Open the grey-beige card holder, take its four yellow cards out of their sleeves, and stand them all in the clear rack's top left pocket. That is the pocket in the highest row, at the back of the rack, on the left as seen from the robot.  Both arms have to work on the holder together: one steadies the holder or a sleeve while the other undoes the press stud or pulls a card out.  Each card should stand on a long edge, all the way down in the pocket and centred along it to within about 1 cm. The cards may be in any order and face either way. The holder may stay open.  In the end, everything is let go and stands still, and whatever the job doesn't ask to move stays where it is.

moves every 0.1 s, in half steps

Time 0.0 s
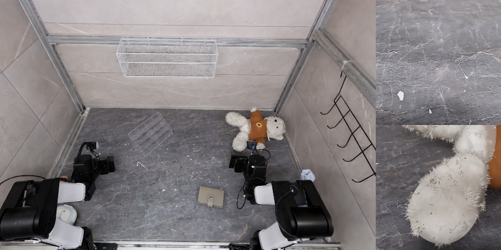C549 R565700375501537593600502498092 L405706372491550586599500511093

R481498477488502501492 L527490488500514500488
R463496454474504502492 L554482477500528500488
R459492447472506502500 L564478472500532500494
R462496439464510504493 L576474469500540502489
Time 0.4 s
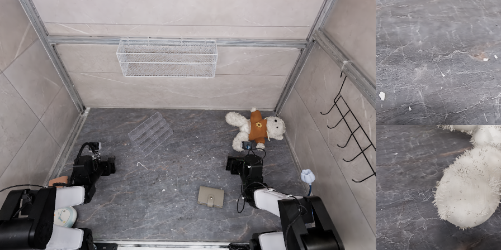C549 R559697369499543590600503500084 L411703370499548588600499501079

R468514432454514503493 L581482463496544502489
R474522434454514503500 L572492465494540502494
R473518426454516501492 L570502464494542502495
R473518420450518501492 L568510464494544502495
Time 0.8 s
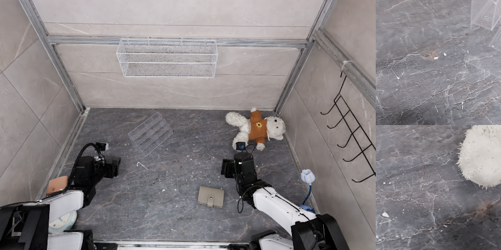C549 R552697362499557582600504498075 L420699367513548587599500485068

R475512428456516499500 L560512466494540502500
R477506424458518499493 L562506466496542502495
R477506418456520499493 L566502466498546502495
R481504427460518499500 L560502470500542502500
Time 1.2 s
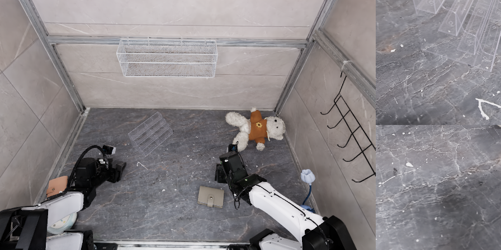C549 R542697351499574567600505495065 L429701363530550581594499465061

R479500424460518499492 L562504468500546500495
R479504420456520497492 L566502466500548500495
R479506424460516495500 L560500470500544500500
R479502422458518495492 L564500468500546500495
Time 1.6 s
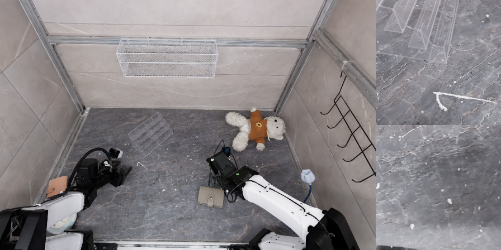C549 R535696342501585552599505491056 L437702359545551573585499448056

R477502418456518497493 L566498468500548500495
R479500424460516497500 L560496474502544500500
R473500420458514499492 L564494474502544500495
R472498414454514499492 L566490474502546500495
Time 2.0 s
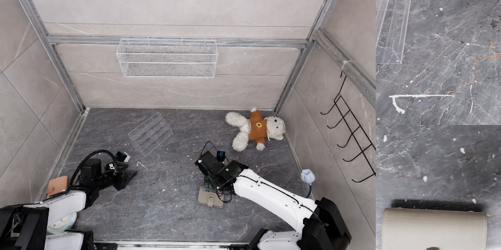C549 R529695333502593536599503486046 L445703355558552563574499432049

R473498422458512497500 L560490478502542498500
R488498443470512498500 L562490474502548498495
R507500460480510495500 L568492468502552498495
R514500475488508495500 L579492463502560498493
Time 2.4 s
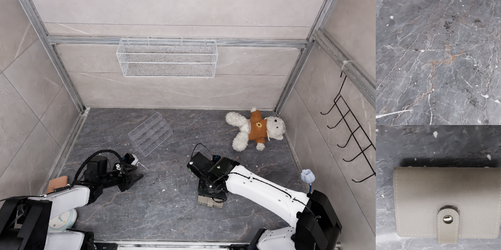C549 R525695327502597525598502482044 L454703351570552549558499418042

R511498483492504495500 L583492459502562498495
R509496487494504496500 L581492457502562498492
R509496489496502496500 L581492455500562496495
R507496490 L579494453500562496493
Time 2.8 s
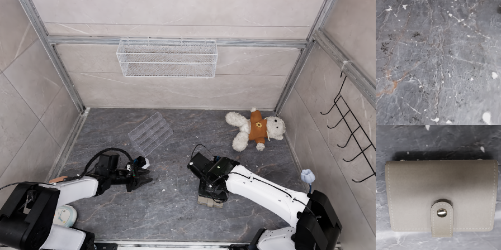C549 R526695325504597522598501481044 L466703347581552527532500405033

R504498494 L577494451498562496495
L553494461498546496500
L547494461498542496495
L543494463496540496495
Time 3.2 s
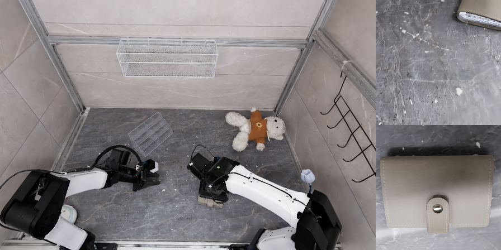C549 R527695325505598522598500480044 L474704343585553509510500401026

L546494463496540496500
L534492470496532496500
L526492470496526496495
L524494471494524496495
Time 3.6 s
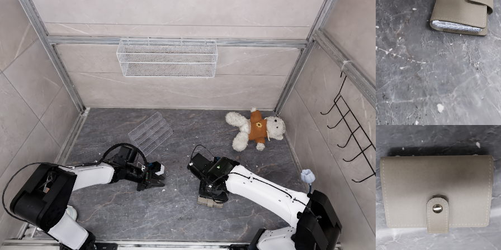C549 R527695325505598522598500480044 L480704340585553498497501400021

L526494474494524496500
L524492477494524496500
L522490477494522496500
L522490475494520494500
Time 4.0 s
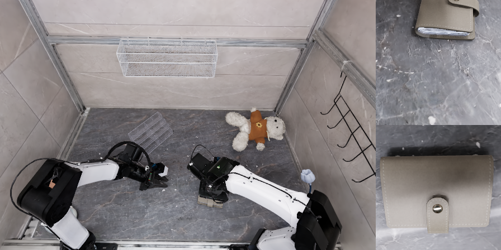C549 R527695325505598522598500480044 L483704339584553491488501401020

L522492473492520493500
L518492477492516495500
L511492483492512495500
L507490484494510496500
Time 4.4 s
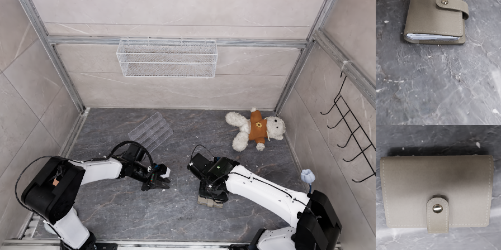C549 R527695325505598522598500480044 L484705337583554486483501401020

L505490486492508495500
L505490486492508493500
L507490488492506493500
L505492488494506496500
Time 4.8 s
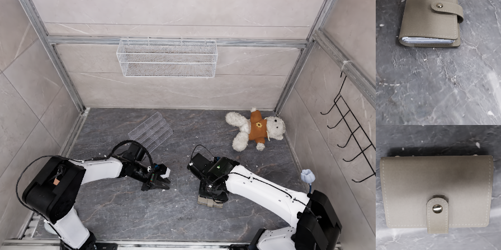C549 R527695325505598522598500480044 L485704337584552484481500402020

L503494492496504498500
L502496496
hold
hold
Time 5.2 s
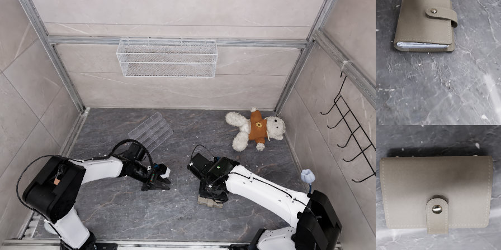C549 R527695325505597522598500480044 L485703336584551482480498402020

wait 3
R500506500498500500500 L506500500
R500512502496500500500 L510502499
R500518502 L514502501
R500518502 L510502505
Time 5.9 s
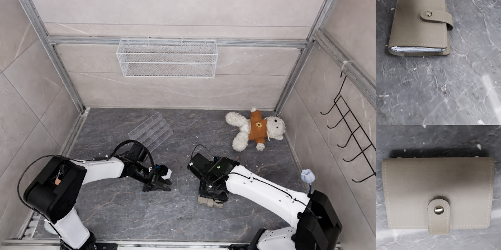C549 R526695325504597522598500481044 L486703335584551480478498402020

R500524502492500499500 L510502507
R502530500490500499500 L512502507500494500500
R504536498488500499500 L516502505500494500500
R504534496488500499500 L512504507502494502500
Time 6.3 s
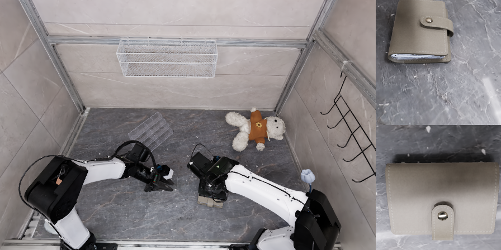C549 R526696326503597523598501481044 L488703334584550480478499402020

R504536494486498499500 L510508507500494502500
R502538494486498499500 L508510507500492504500
R504540494486498499500 L510512505500492504500
R505536492486500499500 L508512505502492504500
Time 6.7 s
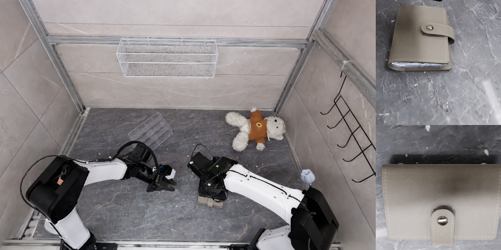C549 R526698327503598521598501482044 L491702334585549480478499402020

R504536494488500501500 L506514504502492506500
R502536494486500501500 L506516504500492506500
R504540494486500501500 L508518505500492506500
R502536494486500499500 L504518504500492506500
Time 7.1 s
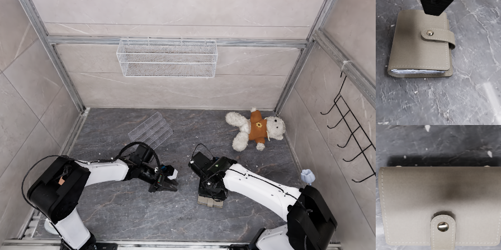C549 R526701327503598519598501482044 L493702334585549480478499402020

R503536492486500499500 L504516506500492506500
R503536492486500499500 L506516506502492506500
R505540492486500501500 L508516505502492506500
R507536492488500501500 L506516504502492506500
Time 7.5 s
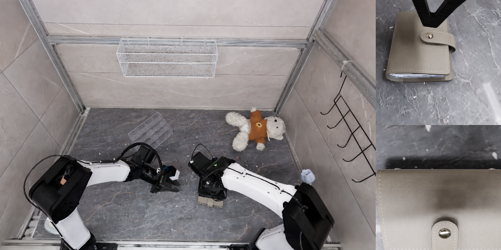C549 R526703328503599517598501482044 L495702333585549480478499402020

R507536492486500501500 L506514506502492506500
R503536492486498501500 L505516508500490506500
R503540492486498499500 L510516507500492506500
R505536490486498499500 L505514508502492504500
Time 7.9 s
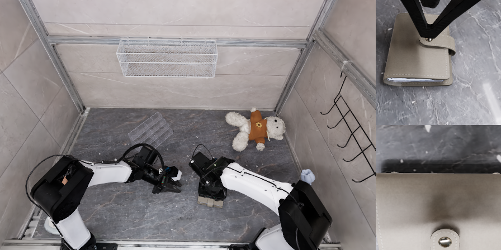C549 R526705328502599515599501483044 L496703333585549480478498402020

R505536490488500499500 L501512510502492504500
R505536490488500501500 L499510512504492504500
R507540488488500499500 L497510512504492504500
R507536488488502499500 L497512510502492504500
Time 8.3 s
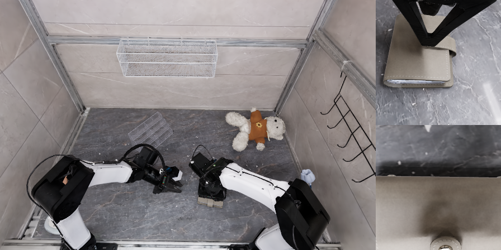C549 R526708328502599514599500483044 L497703333585549481479498402020

R505536488490502499500 L497512510502492504500
R505536490490502499500 L496510506502494504500
R507540488490502499500 L496510504500496504500
R507536488490502499500 L496506502
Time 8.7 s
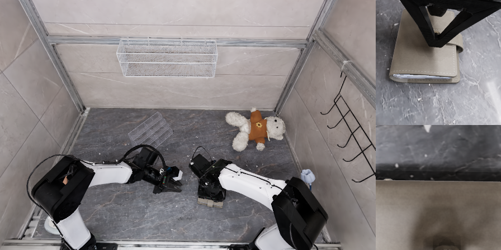C549 R526710328502599514599500483044 L497704334584551483481499402020

R507534486490502499500
R505532488490502501500
R505532488490502499500
R507534486490502499500
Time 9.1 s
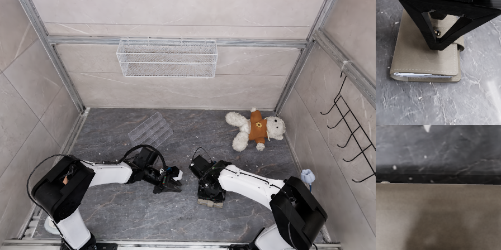C549 R526711328502599514599501483044 L497704334584551484482499402020

R507534486490502499500
R507534486490502499500
R507534486490502499500
R505534486490502499500
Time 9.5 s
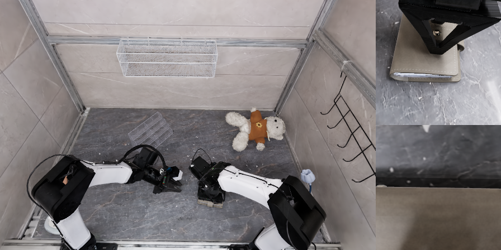C549 R526713328502599514599501483044 L497704334584551484482499402020

R507534486490502499500
R507534486490502499500
R507534486490502499500
R507534486490502499500
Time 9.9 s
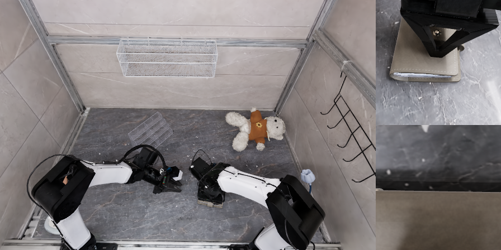C549 R526715328502599514599501483044 L497704334584551484482498402020

R507536486490502499500
R500500500500500500500 L500500500
hold
R500498500
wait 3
R504500500500502500494 L508498499514508497500
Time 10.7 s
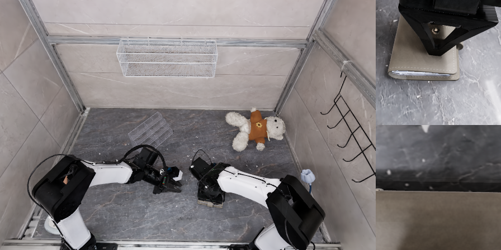C549 R526714328502599515599501483042 L496705334584552483482498402020

R508500501500502500494 L514498495528516494500
R508500501500500500488 L520500495541522491500
R508500499500500500488 L524500496547526491500
R506500496498500500488 L524502498551526489495
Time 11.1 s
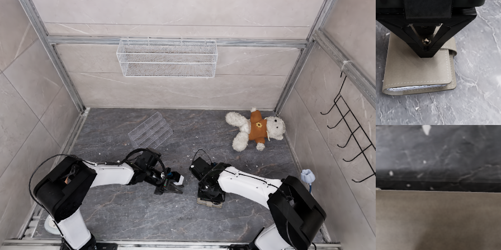C549 R526714329501599516599501483027 L499705332584551482471513405019

R506502496498500500488 L524502500553526489495
R506502496498500500488 L526502502557526490495
R506504496498500500488 L524504502557526490500
R506504496498500500494 L524504502557524490500
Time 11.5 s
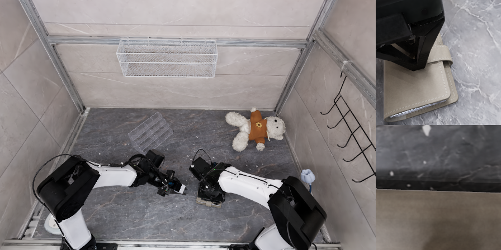C549 R526714329501599516599502484021 L502705330584551481460535415013

R506504496498500500494 L524502504555524490500
R504504494498500500494 L524504502555524492500
R504504494498500500504 L524504502555524492500
R502504494 L526502504557524490500
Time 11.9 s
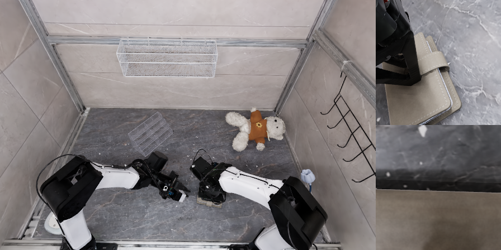C549 R527714329501599516599501484021 L505706329584551481452555432013

R502504496 L528502504557526490500
R500504496 L532504506557526490500
R500504496 L536506506557524490500
R500504496 L541502511557524488500
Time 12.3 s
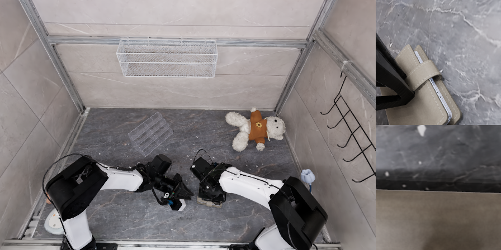C549 R527714329501599516599502484021 L508709326583552480445569453013

R500504496 L545498513557524486500
R500504496 L549496515559524486500
R500504496 L549496515559524486500
R500504496 L541502515545516487500
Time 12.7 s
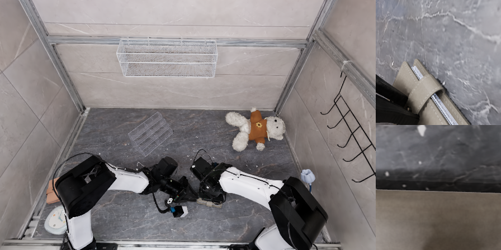C549 R527714329501599516599502484021 L514711325583552481444580478013

R500504496 L533508516531508490500
R500504498 L521514517520502493500
R500504498 L515516515514500495500
R500504498 L511510515512498495500
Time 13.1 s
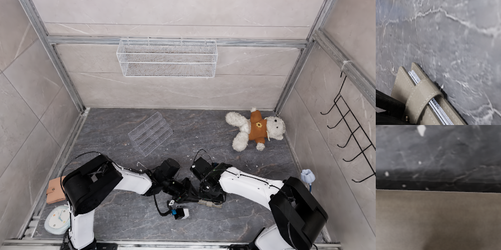C549 R527714329501599516599502484021 L516713326584551481446583486013

R500504498 L505516512508496499500
L501522508506496500500
R502504498 L497526508506494502500
R502504498 L496526506504494504500
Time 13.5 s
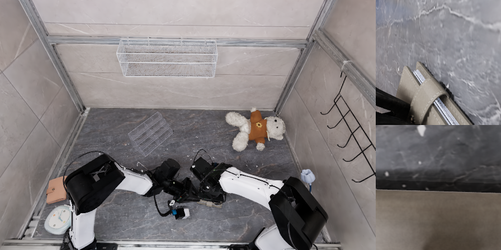C549 R527714329501599516599502484021 L517713326586548482449585489013

R502504498 L494526506502494506500
R502500498504500498500 L494526506501494508500
R502496498510500497500 L494526506501494508500
R502494498516500495500 L494526506501494508500
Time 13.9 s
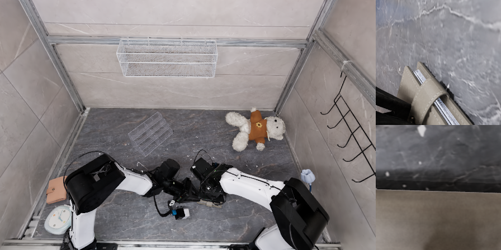C549 R527714329501599517599502483021 L517713326586548482450586489013

R502490498522502493500 L494526506501494508500
R502488500525502492500 L494524506501494508500
R502486500527502492500 L494524506499494508500
R504488502520500493500 L494526506501494508500
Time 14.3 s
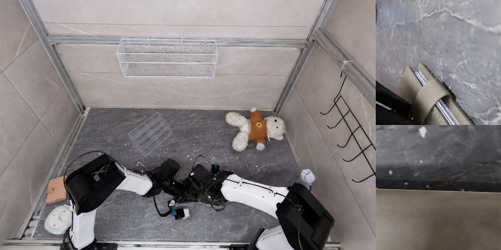C549 R527713328503596527599502483021 L517712326586547481450586489013

R504488504514500495500 L494526506501492510500
R504490504508500497500 L493526508501492510500
R502490504506500496500 L491526507501492510500
R504490504506500496500 L491526507501492510500
R502490504506500496500 L491526507501492510500
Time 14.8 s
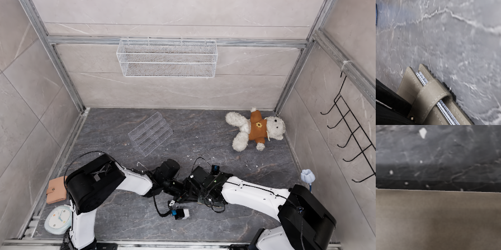C549 R527713328503595531599502483021 L517712326586547481451586490013

R504490504506500496500 L491526507501492510500
R502490504506500496500 L491526507499492510500
R502492504 L491526507499492510500
R500492504 L490526507499492510500
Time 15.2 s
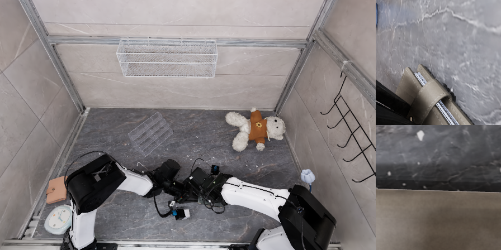C549 R527713328505594532599500484021 L518712326586547481451587491013

R500492504 L490526505497492510500
R498494504 L488526505497494512500
R496494504 L488524505497494510500
R496494506 L488524505495494512500
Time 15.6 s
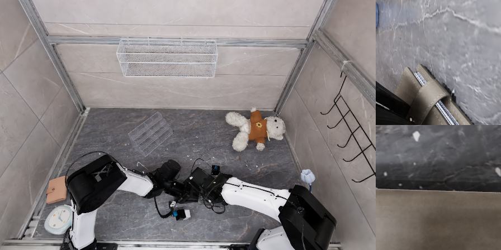C549 R528713328506594532599499483021 L518712326587546482452587492012

R494494506 L488524505495494512500
R494494504 L488524505495494512500
R496494504 L488524505495494512500
R496494504 L488524505495494512500
R494496506 L486524505495494512500
R494496506 L486524505495494512500
R494496506 L486524505495494512500
R496496504 L486524505495494512500
R496496504 L484532505495494512500
R496496504 L482538503495494512500
R496496504 L482542503495494512500
R494498504 L478546501495494512500
R494498502 L474552500493492514500
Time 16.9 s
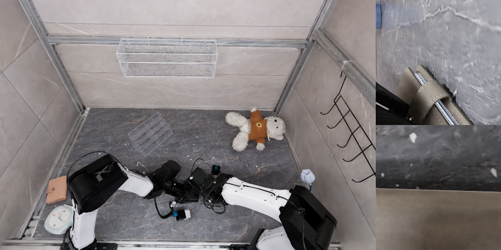C549 R528712328507594533599498483021 L519712326588545483454588494012

R494498502 L472556498493492516500
R494496502504500504500 L472556498491492517500
R494496502508500503500 L474556498489492519500
R494494504512500503500 L472556498487492519500
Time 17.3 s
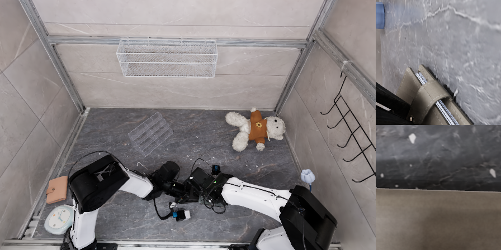C549 R528712328507594534599498483021 L519713326589543484456590496012

R492494501514500501500 L472556498487492521500
R494498500514500501500 L472552494487494521500
R494504502516502501500 L472554494485494521500
R496506502512502503500 L472552494487494521500
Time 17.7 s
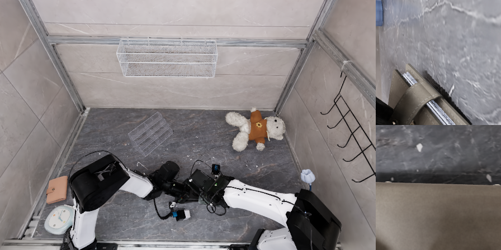C549 R528709328507591540599499485016 L519713327589543484455589495012

R496516500508502503504 L474552492487494521500
R498520502 L474550492487494519500
R498522500 L474550492487494519500
R498522500 L474550492487494521500
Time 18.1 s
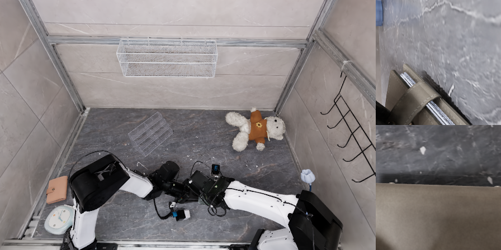C549 R528708328507591542599499485015 L519713327589543484456589495012

R498520500 L474550492487494521500
R496518496 L474550492487494521500
R496516496 L474552492487494521500
R496516496 L474552492487494521500
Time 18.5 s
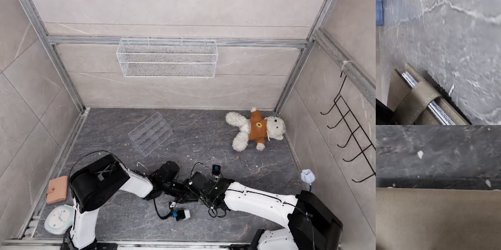C549 R528709329508589544599500483015 L519713327589543484456589496012

R496516496 L474552492487494521500
R494518494 L482536497487494521500
R495522492 L490520503487494521500
R495522492 L490506501487494521500
R493522491494498502500 L488490501487494519500
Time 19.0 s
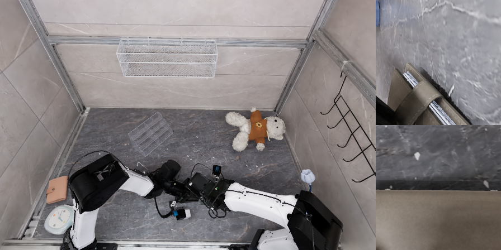C549 R528709329508589545598500482015 L519713327587546483453588493012

R493520491494498502520 L488476501491494515500
R493520491492496501521 L490460501493494512500
R497520488492496497514 L492450499494496506500
R511522483489496491500 L498440500
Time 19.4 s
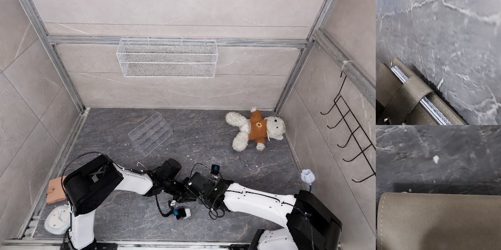C549 R525710330504589546598505482035 L516713327583554485445582488012

R515520483489498491500 L502440500
R515514485491498491500 L506438500501502492500
R512504477494500494500 L495440512505498488507
R508500470497502492500 L487440521507496486507
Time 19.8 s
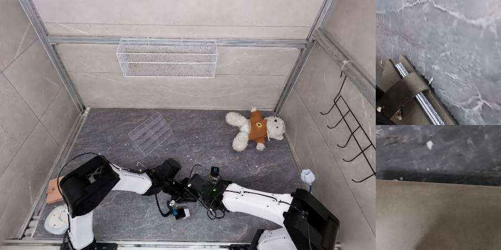C549 R526712328505590543599502483035 L515714327581557485441580486015

R506496466498502494500 L482438527509494483500
R510494477500506494500 L489440521509498483500
R511494483506506496500 L499444512509502481511
R511494485510506497500 L508442507509506481511
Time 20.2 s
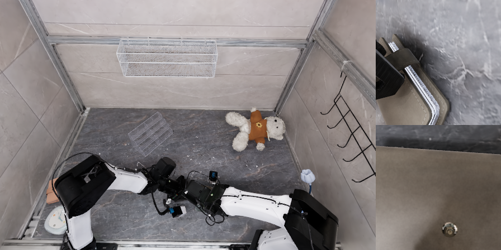C549 R524713322506591541599501484035 L510714330581558490441579483026

R511492485512506495500 L510442507509506481506
R511490491514506495500 L509440509511506479500
R510488495516508495500 L510442507509506479500
R512490495516508495500 L510442507509506479500
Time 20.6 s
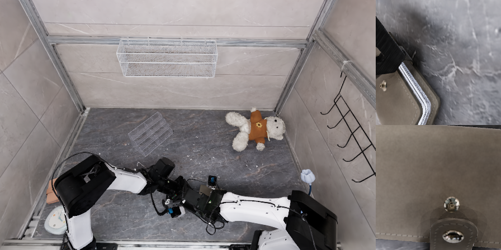C549 R524713319506590544599501485035 L509715330580559490441579483029

R514490497514506495500 L511440509509506479500
R516488503512506497500 L514438507509508479500
R516488507510506497500 L516438505509508479500
R513486509510506497500 L516438503509508479500
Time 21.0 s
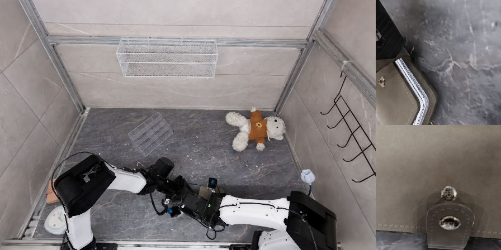C549 R524714318507589545599501484035 L509715330581559491441579483029

R513486509510504497500 L516438503509508479500
R513486509510504497500 L516438503509508479500
R513488509508504497500 L516442503507508480500
R512488507506502496500 L512456499505508484500
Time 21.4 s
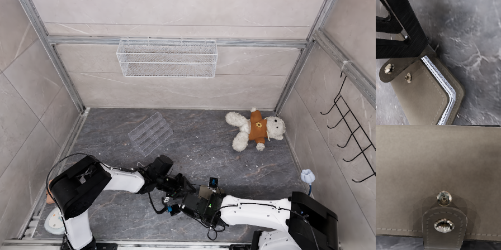C549 R525712318508588547598501482035 L510710331584554491446583487029

R508494505 L508478497501506490500
R504496502 L506490498
L504496500
hold
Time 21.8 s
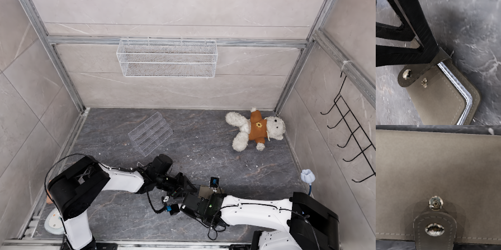C549 R526712319510587549598499482035 L511708330586551489448585489029

hold
hold
hold
hold
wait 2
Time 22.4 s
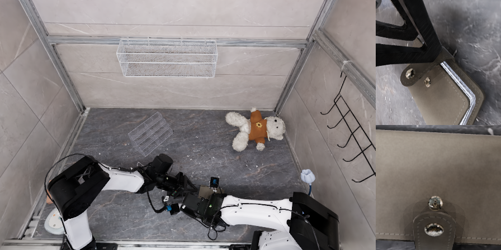C549 R526712319510587549598499482035 L511707331586550489449585489029

L498504502
L498504500
L498504500
L498504500
L498504500
L498504500
L498504500
L500504500
R494510496510506499500 L498508502502494502500
R491520489520512497500 L496514504506488502500
R495530492530512494500 L494516506508484501500
R504536500539512492500 L490520503510482501500
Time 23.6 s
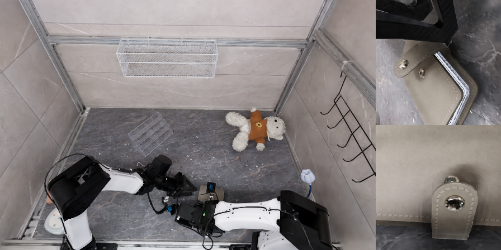C549 R523714316510584553598499482035 L510708332586551494449585488029

R515530511534510494500 L496516502512486501500
R517522515526510496500 L502510502514492499500
R515508523518508499500 L506508500514498497500
R514504525512506499500 L506512498512500499500
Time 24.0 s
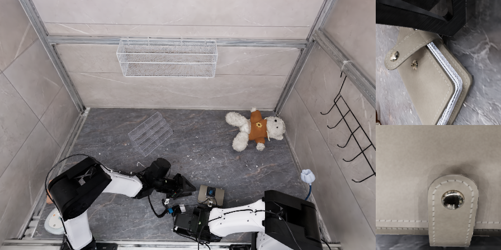C549 R523717317513577562598500479035 L510710333586551501449585489029

R520506529508504497500 L504520494512504501500
R524506534506502494500 L505528490512506503500
R522506526505500492500 L503526490510504503500
R517502517505498492500 L501522490508504503500
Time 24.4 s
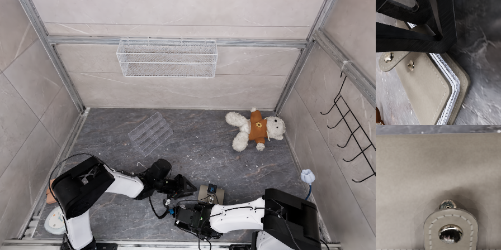C549 R524718320513576563597502477035 L511711334586551502450586492029

R513502509504498494494 L499516490506504502500
R516502507504500494494 L499516490
R516502507504500494488 L497516490
R516502507504500494488 L497516490
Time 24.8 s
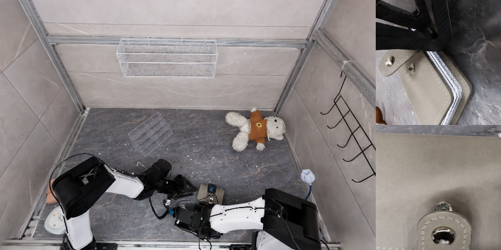C549 R524718321514576564598501478024 L511712333586551502450586494029

R514502507504500496488 L497516490
R510500505502500498490 L498510494
R512500503502494498494 L500504498
R512500501500486498494
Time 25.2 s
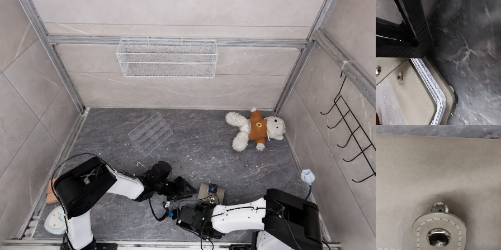C549 R525718321514575565598501479021 L510713332586552502449586495029

R512500499500476498494 L504504500
R510500499500468498504 L508508501
R506500498498464498500 L512508499
R502502498498462498500 L516506501
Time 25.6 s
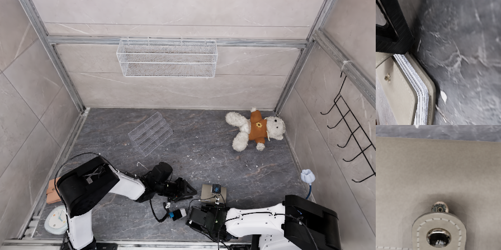C549 R529718321505573568600500492021 L511715332585552501448585495029

R494504496496472500500 L520498505
R488506495494480500500 L522492507
R482506495494488500500 L519490509
R482506493494492504500 L513490509
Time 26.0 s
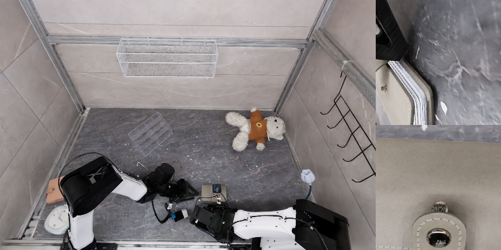C549 R530717322502573569600498500021 L512716331585552501448585497029

R484506493494494504500 L509490509
R484506493494496504500 L509490511
R488506493494496504500 L509490509
R490504495496498504500 L509490509
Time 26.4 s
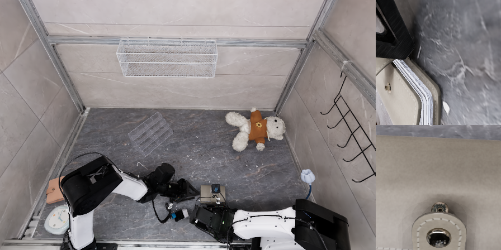C549 R529718321500574567600498502021 L513716332585552502448585496029

R492502497 L507492509
R494502498 L504494504
R494502498
R494502498
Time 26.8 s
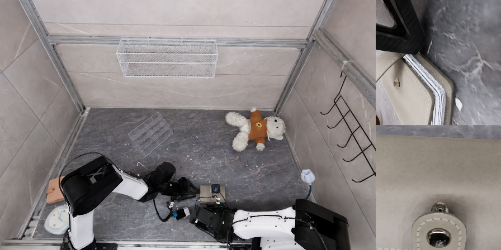C549 R529718321500574567600499502021 L514714332586551502449586496029

R496502498
R496500498
hold
hold
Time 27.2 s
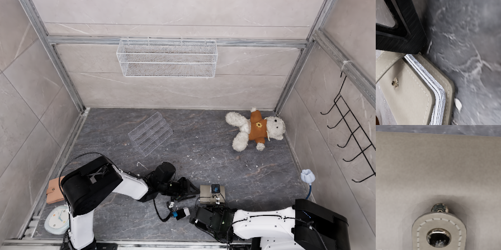C549 R529718321499574567600499502021 L514715332586551502449586495029

hold
L506494504496500500500
L515488511494500500500
L519486511494500498500
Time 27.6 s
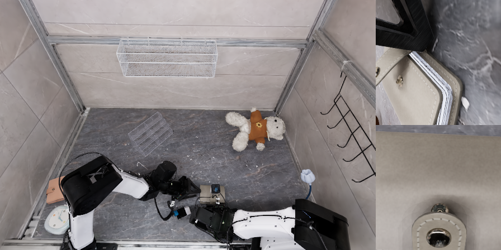C549 R529718321499574567600500502021 L515713334586551502449586494029

L518490503
L510500495494502502500
L509504491494502502500
L509502493
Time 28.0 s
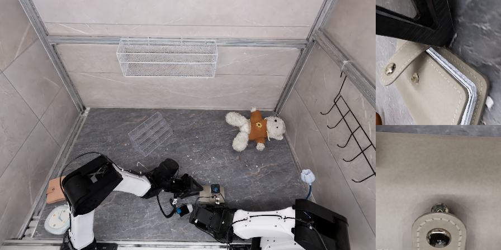C549 R528718321499575566600500502021 L517712335586551502449586493029

L505502492
L502502494
L502502496
L502502496
L502502496
L502500496
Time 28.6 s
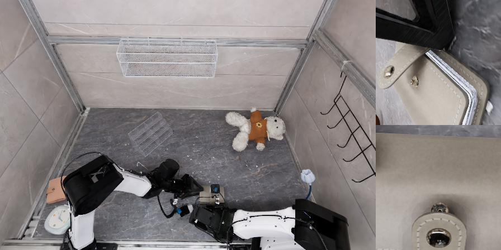C549 R528718321498575566600500502021 L517713334586551501449586492029

L502498496
L502498496
hold
hold
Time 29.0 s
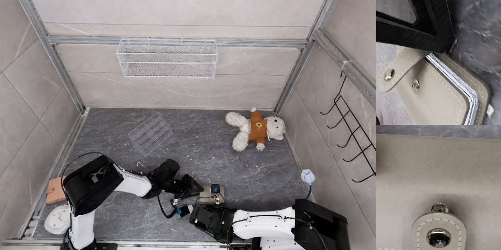C549 R528718321498575567600500502021 L518712334586551501449586492029

hold
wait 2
L502496500502502500500
L504492500504506500500
L506490500504506500500
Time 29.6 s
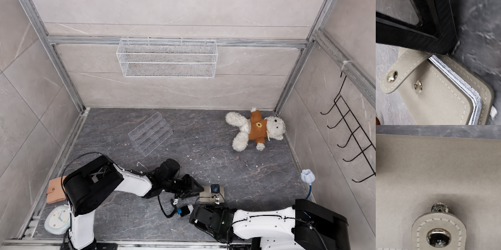C549 R528718321498575567600500502021 L518712334586551500449586492029

L506488498504504500500
L510484499504504500500
L512482497506504498500
L516478493506504498500
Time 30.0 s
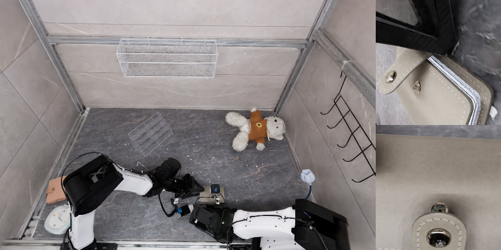C549 R528718321499575567600500502021 L518712334585553499447585491029

L521474491506504496500
L523472487508504497500
L525470484508504495500
L525468482508504495500
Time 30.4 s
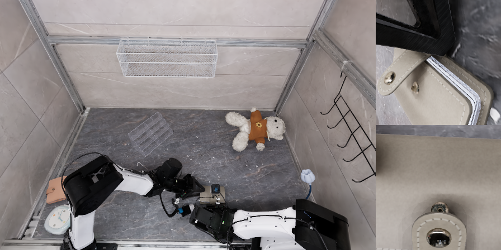C549 R529718321499575567600499502021 L520712332584554498446584492030

L525462480507504492500
R498500502 L518458493507500492500
R496500502 L510460507506496494500
R496500502 L507460510506496494500
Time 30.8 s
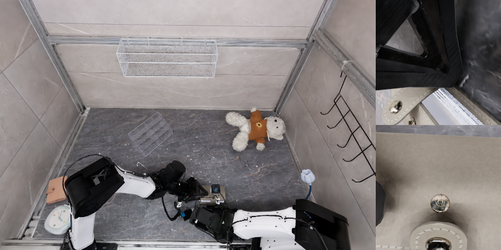C549 R529718321499575567600499502021 L522712329584554496446584493030

R496502502 L507462510508496495500
R496502502 L505462510509496493500
L505464510509496493500
L505464510509496493500
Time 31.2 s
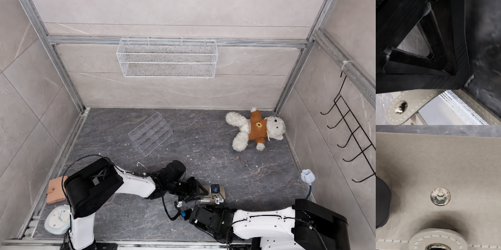C549 R528718321499574567600499502021 L522711329584554496446584493030

L503468510508496495500
L505472510509498493500
R502502498 L505476510509498493500
R504504496 L505482508506498494500
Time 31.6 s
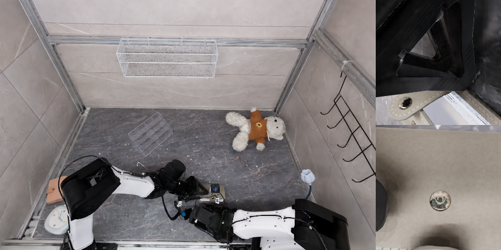C549 R528717322498573568600500502021 L522709329584554498446584493030

R504506494 L505482508506500494500
R504506494 L506484506506500494500
R504506494494498498500 L506484506504500494500
R504506494494498496500 L506486506504500494500
R504504494 L506486504504500494500
R502504494 L506486504504502494500
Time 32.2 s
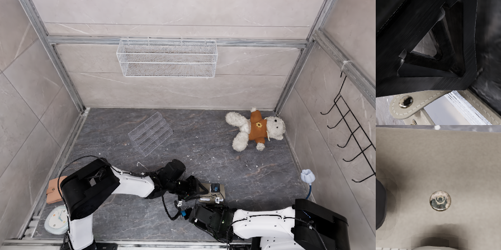C549 R528717322499573568600501501021 L522709330584554499446584493030

R502504494 L506488504504502494500
R502506494 L506488504504502494500
R502506494 L506488500504502494500
R502506494 L508482505504504494500
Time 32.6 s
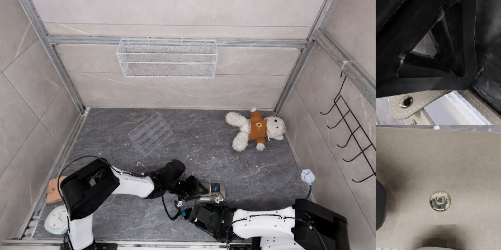C549 R528717322499573568600501501021 L522709330584554499446584494030

R502506494 L507476509506508494500
R502506494 L509470515506508496500
R502506494 L511464521504506496500
R502506494 L510458531
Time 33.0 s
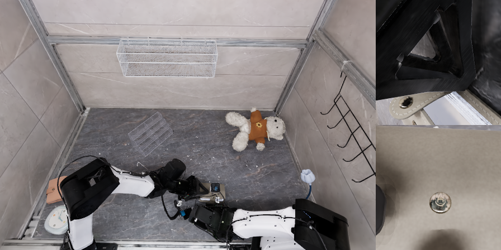C549 R528717322499573568600501501021 L522708330584554497446584496030

R502506494 L510454539502502494500
R503508492496496498500 L510456535502502494500
R503512488494496498500 L512460531505500492500
R505514486492494495500 L512462529505498492500
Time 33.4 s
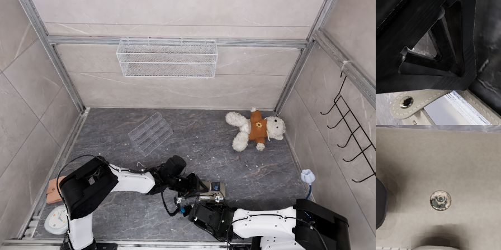C549 R528716323499572570600502499021 L522707331584555495445583496030

R505516486492494495500 L512464527505498492500
R505516486492494495500 L512464527505498492500
R505516486492494495500 L512464527505498492500
R505518484490494495500 L512466525507498492500
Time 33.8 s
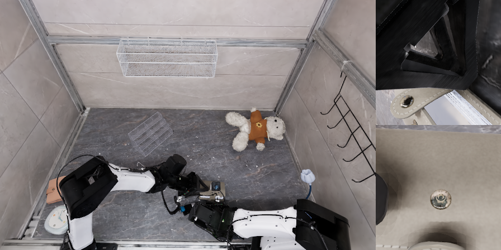C549 R528715324499570571600502499021 L522706332583555495445583495030

R505520480488492493500 L511470521507498490500
R505522478486492493500 L511472519507498490500
R505524478486492493500 L511474519507498490500
R505524478486492493500 L511474519507498492500
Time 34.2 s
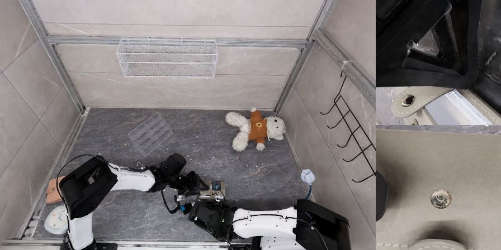C549 R528715324499570572600503498021 L522706332584555495445583495030

R505524478486492493500 L511476517507498492500
R506526476486490493500 L509478515507498492500
R504528476484490493500 L509478513507498492500
R504528476484490493500 L509480513507498492500
R504528476484490493500 L506492504507498492500
R504528476484490493500 L502500496507498492500
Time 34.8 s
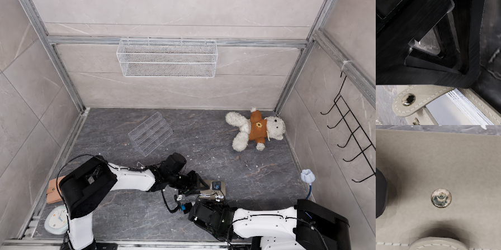C549 R528714325500569572600503497021 L522705333584554495446584495030

R504528476484490493500 L500506494507498492500
R504528474484490493500 L499514488506498494500
R504528474484488493500 L497520484
R504528474484488493500 L495524484
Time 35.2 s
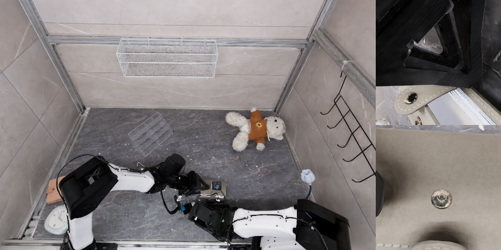C549 R528714325500569572600503497021 L522705333586551496449586498030

R502528474486488493500 L495530482
R502528474490488493500 L493534480
R502528474492488493500 L493536480
R502526474503490492500 L493540480
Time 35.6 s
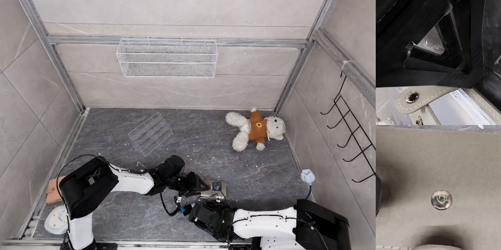C549 R528715324500569573600503497021 L523705332587550497450587499030

R500524476510490493500 L491542481496498506500
R499524478518490493500 L491542483496498506500
R499522480524492494500 L493540486496498506500
R499520484524492496500 L493538488498498506500
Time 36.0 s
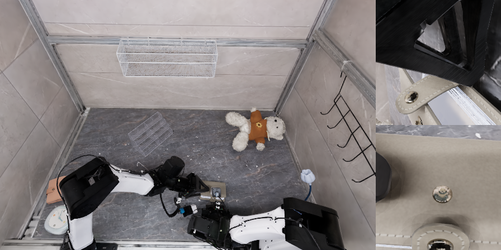C549 R528715323501557582600500499021 L522706331587550497450587499030

R501518484522492495500 L493538488498498506500
R501518486510492497500 L493536490498498506500
R501518486500494498500 L493538490498498506500
R499518486494494498500 L493538490498496506500
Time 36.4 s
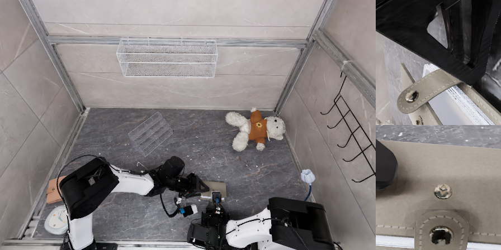C549 R529715323501548588600500498021 L523705331587549497451587500030

R499520486492492495500 L491540489496496506500
R499520486492492495500 L491540489495496508500
R499520486492492495500 L491540489493498510500
R497518486492492495500 L491538489491498511500
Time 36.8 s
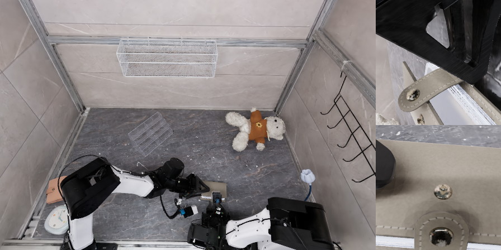C549 R529716323502548588600499498021 L523706331588548498452588501030

R495516486492492497500 L489536491491498511500
R495514488492492497500 L489532491491498509500
R495512490494494500500 L489528489493500510500
R496508494 L491524489493500508500
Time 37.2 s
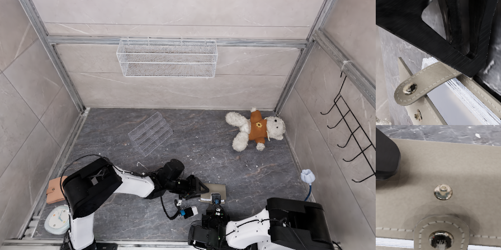C549 R529717321500551586600498501021 L523708331587549499451587499030

R496502498 L493518491495502508500
L492514493496502506500
L492512493496502506500
L494510496
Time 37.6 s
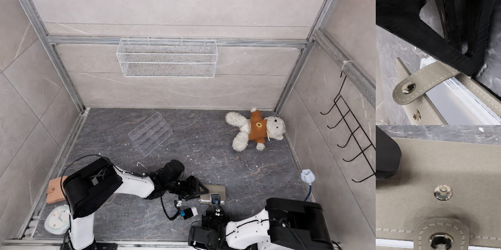C549 R529718321499553585600498502021 L522709330586550498450586499030

R500496504 L494508496
R502496504 L496506496
R502494504 L496506498
R502496504 L496506498
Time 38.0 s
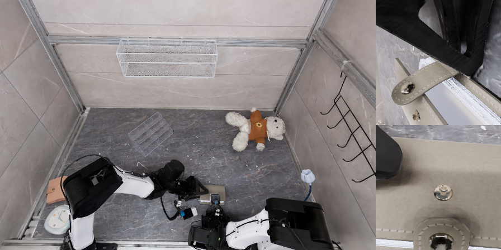C549 R528718321499553585600497503021 L522709330586551498449586498030

R502496504 L496504498
R502496504 L496504498
R502496502 L498504496
R502496502 L498504496
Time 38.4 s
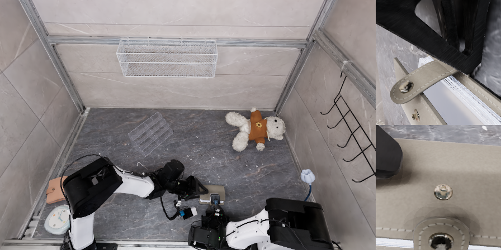C549 R528718321499553585600498503021 L522709331586551498449586499030

R504496502 L498504494
R504496502 L498504494
R502496502 L500502502
R502496502 L499502508
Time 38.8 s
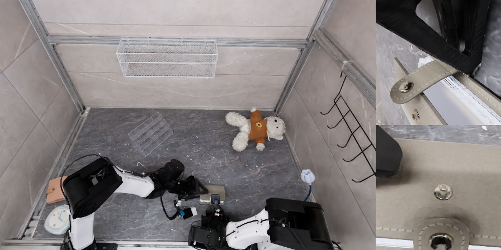C549 R528718321499553585600498503021 L522709331586551498449586499030

R502496502 L501502508
R500496502 L501502514
R500496502 L501504514
R500496502 L500510506
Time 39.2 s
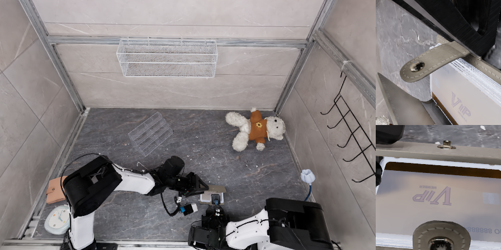C549 R528718321499553585600498502021 L522707334587550498450587499030

R500496502 L498512502
R500496502 L498514504
R500496502 L498514504
R500496502 L498514502
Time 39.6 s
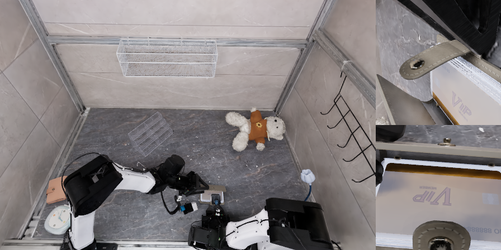C549 R529718321499552585600498502021 L523707334586550497450586498030

L498512502
L498512502
L498512502
L498512502
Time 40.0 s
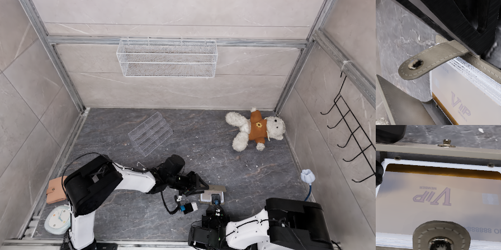C549 R529718321499552585600498502021 L523708334586550497450586499030

L498512502
L496510500
L496508500
L498506498
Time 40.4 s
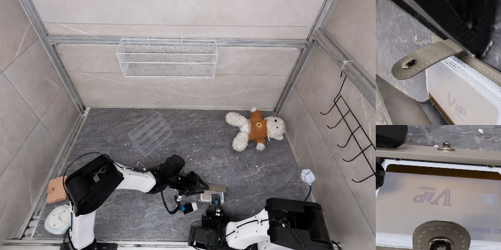C549 R529718321499552585600498502021 L523708334586551497449586499030

L498504498
L498506498
L498504498
L498504498
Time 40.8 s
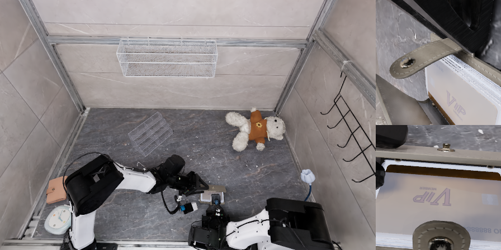C549 R529718321499552585600498502021 L523708335586551497449586499030

L498504498
L498504496
L498504496
L498504496
L498504498
L498504498
L498502498
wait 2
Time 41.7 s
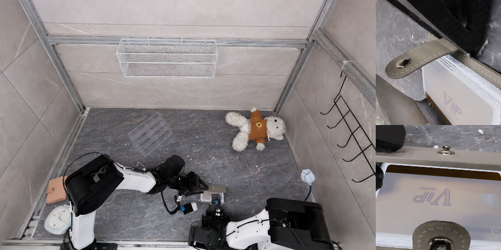C549 R529718321499552585600498502021 L522709335586551497449586498030

hold
hold
L504486498500500500516
L510470497500500500516
L516454499500498500523
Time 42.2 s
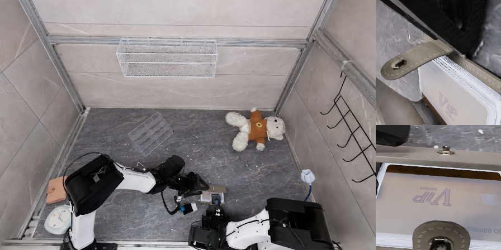C549 R529718321499552585600498502021 L522709334585552497448585497046

L522434505500498498514
L521426515502500496508
L515428523
L510438539502498494500
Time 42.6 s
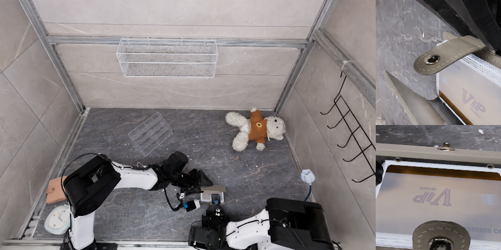C549 R529718321499552585600497502021 L524705336584554496446584496060

L507444551503498492500
L504460568501494492494
L503480574499492492494
L504514568490486495488
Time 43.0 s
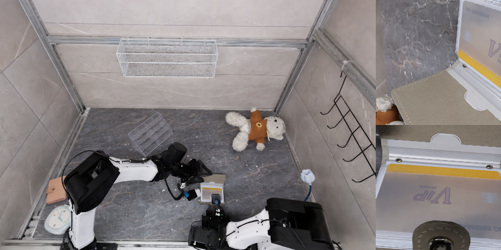C549 R529718321499552585600497502021 L524702346585553502448585492052

L500538558484480497488
L501542548480476495488
L503536548481470491488
L503520542487470489489
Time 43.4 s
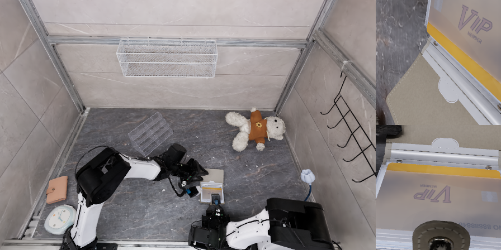C549 R529718321499552585600497502021 L523711351584554504448583479036

L504510536489472491494
L502500526495480492500
L503492522498488494500
L501492516500492494500
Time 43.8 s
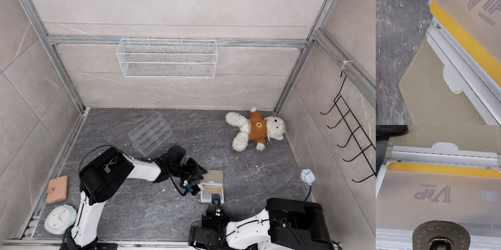C549 R529718321499552585600497502021 L523713354584553510452582469030

L499494512
L492484505502494496495
L484472501502494498495
L472462496504492498494
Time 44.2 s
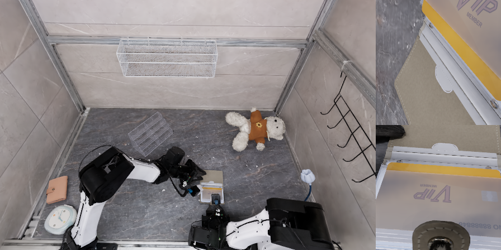C549 R529718321499552585600497502021 L522715353584553511452581467025

L462446494504488496500
L455442483504484494500
L457442481505480492500
L471448488507482492500
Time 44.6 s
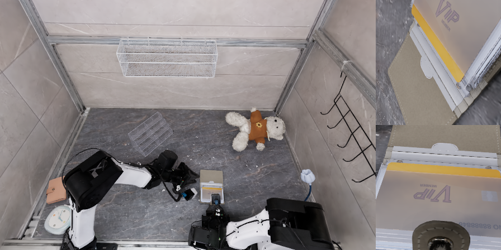C549 R529718321499552585600498502021 L513712348582555515453580462023

L485452489509482491500
L493454491509482491500
L497458486507484490500
L501454490509486489500
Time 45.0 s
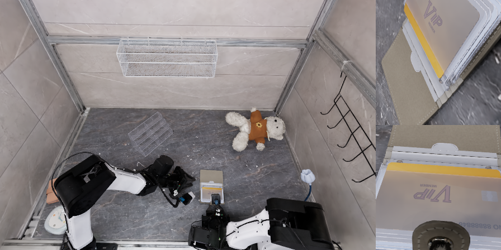C549 R529718321499552585600498502021 L510712345580556521455579458023

L502452496509486489500
L502454498509488489500
L502454496509488489500
L502456496509490489500
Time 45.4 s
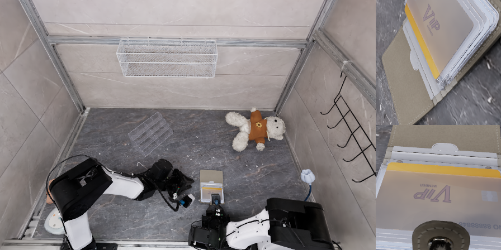C549 R529718321499552585600498502021 L509712343579556525458579456023

L504456496509490489500
L508456503509494489500
L510456507509496489500
L509456511509496489500
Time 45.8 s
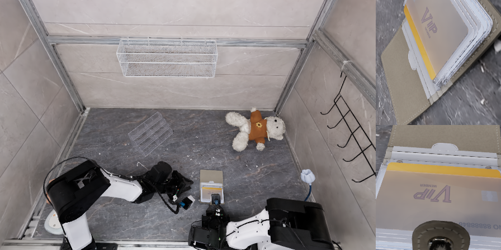C549 R529718321499552585600498502021 L508711341578556527459579454023

L509458509509498491500
L509458509509498491500
L510462507509500491500
L508476505506500494500
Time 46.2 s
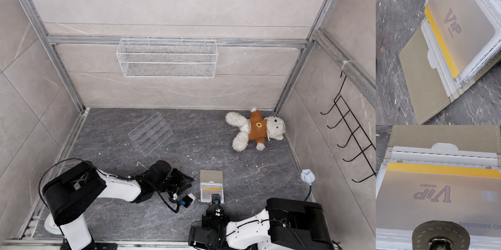C549 R529718321499552585600498502021 L509707342580552530463582456023

L506490502
hold
hold
hold
hold
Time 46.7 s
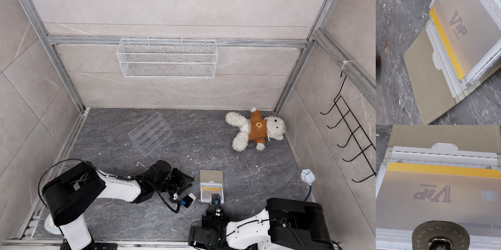C549 R529718321499552585600498502021 L509706342580552530463582457023

R498500500500500500519 L494506504500498500500
R498500500500500500519 L486512507
R500500500500500498513 L480514507500494500500
L474518502500494500500
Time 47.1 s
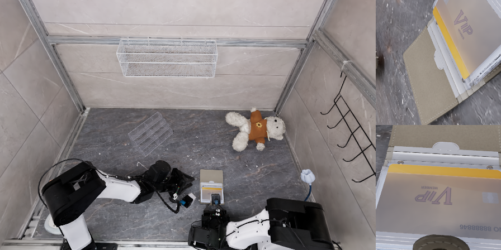C549 R528718321499552585600498502039 L509706342581551531464583458023

R500486498486504499500 L472520502498492502500
R502472494470508500500 L474516504498490500500
R502458494458508501500 L480508507498490500500
R512460493450506497500 L482506505500490500500
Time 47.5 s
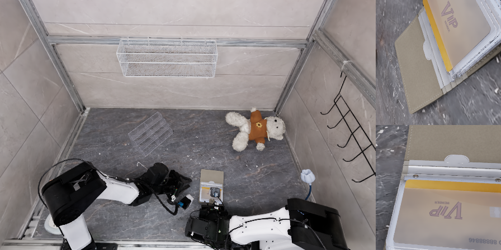C549 R525712322498559581600506498039 L506708342579552533464582456023

R523472491443500486500 L484506505500490500500
R525478490439494482500 L486506503500490500500
R524482498437488484500 L488508501498490500500
R522486503437484490500 L488506499498490500500
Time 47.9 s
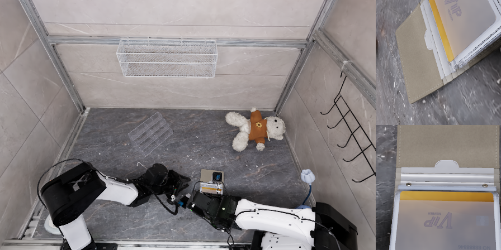C549 R527703326502579562599505491039 L505708343578551537467583455023

R521492513436482496508 L491506491498490500500
R515496519438478500508 L495504486498488500500
R509500523438476504509 L504502472498482500500
R504500524437474506506 L510500467496476498500
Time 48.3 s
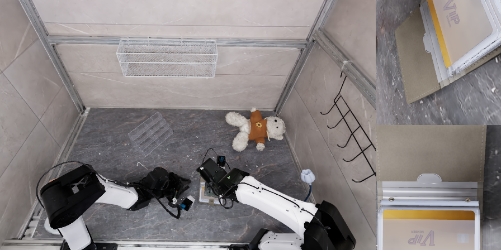C549 R532700334500592538599504489049 L506708340576551540469583453023

R499504522439476510518 L516498463496470498500
R495506522441476512515 L518498469496466498500
R487520515445478512534 L520498477496464498500
R483528513447480513526 L521496483498462498500
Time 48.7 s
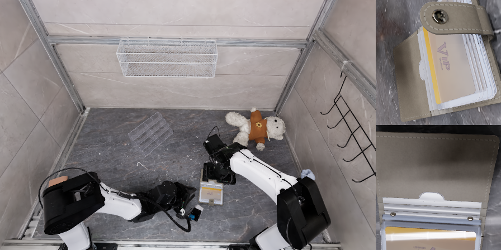C549 R532701342495599514599506492084 L512707331572551547475582449023

R484524497461484512514 L527494488498462498500
R489514485473488508500 L525500492496464500500
R494504476484490507500 L512514499496472504500
R495500482490492505500 L505530508495478510500
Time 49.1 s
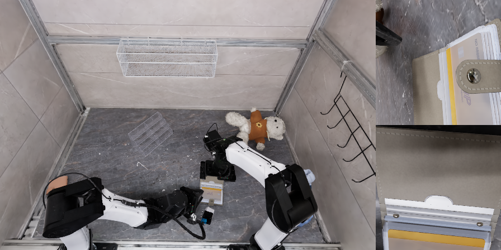C549 R531703343492600503600508495091 L518703328569547555485584447023

R495500488492494503500 L503536510495482512500
R497500490494494504500 L509534509497486510500
R497500492494496504500 L506530502497492508500
R498502494 L506528504497494508500
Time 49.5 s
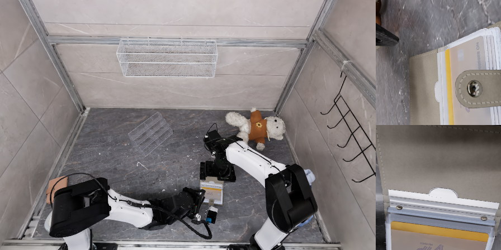C549 R530703342491600501600509497091 L520704328565548558487583446023

L506528506497494508500
L512528507497496508500
L514528505497496508500
L510530505497498508500
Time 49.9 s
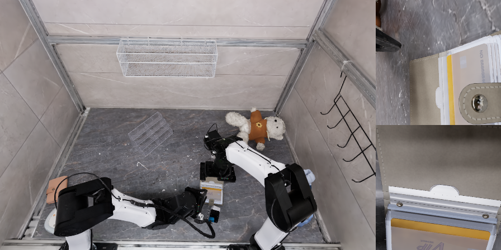C549 R530703341490600499599510498091 L522704329565549559487583446023

L504528502497498508500
L500528502497498508500
L498526502497498508500
L498526502499498508500
L498526502499498508500
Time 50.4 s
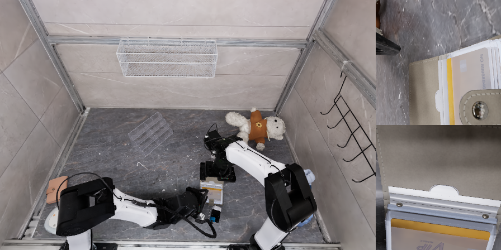C549 R530703341490600499599510498091 L523705329565549559487583445023

L498528502499498508500
L496522502500498506500
L496512502
hold
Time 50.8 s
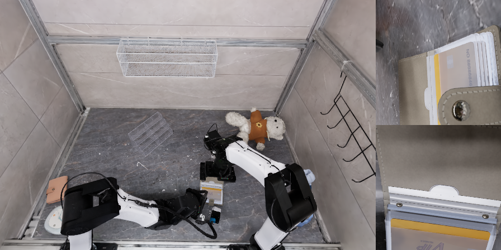C549 R530703341490600499599510497091 L522708329563551559485582445023

hold
hold
L498504506500510500500
L495504510500522500500
L495504508500522500500
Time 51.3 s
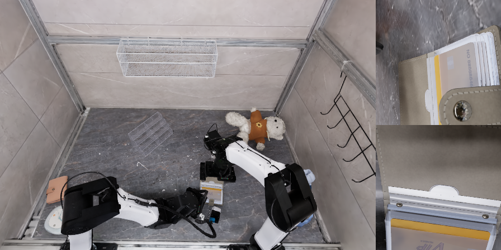C549 R530703341490600499599510497091 L522708330564551557483582445023

L494504504500516500500
L498502494500512500500
L501498492500510498500
L498512494500508498500
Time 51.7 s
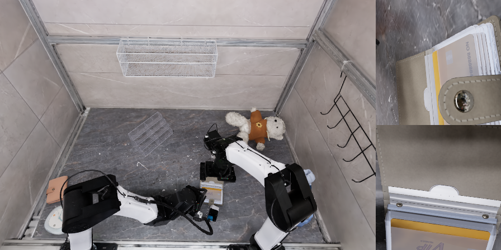C549 R530703341490600499599510497091 L522709331566552555481582446023

L498524494500508498500
L498534494500506500500
L496542496
L492536495
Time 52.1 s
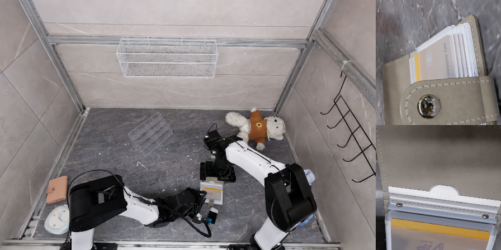C549 R530703341490600499599510497091 L522713330566552554480582446023

L490530495
L488530493
L488530493
L488528493498504506500
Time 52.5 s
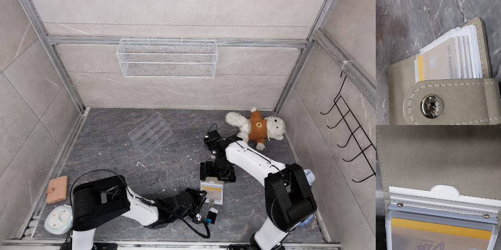C549 R530703341490600499599510497091 L522713331569548555484583447022

L488528495497504508500
L490526503497504508500
L491526509495502510500
L493526514495502510500
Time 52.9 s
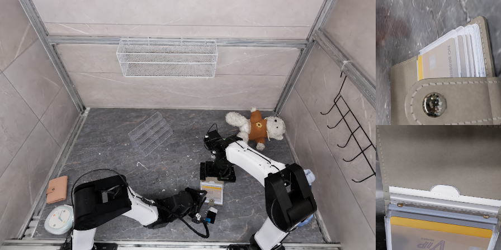C549 R530703341490600499599510497091 L522713331570547555484584448022

L493526514495502510500
L493526516495502512500
L493526516495502512500
L493526514495502512500
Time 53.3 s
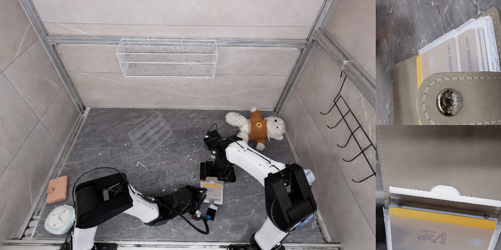C549 R530703341490599499599510498091 L523713334570546555485584448022

L493526510495502512500
L492526503495502512500
L492526499495500512500
L492526497495500512500
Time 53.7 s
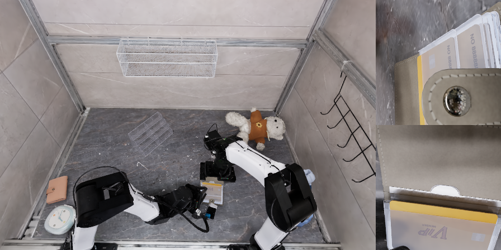C549 R530703341490599499599510498091 L523713335570547554484584448022

L492526497495500512500
L492526499495500512500
L492524497495500510500
L492524497495500510500
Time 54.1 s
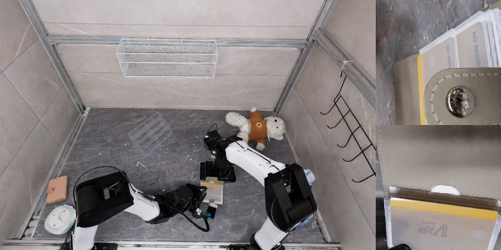C549 R530703341490599499599510498091 L523713336569547555484584448022

L492524493495502510500
L492524493495502510500
L492524493495502510500
L492524493495502508500
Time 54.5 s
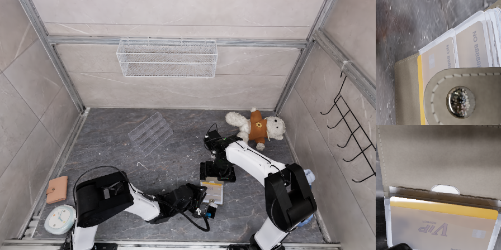C549 R530703341490599499599510498091 L523713336569547555483584448022

L490522493495502508500
R503518512508506499500 L490522493495502508500
R506536524514512499500 L490524493495502508500
R509536521512512497500 L490524493495502508500
R513540523514512497500 L490522493495502508500
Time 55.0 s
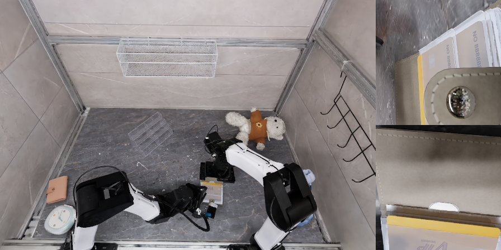C549 R530707344490599504599511494091 L523713336569547555483584448022

R510536525514512497500 L492522493495502508500
R513538523514512497500 L490524493495502508500
R511532519512510495500 L490524493495502508500
R509530513508508497500 L490524493495502508500
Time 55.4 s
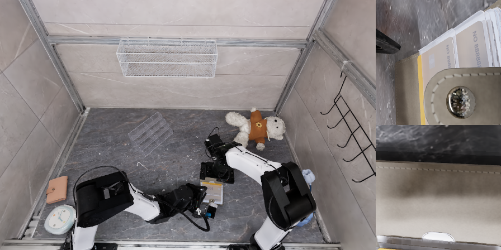C549 R531710346490599509599511490091 L523713336569547555483584448022

R508528507506506496500 L492524493495502508500
R508528501 L490522493495502508500
R508530499 L490522493495502508500
R508526497 L490524493495502508500
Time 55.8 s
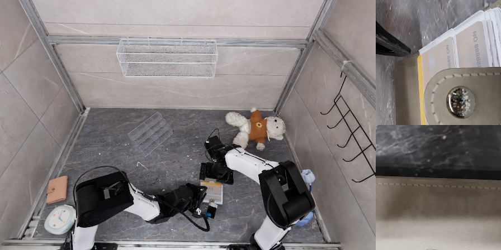C549 R531714348490599512599511489091 L523713336569547555483584448022

R508524497 L490524493495502508500
R508520495 L492522493495502508500
R508516495 L490524493495502508500
R509512493 L490524493495502508500
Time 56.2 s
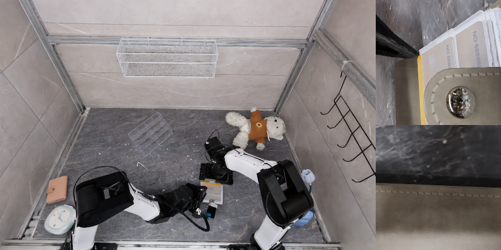C549 R531715348490599513599512489091 L523713336569547555483584448022

R509510493 L490524493495502508500
R509510491 L490522493495502508500
R509508493 L490524493495502508500
R504506494 L490524493495502508500
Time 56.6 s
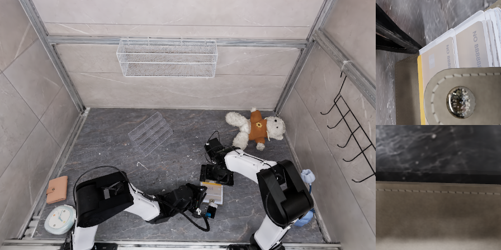C549 R532716347491599512599510488091 L523713336569547555483584448022

L492522493495502508500
L490524493495502508500
L490524493495502508500
L490524493495502508500
R492500501 L490524493495502508500
R486500501 L490522493495502508500
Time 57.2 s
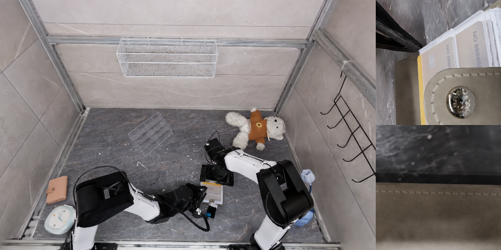C549 R532717347492599512599509487091 L523713336569547555483584448022

R484498503 L490524493495502508500
R484496503 L490524493495502508500
R486494507 L490522493495502508500
R490494507 L490522493495502508500
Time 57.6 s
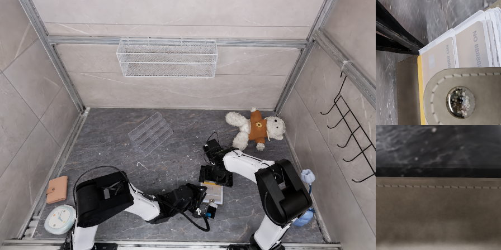C549 R531717347493599512599509487091 L523713336569547555483584448022

R490492507 L492522493495502508500
R490494507500498496500 L490524493495502508500
R488496507501498492500 L490524493495502508500
R490498505499498490500 L490522493495502508500
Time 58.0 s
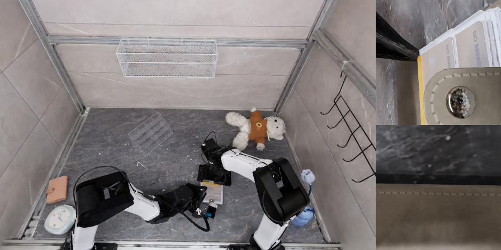C549 R530717348494599512599507488091 L523713336569547555483584448022

R498500502499500488500 L490522493495502508500
R502500500499500490500 L490524493495502508500
R502500498499500490500 L490524493495502508500
R504498498499500492500 L490522493495502508500
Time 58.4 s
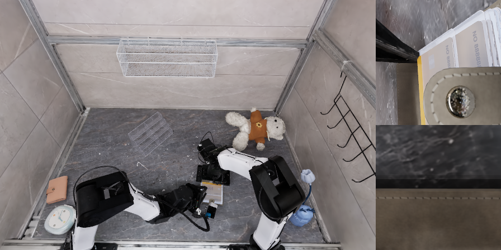C549 R530718348499599512599502488091 L523713336569547555483584448022

R506498498 L490522493495502508500
R508496499498500496494 L490524493495502508500
R508496499498500498494 L490524493495502508500
R508496499498500498490 L490524493495502508500
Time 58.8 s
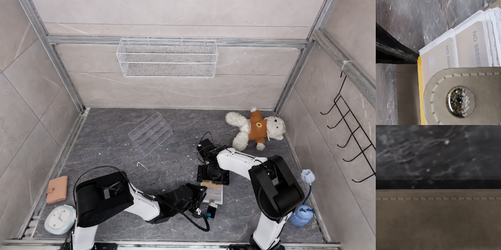C549 R530718348501599512599500488084 L523713336569547555483584448022

R506498498498500500493 L490524493495502508500
R502498498 L490522493495502508500
R502498496 L490522493495502508500
R502498496 L490522493495502508500
R502498496 L490524493495502508500
R500498496 L490524493495502508500
R500498496 L490522493495502508500
R500498496 L490522493495502508500
R500498496 L490522493495502508500
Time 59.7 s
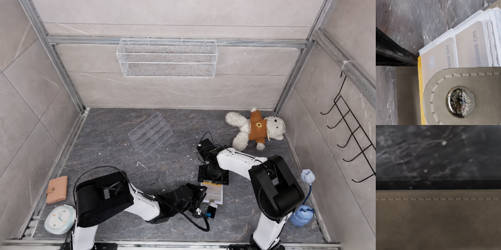C549 R530718348502599512599500488079 L523713336569547555483584448022

L490522493495502508500
L490522493495502508500
R502498498500500500513 L490522493495502508500
R500498498500500500513 L490522493495500508500
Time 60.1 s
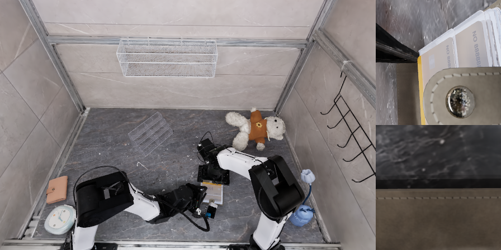C549 R530718348502599511599500488087 L523713336569547555483584448022

R500498498500500500508 L490522493495502508500
L490522493495502508500
R498498506 L492522493495502508500
R498498506 L490522493495502508500
R498498506 L490522493495502508500
R498498506 L490522493495502508500
R498486506 L490522493495502508500
R500474504 L490522493495502508500
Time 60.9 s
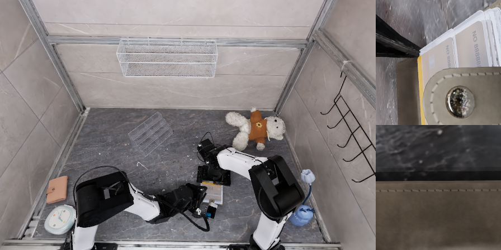C549 R530717347502599510599500488091 L523713336569547555483584448022

R500458498500500504500 L490522493495502508500
R501444490495500508500 L490522493493500508500
R506428470487498515500 L490522493495500508500
R509420452476498523500 L492522493495500508500
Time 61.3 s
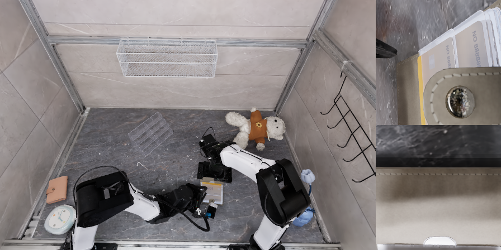C549 R530709347496600509599505488091 L523713336569547555483584448022

R509440456477498517500 L492520493495500508500
R504466464481498511500 L492520493495502508500
R500492474486496505500 L492520493495502508500
R499500480490498501500 L492520493496500506500
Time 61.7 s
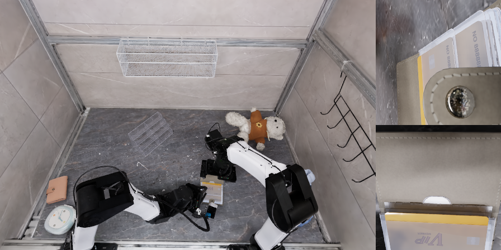C549 R531703343491600503599509488091 L523713336569547555483584448022

R499500488494498502500 L492520493496502506500
R501500492 L492520493496500506500
R500500494 L492522493495500508500
L490522493495500508500
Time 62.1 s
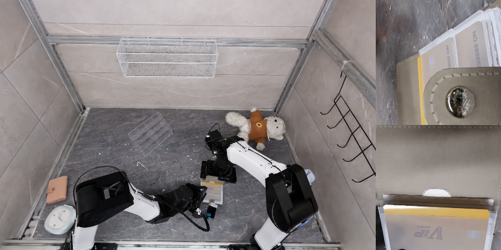C549 R531703342491600501599509489091 L523713336569547555483584448022

L490522493495502508500
L492522493495502508500
L492522493495500508500
R501522512508502499500 L492522493495500508500
R501538522514502497500 L492522493495500508500
R502550526518502497500 L492522493495500508500
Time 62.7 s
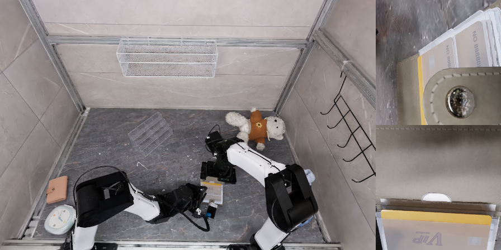C549 R531706342490599502599510489091 L523713336569547555483584448022

R502548530520500497500 L492520493495500508500
R500542534520500497500 L492520493495500508500
R500530530518502497500 L492520493496500506500
R498528524514500497500 L492520493496500506500
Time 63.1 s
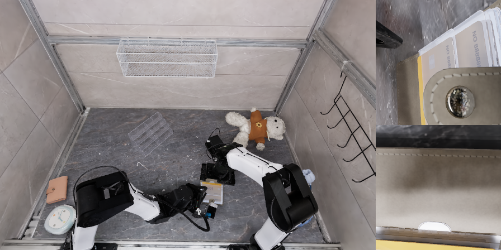C549 R531711345490599509599511489091 L523713336569547555483584448022

R501530516508500495500 L492520493496500506500
R501532510506500494500 L492522493495500508500
R503534508504502494500 L490522493495502508500
R504532504 L490522493495500508500
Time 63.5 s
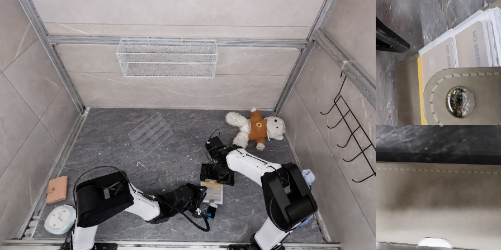C549 R531713346490599512599512489091 L523713336569547555483584448022

R504530504 L492522493495500508500
R504528504 L492522493495500508500
R504524502 L492522493495500508500
R506520502 L492522493495500508500
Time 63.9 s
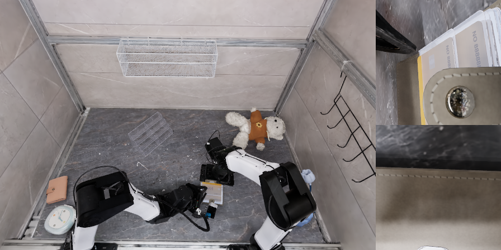C549 R531714347490599512599512489091 L523713336569547555483584448022

R506518502 L492522493495500508500
R506518500 L492520493495500508500
R504518500 L492520493496500506500
R504514498 L492520493496500506500
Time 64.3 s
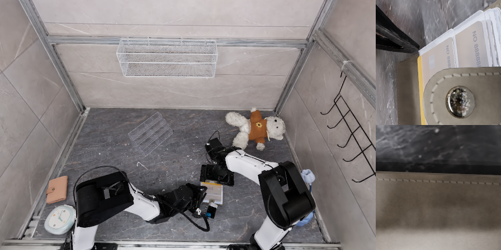C549 R532716347491599512599510489091 L523713336569547555483584448022

R502510500 L492520493496500506500
L490522493495500508500
L490522493495500508500
L490522493493502508500
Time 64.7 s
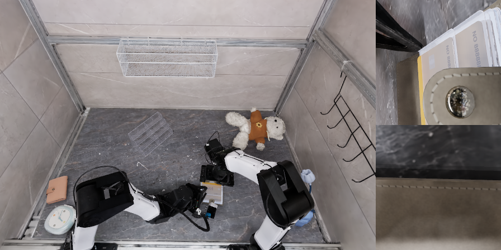C549 R532716347492599513599509488091 L523713336569547555483584448022

L492522493495502508500
L492522493495500508500
L492520493495500508500
R492500497 L492520493495500508500
R486500499 L492520493495500508500
R484500501 L492520493496500506500
R490496503 L492520493496500506500
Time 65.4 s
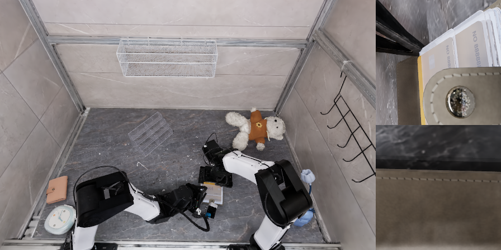C549 R531717346493599512599509489091 L523713336569547555483584448022

R491492507 L492520493496500506500
R491492507 L492522493495500508500
R491492507 L490522493495500508500
R491492509500500500500 L490522493495500508500
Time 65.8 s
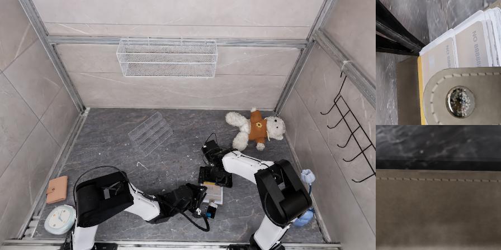C549 R531718346494599512599508488091 L523713336569547555483584448022

R489494509500500496500 L492522493495500508500
R490496507501498492500 L492522493495500508500
R490496507501498490500 L492522493495500508500
R491496507501500492500 L492520493495500508500
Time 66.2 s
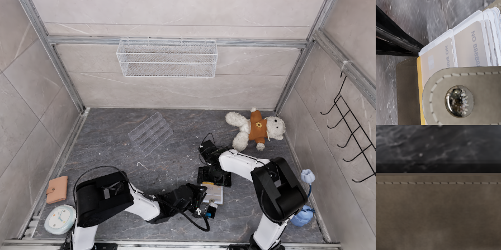C549 R531718346500599511599501489091 L523713336569547555483584448022

R493496508501500492500 L492520493495500508500
R496494506 L492520493496500506500
R496494504 L492520493496500506500
R498494504502498502494 L492520493496502506500
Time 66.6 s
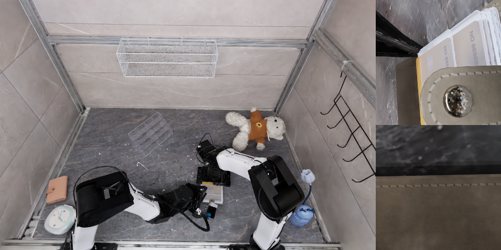C549 R531718346503599510599498488091 L523713336569547555483584448022

R500494504502498502494 L490522493495502508500
R500494504502498502489 L490522493493502508500
R498494504502498504491 L490522493495502508500
R498494502502498504494 L493522491495502508500
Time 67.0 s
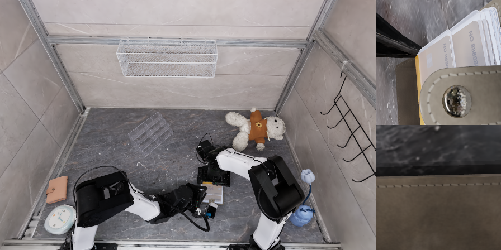C549 R531718347503599510599498488088 L523713336569547555483584448022

R498494504502498504494 L493522491495502508500
R498494504502498504504 L492522493495502508500
R498494502 L492522493495502508500
R496494502 L492522493495500508500
R496494502 L492522493495502508500
R496494502 L492522493495502508500
R498494502 L492520493495502508500
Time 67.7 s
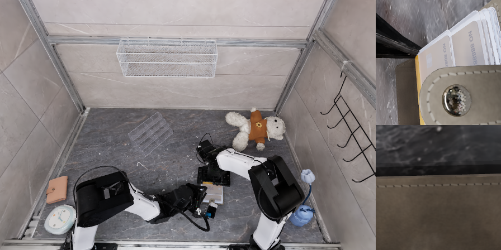C549 R531718347503599511599498489088 L523713336569547555483584448022

R498496502 L492520493495500508500
R498496502 L492520493495502508500
R498494502 L492520493496502506500
R498494500 L492520493496502506500
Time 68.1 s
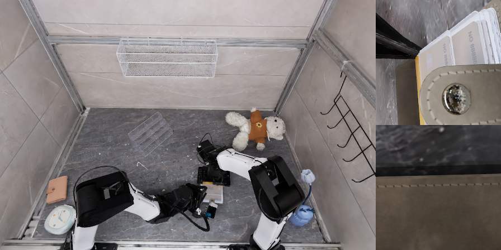C549 R531718347502599511599499490088 L523713336569547555483584448022

R498494500 L492520493496502506500
R498496500 L490522493495502508500
R498496502 L491522491493502508500
R498496500 L491522491493500508500
R498496502500502500514 L490522493495500508500
R498496502500502500505 L492520493495502508500
L492520493496502506500
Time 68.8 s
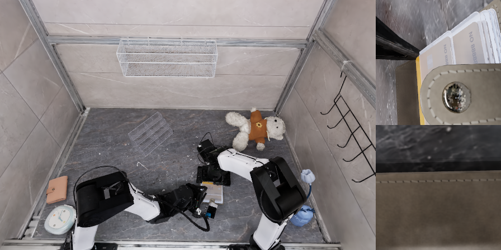C549 R530717347500599512599501490091 L523713336569547555483584448022

R504502500 L492520493495500508500
R508510499496502496500 L490520493495500508500
R508512499496502496500 L490522493495500508500
R506512498 L492520493496500506500
R504510498 L492520493496500506500
R506510502 L490520493495500508500
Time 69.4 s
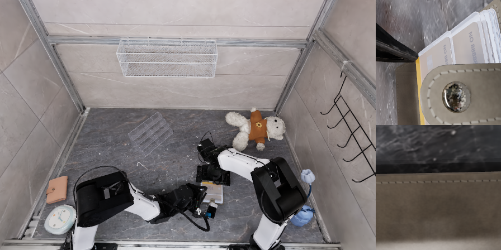C549 R529716347500599512599502490091 L523713336569547555483584448022

R506510506 L490522493495500508500
R506506506 L490522493495500508500
R506504504 L490520493495500508500
R506502502 L490522493495500508500
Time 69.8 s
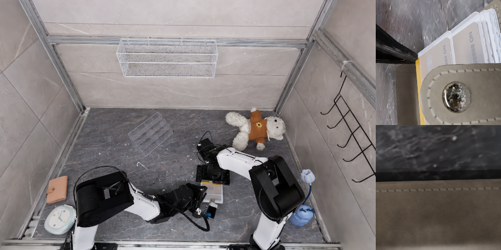C549 R529717348500599511599501489091 L523713336569547555483584448022

R506502500 L490520493495500508500
R506502500 L492520493496500506500
R506502500 L492520493496500506500
R506502500500500498494 L492520493496500506500
R504502498500500498494 L490522493495500508500
R504502498500500498490 L490522493495500508500
R500502498500500498493 L490522493495500508500
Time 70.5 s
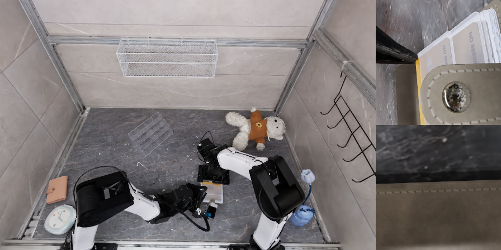C549 R530717348502599511599500489082 L523713336569547555483584448022

R498502498 L490522493495500508500
R496504496 L490522493495500508500
R498504498 L490522493495500508500
R498504498 L490522493495500508500
R498502498 L490522493495500508500
L490520493495500508500
L490522493495500508500
L490520493495500508500
L492520493496500506500
L492520493496500506500
L492520493496500506500
L490522493495500508500
R500502498500500500512 L490522493495500508500
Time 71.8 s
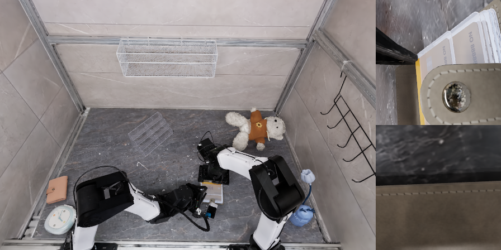C549 R531717348502599511599499488082 L523713336569547555483584448022

R500502498500500500512 L491522491495500508500
R500502498500498500507 L490522493495500508500
L490522493495500508500
L490522493495500508500
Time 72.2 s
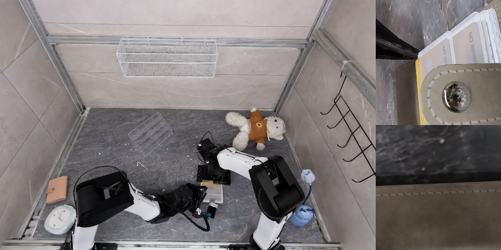C549 R531718348502599511599500488091 L523713336569547555483584448022

L490522493495500508500
L490522493495500508500
L490522493495500508500
R500486500 L490522493495500508500
R500474500 L490520493495500508500
R500458494496500504500 L490520493495500508500
R501440490493500508500 L490520493495500508500
R504416474487500517500 L492520493496500506500
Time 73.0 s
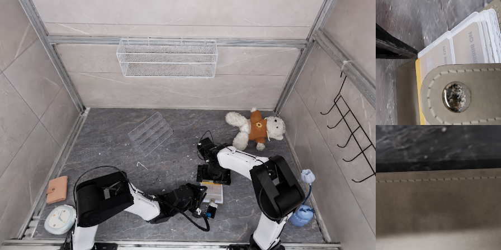C549 R530715346500600508599501489091 L523713336569547555483584448022

R507398460480498525500 L492520493496500506500
R508418466485500521500 L492520493496500506500
R508446476489498513500 L490522493495500508500
R503474482492498505500 L491522491495500508500
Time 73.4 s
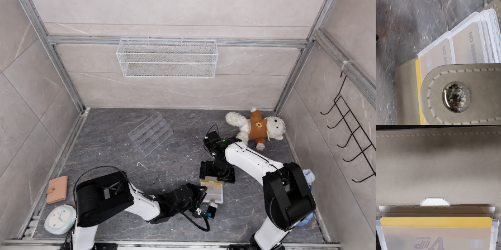C549 R531706343492600502599508489091 L523713336569547555483584448022

R503482490496498504500 L490522493495500508500
R502482498 L490522493495500508500
R502482502 L490522493495500508500
R502482504 L490522493495500508500
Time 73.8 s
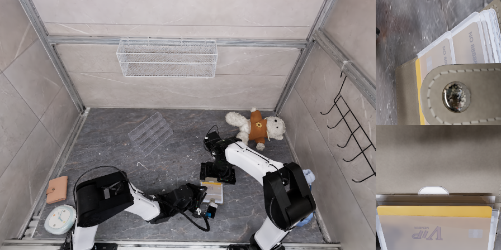C549 R531705341492600499599508489091 L523713336569547555483584448022

R502484506 L490522493495500508500
R502488504 L490522493495500508500
R500494502 L490522493495500508500
L490522493495500508500
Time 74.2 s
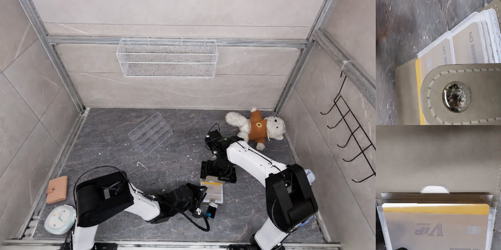C549 R531703342491600501599509489091 L523713336569547555483584448022

L490520493495500508500
L490520493495500508500
L493518490496494506500
L495516486496486506500
L493516486496486506500
L491516485496488506500
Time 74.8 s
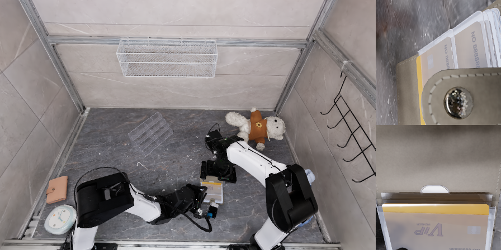C549 R531703342491600501599509489091 L523713336567547557485584448022

L491520485494494506500
L491518487494496506500
L491518487494496506500
L493516488494498506500
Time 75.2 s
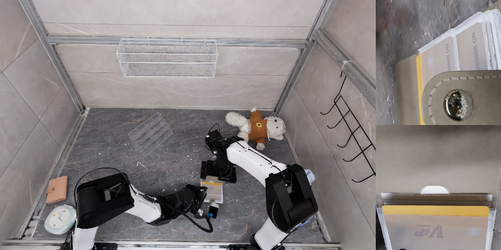C549 R531703342491600501599509489091 L523713335566547559486584448022

L493516488496498506500
L493516490496498506500
L493516490496500506500
L493516490496500506500
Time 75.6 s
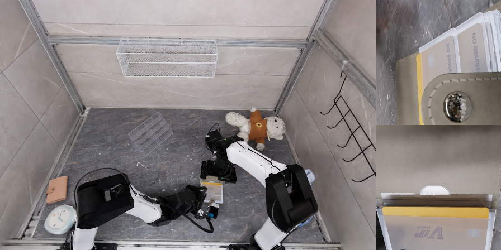C549 R531703342491600501599509489091 L523713335565547559487584447022

L493516490496502506500
L493516491496502506500
R501520514508498499500 L493518491496502506500
R500536524514496499500 L493516490496502506500
R500550528518494497500 L493516490496502506500
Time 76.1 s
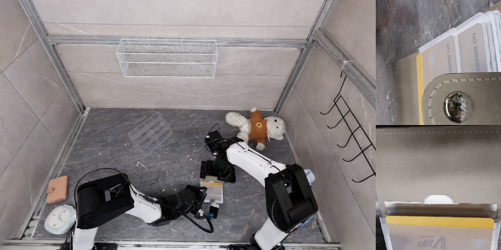C549 R531704343490599503599511490091 L523713335565547559487584447022

R504550526516494497500 L493516491496502506500
R504544526516494495500 L493516491496502506500
R505534522512496495500 L493516491496502506500
R505534514508496495500 L493516491496502506500
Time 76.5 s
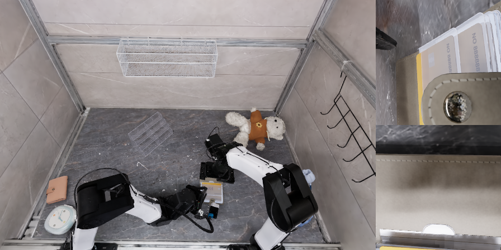C549 R530709347489599511599512492091 L523713335565547559487584447022

R505534508502498494500 L493516490496502506500
R508540501500498494500 L493516490496502506500
R508540499498498494500 L493516491496502506500
R508538495496498494500 L493516491496502506500
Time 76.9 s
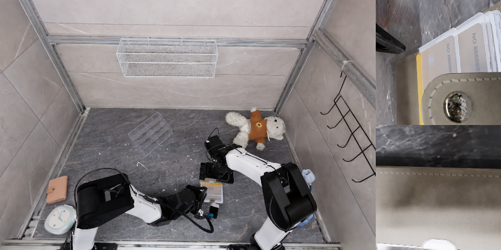C549 R530712348489599513599512493091 L523713335565547559487584447022

R508534497496498494500 L493516491496502506500
R508532497496498494500 L493516491496502506500
R508528495496498494500 L493516491496502506500
R510524493496498494500 L493516491496502506500
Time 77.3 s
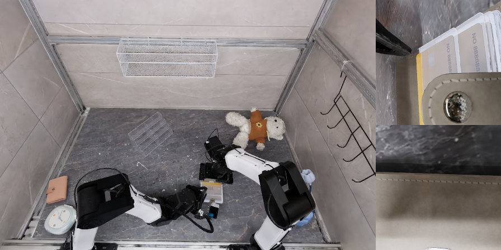C549 R530713348489598513599512493091 L523713335565547559487584447022

R510522493496498494500 L493516491496502506500
R510522493496498494500 L493516490496502506500
R510520493496498494500 L493516491496502506500
R509518493496498494500 L493516491496502506500
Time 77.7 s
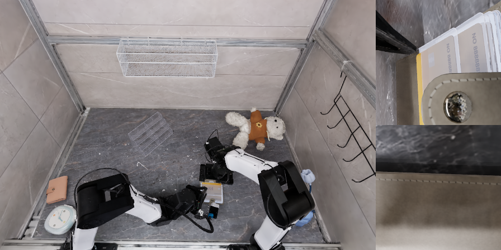C549 R531715347490599512599511493091 L523713335565547559487584447022

R506512496 L493516491496502506500
R502504498 L493516490496502506500
L493516490496502506500
L493516491496502506500
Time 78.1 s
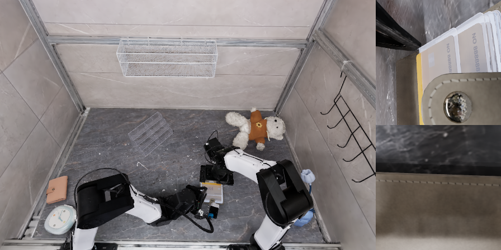C549 R531716347492599512599509494091 L523713335565547559487584447022

L493516491496502506500
R492500499 L493516491496502506500
R486500499 L493516491496502506500
R482500501 L493516491496502506500
R484498503 L493516491496502506500
R488496505 L493516491496502506500
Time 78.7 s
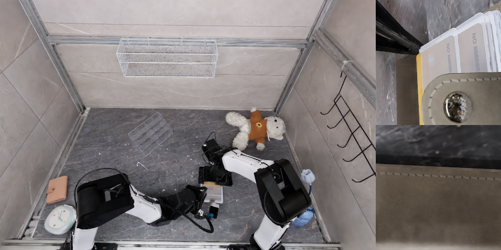C549 R530717346492599510600508495091 L523713335565547559487584447022

R491492509 L493516491496502506500
R491490509 L493516491496502506500
R491492509502504498500 L493516491496502506500
R489494509502504494500 L493516491496502506500
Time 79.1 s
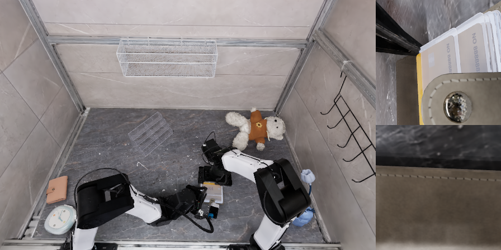C549 R529717347493599511600508495091 L523713335565547559487584447022

R491496507501504490500 L493516491496502506500
R496500502499502488500 L493516491496502506500
R500500500499502490500 L493516490496502506500
R500500500499502490500 L493516490496502506500
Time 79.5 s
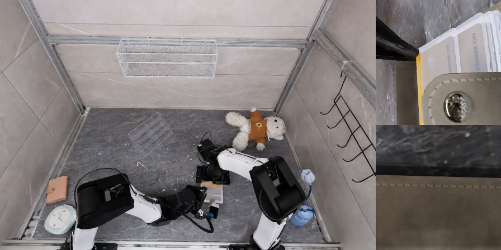C549 R529717347498599511600502495091 L523713335565547559487584447022

R502498500500502494500 L493516491496502506500
R504498500 L493516491496502506500
R506496500500502498494 L493516490496502506500
R508496499500502500494 L493516491496502506500
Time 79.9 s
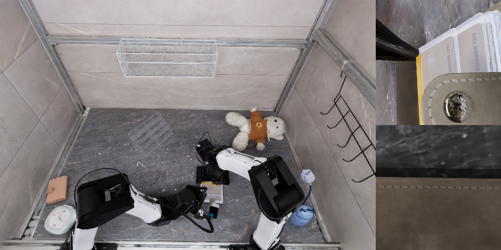C549 R529718347501599511600499494088 L523713335565547559487584447022

R506496498500502500490 L493516491496502506500
R502496498500502502493 L493516491496502506500
R502496498500500502494 L493516490496502506500
R502496498500500502495 L493516491496502506500
R502496498500500502495 L493516491496502506500
R500496498500500502505 L493516491496502506500
R500496498 L493516491496502506500
R500496498 L493516491496502506500
R500496498 L493516491496502506500
L493516491496502506500
L493516491496502506500
L493516491496502506500
L493516491496502506500
L493516491496502506500
R500504502 L496488494496502506500
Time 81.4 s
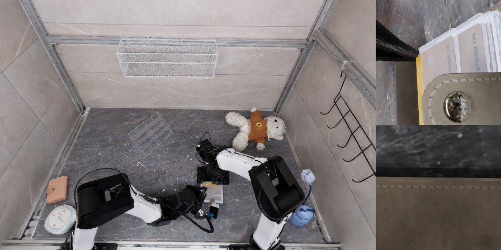C549 R530718347501599512600499494084 L523713335565548559487584447022

R500510502 L500458500496502506500
R500512502 L500450500496502506500
R500512502 L498440500
R500512502 L504430504
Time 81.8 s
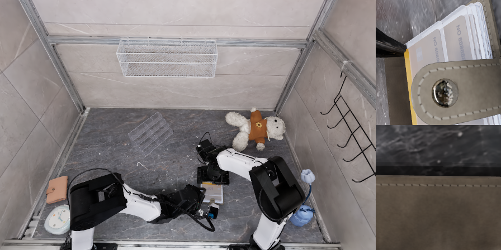C549 R530717347501599512600500494084 L521713334561556556479580443022

R500512502 L506430502505500488500
R500512502 L510432501507500484500
R500510502 L516428495509500479505
R500510502 L519426489510500477505
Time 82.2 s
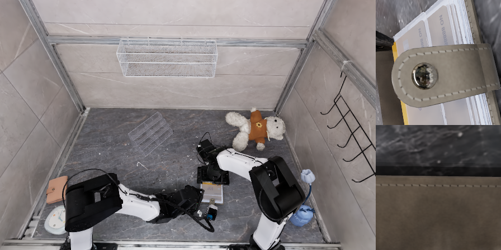C549 R530717347501599512600500494084 L519713332558560555475578442025

R502508500 L519430487510498477500
R502504500 L519434489510498477500
R502502498496500500500 L518436497510498477500
R502500498494500500500 L518440501508498476500
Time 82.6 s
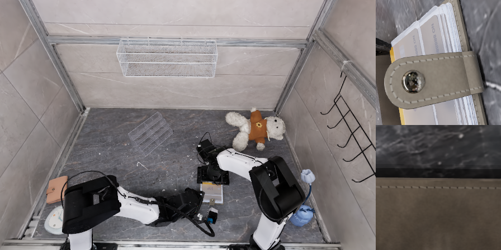C549 R530718347500599512600500495084 L519713330558559556475578443026

R502500496480500501500 L518446503508498476500
R502502496466500500500 L520452505508500476500
R500500496456500501500 L520460507508500476500
R501500490452500501500 L519468509508500476500
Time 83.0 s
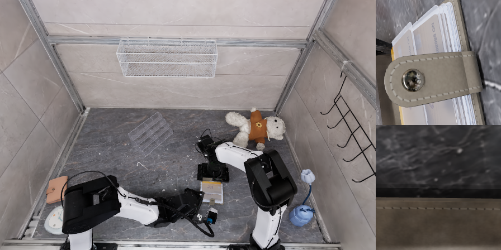C549 R530718349500600498600500493084 L519713330559558556476579443026

R501496484452498501500 L521470511507500478500
R499494482452498503500 L521474511505500478500
R497494482460498503500 L521474511505500480500
R497494482464498502500 L519476509505502482500
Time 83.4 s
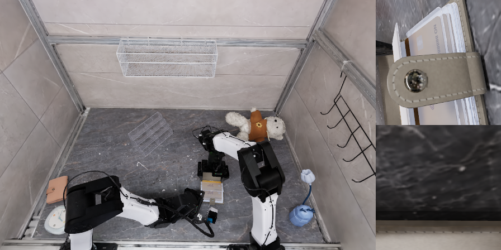C549 R530718349499598481600500493084 L519713330559556557478580444026

R497496480474498500500 L519476509503502484500
R497496480480498501500 L521476509503502484500
R497496482486498501500 L527476520503504484500
R499496484488498499500 L530476528503504484500
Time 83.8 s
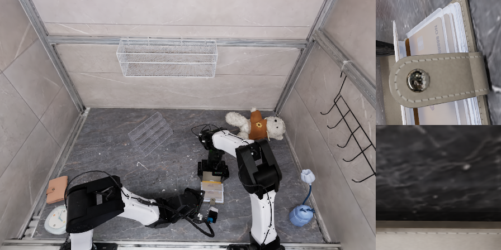C549 R530718348498597474600500494084 L520713331560555558480581444026

R499498486490500499500 L536476536503504486500
R499496488490500499500 L538476539503506486500
R497498490492500499500 L536478532503506488500
R495498492494500502500 L530478530503506488500
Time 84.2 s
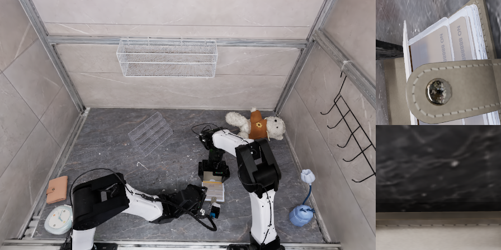C549 R531718348499596472600499494084 L523713335561555558481581444026

R495498492 L523482524505504490500
R494498494 L519486513503504490500
R495498492 L517492511505504490500
R495498492 L515498509503504490500
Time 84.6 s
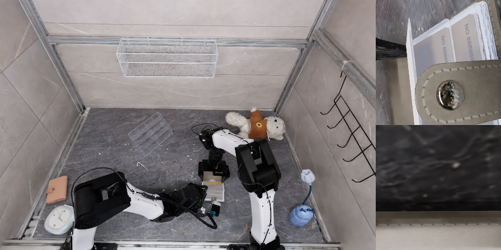C549 R531718348499596472600499494084 L523713336561554558481581444026

R495498492 L513504509503504490500
R497498492 L510510507503504492500
R497498492 L508516505502504494500
R496498494 L504522504500504496500
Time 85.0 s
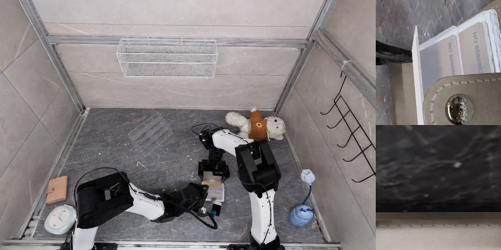C549 R531718348499596472600500494084 L525713337563551559484582445026

R497498492 L500522502
R496498494 L498522502
R496498494 L498522502
R496498494 L498522502
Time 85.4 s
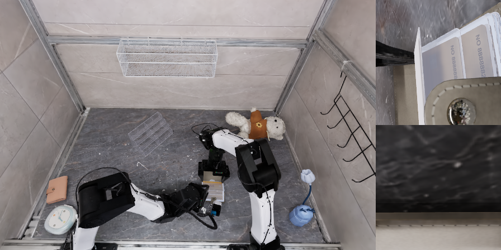C549 R531718348499596472600500494084 L525713337563550559485583446026

R496498494 L498522502
R496498494 L498522502
R496498494 L498522502
R496498494 L498522502
R502498498508500501500 L494520500
R506496504518500499500 L490518495
R507494514530500498500 L490518497
R506492526538500496500 L490520497
R507490541540500497500 L490518497
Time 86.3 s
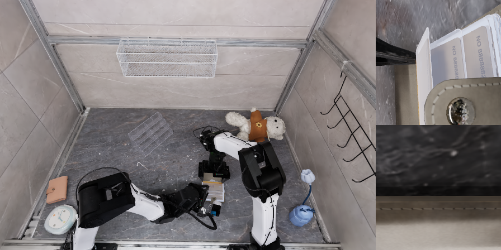C549 R531718348498598481600500493084 L525713337564549559486583446026

R509486553542500495500 L490520497
R508482567542500495500 L490520497
R509478583544500495500 L490520499
R510474595544500495500 L490520497498504504500
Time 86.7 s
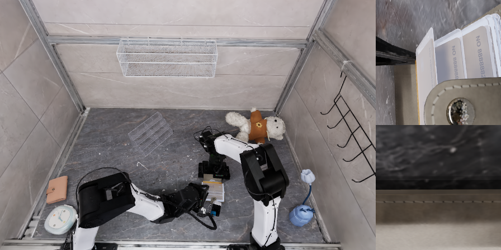C549 R531718348499599485600500493084 L525713337564549559486583446026

R511470607548500497500 L490520497
R511468613548500495500 L490520497
R512468617546500495500 L490520499498504504500
R510470617546500495500 L490520497498504504500
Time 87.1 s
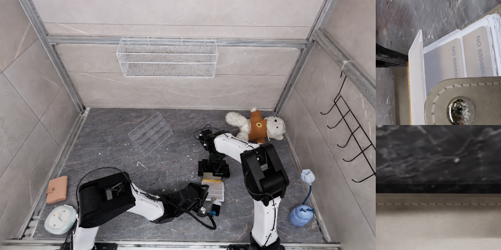C549 R530716350499599487600500495084 L525713337565549559487583446026

R512474617544502497500 L492518497498504506500
R515482613540502497500 L492518495498504506500
R514482617540502497500 L494518494498504506500
R514482621542504497500 L494518494498504506500
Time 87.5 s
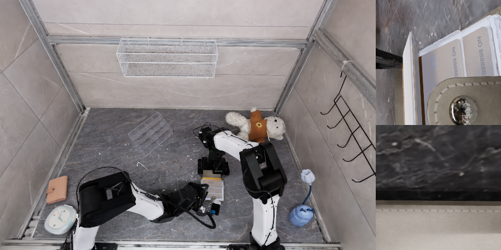C549 R530715352499599486600500496084 L524713338565548559487583446026

R516480617544504495500 L494518494498504506500
R519480613546504495500 L494518494498504506500
R519480609546504495500 L495518490498504506500
R519480609546504495500 L495518490498504506500
R519480607546504495500 L495516490498504506500
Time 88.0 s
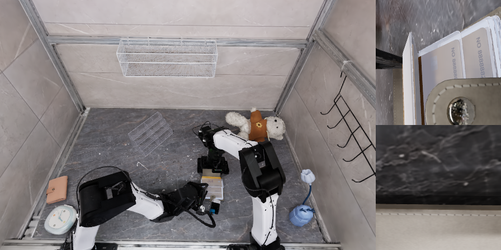C549 R530715353499599486600501496084 L524713339564548560488583446026

R519480607546504495500 L495518490498504506500
R517482605544504495500 L495518488498506506500
R516486591541504493500 L497518486498506506500
R513488577537502492500 L497518486496506506500
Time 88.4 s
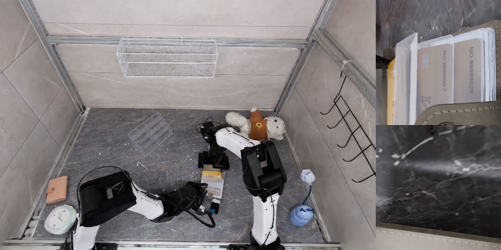C549 R530714360497600494600503495084 L524713339564548560488584447027

R512494559529502492500 L497514488498506506500
R509496545523502491500 L497514488496506506500
R508496537518502493500 L497514488496506506500
R506496532518502495500 L497514488496504506500
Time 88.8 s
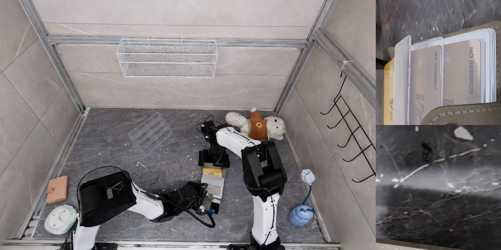C549 R531714363499600499600501495084 L524713339564548560488584447026

R506496532516500495500 L497516488496504506500
R504496524512500497500 L497516488496504506500
R502496500 L497514488498504506500
R501498484494500500500 L497514488498504504500
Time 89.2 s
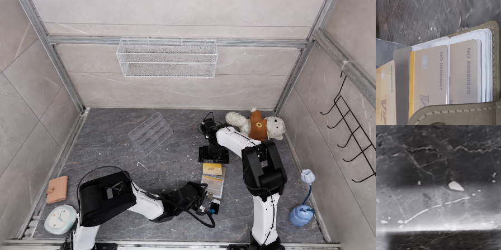C549 R532713370501600510600500494084 L524713339564548560487583446026

R501500478490500501500 L497512490498504504500
R502502476490500499500 L497512490498504504500
R502504476490500499500 L497512490498504504500
R499504478490500501500 L499512490498504504500
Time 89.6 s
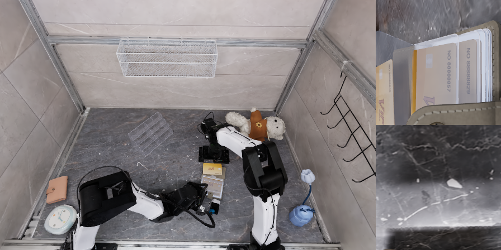C549 R532713369501600509600500494084 L524713339564548560487583446026

R499504482492498501500 L497512490498504504500
R499504486 L497512490498504504500
R499504492 L499512490498504504500
R498504494 L499512490498504504500
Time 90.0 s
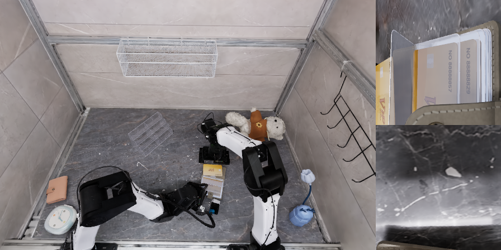C549 R532713367501600507600500494084 L524713339564548560487583446026

R500504496 L497512490498504504500
R500504498 L497512490498504504500
R500504498 L497512490498504504500
R500504498 L497512490498504504500
R500504498 L499512490498504504500
L499512490498504504500
L499512490498504504500
L499512490498504504500
R500494502500502502500 L499494492498514504500
R502486506502504502500 L500478496498526504500
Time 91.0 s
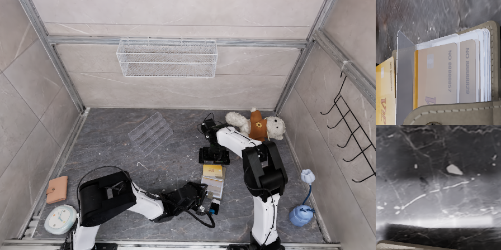C549 R532713367500600506600500494084 L524713339565549559486583447026

R501478508502506504500 L502462498498534504500
R503472512504508506500 L506446498498540502500
R511450515507512512500 L504426506502530500508
R519432515509518519500 L503410516504520496508
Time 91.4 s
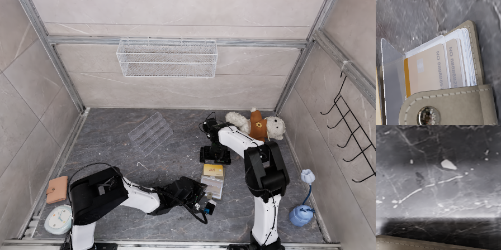C549 R533710367498600506600503492084 L522713337570557544471578445032

R523418514511522523500 L514404525509510493515
R525414512511524523500 L526402532511504487511
R521418509508524525500 L530402538513500483513
R520424507506522524500 L530402538515498479508
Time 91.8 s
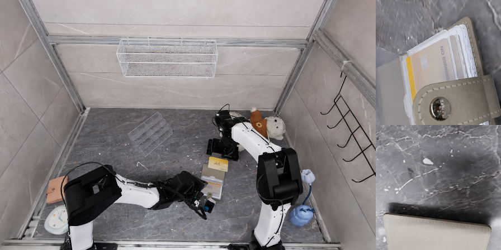C549 R538700368489599511598512483084 L522712338568562540465575443047

R512436501500522530500 L529404540518498477507
R504444496494520536500 L529408540518498475500
R497456492485516543500 L536402566518498475507
R491462489481514549500 L542394595518498475506
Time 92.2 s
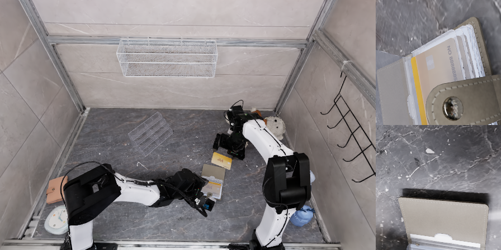C549 R541691367474596510592528472084 L523710340568563538464574442058

R486472493486510537500 L542396591520496475500
R482482497490506525500 L535404572522496475500
R482482495486506529500 L532416556522498477500
R484478493479508539500 L538422563520500477500
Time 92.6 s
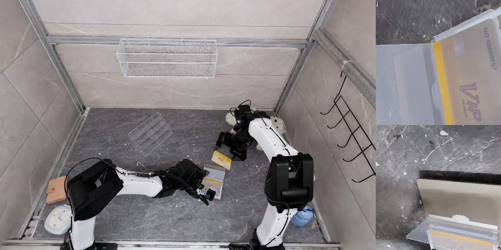C549 R540688365461592506586539467084 L524709347567563539465573442059

R488482497482508533500 L545420581522500475500
R492494501486504523500 L542418595522498475500
R486504501491500513500 L538424597522498475500
R488504503493498510500 L534428590522498475500
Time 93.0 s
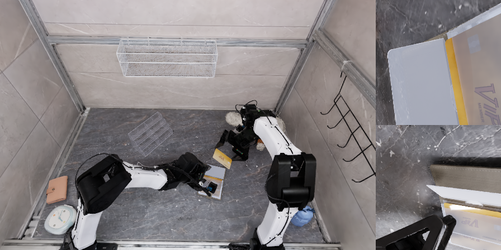C549 R541686364452588504580545462084 L526711355568563538465573441059

R490506505496500506500 L529426582524498475500
R491506507496500504500 L521424578524498477500
R493506508 L496418568524498477500
R496502506 L474412562524498477500
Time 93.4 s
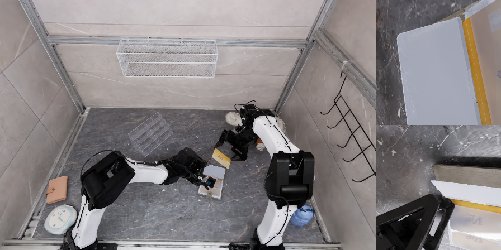C549 R540687365451587502580546461084 L525712361569563537466573440059

R492496499493502512500 L453402539522496473500
R490488493487504521500 L441390518522496469500
R488488493482506527500 L441380508522494467500
R483488489478508531500 L452368501521496461500
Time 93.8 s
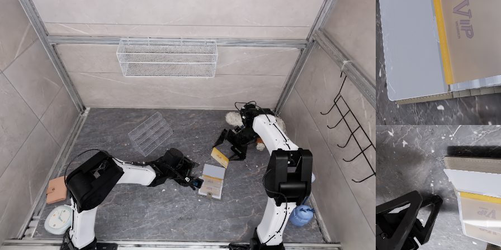C549 R538686365443582498575551457084 L512713358569564535467570437059

R477486486478508533500 L460360497521494453500
R473484484478506531500 L468354500521494449500
R461486481476508531500 L474350496522492443512
R451490479474510532500 L481348491520490439512
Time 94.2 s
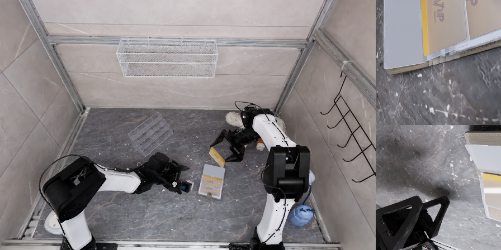C549 R534684363431572492565557450084 L502709350573559534475569432068

R447494477474510530500 L483352487520490441507
R434504470470508532500 L483350487518490439509
R418512467470508534500 L481348489518488437509
R418514469472508532500 L482352495518488439505
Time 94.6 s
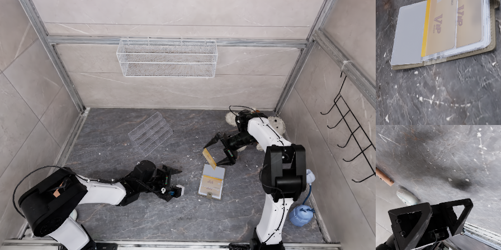C549 R524685359421560486555559441084 L495704341580550533488567427080

R420512473474508530500 L492354505518490441507
R427506481480508527500 L501356520520490443506
R435504486484508525500 L502362528521490447500
R445502486487508521500 L502368526523490451500
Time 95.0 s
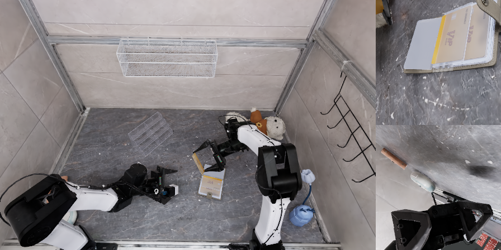C549 R513688355414548481547557433084 L492699339584541534500563423086

R455498489489508517500 L504370526525492456500
R468492494493506514500 L506376526527492460500
R480486497499504510500 L502376528527492460506
R490482499501504508500 L500376526525492460506
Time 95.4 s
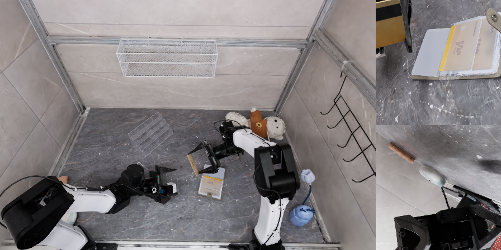C549 R509689355412543481542556429084 L492696338586537534506561421090

R494486496 L496376526525490458500
R496486494 L498374524525492458500
R497486492 L498374524525492458500
R497486492 L496374524525492458500
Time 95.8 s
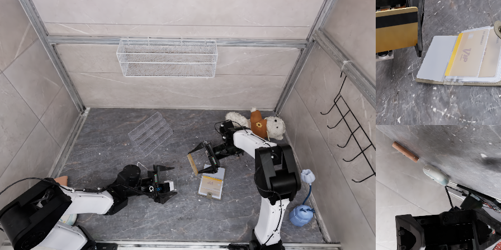C549 R508688354411542482541557428084 L491694338588532535511557419091

R498490494 L498376524527492462500
R498496498 L498384524528492466500
L500388524532492470500
L500394524532492472500
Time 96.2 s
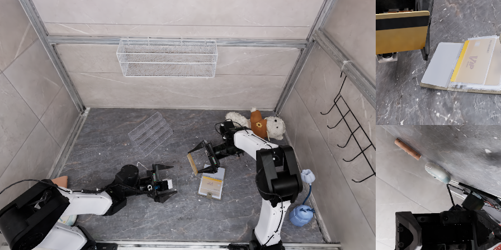C549 R508687354410541483540558429084 L491692338589529535514555418091

L500396524532492472500
L500396526532492472500
L500404524530494476500
L501424522525494480500
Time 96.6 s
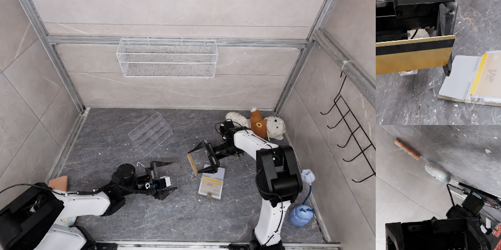C549 R508687354410541483540558429084 L490685339590522538519559421091

L503446516519496485500
L505462512515496489500
L503474510510498493500
L503484508506498496500
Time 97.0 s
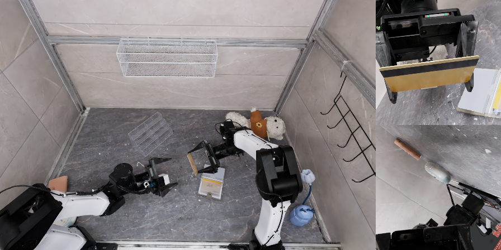C549 R508687354410541483540558429084 L491679340591513540524563426091

L504492504
hold
L500508498
L500508498
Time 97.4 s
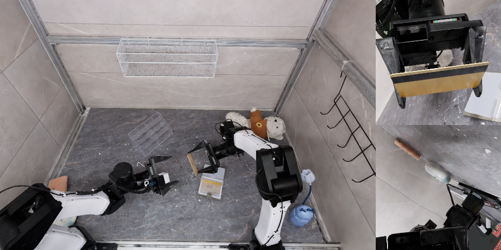C549 R508687354410541483540558429084 L491677341590511541525564427091

L500508498
L500508498
L500508498
L500508498
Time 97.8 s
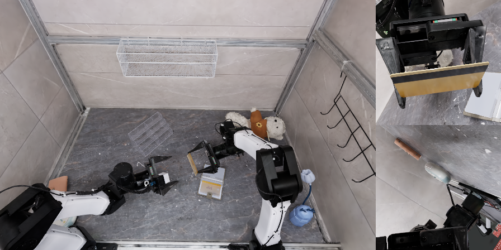C549 R508687354410541483540558429084 L491677341590511541525564427091

L500508498
L500508498
L500506498
L500504498
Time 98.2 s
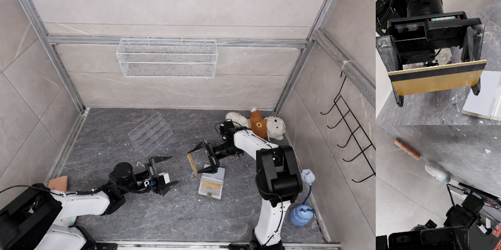C549 R508687354410541483540558429084 L491678341590512541524564427091

hold
hold
hold
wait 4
L527496512502504498500
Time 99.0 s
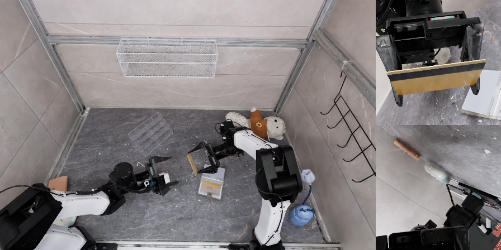C549 R508687354410541483540557429084 L491679341590513541524564427091

L555492524502506496500
L578482535506508494500
L558472526509506493500
L549470523509502491500
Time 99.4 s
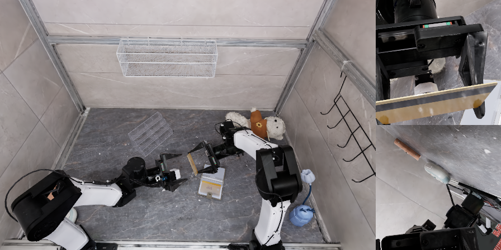C549 R508687354410541483540557429084 L500680345592514537521563425091

L545478521507500492500
L539484517506500494500
L531486514504500494500
L523484512504498494500
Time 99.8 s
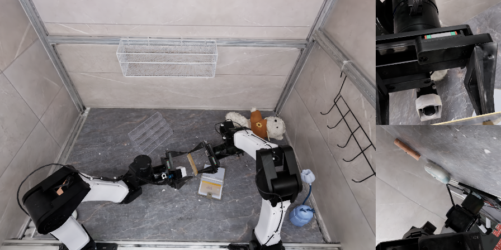C549 R508687354410541483540557429084 L505680348592513537521564426091

L521484509504498494500
L516484507504500494500
L512490497504500494500
L515496489502500494500
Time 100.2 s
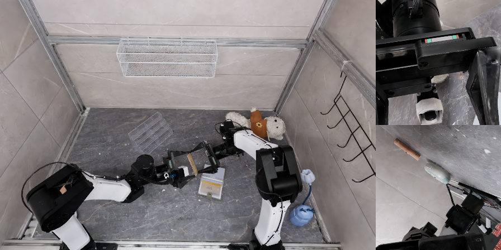C549 R508687354410541483540557429084 L507680348592513537521564426091

L513496491502500494500
L509498491
L504498496
L504498496501494492500
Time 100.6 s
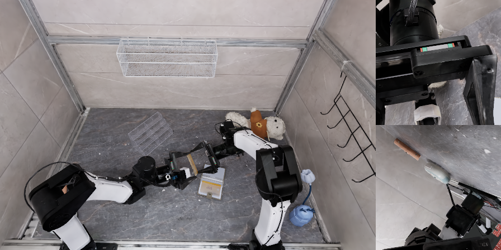C549 R508687354410541483540557429084 L509679347592512537521565427091

L506500496499492490500
L506500496495488486500
L504498498493486484500
L504496498493486482500
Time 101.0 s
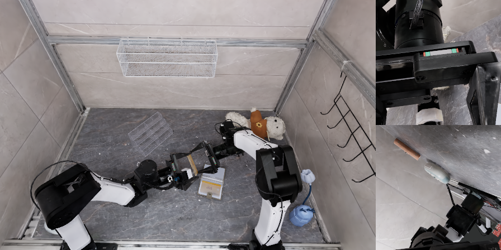C549 R508687354410541483540557429084 L510679347591508541527564428091

L504496498493486482500
L502496498493488484500
L500498498493488486500
L498498500495492490500
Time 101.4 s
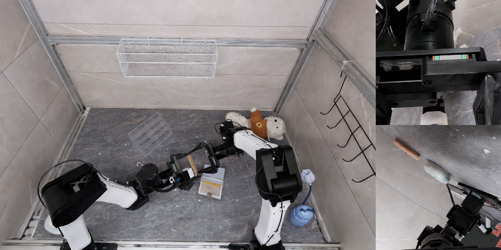C549 R508687354410541482540557429084 L511679347588503547536561429091

L496498500495496492500
L490496499496498494494
L486494501496498496494
L486494501496500496490
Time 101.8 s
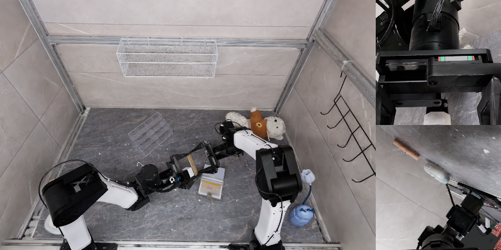C549 R508687354411541482540557429084 L511678348587502549538560430086

L488496497496502496493
L488494497496502496494
L490496497496502496495
L490494497496500496495
L488496497496500498505
L488496497
L490496497
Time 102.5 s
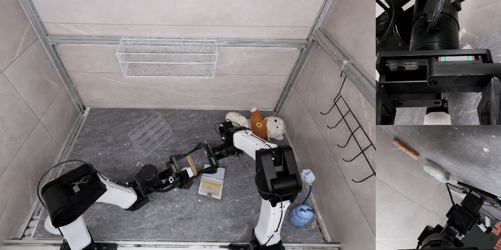C549 R507687353411541482541557428084 L510678347587502549538559429085

L494496500
R504500502 L496498500
R504500502 L496498502
R504502504
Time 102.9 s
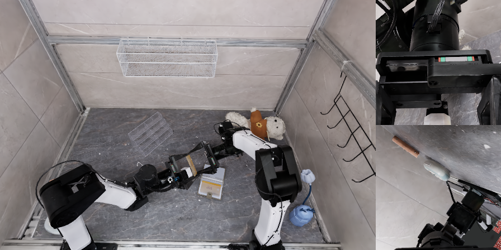C549 R507687353410540481540556428084 L510678347588502548538559429085

R504502504
R506502504
R506502504
R506502504504500498514
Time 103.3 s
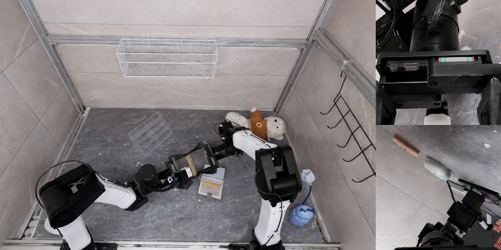C549 R507687353410540481540556428085 L510678347588502548538559428085

R506504504504500498508
R504502504504500498506
L506498498
R496500498 L508496497
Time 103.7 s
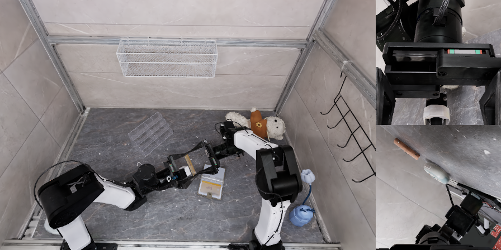C549 R508687354411541483541558430091 L508678348587502549539557428085

R496500498 L508496497
R524502508498498494500 L483486483502498498500
R553506517501496490500 L460474467500494498500
R553508515499496490500 L460476465500494498500
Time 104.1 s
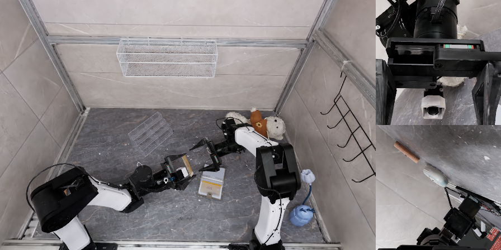C549 R512687358411543484542560432091 L505676345587502550540557429085

R543522489501490480500 L465482490494484494500
R521532459504484468500 L471502518486472493500
R513538451509478458500 L466522536476462492500
R513538451515478453500 L461516542475458490500
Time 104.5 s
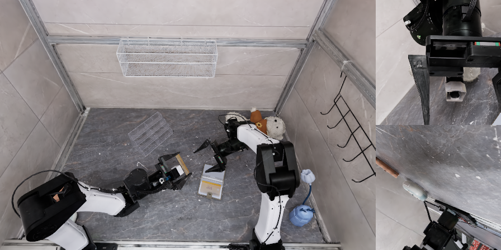C549 R516692356420556481554555437091 L500674347580501560551552432085

R521532453519478451500 L457510545475456486500
R527528456521480449500 L455506545475454486500
R532526464523480449500 L457506545475454484500
R538526468523480449500 L457504545475454484500
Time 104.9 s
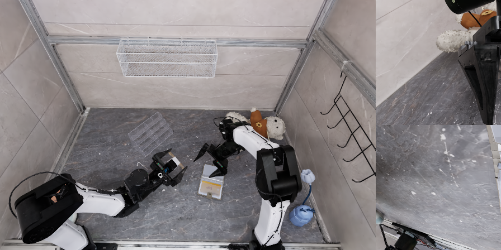C549 R519696352437575480572546449091 L494676353565505576568541439085

R542524475525482450500 L459500547477452484500
R545522479527482450500 L461494550479452483500
R547516483529482450500 L461492548479452483500
R549512489529482450500 L459496545477452482500
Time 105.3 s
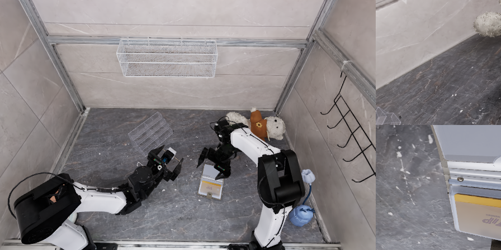C549 R524700349458590485586534461091 L488676360547510588583530452085

R553506493529484448500 L457500545477452484500
R554502496531486448500 L457500543477452484500
R552514497529488454500 L457504543477452484500
R548526497527488458500 L455506543477452486500
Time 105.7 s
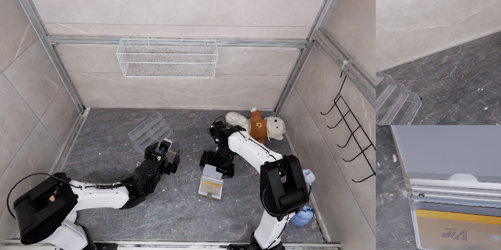C549 R528701349478597494594520471091 L484675365530516594592520467085

R536524500520492469500 L453510543475452486500
R524512502513496481500 L451516545475452488500
R514498505511498491500 L449522545473452490500
R510494501508500495500 L451530543470452492500
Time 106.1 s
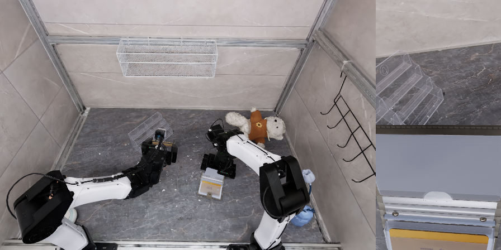C549 R532704349489599499596511475091 L478672372511523597599509487085

R508494497506500496500 L451536541470452492500
R506494494 L449538539470452492500
R504494494 L448538537468452494500
R502496496 L448538535468452494500
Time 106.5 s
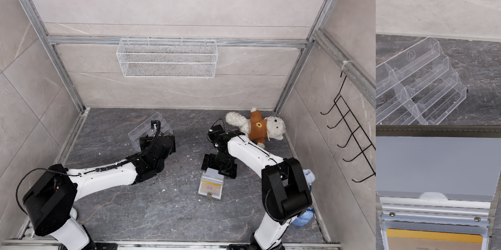C549 R533704349490599502596510476091 L472673380491536593599499510085

L446536533468450494500
L444538528468450496500
L442540526468452496500
L442540524468452498500
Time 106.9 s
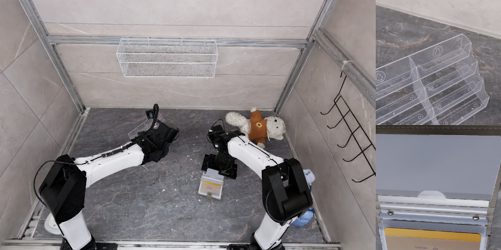C549 R533704349491600502597510476091 L467673387474548584594493532085

L440540522468452498500
L443540520466452498500
L453538507472466502500
L458540501472470502500
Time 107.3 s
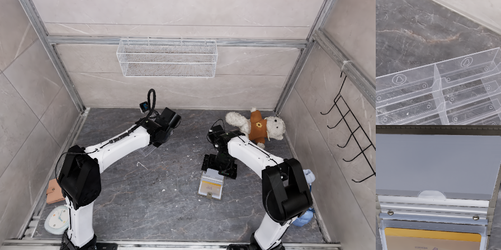C549 R533704349491600502597510476091 L461674392461557572585492552085

L462540498472472502500
L470534506474472500500
L472536500478480503500
L472536494478482505500
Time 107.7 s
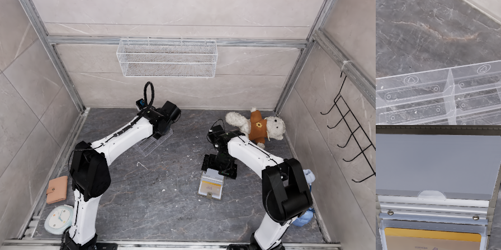C549 R533704349491600502597510476091 L458674395456562564578492562085

L476536492478484505500
L478530503480484503500
L476532502478484503500
L472532500478484503500
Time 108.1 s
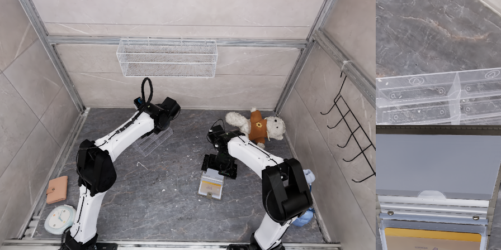C549 R533704349491600502597510476091 L456674397453567558573492568085

L476532496478486505500
L481534491480490507500
L487534487482494507500
L489534487483498509500
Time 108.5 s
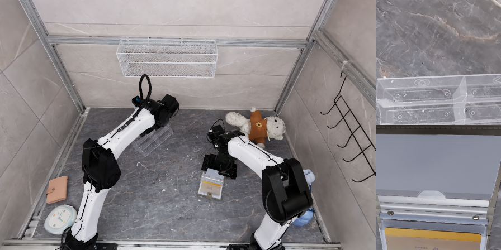C549 R533704349491600502597510476091 L454675397451569553570494572085

L491530489488498507500
L492528493488498507500
L492526495490500507500
L494520498492500505500
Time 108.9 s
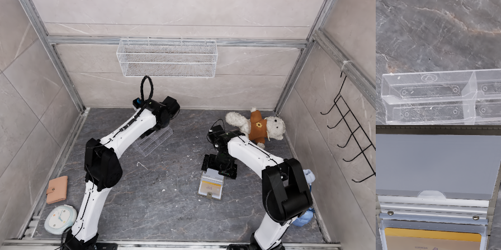C549 R533704349491600502597510476091 L454678397449570550569499572085

L494508498
hold
hold
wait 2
L477502519498498498500
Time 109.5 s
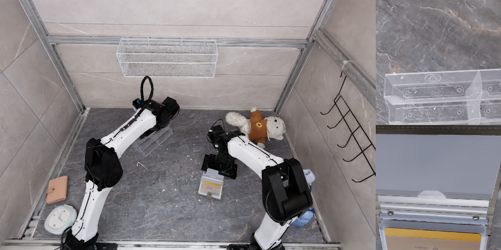C549 R533704349491600502597510476091 L453679396449571549569500572085

L456504535
L443504546496496496500
L447504551498498494500
L465502546498500494500
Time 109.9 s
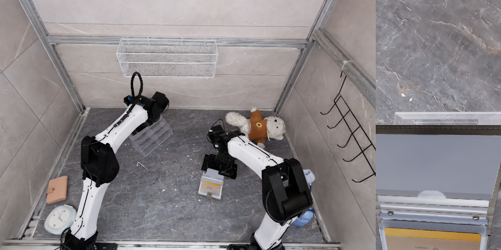C549 R533704349491600502597510476091 L442680402447573544565502576085

L482500537500504494500
L490498531500504494500
L492498526
L494498526
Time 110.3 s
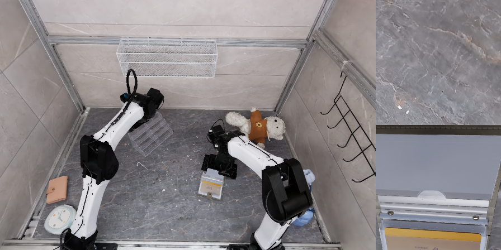C549 R533704349491600502597510476091 L439680406449574543565501576085

L493500522
L493498520500502498500
L497496518
L499500514
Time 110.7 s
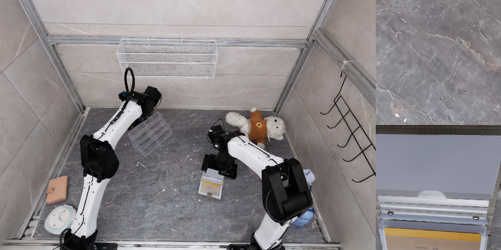C549 R533704349491600502597510476091 L437680408449574543565501576085

L502508506
L504508506
L504506504
L504498506
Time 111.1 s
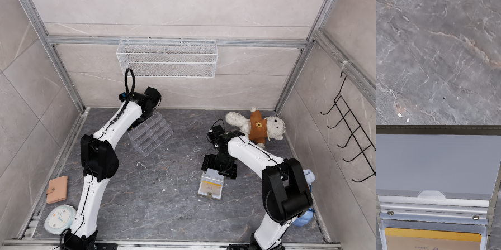C549 R533704349491600502597510476091 L437682408449575542565503576085

L504498506
L504496506
L503496508
L504496506
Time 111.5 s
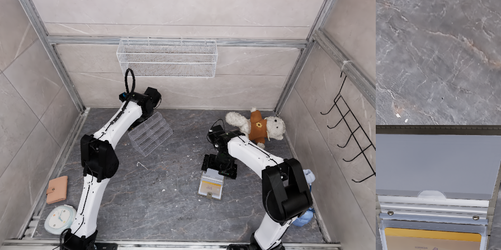C549 R533704349491600502597510476091 L437682408449575542566502575085

L502496504
L502496502
hold
L500496500
L500496500
L500496500
L500496500
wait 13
L502506498
L506518496
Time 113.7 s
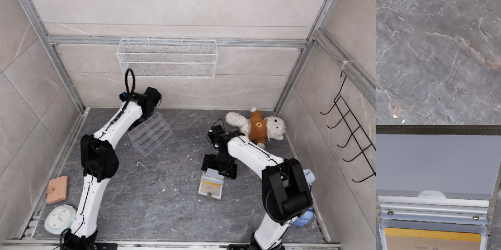C549 R533704349491600502597510476091 L437683409449575543566502575085

L508528495
L510530493
L510514497
L510506499508498497500
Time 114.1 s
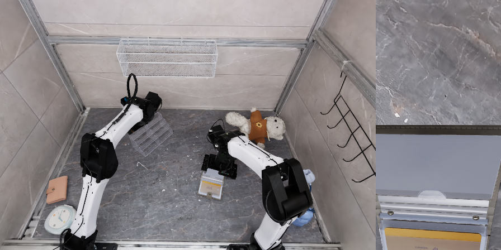C549 R533704349491600502597510476091 L437688408448575541566504575085

L510510499506498496500
L510514497
L510510497
L512508495
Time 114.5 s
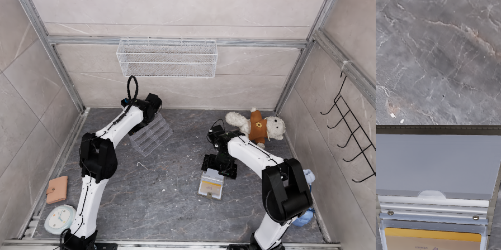C549 R533704349491600502597510476091 L437690408449575542566503575085

L512510493
L512510493
L512508493
L512502495506500498500
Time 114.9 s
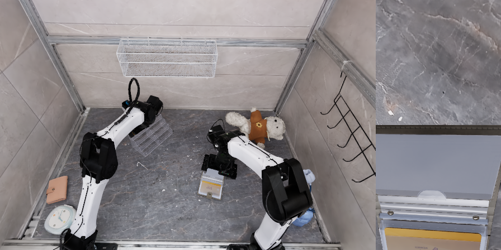C549 R533704349491600502597510476091 L438693407449575541566504575085

L510498495
L510494497
L510492497
L508494495
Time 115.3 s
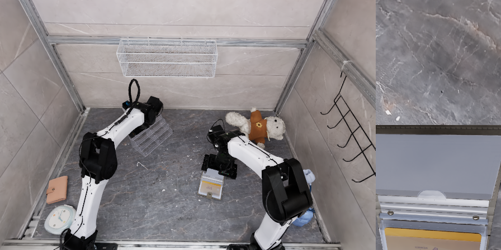C549 R533704349491600502597510476091 L438694407449575542566502575085

L508494495
L508494495
L506492496
L502494496
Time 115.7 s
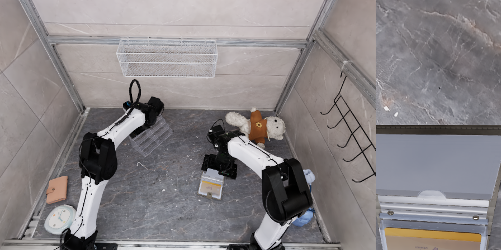C549 R533704349491600502597510476091 L439693407450575543566501575085

L498496498
hold
hold
hold
hold
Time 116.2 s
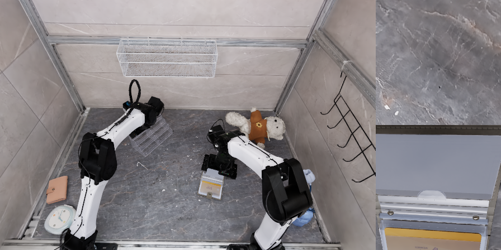C549 R533704349491600502597510476091 L439693406450575543566501575085

L498500502500500500514
L498500502500500500508
L498500502500500500506
hold
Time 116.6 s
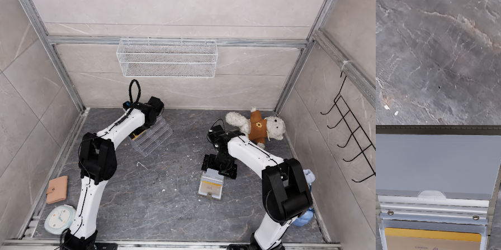C549 R533704349491600502597510476091 L439693407450575543566501575092

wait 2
L509480491
L521460483
L528444476
L536434470502504502500
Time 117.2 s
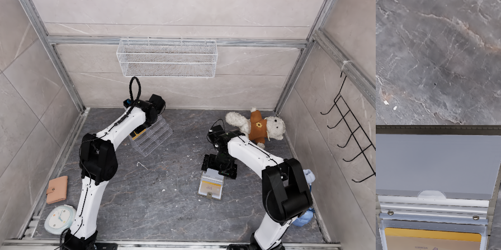C549 R533704349491600502597510476091 L442687406451574545566499575092

L533458458501514510500
L525476452501524518500
L521490453503532522494
L526494466509540523494
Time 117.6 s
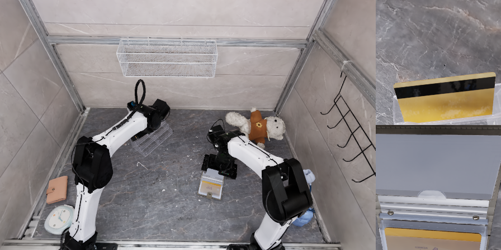C549 R533704349491600502597510476091 L446684397450572548573504569090

L531496478513544523491
L535498482515546523494
L539494486517548523493
L539492486517548523500
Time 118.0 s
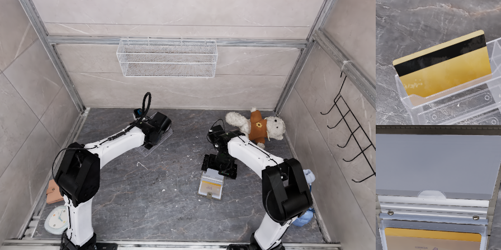C549 R533704349491600502597510476091 L449686390455565561585512551079

L539490486517548523493
L541488487517548523495
L543490485517548523494
L543490483517550523500
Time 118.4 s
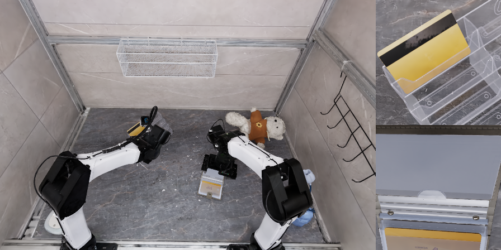C549 R533704349491600502597510476091 L453687383465557574594522528070

L545490483517550521494
L545488483517550521495
L549488483517550519493
L551490479515550519500
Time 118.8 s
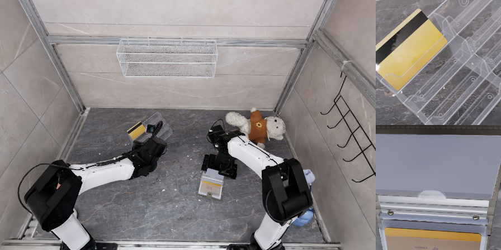C549 R533704349491600502597510476091 L457688378476549584594533508062

L556492478515552519494
L558492476513554519500
L558494474513556519494
L558494474513556519495
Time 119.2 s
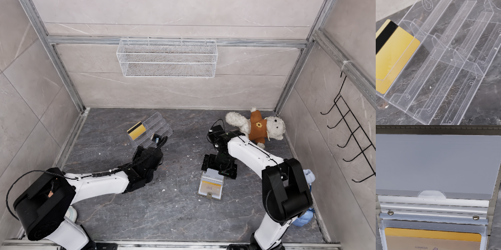C549 R533704349491600502597510476091 L461689372490544589589544488055

L558492472513556517493
L560492470513556517500
L560492468513558517494
L560492466513558517500
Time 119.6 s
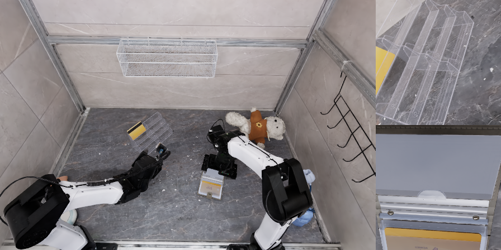C549 R533704349491600502597510476091 L465690367504541591580553472047

L560494464513558517494
L563494462513558519500
L563494460513558519493
L561494458513558519495
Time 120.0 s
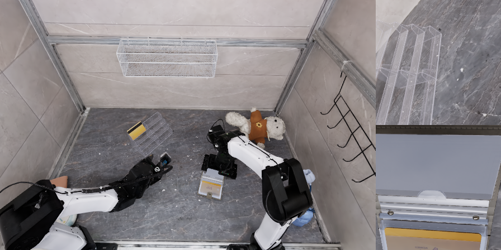C549 R533704349491600502597510476091 L470691360523540589563564455039

L559496458513560517494
L559498456513560517500
L559498454513560519494
L559498452513560519495
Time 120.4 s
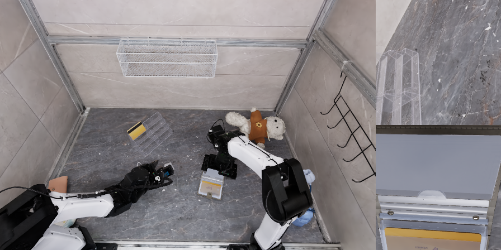C549 R533704349491600502597510476091 L475692354538540583543572445031

L559496450513560519493
L558500448513560519495
L558504446511560519494
L556508441509562521500
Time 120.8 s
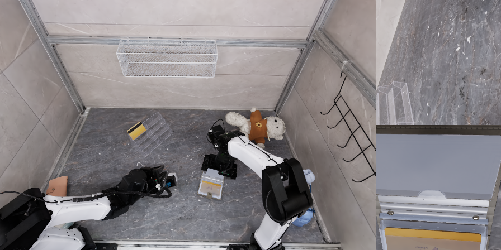C549 R533704349491600502597510476091 L479692349551540576525578442024

L572516443509560523500
L588522442507558522500
L579520453505548516500
L586516466503542512500
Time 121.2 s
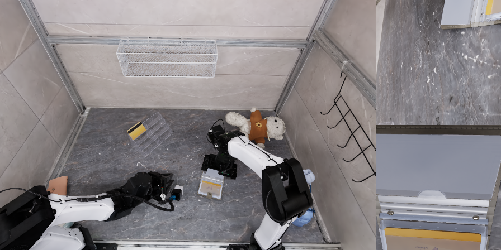C549 R533704349491600502597510476091 L489695342563546563500581441022

L592510472505538510500
L608512469505538510500
L586510473504532506500
L582514473503530508500
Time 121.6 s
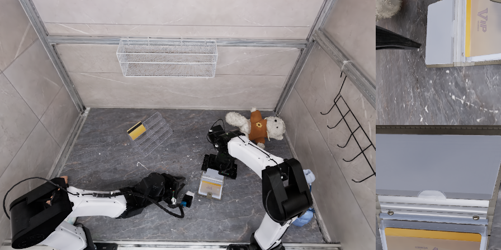C549 R533704349491600502597510476091 L501697338568548556487582444022

L584516471503532508500
L598518468503534510500
L582518471501530508500
L563528486500522504500
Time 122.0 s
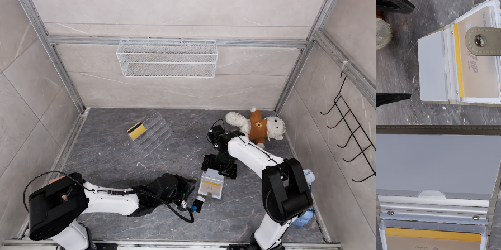C549 R533704349491600502597510476091 L511699336571550550477583448022

L548536497498516502500
L546540501498514500500
L546528503498512496500
L546512503501512492500
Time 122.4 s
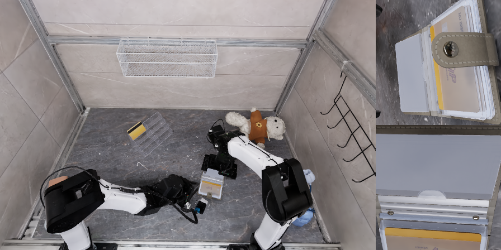C549 R533704349491600502597510476091 L514706337569555548472580447022

L544504503501512488500
L542504501501512490500
L538508500499512490500
L538510500499512492500
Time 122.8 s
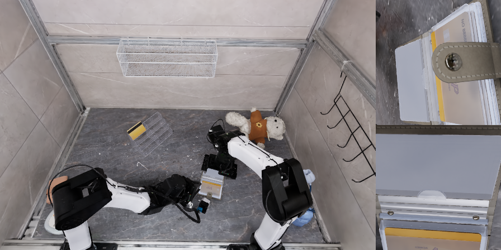C549 R533704349491600502597510476091 L516707338569554548473581448022

L538510500499512492500
L536508496499512492500
L532504494499510492500
L528500494501510492500
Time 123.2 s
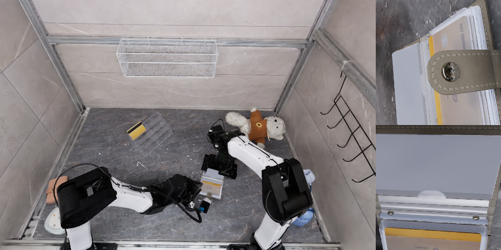C549 R533704349491600502597510476091 L518709338570554547473581448022

L526500494501510492500
L526500496499510492500
L524502496499510492500
L520502495498508494500
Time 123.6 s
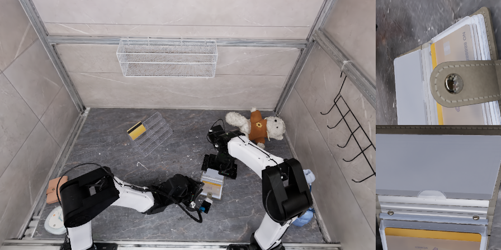C549 R533704349491600502597510476091 L519709338571553546473581448022

L514500495500506496500
L508496497
L504496498
hold
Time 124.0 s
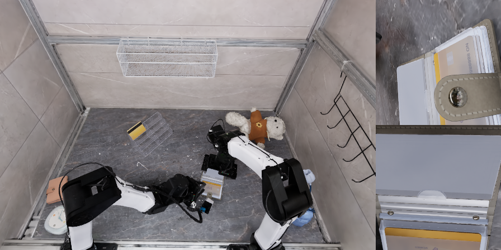C549 R533704349491600502597510476091 L521708338574551545474582449022

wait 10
L498516500
L498528500
L498538500
L496540498
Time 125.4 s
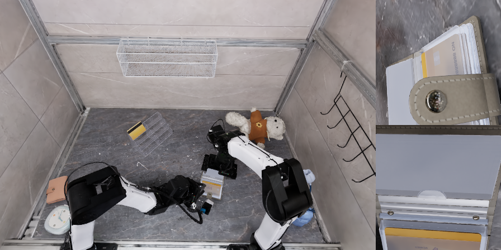C549 R533704349491600502597510476091 L521712338573552544473581449022

L492532495
L488528495
L486526493
L487526491
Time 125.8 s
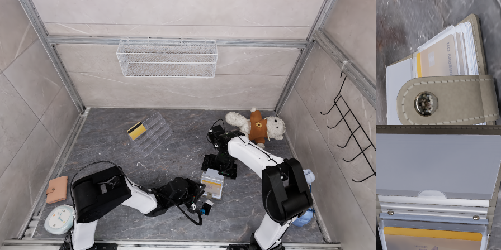C549 R533704349491600502597510476091 L522713338574549546476583450022

L488526493496500506500
L488526493496502506500
L490524501496502506500
L493524508496502506500
L497524508496502506500
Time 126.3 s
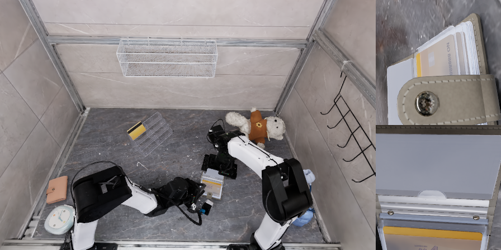C549 R533704349491600502597510476091 L522713339575548546476584451022

L497524510496502506500
L495524508494502506500
L495524508494504506500
L497524508493504508500
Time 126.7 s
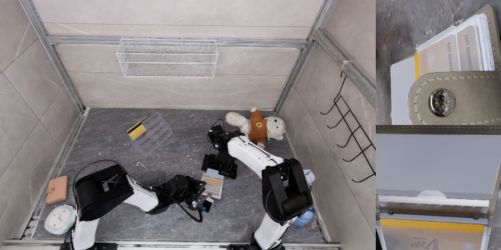C549 R533704349491600502597510476091 L522713341575548546477584451022

L496524506493502508500
L494524500493502508500
L492524493494502506500
L492524493494502506500
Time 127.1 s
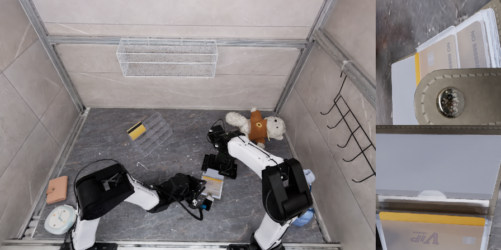C549 R533704349491600502597510476091 L523713343575548546477584451022

L492524493494502506500
L492524493494504506500
L492524493494502506500
L492522493494502506500
L492522493495502508500
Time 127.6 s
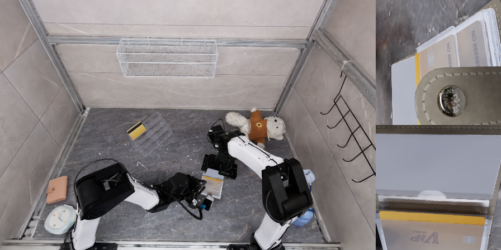C549 R533704349491600502597510476091 L523713343575548546477584451022

L492522493495502508500
L492522493495502508500
L492522493495500508500
L493520491495500508500
L493520491495500508500
L492520493495500508500
R499520510508502499500 L492520493495500508500
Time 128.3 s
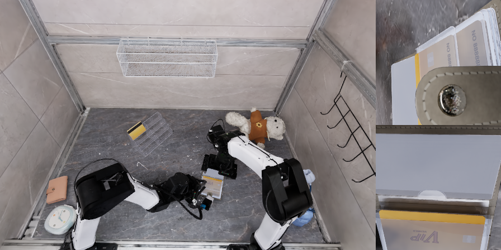C549 R533704349490600502597510476091 L523713343575548545477584450022

R499536518514502497500 L492520493495500508500
R500546524518504495500 L493520491495500508500
R500540530520504493500 L493522491495500508500
R502532534520504493500 L492520493495500508500
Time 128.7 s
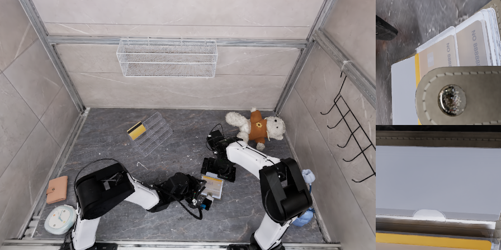C549 R533710350492599507597510476091 L523713343575548545477584450022

R502528528516504495500 L492520493495500508500
R503526520510504497500 L492520493495500508500
R503528512506504496500 L493520491495500508500
R503528510 L492520493495500508500
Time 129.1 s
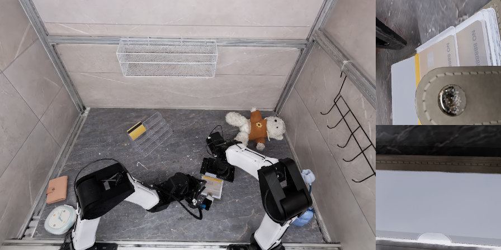C549 R533712352492599513596511476091 L523713343575548545477584450022

R506528506 L492520493495500508500
R506526504 L492520493495500508500
R506528502498502494500 L493520491495500508500
R506524500496502494500 L493522491495500508500
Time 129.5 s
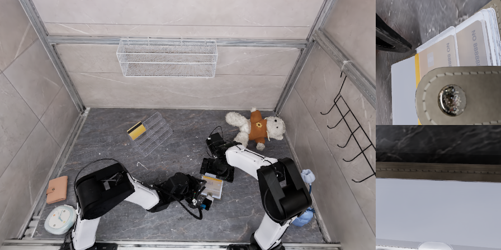C549 R532714353491599514596512476091 L523713343575548545477584450022

R506520500496502494500 L492520493495500508500
R506518500496502494500 L492520493495500508500
R506516500496502496500 L492520493495500508500
R506516500496502496500 L493520491495500508500
R506516500498502496500 L493520491495500508500
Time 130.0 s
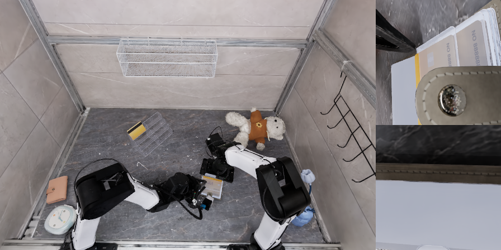C549 R533715352492599513596511476091 L523713343575548545477584450022

R506512500 L492520493495500508500
R504508502 L492520493495500508500
R504504500 L492520493495500508500
R502504498 L493520491495500508500
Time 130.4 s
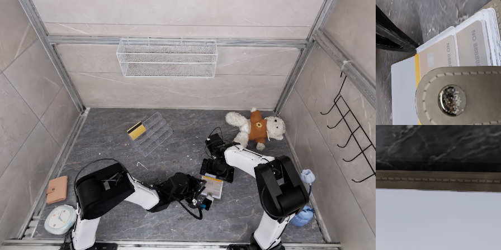C549 R533716353493599514596510475091 L523713343575548545477584450022

R502504496 L493520491495500508500
L492520493495500508500
L492520493495500508500
L492520493495500508500
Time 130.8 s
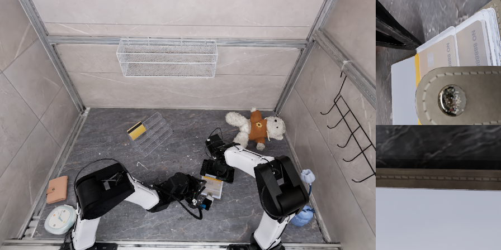C549 R533716352493599513596510475091 L523713343575548545477584450022

L493520491495500508500
R492498503 L493520491495500508500
R486498503 L492520493495500508500
R484498505 L492520493495500508500
R486496507 L492520493495500508500
R489494509 L493520491495500508500
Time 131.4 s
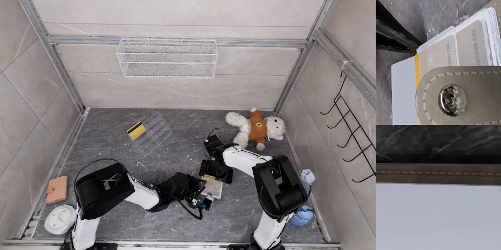C549 R532717352494599512596509475091 L523713343575548545477584450021

R491494509 L492518493496500506500
R491490509 L492518495498500506500
R491490511500500496500 L492518495498500506500
R489492511501500492500 L492518493496500506500
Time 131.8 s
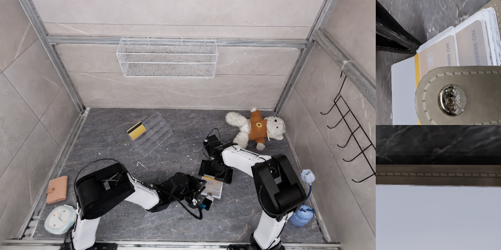C549 R532717352494599512596508475091 L523713343575548545477584450021

R491496507499500490500 L492520493496500506500
R496500502497500488500 L492520493496500506500
R500500500497500490500 L492520493495500508500
R500498500497500490500 L492520493495500508500
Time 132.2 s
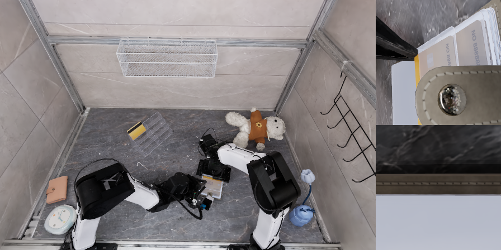C549 R531718353500599512597502475091 L523713343575548545477584450021

R502496498498500494500 L492520493496500506500
R504496500 L492518493498500506500
R506494498498500498494 L492518493496500506500
R506494498498500498494 L492520493496500506500
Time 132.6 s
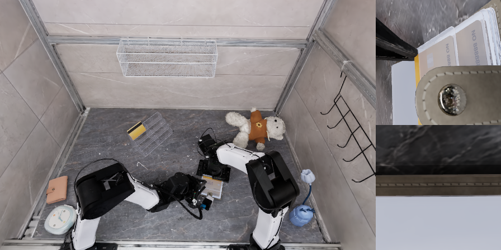C549 R531718353503599511597500475088 L523713343575548545477584450021

R506494498498500498490 L492520493495500508500
R502494500500500500493 L492520493496500506500
R502494500500500500494 L492520493496500506500
R502494500500500500495 L492518495496500506500
R502494500500500500495 L492520493495500508500
R502494500500500500505 L492520493495500508500
R502494500 L492518493496500506500
R500496500 L492518493498500506500
R500496500 L494518494498500506500
R500496500 L492518493496500506500
R500496500 L492520495495500508500
R500496500 L492520495495500508500
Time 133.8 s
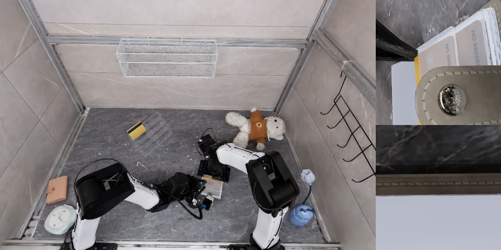C549 R532718353503599511597500475084 L523713343575548545477584450021

R500496500 L492518493496500506500
R500496500 L492518493498500506500
R498496500 L492518493498500506500
R498496500 L490518493498500506500
R498496500 L490520495495500508500
L490520495495500508500
L490520495497500508500
R498498502 L492518493498500506500
L492518493498500506500
L490518495498498506500
R498498502 L490518495498498506500
L490518495498498506500
L490518497498498506500
L490518497498498506500
R498498502 L490518497498498506500
L490518497498498506500
L490518497498498506500
R498506502 L494490498498498506500
R500512502 L498460500497498508500
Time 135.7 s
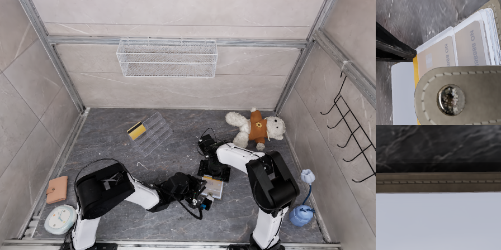C549 R532718353504599511597499475084 L523713343576548545476584450021

R500516502 L500448500498498506500
R500516502 L498440500
R502516502 L500432502
R504516502 L500432498507498492500
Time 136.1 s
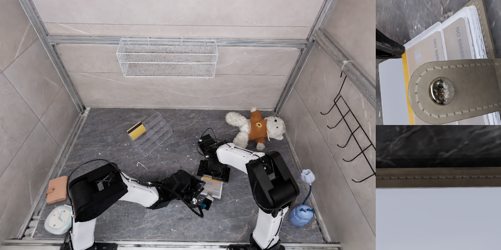C549 R531718353503599510597500475084 L521713341571557542469578446021

R504516502 L500432494509498489500
R504514502 L503430490511498485505
R504512502 L505430486511498483505
R506510500 L509428489513498481500
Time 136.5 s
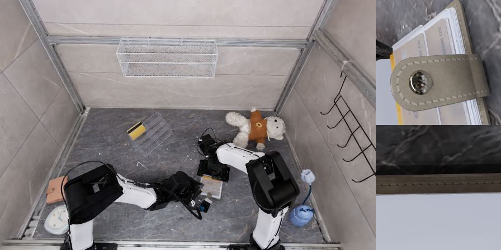C549 R531718353502599511597501476084 L519713338570560540466576445026

R506506496 L511434491511496481500
R506504496496502498500 L512436497511496481500
R506500494 L512440501511496481500
R506500494482502503500 L514446505511496479500
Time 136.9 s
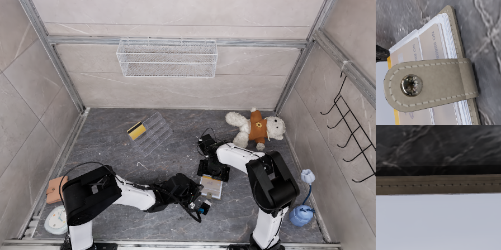C549 R531717353502599511597501476084 L519713337570559540466577446026

R506502496470502506500 L514452505511496481500
R504506496457500509500 L515456509511496481500
R505518490449500509500 L515462511509496483500
R501518480449498511500 L515466511509496483500
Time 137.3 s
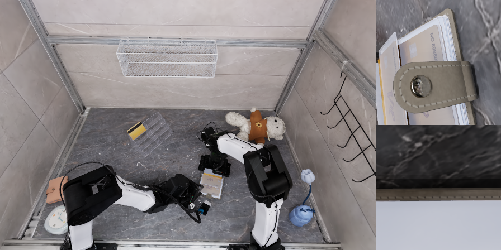C549 R532716356498600495597501474084 L519713337570558541467578446026

R500516474449498511500 L515470511509496483500
R500512472455498509500 L515470511509496483500
R500512472459498507500 L513470511507496484500
R500512472470498506500 L515470511507496486500
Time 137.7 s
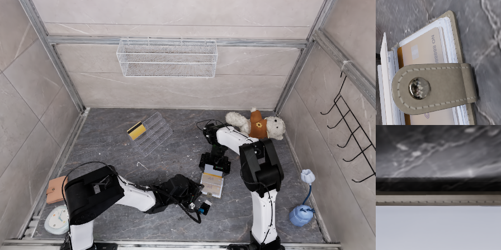C549 R532716356494598480597501475084 L519713338571556542468579447026

R500514474478500505500 L517470513507498486500
R500514476482500503500 L523470522507498486500
R499514480484500501500 L526470528505498486500
R499516482486502501500 L528470526505498488500
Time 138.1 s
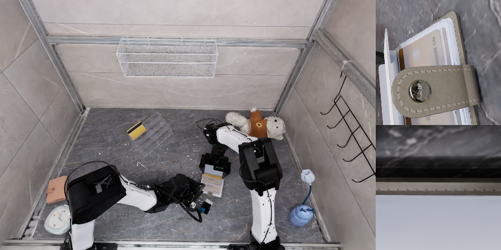C549 R532717354493597475597501476084 L521714339571556542469579447026

R499514486488502501500 L529470524505498488500
R501508488492502499500 L527466524507498488500
R499506486494500500500 L528466528507498488500
R497502486 L526466530507498488500
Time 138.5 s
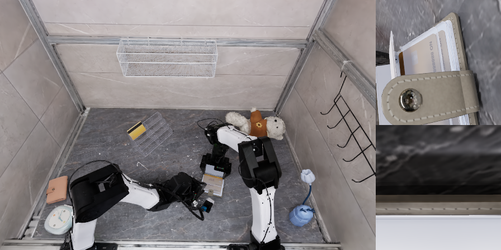C549 R533718355493596474597500474084 L522714340571557541469579447026

R495500486 L526466532507498488500
R495500486 L528466534507498486500
R493500484494498502500 L526466532509498487500
R491500481494498502500 L524466530509496487500
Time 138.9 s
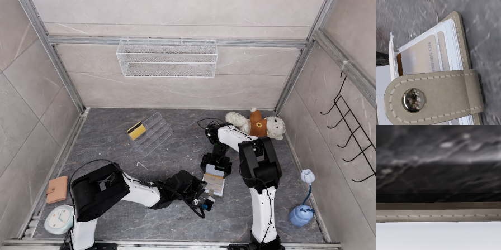C549 R533718356493597475596500474084 L523714341571557540468578446026

R489500479492498501500 L522466526509496487500
R489500477492498501500 L522466526509496487500
R489500477492498501500 L522466526509496487500
R489500477492498501500 L522466526509496487500
R489500477492498501500 L522466526509496487500
R489500477492498501500 L522466526509496487500
R493500482492498501500 L509472513509496487500
R497500484492498501500 L500476504509496487500
R501500486492498501500 L490480495509496487500
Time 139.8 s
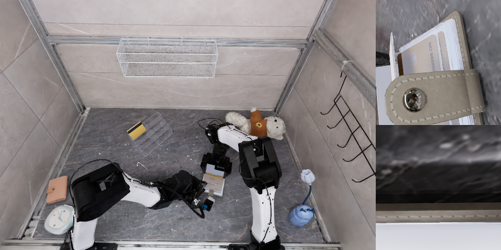C549 R533718355493596474596500474084 L523714341572556540469579447026

R501500486492498501500 L490482495509496487500
R503500492494498502500 L494472500507494490506
R504498498 L498466504506494494506
R504500500 L498462506504494496500
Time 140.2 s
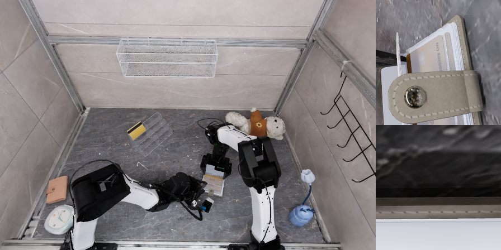C549 R533718354492596472597500474084 L522713340574553541471581448031

R504498500 L498462506504494496500
R504498504 L499458508504494496507
R506498506496498500500 L503456512504494494507
R505498510 L503458514504494494500
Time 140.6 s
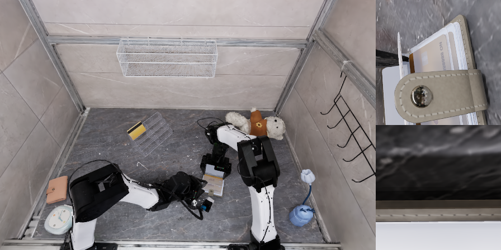C549 R533718354492595469597500475084 L522713340573554541470580448037

R507500512 L505462514504494494500
R507500512 L505462512504494494500
R507500512 L507462512507496492500
R507500512 L505462512507496492500
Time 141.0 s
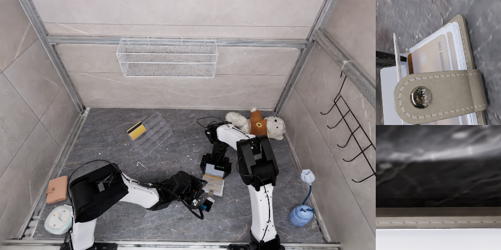C549 R533718354492594468597500475084 L522713340573555541469579447037

R507500512 L505462512507496490500
R507500512 L507462510507496490500
R507500512 L507462510507496492500
R507500510 L507462510507496490500
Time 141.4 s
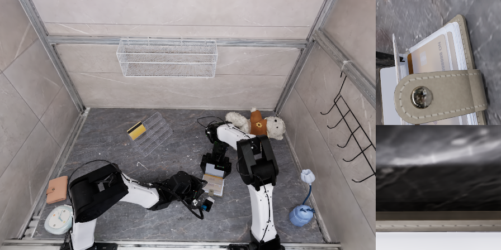C549 R533718355492594468597500475084 L522713340573555541469579447037

R505500508 L507462510507496490500
R506500506 L507462510507496490500
R504500506 L507462510507496492500
R504500504 L507464510507496492500
R504500504 L507464510507496492500
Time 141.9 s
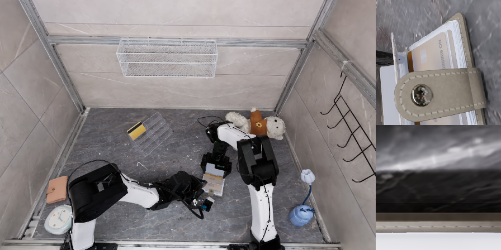C549 R533718355491595469597500475084 L522713340572556541469579447038

L509464511507498490500
L511466509505498488500
L512470507505500490500
L512478505505500490500
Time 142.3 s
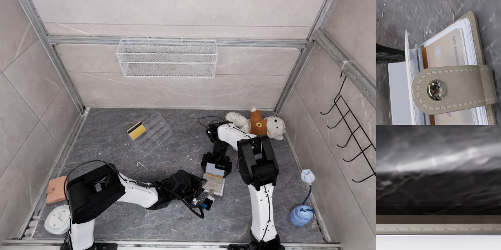C549 R533718356492595469597500475084 L522710341572554543471580448038

L510482505503500492500
L506488504502500494500
L504494502
hold
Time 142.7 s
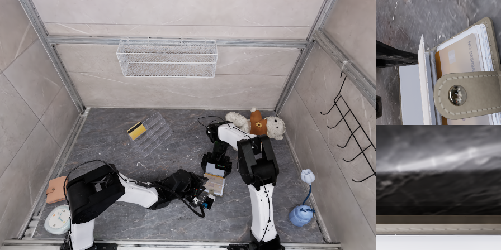C549 R533718356492595469597500475084 L523708342574551544473582449038

hold
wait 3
L504504506
L509506513
L515508519
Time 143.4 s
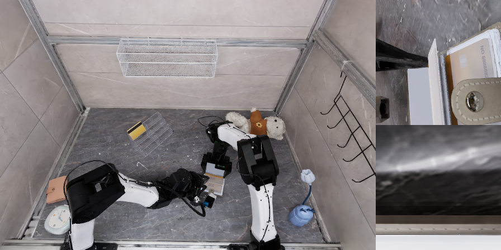C549 R533718356492595469597500475084 L525706343575549545475583450038

L512520525
L508538525495500508500
L503552518493502512500
L499554510493504512500
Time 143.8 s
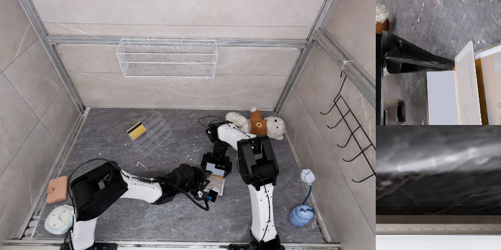C549 R533718356492595469597500475084 L527704347575547546478584451038

L498550504493504512500
L494554500495504512500
L494558496495504512500
L490562493495504512500
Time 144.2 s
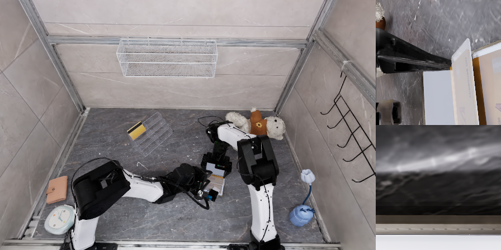C549 R533718356492595469597500475084 L528705348575547546478584450038

L490562493495504510500
L489564491495504510500
L487564489495504512500
R498498498 L481568487495504514500
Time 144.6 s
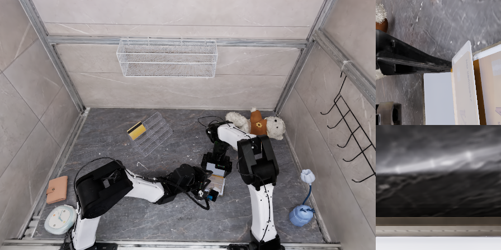C549 R534718356493595470597500475084 L529706348576545546479585451038

R498498498 L477574484493504514500
R498498498 L475580482493504514500
R498498498 L475580482493504516500
L475580482491504517500
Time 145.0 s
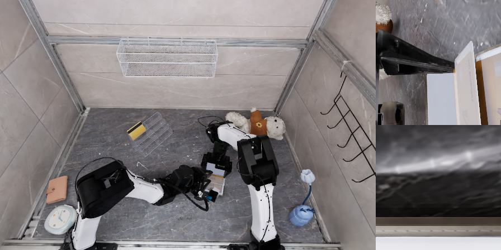C549 R534718356493595470597500475084 L529706348577543547481586452038

L475580484491504519500
L475580482489504519500
L475582482489504521500
L475582482489504521500
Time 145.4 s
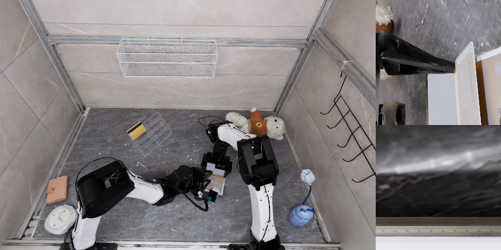C549 R534718356493595470597500475084 L529706348578542547482586453038

L477580484489504521500
L477576484489502521500
L477572486489500521500
L477566488489500519500
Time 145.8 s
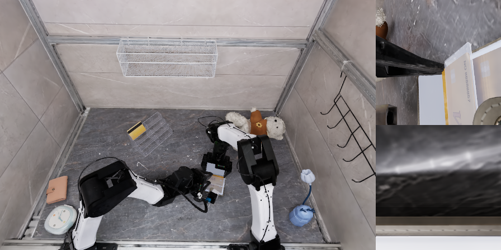C549 R534718356493595470597500475084 L529708348578543545480586453038

L477560488491500519500
L477556490491500517500
L478548493493498516500
L478542493493498516500
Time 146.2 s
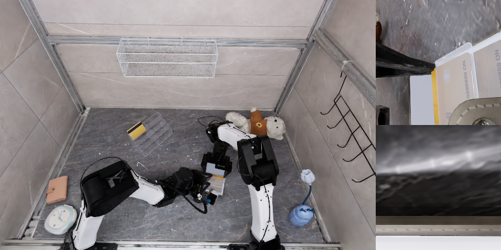C549 R534718356492595470597500475084 L528710347578544545479585452038

L480538493493498514500
L480536495493498514500
L482532495493498512500
L482532495493498512500
L482530495493498512500
L488502497493498512500
L494472498493498512500
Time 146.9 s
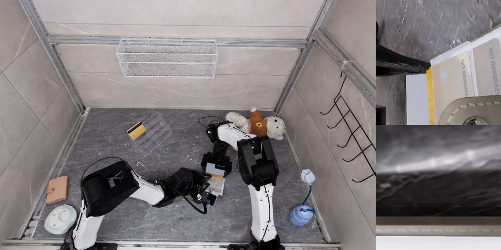C549 R534718356492595470597500475084 L528711347577546544477585452038

L494470498493498512500
L488460495495498510494
L488450493500498504494
R500500500502500500500 L489446485502498498495
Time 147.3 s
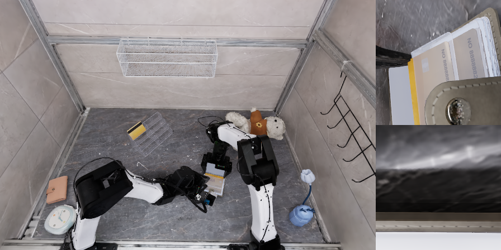C549 R534718356492595469597500475084 L525713345572556541470579447032

R500500502504500500500 L489442479505498492500
R500500502514500497500 L495438478507498488500
R500502504524500494500 L499436478509498487500
R499502510539500490500 L507436482509498483500
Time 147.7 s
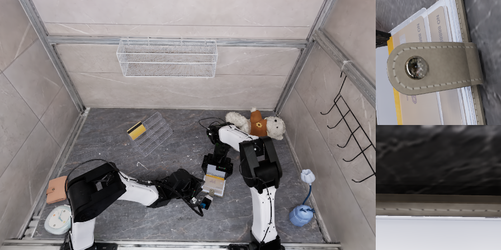C549 R534717353493596473597500475084 L520714341569560541466577446030

R497504520549500487500 L515434487509498481500
R496506528557500486500 L522428495509498479500
R498512534561500484500 L528422500512498475500
R500516538557502486500 L530420502512500475500
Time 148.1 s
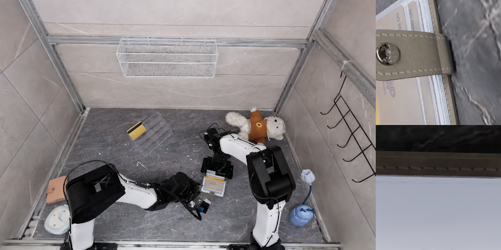C549 R534715351498600495597500476084 L518716339567561541465576445030

R499518540551504487500 L532418506512500475500
R501520542537504490500 L532422506510500475500
R502520538525504492500 L532422506510500475500
R500520536504504498500 L534424506510500475500
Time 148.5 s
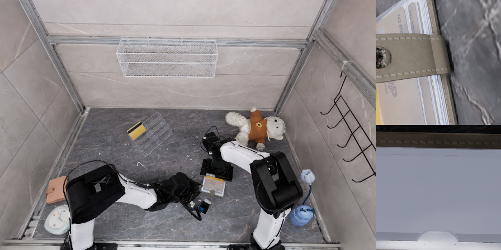C549 R534715352502600507597500476084 L518716339567561541465576445030

R500518532488502501500 L534426508512500475500
R496518528472502506500 L535428510510500475500
R497518520461502512500 L535430512510500475500
R496518504451500515500 L537432514512500475500
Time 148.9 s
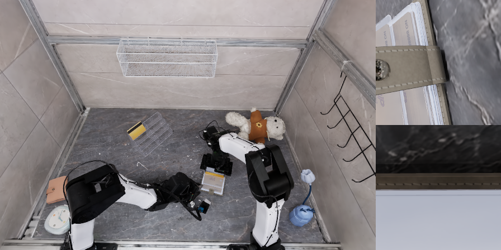C549 R534715357499600497597500474084 L518716339567561541465576445030

R495518492447498515500 L539436517512500475500
R493516486447496515500 L539438517512500475500
R495516482449496515500 L539440517510500475500
R495514480459496511500 L539444517510500477500
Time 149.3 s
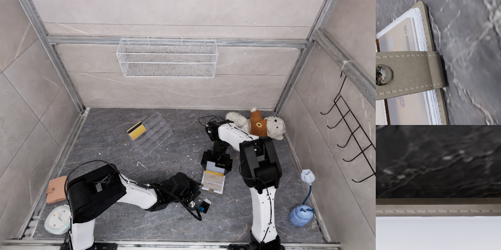C549 R534715358494597475597499474084 L518716340568560542466577446030

R497514480469498508500 L537444514510500477500
R497514482480498505500 L537446514510500477500
R495516488486500505500 L535448514507500478500
R496520494490500503500 L535448512507500478500
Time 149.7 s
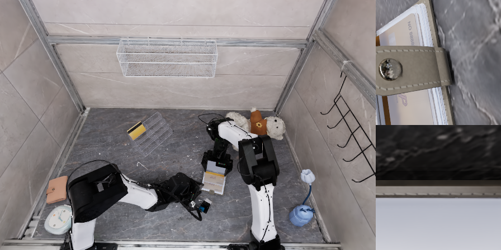C549 R534715356493594468597499475084 L519716340569559542467578446030

R496522498492500503500 L533448512507500480500
R496520498494500504500 L533448512507500480500
R494514500 L533450512507500480500
R494508500 L533448512507500480500
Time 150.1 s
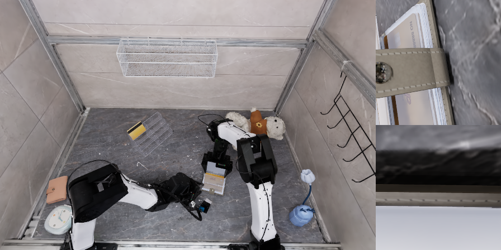C549 R534717355492593464597499475084 L519716340569559542467578447030

R496504502 L533448512507500480500
L531450510507500480500
L527450510507500482500
L525452512507500482500
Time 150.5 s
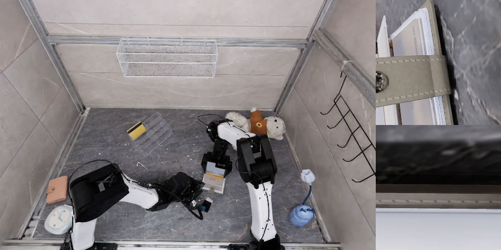C549 R534717355491593464597500475084 L520715341570558543468578446030

L521454511507500484500
L516464507507502488500
L508478503504502494500
L502486500
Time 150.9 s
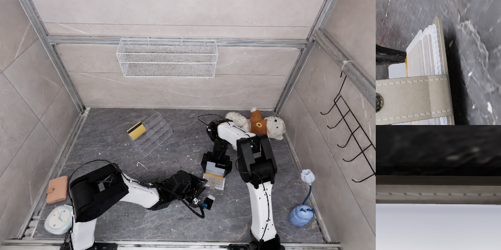C549 R533717356491593465597500475084 L523711342573552544473581448030

L500490498
L500492498
L498492500
L498492500
L498492500
L500494500
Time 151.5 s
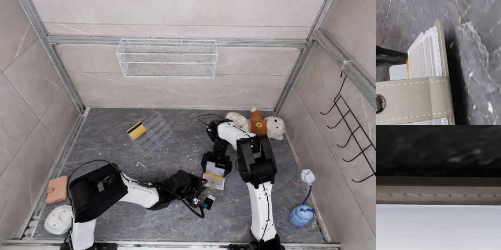C549 R533717356490593465597501475084 L523711342573552544473581448030

L500494500
L500496502
L500496502
L500496502
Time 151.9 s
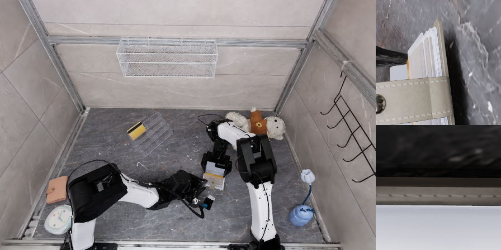C549 R533717356490593465597501475084 L523710342573552543472581449030

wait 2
L490490497
L483484491
R502500500506500496500 L477482482
R502500500512500495500 L475486476
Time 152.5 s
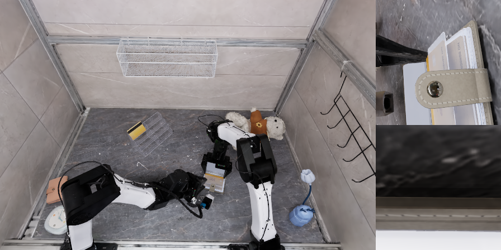C549 R534718355491593465597500475084 L522704341575548544476583451030

R500496506526500494500 L476510474498498504494
R499494508537500490500 L478536473493498510494
R499494512545500489500 L479548477491498511492
R497494518549502487500 L481546481491496511495
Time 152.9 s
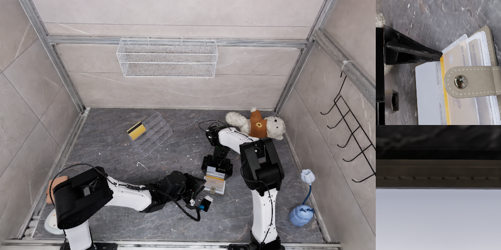C549 R534719353495597478597500476084 L521702338577547544476584452021

R497494520551502487500 L479542479491496509500
R495492518551502487500 L480538475491496509500
R491492507543502491500 L478538467491496509500
R490494499537502492500 L479538461491496509500
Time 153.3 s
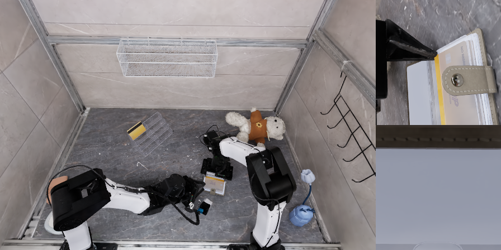C549 R534718352499600497597500476084 L520702336576547544476584452020

R485498485526502494500 L475540454491496509500
R482500469518502495500 L473540450491496509500
R479502457508502499500 L471538450493494508500
R479498451 L471536450493494508500
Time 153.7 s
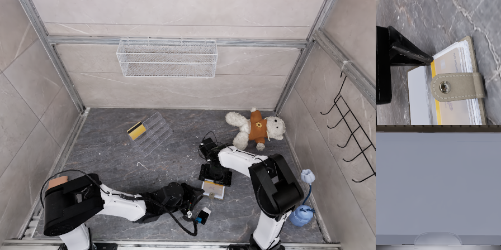C549 R532718346503600507597499476085 L518703327577548543474584452020

R481494459 L473536458493492508500
R482492463506504502500 L474536466493492508500
R484490475506504502500 L477536478493492508500
R487490483506502502500 L477536486493492510500
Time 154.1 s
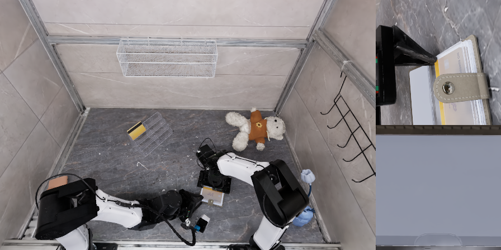C549 R531718340503600508597499476084 L517702322577547543475584452020

R488490493 L478536493493492510500
R490490499 L480536495493494510500
R492490501504502502514 L480540495491494509500
R492490503504502502508 L480544495491496511500
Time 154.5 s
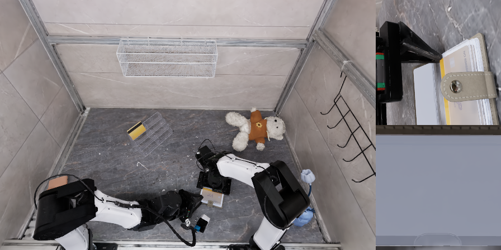C549 R531718339504600508597498475088 L517702322577546544476584452020

R492490503504502502506 L480542493491496511500
R490490505504500504500 L484538495493496510500
R490490505504500504500 L488532495495498510500
R491492507 L492526497497498508500
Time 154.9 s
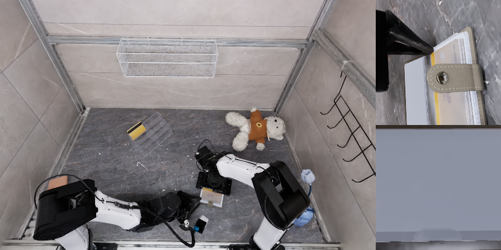C549 R530718339504600508597498475091 L515704321575549544476583450020

R493480508 L494524498497500508500
R493470508 L496520498498500506500
R496456506502500506500 L504512506
R497448508497498508500 L511506517
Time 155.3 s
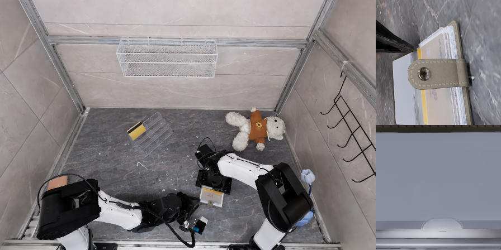C549 R530714339502600509597500475091 L514708321573552544473582449020

R504442504491496515500 L517500523
R510444503487494517500 L523492524502500498500
R514450501485494517500 L526480526502500494500
R510460497485492515500 L525480520502500494500
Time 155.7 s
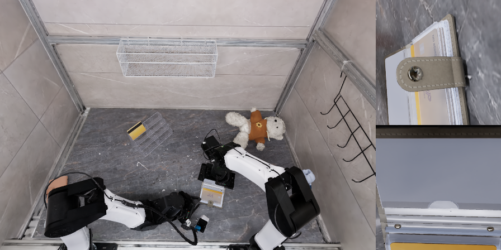C549 R531707341495600507596506474091 L515710323572553545472581448020

R502476494489490511500 L525482522
R502488494491492507500 L525486524
R500492496496494504500 L524486526
R500492502 L524484526
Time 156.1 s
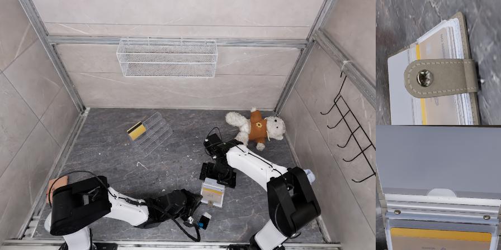C549 R531705339492600502597508477091 L517710325571553546473581447020

R500492504 L525484524502502496500
R500492506 L525484522
R500494506 L523484520502502496500
R502496506 L519484515502504496500
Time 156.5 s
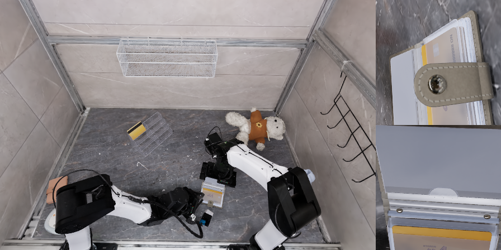C549 R531704340491600502597509478091 L519710328571553546474581447020

L515484511502504496500
L513484509504504496500
L514484507504504496500
L514484507504504496500
L514484507504504496500
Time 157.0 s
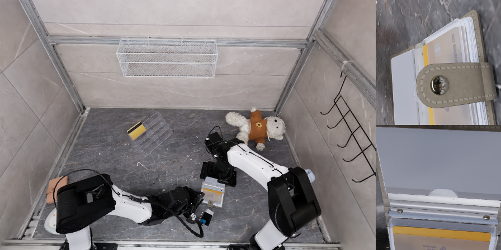C549 R531704340491600502597509478091 L519710328571553546474581447020

L514484507502504496500
L510488507
L506494504
hold
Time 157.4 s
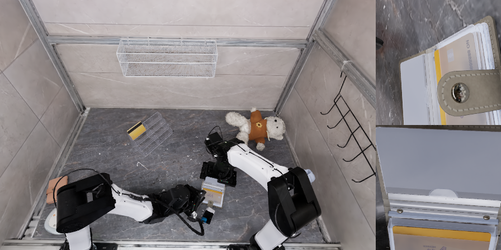C549 R531704340491600502597509478091 L521708329572552546474582448020

hold
hold
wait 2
L504514498500502498500
L508528499
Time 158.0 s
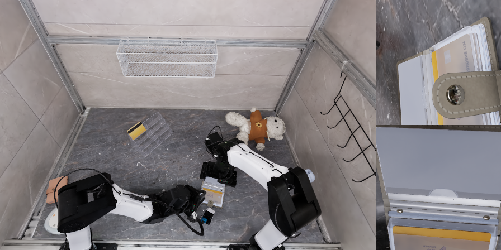C549 R531704340491600502597509478091 L521709329572552545474581448020

L506536498
L502534498
L498520496
L490524493
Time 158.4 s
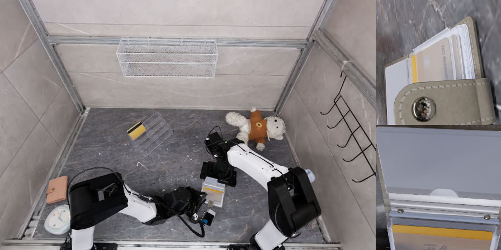C549 R531704340491600502597509478091 L522713329573551545475582449020

L487524491
L487524491
L486522493498502506500
L486522493498502506500
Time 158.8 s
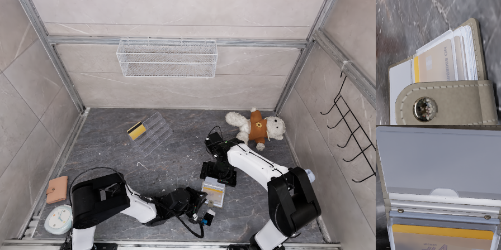C549 R531704340491600502597509478091 L523713329575548546477583450020

L488522501497502508500
L490520507498502506500
L491520511497500508500
L493520512497500508500
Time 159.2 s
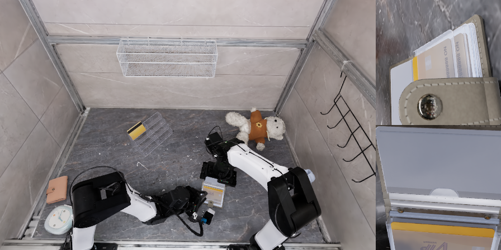C549 R531704340491600502597509478091 L523713331575548545476583450020

L493520514497500508500
L493520512497500508500
L493522512497500508500
L494520506497500508500
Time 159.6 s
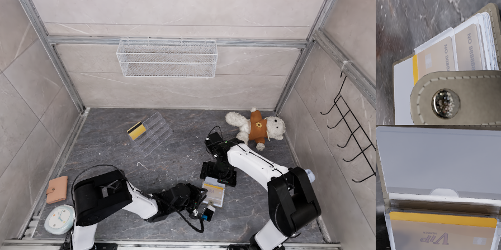C549 R531704340491600502597509478091 L523713333575548545477583450020

L492520501495500508500
L490520495495500508500
L490520495495500508500
L490520495495500508500
L490520495495500508500
L490520495495500508500
L490520495496500506500
L490520495496500506500
L490518493496500506500
L490518495498500506500
L490518495498500506500
L490518495498500506500
L490518495498500506500
L490518495498500506500
L492518495498500506500
L492516495498500506500
L492514495
R505520510508502499500 L492514495
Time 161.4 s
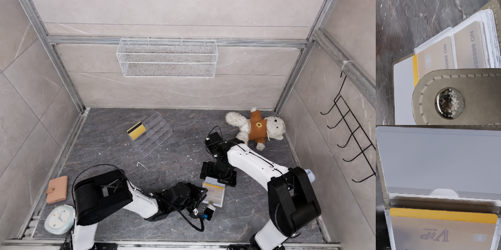C549 R531704340491600502597509478091 L523713334575548545476583450019

R509536519514504497500 L492514495
R513548521516506497500 L494514498
R517548521518506495500 L494514498
R515538523518506493500 L494512498
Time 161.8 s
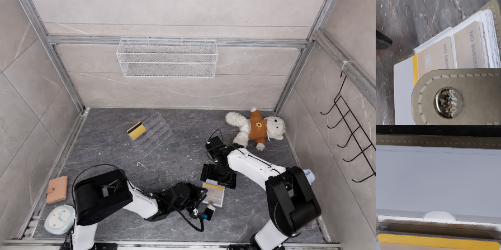C549 R532710342491599507597510477091 L523713334575548545476583450019

R511526521516504495500 L494514498
R507520516510504497500 L494512498
R507522509506502496500 L494514498
R508526503504502496500 L494512498
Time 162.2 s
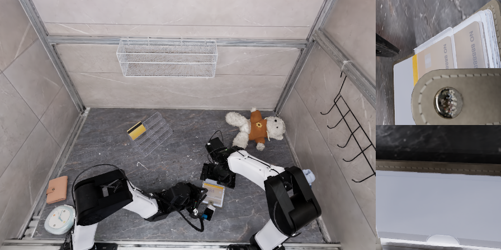C549 R532711345491599513597512477091 L523713334575548545476583450019

R510532497500502494500 L494514498
R510532495500502494500 L494512498
R510528497498502494500 L494512498
R510526495 L494514498
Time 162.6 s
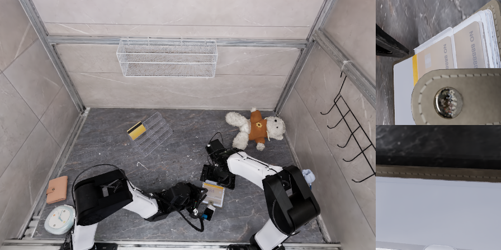C549 R532714345491599513597512477091 L523713334575548545476583450019

R510522495 L494514498
R510518495 L494514498
R510516493498502494500 L494514498
R510516493498502494500 L494514498
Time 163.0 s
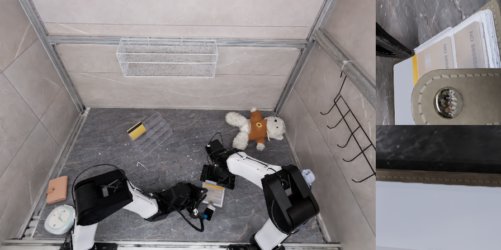C549 R532714345491599514597512477091 L523713334575548545476583450019

R510514493 L494514498
R506508496 L494514498
L494514496
L494514496
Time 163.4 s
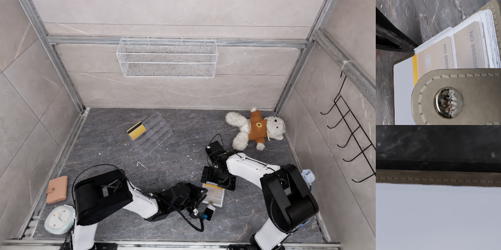C549 R534716344494599513597509476091 L523713334575548545476583450019

L494514498
L494514498
L494512498
R492500499 L494514498
R486500499 L494514498
R484500501 L494512498
R484498503 L494514498
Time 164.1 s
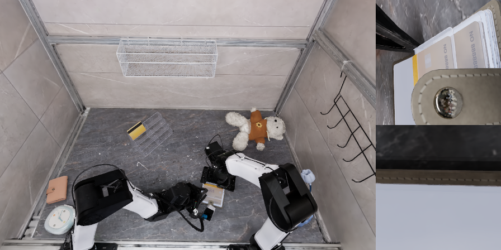C549 R533717344495599512596508475091 L523713334575548545476583450019

R486494505 L494514498
R488494505 L494514498
R490492505 L494514498
R488494505500498498500 L494512498
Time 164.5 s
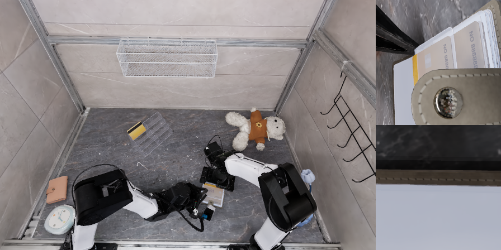C549 R533717344495599513596509475091 L523713334575548545476583450019

R488496505498498494500 L494514496
R490496503499498490500 L494512498
R496498502499500488500 L494512498
R498496502499500488500 L494514498
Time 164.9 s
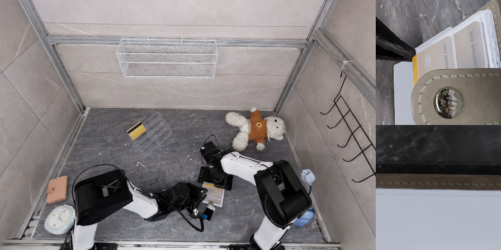C549 R531718345499599512597504476091 L523713334575548545476583450019

R500496502497500490500 L494514498
R502496500498500494500 L494514498
R504494500 L494512498
R504494498500500498494 L494514498
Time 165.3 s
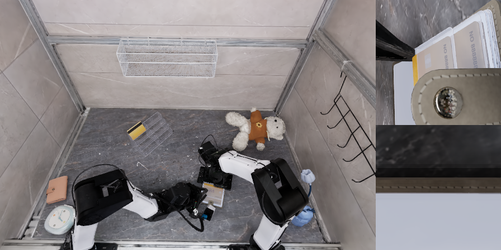C549 R532718345502599511597501475090 L523713334575548545476583450019

R506494498500500498494 L494514498
R504492498500500498490 L494514498
R502492498500500500493 L494512498
R500494498500500500494 L494514498
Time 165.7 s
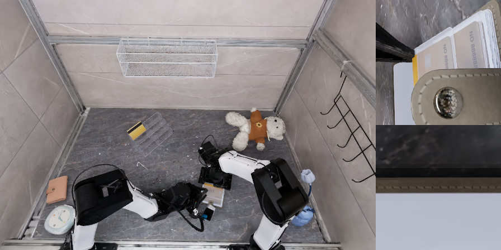C549 R532718345503599511597500475084 L523713334575548545476583450019

R500494498500500500495 L494514498
R500494498500500500495 L494512498
R500494498500500500505 L494514498
R500494498 L494514496
R500494498 L494514498
R500494498 L494512498
R500494498 L494512498
R500494498 L494514498
R500494500 L494514498
R500494500 L494512498
R500494500 L494512498
R500494500 L494514498
R500494500 L494514498
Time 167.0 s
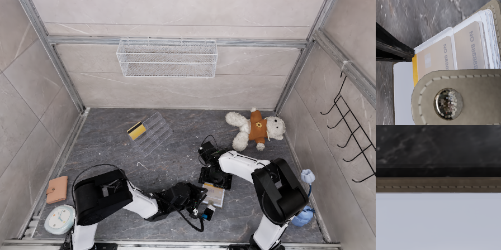C549 R532718345503599511597499475084 L523713334575548545476583450019

R498506502 L496484498
R494514506 L498456500
R494518506 L498450500
R493518508 L502444502
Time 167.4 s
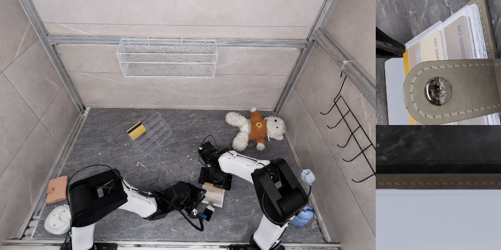C549 R532718344504599510597499475084 L521714333572554543471580448019

R495518508 L510436507
R495518508 L512432501505498490505
R495518508 L512430495507498488505
R495516508 L515426489509498483506
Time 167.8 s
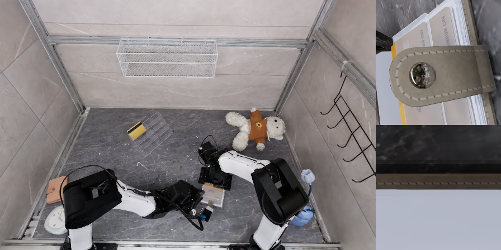C549 R532718344504599510597499475084 L520714332569559542467577446024

R496514506 L515424487509498481500
R498510504 L519426487509498479505
R500506502 L525428492509498479500
R502502502496498502500 L528430500510498477505
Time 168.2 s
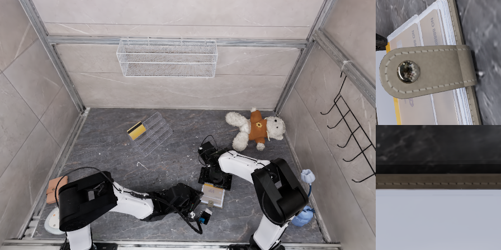C549 R532718344504599511597499475084 L518714329568560542466577446030

R504500500492498503500 L528432502510498477500
R502500502480498507500 L528438502510500477500
R500504498467500510500 L528444502510500477500
R500508496457500513500 L528450504509500479500
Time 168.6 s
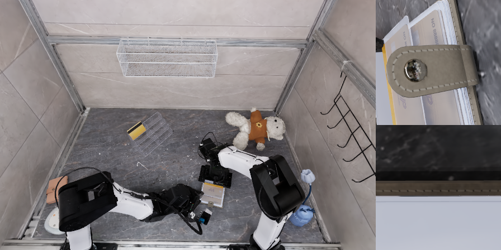C549 R532717345502600502597499476084 L518713329568559543467577446032

R501510492453500513500 L530454506507500478500
R499506490453500515500 L530456506507500478500
R497508486455500515500 L530460508507500478500
R497508484461500514500 L530462508507500480500
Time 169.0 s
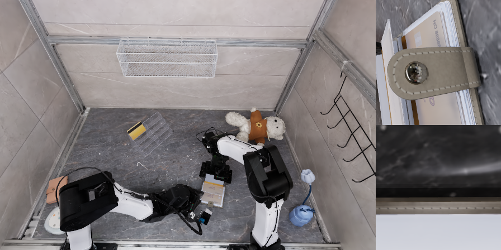C549 R532717346497598482597498476084 L518713329569558543468578447032

R497508484467500512500 L528462508507500480500
R499508484475500508500 L526464508507500482500
R499508486484500507500 L526464506505500484500
R499506486488500507500 L524464506505500484500
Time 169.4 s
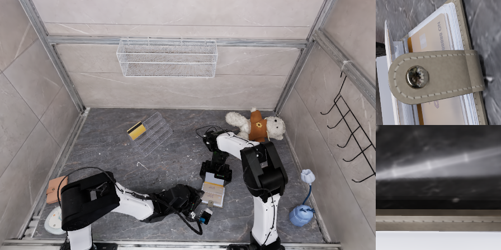C549 R532717345495596474597499476084 L519713330570557544469579447032

R501506488490502505500 L524464506505500484500
R501506490490502505500 L524464506505500484500
R501506492492502503500 L522466503505500486500
R500504494 L520466503505500486500
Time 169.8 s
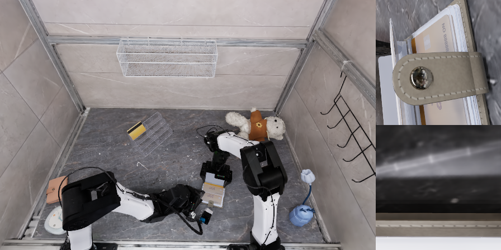C549 R532718344493595471597500476084 L519713330570556544470579447032

R500502496 L520466503505500488500
L520468505505500488500
L518468505505500488500
L516470507505500490500
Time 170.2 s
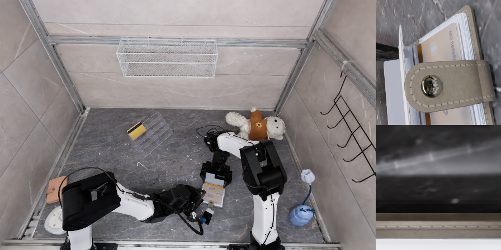C549 R532718344492595470597500476084 L521711330572554544471580448032

L510476507505500492500
L506484504
L502490502
L500492502
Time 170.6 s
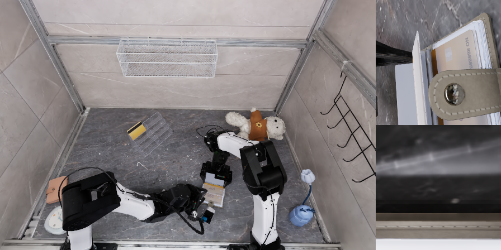C549 R532718344492595470597500476084 L522710330573552545474582449032

L500494502
L500496502
L500496502
L500496502
L500496500
L500496502
L500496502
L500496500
L500496500
hold
L498502502
L498506502
L502510506
L506512506
L509512515
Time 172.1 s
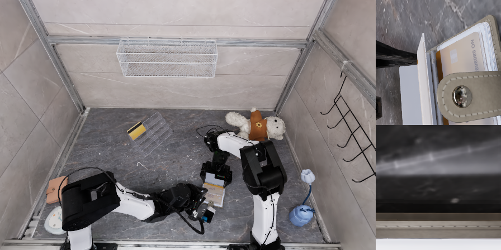C549 R532718344492595469597500476084 L523708331574550545474583450032

L513516519
L512522525
L508532525496500506500
L505534518496500506500
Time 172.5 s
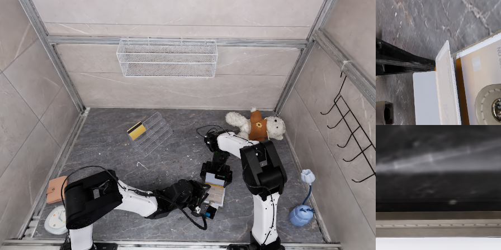C549 R532718344493595470597500476084 L525706333575548545476583451032

L501536518495500508500
R496500498 L497538516497498508500
R496500498 L493544516497496508500
R496500498 L489550513497496508500
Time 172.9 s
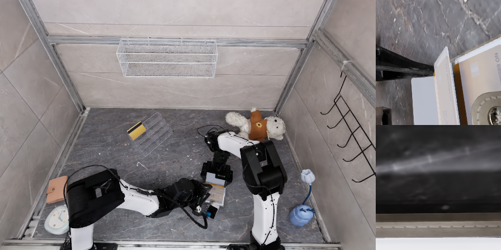C549 R533718345493595470597499476084 L527707333577548542475583450033

R496500496 L487554511497494508500
R496500496 L483558511497494508500
R496498496 L481558511497494510500
R494498494 L477562509497494510500
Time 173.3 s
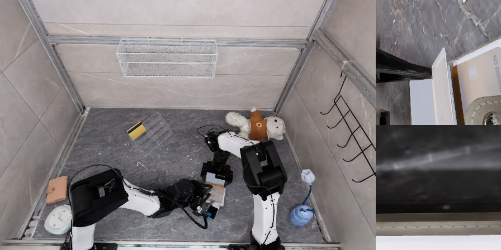C549 R533718344492595469597500475084 L527709334577548542476583450033

R496500498 L476562504497494510500
L476558500497494510500
L476554500497496510500
R500502504 L478550501497496510500
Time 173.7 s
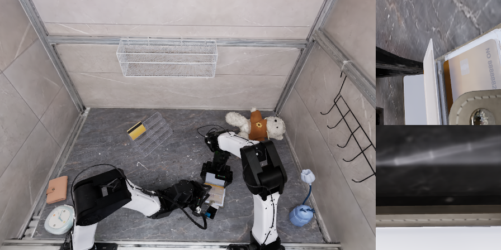C549 R532718344492595468597500475084 L527711334576548543476583450033

R502502504 L480546501497496510500
R502502504 L480546501495496510500
R502502504 L480548499495496510500
R502502504 L480548499495496510500
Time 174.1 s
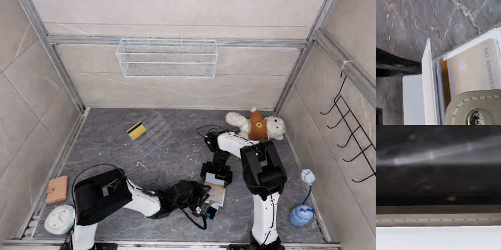C549 R532718344492595468597500475084 L526712334576548543476583450033

R502502504 L480542501495496510500
R502502504 L484528501497496508500
L484530499495498508500
L486528499495498508500
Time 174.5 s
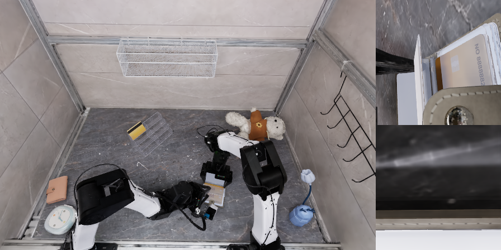C549 R532718344492595469597500475084 L526713334576548544476584451033

L486528499495498508500
L486528499495498510500
L486528499495498510500
L486528499495498510500
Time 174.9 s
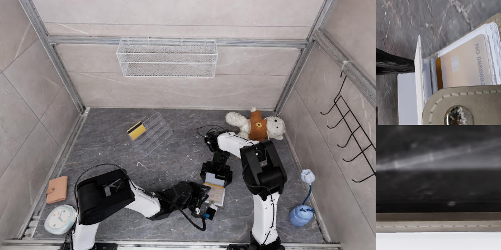C549 R532718344492595469597500475084 L526713334577547544477584451033

L486526499495498510500
L486526499495498510500
R504498504512500497500 L484534495495498510500
R505494510524500494500 L482540493495498510500
R507490518535500492500 L482538493495498510500
R510488531539500490500 L482538493495498512500
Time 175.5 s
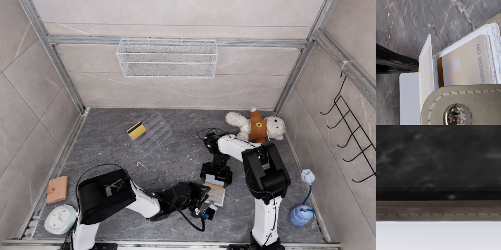C549 R532718344494597476597500476084 L526713334577545544478585452033

R513484543541502489500 L484536493493498512500
R516480555543502489500 L484536493493498514500
R518476565541502489500 L484536493493498514500
R521472578541502491500 L484536493493498514500
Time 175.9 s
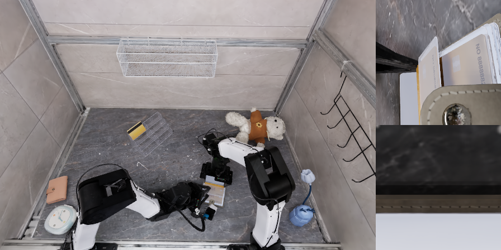C549 R533718346497599487597499477084 L526713334577545545479585452033

R523470586539502490500 L484536493493498514500
R522470592539502492500 L484536493493498514500
R522468590537502492500 L485536491493498514500
R521470584530502494500 L485536491493500514500
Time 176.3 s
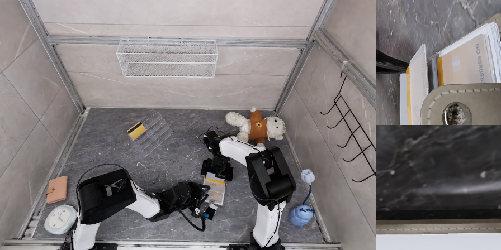C549 R534717351499600495597499477084 L526713335577544546480585452032

R519472577526502494500 L485536489493500514500
R521474574522502495500 L487536487493502514500
R521476574522502495500 L487538485491504513500
R521476574522502495500 L487538483491504513500
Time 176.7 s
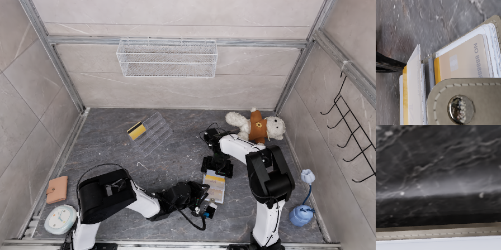C549 R535716354499600496597500476084 L525712336576544548481586452032

R521476574522502495500 L487540481491504515500
R520478567520500495500 L487538481491504515500
R520476563522500495500 L487540481491504515500
R518476557522500495500 L487538481491504513500
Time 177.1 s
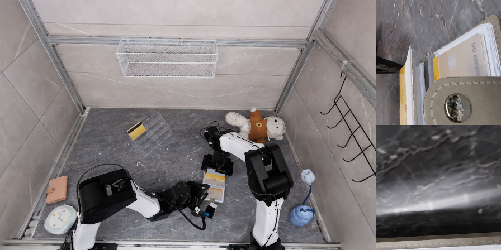C549 R535716356500600496597499476084 L525712336576544548481586452032

R518476555522500495500 L489538481491504513500
R518476555522500495500 L489538481491504513500
R518476555522500495500 L487538481491504513500
R517478551520500495500 L487538481491504513500
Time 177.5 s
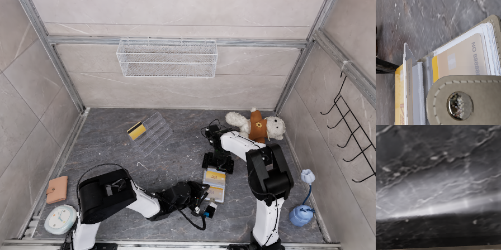C549 R536715360501600500597499476084 L525712336576544548481586452032

R512484537516502497500 L487540481491506515500
R501488518508500499500 L489538479491506513500
R494494500 L491536479491506513500
R493498486 L491534479491506513500
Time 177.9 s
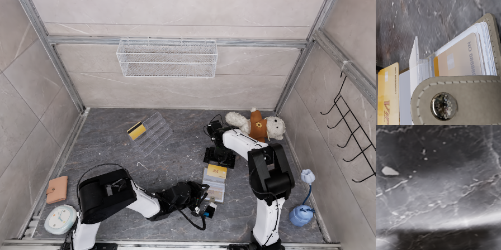C549 R538713366503600509597499475084 L525713336576544548481586452032

R493502482494500504500 L491534479491506513500
R495502482494500504500 L491534479491506513500
R495502482494500504500 L489534479491506513500
R495502484494500504500 L489534479491506513500
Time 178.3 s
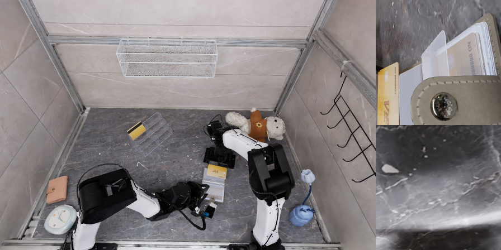C549 R538713365502600508597500475084 L525713336576544548481586452032

R497502484 L491534479491506513500
R499502488 L491534479491506513500
R499502492 L491534479491506513500
L491534479491506513500
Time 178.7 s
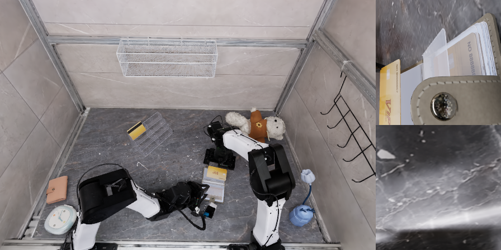C549 R538713364501600506597500476084 L525713336576544548481586452032

L491534479491506513500
L491534479491506513500
L489534479491506513500
L489534481491506513500
L489534479491506513500
L491534479491506513500
L491534479491506513500
L491534479491506513500
L491534479491506513500
L489534479491506513500
L491534479491506513500
L491534479491506513500
L491534479491506513500
L491534479491506513500
L491534479491506513500
L489534479491506513500
L489534481491506513500
L489534479491506513500
L491534479491506513500
L491534479491506513500
L491534479491506513500
L491534479491506513500
L491536479491506513500
L491534479491506513500
L489534479491506513500
L489534479491506513500
L489534479491506513500
L491534479491506513500
L491534479491506513500
R502490504502500502500 L495506488491502513500
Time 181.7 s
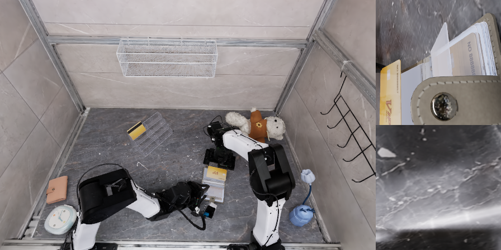C549 R538713363501600506597500476084 L525713336576544548480585452032

R501480508 L498478494491496513500
R503470514504498506500 L502450500491492511500
R503448512507498512500 L502438502493494508505
R503428510511496517500 L506426506498494500505
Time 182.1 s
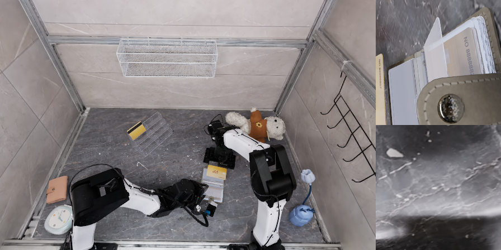C549 R537710364499600507597503476084 L523713336569555547473580446035

R506414504511496521500 L515424511502498494511
R506412504511494523500 L527418516505500488509
R504418500508494525500 L533412524507500484512
R502424496504494526500 L534406530507500482508
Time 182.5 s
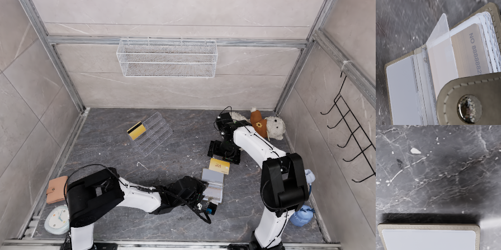C549 R539699365491599514597512477084 L523712337566559547470577444048

R499438492496498534500 L536402538509502481510
R497450490489502541500 L535400544509502479506
R493462486481504549500 L537398552512502477505
R491468481477506553500 L541398553514502475500
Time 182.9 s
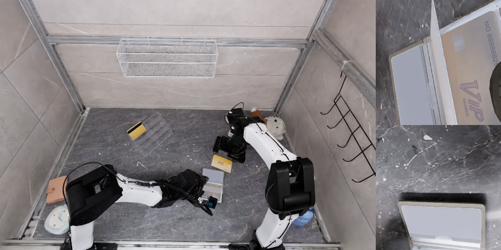C549 R541691363474596511592528472084 L522710342563563546469575441059

R485466481474506554500 L549402555516504473500
R481468481472508556500 L555406556518508471500
R479480487477504543500 L558412560518508471500
R481492491484500529500 L558414562518508471500
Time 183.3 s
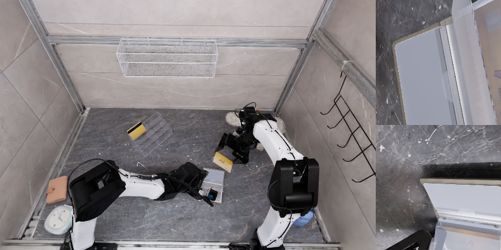C549 R541687361455589504582543463084 L523710349562563547469574440059

R482498495489496517500 L558418566518508471500
R488498501493496514500 L554426566518510471500
R492500503495496510500 L546420561518510471500
R494502506495496510500 L542414557520510471500
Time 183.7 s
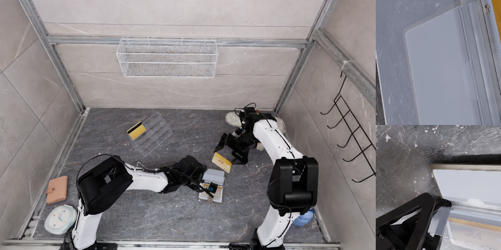C549 R539686360451587502581546463084 L524713356562564545469573439059

R488496501489502521500 L515410545520508471500
R484488497480506531500 L492406536522508473500
R478484493476510536500 L469398516520506469500
R471482490474510536500 L454388497518504467500
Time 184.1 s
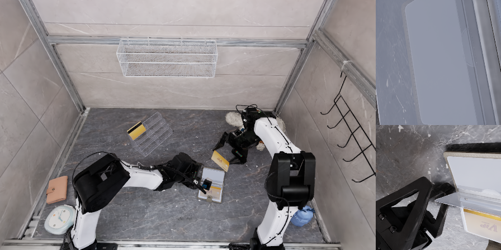C549 R537686361440580496574552457084 L517713358563563544471573438059

R467484486476508535500 L461378485518504463500
R455486485474510534500 L473366478517506455500
R447490485472510534500 L479356477517506447500
R445494484472510530500 L489350485518506445500
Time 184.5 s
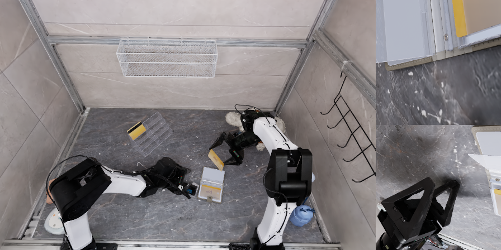C549 R532684360428569491563559449084 L503713351564564542473570434059

R461498485478508523500 L516352501523506447513
R473502486483506513500 L539360517527506454513
R457508485481506519500 L528362502523506447507
R431514482474508524500 L505358482518504439500
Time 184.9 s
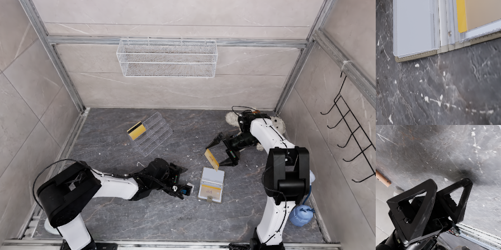C549 R527683358422562488556560443084 L499710348568560541479570432072

R425516479474506526500 L499354478516504439500
R447510489481506519500 L518352497522504443508
R474504500489506511500 L539356517527506450508
R460508495485508515500 L528362508523506447505
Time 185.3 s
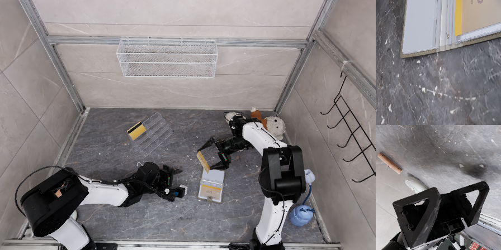C549 R519684356417554485550560438084 L496706344574554540488569429079

R439514488479508521500 L510362495520504445500
R425518481474508524500 L501358486518504441500
R435510488481506521500 L510356493522504443500
R462502500489506515500 L516348503522504439506
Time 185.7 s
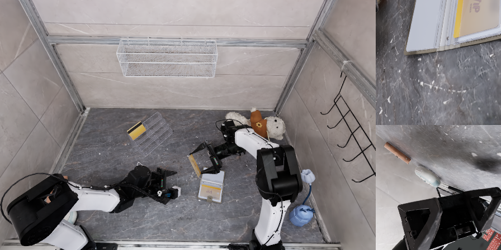C549 R510687353413546481545557431084 L491704340577549540496567425080

R484496507495506510500 L515348509520504439506
R492498503496504506500 L519354511522504445500
R494502498496502504500 L521352509524506445500
R496502494 L524362508525508452500
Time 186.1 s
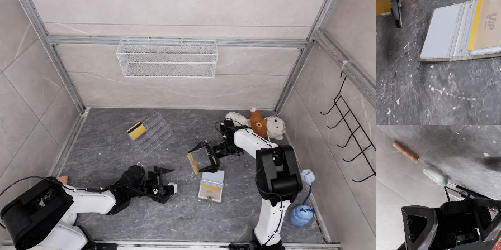C549 R509687355411543483541558430084 L490699340582541540506563422085

R496504494 L517364509525506454507
R498502494 L517364509525506454507
R498500496 L515362509527506454500
L516364507527506454500
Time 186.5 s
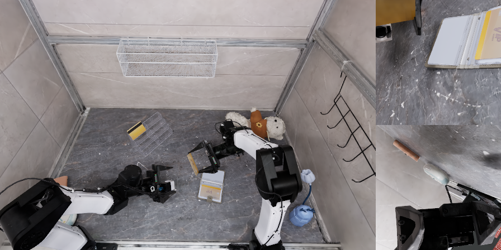C549 R508687354411542483541557429084 L489696340584537540512559420092

L514364507527504454500
L514364507527504454500
L514366507529506456500
L516372507531506462500
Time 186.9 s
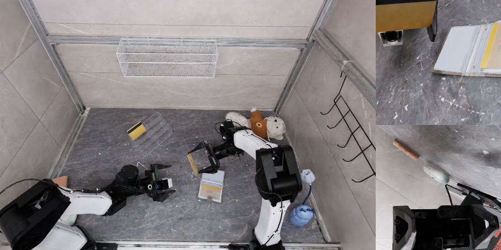C549 R508687354411541482541557429084 L488694340586532540517555419092

L518378505532506466500
L518382503534506468500
L518384503534506468500
L518384505534506470500
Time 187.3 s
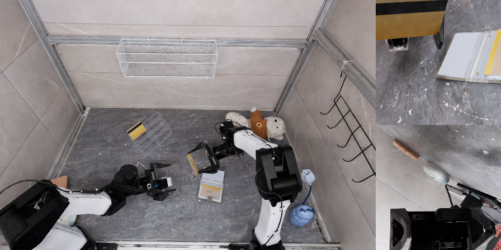C549 R508687354411541482541557429084 L489691340587528540519556419092

L516394505532506472500
L514414505527504478500
L512438507521504483500
L507456509515502489500
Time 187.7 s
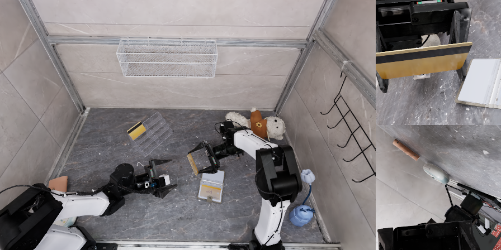C549 R508687354411541482541557429084 L490683340590518540522561424092

L503468508511500491500
L502482504506500494500
L500494502
hold
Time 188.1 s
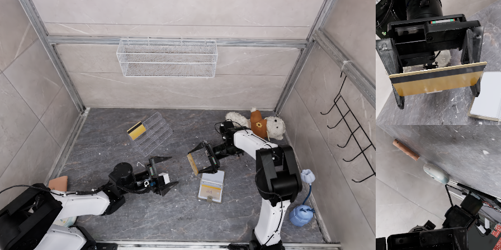C549 R508687354411541482541557429084 L491678341591512540524564427092

L500506502
L500508502
L500508502
L500508500
L500508500
L500506502
L500506502
L500506500
L500506500
L500504500
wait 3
L525498514502502498500
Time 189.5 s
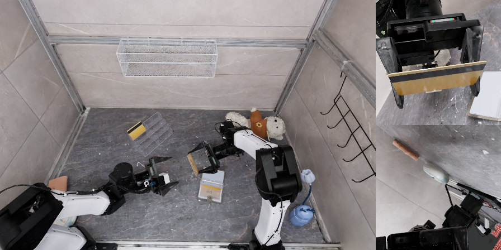C549 R508687354411541482541557429084 L491678341591512540524564427092

L552494525506506494500
L574486535509510489500
L574476531511508489500
L567470524511504489500
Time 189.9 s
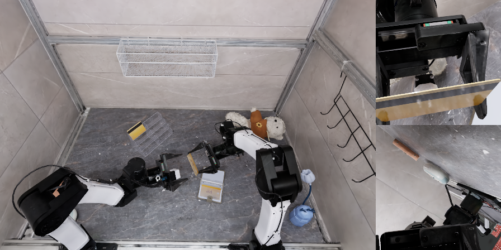C549 R508687354411541482541557429084 L500681346592512537521563425092

L541470513511500491500
L529480510507498492500
L519490509504498496500
L517492509
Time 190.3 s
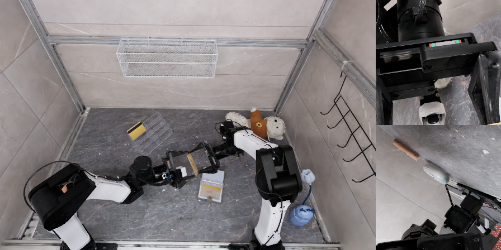C549 R508687354411541482541557429084 L507679348593509536523564427092

L512490507
L510498495
L511506485
L511506487
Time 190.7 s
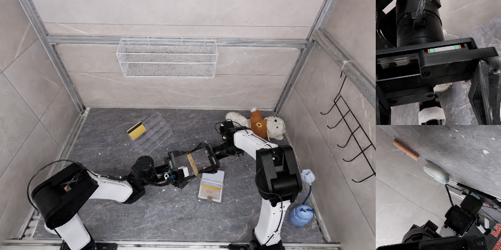C549 R508687354411541482541557429084 L508679347593508536523565427092

L507506488
L501506492
L500504494500494494500
L502506494499492492500
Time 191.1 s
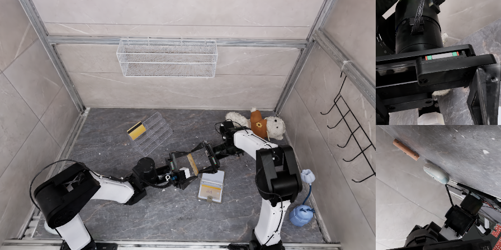C549 R508687354411541482541557429084 L510678347593506537525565428092

L502506494495490490500
L500504496495486488500
L500498498495486486500
L500498498495484484500
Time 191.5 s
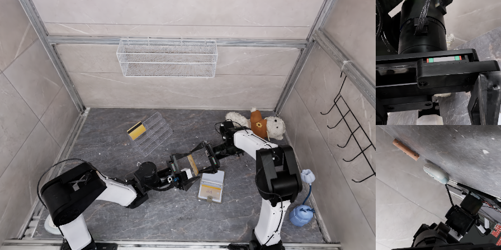C549 R508687354411541482541557429084 L511679346591502542532562428092

L498500498495486486500
L496500498497488488500
L494500500499492492500
L492500499498496496500
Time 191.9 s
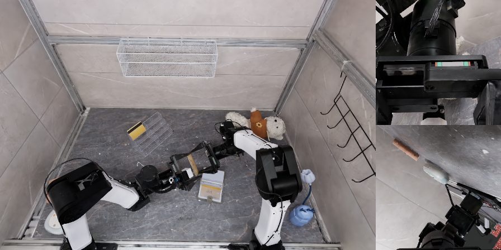C549 R508687354411541482541557429084 L511678347589498546538559429092

L488500501498496498494
L482500499500498500494
L482498499500498500490
L484498497500500500493
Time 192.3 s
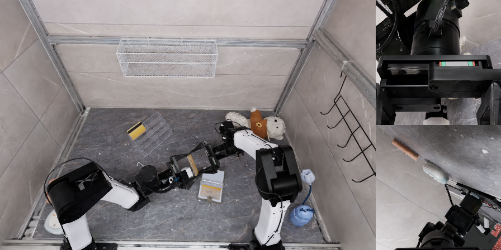C549 R508687354411542482541557429084 L511678347588498547539558429085

L486498497500500500494
L486498497500500500495
L486498497500500500495
L486498497500500500505
L486498497
L488498499
L492500499
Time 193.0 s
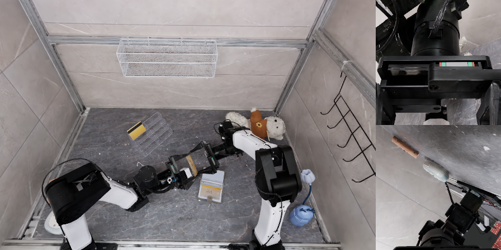C549 R507687353411541481541557429084 L510677347588497547539558429085

R504502504 L494502502
R504504504 L496502502
R506504504 L496502502
R506504504502502498514 L496502502
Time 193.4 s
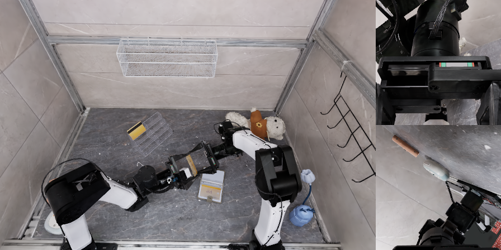C549 R507687353410540481541557429084 L510677347589497546539558429085

R506504504502502498508 L496502502
R506504504502500498506 L498502502
R502502502 L506494498
L508492497
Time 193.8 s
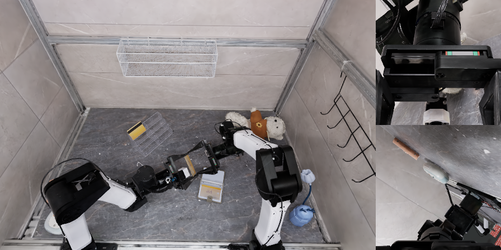C549 R508687354411541482541558430091 L508679347588499547539558429085

L508492497
R526504508498498496500 L483482483500496498500
R553506519501496490500 L458474467498492496500
R553508521501496492500 L458476467498492496500
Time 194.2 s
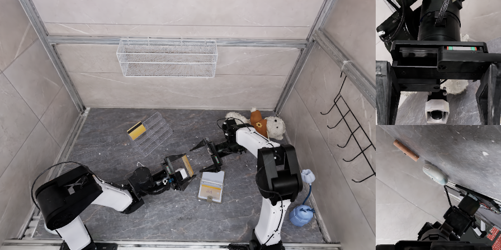C549 R511685355411543483542559431091 L506676345587498548541558429085

R538530494503490480500 L462490492490482495500
R516546463504482468500 L469508520482472495500
R509552450509476458500 L464522534474464494500
R511550449513476453500 L459522539473458490500
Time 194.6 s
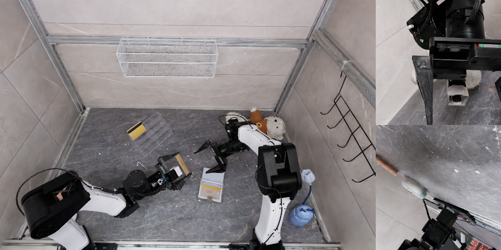C549 R516690355418554481552557436091 L501673345582496557550553432085

R519542451519476451500 L457516543473454488500
R525538458521478449500 L455516543471454488500
R530538464523478449500 L453514545471452488500
R534540470523478449500 L453512545473452486500
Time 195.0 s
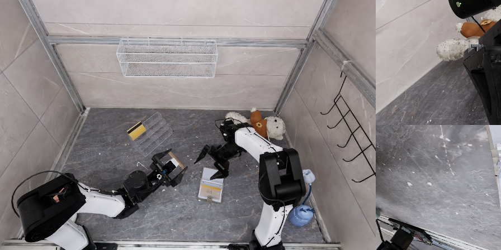C549 R519694349435573479571549449091 L495674351568500573566542438085

R538538476525478450500 L457510547473452486500
R541534481527480450500 L459506547475452486500
R545528487529480450500 L459500547475452484500
R547524491529480450500 L457500545475452484500
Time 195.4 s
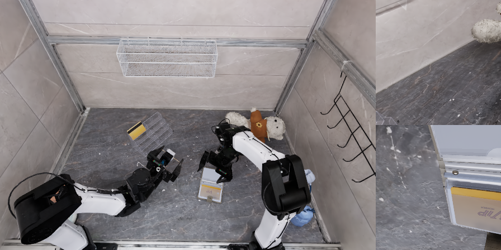C549 R524698344459590484587534464091 L488675358548507587583529452085

R548518497531480450500 L457506543475452486500
R550516499531482450500 L457510543475452486500
R548526501529484454500 L455510541475452488500
R546538505527486458500 L453512541473452488500
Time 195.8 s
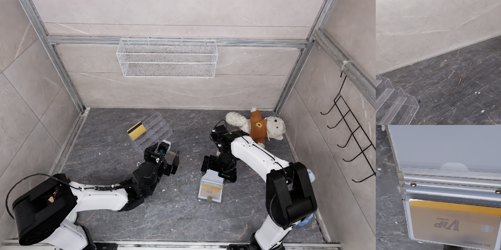C549 R530700343477597493595520476091 L484674364531513594592519466085

R532534508520492469500 L451512541473450488500
R519524511513496481500 L449514539473450488500
R507508514511498491500 L447516541473450490500
R503504512508498495500 L445524541472450492500
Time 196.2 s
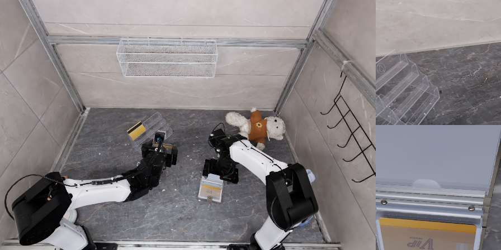C549 R533704343489599499597511480091 L478672370510523597599506488085

R502504506506498496500 L445530539470450494500
R500504504 L448540537468450496500
L448544535466452496500
L446544533466452496500
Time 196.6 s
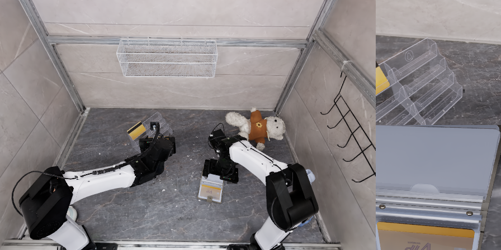C549 R534704343490600501598510481091 L473671376494533594600498507085

L444542528468452496500
L442542526468450498500
L442542524466450498500
L442542524466450500500
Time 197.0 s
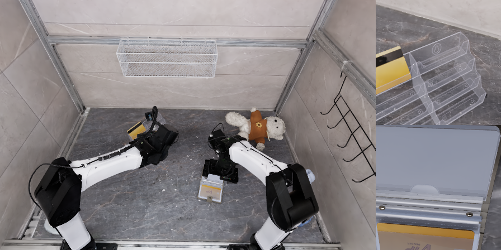C549 R534704343491600501598509481091 L467672384475547585594492532085

L439542520466452500500
L439544516464452500500
L443544512464456500500
L451542507466462500500
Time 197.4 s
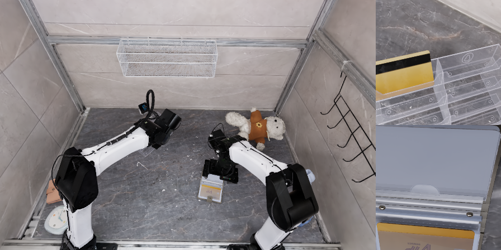C549 R534704343491600501598509481091 L461672390462557573585490551085

L456544499468468502500
L467542490472480506500
L473540490476482506500
L474538492476484506500
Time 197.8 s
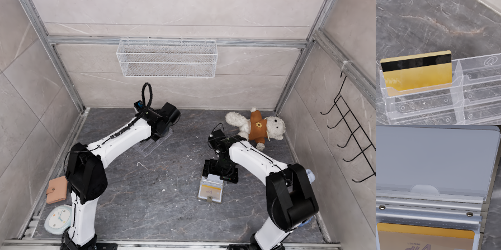C549 R534704343491600501598509481091 L457673391456565562577492563085

L476534500478484505500
L474534502478482505500
L472536500478482507500
L478536497480486507500
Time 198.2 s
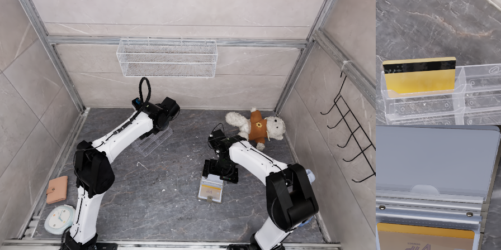C549 R534704343491600501598509481091 L456673394453568556571492569085

L481536491479492509500
L485534487481496511500
L487530491485498511500
L488530493487498509500
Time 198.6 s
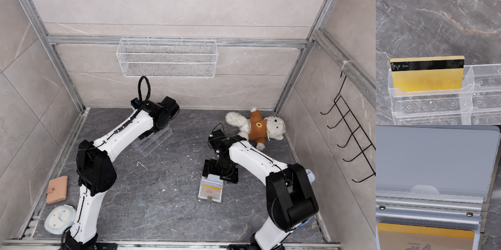C549 R534704343491600501598509481091 L455674393452570553570494571085

L490532495487498509500
L492528495489498509500
L494518498492498505500
L496504498
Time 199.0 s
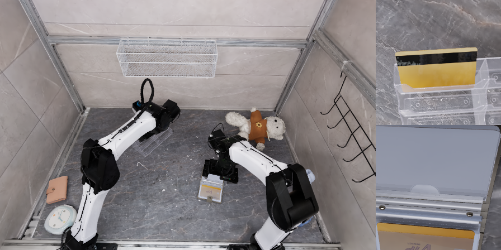C549 R534704343491600501598509481091 L454679392449571549570501572085

L496492500
L498492500
L500494500
L500496500
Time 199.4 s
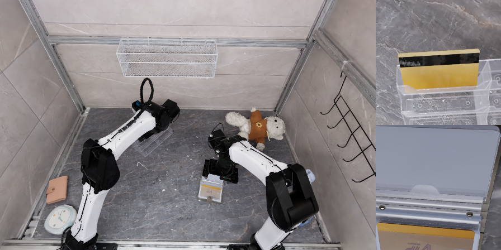C549 R534704343491600501598509481091 L453678392448571548569501572085

L502496500
L502496500
L502496502
L500496500
L502496500
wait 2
L480500523
L459504543498496496500
L461504544
L459510551
L469526546492502499500
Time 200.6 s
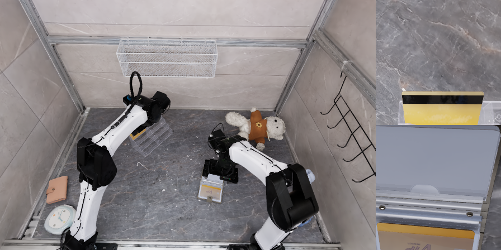C549 R534704343491600501598509481091 L445675399448571547565497576085

L477536545488504499500
L481534541488504499500
L478530535490504499500
L480526527490504499500
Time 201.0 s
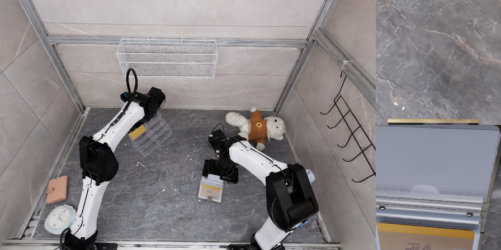C549 R534704343491600501598509481091 L441677405449573546565497576085

L485526521490504499500
L491526521492504499500
L493528518490504501500
L491528515490504501500
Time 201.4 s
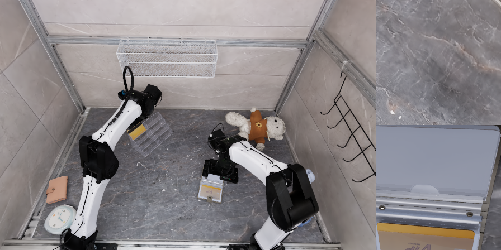C549 R534704343491600501598509481091 L439677408450574546564496577085

L493528512490504503500
L494532506490504503500
L498536504490504503500
L500534504492504503500
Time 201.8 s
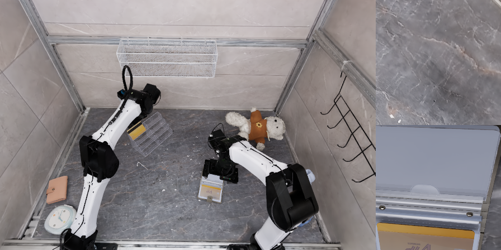C549 R534704343491600501598509481091 L437678409450574545564497577085

L500534502490504503500
L500534502490504503500
L500530502492502503500
L500530502492502503500
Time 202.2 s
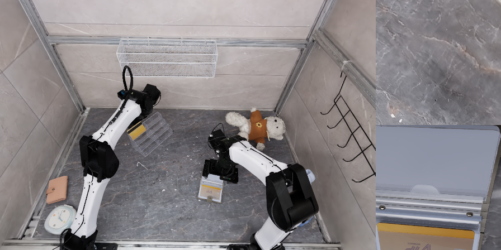C549 R534704343491600501598509481091 L437678409450574545564498576085

L500530502492502503500
L500528502492502501500
L500520500494502502500
L500508500
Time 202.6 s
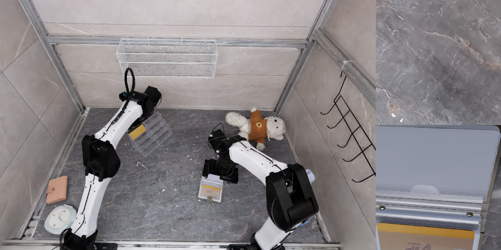C549 R534704343491600501598509481091 L437682409450575542565501576085

hold
hold
hold
L504510498
L506520496
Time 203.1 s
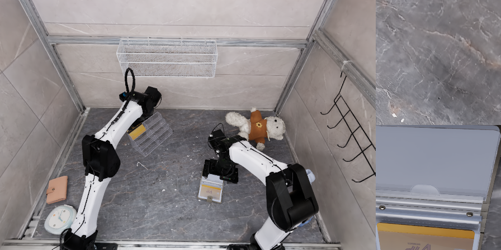C549 R534704343491600501598509481091 L437684409449576541565502576085

L508528495
L512520497506500498500
L512498501510500495500
L512486501512500495500
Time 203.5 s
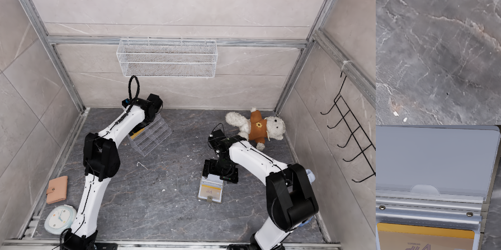C549 R534704343491600501598509481091 L437692408448576538565507575085

L514480499514498493500
L514484497512498495500
L514476497512498495500
L512474497512498495500
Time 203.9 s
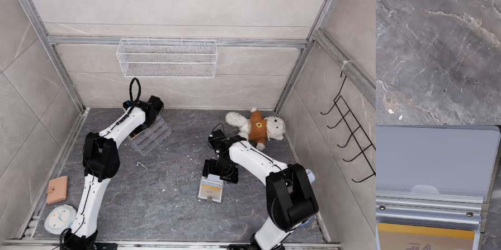C549 R534704343491600501598509481091 L438694408448576539566506575085

L512480497512498495500
L512482495510498495500
L512484495510498495500
L512488495508498495500
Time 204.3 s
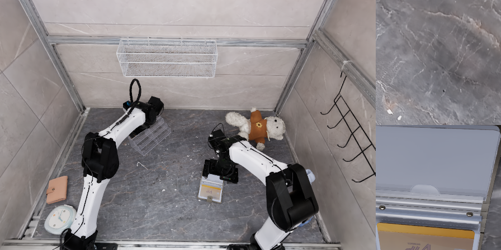C549 R534704343491600501598509481091 L438694407448575541566505575085

L512488495508498495500
L512488497506498494500
L512488495506498494500
L512488495506498494500
L512488495506498494500
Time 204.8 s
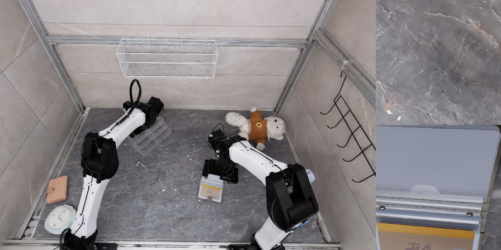C549 R534704343491600501598509481091 L438694407448575541565504575085

L510488493504498494500
L510488495504498494500
L510488497504500494500
L510488497502500494500
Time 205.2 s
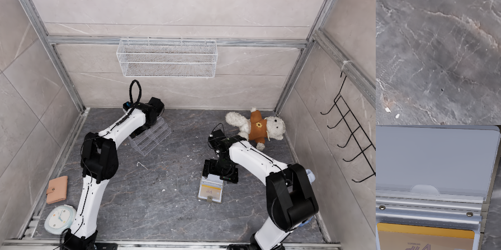C549 R534704343491600501598509481091 L439694407448575542565502576085

L508488499
L506490500
L502490500
L502490502
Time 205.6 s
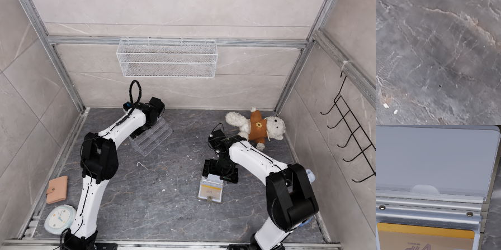C549 R534704343491600501598509481091 L439694407449575542564501576085

L500490502
L500490502
L498492502
L496494502
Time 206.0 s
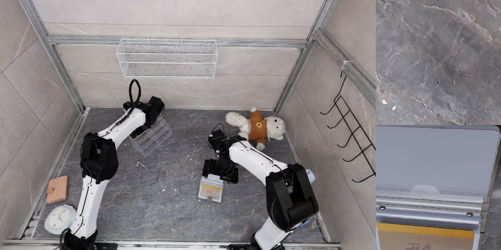C549 R534704343491600501598509481091 L440694407451576542565500576085

L496494502
L496494502
L496494502
L496494502
L496496502
L496496502
L496496502
L496496502
L496496502502500504514
L496498502502500502508
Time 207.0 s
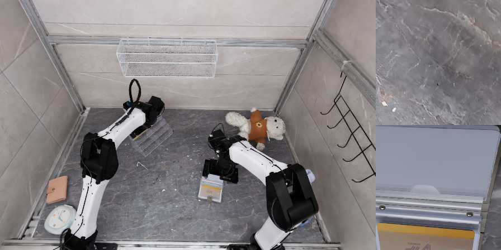C549 R534704343491600501598509481091 L440693407450576542565500576089

L498500500502500502506
hold
hold
L498508498
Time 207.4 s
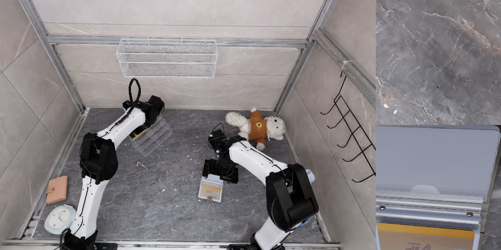C549 R534704343491600501598509481091 L440692407449575543565500576092

L509490489
L519468481
L530450474500502502500
L534438470502504502500
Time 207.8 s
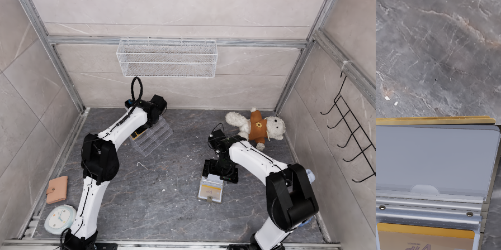C549 R534704343491600501598509481091 L443688405450575544567500575092

L529458460501514508500
L521476453503524514500
L517492453505532520494
L524498465511540521494
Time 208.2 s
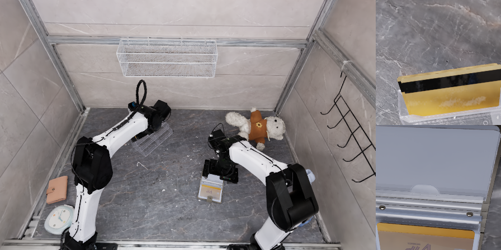C549 R534704343491600501598509481091 L447684395450571549575507565088

L531502478515544521490
L535502482517546521493
L539498486519546519492
L541494489519548519500
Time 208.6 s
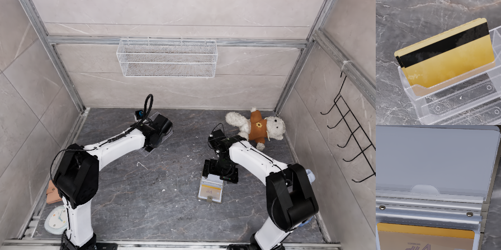C549 R534704343491600501598509481091 L450686387456564563588515546077

L541492487519548519493
L541492485519548519500
L541492485519548519494
L543492483517548521500
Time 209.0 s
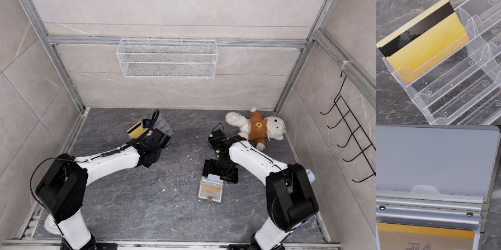C549 R534704343491600501598509481091 L454688380467556576594524524069

L543492483517548519493
L545492481517548519495
L546492477517548519493
L550492477517550517500
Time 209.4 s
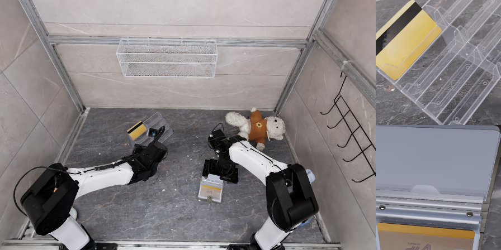C549 R534704343491600501598509481091 L458689374478549585593536503060

L552492475515552517493
L554494475513552515500
L558494474513554515494
L560494470513556515500
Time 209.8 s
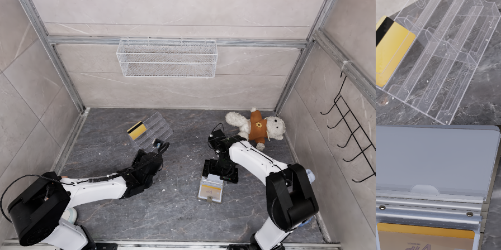C549 R534704343491600501598509481091 L462689367493543590586548484052

L560496468513556517493
L560496466513556515495
L560494466513556515493
L558494464511558515500
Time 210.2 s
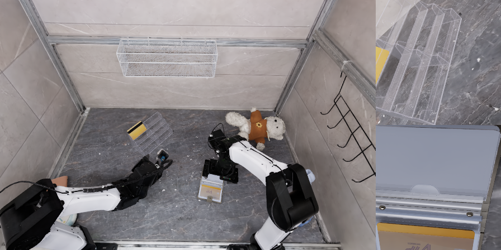C549 R534704343491600501598509481091 L466691361507541591576557468045

L561494462511558515493
L561496460511558515500
L561498456511560517494
L559500454511560517500
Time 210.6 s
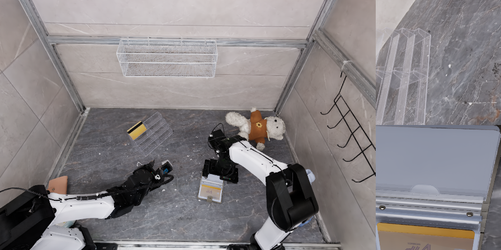C549 R534704343491600501598509481091 L471692354527540588556568452036

L559498452511560517493
L561498452511560517495
L559500450509560517493
L558502448509560517500
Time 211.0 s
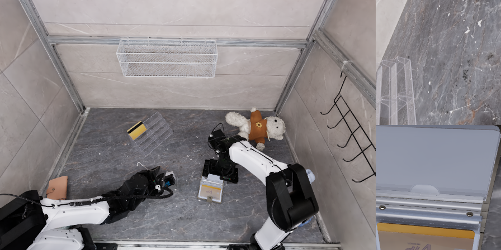C549 R534704343491600501598509481091 L476692347542540581535575444027

L556504443509560517493
L556510441507560518500
L572518441507560520500
L586524441505558522500
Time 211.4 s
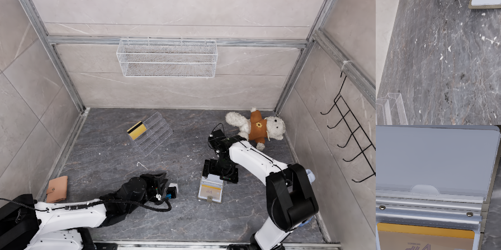C549 R534704343491600501598509481091 L483693340557542571512581442022

L575520457503546516500
L582516467501538512500
L592508476501534508500
L610510473501538508500
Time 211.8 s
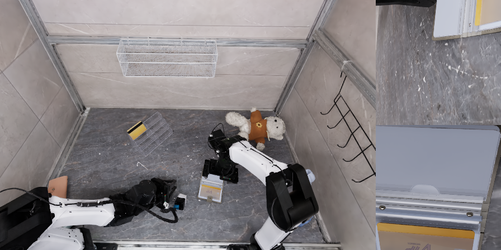C549 R534704343491600501598509481091 L493697335563547562494582443022

L590508478500532504500
L588510478502530504500
L592512474502532504500
L604516471502534506500
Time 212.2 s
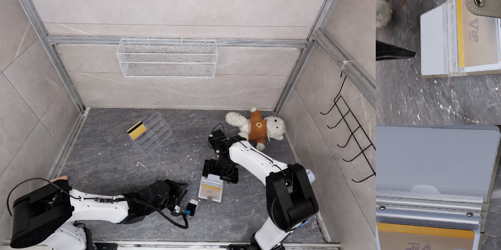C549 R534704343491600501598509481091 L503698333566550556484582446022

L588512476500530504500
L569522488498522500500
L554532500496516498500
L550538505494512498500
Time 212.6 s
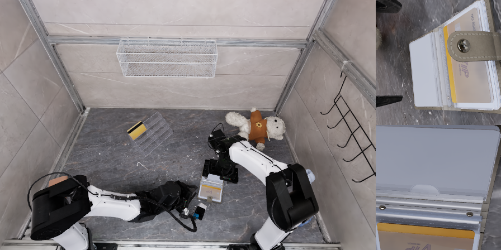C549 R534704343491600501598509481091 L512703331568553550474582449022

L548528505494510494500
L548510507497510490500
L546504505499510486500
L542506505497510488500
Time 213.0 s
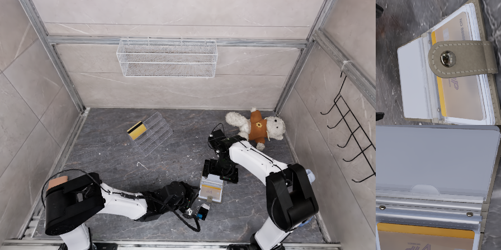C549 R534704343491600501598509481091 L515707332568554550473581449022

L540510503497510488500
L540510505497508490500
L540510505497508490500
L536506504497508490500
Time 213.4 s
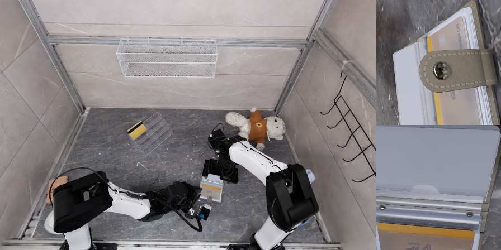C549 R534704343491600501598509481091 L517709333568554549473581449022

L532502502497508490500
L528500500497508490500
L526500500497508490500
L526500500497508490500
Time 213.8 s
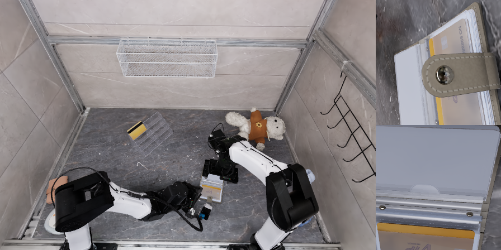C549 R534704343491600501598509481091 L518709333569553549473582449022

L526502498497508490500
L520502499497506492500
L514498499496504494500
L508496501
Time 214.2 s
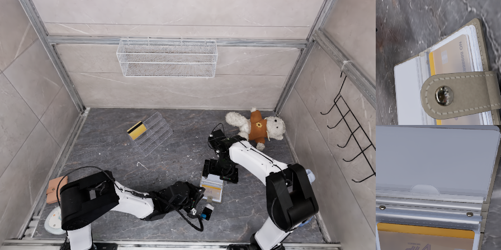C549 R534704343491600501598509481091 L520709333572552547474582449022

L504496500
hold
L498506500
L496506500
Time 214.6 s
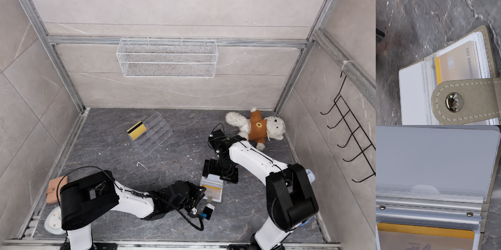C549 R534704343491600501598509481091 L521708333573551546475582449022

L496506502
L496504502
L496504500
L498504500
L498504500
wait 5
L498514500
L498528500
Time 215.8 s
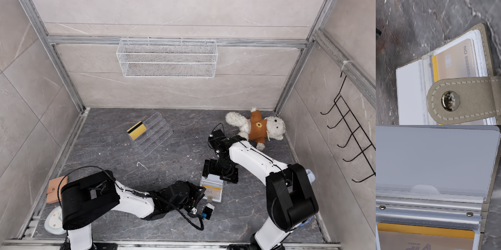C549 R534704343491600501598509481091 L521710333572552546475582448022

L498536498
L496534498
L494524498
L490524493
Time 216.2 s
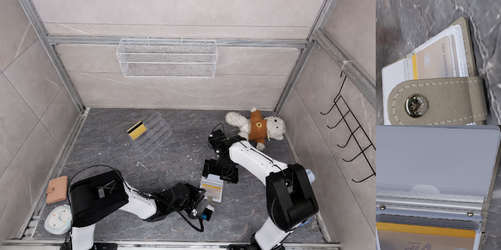C549 R534704343491600501598509481091 L521714333572551547476582448022

L488524493
L489524491
L489524491498502506500
L488522493498502506500
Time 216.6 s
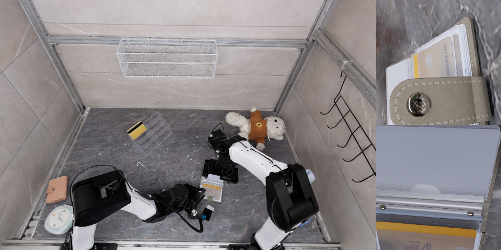C549 R534704343491600501598509481091 L521714334573549548478583449022

L492522499498502506500
L494522506498502506500
L493520512496502506500
L495520510495502508500
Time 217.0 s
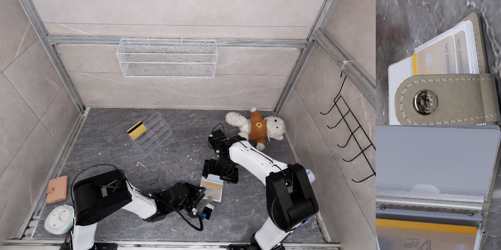C549 R534704343491600501598509481091 L521714335574548548479583449022

L495522510497504508500
L495522510497504508500
L497522510497504508500
L496522504497504510500
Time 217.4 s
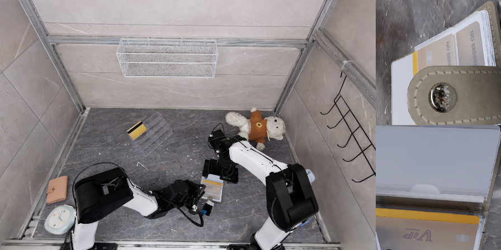C549 R534704343491600501598509481091 L522714338573548548480583449022

L494522498497504510500
L495522492497506510500
L495520492497506510500
L495520492497506510500
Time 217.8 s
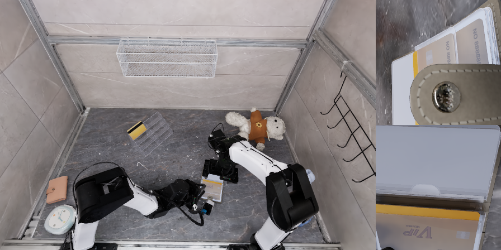C549 R534704343491600501598509481091 L522714339573548548479583449022

L495520492497506510500
L493520491497504508500
L493520491497504508500
L493520490495504508500
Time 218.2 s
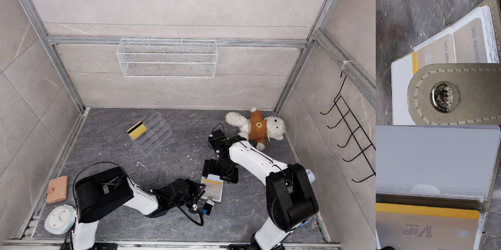C549 R534704343491600501598509481091 L522714339573548548478584450021

L493520491496502506500
L493520491496502506500
R497518514508504499500 L493518491496502506500
R496534526514506497500 L493518491496502506500
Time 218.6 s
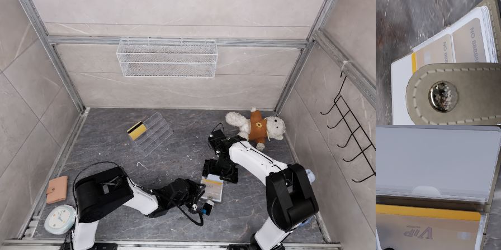C549 R534704344490600502598510481091 L522714339574548548477584450021

R496544532516508495500 L493518491496500506500
R496542536518508495500 L493518491496500506500
R496538538516508495500 L493518491496500506500
R500530530512506495500 L492518493496500506500
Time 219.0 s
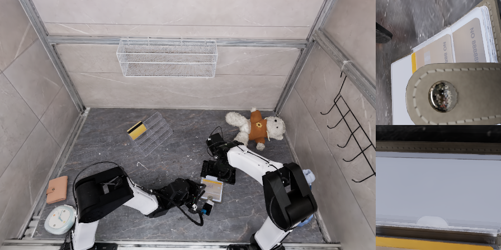C549 R532710347491599510597511480091 L522714339574548547477584450021

R501530520508506495500 L494516494496500506500
R503528512504504494500 L494516494
R504532506500504494500 L494516494
R506532504 L494516494
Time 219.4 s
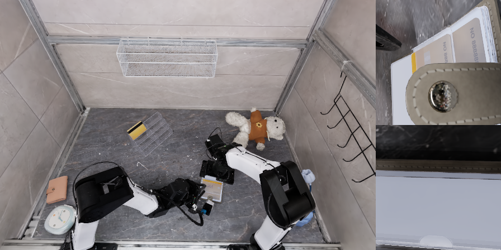C549 R532712349491599513597511479091 L522714339574548547477584450021

R506530504 L494516494
R506526502 L494516494
R506524502 L494516494
R506520502 L494516494
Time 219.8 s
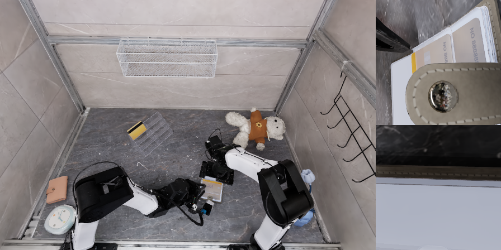C549 R532714349491599513597511479091 L522714339574548547477584450021

R506516500 L494516494
R506514500 L494514494
R506514500 L494516494
R506514500 L494516494
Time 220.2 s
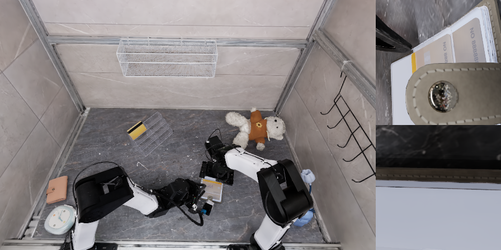C549 R532715349492599513597511478091 L522714339574548547477584450021

R506512500 L494516496
R504508498 L492516495
R502504500 L494516496
L494516494
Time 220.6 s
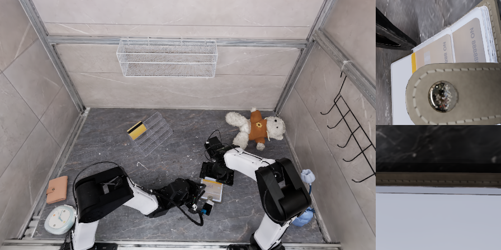C549 R533716349494599513597509478091 L522714339574548547477584450021

L494516494
L494516494
L494516494
L494516494
R492498501 L494514494
R486498501 L494516494
R484498503 L494516494
R488496507 L494516494
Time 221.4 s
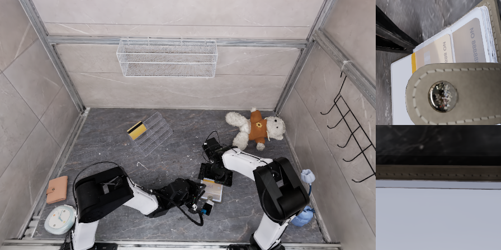C549 R531717349494599512597508478091 L522714339574548547477584450021

R491492509 L494516494
R493492510 L495516492
R493490510 L494514494
R491492509502500498500 L494516494
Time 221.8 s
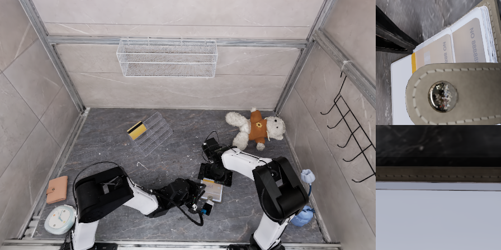C549 R531718349495599512597508478091 L522714339574548547477584450021

R491494509500500496500 L494516494
R491496507501500492500 L494516494
R500500504499500488500 L494516494
R500498504499500488500 L494516494
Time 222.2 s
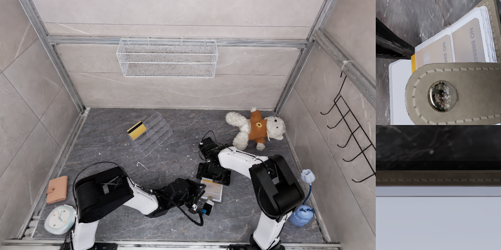C549 R530718349499599511598503478091 L522714339574548547477584450021

R502498504499500490500 L494516494
R504496504 L494516494
R506496502 L494516494
R506496502502500498494 L494514494
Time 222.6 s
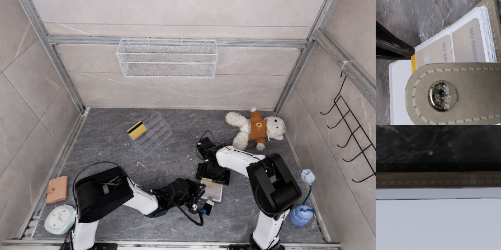C549 R530718349502599510598500478090 L522714339574548547477584450021

R508496503502500498494 L492516495
R508496503502500500489 L492516495
R508496503502500500491 L492514495
R506496502502500500494 L494516494
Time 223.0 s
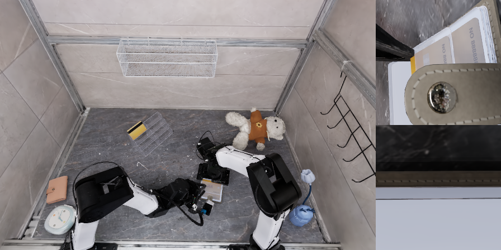C549 R531718349503599510598499479084 L522714339574548547477583450021

R504496502502500500495 L494516494
R504496502502500500495 L494516494
R504496502502500500505 L494516494
R504496502 L494514494
R502496502 L494516494
R502496502 L494514496
R502496502 L492516495
R502496502 L492516495
R502496502 L494514494
R502496502 L494514494
R502496502 L494516494
R502496502 L494516494
R502496502 L494516494
L494516494
L494516494
L494516494
L492514495
L492514495
L492514495
R498506500 L496484498
R498514498 L498460498
R496516496 L498448498
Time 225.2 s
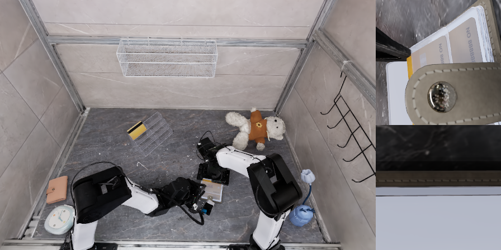C549 R531718349503599511598500479084 L521714338572553546474581448021

R496516498 L498448500
R496516498 L504444506503498492500
R496516496 L510432505507498486500
R496516496 L510426499509498485500
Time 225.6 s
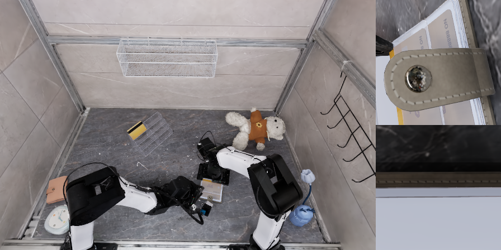C549 R531718349503599512598500479084 L519715336568559543468577445021

R496514496 L510426493509498483506
R496514496 L513424489511496479506
R498510498 L515426491512496477506
R500506498 L516428497514494477500
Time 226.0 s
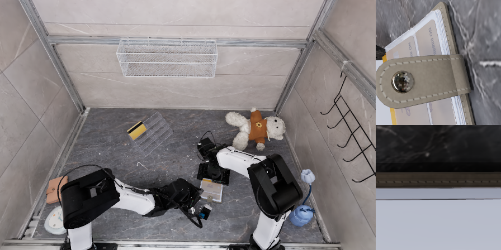C549 R531718349503599512598500479084 L518714333568561541466576445028

R504502500494502502500 L518432507514494477505
R504500500490502501500 L517434511512494477500
R502500498476500504500 L517440515512494477500
R500500498463500508500 L521438519514492475500
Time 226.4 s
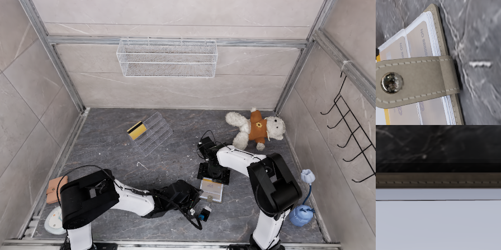C549 R531718350502599510598500478084 L518715332567562541465575445032

R498502496453500511500 L521444519514492475500
R497504484447498513500 L523448522514494475500
R494502470443496512500 L527446524514494473500
R492500463443494514500 L528446526514494473500
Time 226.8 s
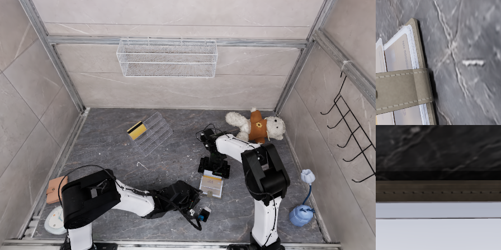C549 R531718354499600493597500476084 L517716332567562541465575444032

R494498464451496513500 L527446524514494475500
R494498464457496511500 L525448522514494475500
R494498466465498508500 L523448522512494477500
R496498466472498506500 L523448522512494477500
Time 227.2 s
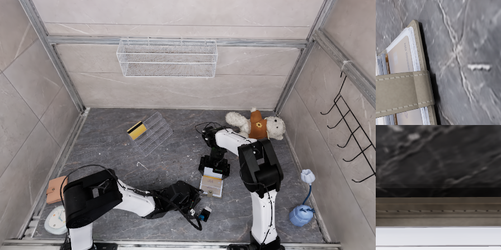C549 R531718353495598479597500478084 L518716332568560541466576445032

R496498466476498504500 L521448519511494479500
R496498466478498505500 L521448519511494479500
R496498470480500505500 L521448519511494479500
R496498470480500505500 L521450517511494479500
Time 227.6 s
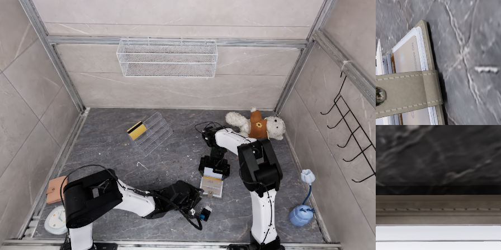C549 R531718352495597476598500478084 L519715333569558542468578445032

R496498474482500503500 L519456515509496481500
R498498476486500503500 L515462513509498485500
R499498480490500501500 L509472509507498490500
R501500486494500500500 L506482502504500494500
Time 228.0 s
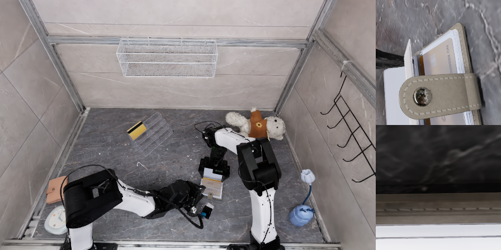C549 R531718350493595470598500478084 L521711334572553545474581448032

R501500492 L502488502
R500502496 L502490500
L500494500
L500494498
L500494500
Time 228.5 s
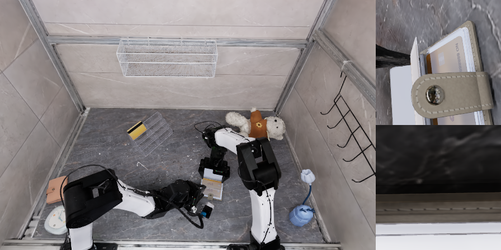C549 R531718349493595469598500478084 L521710334572551546475582448032

L500494498
hold
hold
L498504498
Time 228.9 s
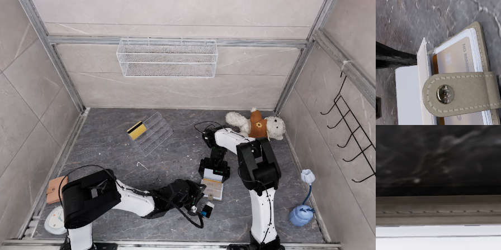C549 R531718349493595469598500478084 L521709335573551546476582448032

L498506498
L498506500
L498504500
L498506500
L498504498
L500504500
hold
L500508502
L500514502
L504514504
L505516508
L511516517
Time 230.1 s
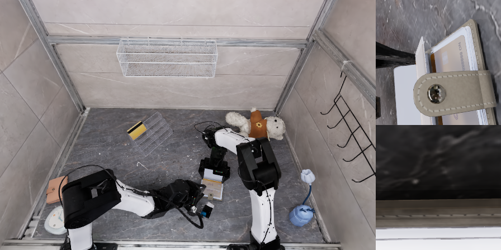C549 R531718349493595469598500478084 L521710335572551546475582449032

L515516523
L520512529
L524506532
L522506526
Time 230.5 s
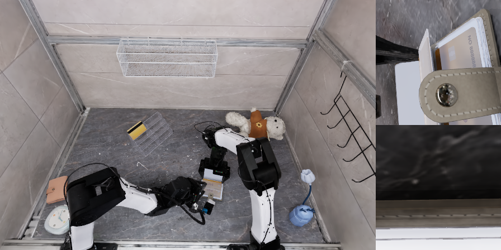C549 R531718349493595469598500478084 L522710338572551547475582449032

L519510519
L513518509
L510522505
L508528501
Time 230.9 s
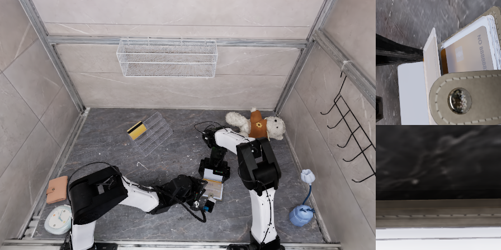C549 R531718349493595469598500478084 L523710340572551547475582449032

L506528500
L506530500
L506524500
L502526498
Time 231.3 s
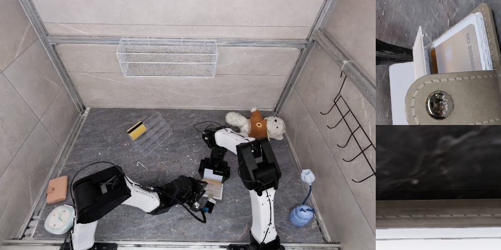C549 R531718349493595469598500478084 L523713340572552547475582449032

L500528496
L498532496
L498532496
L498530496
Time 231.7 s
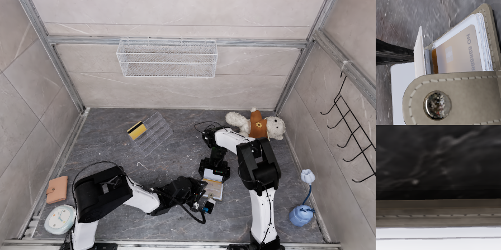C549 R531718349493595469598500478084 L523713340573550548476583450032

L498530494
L498530494496502504500
L498530494496502504500
L498530494496502504500
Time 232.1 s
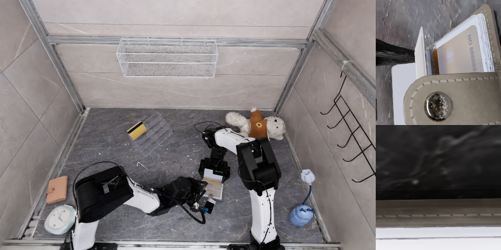C549 R531718349493595469598500478084 L523713340573549548477583450032

L496530494496502504500
L494530494494502506500
L492528493493502508500
L492528493493502508500
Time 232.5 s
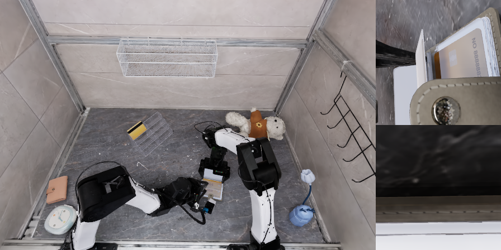C549 R531718349493595469598500478084 L524713340574547548478584451032

L492528493493502508500
L492526493493502508500
L491526491493502508500
L490526493493502508500
R504496506512500499500 L489532489493502508500
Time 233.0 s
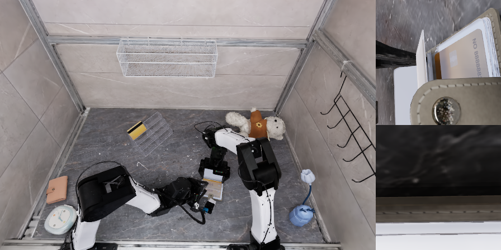C549 R531718349493595469598500478084 L524713340574547548479584451032

R507492512524500496500 L487538485493502510500
R509488523535500492500 L487538485493502510500
R510484533541498491500 L485538485493500512500
R511480541539498490500 L485538487491500511500
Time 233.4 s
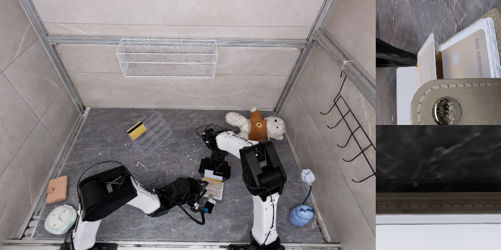C549 R532718351496598482597500478084 L524713340575545548480585451032

R511478545539498490500 L483538489491500513500
R512476557537500492500 L483540489491500513500
R516476563535500492500 L483538489491500513500
R516476567531500492500 L483538489491500513500
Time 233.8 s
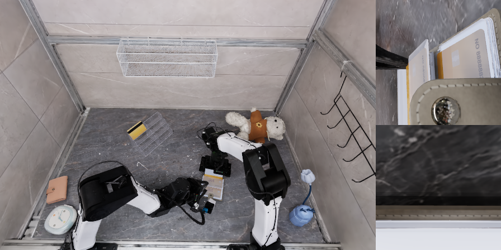C549 R533717356499600495598500479084 L524713340575545548480585452032

R514474565526500494500 L485534491491500511500
R514474559522500495500 L485534491491500511500
R514474559518502495500 L485534489491500511500
R514476561518502497500 L485534489491500511500
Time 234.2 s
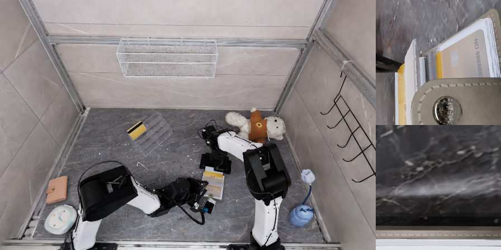C549 R533716358500600498598499479084 L524713340575544548481585452032

R514478563516502497500 L485534489491500511500
R516480567518502497500 L485536489491500513500
R516480569518502497500 L485536489491500513500
R514482563516500499500 L485536489491500513500
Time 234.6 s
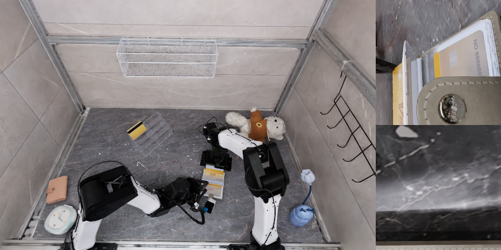C549 R534715362501600499598499479084 L524713341575544549481585452032

R510482555514500499500 L485538489491500513500
R509482545514500499500 L485538487491500513500
R508484537512500499500 L485536487493502514500
R506488530510500499500 L485536487493502514500
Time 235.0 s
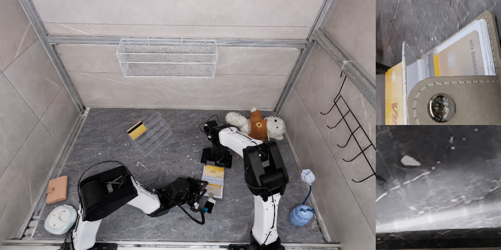C549 R535715365501600502598499478084 L524713341575545549481585451032

R504488526508500499500 L485534487493502514500
R504488526508500499500 L485534487493502514500
R504488524508500501500 L485534489493502514500
R503496510 L485534489493502514500
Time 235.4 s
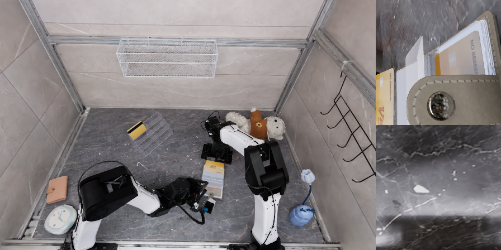C549 R535712370501600508597501478084 L524713341575545549481585451032

R501508490 L487534489493502514500
R499510482492498499500 L487534489493502514500
R499510482492498499500 L487534489493502512500
R499508484494498500500 L485534489493502514500
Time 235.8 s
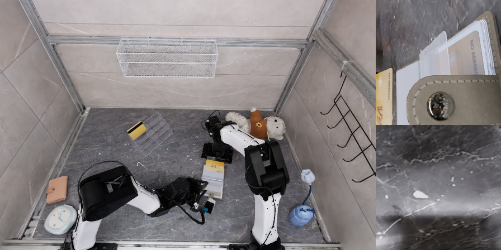C549 R536712371501600509598501478084 L524713341575545549481585451032

R499508484494500500500 L485534489493502514500
R499508486 L487534489493502514500
R499504492 L487534489493502514500
R498502496 L485534489493502514500
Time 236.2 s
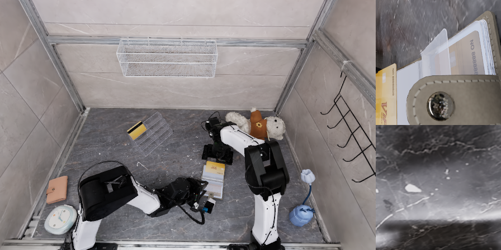C549 R536713369502600507598500478084 L524713341575545549481585451032

R498502498 L487534489493502514500
L487534489493502514500
L487534489493502514500
L487534489493502514500
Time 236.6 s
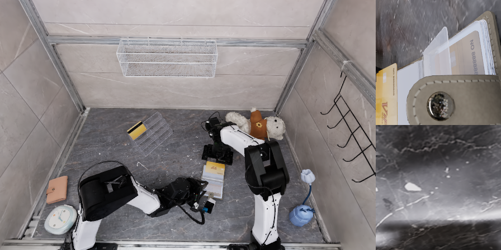C549 R536713369501600506598500478084 L524713341575545549481585451032

L485534489493502514500
L487534489493502514500
L485534489493502514500
L485534489493500514500
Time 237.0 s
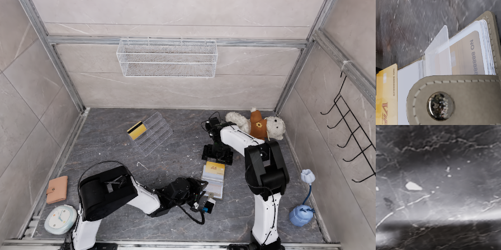C549 R536713369501600506598500478084 L524713341575545549481585451032

L487534489493502514500
L487534489493502514500
L485534489493502514500
L487534489493500514500
L487534489493502514500
L487534489493502514500
L487534489493502514500
L485534489493500514500
L487534489493502514500
L487534489493502514500
L487534489493502514500
L487534489493500514500
L487534489493502514500
L487534489493502514500
L487534489493502514500
L487534489493502514500
L487534489493502514500
L487534489493500514500
L487534489493500514500
L487534489493502514500
L487534489493502514500
L487534489493500514500
L487534489493502514500
R500488504 L490504493493500514500
R501478508502500504500 L496476496493502514500
R501470512504500506500 L502448500493502512500
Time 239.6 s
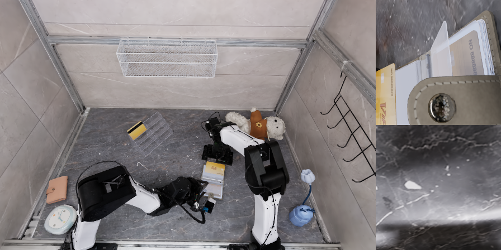C549 R536713369501600506597501478084 L524713340573549547478583449032

R505448510507500512500 L502438502495500508506
R508426507511500517500 L508426507500500502506
R514406503513502521500 L517420517504500494511
R514388501519500523500 L524414530507500490508
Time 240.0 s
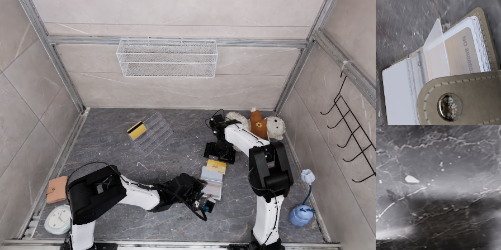C549 R538707369495600507597507476084 L522712339569558544470578445043

R510388497518500525500 L530408538509500487512
R508394495514498527500 L533402544511500483508
R505414490504500534500 L533398550513500481509
R501428488497504540500 L534396556515498479505
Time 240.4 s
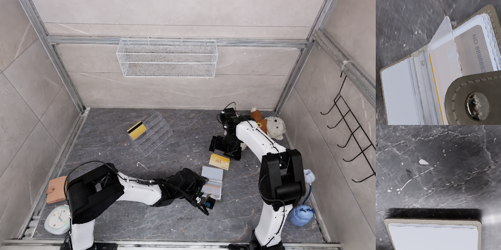C549 R540697368483598511594520473084 L523711341567562541466574442056

R497438484491506546500 L538392565518498477505
R491438481487506551500 L542392569520498475500
R485436481485506553500 L545398571522500473500
R483438481482506555500 L545408571522502475500
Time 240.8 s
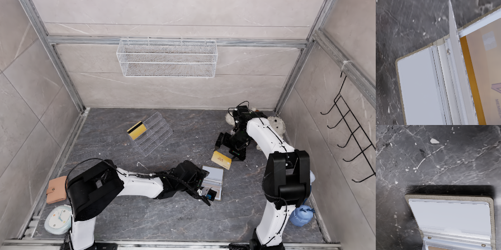C549 R541691366463593505586536464084 L524709348566563541467573441059

R481454483487502541500 L545416575522502475500
R483470487492498528500 L547416579522502475500
R484478493497496516500 L547416581522502473500
R490480497501496510500 L547416583524502473500
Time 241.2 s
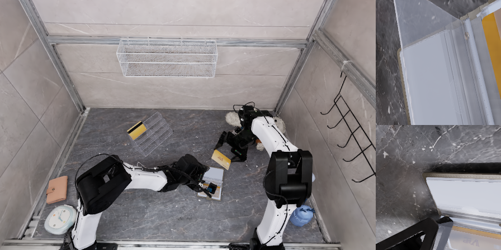C549 R540689365452588500580544460084 L525712355565564540466572440059

R492480499503496508500 L539414577524502473500
R494480502504496506500 L531414572524502473500
R488476499495500518500 L502410562524502475500
R484474495486506529500 L480406555524500475500
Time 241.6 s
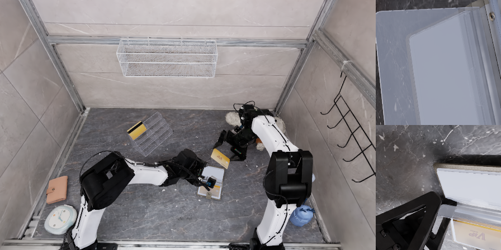C549 R538686365447585500578548461084 L524713360567563539467572439059

R479480491478508537500 L460398533524498471500
R475488484474510536500 L443388514522496469500
R469488484476508535500 L444380504520496469500
R455488481476508535500 L458366497521498461500
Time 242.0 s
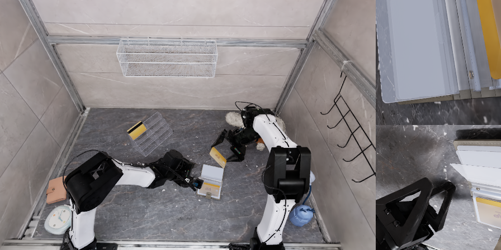C549 R535685364434575493568556453084 L511713358567564538469570436059

R445490478474510534500 L468356492521498453500
R443496476472510532500 L476354492521498449500
R459502477476508523500 L499356512527498452513
R445508476476506523500 L506352506525498448513
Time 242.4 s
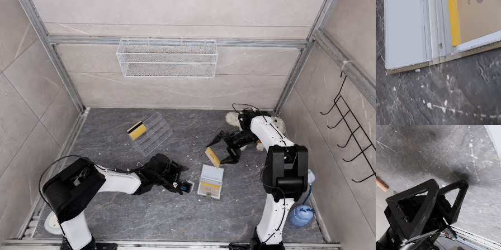C549 R529683361424564489558559444084 L502710351571561536475569432068

R431512476474508526500 L498352494522496443507
R424514473474508528500 L489354483520496441500
R416514472474508528500 L491346487520494439508
R443504486483508521500 L507354509526496446508
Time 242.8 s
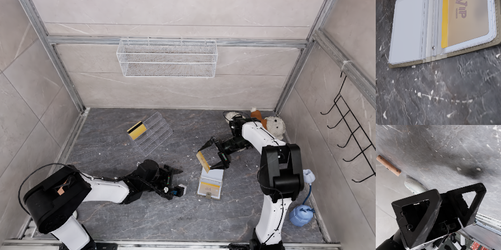C549 R518686356417554483551558436084 L496706343577554535486568428077

R439502486484508523500 L506356506524494445505
R439500486484508523500 L504360506523494447500
R443504482485506521500 L500364504523494449500
R461492489491504515500 L503354512522494445506
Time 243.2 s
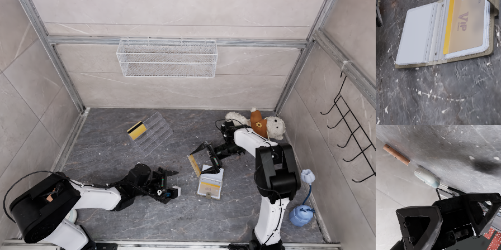C549 R510689354413545480545556430084 L493703339581547535495565425081

R480484501499506510500 L505350518522494443506
R492484501502504506500 L503350518520494443500
R496488498 L509360521523496449500
R496486496 L511362521525496452507
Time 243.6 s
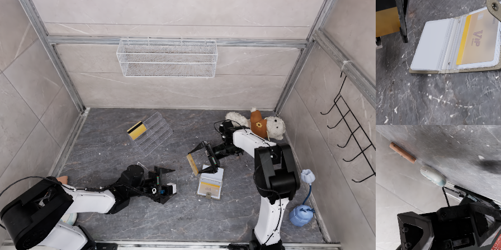C549 R509689355412543481542556429084 L491698339585539536505561421087

R498486494 L509368521525496456507
R498488494 L505368520525496456500
R498490494 L505366520527496456500
R498494498 L505368520527496456500
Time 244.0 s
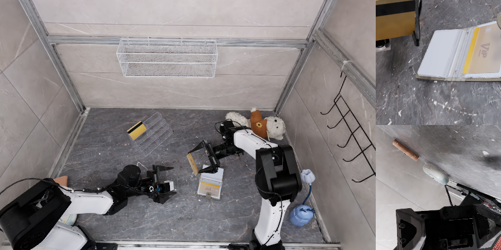C549 R508687354411542482541557429084 L490695339586534536511558419092

L505370518527496458500
L505372518529496460500
L507376518532496464500
L507382518532498468500
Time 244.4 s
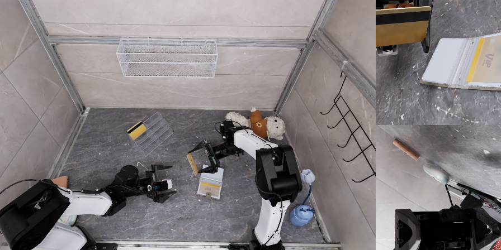C549 R508687354411542482541558429084 L490693338588530537516555418092

L507388518534498470500
L507388520534498472500
L507390520534498472500
L507398518532498474500
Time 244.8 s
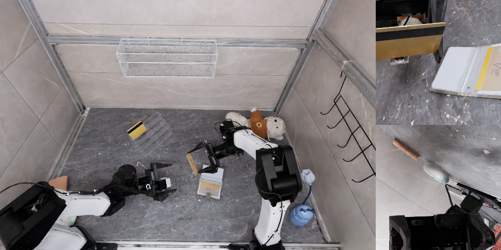C549 R508687354411542482541558429084 L489688339589524538518558420092

L509416517526498478500
L509440513519498483500
L507456510515498489500
L504472506510498493500
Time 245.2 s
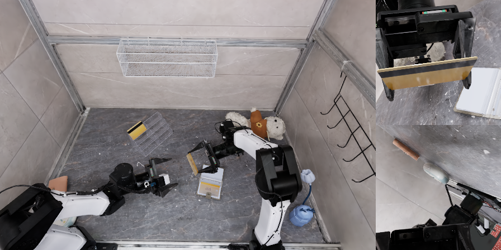C549 R508687354411542482541558429084 L491680341590514540523563426092

L502486504506498496500
L500496502
hold
L500504502
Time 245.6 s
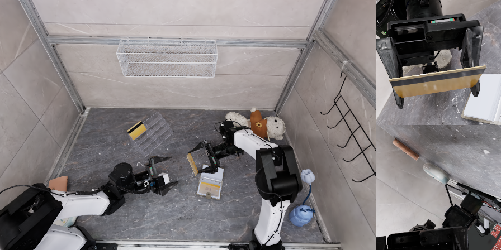C549 R508687354411542482541558429084 L491678341591511541524564427092

L500506500
L500506500
L498506502
L498506500
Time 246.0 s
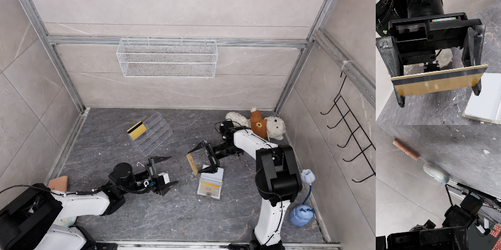C549 R508687354411542482541558429084 L491678341590512541525564427092

L500506500
L500506498
L500506500
L500506500
L500506500
L500506500
L500506500
L500506500
L500506500
L500506498
L500504498
L500504500
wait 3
L525498514502506496500
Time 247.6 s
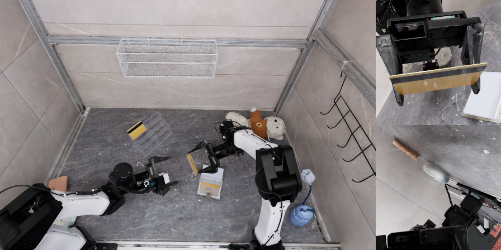C549 R508687354411542482541558429084 L491679341590512541525564427092

L552496527507510490500
L574486539511514485500
L576470529515512483500
L571456521515510483500
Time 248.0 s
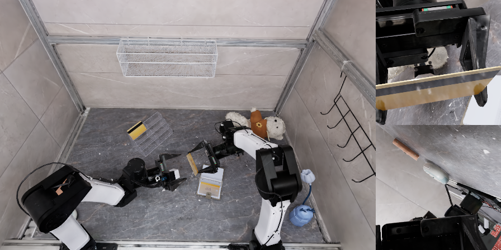C549 R508687354411542482541558429084 L499684347591513539522563426092

L548454507511508485500
L534466508507504488500
L524478508503500492500
L520484505501500492500
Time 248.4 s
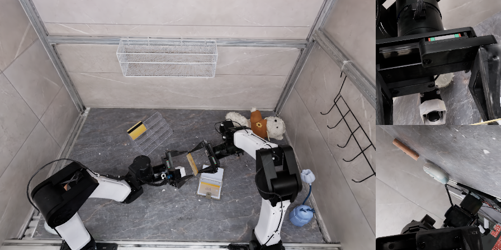C549 R508687354411542482541558429084 L506680349593508536522566428092

L514486503500500494500
L510492495500500494500
L513498487500500494500
L513498487500500494500
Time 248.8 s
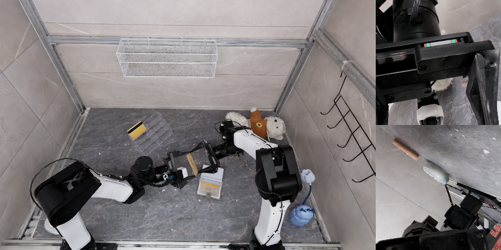C549 R508687354411542482541558429084 L508680348593507535522566428092

L509498491500500494500
L502498494500498494500
L502496496499494492500
L504496494497492488500
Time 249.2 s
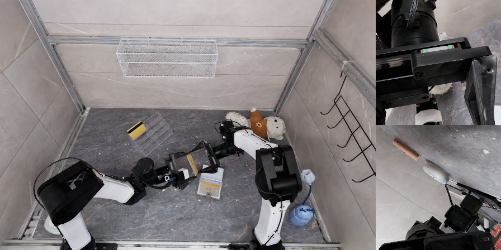C549 R508687354411542482541558429084 L509680347593506536524566429092

L504496494493490486500
L502496498493488484500
L502494498491486481500
L502494498491486481500
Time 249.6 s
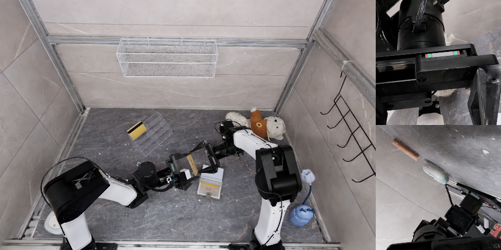C549 R508687354411542482541557429084 L510680347591501541531563429092

L500494498493488482500
L498496498493490486500
L496496498495494488500
L494496500495496492500
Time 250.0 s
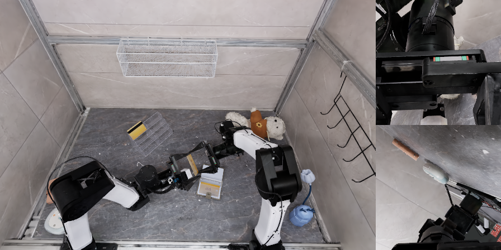C549 R508687354411542482541557429084 L511679347589497545537561430092

L490494499496498494494
L484494499496498496494
L484492501496498496490
L486492497496500496493
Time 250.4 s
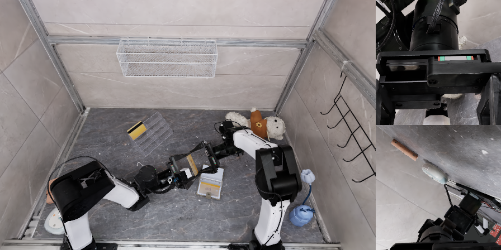C549 R508687354411542482541557429084 L510679348589497546539560430085

L488492497496500496494
L488492497496500496495
L488492497496500496495
L488492497496500496505
L488492497
L490492497
L492494499
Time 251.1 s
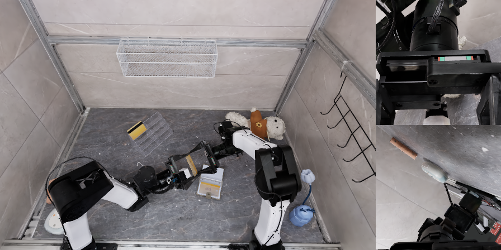C549 R507687353411542481542556429084 L509679347589497546539559429085

R504500502 L496494502
R504500504 L496494502
R504500504 L496496502
R504502504 L498496502
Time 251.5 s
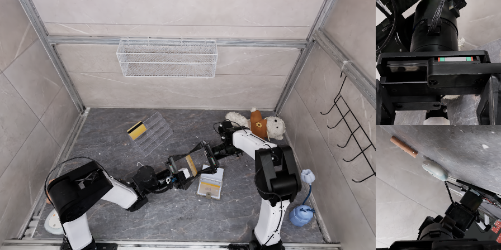C549 R507687353411541480541556428084 L509678347589496545539559429085

R506502504 L498498502
R506502504
R506502504504502500514
R506502504504502500508
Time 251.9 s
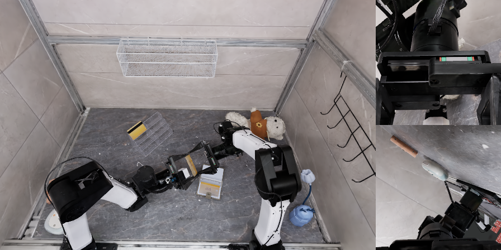C549 R508687353411541481541557429088 L509679347589497546539557428085

R504502504504502498506
L506492498
R494500494 L508490497506500500500
R496498494 L508492499
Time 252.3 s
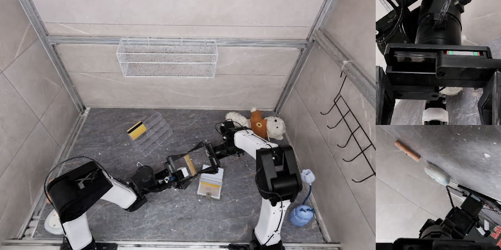C549 R509687355411541483540559430091 L508679348589497546540556428085

R524500504498498494500 L483482483504496500500
R551502515501496492500 L458474467502494498500
R549500517501494492500 L458478465
R540518503505490480500 L463496490492484497500
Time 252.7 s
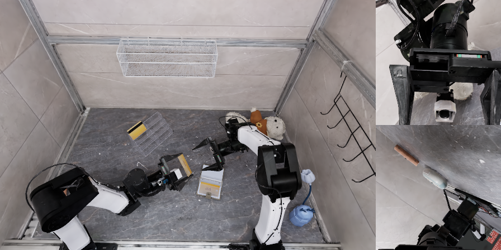C549 R513687357412544484542559431091 L503673344587493548543557430085

R522534471506482468500 L471516516482474497500
R513542459511478459500 L468528530472464496500
R515542459517476453500 L461522538470460492500
R521536461521478451500 L459518541469456490500
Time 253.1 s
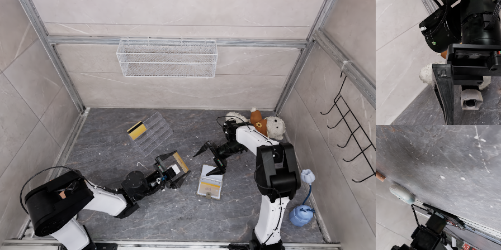C549 R516694353424561479559553439091 L498672348578493562557549434085

R528530468523478451500 L457524545469454490500
R534528476527478450500 L457528543466454492500
R535528480527478450500 L457528545466454492500
R539528484527480450500 L457522545467454490500
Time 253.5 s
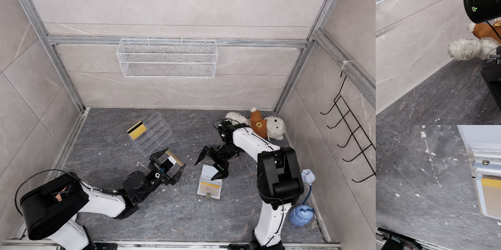C549 R519697349440577479574545450091 L492674353564497577571539442085

R543522489529480450500 L461516546469454488500
R546518495531480450500 L461516546469454488500
R548514499531480450500 L461518544469454490500
R550508505533482450500 L459520541469454490500
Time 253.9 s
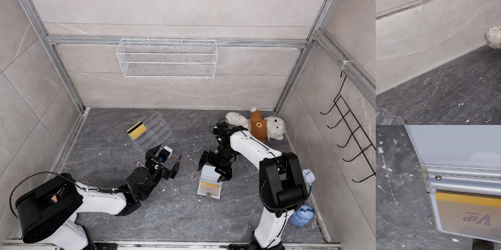C549 R525701346464592486589529465091 L486673360543504590587524457085

R552504507533482450500 L459520539469454490500
R550514509531484454500 L459522539469454490500
R545526511529486458500 L457524537468454492500
R533522512522492471500 L456524537468454492500
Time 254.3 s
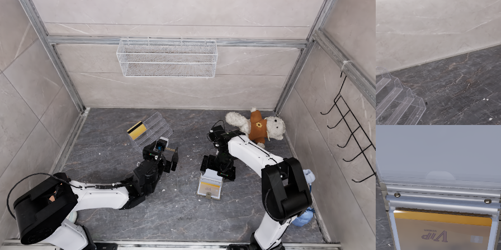C549 R531704345484599495596514475091 L481673366524513596596513475085

R521510515515496481500 L454526537468454492500
R511496519513498491500 L452526537468452492500
R505492514510498495500 L448530537466452494500
R501490510508498497500 L448538535466452496500
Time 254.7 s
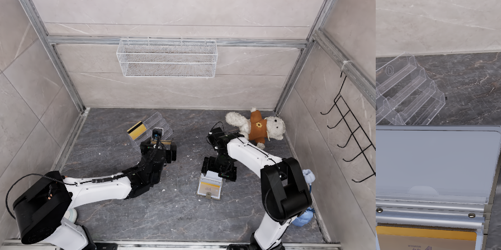C549 R533706347489599499597510477091 L476670372505522597600501495085

R501490508506498496500 L446548533464452498500
R500492506 L446556531462452500500
R500494504 L444556528460452499500
R500494504 L444552526460452499500
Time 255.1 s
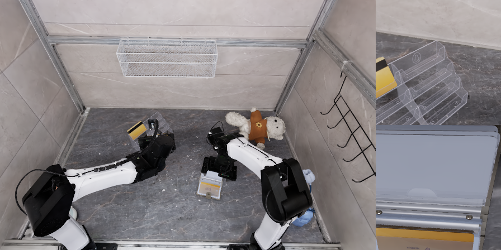C549 R533705347491600500597509478091 L471671379487535593598494516085

R500494504 L442550524462452500500
R498496504 L441552520460454499500
R498496502 L439552516460454501500
L437550514460454501500
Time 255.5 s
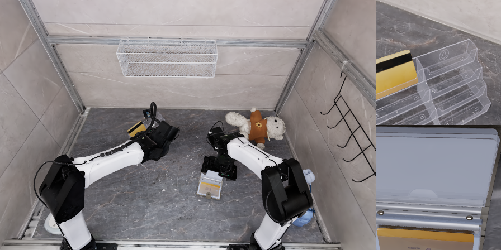C549 R533705347491600501597509478091 L465671386471548583592489538085

L439550510458454501500
L443550506458458501500
L448552499460462501500
L454552491462468504500
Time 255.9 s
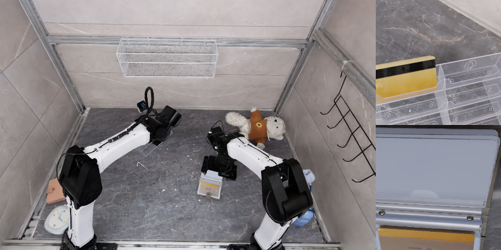C549 R533705348491600501597509478091 L460672392459559570581489557085

L463550482468478506500
L469546482470482506500
L471542484471484508500
L472536492472484506500
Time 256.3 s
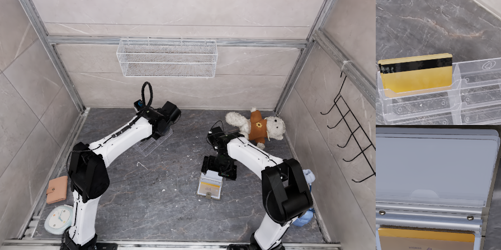C549 R533705348491600501597509478091 L457673393455564562575490565085

L470538494472482506500
L468540492472482506500
L471540486473486508500
L475540480475492510500
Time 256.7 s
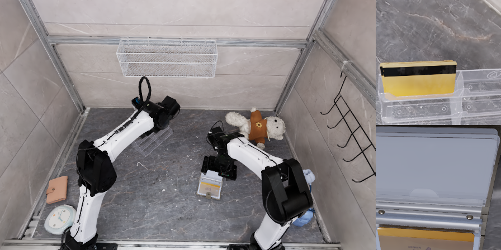C549 R533705347491600501597509478091 L456673395453567557570490570085

L481538479477496511500
L485534481479498511500
L487532485481498511500
L487532487481498511500
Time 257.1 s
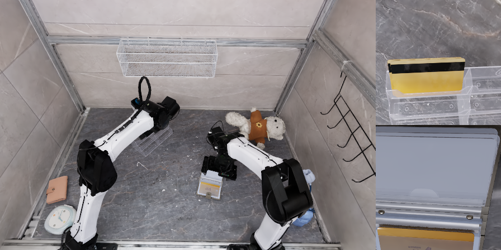C549 R533705347491600501597509478091 L455674394451569553570493572085

L487530487483498509500
L489520487488498507500
L493506491494498504500
L496500496
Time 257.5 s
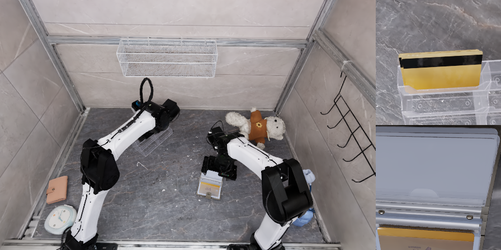C549 R533705347491600501597509478091 L453678392448571548569500572085

hold
hold
hold
L482502523
L461506544502496500500
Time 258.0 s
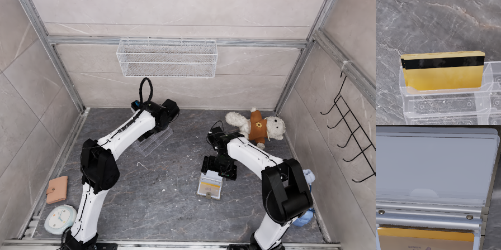C549 R533705347491600501597509478091 L452678393448571548568501573085

L448508561
L450508565502496500500
L469506552
L483502543
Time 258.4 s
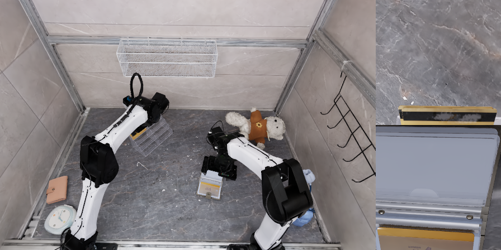C549 R533705347491600501597509478091 L442680401445570545564501577085

L488500533
L492498532502504500500
L492500530
L490502527
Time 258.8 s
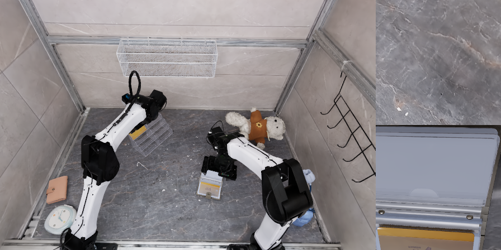C549 R533705347491600501597509478091 L440680405445570545564501577085

L491502521
L493500522
L497504518
L499508514
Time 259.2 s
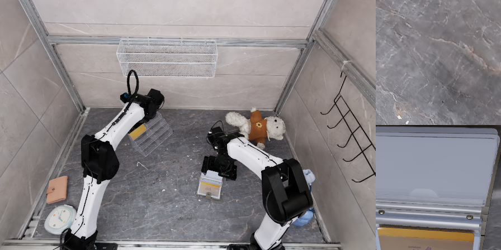C549 R533705347491600501597509478091 L438680407445570545564501577085

L503508510
L505510508
L504508504
L504508504
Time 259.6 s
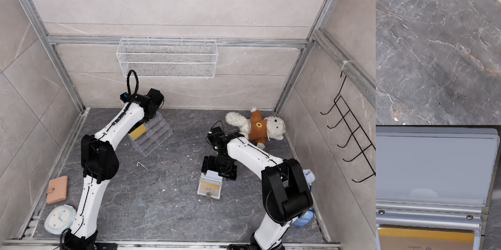C549 R533705347491600501597509478091 L438680408445570545564500577085

L504508504
L504508504
L502506502
L502504502
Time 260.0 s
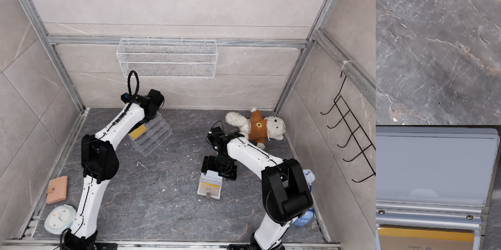C549 R533705347491600501597509478091 L438682408445570545565501576085

hold
L502494502
L502494500
L500494500
L500494500
L500494500
L500494500
L500494500
L500494500
L500494500
L500494500
L500494500
L500494500
L500494500
L500496500
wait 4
L502506496
L504518494
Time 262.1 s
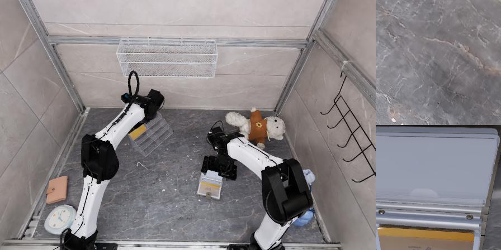C549 R533705347491600501597509478091 L438682408446570546565501576085

L507530492
L509534491
L506518496
L510508497506498498500
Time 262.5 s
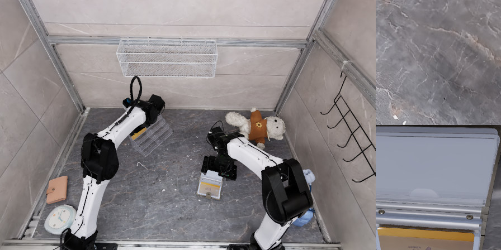C549 R533705347491600501597509478091 L438689407445571543565505576085

L512504495508498497500
L513508491506498498500
L511506491
L508504495
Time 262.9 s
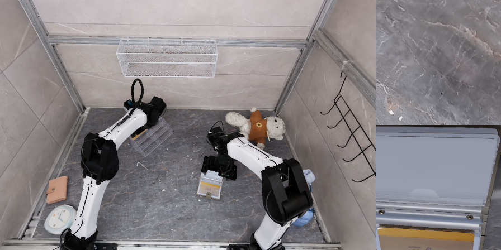C549 R533705347491600501597509478091 L439691407445571544565503576085

L508506495
L507508492
L507506492
L505504492
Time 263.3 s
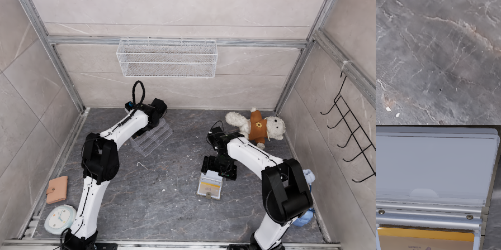C549 R533705347491600501597509478091 L440693406445571544565503576085

L502500494
L502496494
L502492496
L500492496
L500492496
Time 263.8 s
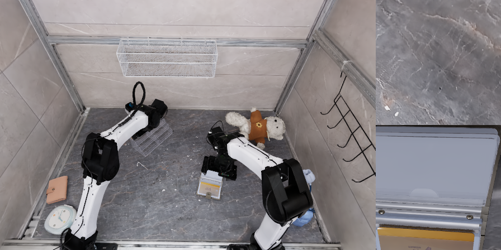C549 R533705347491600501597509478091 L440694406445571544565503576085

L500492496
L500492496
L500492498
L500494498
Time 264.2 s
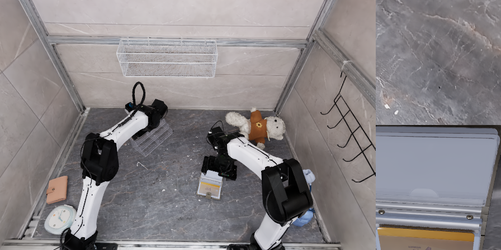C549 R533705347491600501597509478091 L441693406446571545565501576085

hold
hold
hold
hold
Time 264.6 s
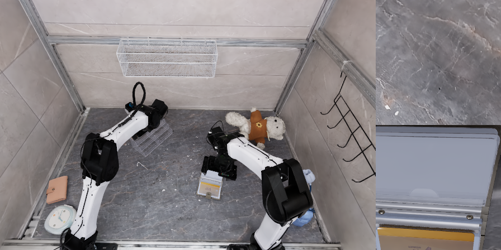C549 R533705347491600501597509478091 L441692406445570545564501576085

hold
L498500500500500500514
L500500500500500500508
L498500500500500500506
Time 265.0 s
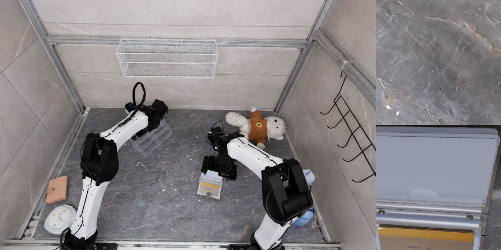C549 R533705347491600501597509478091 L441692406445570545564501576092

hold
hold
hold
L511480491
L523462481
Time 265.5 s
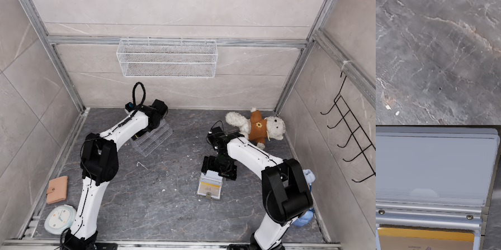C549 R533705347491600501597509478091 L441692405445570545564501577092

L534446472500504500500
L538436468502506502500
L531456460501516510500
L523474457503526516500
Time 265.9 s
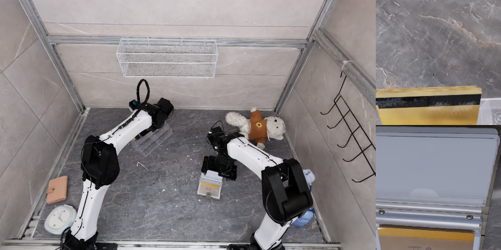C549 R533705347491600501597509478091 L447684400447568550569501573092

L519494457505534522494
L524500469506542524494
L533500482510546525490
L537500486512548525493
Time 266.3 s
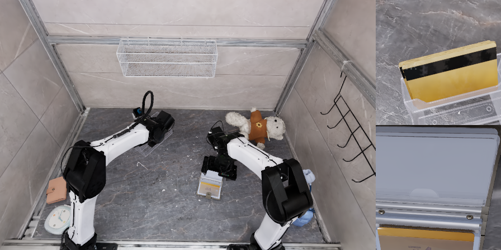C549 R533705347491600501597509478091 L449686390449562560581511558082

L539496486515548523492
L541494489515550523500
L543490489515550523493
L543490489515550523500
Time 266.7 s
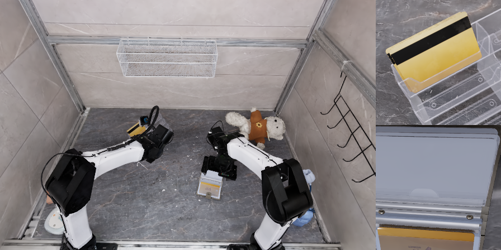C549 R533705347491600501597509478091 L453687384459555573591520537072

L545490487515550523494
L545492485515550523500
L547490485515550523493
L549492483515550523495
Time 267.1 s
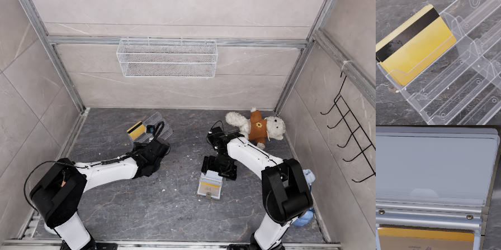C549 R533705347491600501597509478091 L456688378470547583594531516065

L551490481515552521493
L553492479513554521500
L555492480513556519493
L560492478513556519500
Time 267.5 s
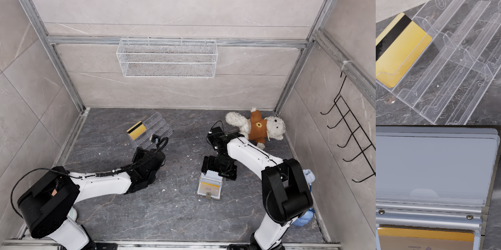C549 R533705347491600501597509478091 L460689372484541590590543496056

L562492476511558519494
L562492474511558519500
L562492472511558519493
L562492470511560519495
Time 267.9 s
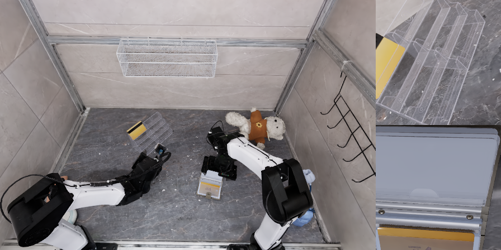C549 R533705347491600501597509478091 L464691366501538593581554477048

L562494466511560519493
L562494464513560519500
L563494462513560519493
L563496462511562521500
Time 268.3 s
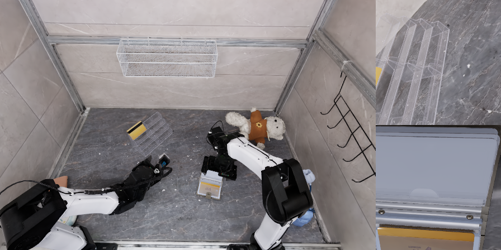C549 R533705347491600501597509478091 L468692360517537591568563462041

L563494460511562521494
L563494458511562519500
L563498454511562519493
L561500452511562521495
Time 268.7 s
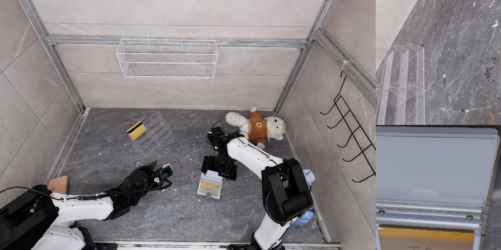C549 R533705347491600501597509478091 L473692354533538587549571450033

L561500452511562521493
L559500450511562521500
L558506448509562523493
L556512441506564524500
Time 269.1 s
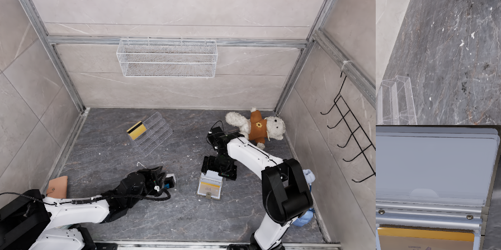C549 R533705347491600501597509478091 L478692348551539577525579444023

L572520441506562526500
L588524440504562526500
L577522453503548518500
L584518467503542514500
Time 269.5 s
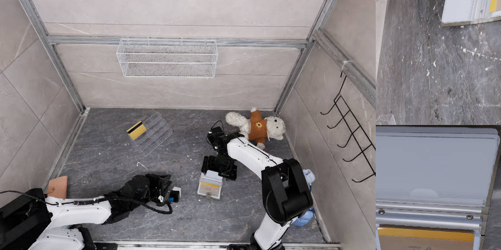C549 R533705347491600501597509478091 L487696340561545565502581442022

L594512474503538510500
L610512471503540510500
L592506476504532506500
L588508476504532506500
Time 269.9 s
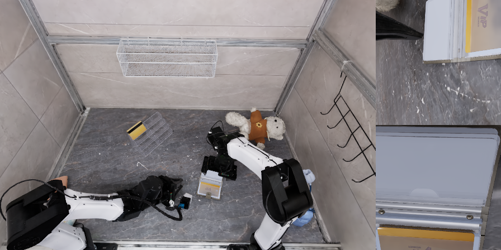C549 R533705347491600501597509478091 L498698337566548557489582444022

L590514474501532508500
L602518471501536510500
L588516472501532508500
L569526486500524504500
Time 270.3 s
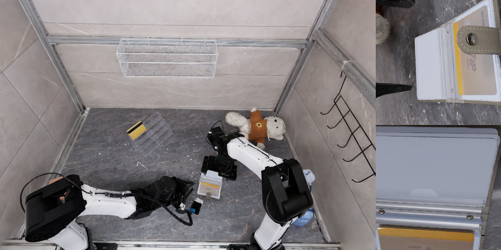C549 R533705347491600501597509478091 L509700334570551551478582448022

L552536497498518502500
L548540505498514500500
L548528505498512496500
L550512507501512490500
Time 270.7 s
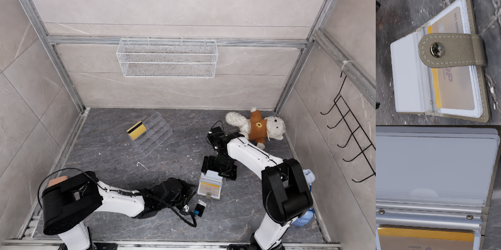C549 R533705347491600501597509478091 L512707335568555549473580447022

L548502507501512488500
L544504505501512488500
L542506503499512490500
L542508503499512490500
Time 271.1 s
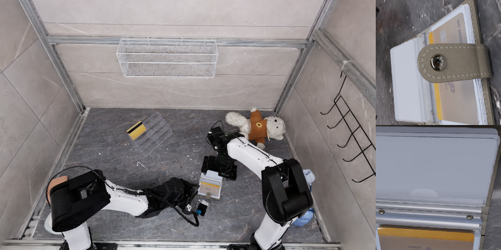C549 R533705347491600501597509478091 L514708336568554549474581447022

L542508503499512492500
L538506500499512492500
L534502498499512492500
L532502498501510492500
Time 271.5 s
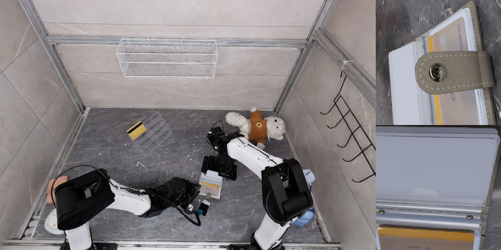C549 R533705347491600501597509478091 L516709336569554549474581447022

L530500498501510492500
L530502498499510492500
L528500500499510492500
L528500500499510492500
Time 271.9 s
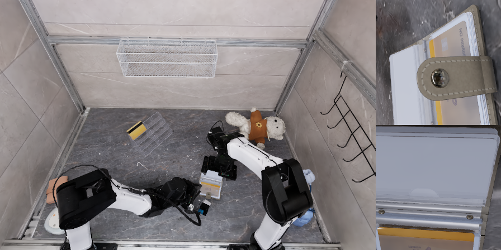C549 R533705347491600501597509478091 L517709337570553548474581448022

L524500496500510494500
L514498495500508494500
L508498497
hold
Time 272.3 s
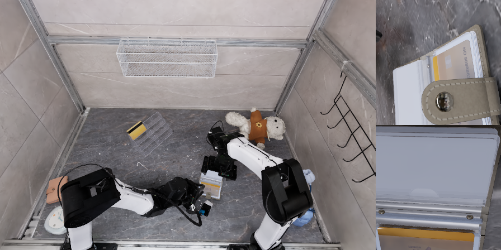C549 R533705347491600501597509478091 L520709336573551545475582449022

hold
L496504502
L496504502
L496504502
L496504502
L496504502
L496504502
L496504502
L496504500
L496504500
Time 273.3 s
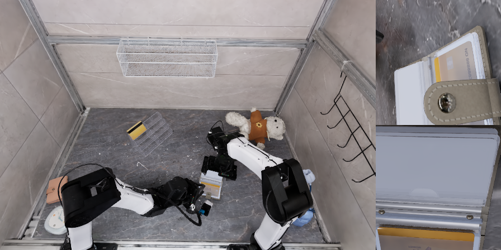C549 R533705347491600501597509478091 L520709336574551545475582449022

L498504500
L498504500
L498504500
L498504500
hold
L498516500
L498528500
L496536498
L494534498
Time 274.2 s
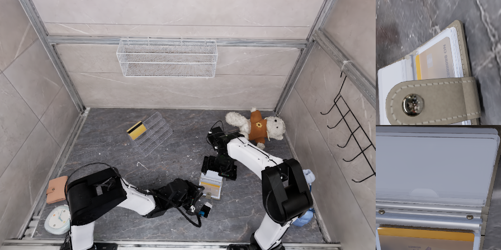C549 R533705347491600501597509478091 L520713336573552544473581448022

L494524498
L494524496
L492524495
L491524491
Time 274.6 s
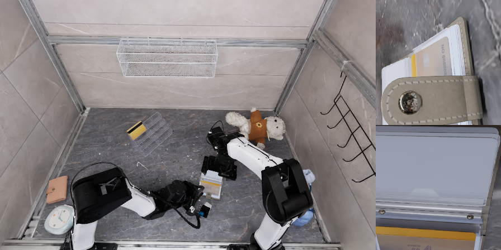C549 R533705347491600501597509478091 L520714337574548547477584450022

L493524491495500508500
L492522493495500508500
L494522500495500508500
L496522506495500508500
L497520512493502508500
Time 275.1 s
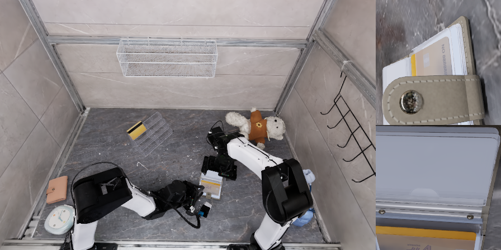C549 R533705347491600501597509478091 L520714337574548547478584450022

L497520512493502508500
L499522512493502508500
L499522510495502508500
L501522510495502508500
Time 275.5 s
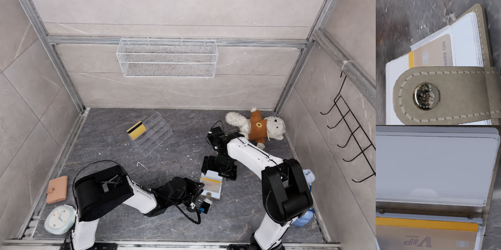C549 R533705347491600501597509478091 L520714340574548547478584450022

L500522504495502508500
L498520498493504508500
L497520492493504508500
L497520492493504508500
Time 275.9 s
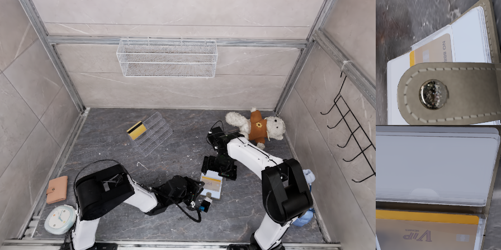C549 R533705347491600501597509478091 L521714342574547548478584450022

L497520492493504508500
L497520492493504510500
L497520492493504508500
L497520490495502508500
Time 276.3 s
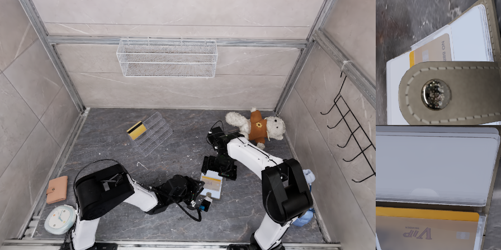C549 R533705347491600501597509478091 L521714342574548547478584450021

L497520488496502506500
L497518490496502506500
L494518494496502506500
R497518514508502499500 L494518494496502506500
R496534526514502497500 L497516492496502506500
R494544532518504495500 L497516492496502506500
R496544534520506495500 L497514492496502504500
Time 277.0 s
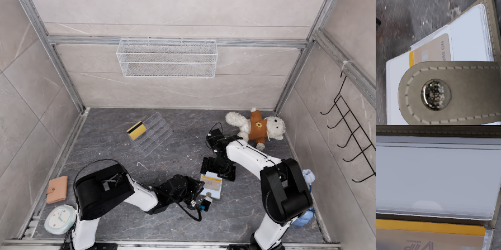C549 R532708348491599505597510478091 L521714342574548547477583450021

R498540536518506495500 L495514492
R500532528512506495500 L495514492
R501530522508504495500 L497514492
R503532514504504494500 L497516492
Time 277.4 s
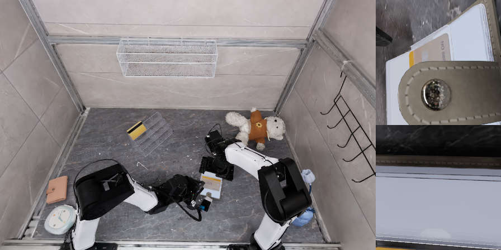C549 R531711352491599513597511478091 L521714342574548547477583450021

R506536506 L497514492
R506538504 L497514492
R506534502 L497514492
R504530504 L495516492
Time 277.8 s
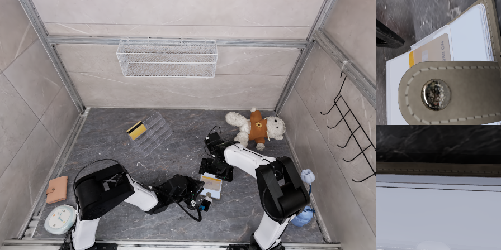C549 R532714352492599513597511477091 L521714342574548547477583450021

R504528502 L495514492
R504524502 L497514492
R506520500 L497514490
R506518500 L497514492
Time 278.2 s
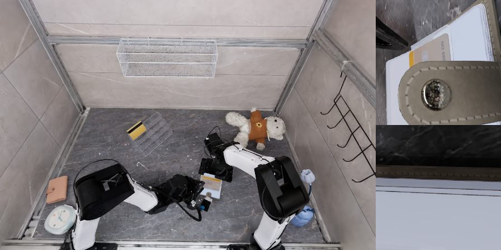C549 R531714353492599514597511477091 L521714342574548547477583450021

R506518500 L495514492
R506518500 L495516492
R506518500 L497514492
R506516500 L497516492
R504510498 L495514492
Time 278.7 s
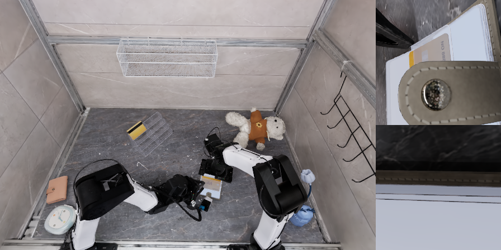C549 R532716353494599513597509477091 L521714342574548547477583450021

R502504500 L495514492
L497516492
L497516492
L497514492
L495514492
R494500500 L495514492
R488500501 L497514492
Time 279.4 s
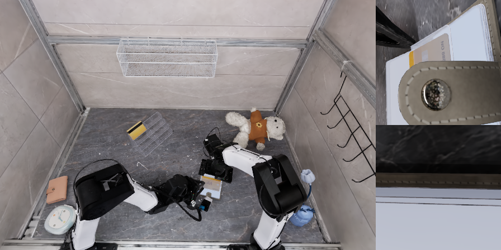C549 R532717353494599513597509476091 L521714342574548547477583450021

R484500503 L497514492
R488498505 L497514492
R491494507 L495514492
R491492509 L495514492
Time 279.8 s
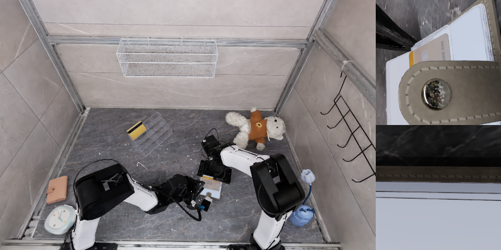C549 R531718352495599512597508476091 L521714342574548547477583450021

R491492509 L495514492
R491494509500500500500 L494514494
R489496509500500496500 L494514494
R489496509501498492500 L494514494
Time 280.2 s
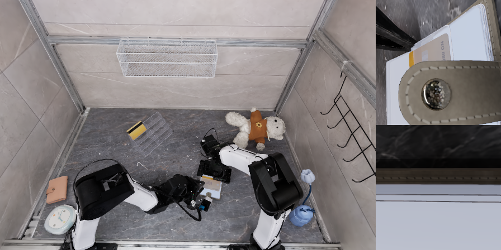C549 R531718352497599511597506476091 L521714342574548547477583450021

R491498509501498492500 L495514492
R491498507501498492500 L494514494
R493500508500500494500 L494514494
R496502506 L494514494
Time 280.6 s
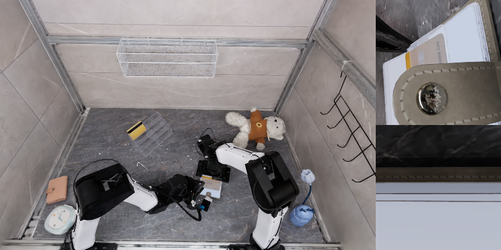C549 R531718352503599510597500477091 L521714342574548547477583450021

R498502506 L495514492
R500500506502502500494 L494514494
R502500506502502500494 L494514494
R500500506502502502489 L494514494
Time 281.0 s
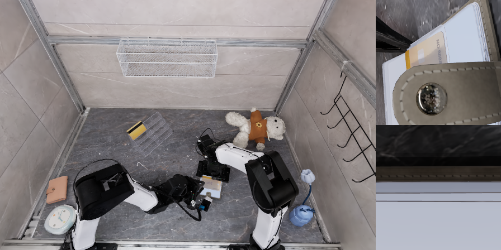C549 R531718352504599510597499477088 L521714342574549547477583450021

R498500506502500502491 L495514492
R498500506502500502491 L495514492
R498500506502500502494 L494514494
R498500506502500502504 L494514494
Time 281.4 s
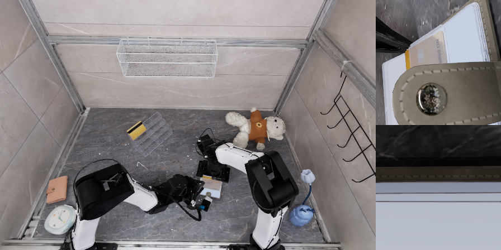C549 R531718352504599510597499477087 L521714342574549547477583450021

R498500506 L494514494
R498500506 L494514494
R498500506 L494514494
R498500506 L495514492
R498500506 L495514492
R498500506 L494514494
R498500506 L494514494
R498500506 L494514494
R498498506502500502514 L494514494
R498494506502500502505 L495514492
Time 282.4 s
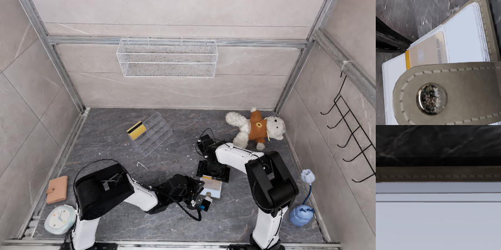C549 R531718352504599510597499477088 L521714342574548547477583450021

R496494506 L495514492
R496494504 L494514494
R498494506 L494514494
R497494508 L494514494
R497494508 L494514494
R497494508 L494514494
R497496508 L495514492
R498498506 L495514492
R498498506 L494514494
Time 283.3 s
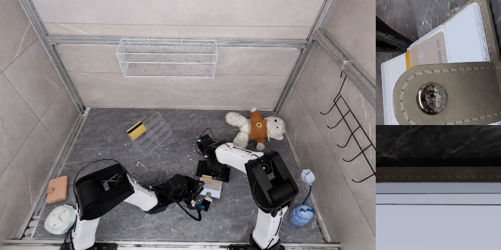C549 R531718352503599510597499477091 L521714342574548547477583450021

R498498506 L494514494
R498498506 L494514494
R498498506 L494514494
R498498506 L494514494
R498498506 L494514494
R498498506 L495514492
R498498506 L495514492
R498498506 L494514494
R498498506 L494514494
R498498504 L494514494
R498496504 L494514494
R498494504 L494514494
R498496504 L494514494
L495514492
R503500490498500498494 L494514494
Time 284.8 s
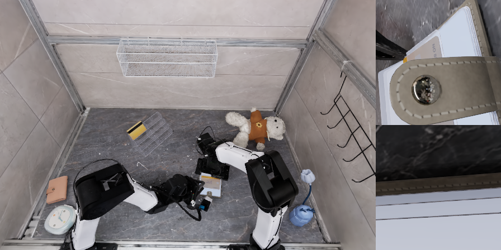C549 R530717355502599513597501477091 L521714342574548547477583450021

R505502486494500498494 L494514494
R505502484494500498489 L494514494
R505502484494500498493 L494514494
R503502486 L494514494
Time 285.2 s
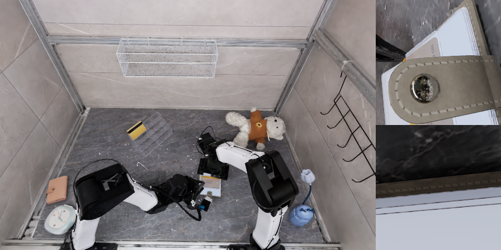C549 R531717355503599513597500476080 L521714342574549547477583450021

R501502486 L494514494
R501502486 L494514494
R501502488 L494514494
R501502488 L494514494
R501502490 L494514494
R501502490 L494514494
R500500494 L494514494
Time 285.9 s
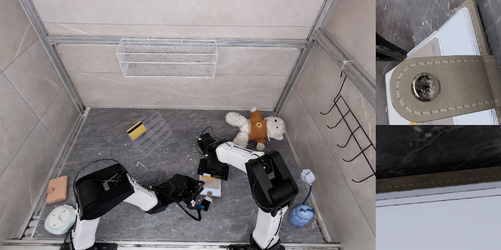C549 R531717354503599512597500477080 L521714342574548546477583450021

R500500494 L494514494
R500500494 L494514494
R504500496 L494514494
R504500498 L494514494
R504500498 L494514494
R504500498 L494514494
R504500498 L494514494
R504500498 L494514494
R504500498 L494514494
R504500498 L494514494
R504500498 L494514494
R502500498 L494514494
L494514494
L494514494
L494514494
L494514494
L494514494
L494514494
L494514494
R502498498500500500505 L494514494
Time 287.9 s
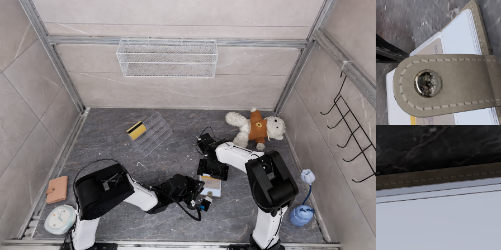C549 R530717354502599511597500477081 L521714342574549546477583450021

R502496498500500500505 L494514494
R502490498500500500510 L494514494
R502484498500500500508 L494514494
R500466494498500502505 L494514494
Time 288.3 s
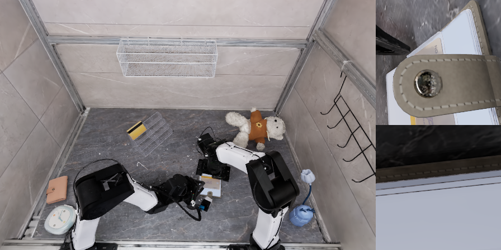C549 R531716353503599510597500477091 L521714342574549546477583450021

R501450492496500506500 L494514494
R497432482491500517500 L494514494
R492420475488500529500 L494514494
R491436485492498526500 L494514494
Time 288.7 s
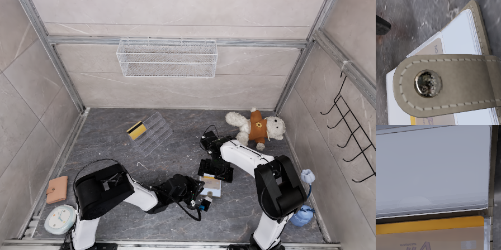C549 R532709347497600502597504476091 L521714342574549546477583450021

R492460497497498518500 L494514494
R489480511501496510500 L494514494
R489488519506496506500 L494514494
R490488525508498507500 L494514494
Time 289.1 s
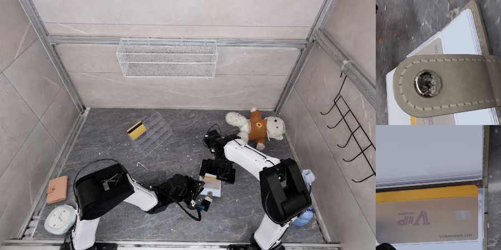C549 R532706344493600498597506476091 L521714342574549546477583450021

R490488527510498505500 L494514494
R492490526508498505500 L494514494
R495494520506498502500 L494514494
R497500514 L494514494
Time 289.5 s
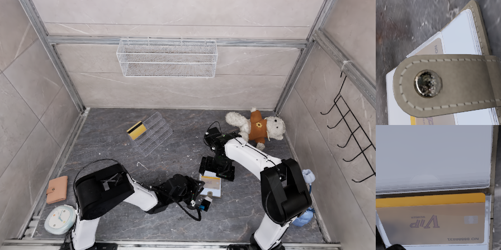C549 R531704347491600501597509477091 L521714342574549546477583450021

R497502508 L494514494
R498504504 L494514494
R500504502 L494514494
R500506502 L494514494
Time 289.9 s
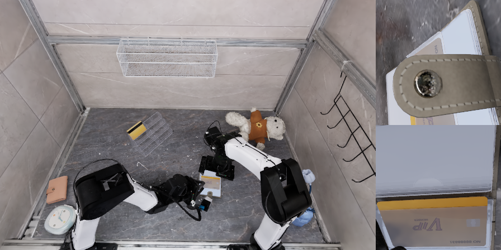C549 R530704347491600501597509477091 L521714342574549546477583450021

R500504500 L494514494
L494514494
L494514494
L494514494
L494514494
L494514494
L493514490
L493514484
L493514482
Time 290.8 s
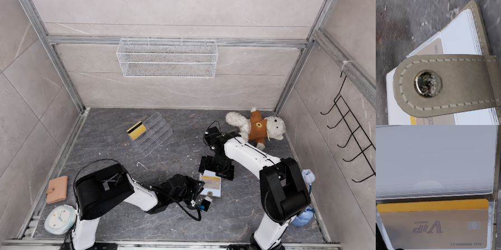C549 R530705347491600501597509477091 L521714342574548546477583450021

L491514477
L491514477
L491514479498500506500
L493514482496500506500
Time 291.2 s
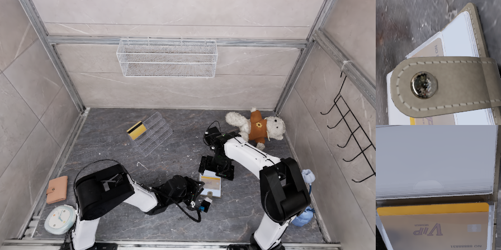C549 R530705347491600501597509477091 L521714342574548547478584450021

L493514482496500506500
L493514482496500506500
L493514482496500506500
L493514482496500506500
L493514482496500506500
R501516512508494499500 L493514482496500506500
R502530526514490499500 L493514482496500506500
R503530522512490499500 L493514482496500506500
R507538522512488495500 L493514482496500506500
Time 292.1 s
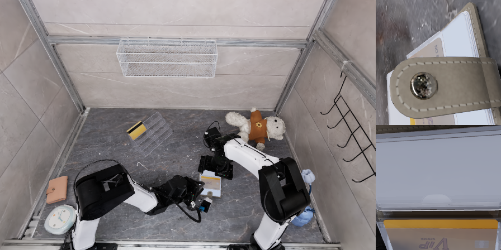C549 R530706349490599505597511480091 L521714341574548547478584450021

R508540525514488493500 L493514482496500506500
R510540525514488493500 L493514482496500506500
R511536519510492493500 L493514482496500506500
R509530515508494495500 L493514482496500506500
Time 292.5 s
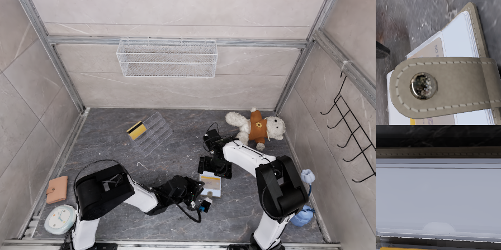C549 R529711353490599511598511486091 L521714341574548547478584450021

R509530509504496494500 L493514482496500506500
R512532501502498494500 L493514484496500506500
R512534499 L493514484496500506500
R512528497 L493514484496500506500
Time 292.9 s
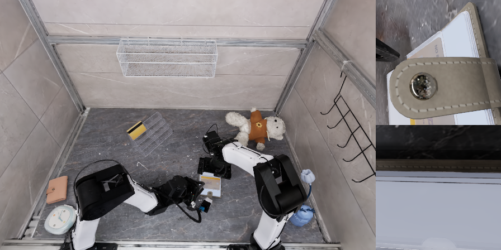C549 R529713354490599512598511487091 L521714341574548547478584450021

R512524499 L493514484496502506500
R510522499 L493514482496502506500
R512520497 L493514482496502506500
R512518495 L493514482496502506500
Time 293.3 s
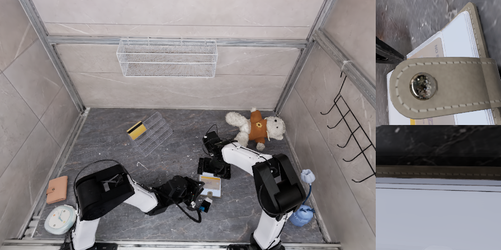C549 R529714354490599513598512487091 L521714341574548547478584450021

R512516493 L493514482496502506500
R512514493 L493514484496500506500
R512514493 L493514482496500506500
R510512495 L493514482496502506500
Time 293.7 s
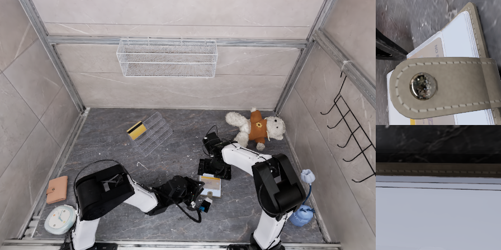C549 R530715353491599512599510487091 L521714341574548547478584450021

R508508499 L493514484496502506500
R504504500 L493514482496502506500
L493514482496502506500
L493514484496502506500
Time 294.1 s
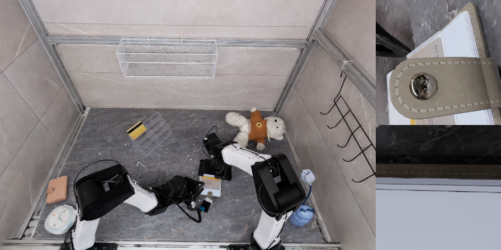C549 R531716353493599512599509487091 L521714341574548547478584450021

L493514484496502506500
L493514482496502506500
R494500500 L493514482496502506500
R488500501 L493514484496502506500
R484500501 L493514484496502506500
R484498503 L493514482496502506500
R484494503 L493514482496502506500
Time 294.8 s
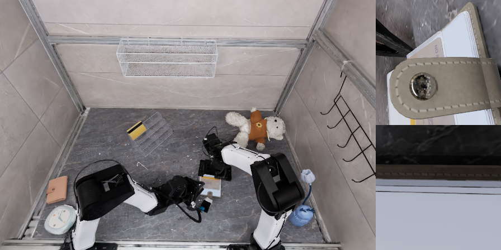C549 R531717353493599512599509487091 L521714341574548547478584450021

R484494503 L493514482496502506500
R486494503 L493514482496502506500
R486496503500500498500 L493514484496502506500
R484498503500500494500 L493514482496502506500
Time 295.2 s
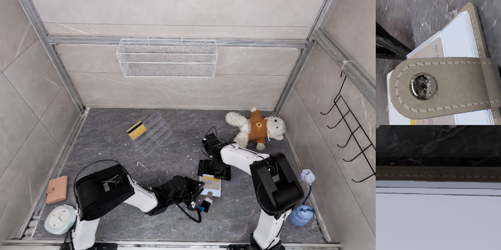C549 R530717354494599512599508487091 L521714341574548547478584450021

R488498503499500490500 L493514482496502506500
R492498501499502490500 L493514482496502506500
R494496502499502492500 L493514484496502506500
R494498502501500492500 L493514484496502506500
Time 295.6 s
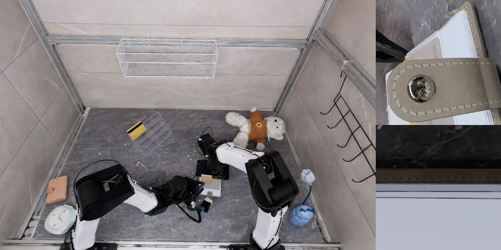C549 R529718354500599511599502487091 L521714341574548547478584450021

R496498500 L493514482496502506500
R498498500 L493514482496502506500
L493514484496502506500
L493514484496502506500
L493514482496502506500
L493514482496502506500
L493514484496502506500
L493514482496502506500
L493514482496502506500
L493514484496502506500
R498498500500500502494 L493514482496502506500
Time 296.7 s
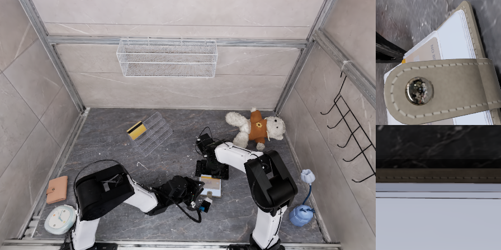C549 R530717354502599511599499487090 L521714341574548548478584450021

R500498500500500502494 L493514482496502506500
R500500500500500502489 L493514482496502506500
R498500500500500502491 L493514482496502506500
R498500500500500502492 L493514482496502506500
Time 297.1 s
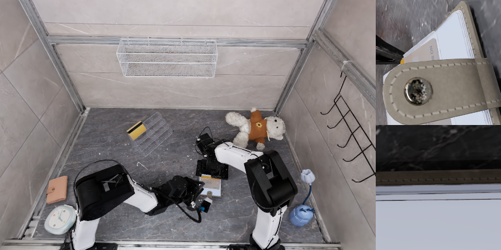C549 R530717355503599512599499485087 L521714341574548547478584450021

R498500498498498502494 L493514484496502506500
R500500494496496502504 L493514484496500506500
R501502492496496500500 L493514484496500506500
R503502492 L493514484496500506500
R503502492 L493514484496500506500
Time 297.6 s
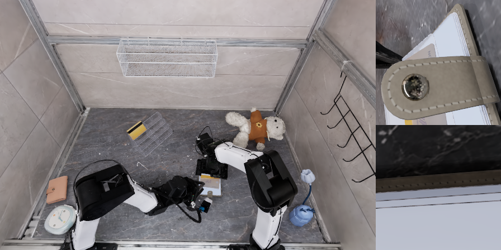C549 R529717355502599513599500485086 L521714341574548547477584450021

R503502492 L493514484496500506500
R503502492 L493514484496500506500
R503502492 L493514484496500506500
R503502492 L493514486496500506500
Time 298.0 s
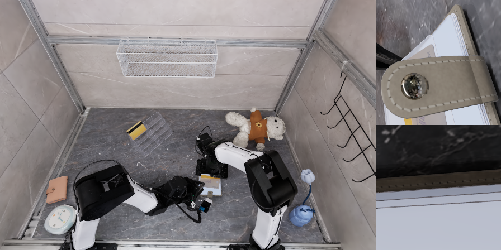C549 R529717355502599513599500486086 L521714341574548547477584450021

R503502492 L493514486496500506500
R503502492 L493514486496500504500
R503502492 L493514486496500506500
R503502492 L493514486496500506500
R503502492 L493514486496500506500
R503502492 L493514486496500506500
R503502492 L493514486496500506500
R503502492 L493514486496500506500
R503502492 L493514486496500506500
R503502492 L493514486496500506500
R503502492 L493514486496500506500
R503502492 L493514486496500506500
R502502494 L493514486496500506500
R502502494 L493514486496500504500
R502502494 L493514486496500506500
R502502494 L493514486496500506500
R502502494 L493514486496500506500
R502500496496500500514 L493514486496500506500
R502500496496500500507 L493514486496500504500
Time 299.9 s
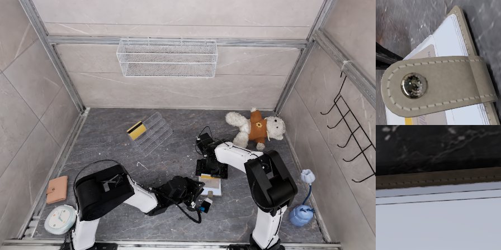C549 R529717354502599510599500488089 L521714341574548547477584450021

R502500498498500500505 L493514486496500506500
R499498520508504501500 L491514487496500506500
R501498522510504501500 L491514487496500506500
R501498522510504501500 L491514487496500506500
R503490522508504501500 L491514487496500506500
R503480520508502501500 L491514487496500506500
R499462516506500502500 L491514483496500506500
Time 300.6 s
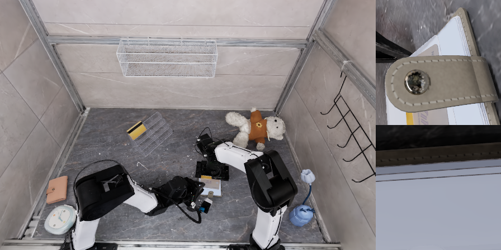C549 R529717352502600508599499488091 L521714341574548547477584451021

R497450512504500504500 L491514481496500506500
R497446512504500506500 L491514479496500506500
R497446512503498510500 L491514479496500506500
R495446520507498516500 L489514479496500506500
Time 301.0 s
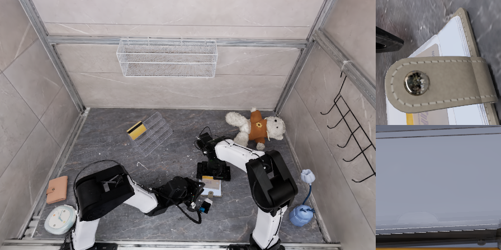C549 R530714348503600500600497490091 L521714341574548547477584451021

R490446527511498519500 L489514479496500506500
R488448529513498519500 L489514477494500506500
R486450531513498519500 L491514477494500506500
R486452531515498519500 L491514479494500506500
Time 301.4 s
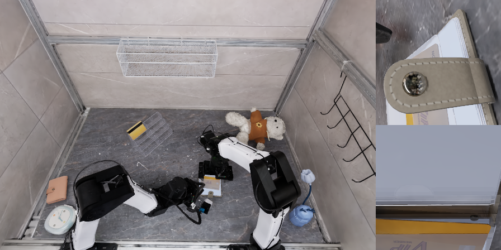C549 R531711346498600493600501493091 L521714340574548547477584451021

R488452533515500519500 L491514479494500506500
R488456535517500517500 L491514479494500506500
R485460539519502513500 L491514479494500506500
R485466543521502511500 L491516479494500506500
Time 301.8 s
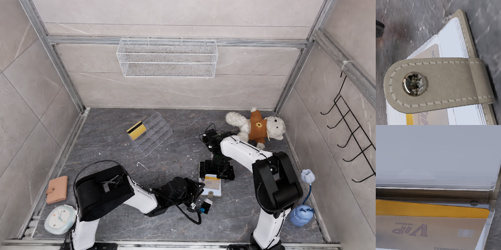C549 R531709344495599490600504494091 L521714340574548547477584451021

R485468543521502509500 L491514479494500506500
R487470545523504510500 L491514479494500506500
R487470545523504510500 L491514479494500506500
R487474543521504509500 L491514479494500506500
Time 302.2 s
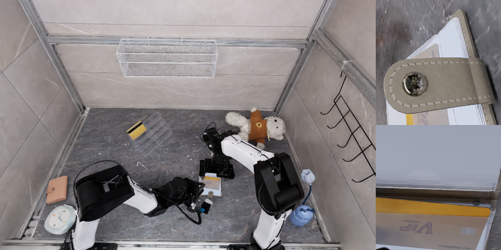C549 R531707346494600492600506495091 L521714340574548547477584451021

R490482535518504507500 L491514479494500506500
R492494524510502505500 L489514479494500506500
R497502510 L491514479494500506500
R500502504 L491514479494500506500
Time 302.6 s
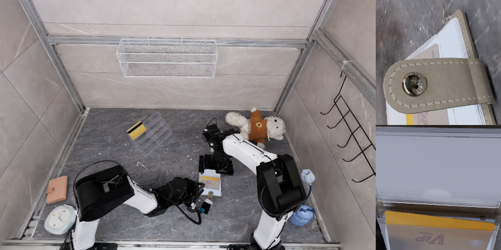C549 R530705350490600500599510494091 L521714340574548547477584451021

L491514479494500506500
L491516479494500506500
L491514479494500506500
L491514479494500506500
L491514479494500506500
L491514479494500506500
L491514479494500506500
L491514479494500506500
L491514479494500506500
R500504498 L491514479494500506500
R500504496 L491514479494500506500
R502504496 L491514479494500506500
R502504498 L491514479494500506500
R502504496 L491514479494500506500
R500502498 L489514479494500506500
R500518504509504493500 L491514479494500506500
R497532510515506487500 L491514479494500506500
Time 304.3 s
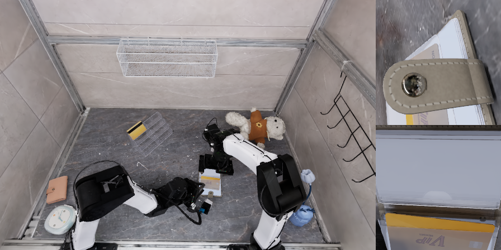C549 R530705350491600501599509493091 L521714340574548547478584451021

R497534512517506487500 L491514481494500506500
R497534516521506485500 L491514481494500506500
R499530520521506485500 L491514479494500506500
R501528520521506485500 L491514479494500506500
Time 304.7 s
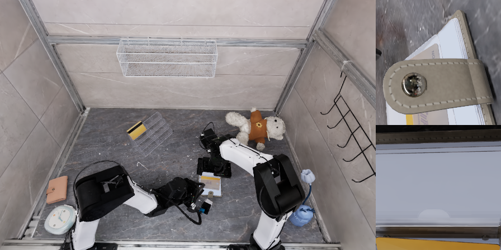C549 R529710351496600508599505490091 L521714340574548547478584451021

R501524520519504487500 L491514481494500506500
R501524516517504489500 L491514481494500506500
R501526512513502491500 L491514481494500506500
R501528508509500493500 L491514481494500506500
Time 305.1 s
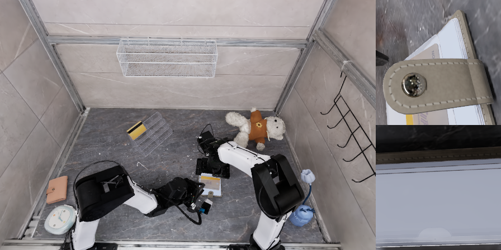C549 R529712353499599514599503488091 L521714340574548547478584451021

R502524504507500492500 L491514479494500506500
R504520502505500492500 L491514479494500506500
R502516500504500494500 L491514481494500506500
R502514500504498494500 L491514481494500506500
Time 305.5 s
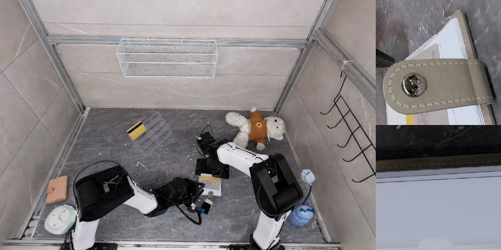C549 R529713354500599515599502488091 L521714340574548548478584451021

R502514500502498494500 L491514481494500506500
R502512498502498494500 L491514479494500506500
R502512498502498494500 L491514481494500506500
R502510498502498494500 L491514481494500506500
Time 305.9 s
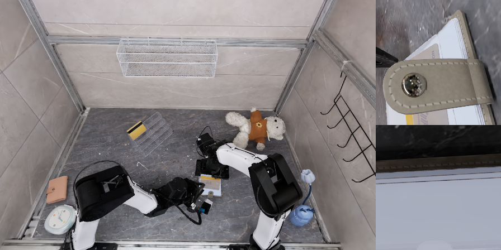C549 R529714353501599515599501488091 L521714340574548548478584451021

R502506500 L491514481494500506500
R502502502 L491514481494500506500
L491514481494500506500
L491514481494500506500
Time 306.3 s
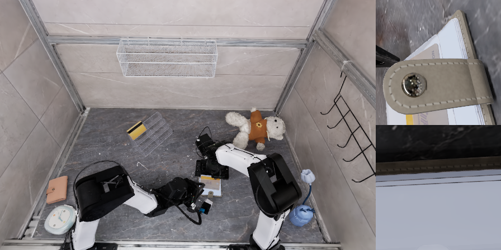C549 R529715354502599516599499489091 L521714340574548548478584451021

L491514479494500506500
L491514479494500506500
R500504498 L491514481494500506500
R500508498 L491514481494500506500
R498512498 L491514481494500506500
R498512500 L491514481494500506500
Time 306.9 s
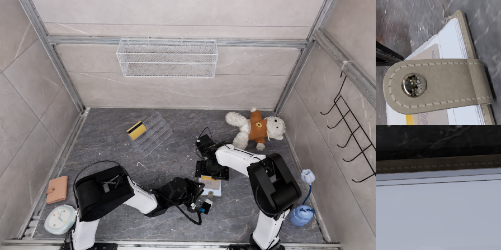C549 R529716353503599516599499489091 L521714340574548548478584451021

R498508500 L491514481494500506500
R498504502 L491514481494500506500
L491514481494500506500
L491514481494500506500
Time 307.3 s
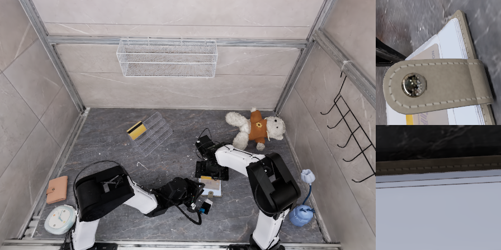C549 R529717353503599516599499489091 L521714340574548548478584451021

L491514481494500506500
L491514481494500506500
L491514481494500506500
L491514479494500506500
L491516481494500506500
L491514481494500506500
R496498500 L491516481494500506500
R494498502 L491514481494500506500
R494498502500500502494 L491514481494500506500
R496498502500500502494 L491514481494500506500
R498496504502500502490 L491514481494500506500
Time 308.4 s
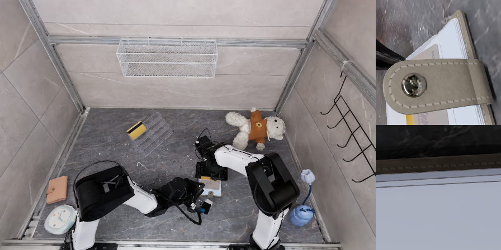C549 R529717353503599516599499489086 L521714340574548548478584451021

R498496504502500502493 L491514481494500506500
R496496504502500502494 L491514481494500506500
R496496504502500502495 L491514481494500506500
R496496504502500502495 L491514481494500506500
R498496504502500502505 L491514481494500506500
R498496504 L491514481494500506500
R498496504 L491514481494500506500
R498496504 L491514481494500506500
R498496502 L491514481494500506500
R498496502 L491514481494502506500
R498496502 L491516481494500506500
R498496502 L491514481494500506500
R498496502 L491514481494502506500
R498496502 L491514481494500506500
R498496502 L491514481494500506500
R498496504 L491514481494500506500
R498496504 L491514481494502506500
R498496502 L491514481494500506500
R498496504 L491514481494500506500
R498496504 L491514481494502506500
R498496504 L491514481494502506500
R498496504 L491514481494500506500
R498496504 L491514481494500506500
R498496502 L491514481494502506500
R498498502 L491516481494502506500
R498498502 L491514481494500506500
R498498502 L491514481494500506500
R498498502 L491514481494500506500
R500500502 L495486488494502506500
R502504500 L496462494494502506500
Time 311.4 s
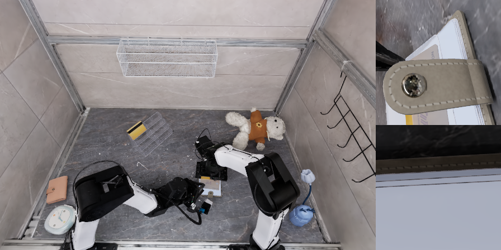C549 R529717353502599516599499489084 L520714340573549547476583450021

R502506498 L500448496496502506500
R504506498 L502440500
R509512491 L507428509502498494500
R511516487492500495500 L511432511507488488500
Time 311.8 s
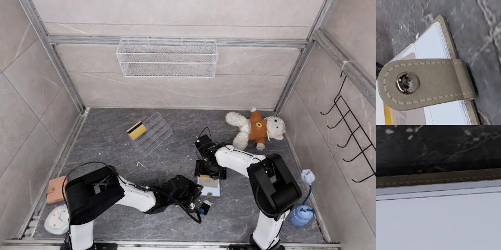C549 R527716355500598520599503489084 L518714337569558542468577445021

R513516483490500493500 L517434513509478487500
R513516483490500493500 L519432509511468483506
R513516483490500493500 L518430503511464483506
R513514485490500493500 L516432501511472481507
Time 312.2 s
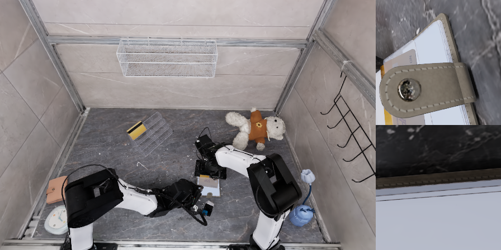C549 R527716355499598520599503489084 L518714336564559549471578444026

R513514487490500493500 L514434501509480481500
R511512487488500495500 L515436511509486479505
R511512489484500495500 L515440513509488479500
R509512487470500496500 L515446513509492481500
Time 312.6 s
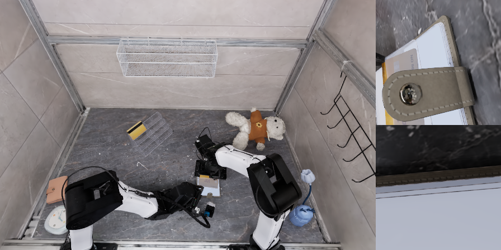C549 R527716355499598519599503489084 L519713335562559553475578443032

R509514489458500497500 L515452513509492481500
R509516489450500499500 L515456515509492481500
R509514483446498499500 L517460515509492481500
R509514481446498500500 L517464517509494481500
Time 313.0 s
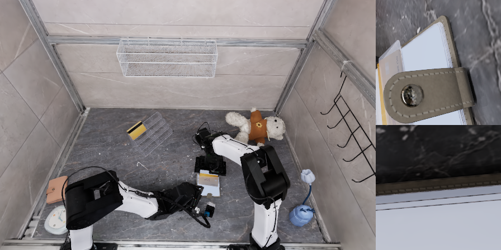C549 R527716356500600501599500488084 L518714335561559553475578442032

R509514479446498500500 L517466517509494481500
R510514477452498501500 L517466517509494481500
R508516474458496501500 L517466517509494481500
R508516472468496502500 L517466517509494481500
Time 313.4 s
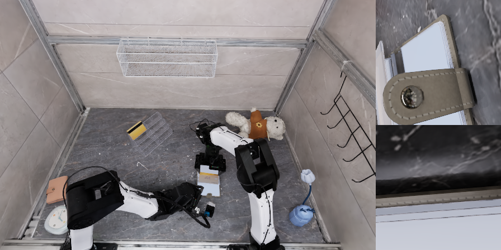C549 R527715357499599483599499488084 L519714335561558553476578443032

R508516474476496500500 L517466517509494483500
R508516474480496501500 L517466517509494483500
R506516476482498501500 L515466515507494482500
R505516478482498499500 L515466515507494484500
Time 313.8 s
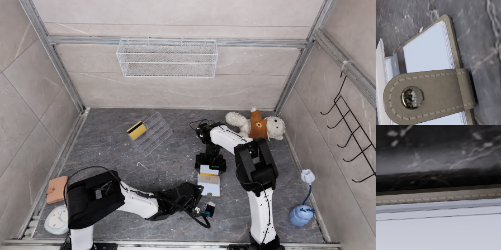C549 R528716356499598480599499488084 L519714336562558554476579443032

R505516480484498499500 L515466515507494484500
R505514480486498499500 L515466515507496484500
R507510484492498499500 L515466515507496484500
R507508492 L515466513507496484500
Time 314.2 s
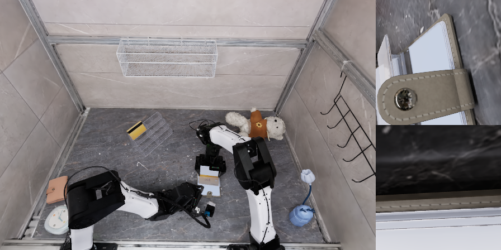C549 R527717354498597475599499489084 L519714336562557554477579443032

R508506495 L515466513507496484500
R508506495 L515468513507496484500
R508506495 L513468513507496486500
R506506496 L511470511507496488500
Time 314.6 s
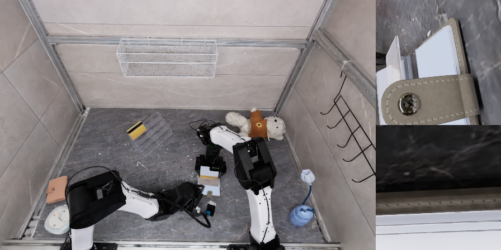C549 R528717353497596473599500490084 L520713336563555555479580444032

R506504500 L509474509505498490500
R501498508 L506478506505498492500
R501494510 L504484506
R501494510 L502488502
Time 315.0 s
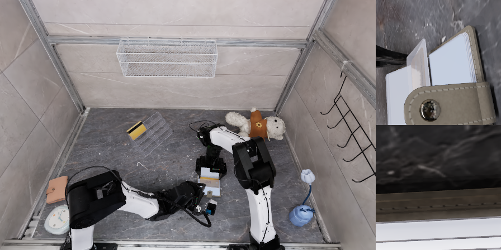C549 R528718352498596472599499490084 L521711337565552556482581445032

R501494510 L500492502
R501494510 L500494502
R501494510 L500494500
R501494510 L500494500
R499494510 L500494500
R501494510 L500494500
R501494510 L500496500
R501494510 L500496500
R499492508498500498500 L500496500
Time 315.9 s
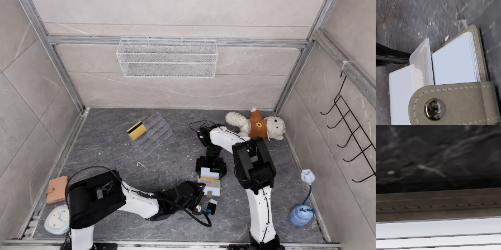C549 R528718352498596472599499490084 L521711337565552556483582445032

R499490508492500497500 L500496500
R500490506486502499500 L500496500
R500492494478502501500
R501492488482500503500
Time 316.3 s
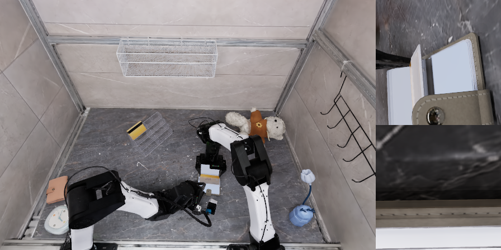C549 R528718355500595469599497489084 L521710337565551557483582445032

R497492484486500503500
R495492484490500503500
R495490486492500503500
R493492486492500503500
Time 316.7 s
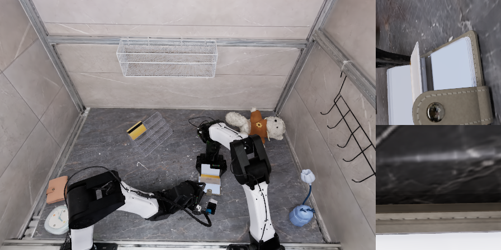C549 R529718355500594467599497490084 L521710337565551557483582445032

R493492486492500503500
R493492488492500503500
R495494490494502504500
R494496494
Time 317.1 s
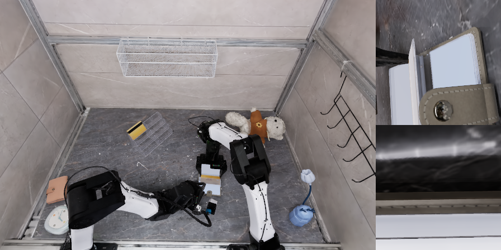C549 R529717354500593464599497490084 L521710337565551557483582445032

R496498496
hold
hold
hold
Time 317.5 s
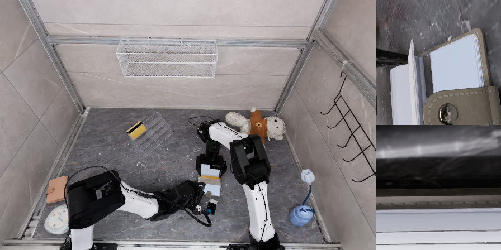C549 R528717353499593463599497489084 L521710337565551556483582445032

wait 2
L496504500
L492508501
R500502502 L496510506
R500504502504500500500 L497510510
R500504502 L503508518
R500506502 L506510524
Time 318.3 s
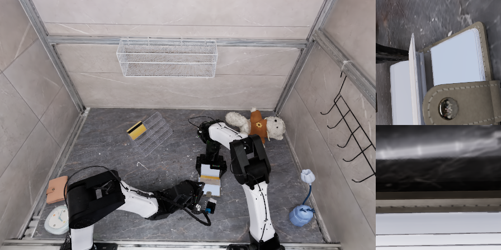C549 R528717353498593463599497489084 L520710338564551557483582445032

R500504502 L512508527
L516510529
L515516523
L509522519
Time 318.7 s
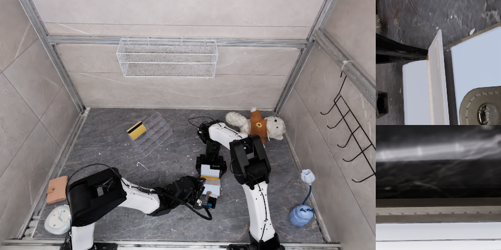C549 R528717353498593463599498489084 L521709342565550558485583446032

L507528510
L506532506
R500496502 L504536502
R500496502 L504536500
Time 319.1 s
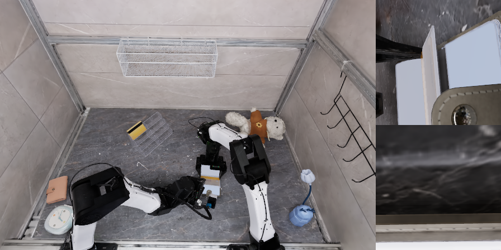C549 R528718353498593464599498489084 L521711343564551557484582445032

R500496502 L502534500
R500496502 L502532500
R500496502 L498534498
R500496502 L494538496
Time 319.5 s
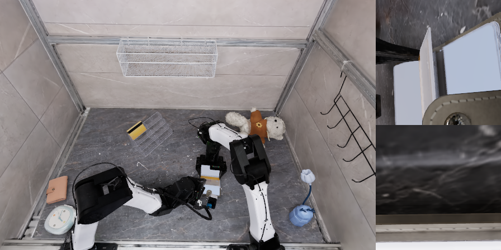C549 R528718353498593464599498489084 L522712343565550557485583446032

R500496502 L492540493
R500496502 L492538493
R500496502 L494534496
R500496500 L496528496
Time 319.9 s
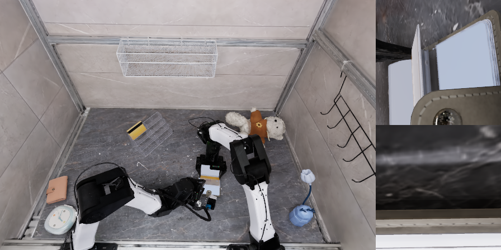C549 R528718353498593464599498489084 L521713343565550558485583446032

L496530496
L496530496
L496530496
L494528496
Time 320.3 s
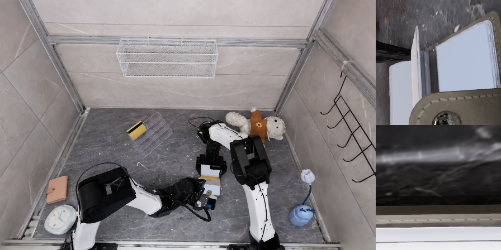C549 R528718354498594465599498490084 L522714343566548558486583446032

L494526496498502506500
L492526493495502508500
L492526493495502508500
L492526493493502510500
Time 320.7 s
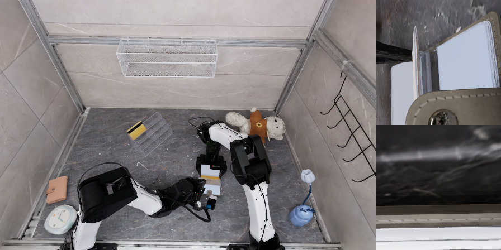C549 R529718354499594465599498490084 L522714343566547558487584447032

L490526493493502510500
R500498500512500499500 L491528491493502510500
R502496504522500497500 L491530491493502510500
R503494508532500498500 L489532489493500510500
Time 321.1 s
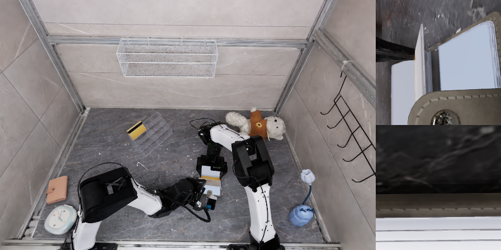C549 R529717353498595470599499488084 L522714343567547558487584447032

R503494516538498496500 L487534489495500510500
R502494526540498495500 L487534489495500510500
R502494536542498495500 L485534491493500512500
R503494550542498495500 L485534491493500512500
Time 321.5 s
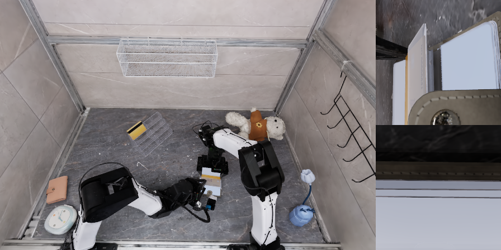C549 R529715354498599486599500488084 L522714343567546558488584448032

R502496558543498493500 L485534491493500512500
R504496564539498492500 L485534489493500512500
R503494570534498494500 L485534489493500512500
R503488576532498496500 L485534489493500514500
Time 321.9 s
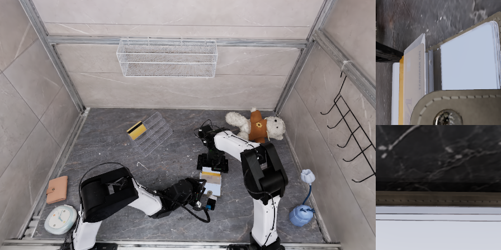C549 R530715358500600497599499488084 L523713343568545558488584448032

R503486578530498496500 L485536491493500514500
R499484580530498498500 L485536491493500514500
R500484586528498498500 L483536491493498514500
R498486588528498498500 L485534491493500514500
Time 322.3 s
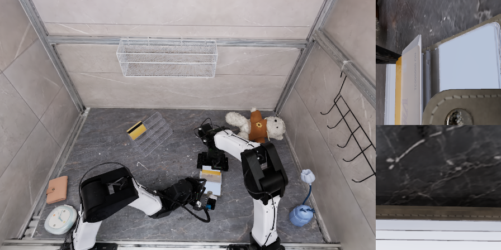C549 R530714359501600499599499489084 L523713343568545558489585448032

R500490590526500498500 L485536491493500514500
R500494590526502500500 L483538491491500513500
R502496592526502500500 L485538489491500513500
R504496590526502500500 L485538489491500513500
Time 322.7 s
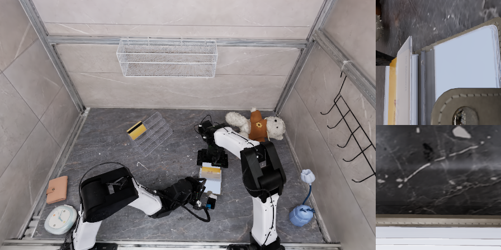C549 R530713363501600501600499490084 L522713344568544559489585449032

R501498580524502500500 L485538487491500513500
R499500572522502499500 L485538487491500513500
R500498566522502499500 L485538487491500513500
R500498564522502499500 L485538487491502513500
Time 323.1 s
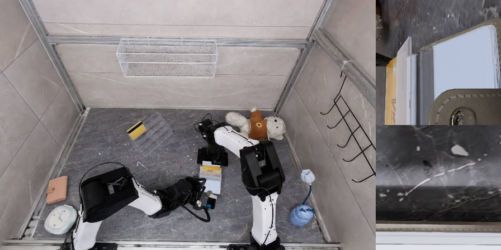C549 R530713365502600501600498490084 L522713344567544559489585449032

R500498564522502499500 L485538487491502513500
R500498564522502499500 L485538487491502513500
R498498558520502501500 L485538487491500513500
R498502538514500501500 L485536487491502513500
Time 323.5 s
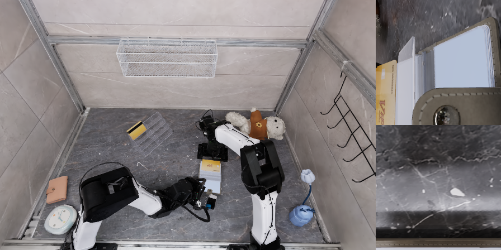C549 R531711373501599512599500488084 L522713344567545559489585449032

R497510512 L487534487491502511500
R497518486492498497500 L489530487491502511500
R500520476488498497500 L489530487491502511500
R500518476488498497500 L489530487491502511500
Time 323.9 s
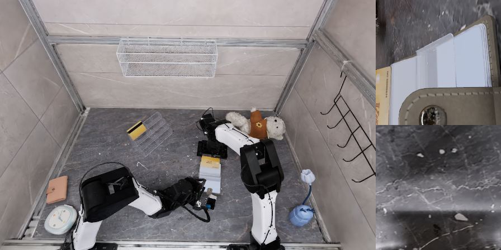C549 R530712376501599515599501488084 L522714344567545559488585448032

R501510478490498499500 L489530487491502511500
R501506480492498499500 L489530487491502511500
R501506484494498500500 L487530489491500511500
R499504488 L489530487491502511500
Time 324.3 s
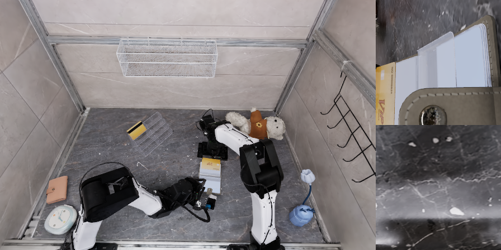C549 R531713374502599512599499488084 L522714344567545559488585448032

R496502494 L489530487491502511500
R494498498 L489530487491502511500
R494498498 L489530487491502511500
R496498500 L489530487491500511500
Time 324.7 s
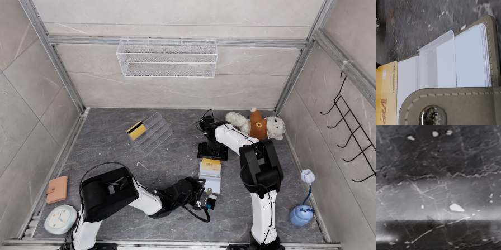C549 R531713373502599511599499488084 L522714344567545559488585448032

L487530489491500511500
L489530489491502511500
L489530487491502511500
L489530487491502511500
R499482508502502504500 L491522487491502511500
R501468514501502508500 L493512486491502511500
R505444514503502514500 L494512474491502511500
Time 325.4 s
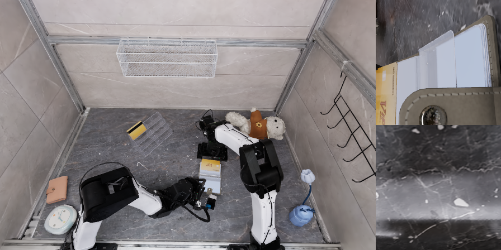C549 R530713373501600510599500489084 L522714344567545559488585448032

R509424515507504520500 L493514459493502510500
R517410511509506523500 L494514445493500510500
R519400509510506525500 L494514435493502508500
R511414511511504521500 L496512444491502507500
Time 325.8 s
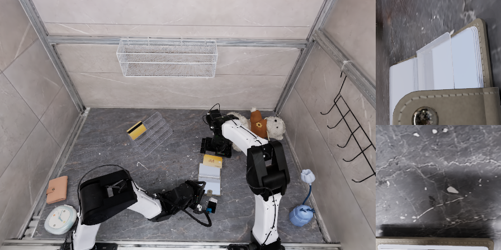C549 R533703374492599511599510487084 L522714340565546561487585449032

R507424509509502521500 L496512444492504505500
R506436504505502518500 L496514446490504505500
R508438505505504518500 L498512444492506505500
R508442507507504516500 L497514450492506505500
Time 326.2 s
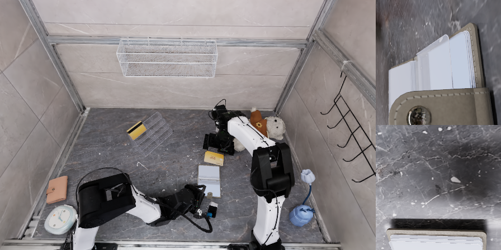C549 R533698373485598510598517485084 L521714336564546561488585449032

R504444504503506520500 L499514452492506505500
R502448502500508524500 L499514450490508505500
R502450502498510528500 L499514448490508505500
R502458500498508526500 L499514448490508505500
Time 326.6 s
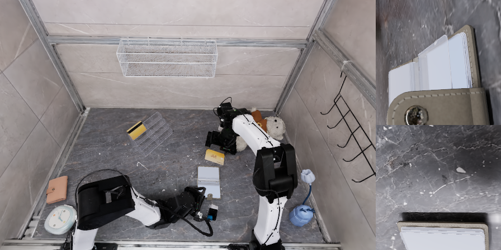C549 R534695373477597508596524482084 L521713334563546562488585449032

R500456498494510530500 L501514452490508505500
R498452498492512534500 L501514454490510505500
R496452500492512534500 L501514454490510505500
R498462500494510526500 L501514456490510505500
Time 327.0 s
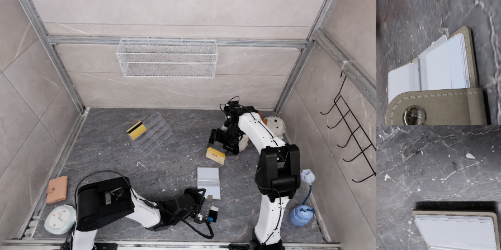C549 R534691372464593503590536476084 L521714332563546563488585449032

R496472500497506516500 L501514458490510505500
R496478502499504510500 L500514462490510505500
R498480506501504508500 L500512462490512505500
R499480510504504506500 L500514462490512505500
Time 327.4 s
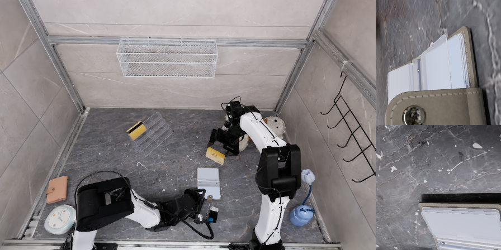C549 R534691371461592501589538475084 L521714332563546563489585449032

R499480510504504506500 L500512462490512505500
R501484510504504504500 L502514462490510505500
R504490506 L502514464490510505500
R502494502 L502512464490510505500
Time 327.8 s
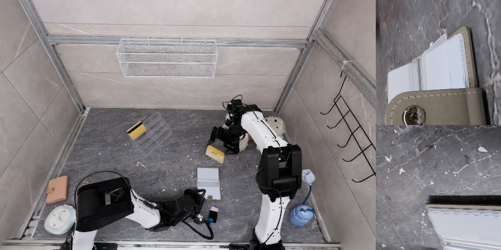C549 R534689372459591503588541474084 L521714332563546562489585448032

R500496500 L502512464492512505500
R500496500 L502512464492512505500
R500496500 L502512464492512505500
L502512464492512505500
L502512464492512505500
L502514464492512505500
L502512464492512505500
L502512464492512505500
L502514464492512505500
L502512464492512505500
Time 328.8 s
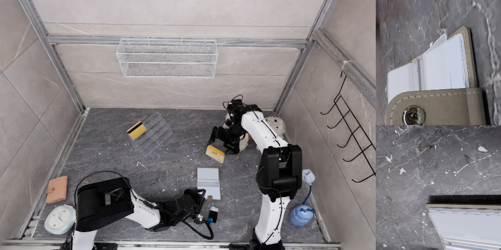C549 R534689372459591503587541473084 L521714332563546562489585448032

L502512464492512505500
L502512464492512505500
L502512464492510505500
L502512464492512505500
L502512464492512505500
L502512464492512505500
L501514456492512505500
L499514450492512505500
L498512446492510505500
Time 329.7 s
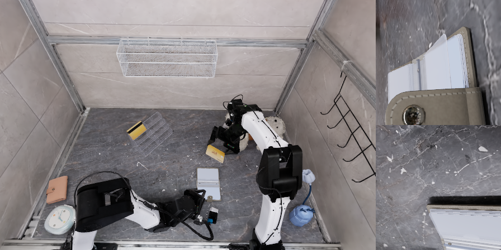C549 R534688372458591504587541474084 L521713331563546563489585449032

L498514444490510505500
L498514446490510505500
L495512448490510505500
L495514452490510505500
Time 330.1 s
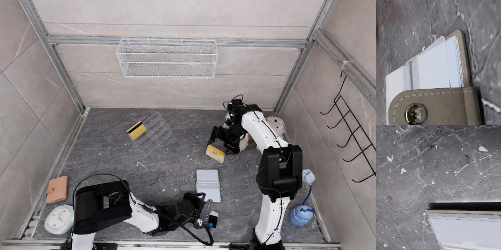C549 R534688372458591504587541474084 L521714328563547562488585448032

L497514458490510505500
L498512464492510503500
L501500478494506500500
L501498480494506500500
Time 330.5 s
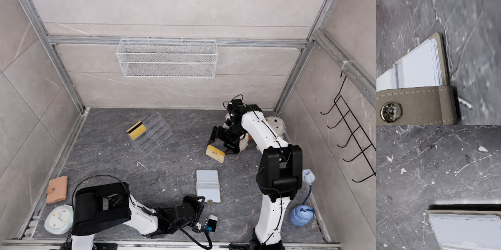C549 R534688372458591504587541474084 L520715325563549560485584447032

L501498482494506500500
L503498482494506500500
L501498482494506500500
L503498482494506500500
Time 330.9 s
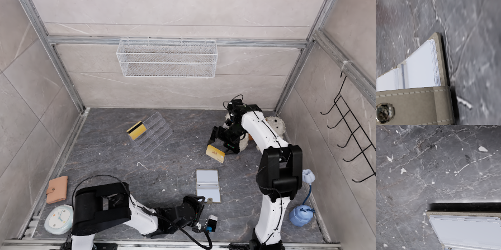C549 R534688372458591504587541474084 L520715325563549560485584447032

L503498482494506500500
R498494494491506513500 L501472490494506500500
R499488490482510527500 L498448498494506500500
R493482486473514538500 L498440496494506500506
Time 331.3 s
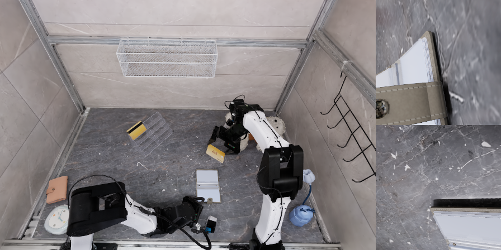C549 R534687372454589503584545470084 L519715323562553557480581445033

R485480483467516544500 L504434494498504496506
R467488476461514548500 L504432498503500488509
R456498471455512549500 L504430498505498484506
R440508460453514551500 L482424499503498478509
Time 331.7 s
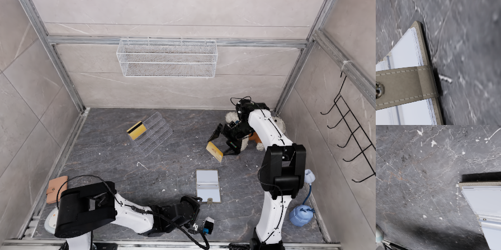C549 R532683369437577496572556458084 L515714322560558555475579444044

R431510455453514551500 L460418499504498472506
R419516447453514549500 L453408511500500462514
R413514446457514545500 L462396528497500452511
R421508457467510538500 L486394537499500450507
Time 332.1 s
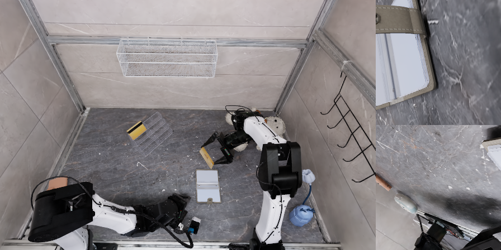C549 R522687361423561485557557440084 L502713322561560552477576440059

R421500459474510536500 L495386542500502444514
R420494463478512537500 L505372542500504436514
R420498461478510537500 L501366548502504434508
R441494476484508529500 L499354552501506428510
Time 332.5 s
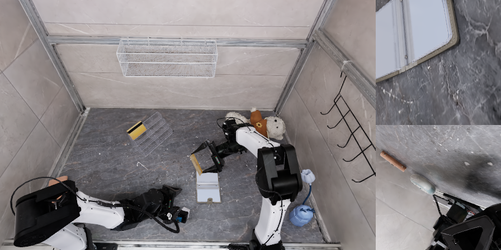C549 R511689354415549482547556431084 L495710327567557548487573433075

R464490496491506521500 L518358537508508434509
R484488505497504514500 L515348541509508430505
R490490499497502510500 L522360531512508439500
R494492496495500508500 L516352537510508437505
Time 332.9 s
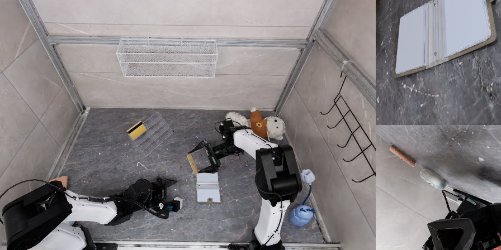C549 R509688355412545483543557430084 L492705331575549544498569427083

R496494494495500508500 L514346539512506435505
R496496494496500506500 L516356531516506443500
R498500494 L516358529518506445500
R500500496 L519370521521506453500
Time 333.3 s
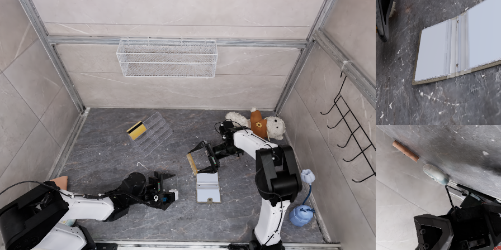C549 R508687354411542482541557429084 L491699334582541541506564423087

L512370529521502453506
L510368529521502453506
L508366531521502453500
L508368529523502455500
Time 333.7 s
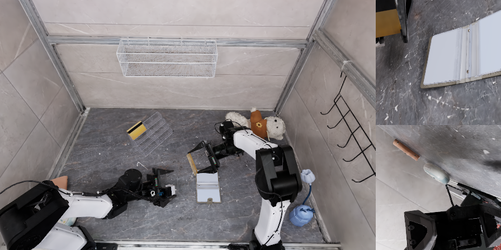C549 R508687354411541482541557429084 L490697336585536539511560421092

L510368527525502456500
L510368527527502458500
L508368527527500458500
L506372526527500460500
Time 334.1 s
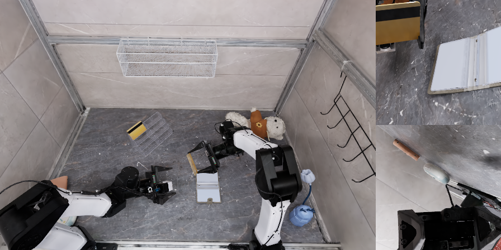C549 R508687354411541482541557429084 L489694338587532538515557419092

L508376525528500464500
L511382523530500466500
L513386519532500470500
L511388519532498470500
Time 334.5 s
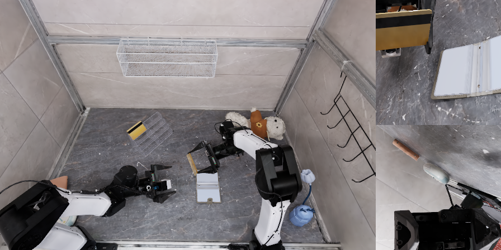C549 R508687354411541482541557428084 L489692338588529537516556418092

L511390521532498472500
L511390521532498472500
L509398521530498474500
L509414517526498478500
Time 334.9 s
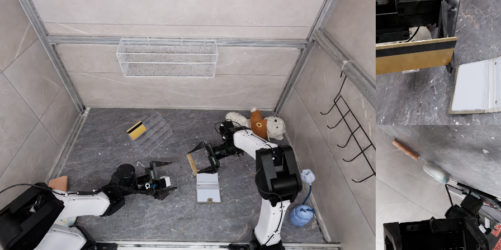C549 R508687354411541482541557429084 L490684340590520539520560423092

L505442512519498485500
L504468506511498491500
L502482504506498494500
L500492502
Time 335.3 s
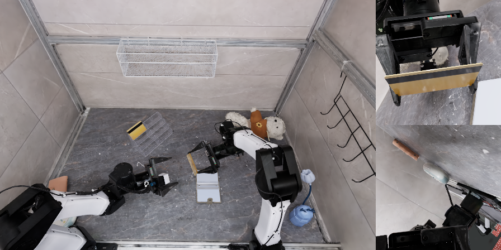C549 R508687354411541482541557429084 L491679341591513540524563426092

hold
hold
L500506500
L500506500
L500506500
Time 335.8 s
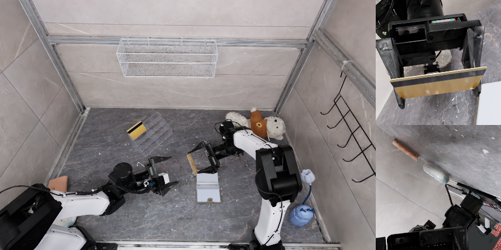C549 R508687354411541482541557429084 L491678341591512541524564427092

L498506502
L498506500
L498506500
L500506498
L500506498
L500506500
L498506500
L500504500
L500506498
L500506498
L500504500
L500504498
L500504498
L500504500
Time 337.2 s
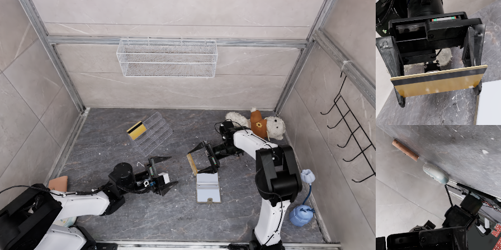C549 R508687354411542482541557429084 L491678341590512541525564427092

hold
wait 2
L525500514502506496500
L552496527505510492500
L574488541507512488500
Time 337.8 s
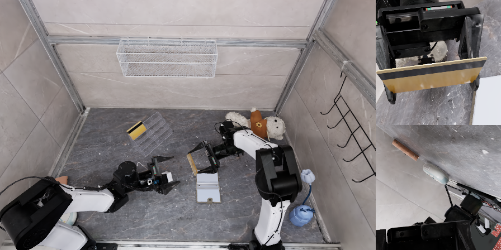C549 R508687354411542482541557429084 L494682344590515540523562425092

L578470535511512485500
L573460525513510485500
L547464511511506489500
L536472508509504491500
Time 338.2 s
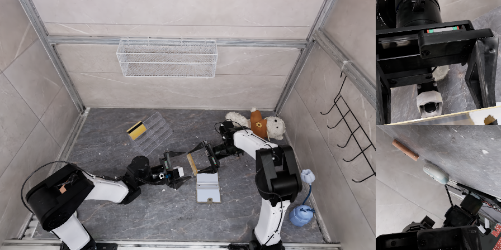C549 R508687354411542482541557429084 L504680348593511536522563425092

L527480510507500492500
L523484510506500494500
L516484507506500494500
L512488499506500494500
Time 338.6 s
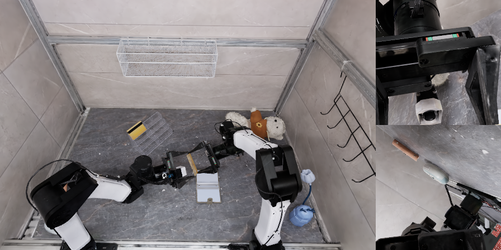C549 R508687354411542482541557429084 L506680348593510536522563426092

L515494491506500494500
L515496491504500496500
L510498493
L506498496
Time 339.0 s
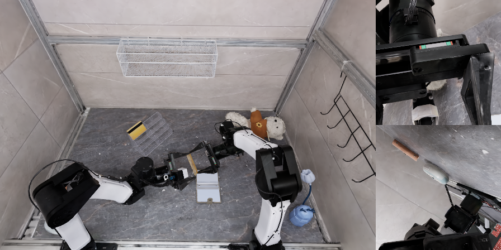C549 R508687354411542482541557429084 L508680347593509535522564426092

L506498498502494494500
L508496499501492490500
L508498499499490486500
L506496502497486484500
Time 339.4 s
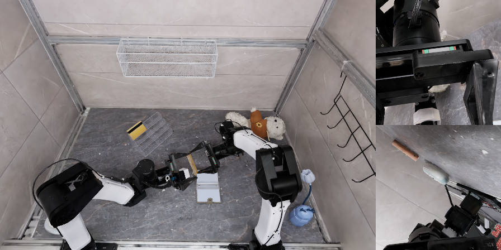C549 R508687354411542482541557429084 L509680347592506539527563427092

L504496500497486484500
L504494500495486484500
L504494500497488486500
L502496500497490488500
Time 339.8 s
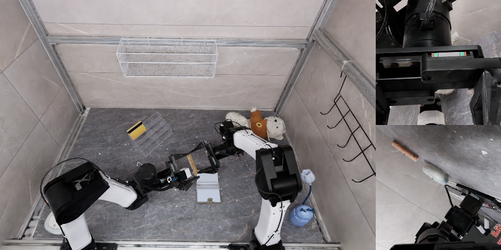C549 R508687354411542482541557429084 L510679347590501544535559427092

L500496500499492490500
L498496502500496494500
L492496503500496496494
L488494503502498496494
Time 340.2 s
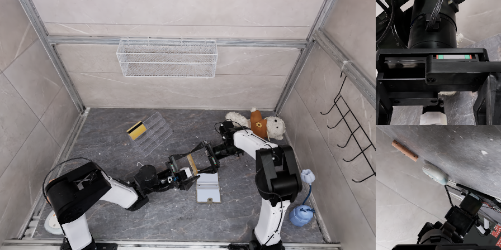C549 R508687354411542482541557429084 L510679347589499547538557428088

L488494503502498498490
L490494499502500498493
L492494499500500498494
L492494499500500498495
L492494499500500498495
L492494499500500498505
L492494499
L492494499
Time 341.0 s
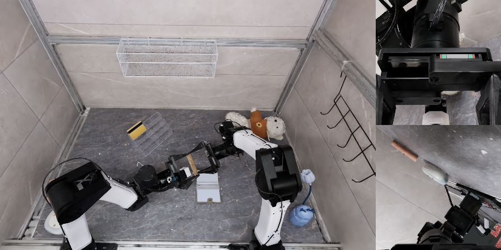C549 R508687354411542482541557429084 L509679347588499547539557428085

L494494500
L496496502
L496496502
L496498502
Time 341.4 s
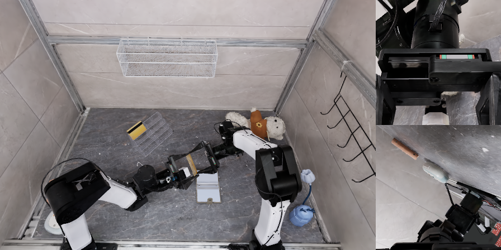C549 R508687353411541482541556428084 L509678347589499546539557428085

L498498502
hold
hold
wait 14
R502502502502500500514
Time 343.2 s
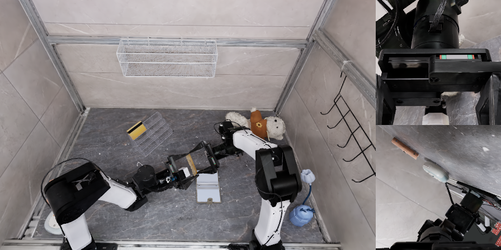C549 R508687353411541482541557429085 L509678347589498546539557428085

R502502502502500500508
R500502500500500500506
R490500493 L504498496
R487500489 L506498494
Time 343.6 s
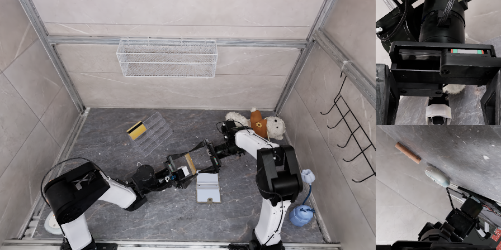C549 R510687355411542484540559430091 L508678348588498548540556428085

R489500489494498500500 L506498494
R510498501 L483490479500500500500
R535496516 L458480463498496500500
R537496518 L456480467
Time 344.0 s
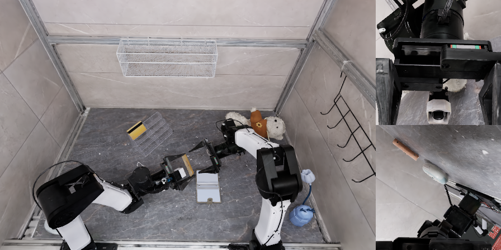C549 R511686355411542483541559431091 L504676345587497549542556429085

R550500525496502500500 L464486492492484495500
R559504518494504500500 L473506518482474495500
R567498518496506498500 L468526530474464496500
R575492519498508498500 L463522538470458492500
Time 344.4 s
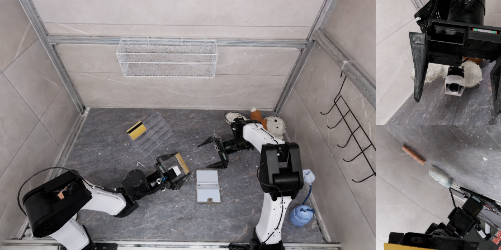C549 R520684360410542487538561430091 L499674346581496559552551432085

R552496509496504498500 L461514542473456490500
R526502502494500498500 L459514543471454488500
R508512495490498499500 L457516545471454490500
R502514496490498499500 L459514543471454488500
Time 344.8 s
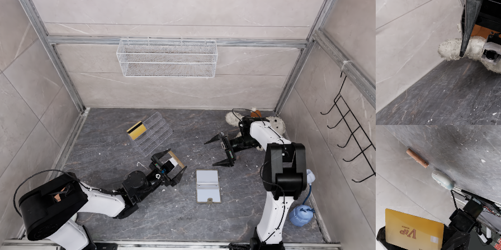C549 R525682361410543490537562431091 L493675352566500575569539439085

R502514498490500499500 L461510546473454488500
R502514500492500499500 L463504546473454488500
R502512500494500500500 L463502546473452488500
R502506500 L461504544473452488500
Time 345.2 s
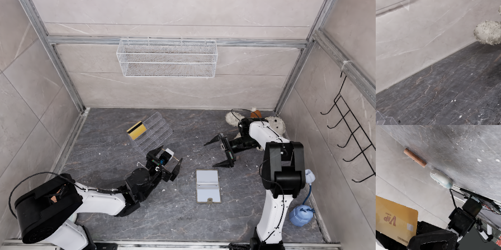C549 R525684360410543488538559429091 L487675359548506588584528453085

L461508542473454488500
L459514541473454488500
L457512539473454490500
L455510539473452490500
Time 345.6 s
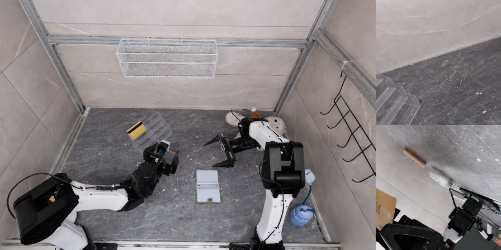C549 R525684360410543488538559429091 L483675364531512594593518467085

L455512539471452490500
L454514537471452490500
L449518539471452490500
L448524537468452492500
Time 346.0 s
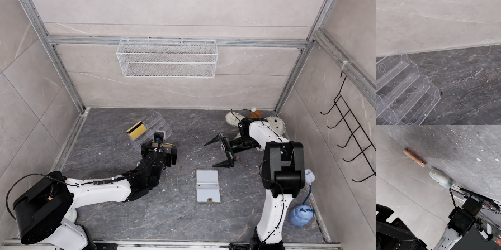C549 R525684360410543488538559429091 L477672371509522597599505489085

L448530535468452494500
L450538535466452496500
L450544531464452498500
L448544529464452500500
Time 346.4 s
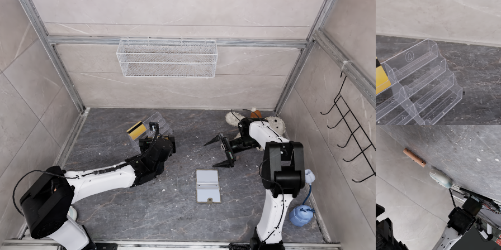C549 R525684360410543488538559429091 L472672378491534594599496511085

L444542526464452500500
L442540522464452500500
L441540520464452500500
L441540516464452500500
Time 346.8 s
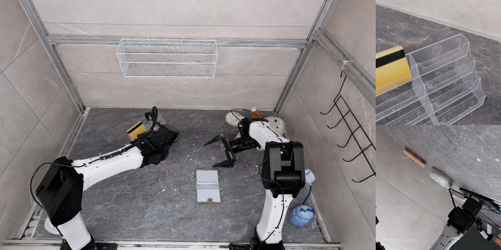C549 R525684360410543488538559429091 L467672384475547585594490533085

L439540514462454502500
L439540512462454502500
L441540508462458502500
L448540501462462502500
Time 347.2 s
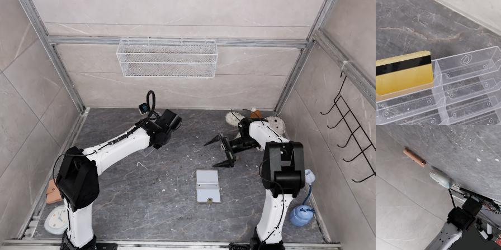C549 R525684360410543488538559429091 L462672390462556574585489552085

L454542491464468504500
L465538484470480506500
L469538480472484506500
L471532484474484506500
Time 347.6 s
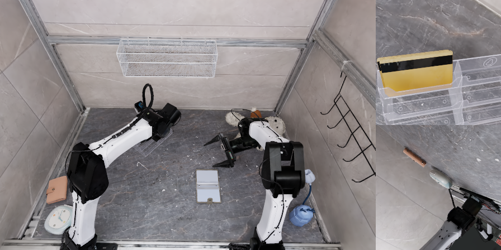C549 R525684360410543488538559429091 L457674392455564562576491564085

L474528494476484504500
L472528496476482504500
L470532492474484506500
L475530488473486508500
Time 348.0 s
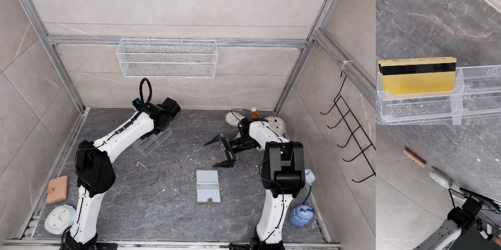C549 R525684360410543488538559429091 L456674395453567557570490570085

L479530483475492508500
L481530479479496511500
L483528479481498511500
L485526483483498511500
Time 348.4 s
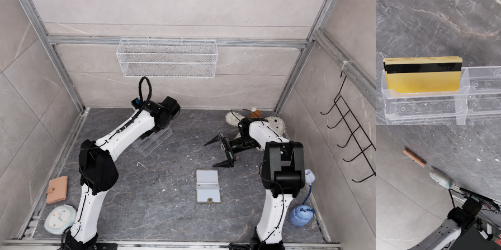C549 R525684360410543488538559429091 L455675394452569554569492572085

L485526483483500511500
L487524485485500509500
L491518489490500507500
L492510493492500505500
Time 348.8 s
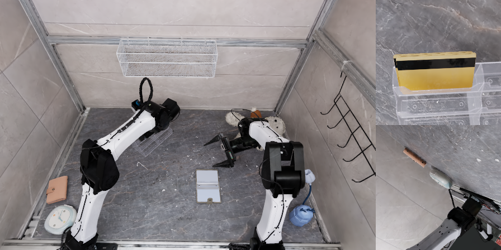C549 R525684360410543488538559429091 L454677393449570550569498573085

L496508496494500504500
hold
L500496502
L502490502
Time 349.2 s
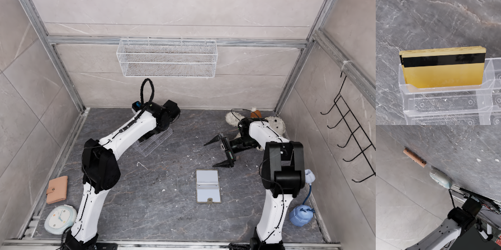C549 R525684360410543488538559429091 L453679392448571547569502573085

L502492504
L502492502
L502494502
hold
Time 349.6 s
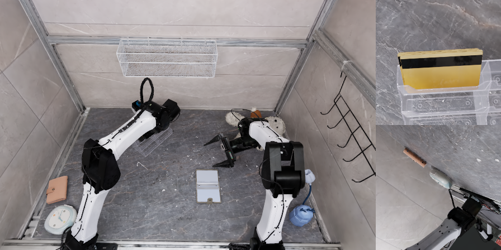C549 R525684360410543488538559429091 L453678392448571548569501573085

hold
hold
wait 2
L481502519500498500500
L459504539502496500500
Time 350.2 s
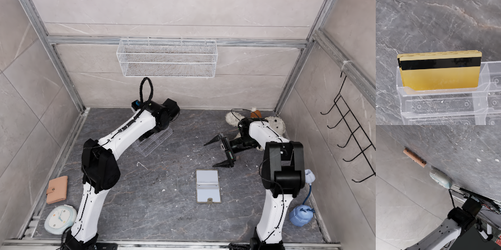C549 R525684360410543488538559429091 L452677393448571548568500573085

L446506557
L448512561500496502500
L467514552
L481514543
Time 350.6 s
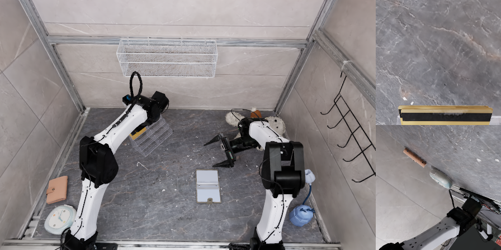C549 R525684360410543488538559429091 L442678401445570545564500577085

L488512533500504502500
L490508531
L490508529
L490508527500500500500
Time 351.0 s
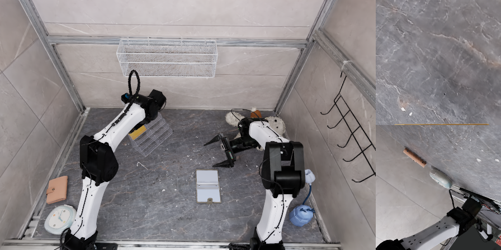C549 R525684360410543488538559429091 L440678404445570545565501576085

L492508526
L495508522
L495516510
L498520506
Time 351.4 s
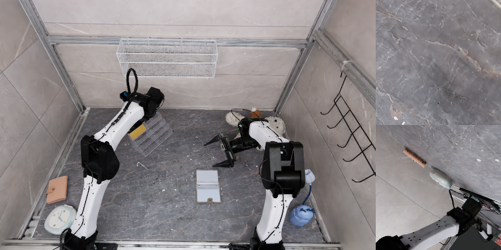C549 R525684360410543488538559429091 L438678407445570546564499577085

L500520504
L502520504
L502518504
L502512504
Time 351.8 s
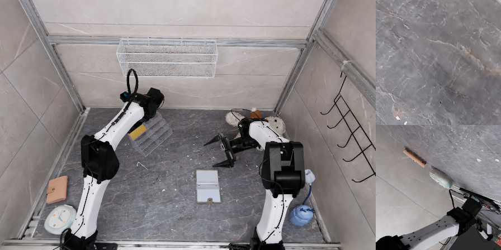C549 R525684360410543488538559429091 L438679407445570545564501577085

L502512504
L502512504
L502512504
L502510502
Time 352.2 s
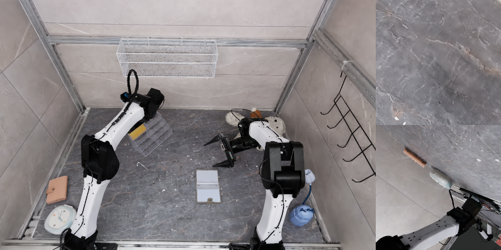C549 R525684360410543488538559429091 L438680408445570546565501576085

L500506502
L500506500
L500504500
L500504500
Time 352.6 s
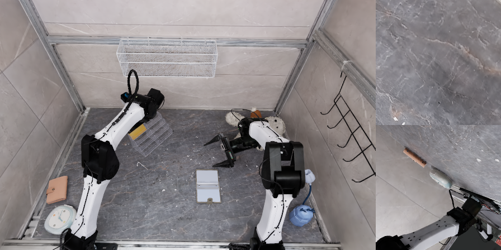C549 R525684360410543488538559429091 L438680408445570546565501576085

hold
hold
hold
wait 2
L502508498
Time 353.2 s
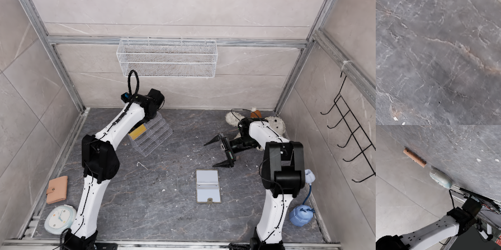C549 R525684360410543488538559429091 L438681408445570545565501576085

L504520496
L507530492
L510526493
L512504499508500497500
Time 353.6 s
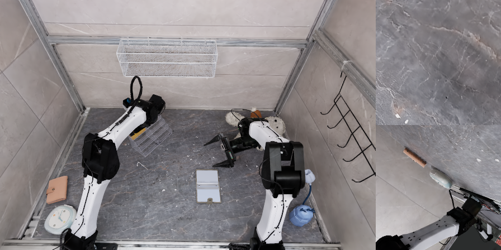C549 R525684360410543488538559429091 L438689407444571542565506576085

L512490499512500495500
L514484497512498495500
L514484495512498495500
L514472497512498495500
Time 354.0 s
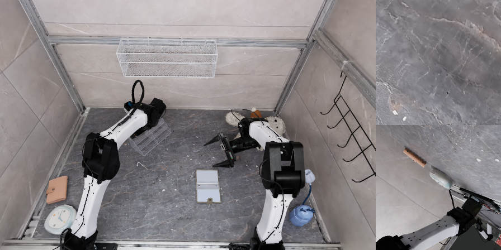C549 R525684360410543488538559429091 L438693406444571542565506576085

L512474495512500495500
L514478495510500497500
L514482493510500497500
L514484493508500497500
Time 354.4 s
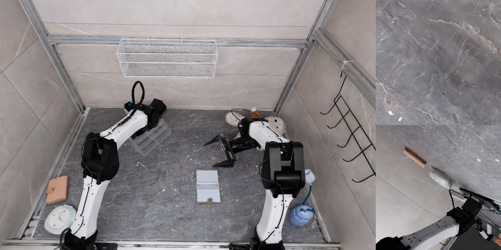C549 R525684360410543488538559429091 L439693407444570544564504576085

L515486491506500496500
L512486493506500496500
L513486491
L513486491
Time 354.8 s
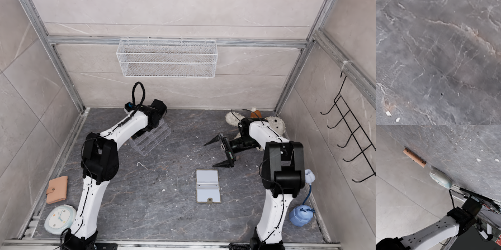C549 R525684360410543488538559429091 L439693407444570545564502577085

L513486491
L513486491
L511486491
L509486493
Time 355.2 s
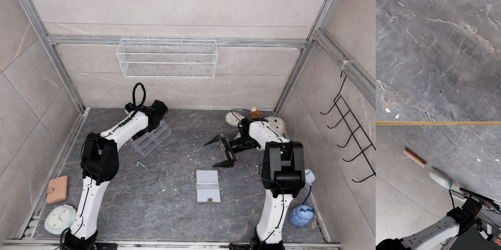C549 R525684360410543488538559429091 L440693406444570545564502577085

L506486496
L502486500
L500486500
L500486500
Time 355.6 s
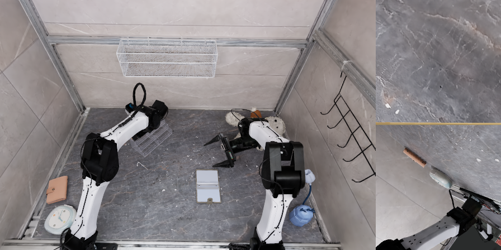C549 R525684360410543488538559429091 L441693405445570545565502576085

L498486502
L498488502
L498492504
L498494504
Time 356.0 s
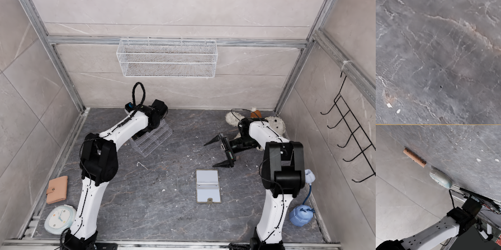C549 R525684360410543488538559429091 L441692405445570545565501576085

L500496504
L500496504
L500496504
L498498504
hold
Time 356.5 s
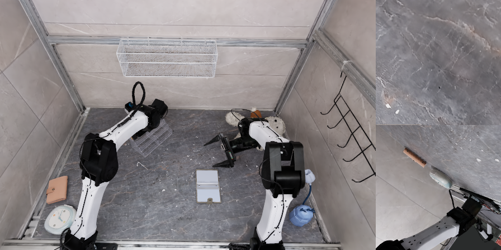C549 R525684360410543488538559429091 L441692405446570546565500576085

hold
hold
L498500502500500500514
L498500502500500500508
L498500502500500500506
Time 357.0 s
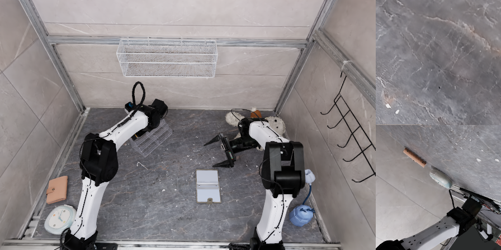C549 R525684360410543488538559429091 L441692405446570546565500576092

hold
hold
hold
L513482491
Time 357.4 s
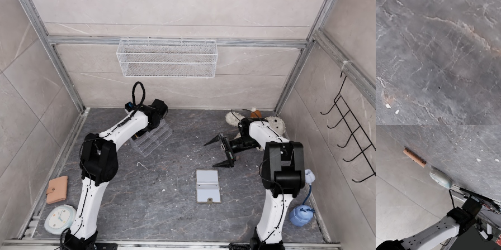C549 R525684360410543488538559429091 L441691405446570546565500576092

L523462481
L536450468
L545452455
L544474447494498506500
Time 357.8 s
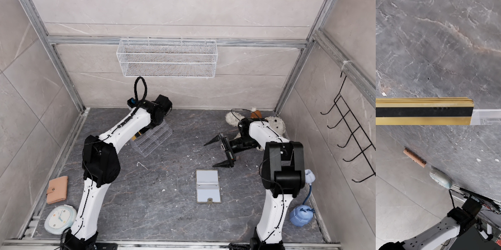C549 R525684360410543488538559429091 L448682403448570549566496575092

L531494448491498507500
L521508455491496507500
L512516463491496507500
L508514470493496508500
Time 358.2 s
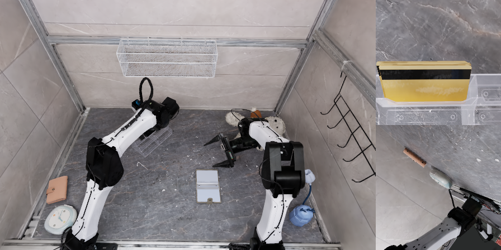C549 R525684360410543488538559429091 L453681397448571548566497575092

L508512476495496508500
L507510478496496506500
L509510481496496506500
L509512483495498508500
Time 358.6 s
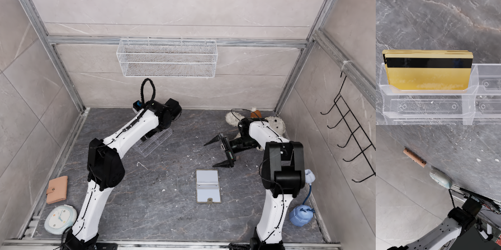C549 R525684360410543488538559429091 L455679395448571548565496576092

L509518483495498508500
L505524486493498510500
L501524490493498510500
L497524492493498510500
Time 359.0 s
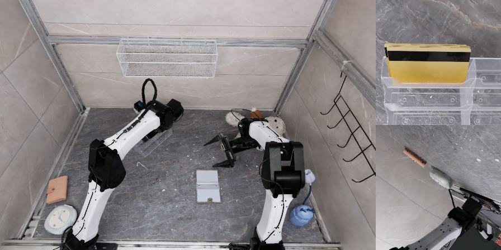C549 R525684360410543488538559429091 L456679394448571548565495576092

L494526494493498510500
L496528494491500509500
L496528494491500509500
L496528496491500507500
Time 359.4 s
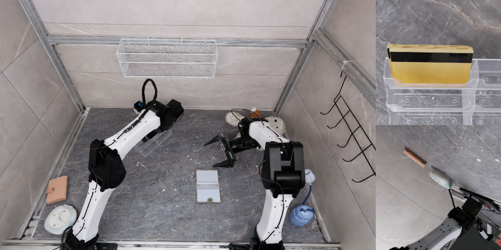C549 R525684360410543488538559429091 L456679393447570548564497576092

L498526496493500508500
L498518498496500504500
L498510496
L498504498
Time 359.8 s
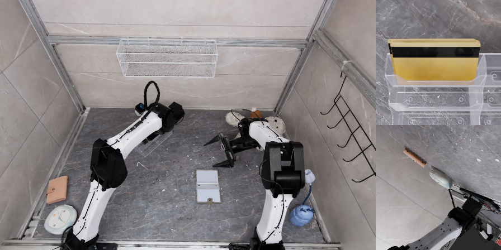C549 R525684360410543488538559429091 L456682393445570546565501576092

hold
L500496502
L502496502
L502496502
L502496502
L502496502
L502496502
L502496502
L500496502
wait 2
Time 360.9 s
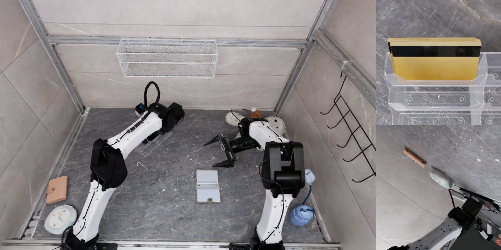C549 R525684360410543488538559429091 L456682393445570546565501576092

hold
hold
hold
hold
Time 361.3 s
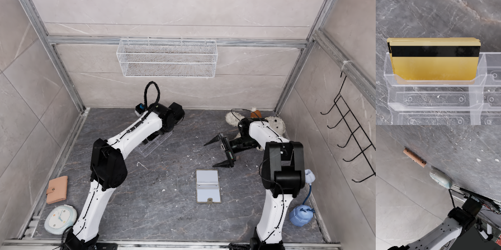C549 R525684360410543488538559429091 L456682393445570546565500576092

hold
hold
hold
hold
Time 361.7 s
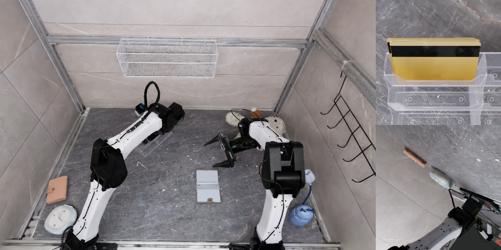C549 R525684360410543488538559429091 L456682393445570546565500576092

hold
hold
hold
hold
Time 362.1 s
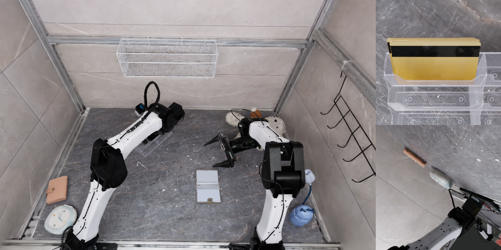C549 R525684360410543488538559429091 L456682393445570546565500576092

done
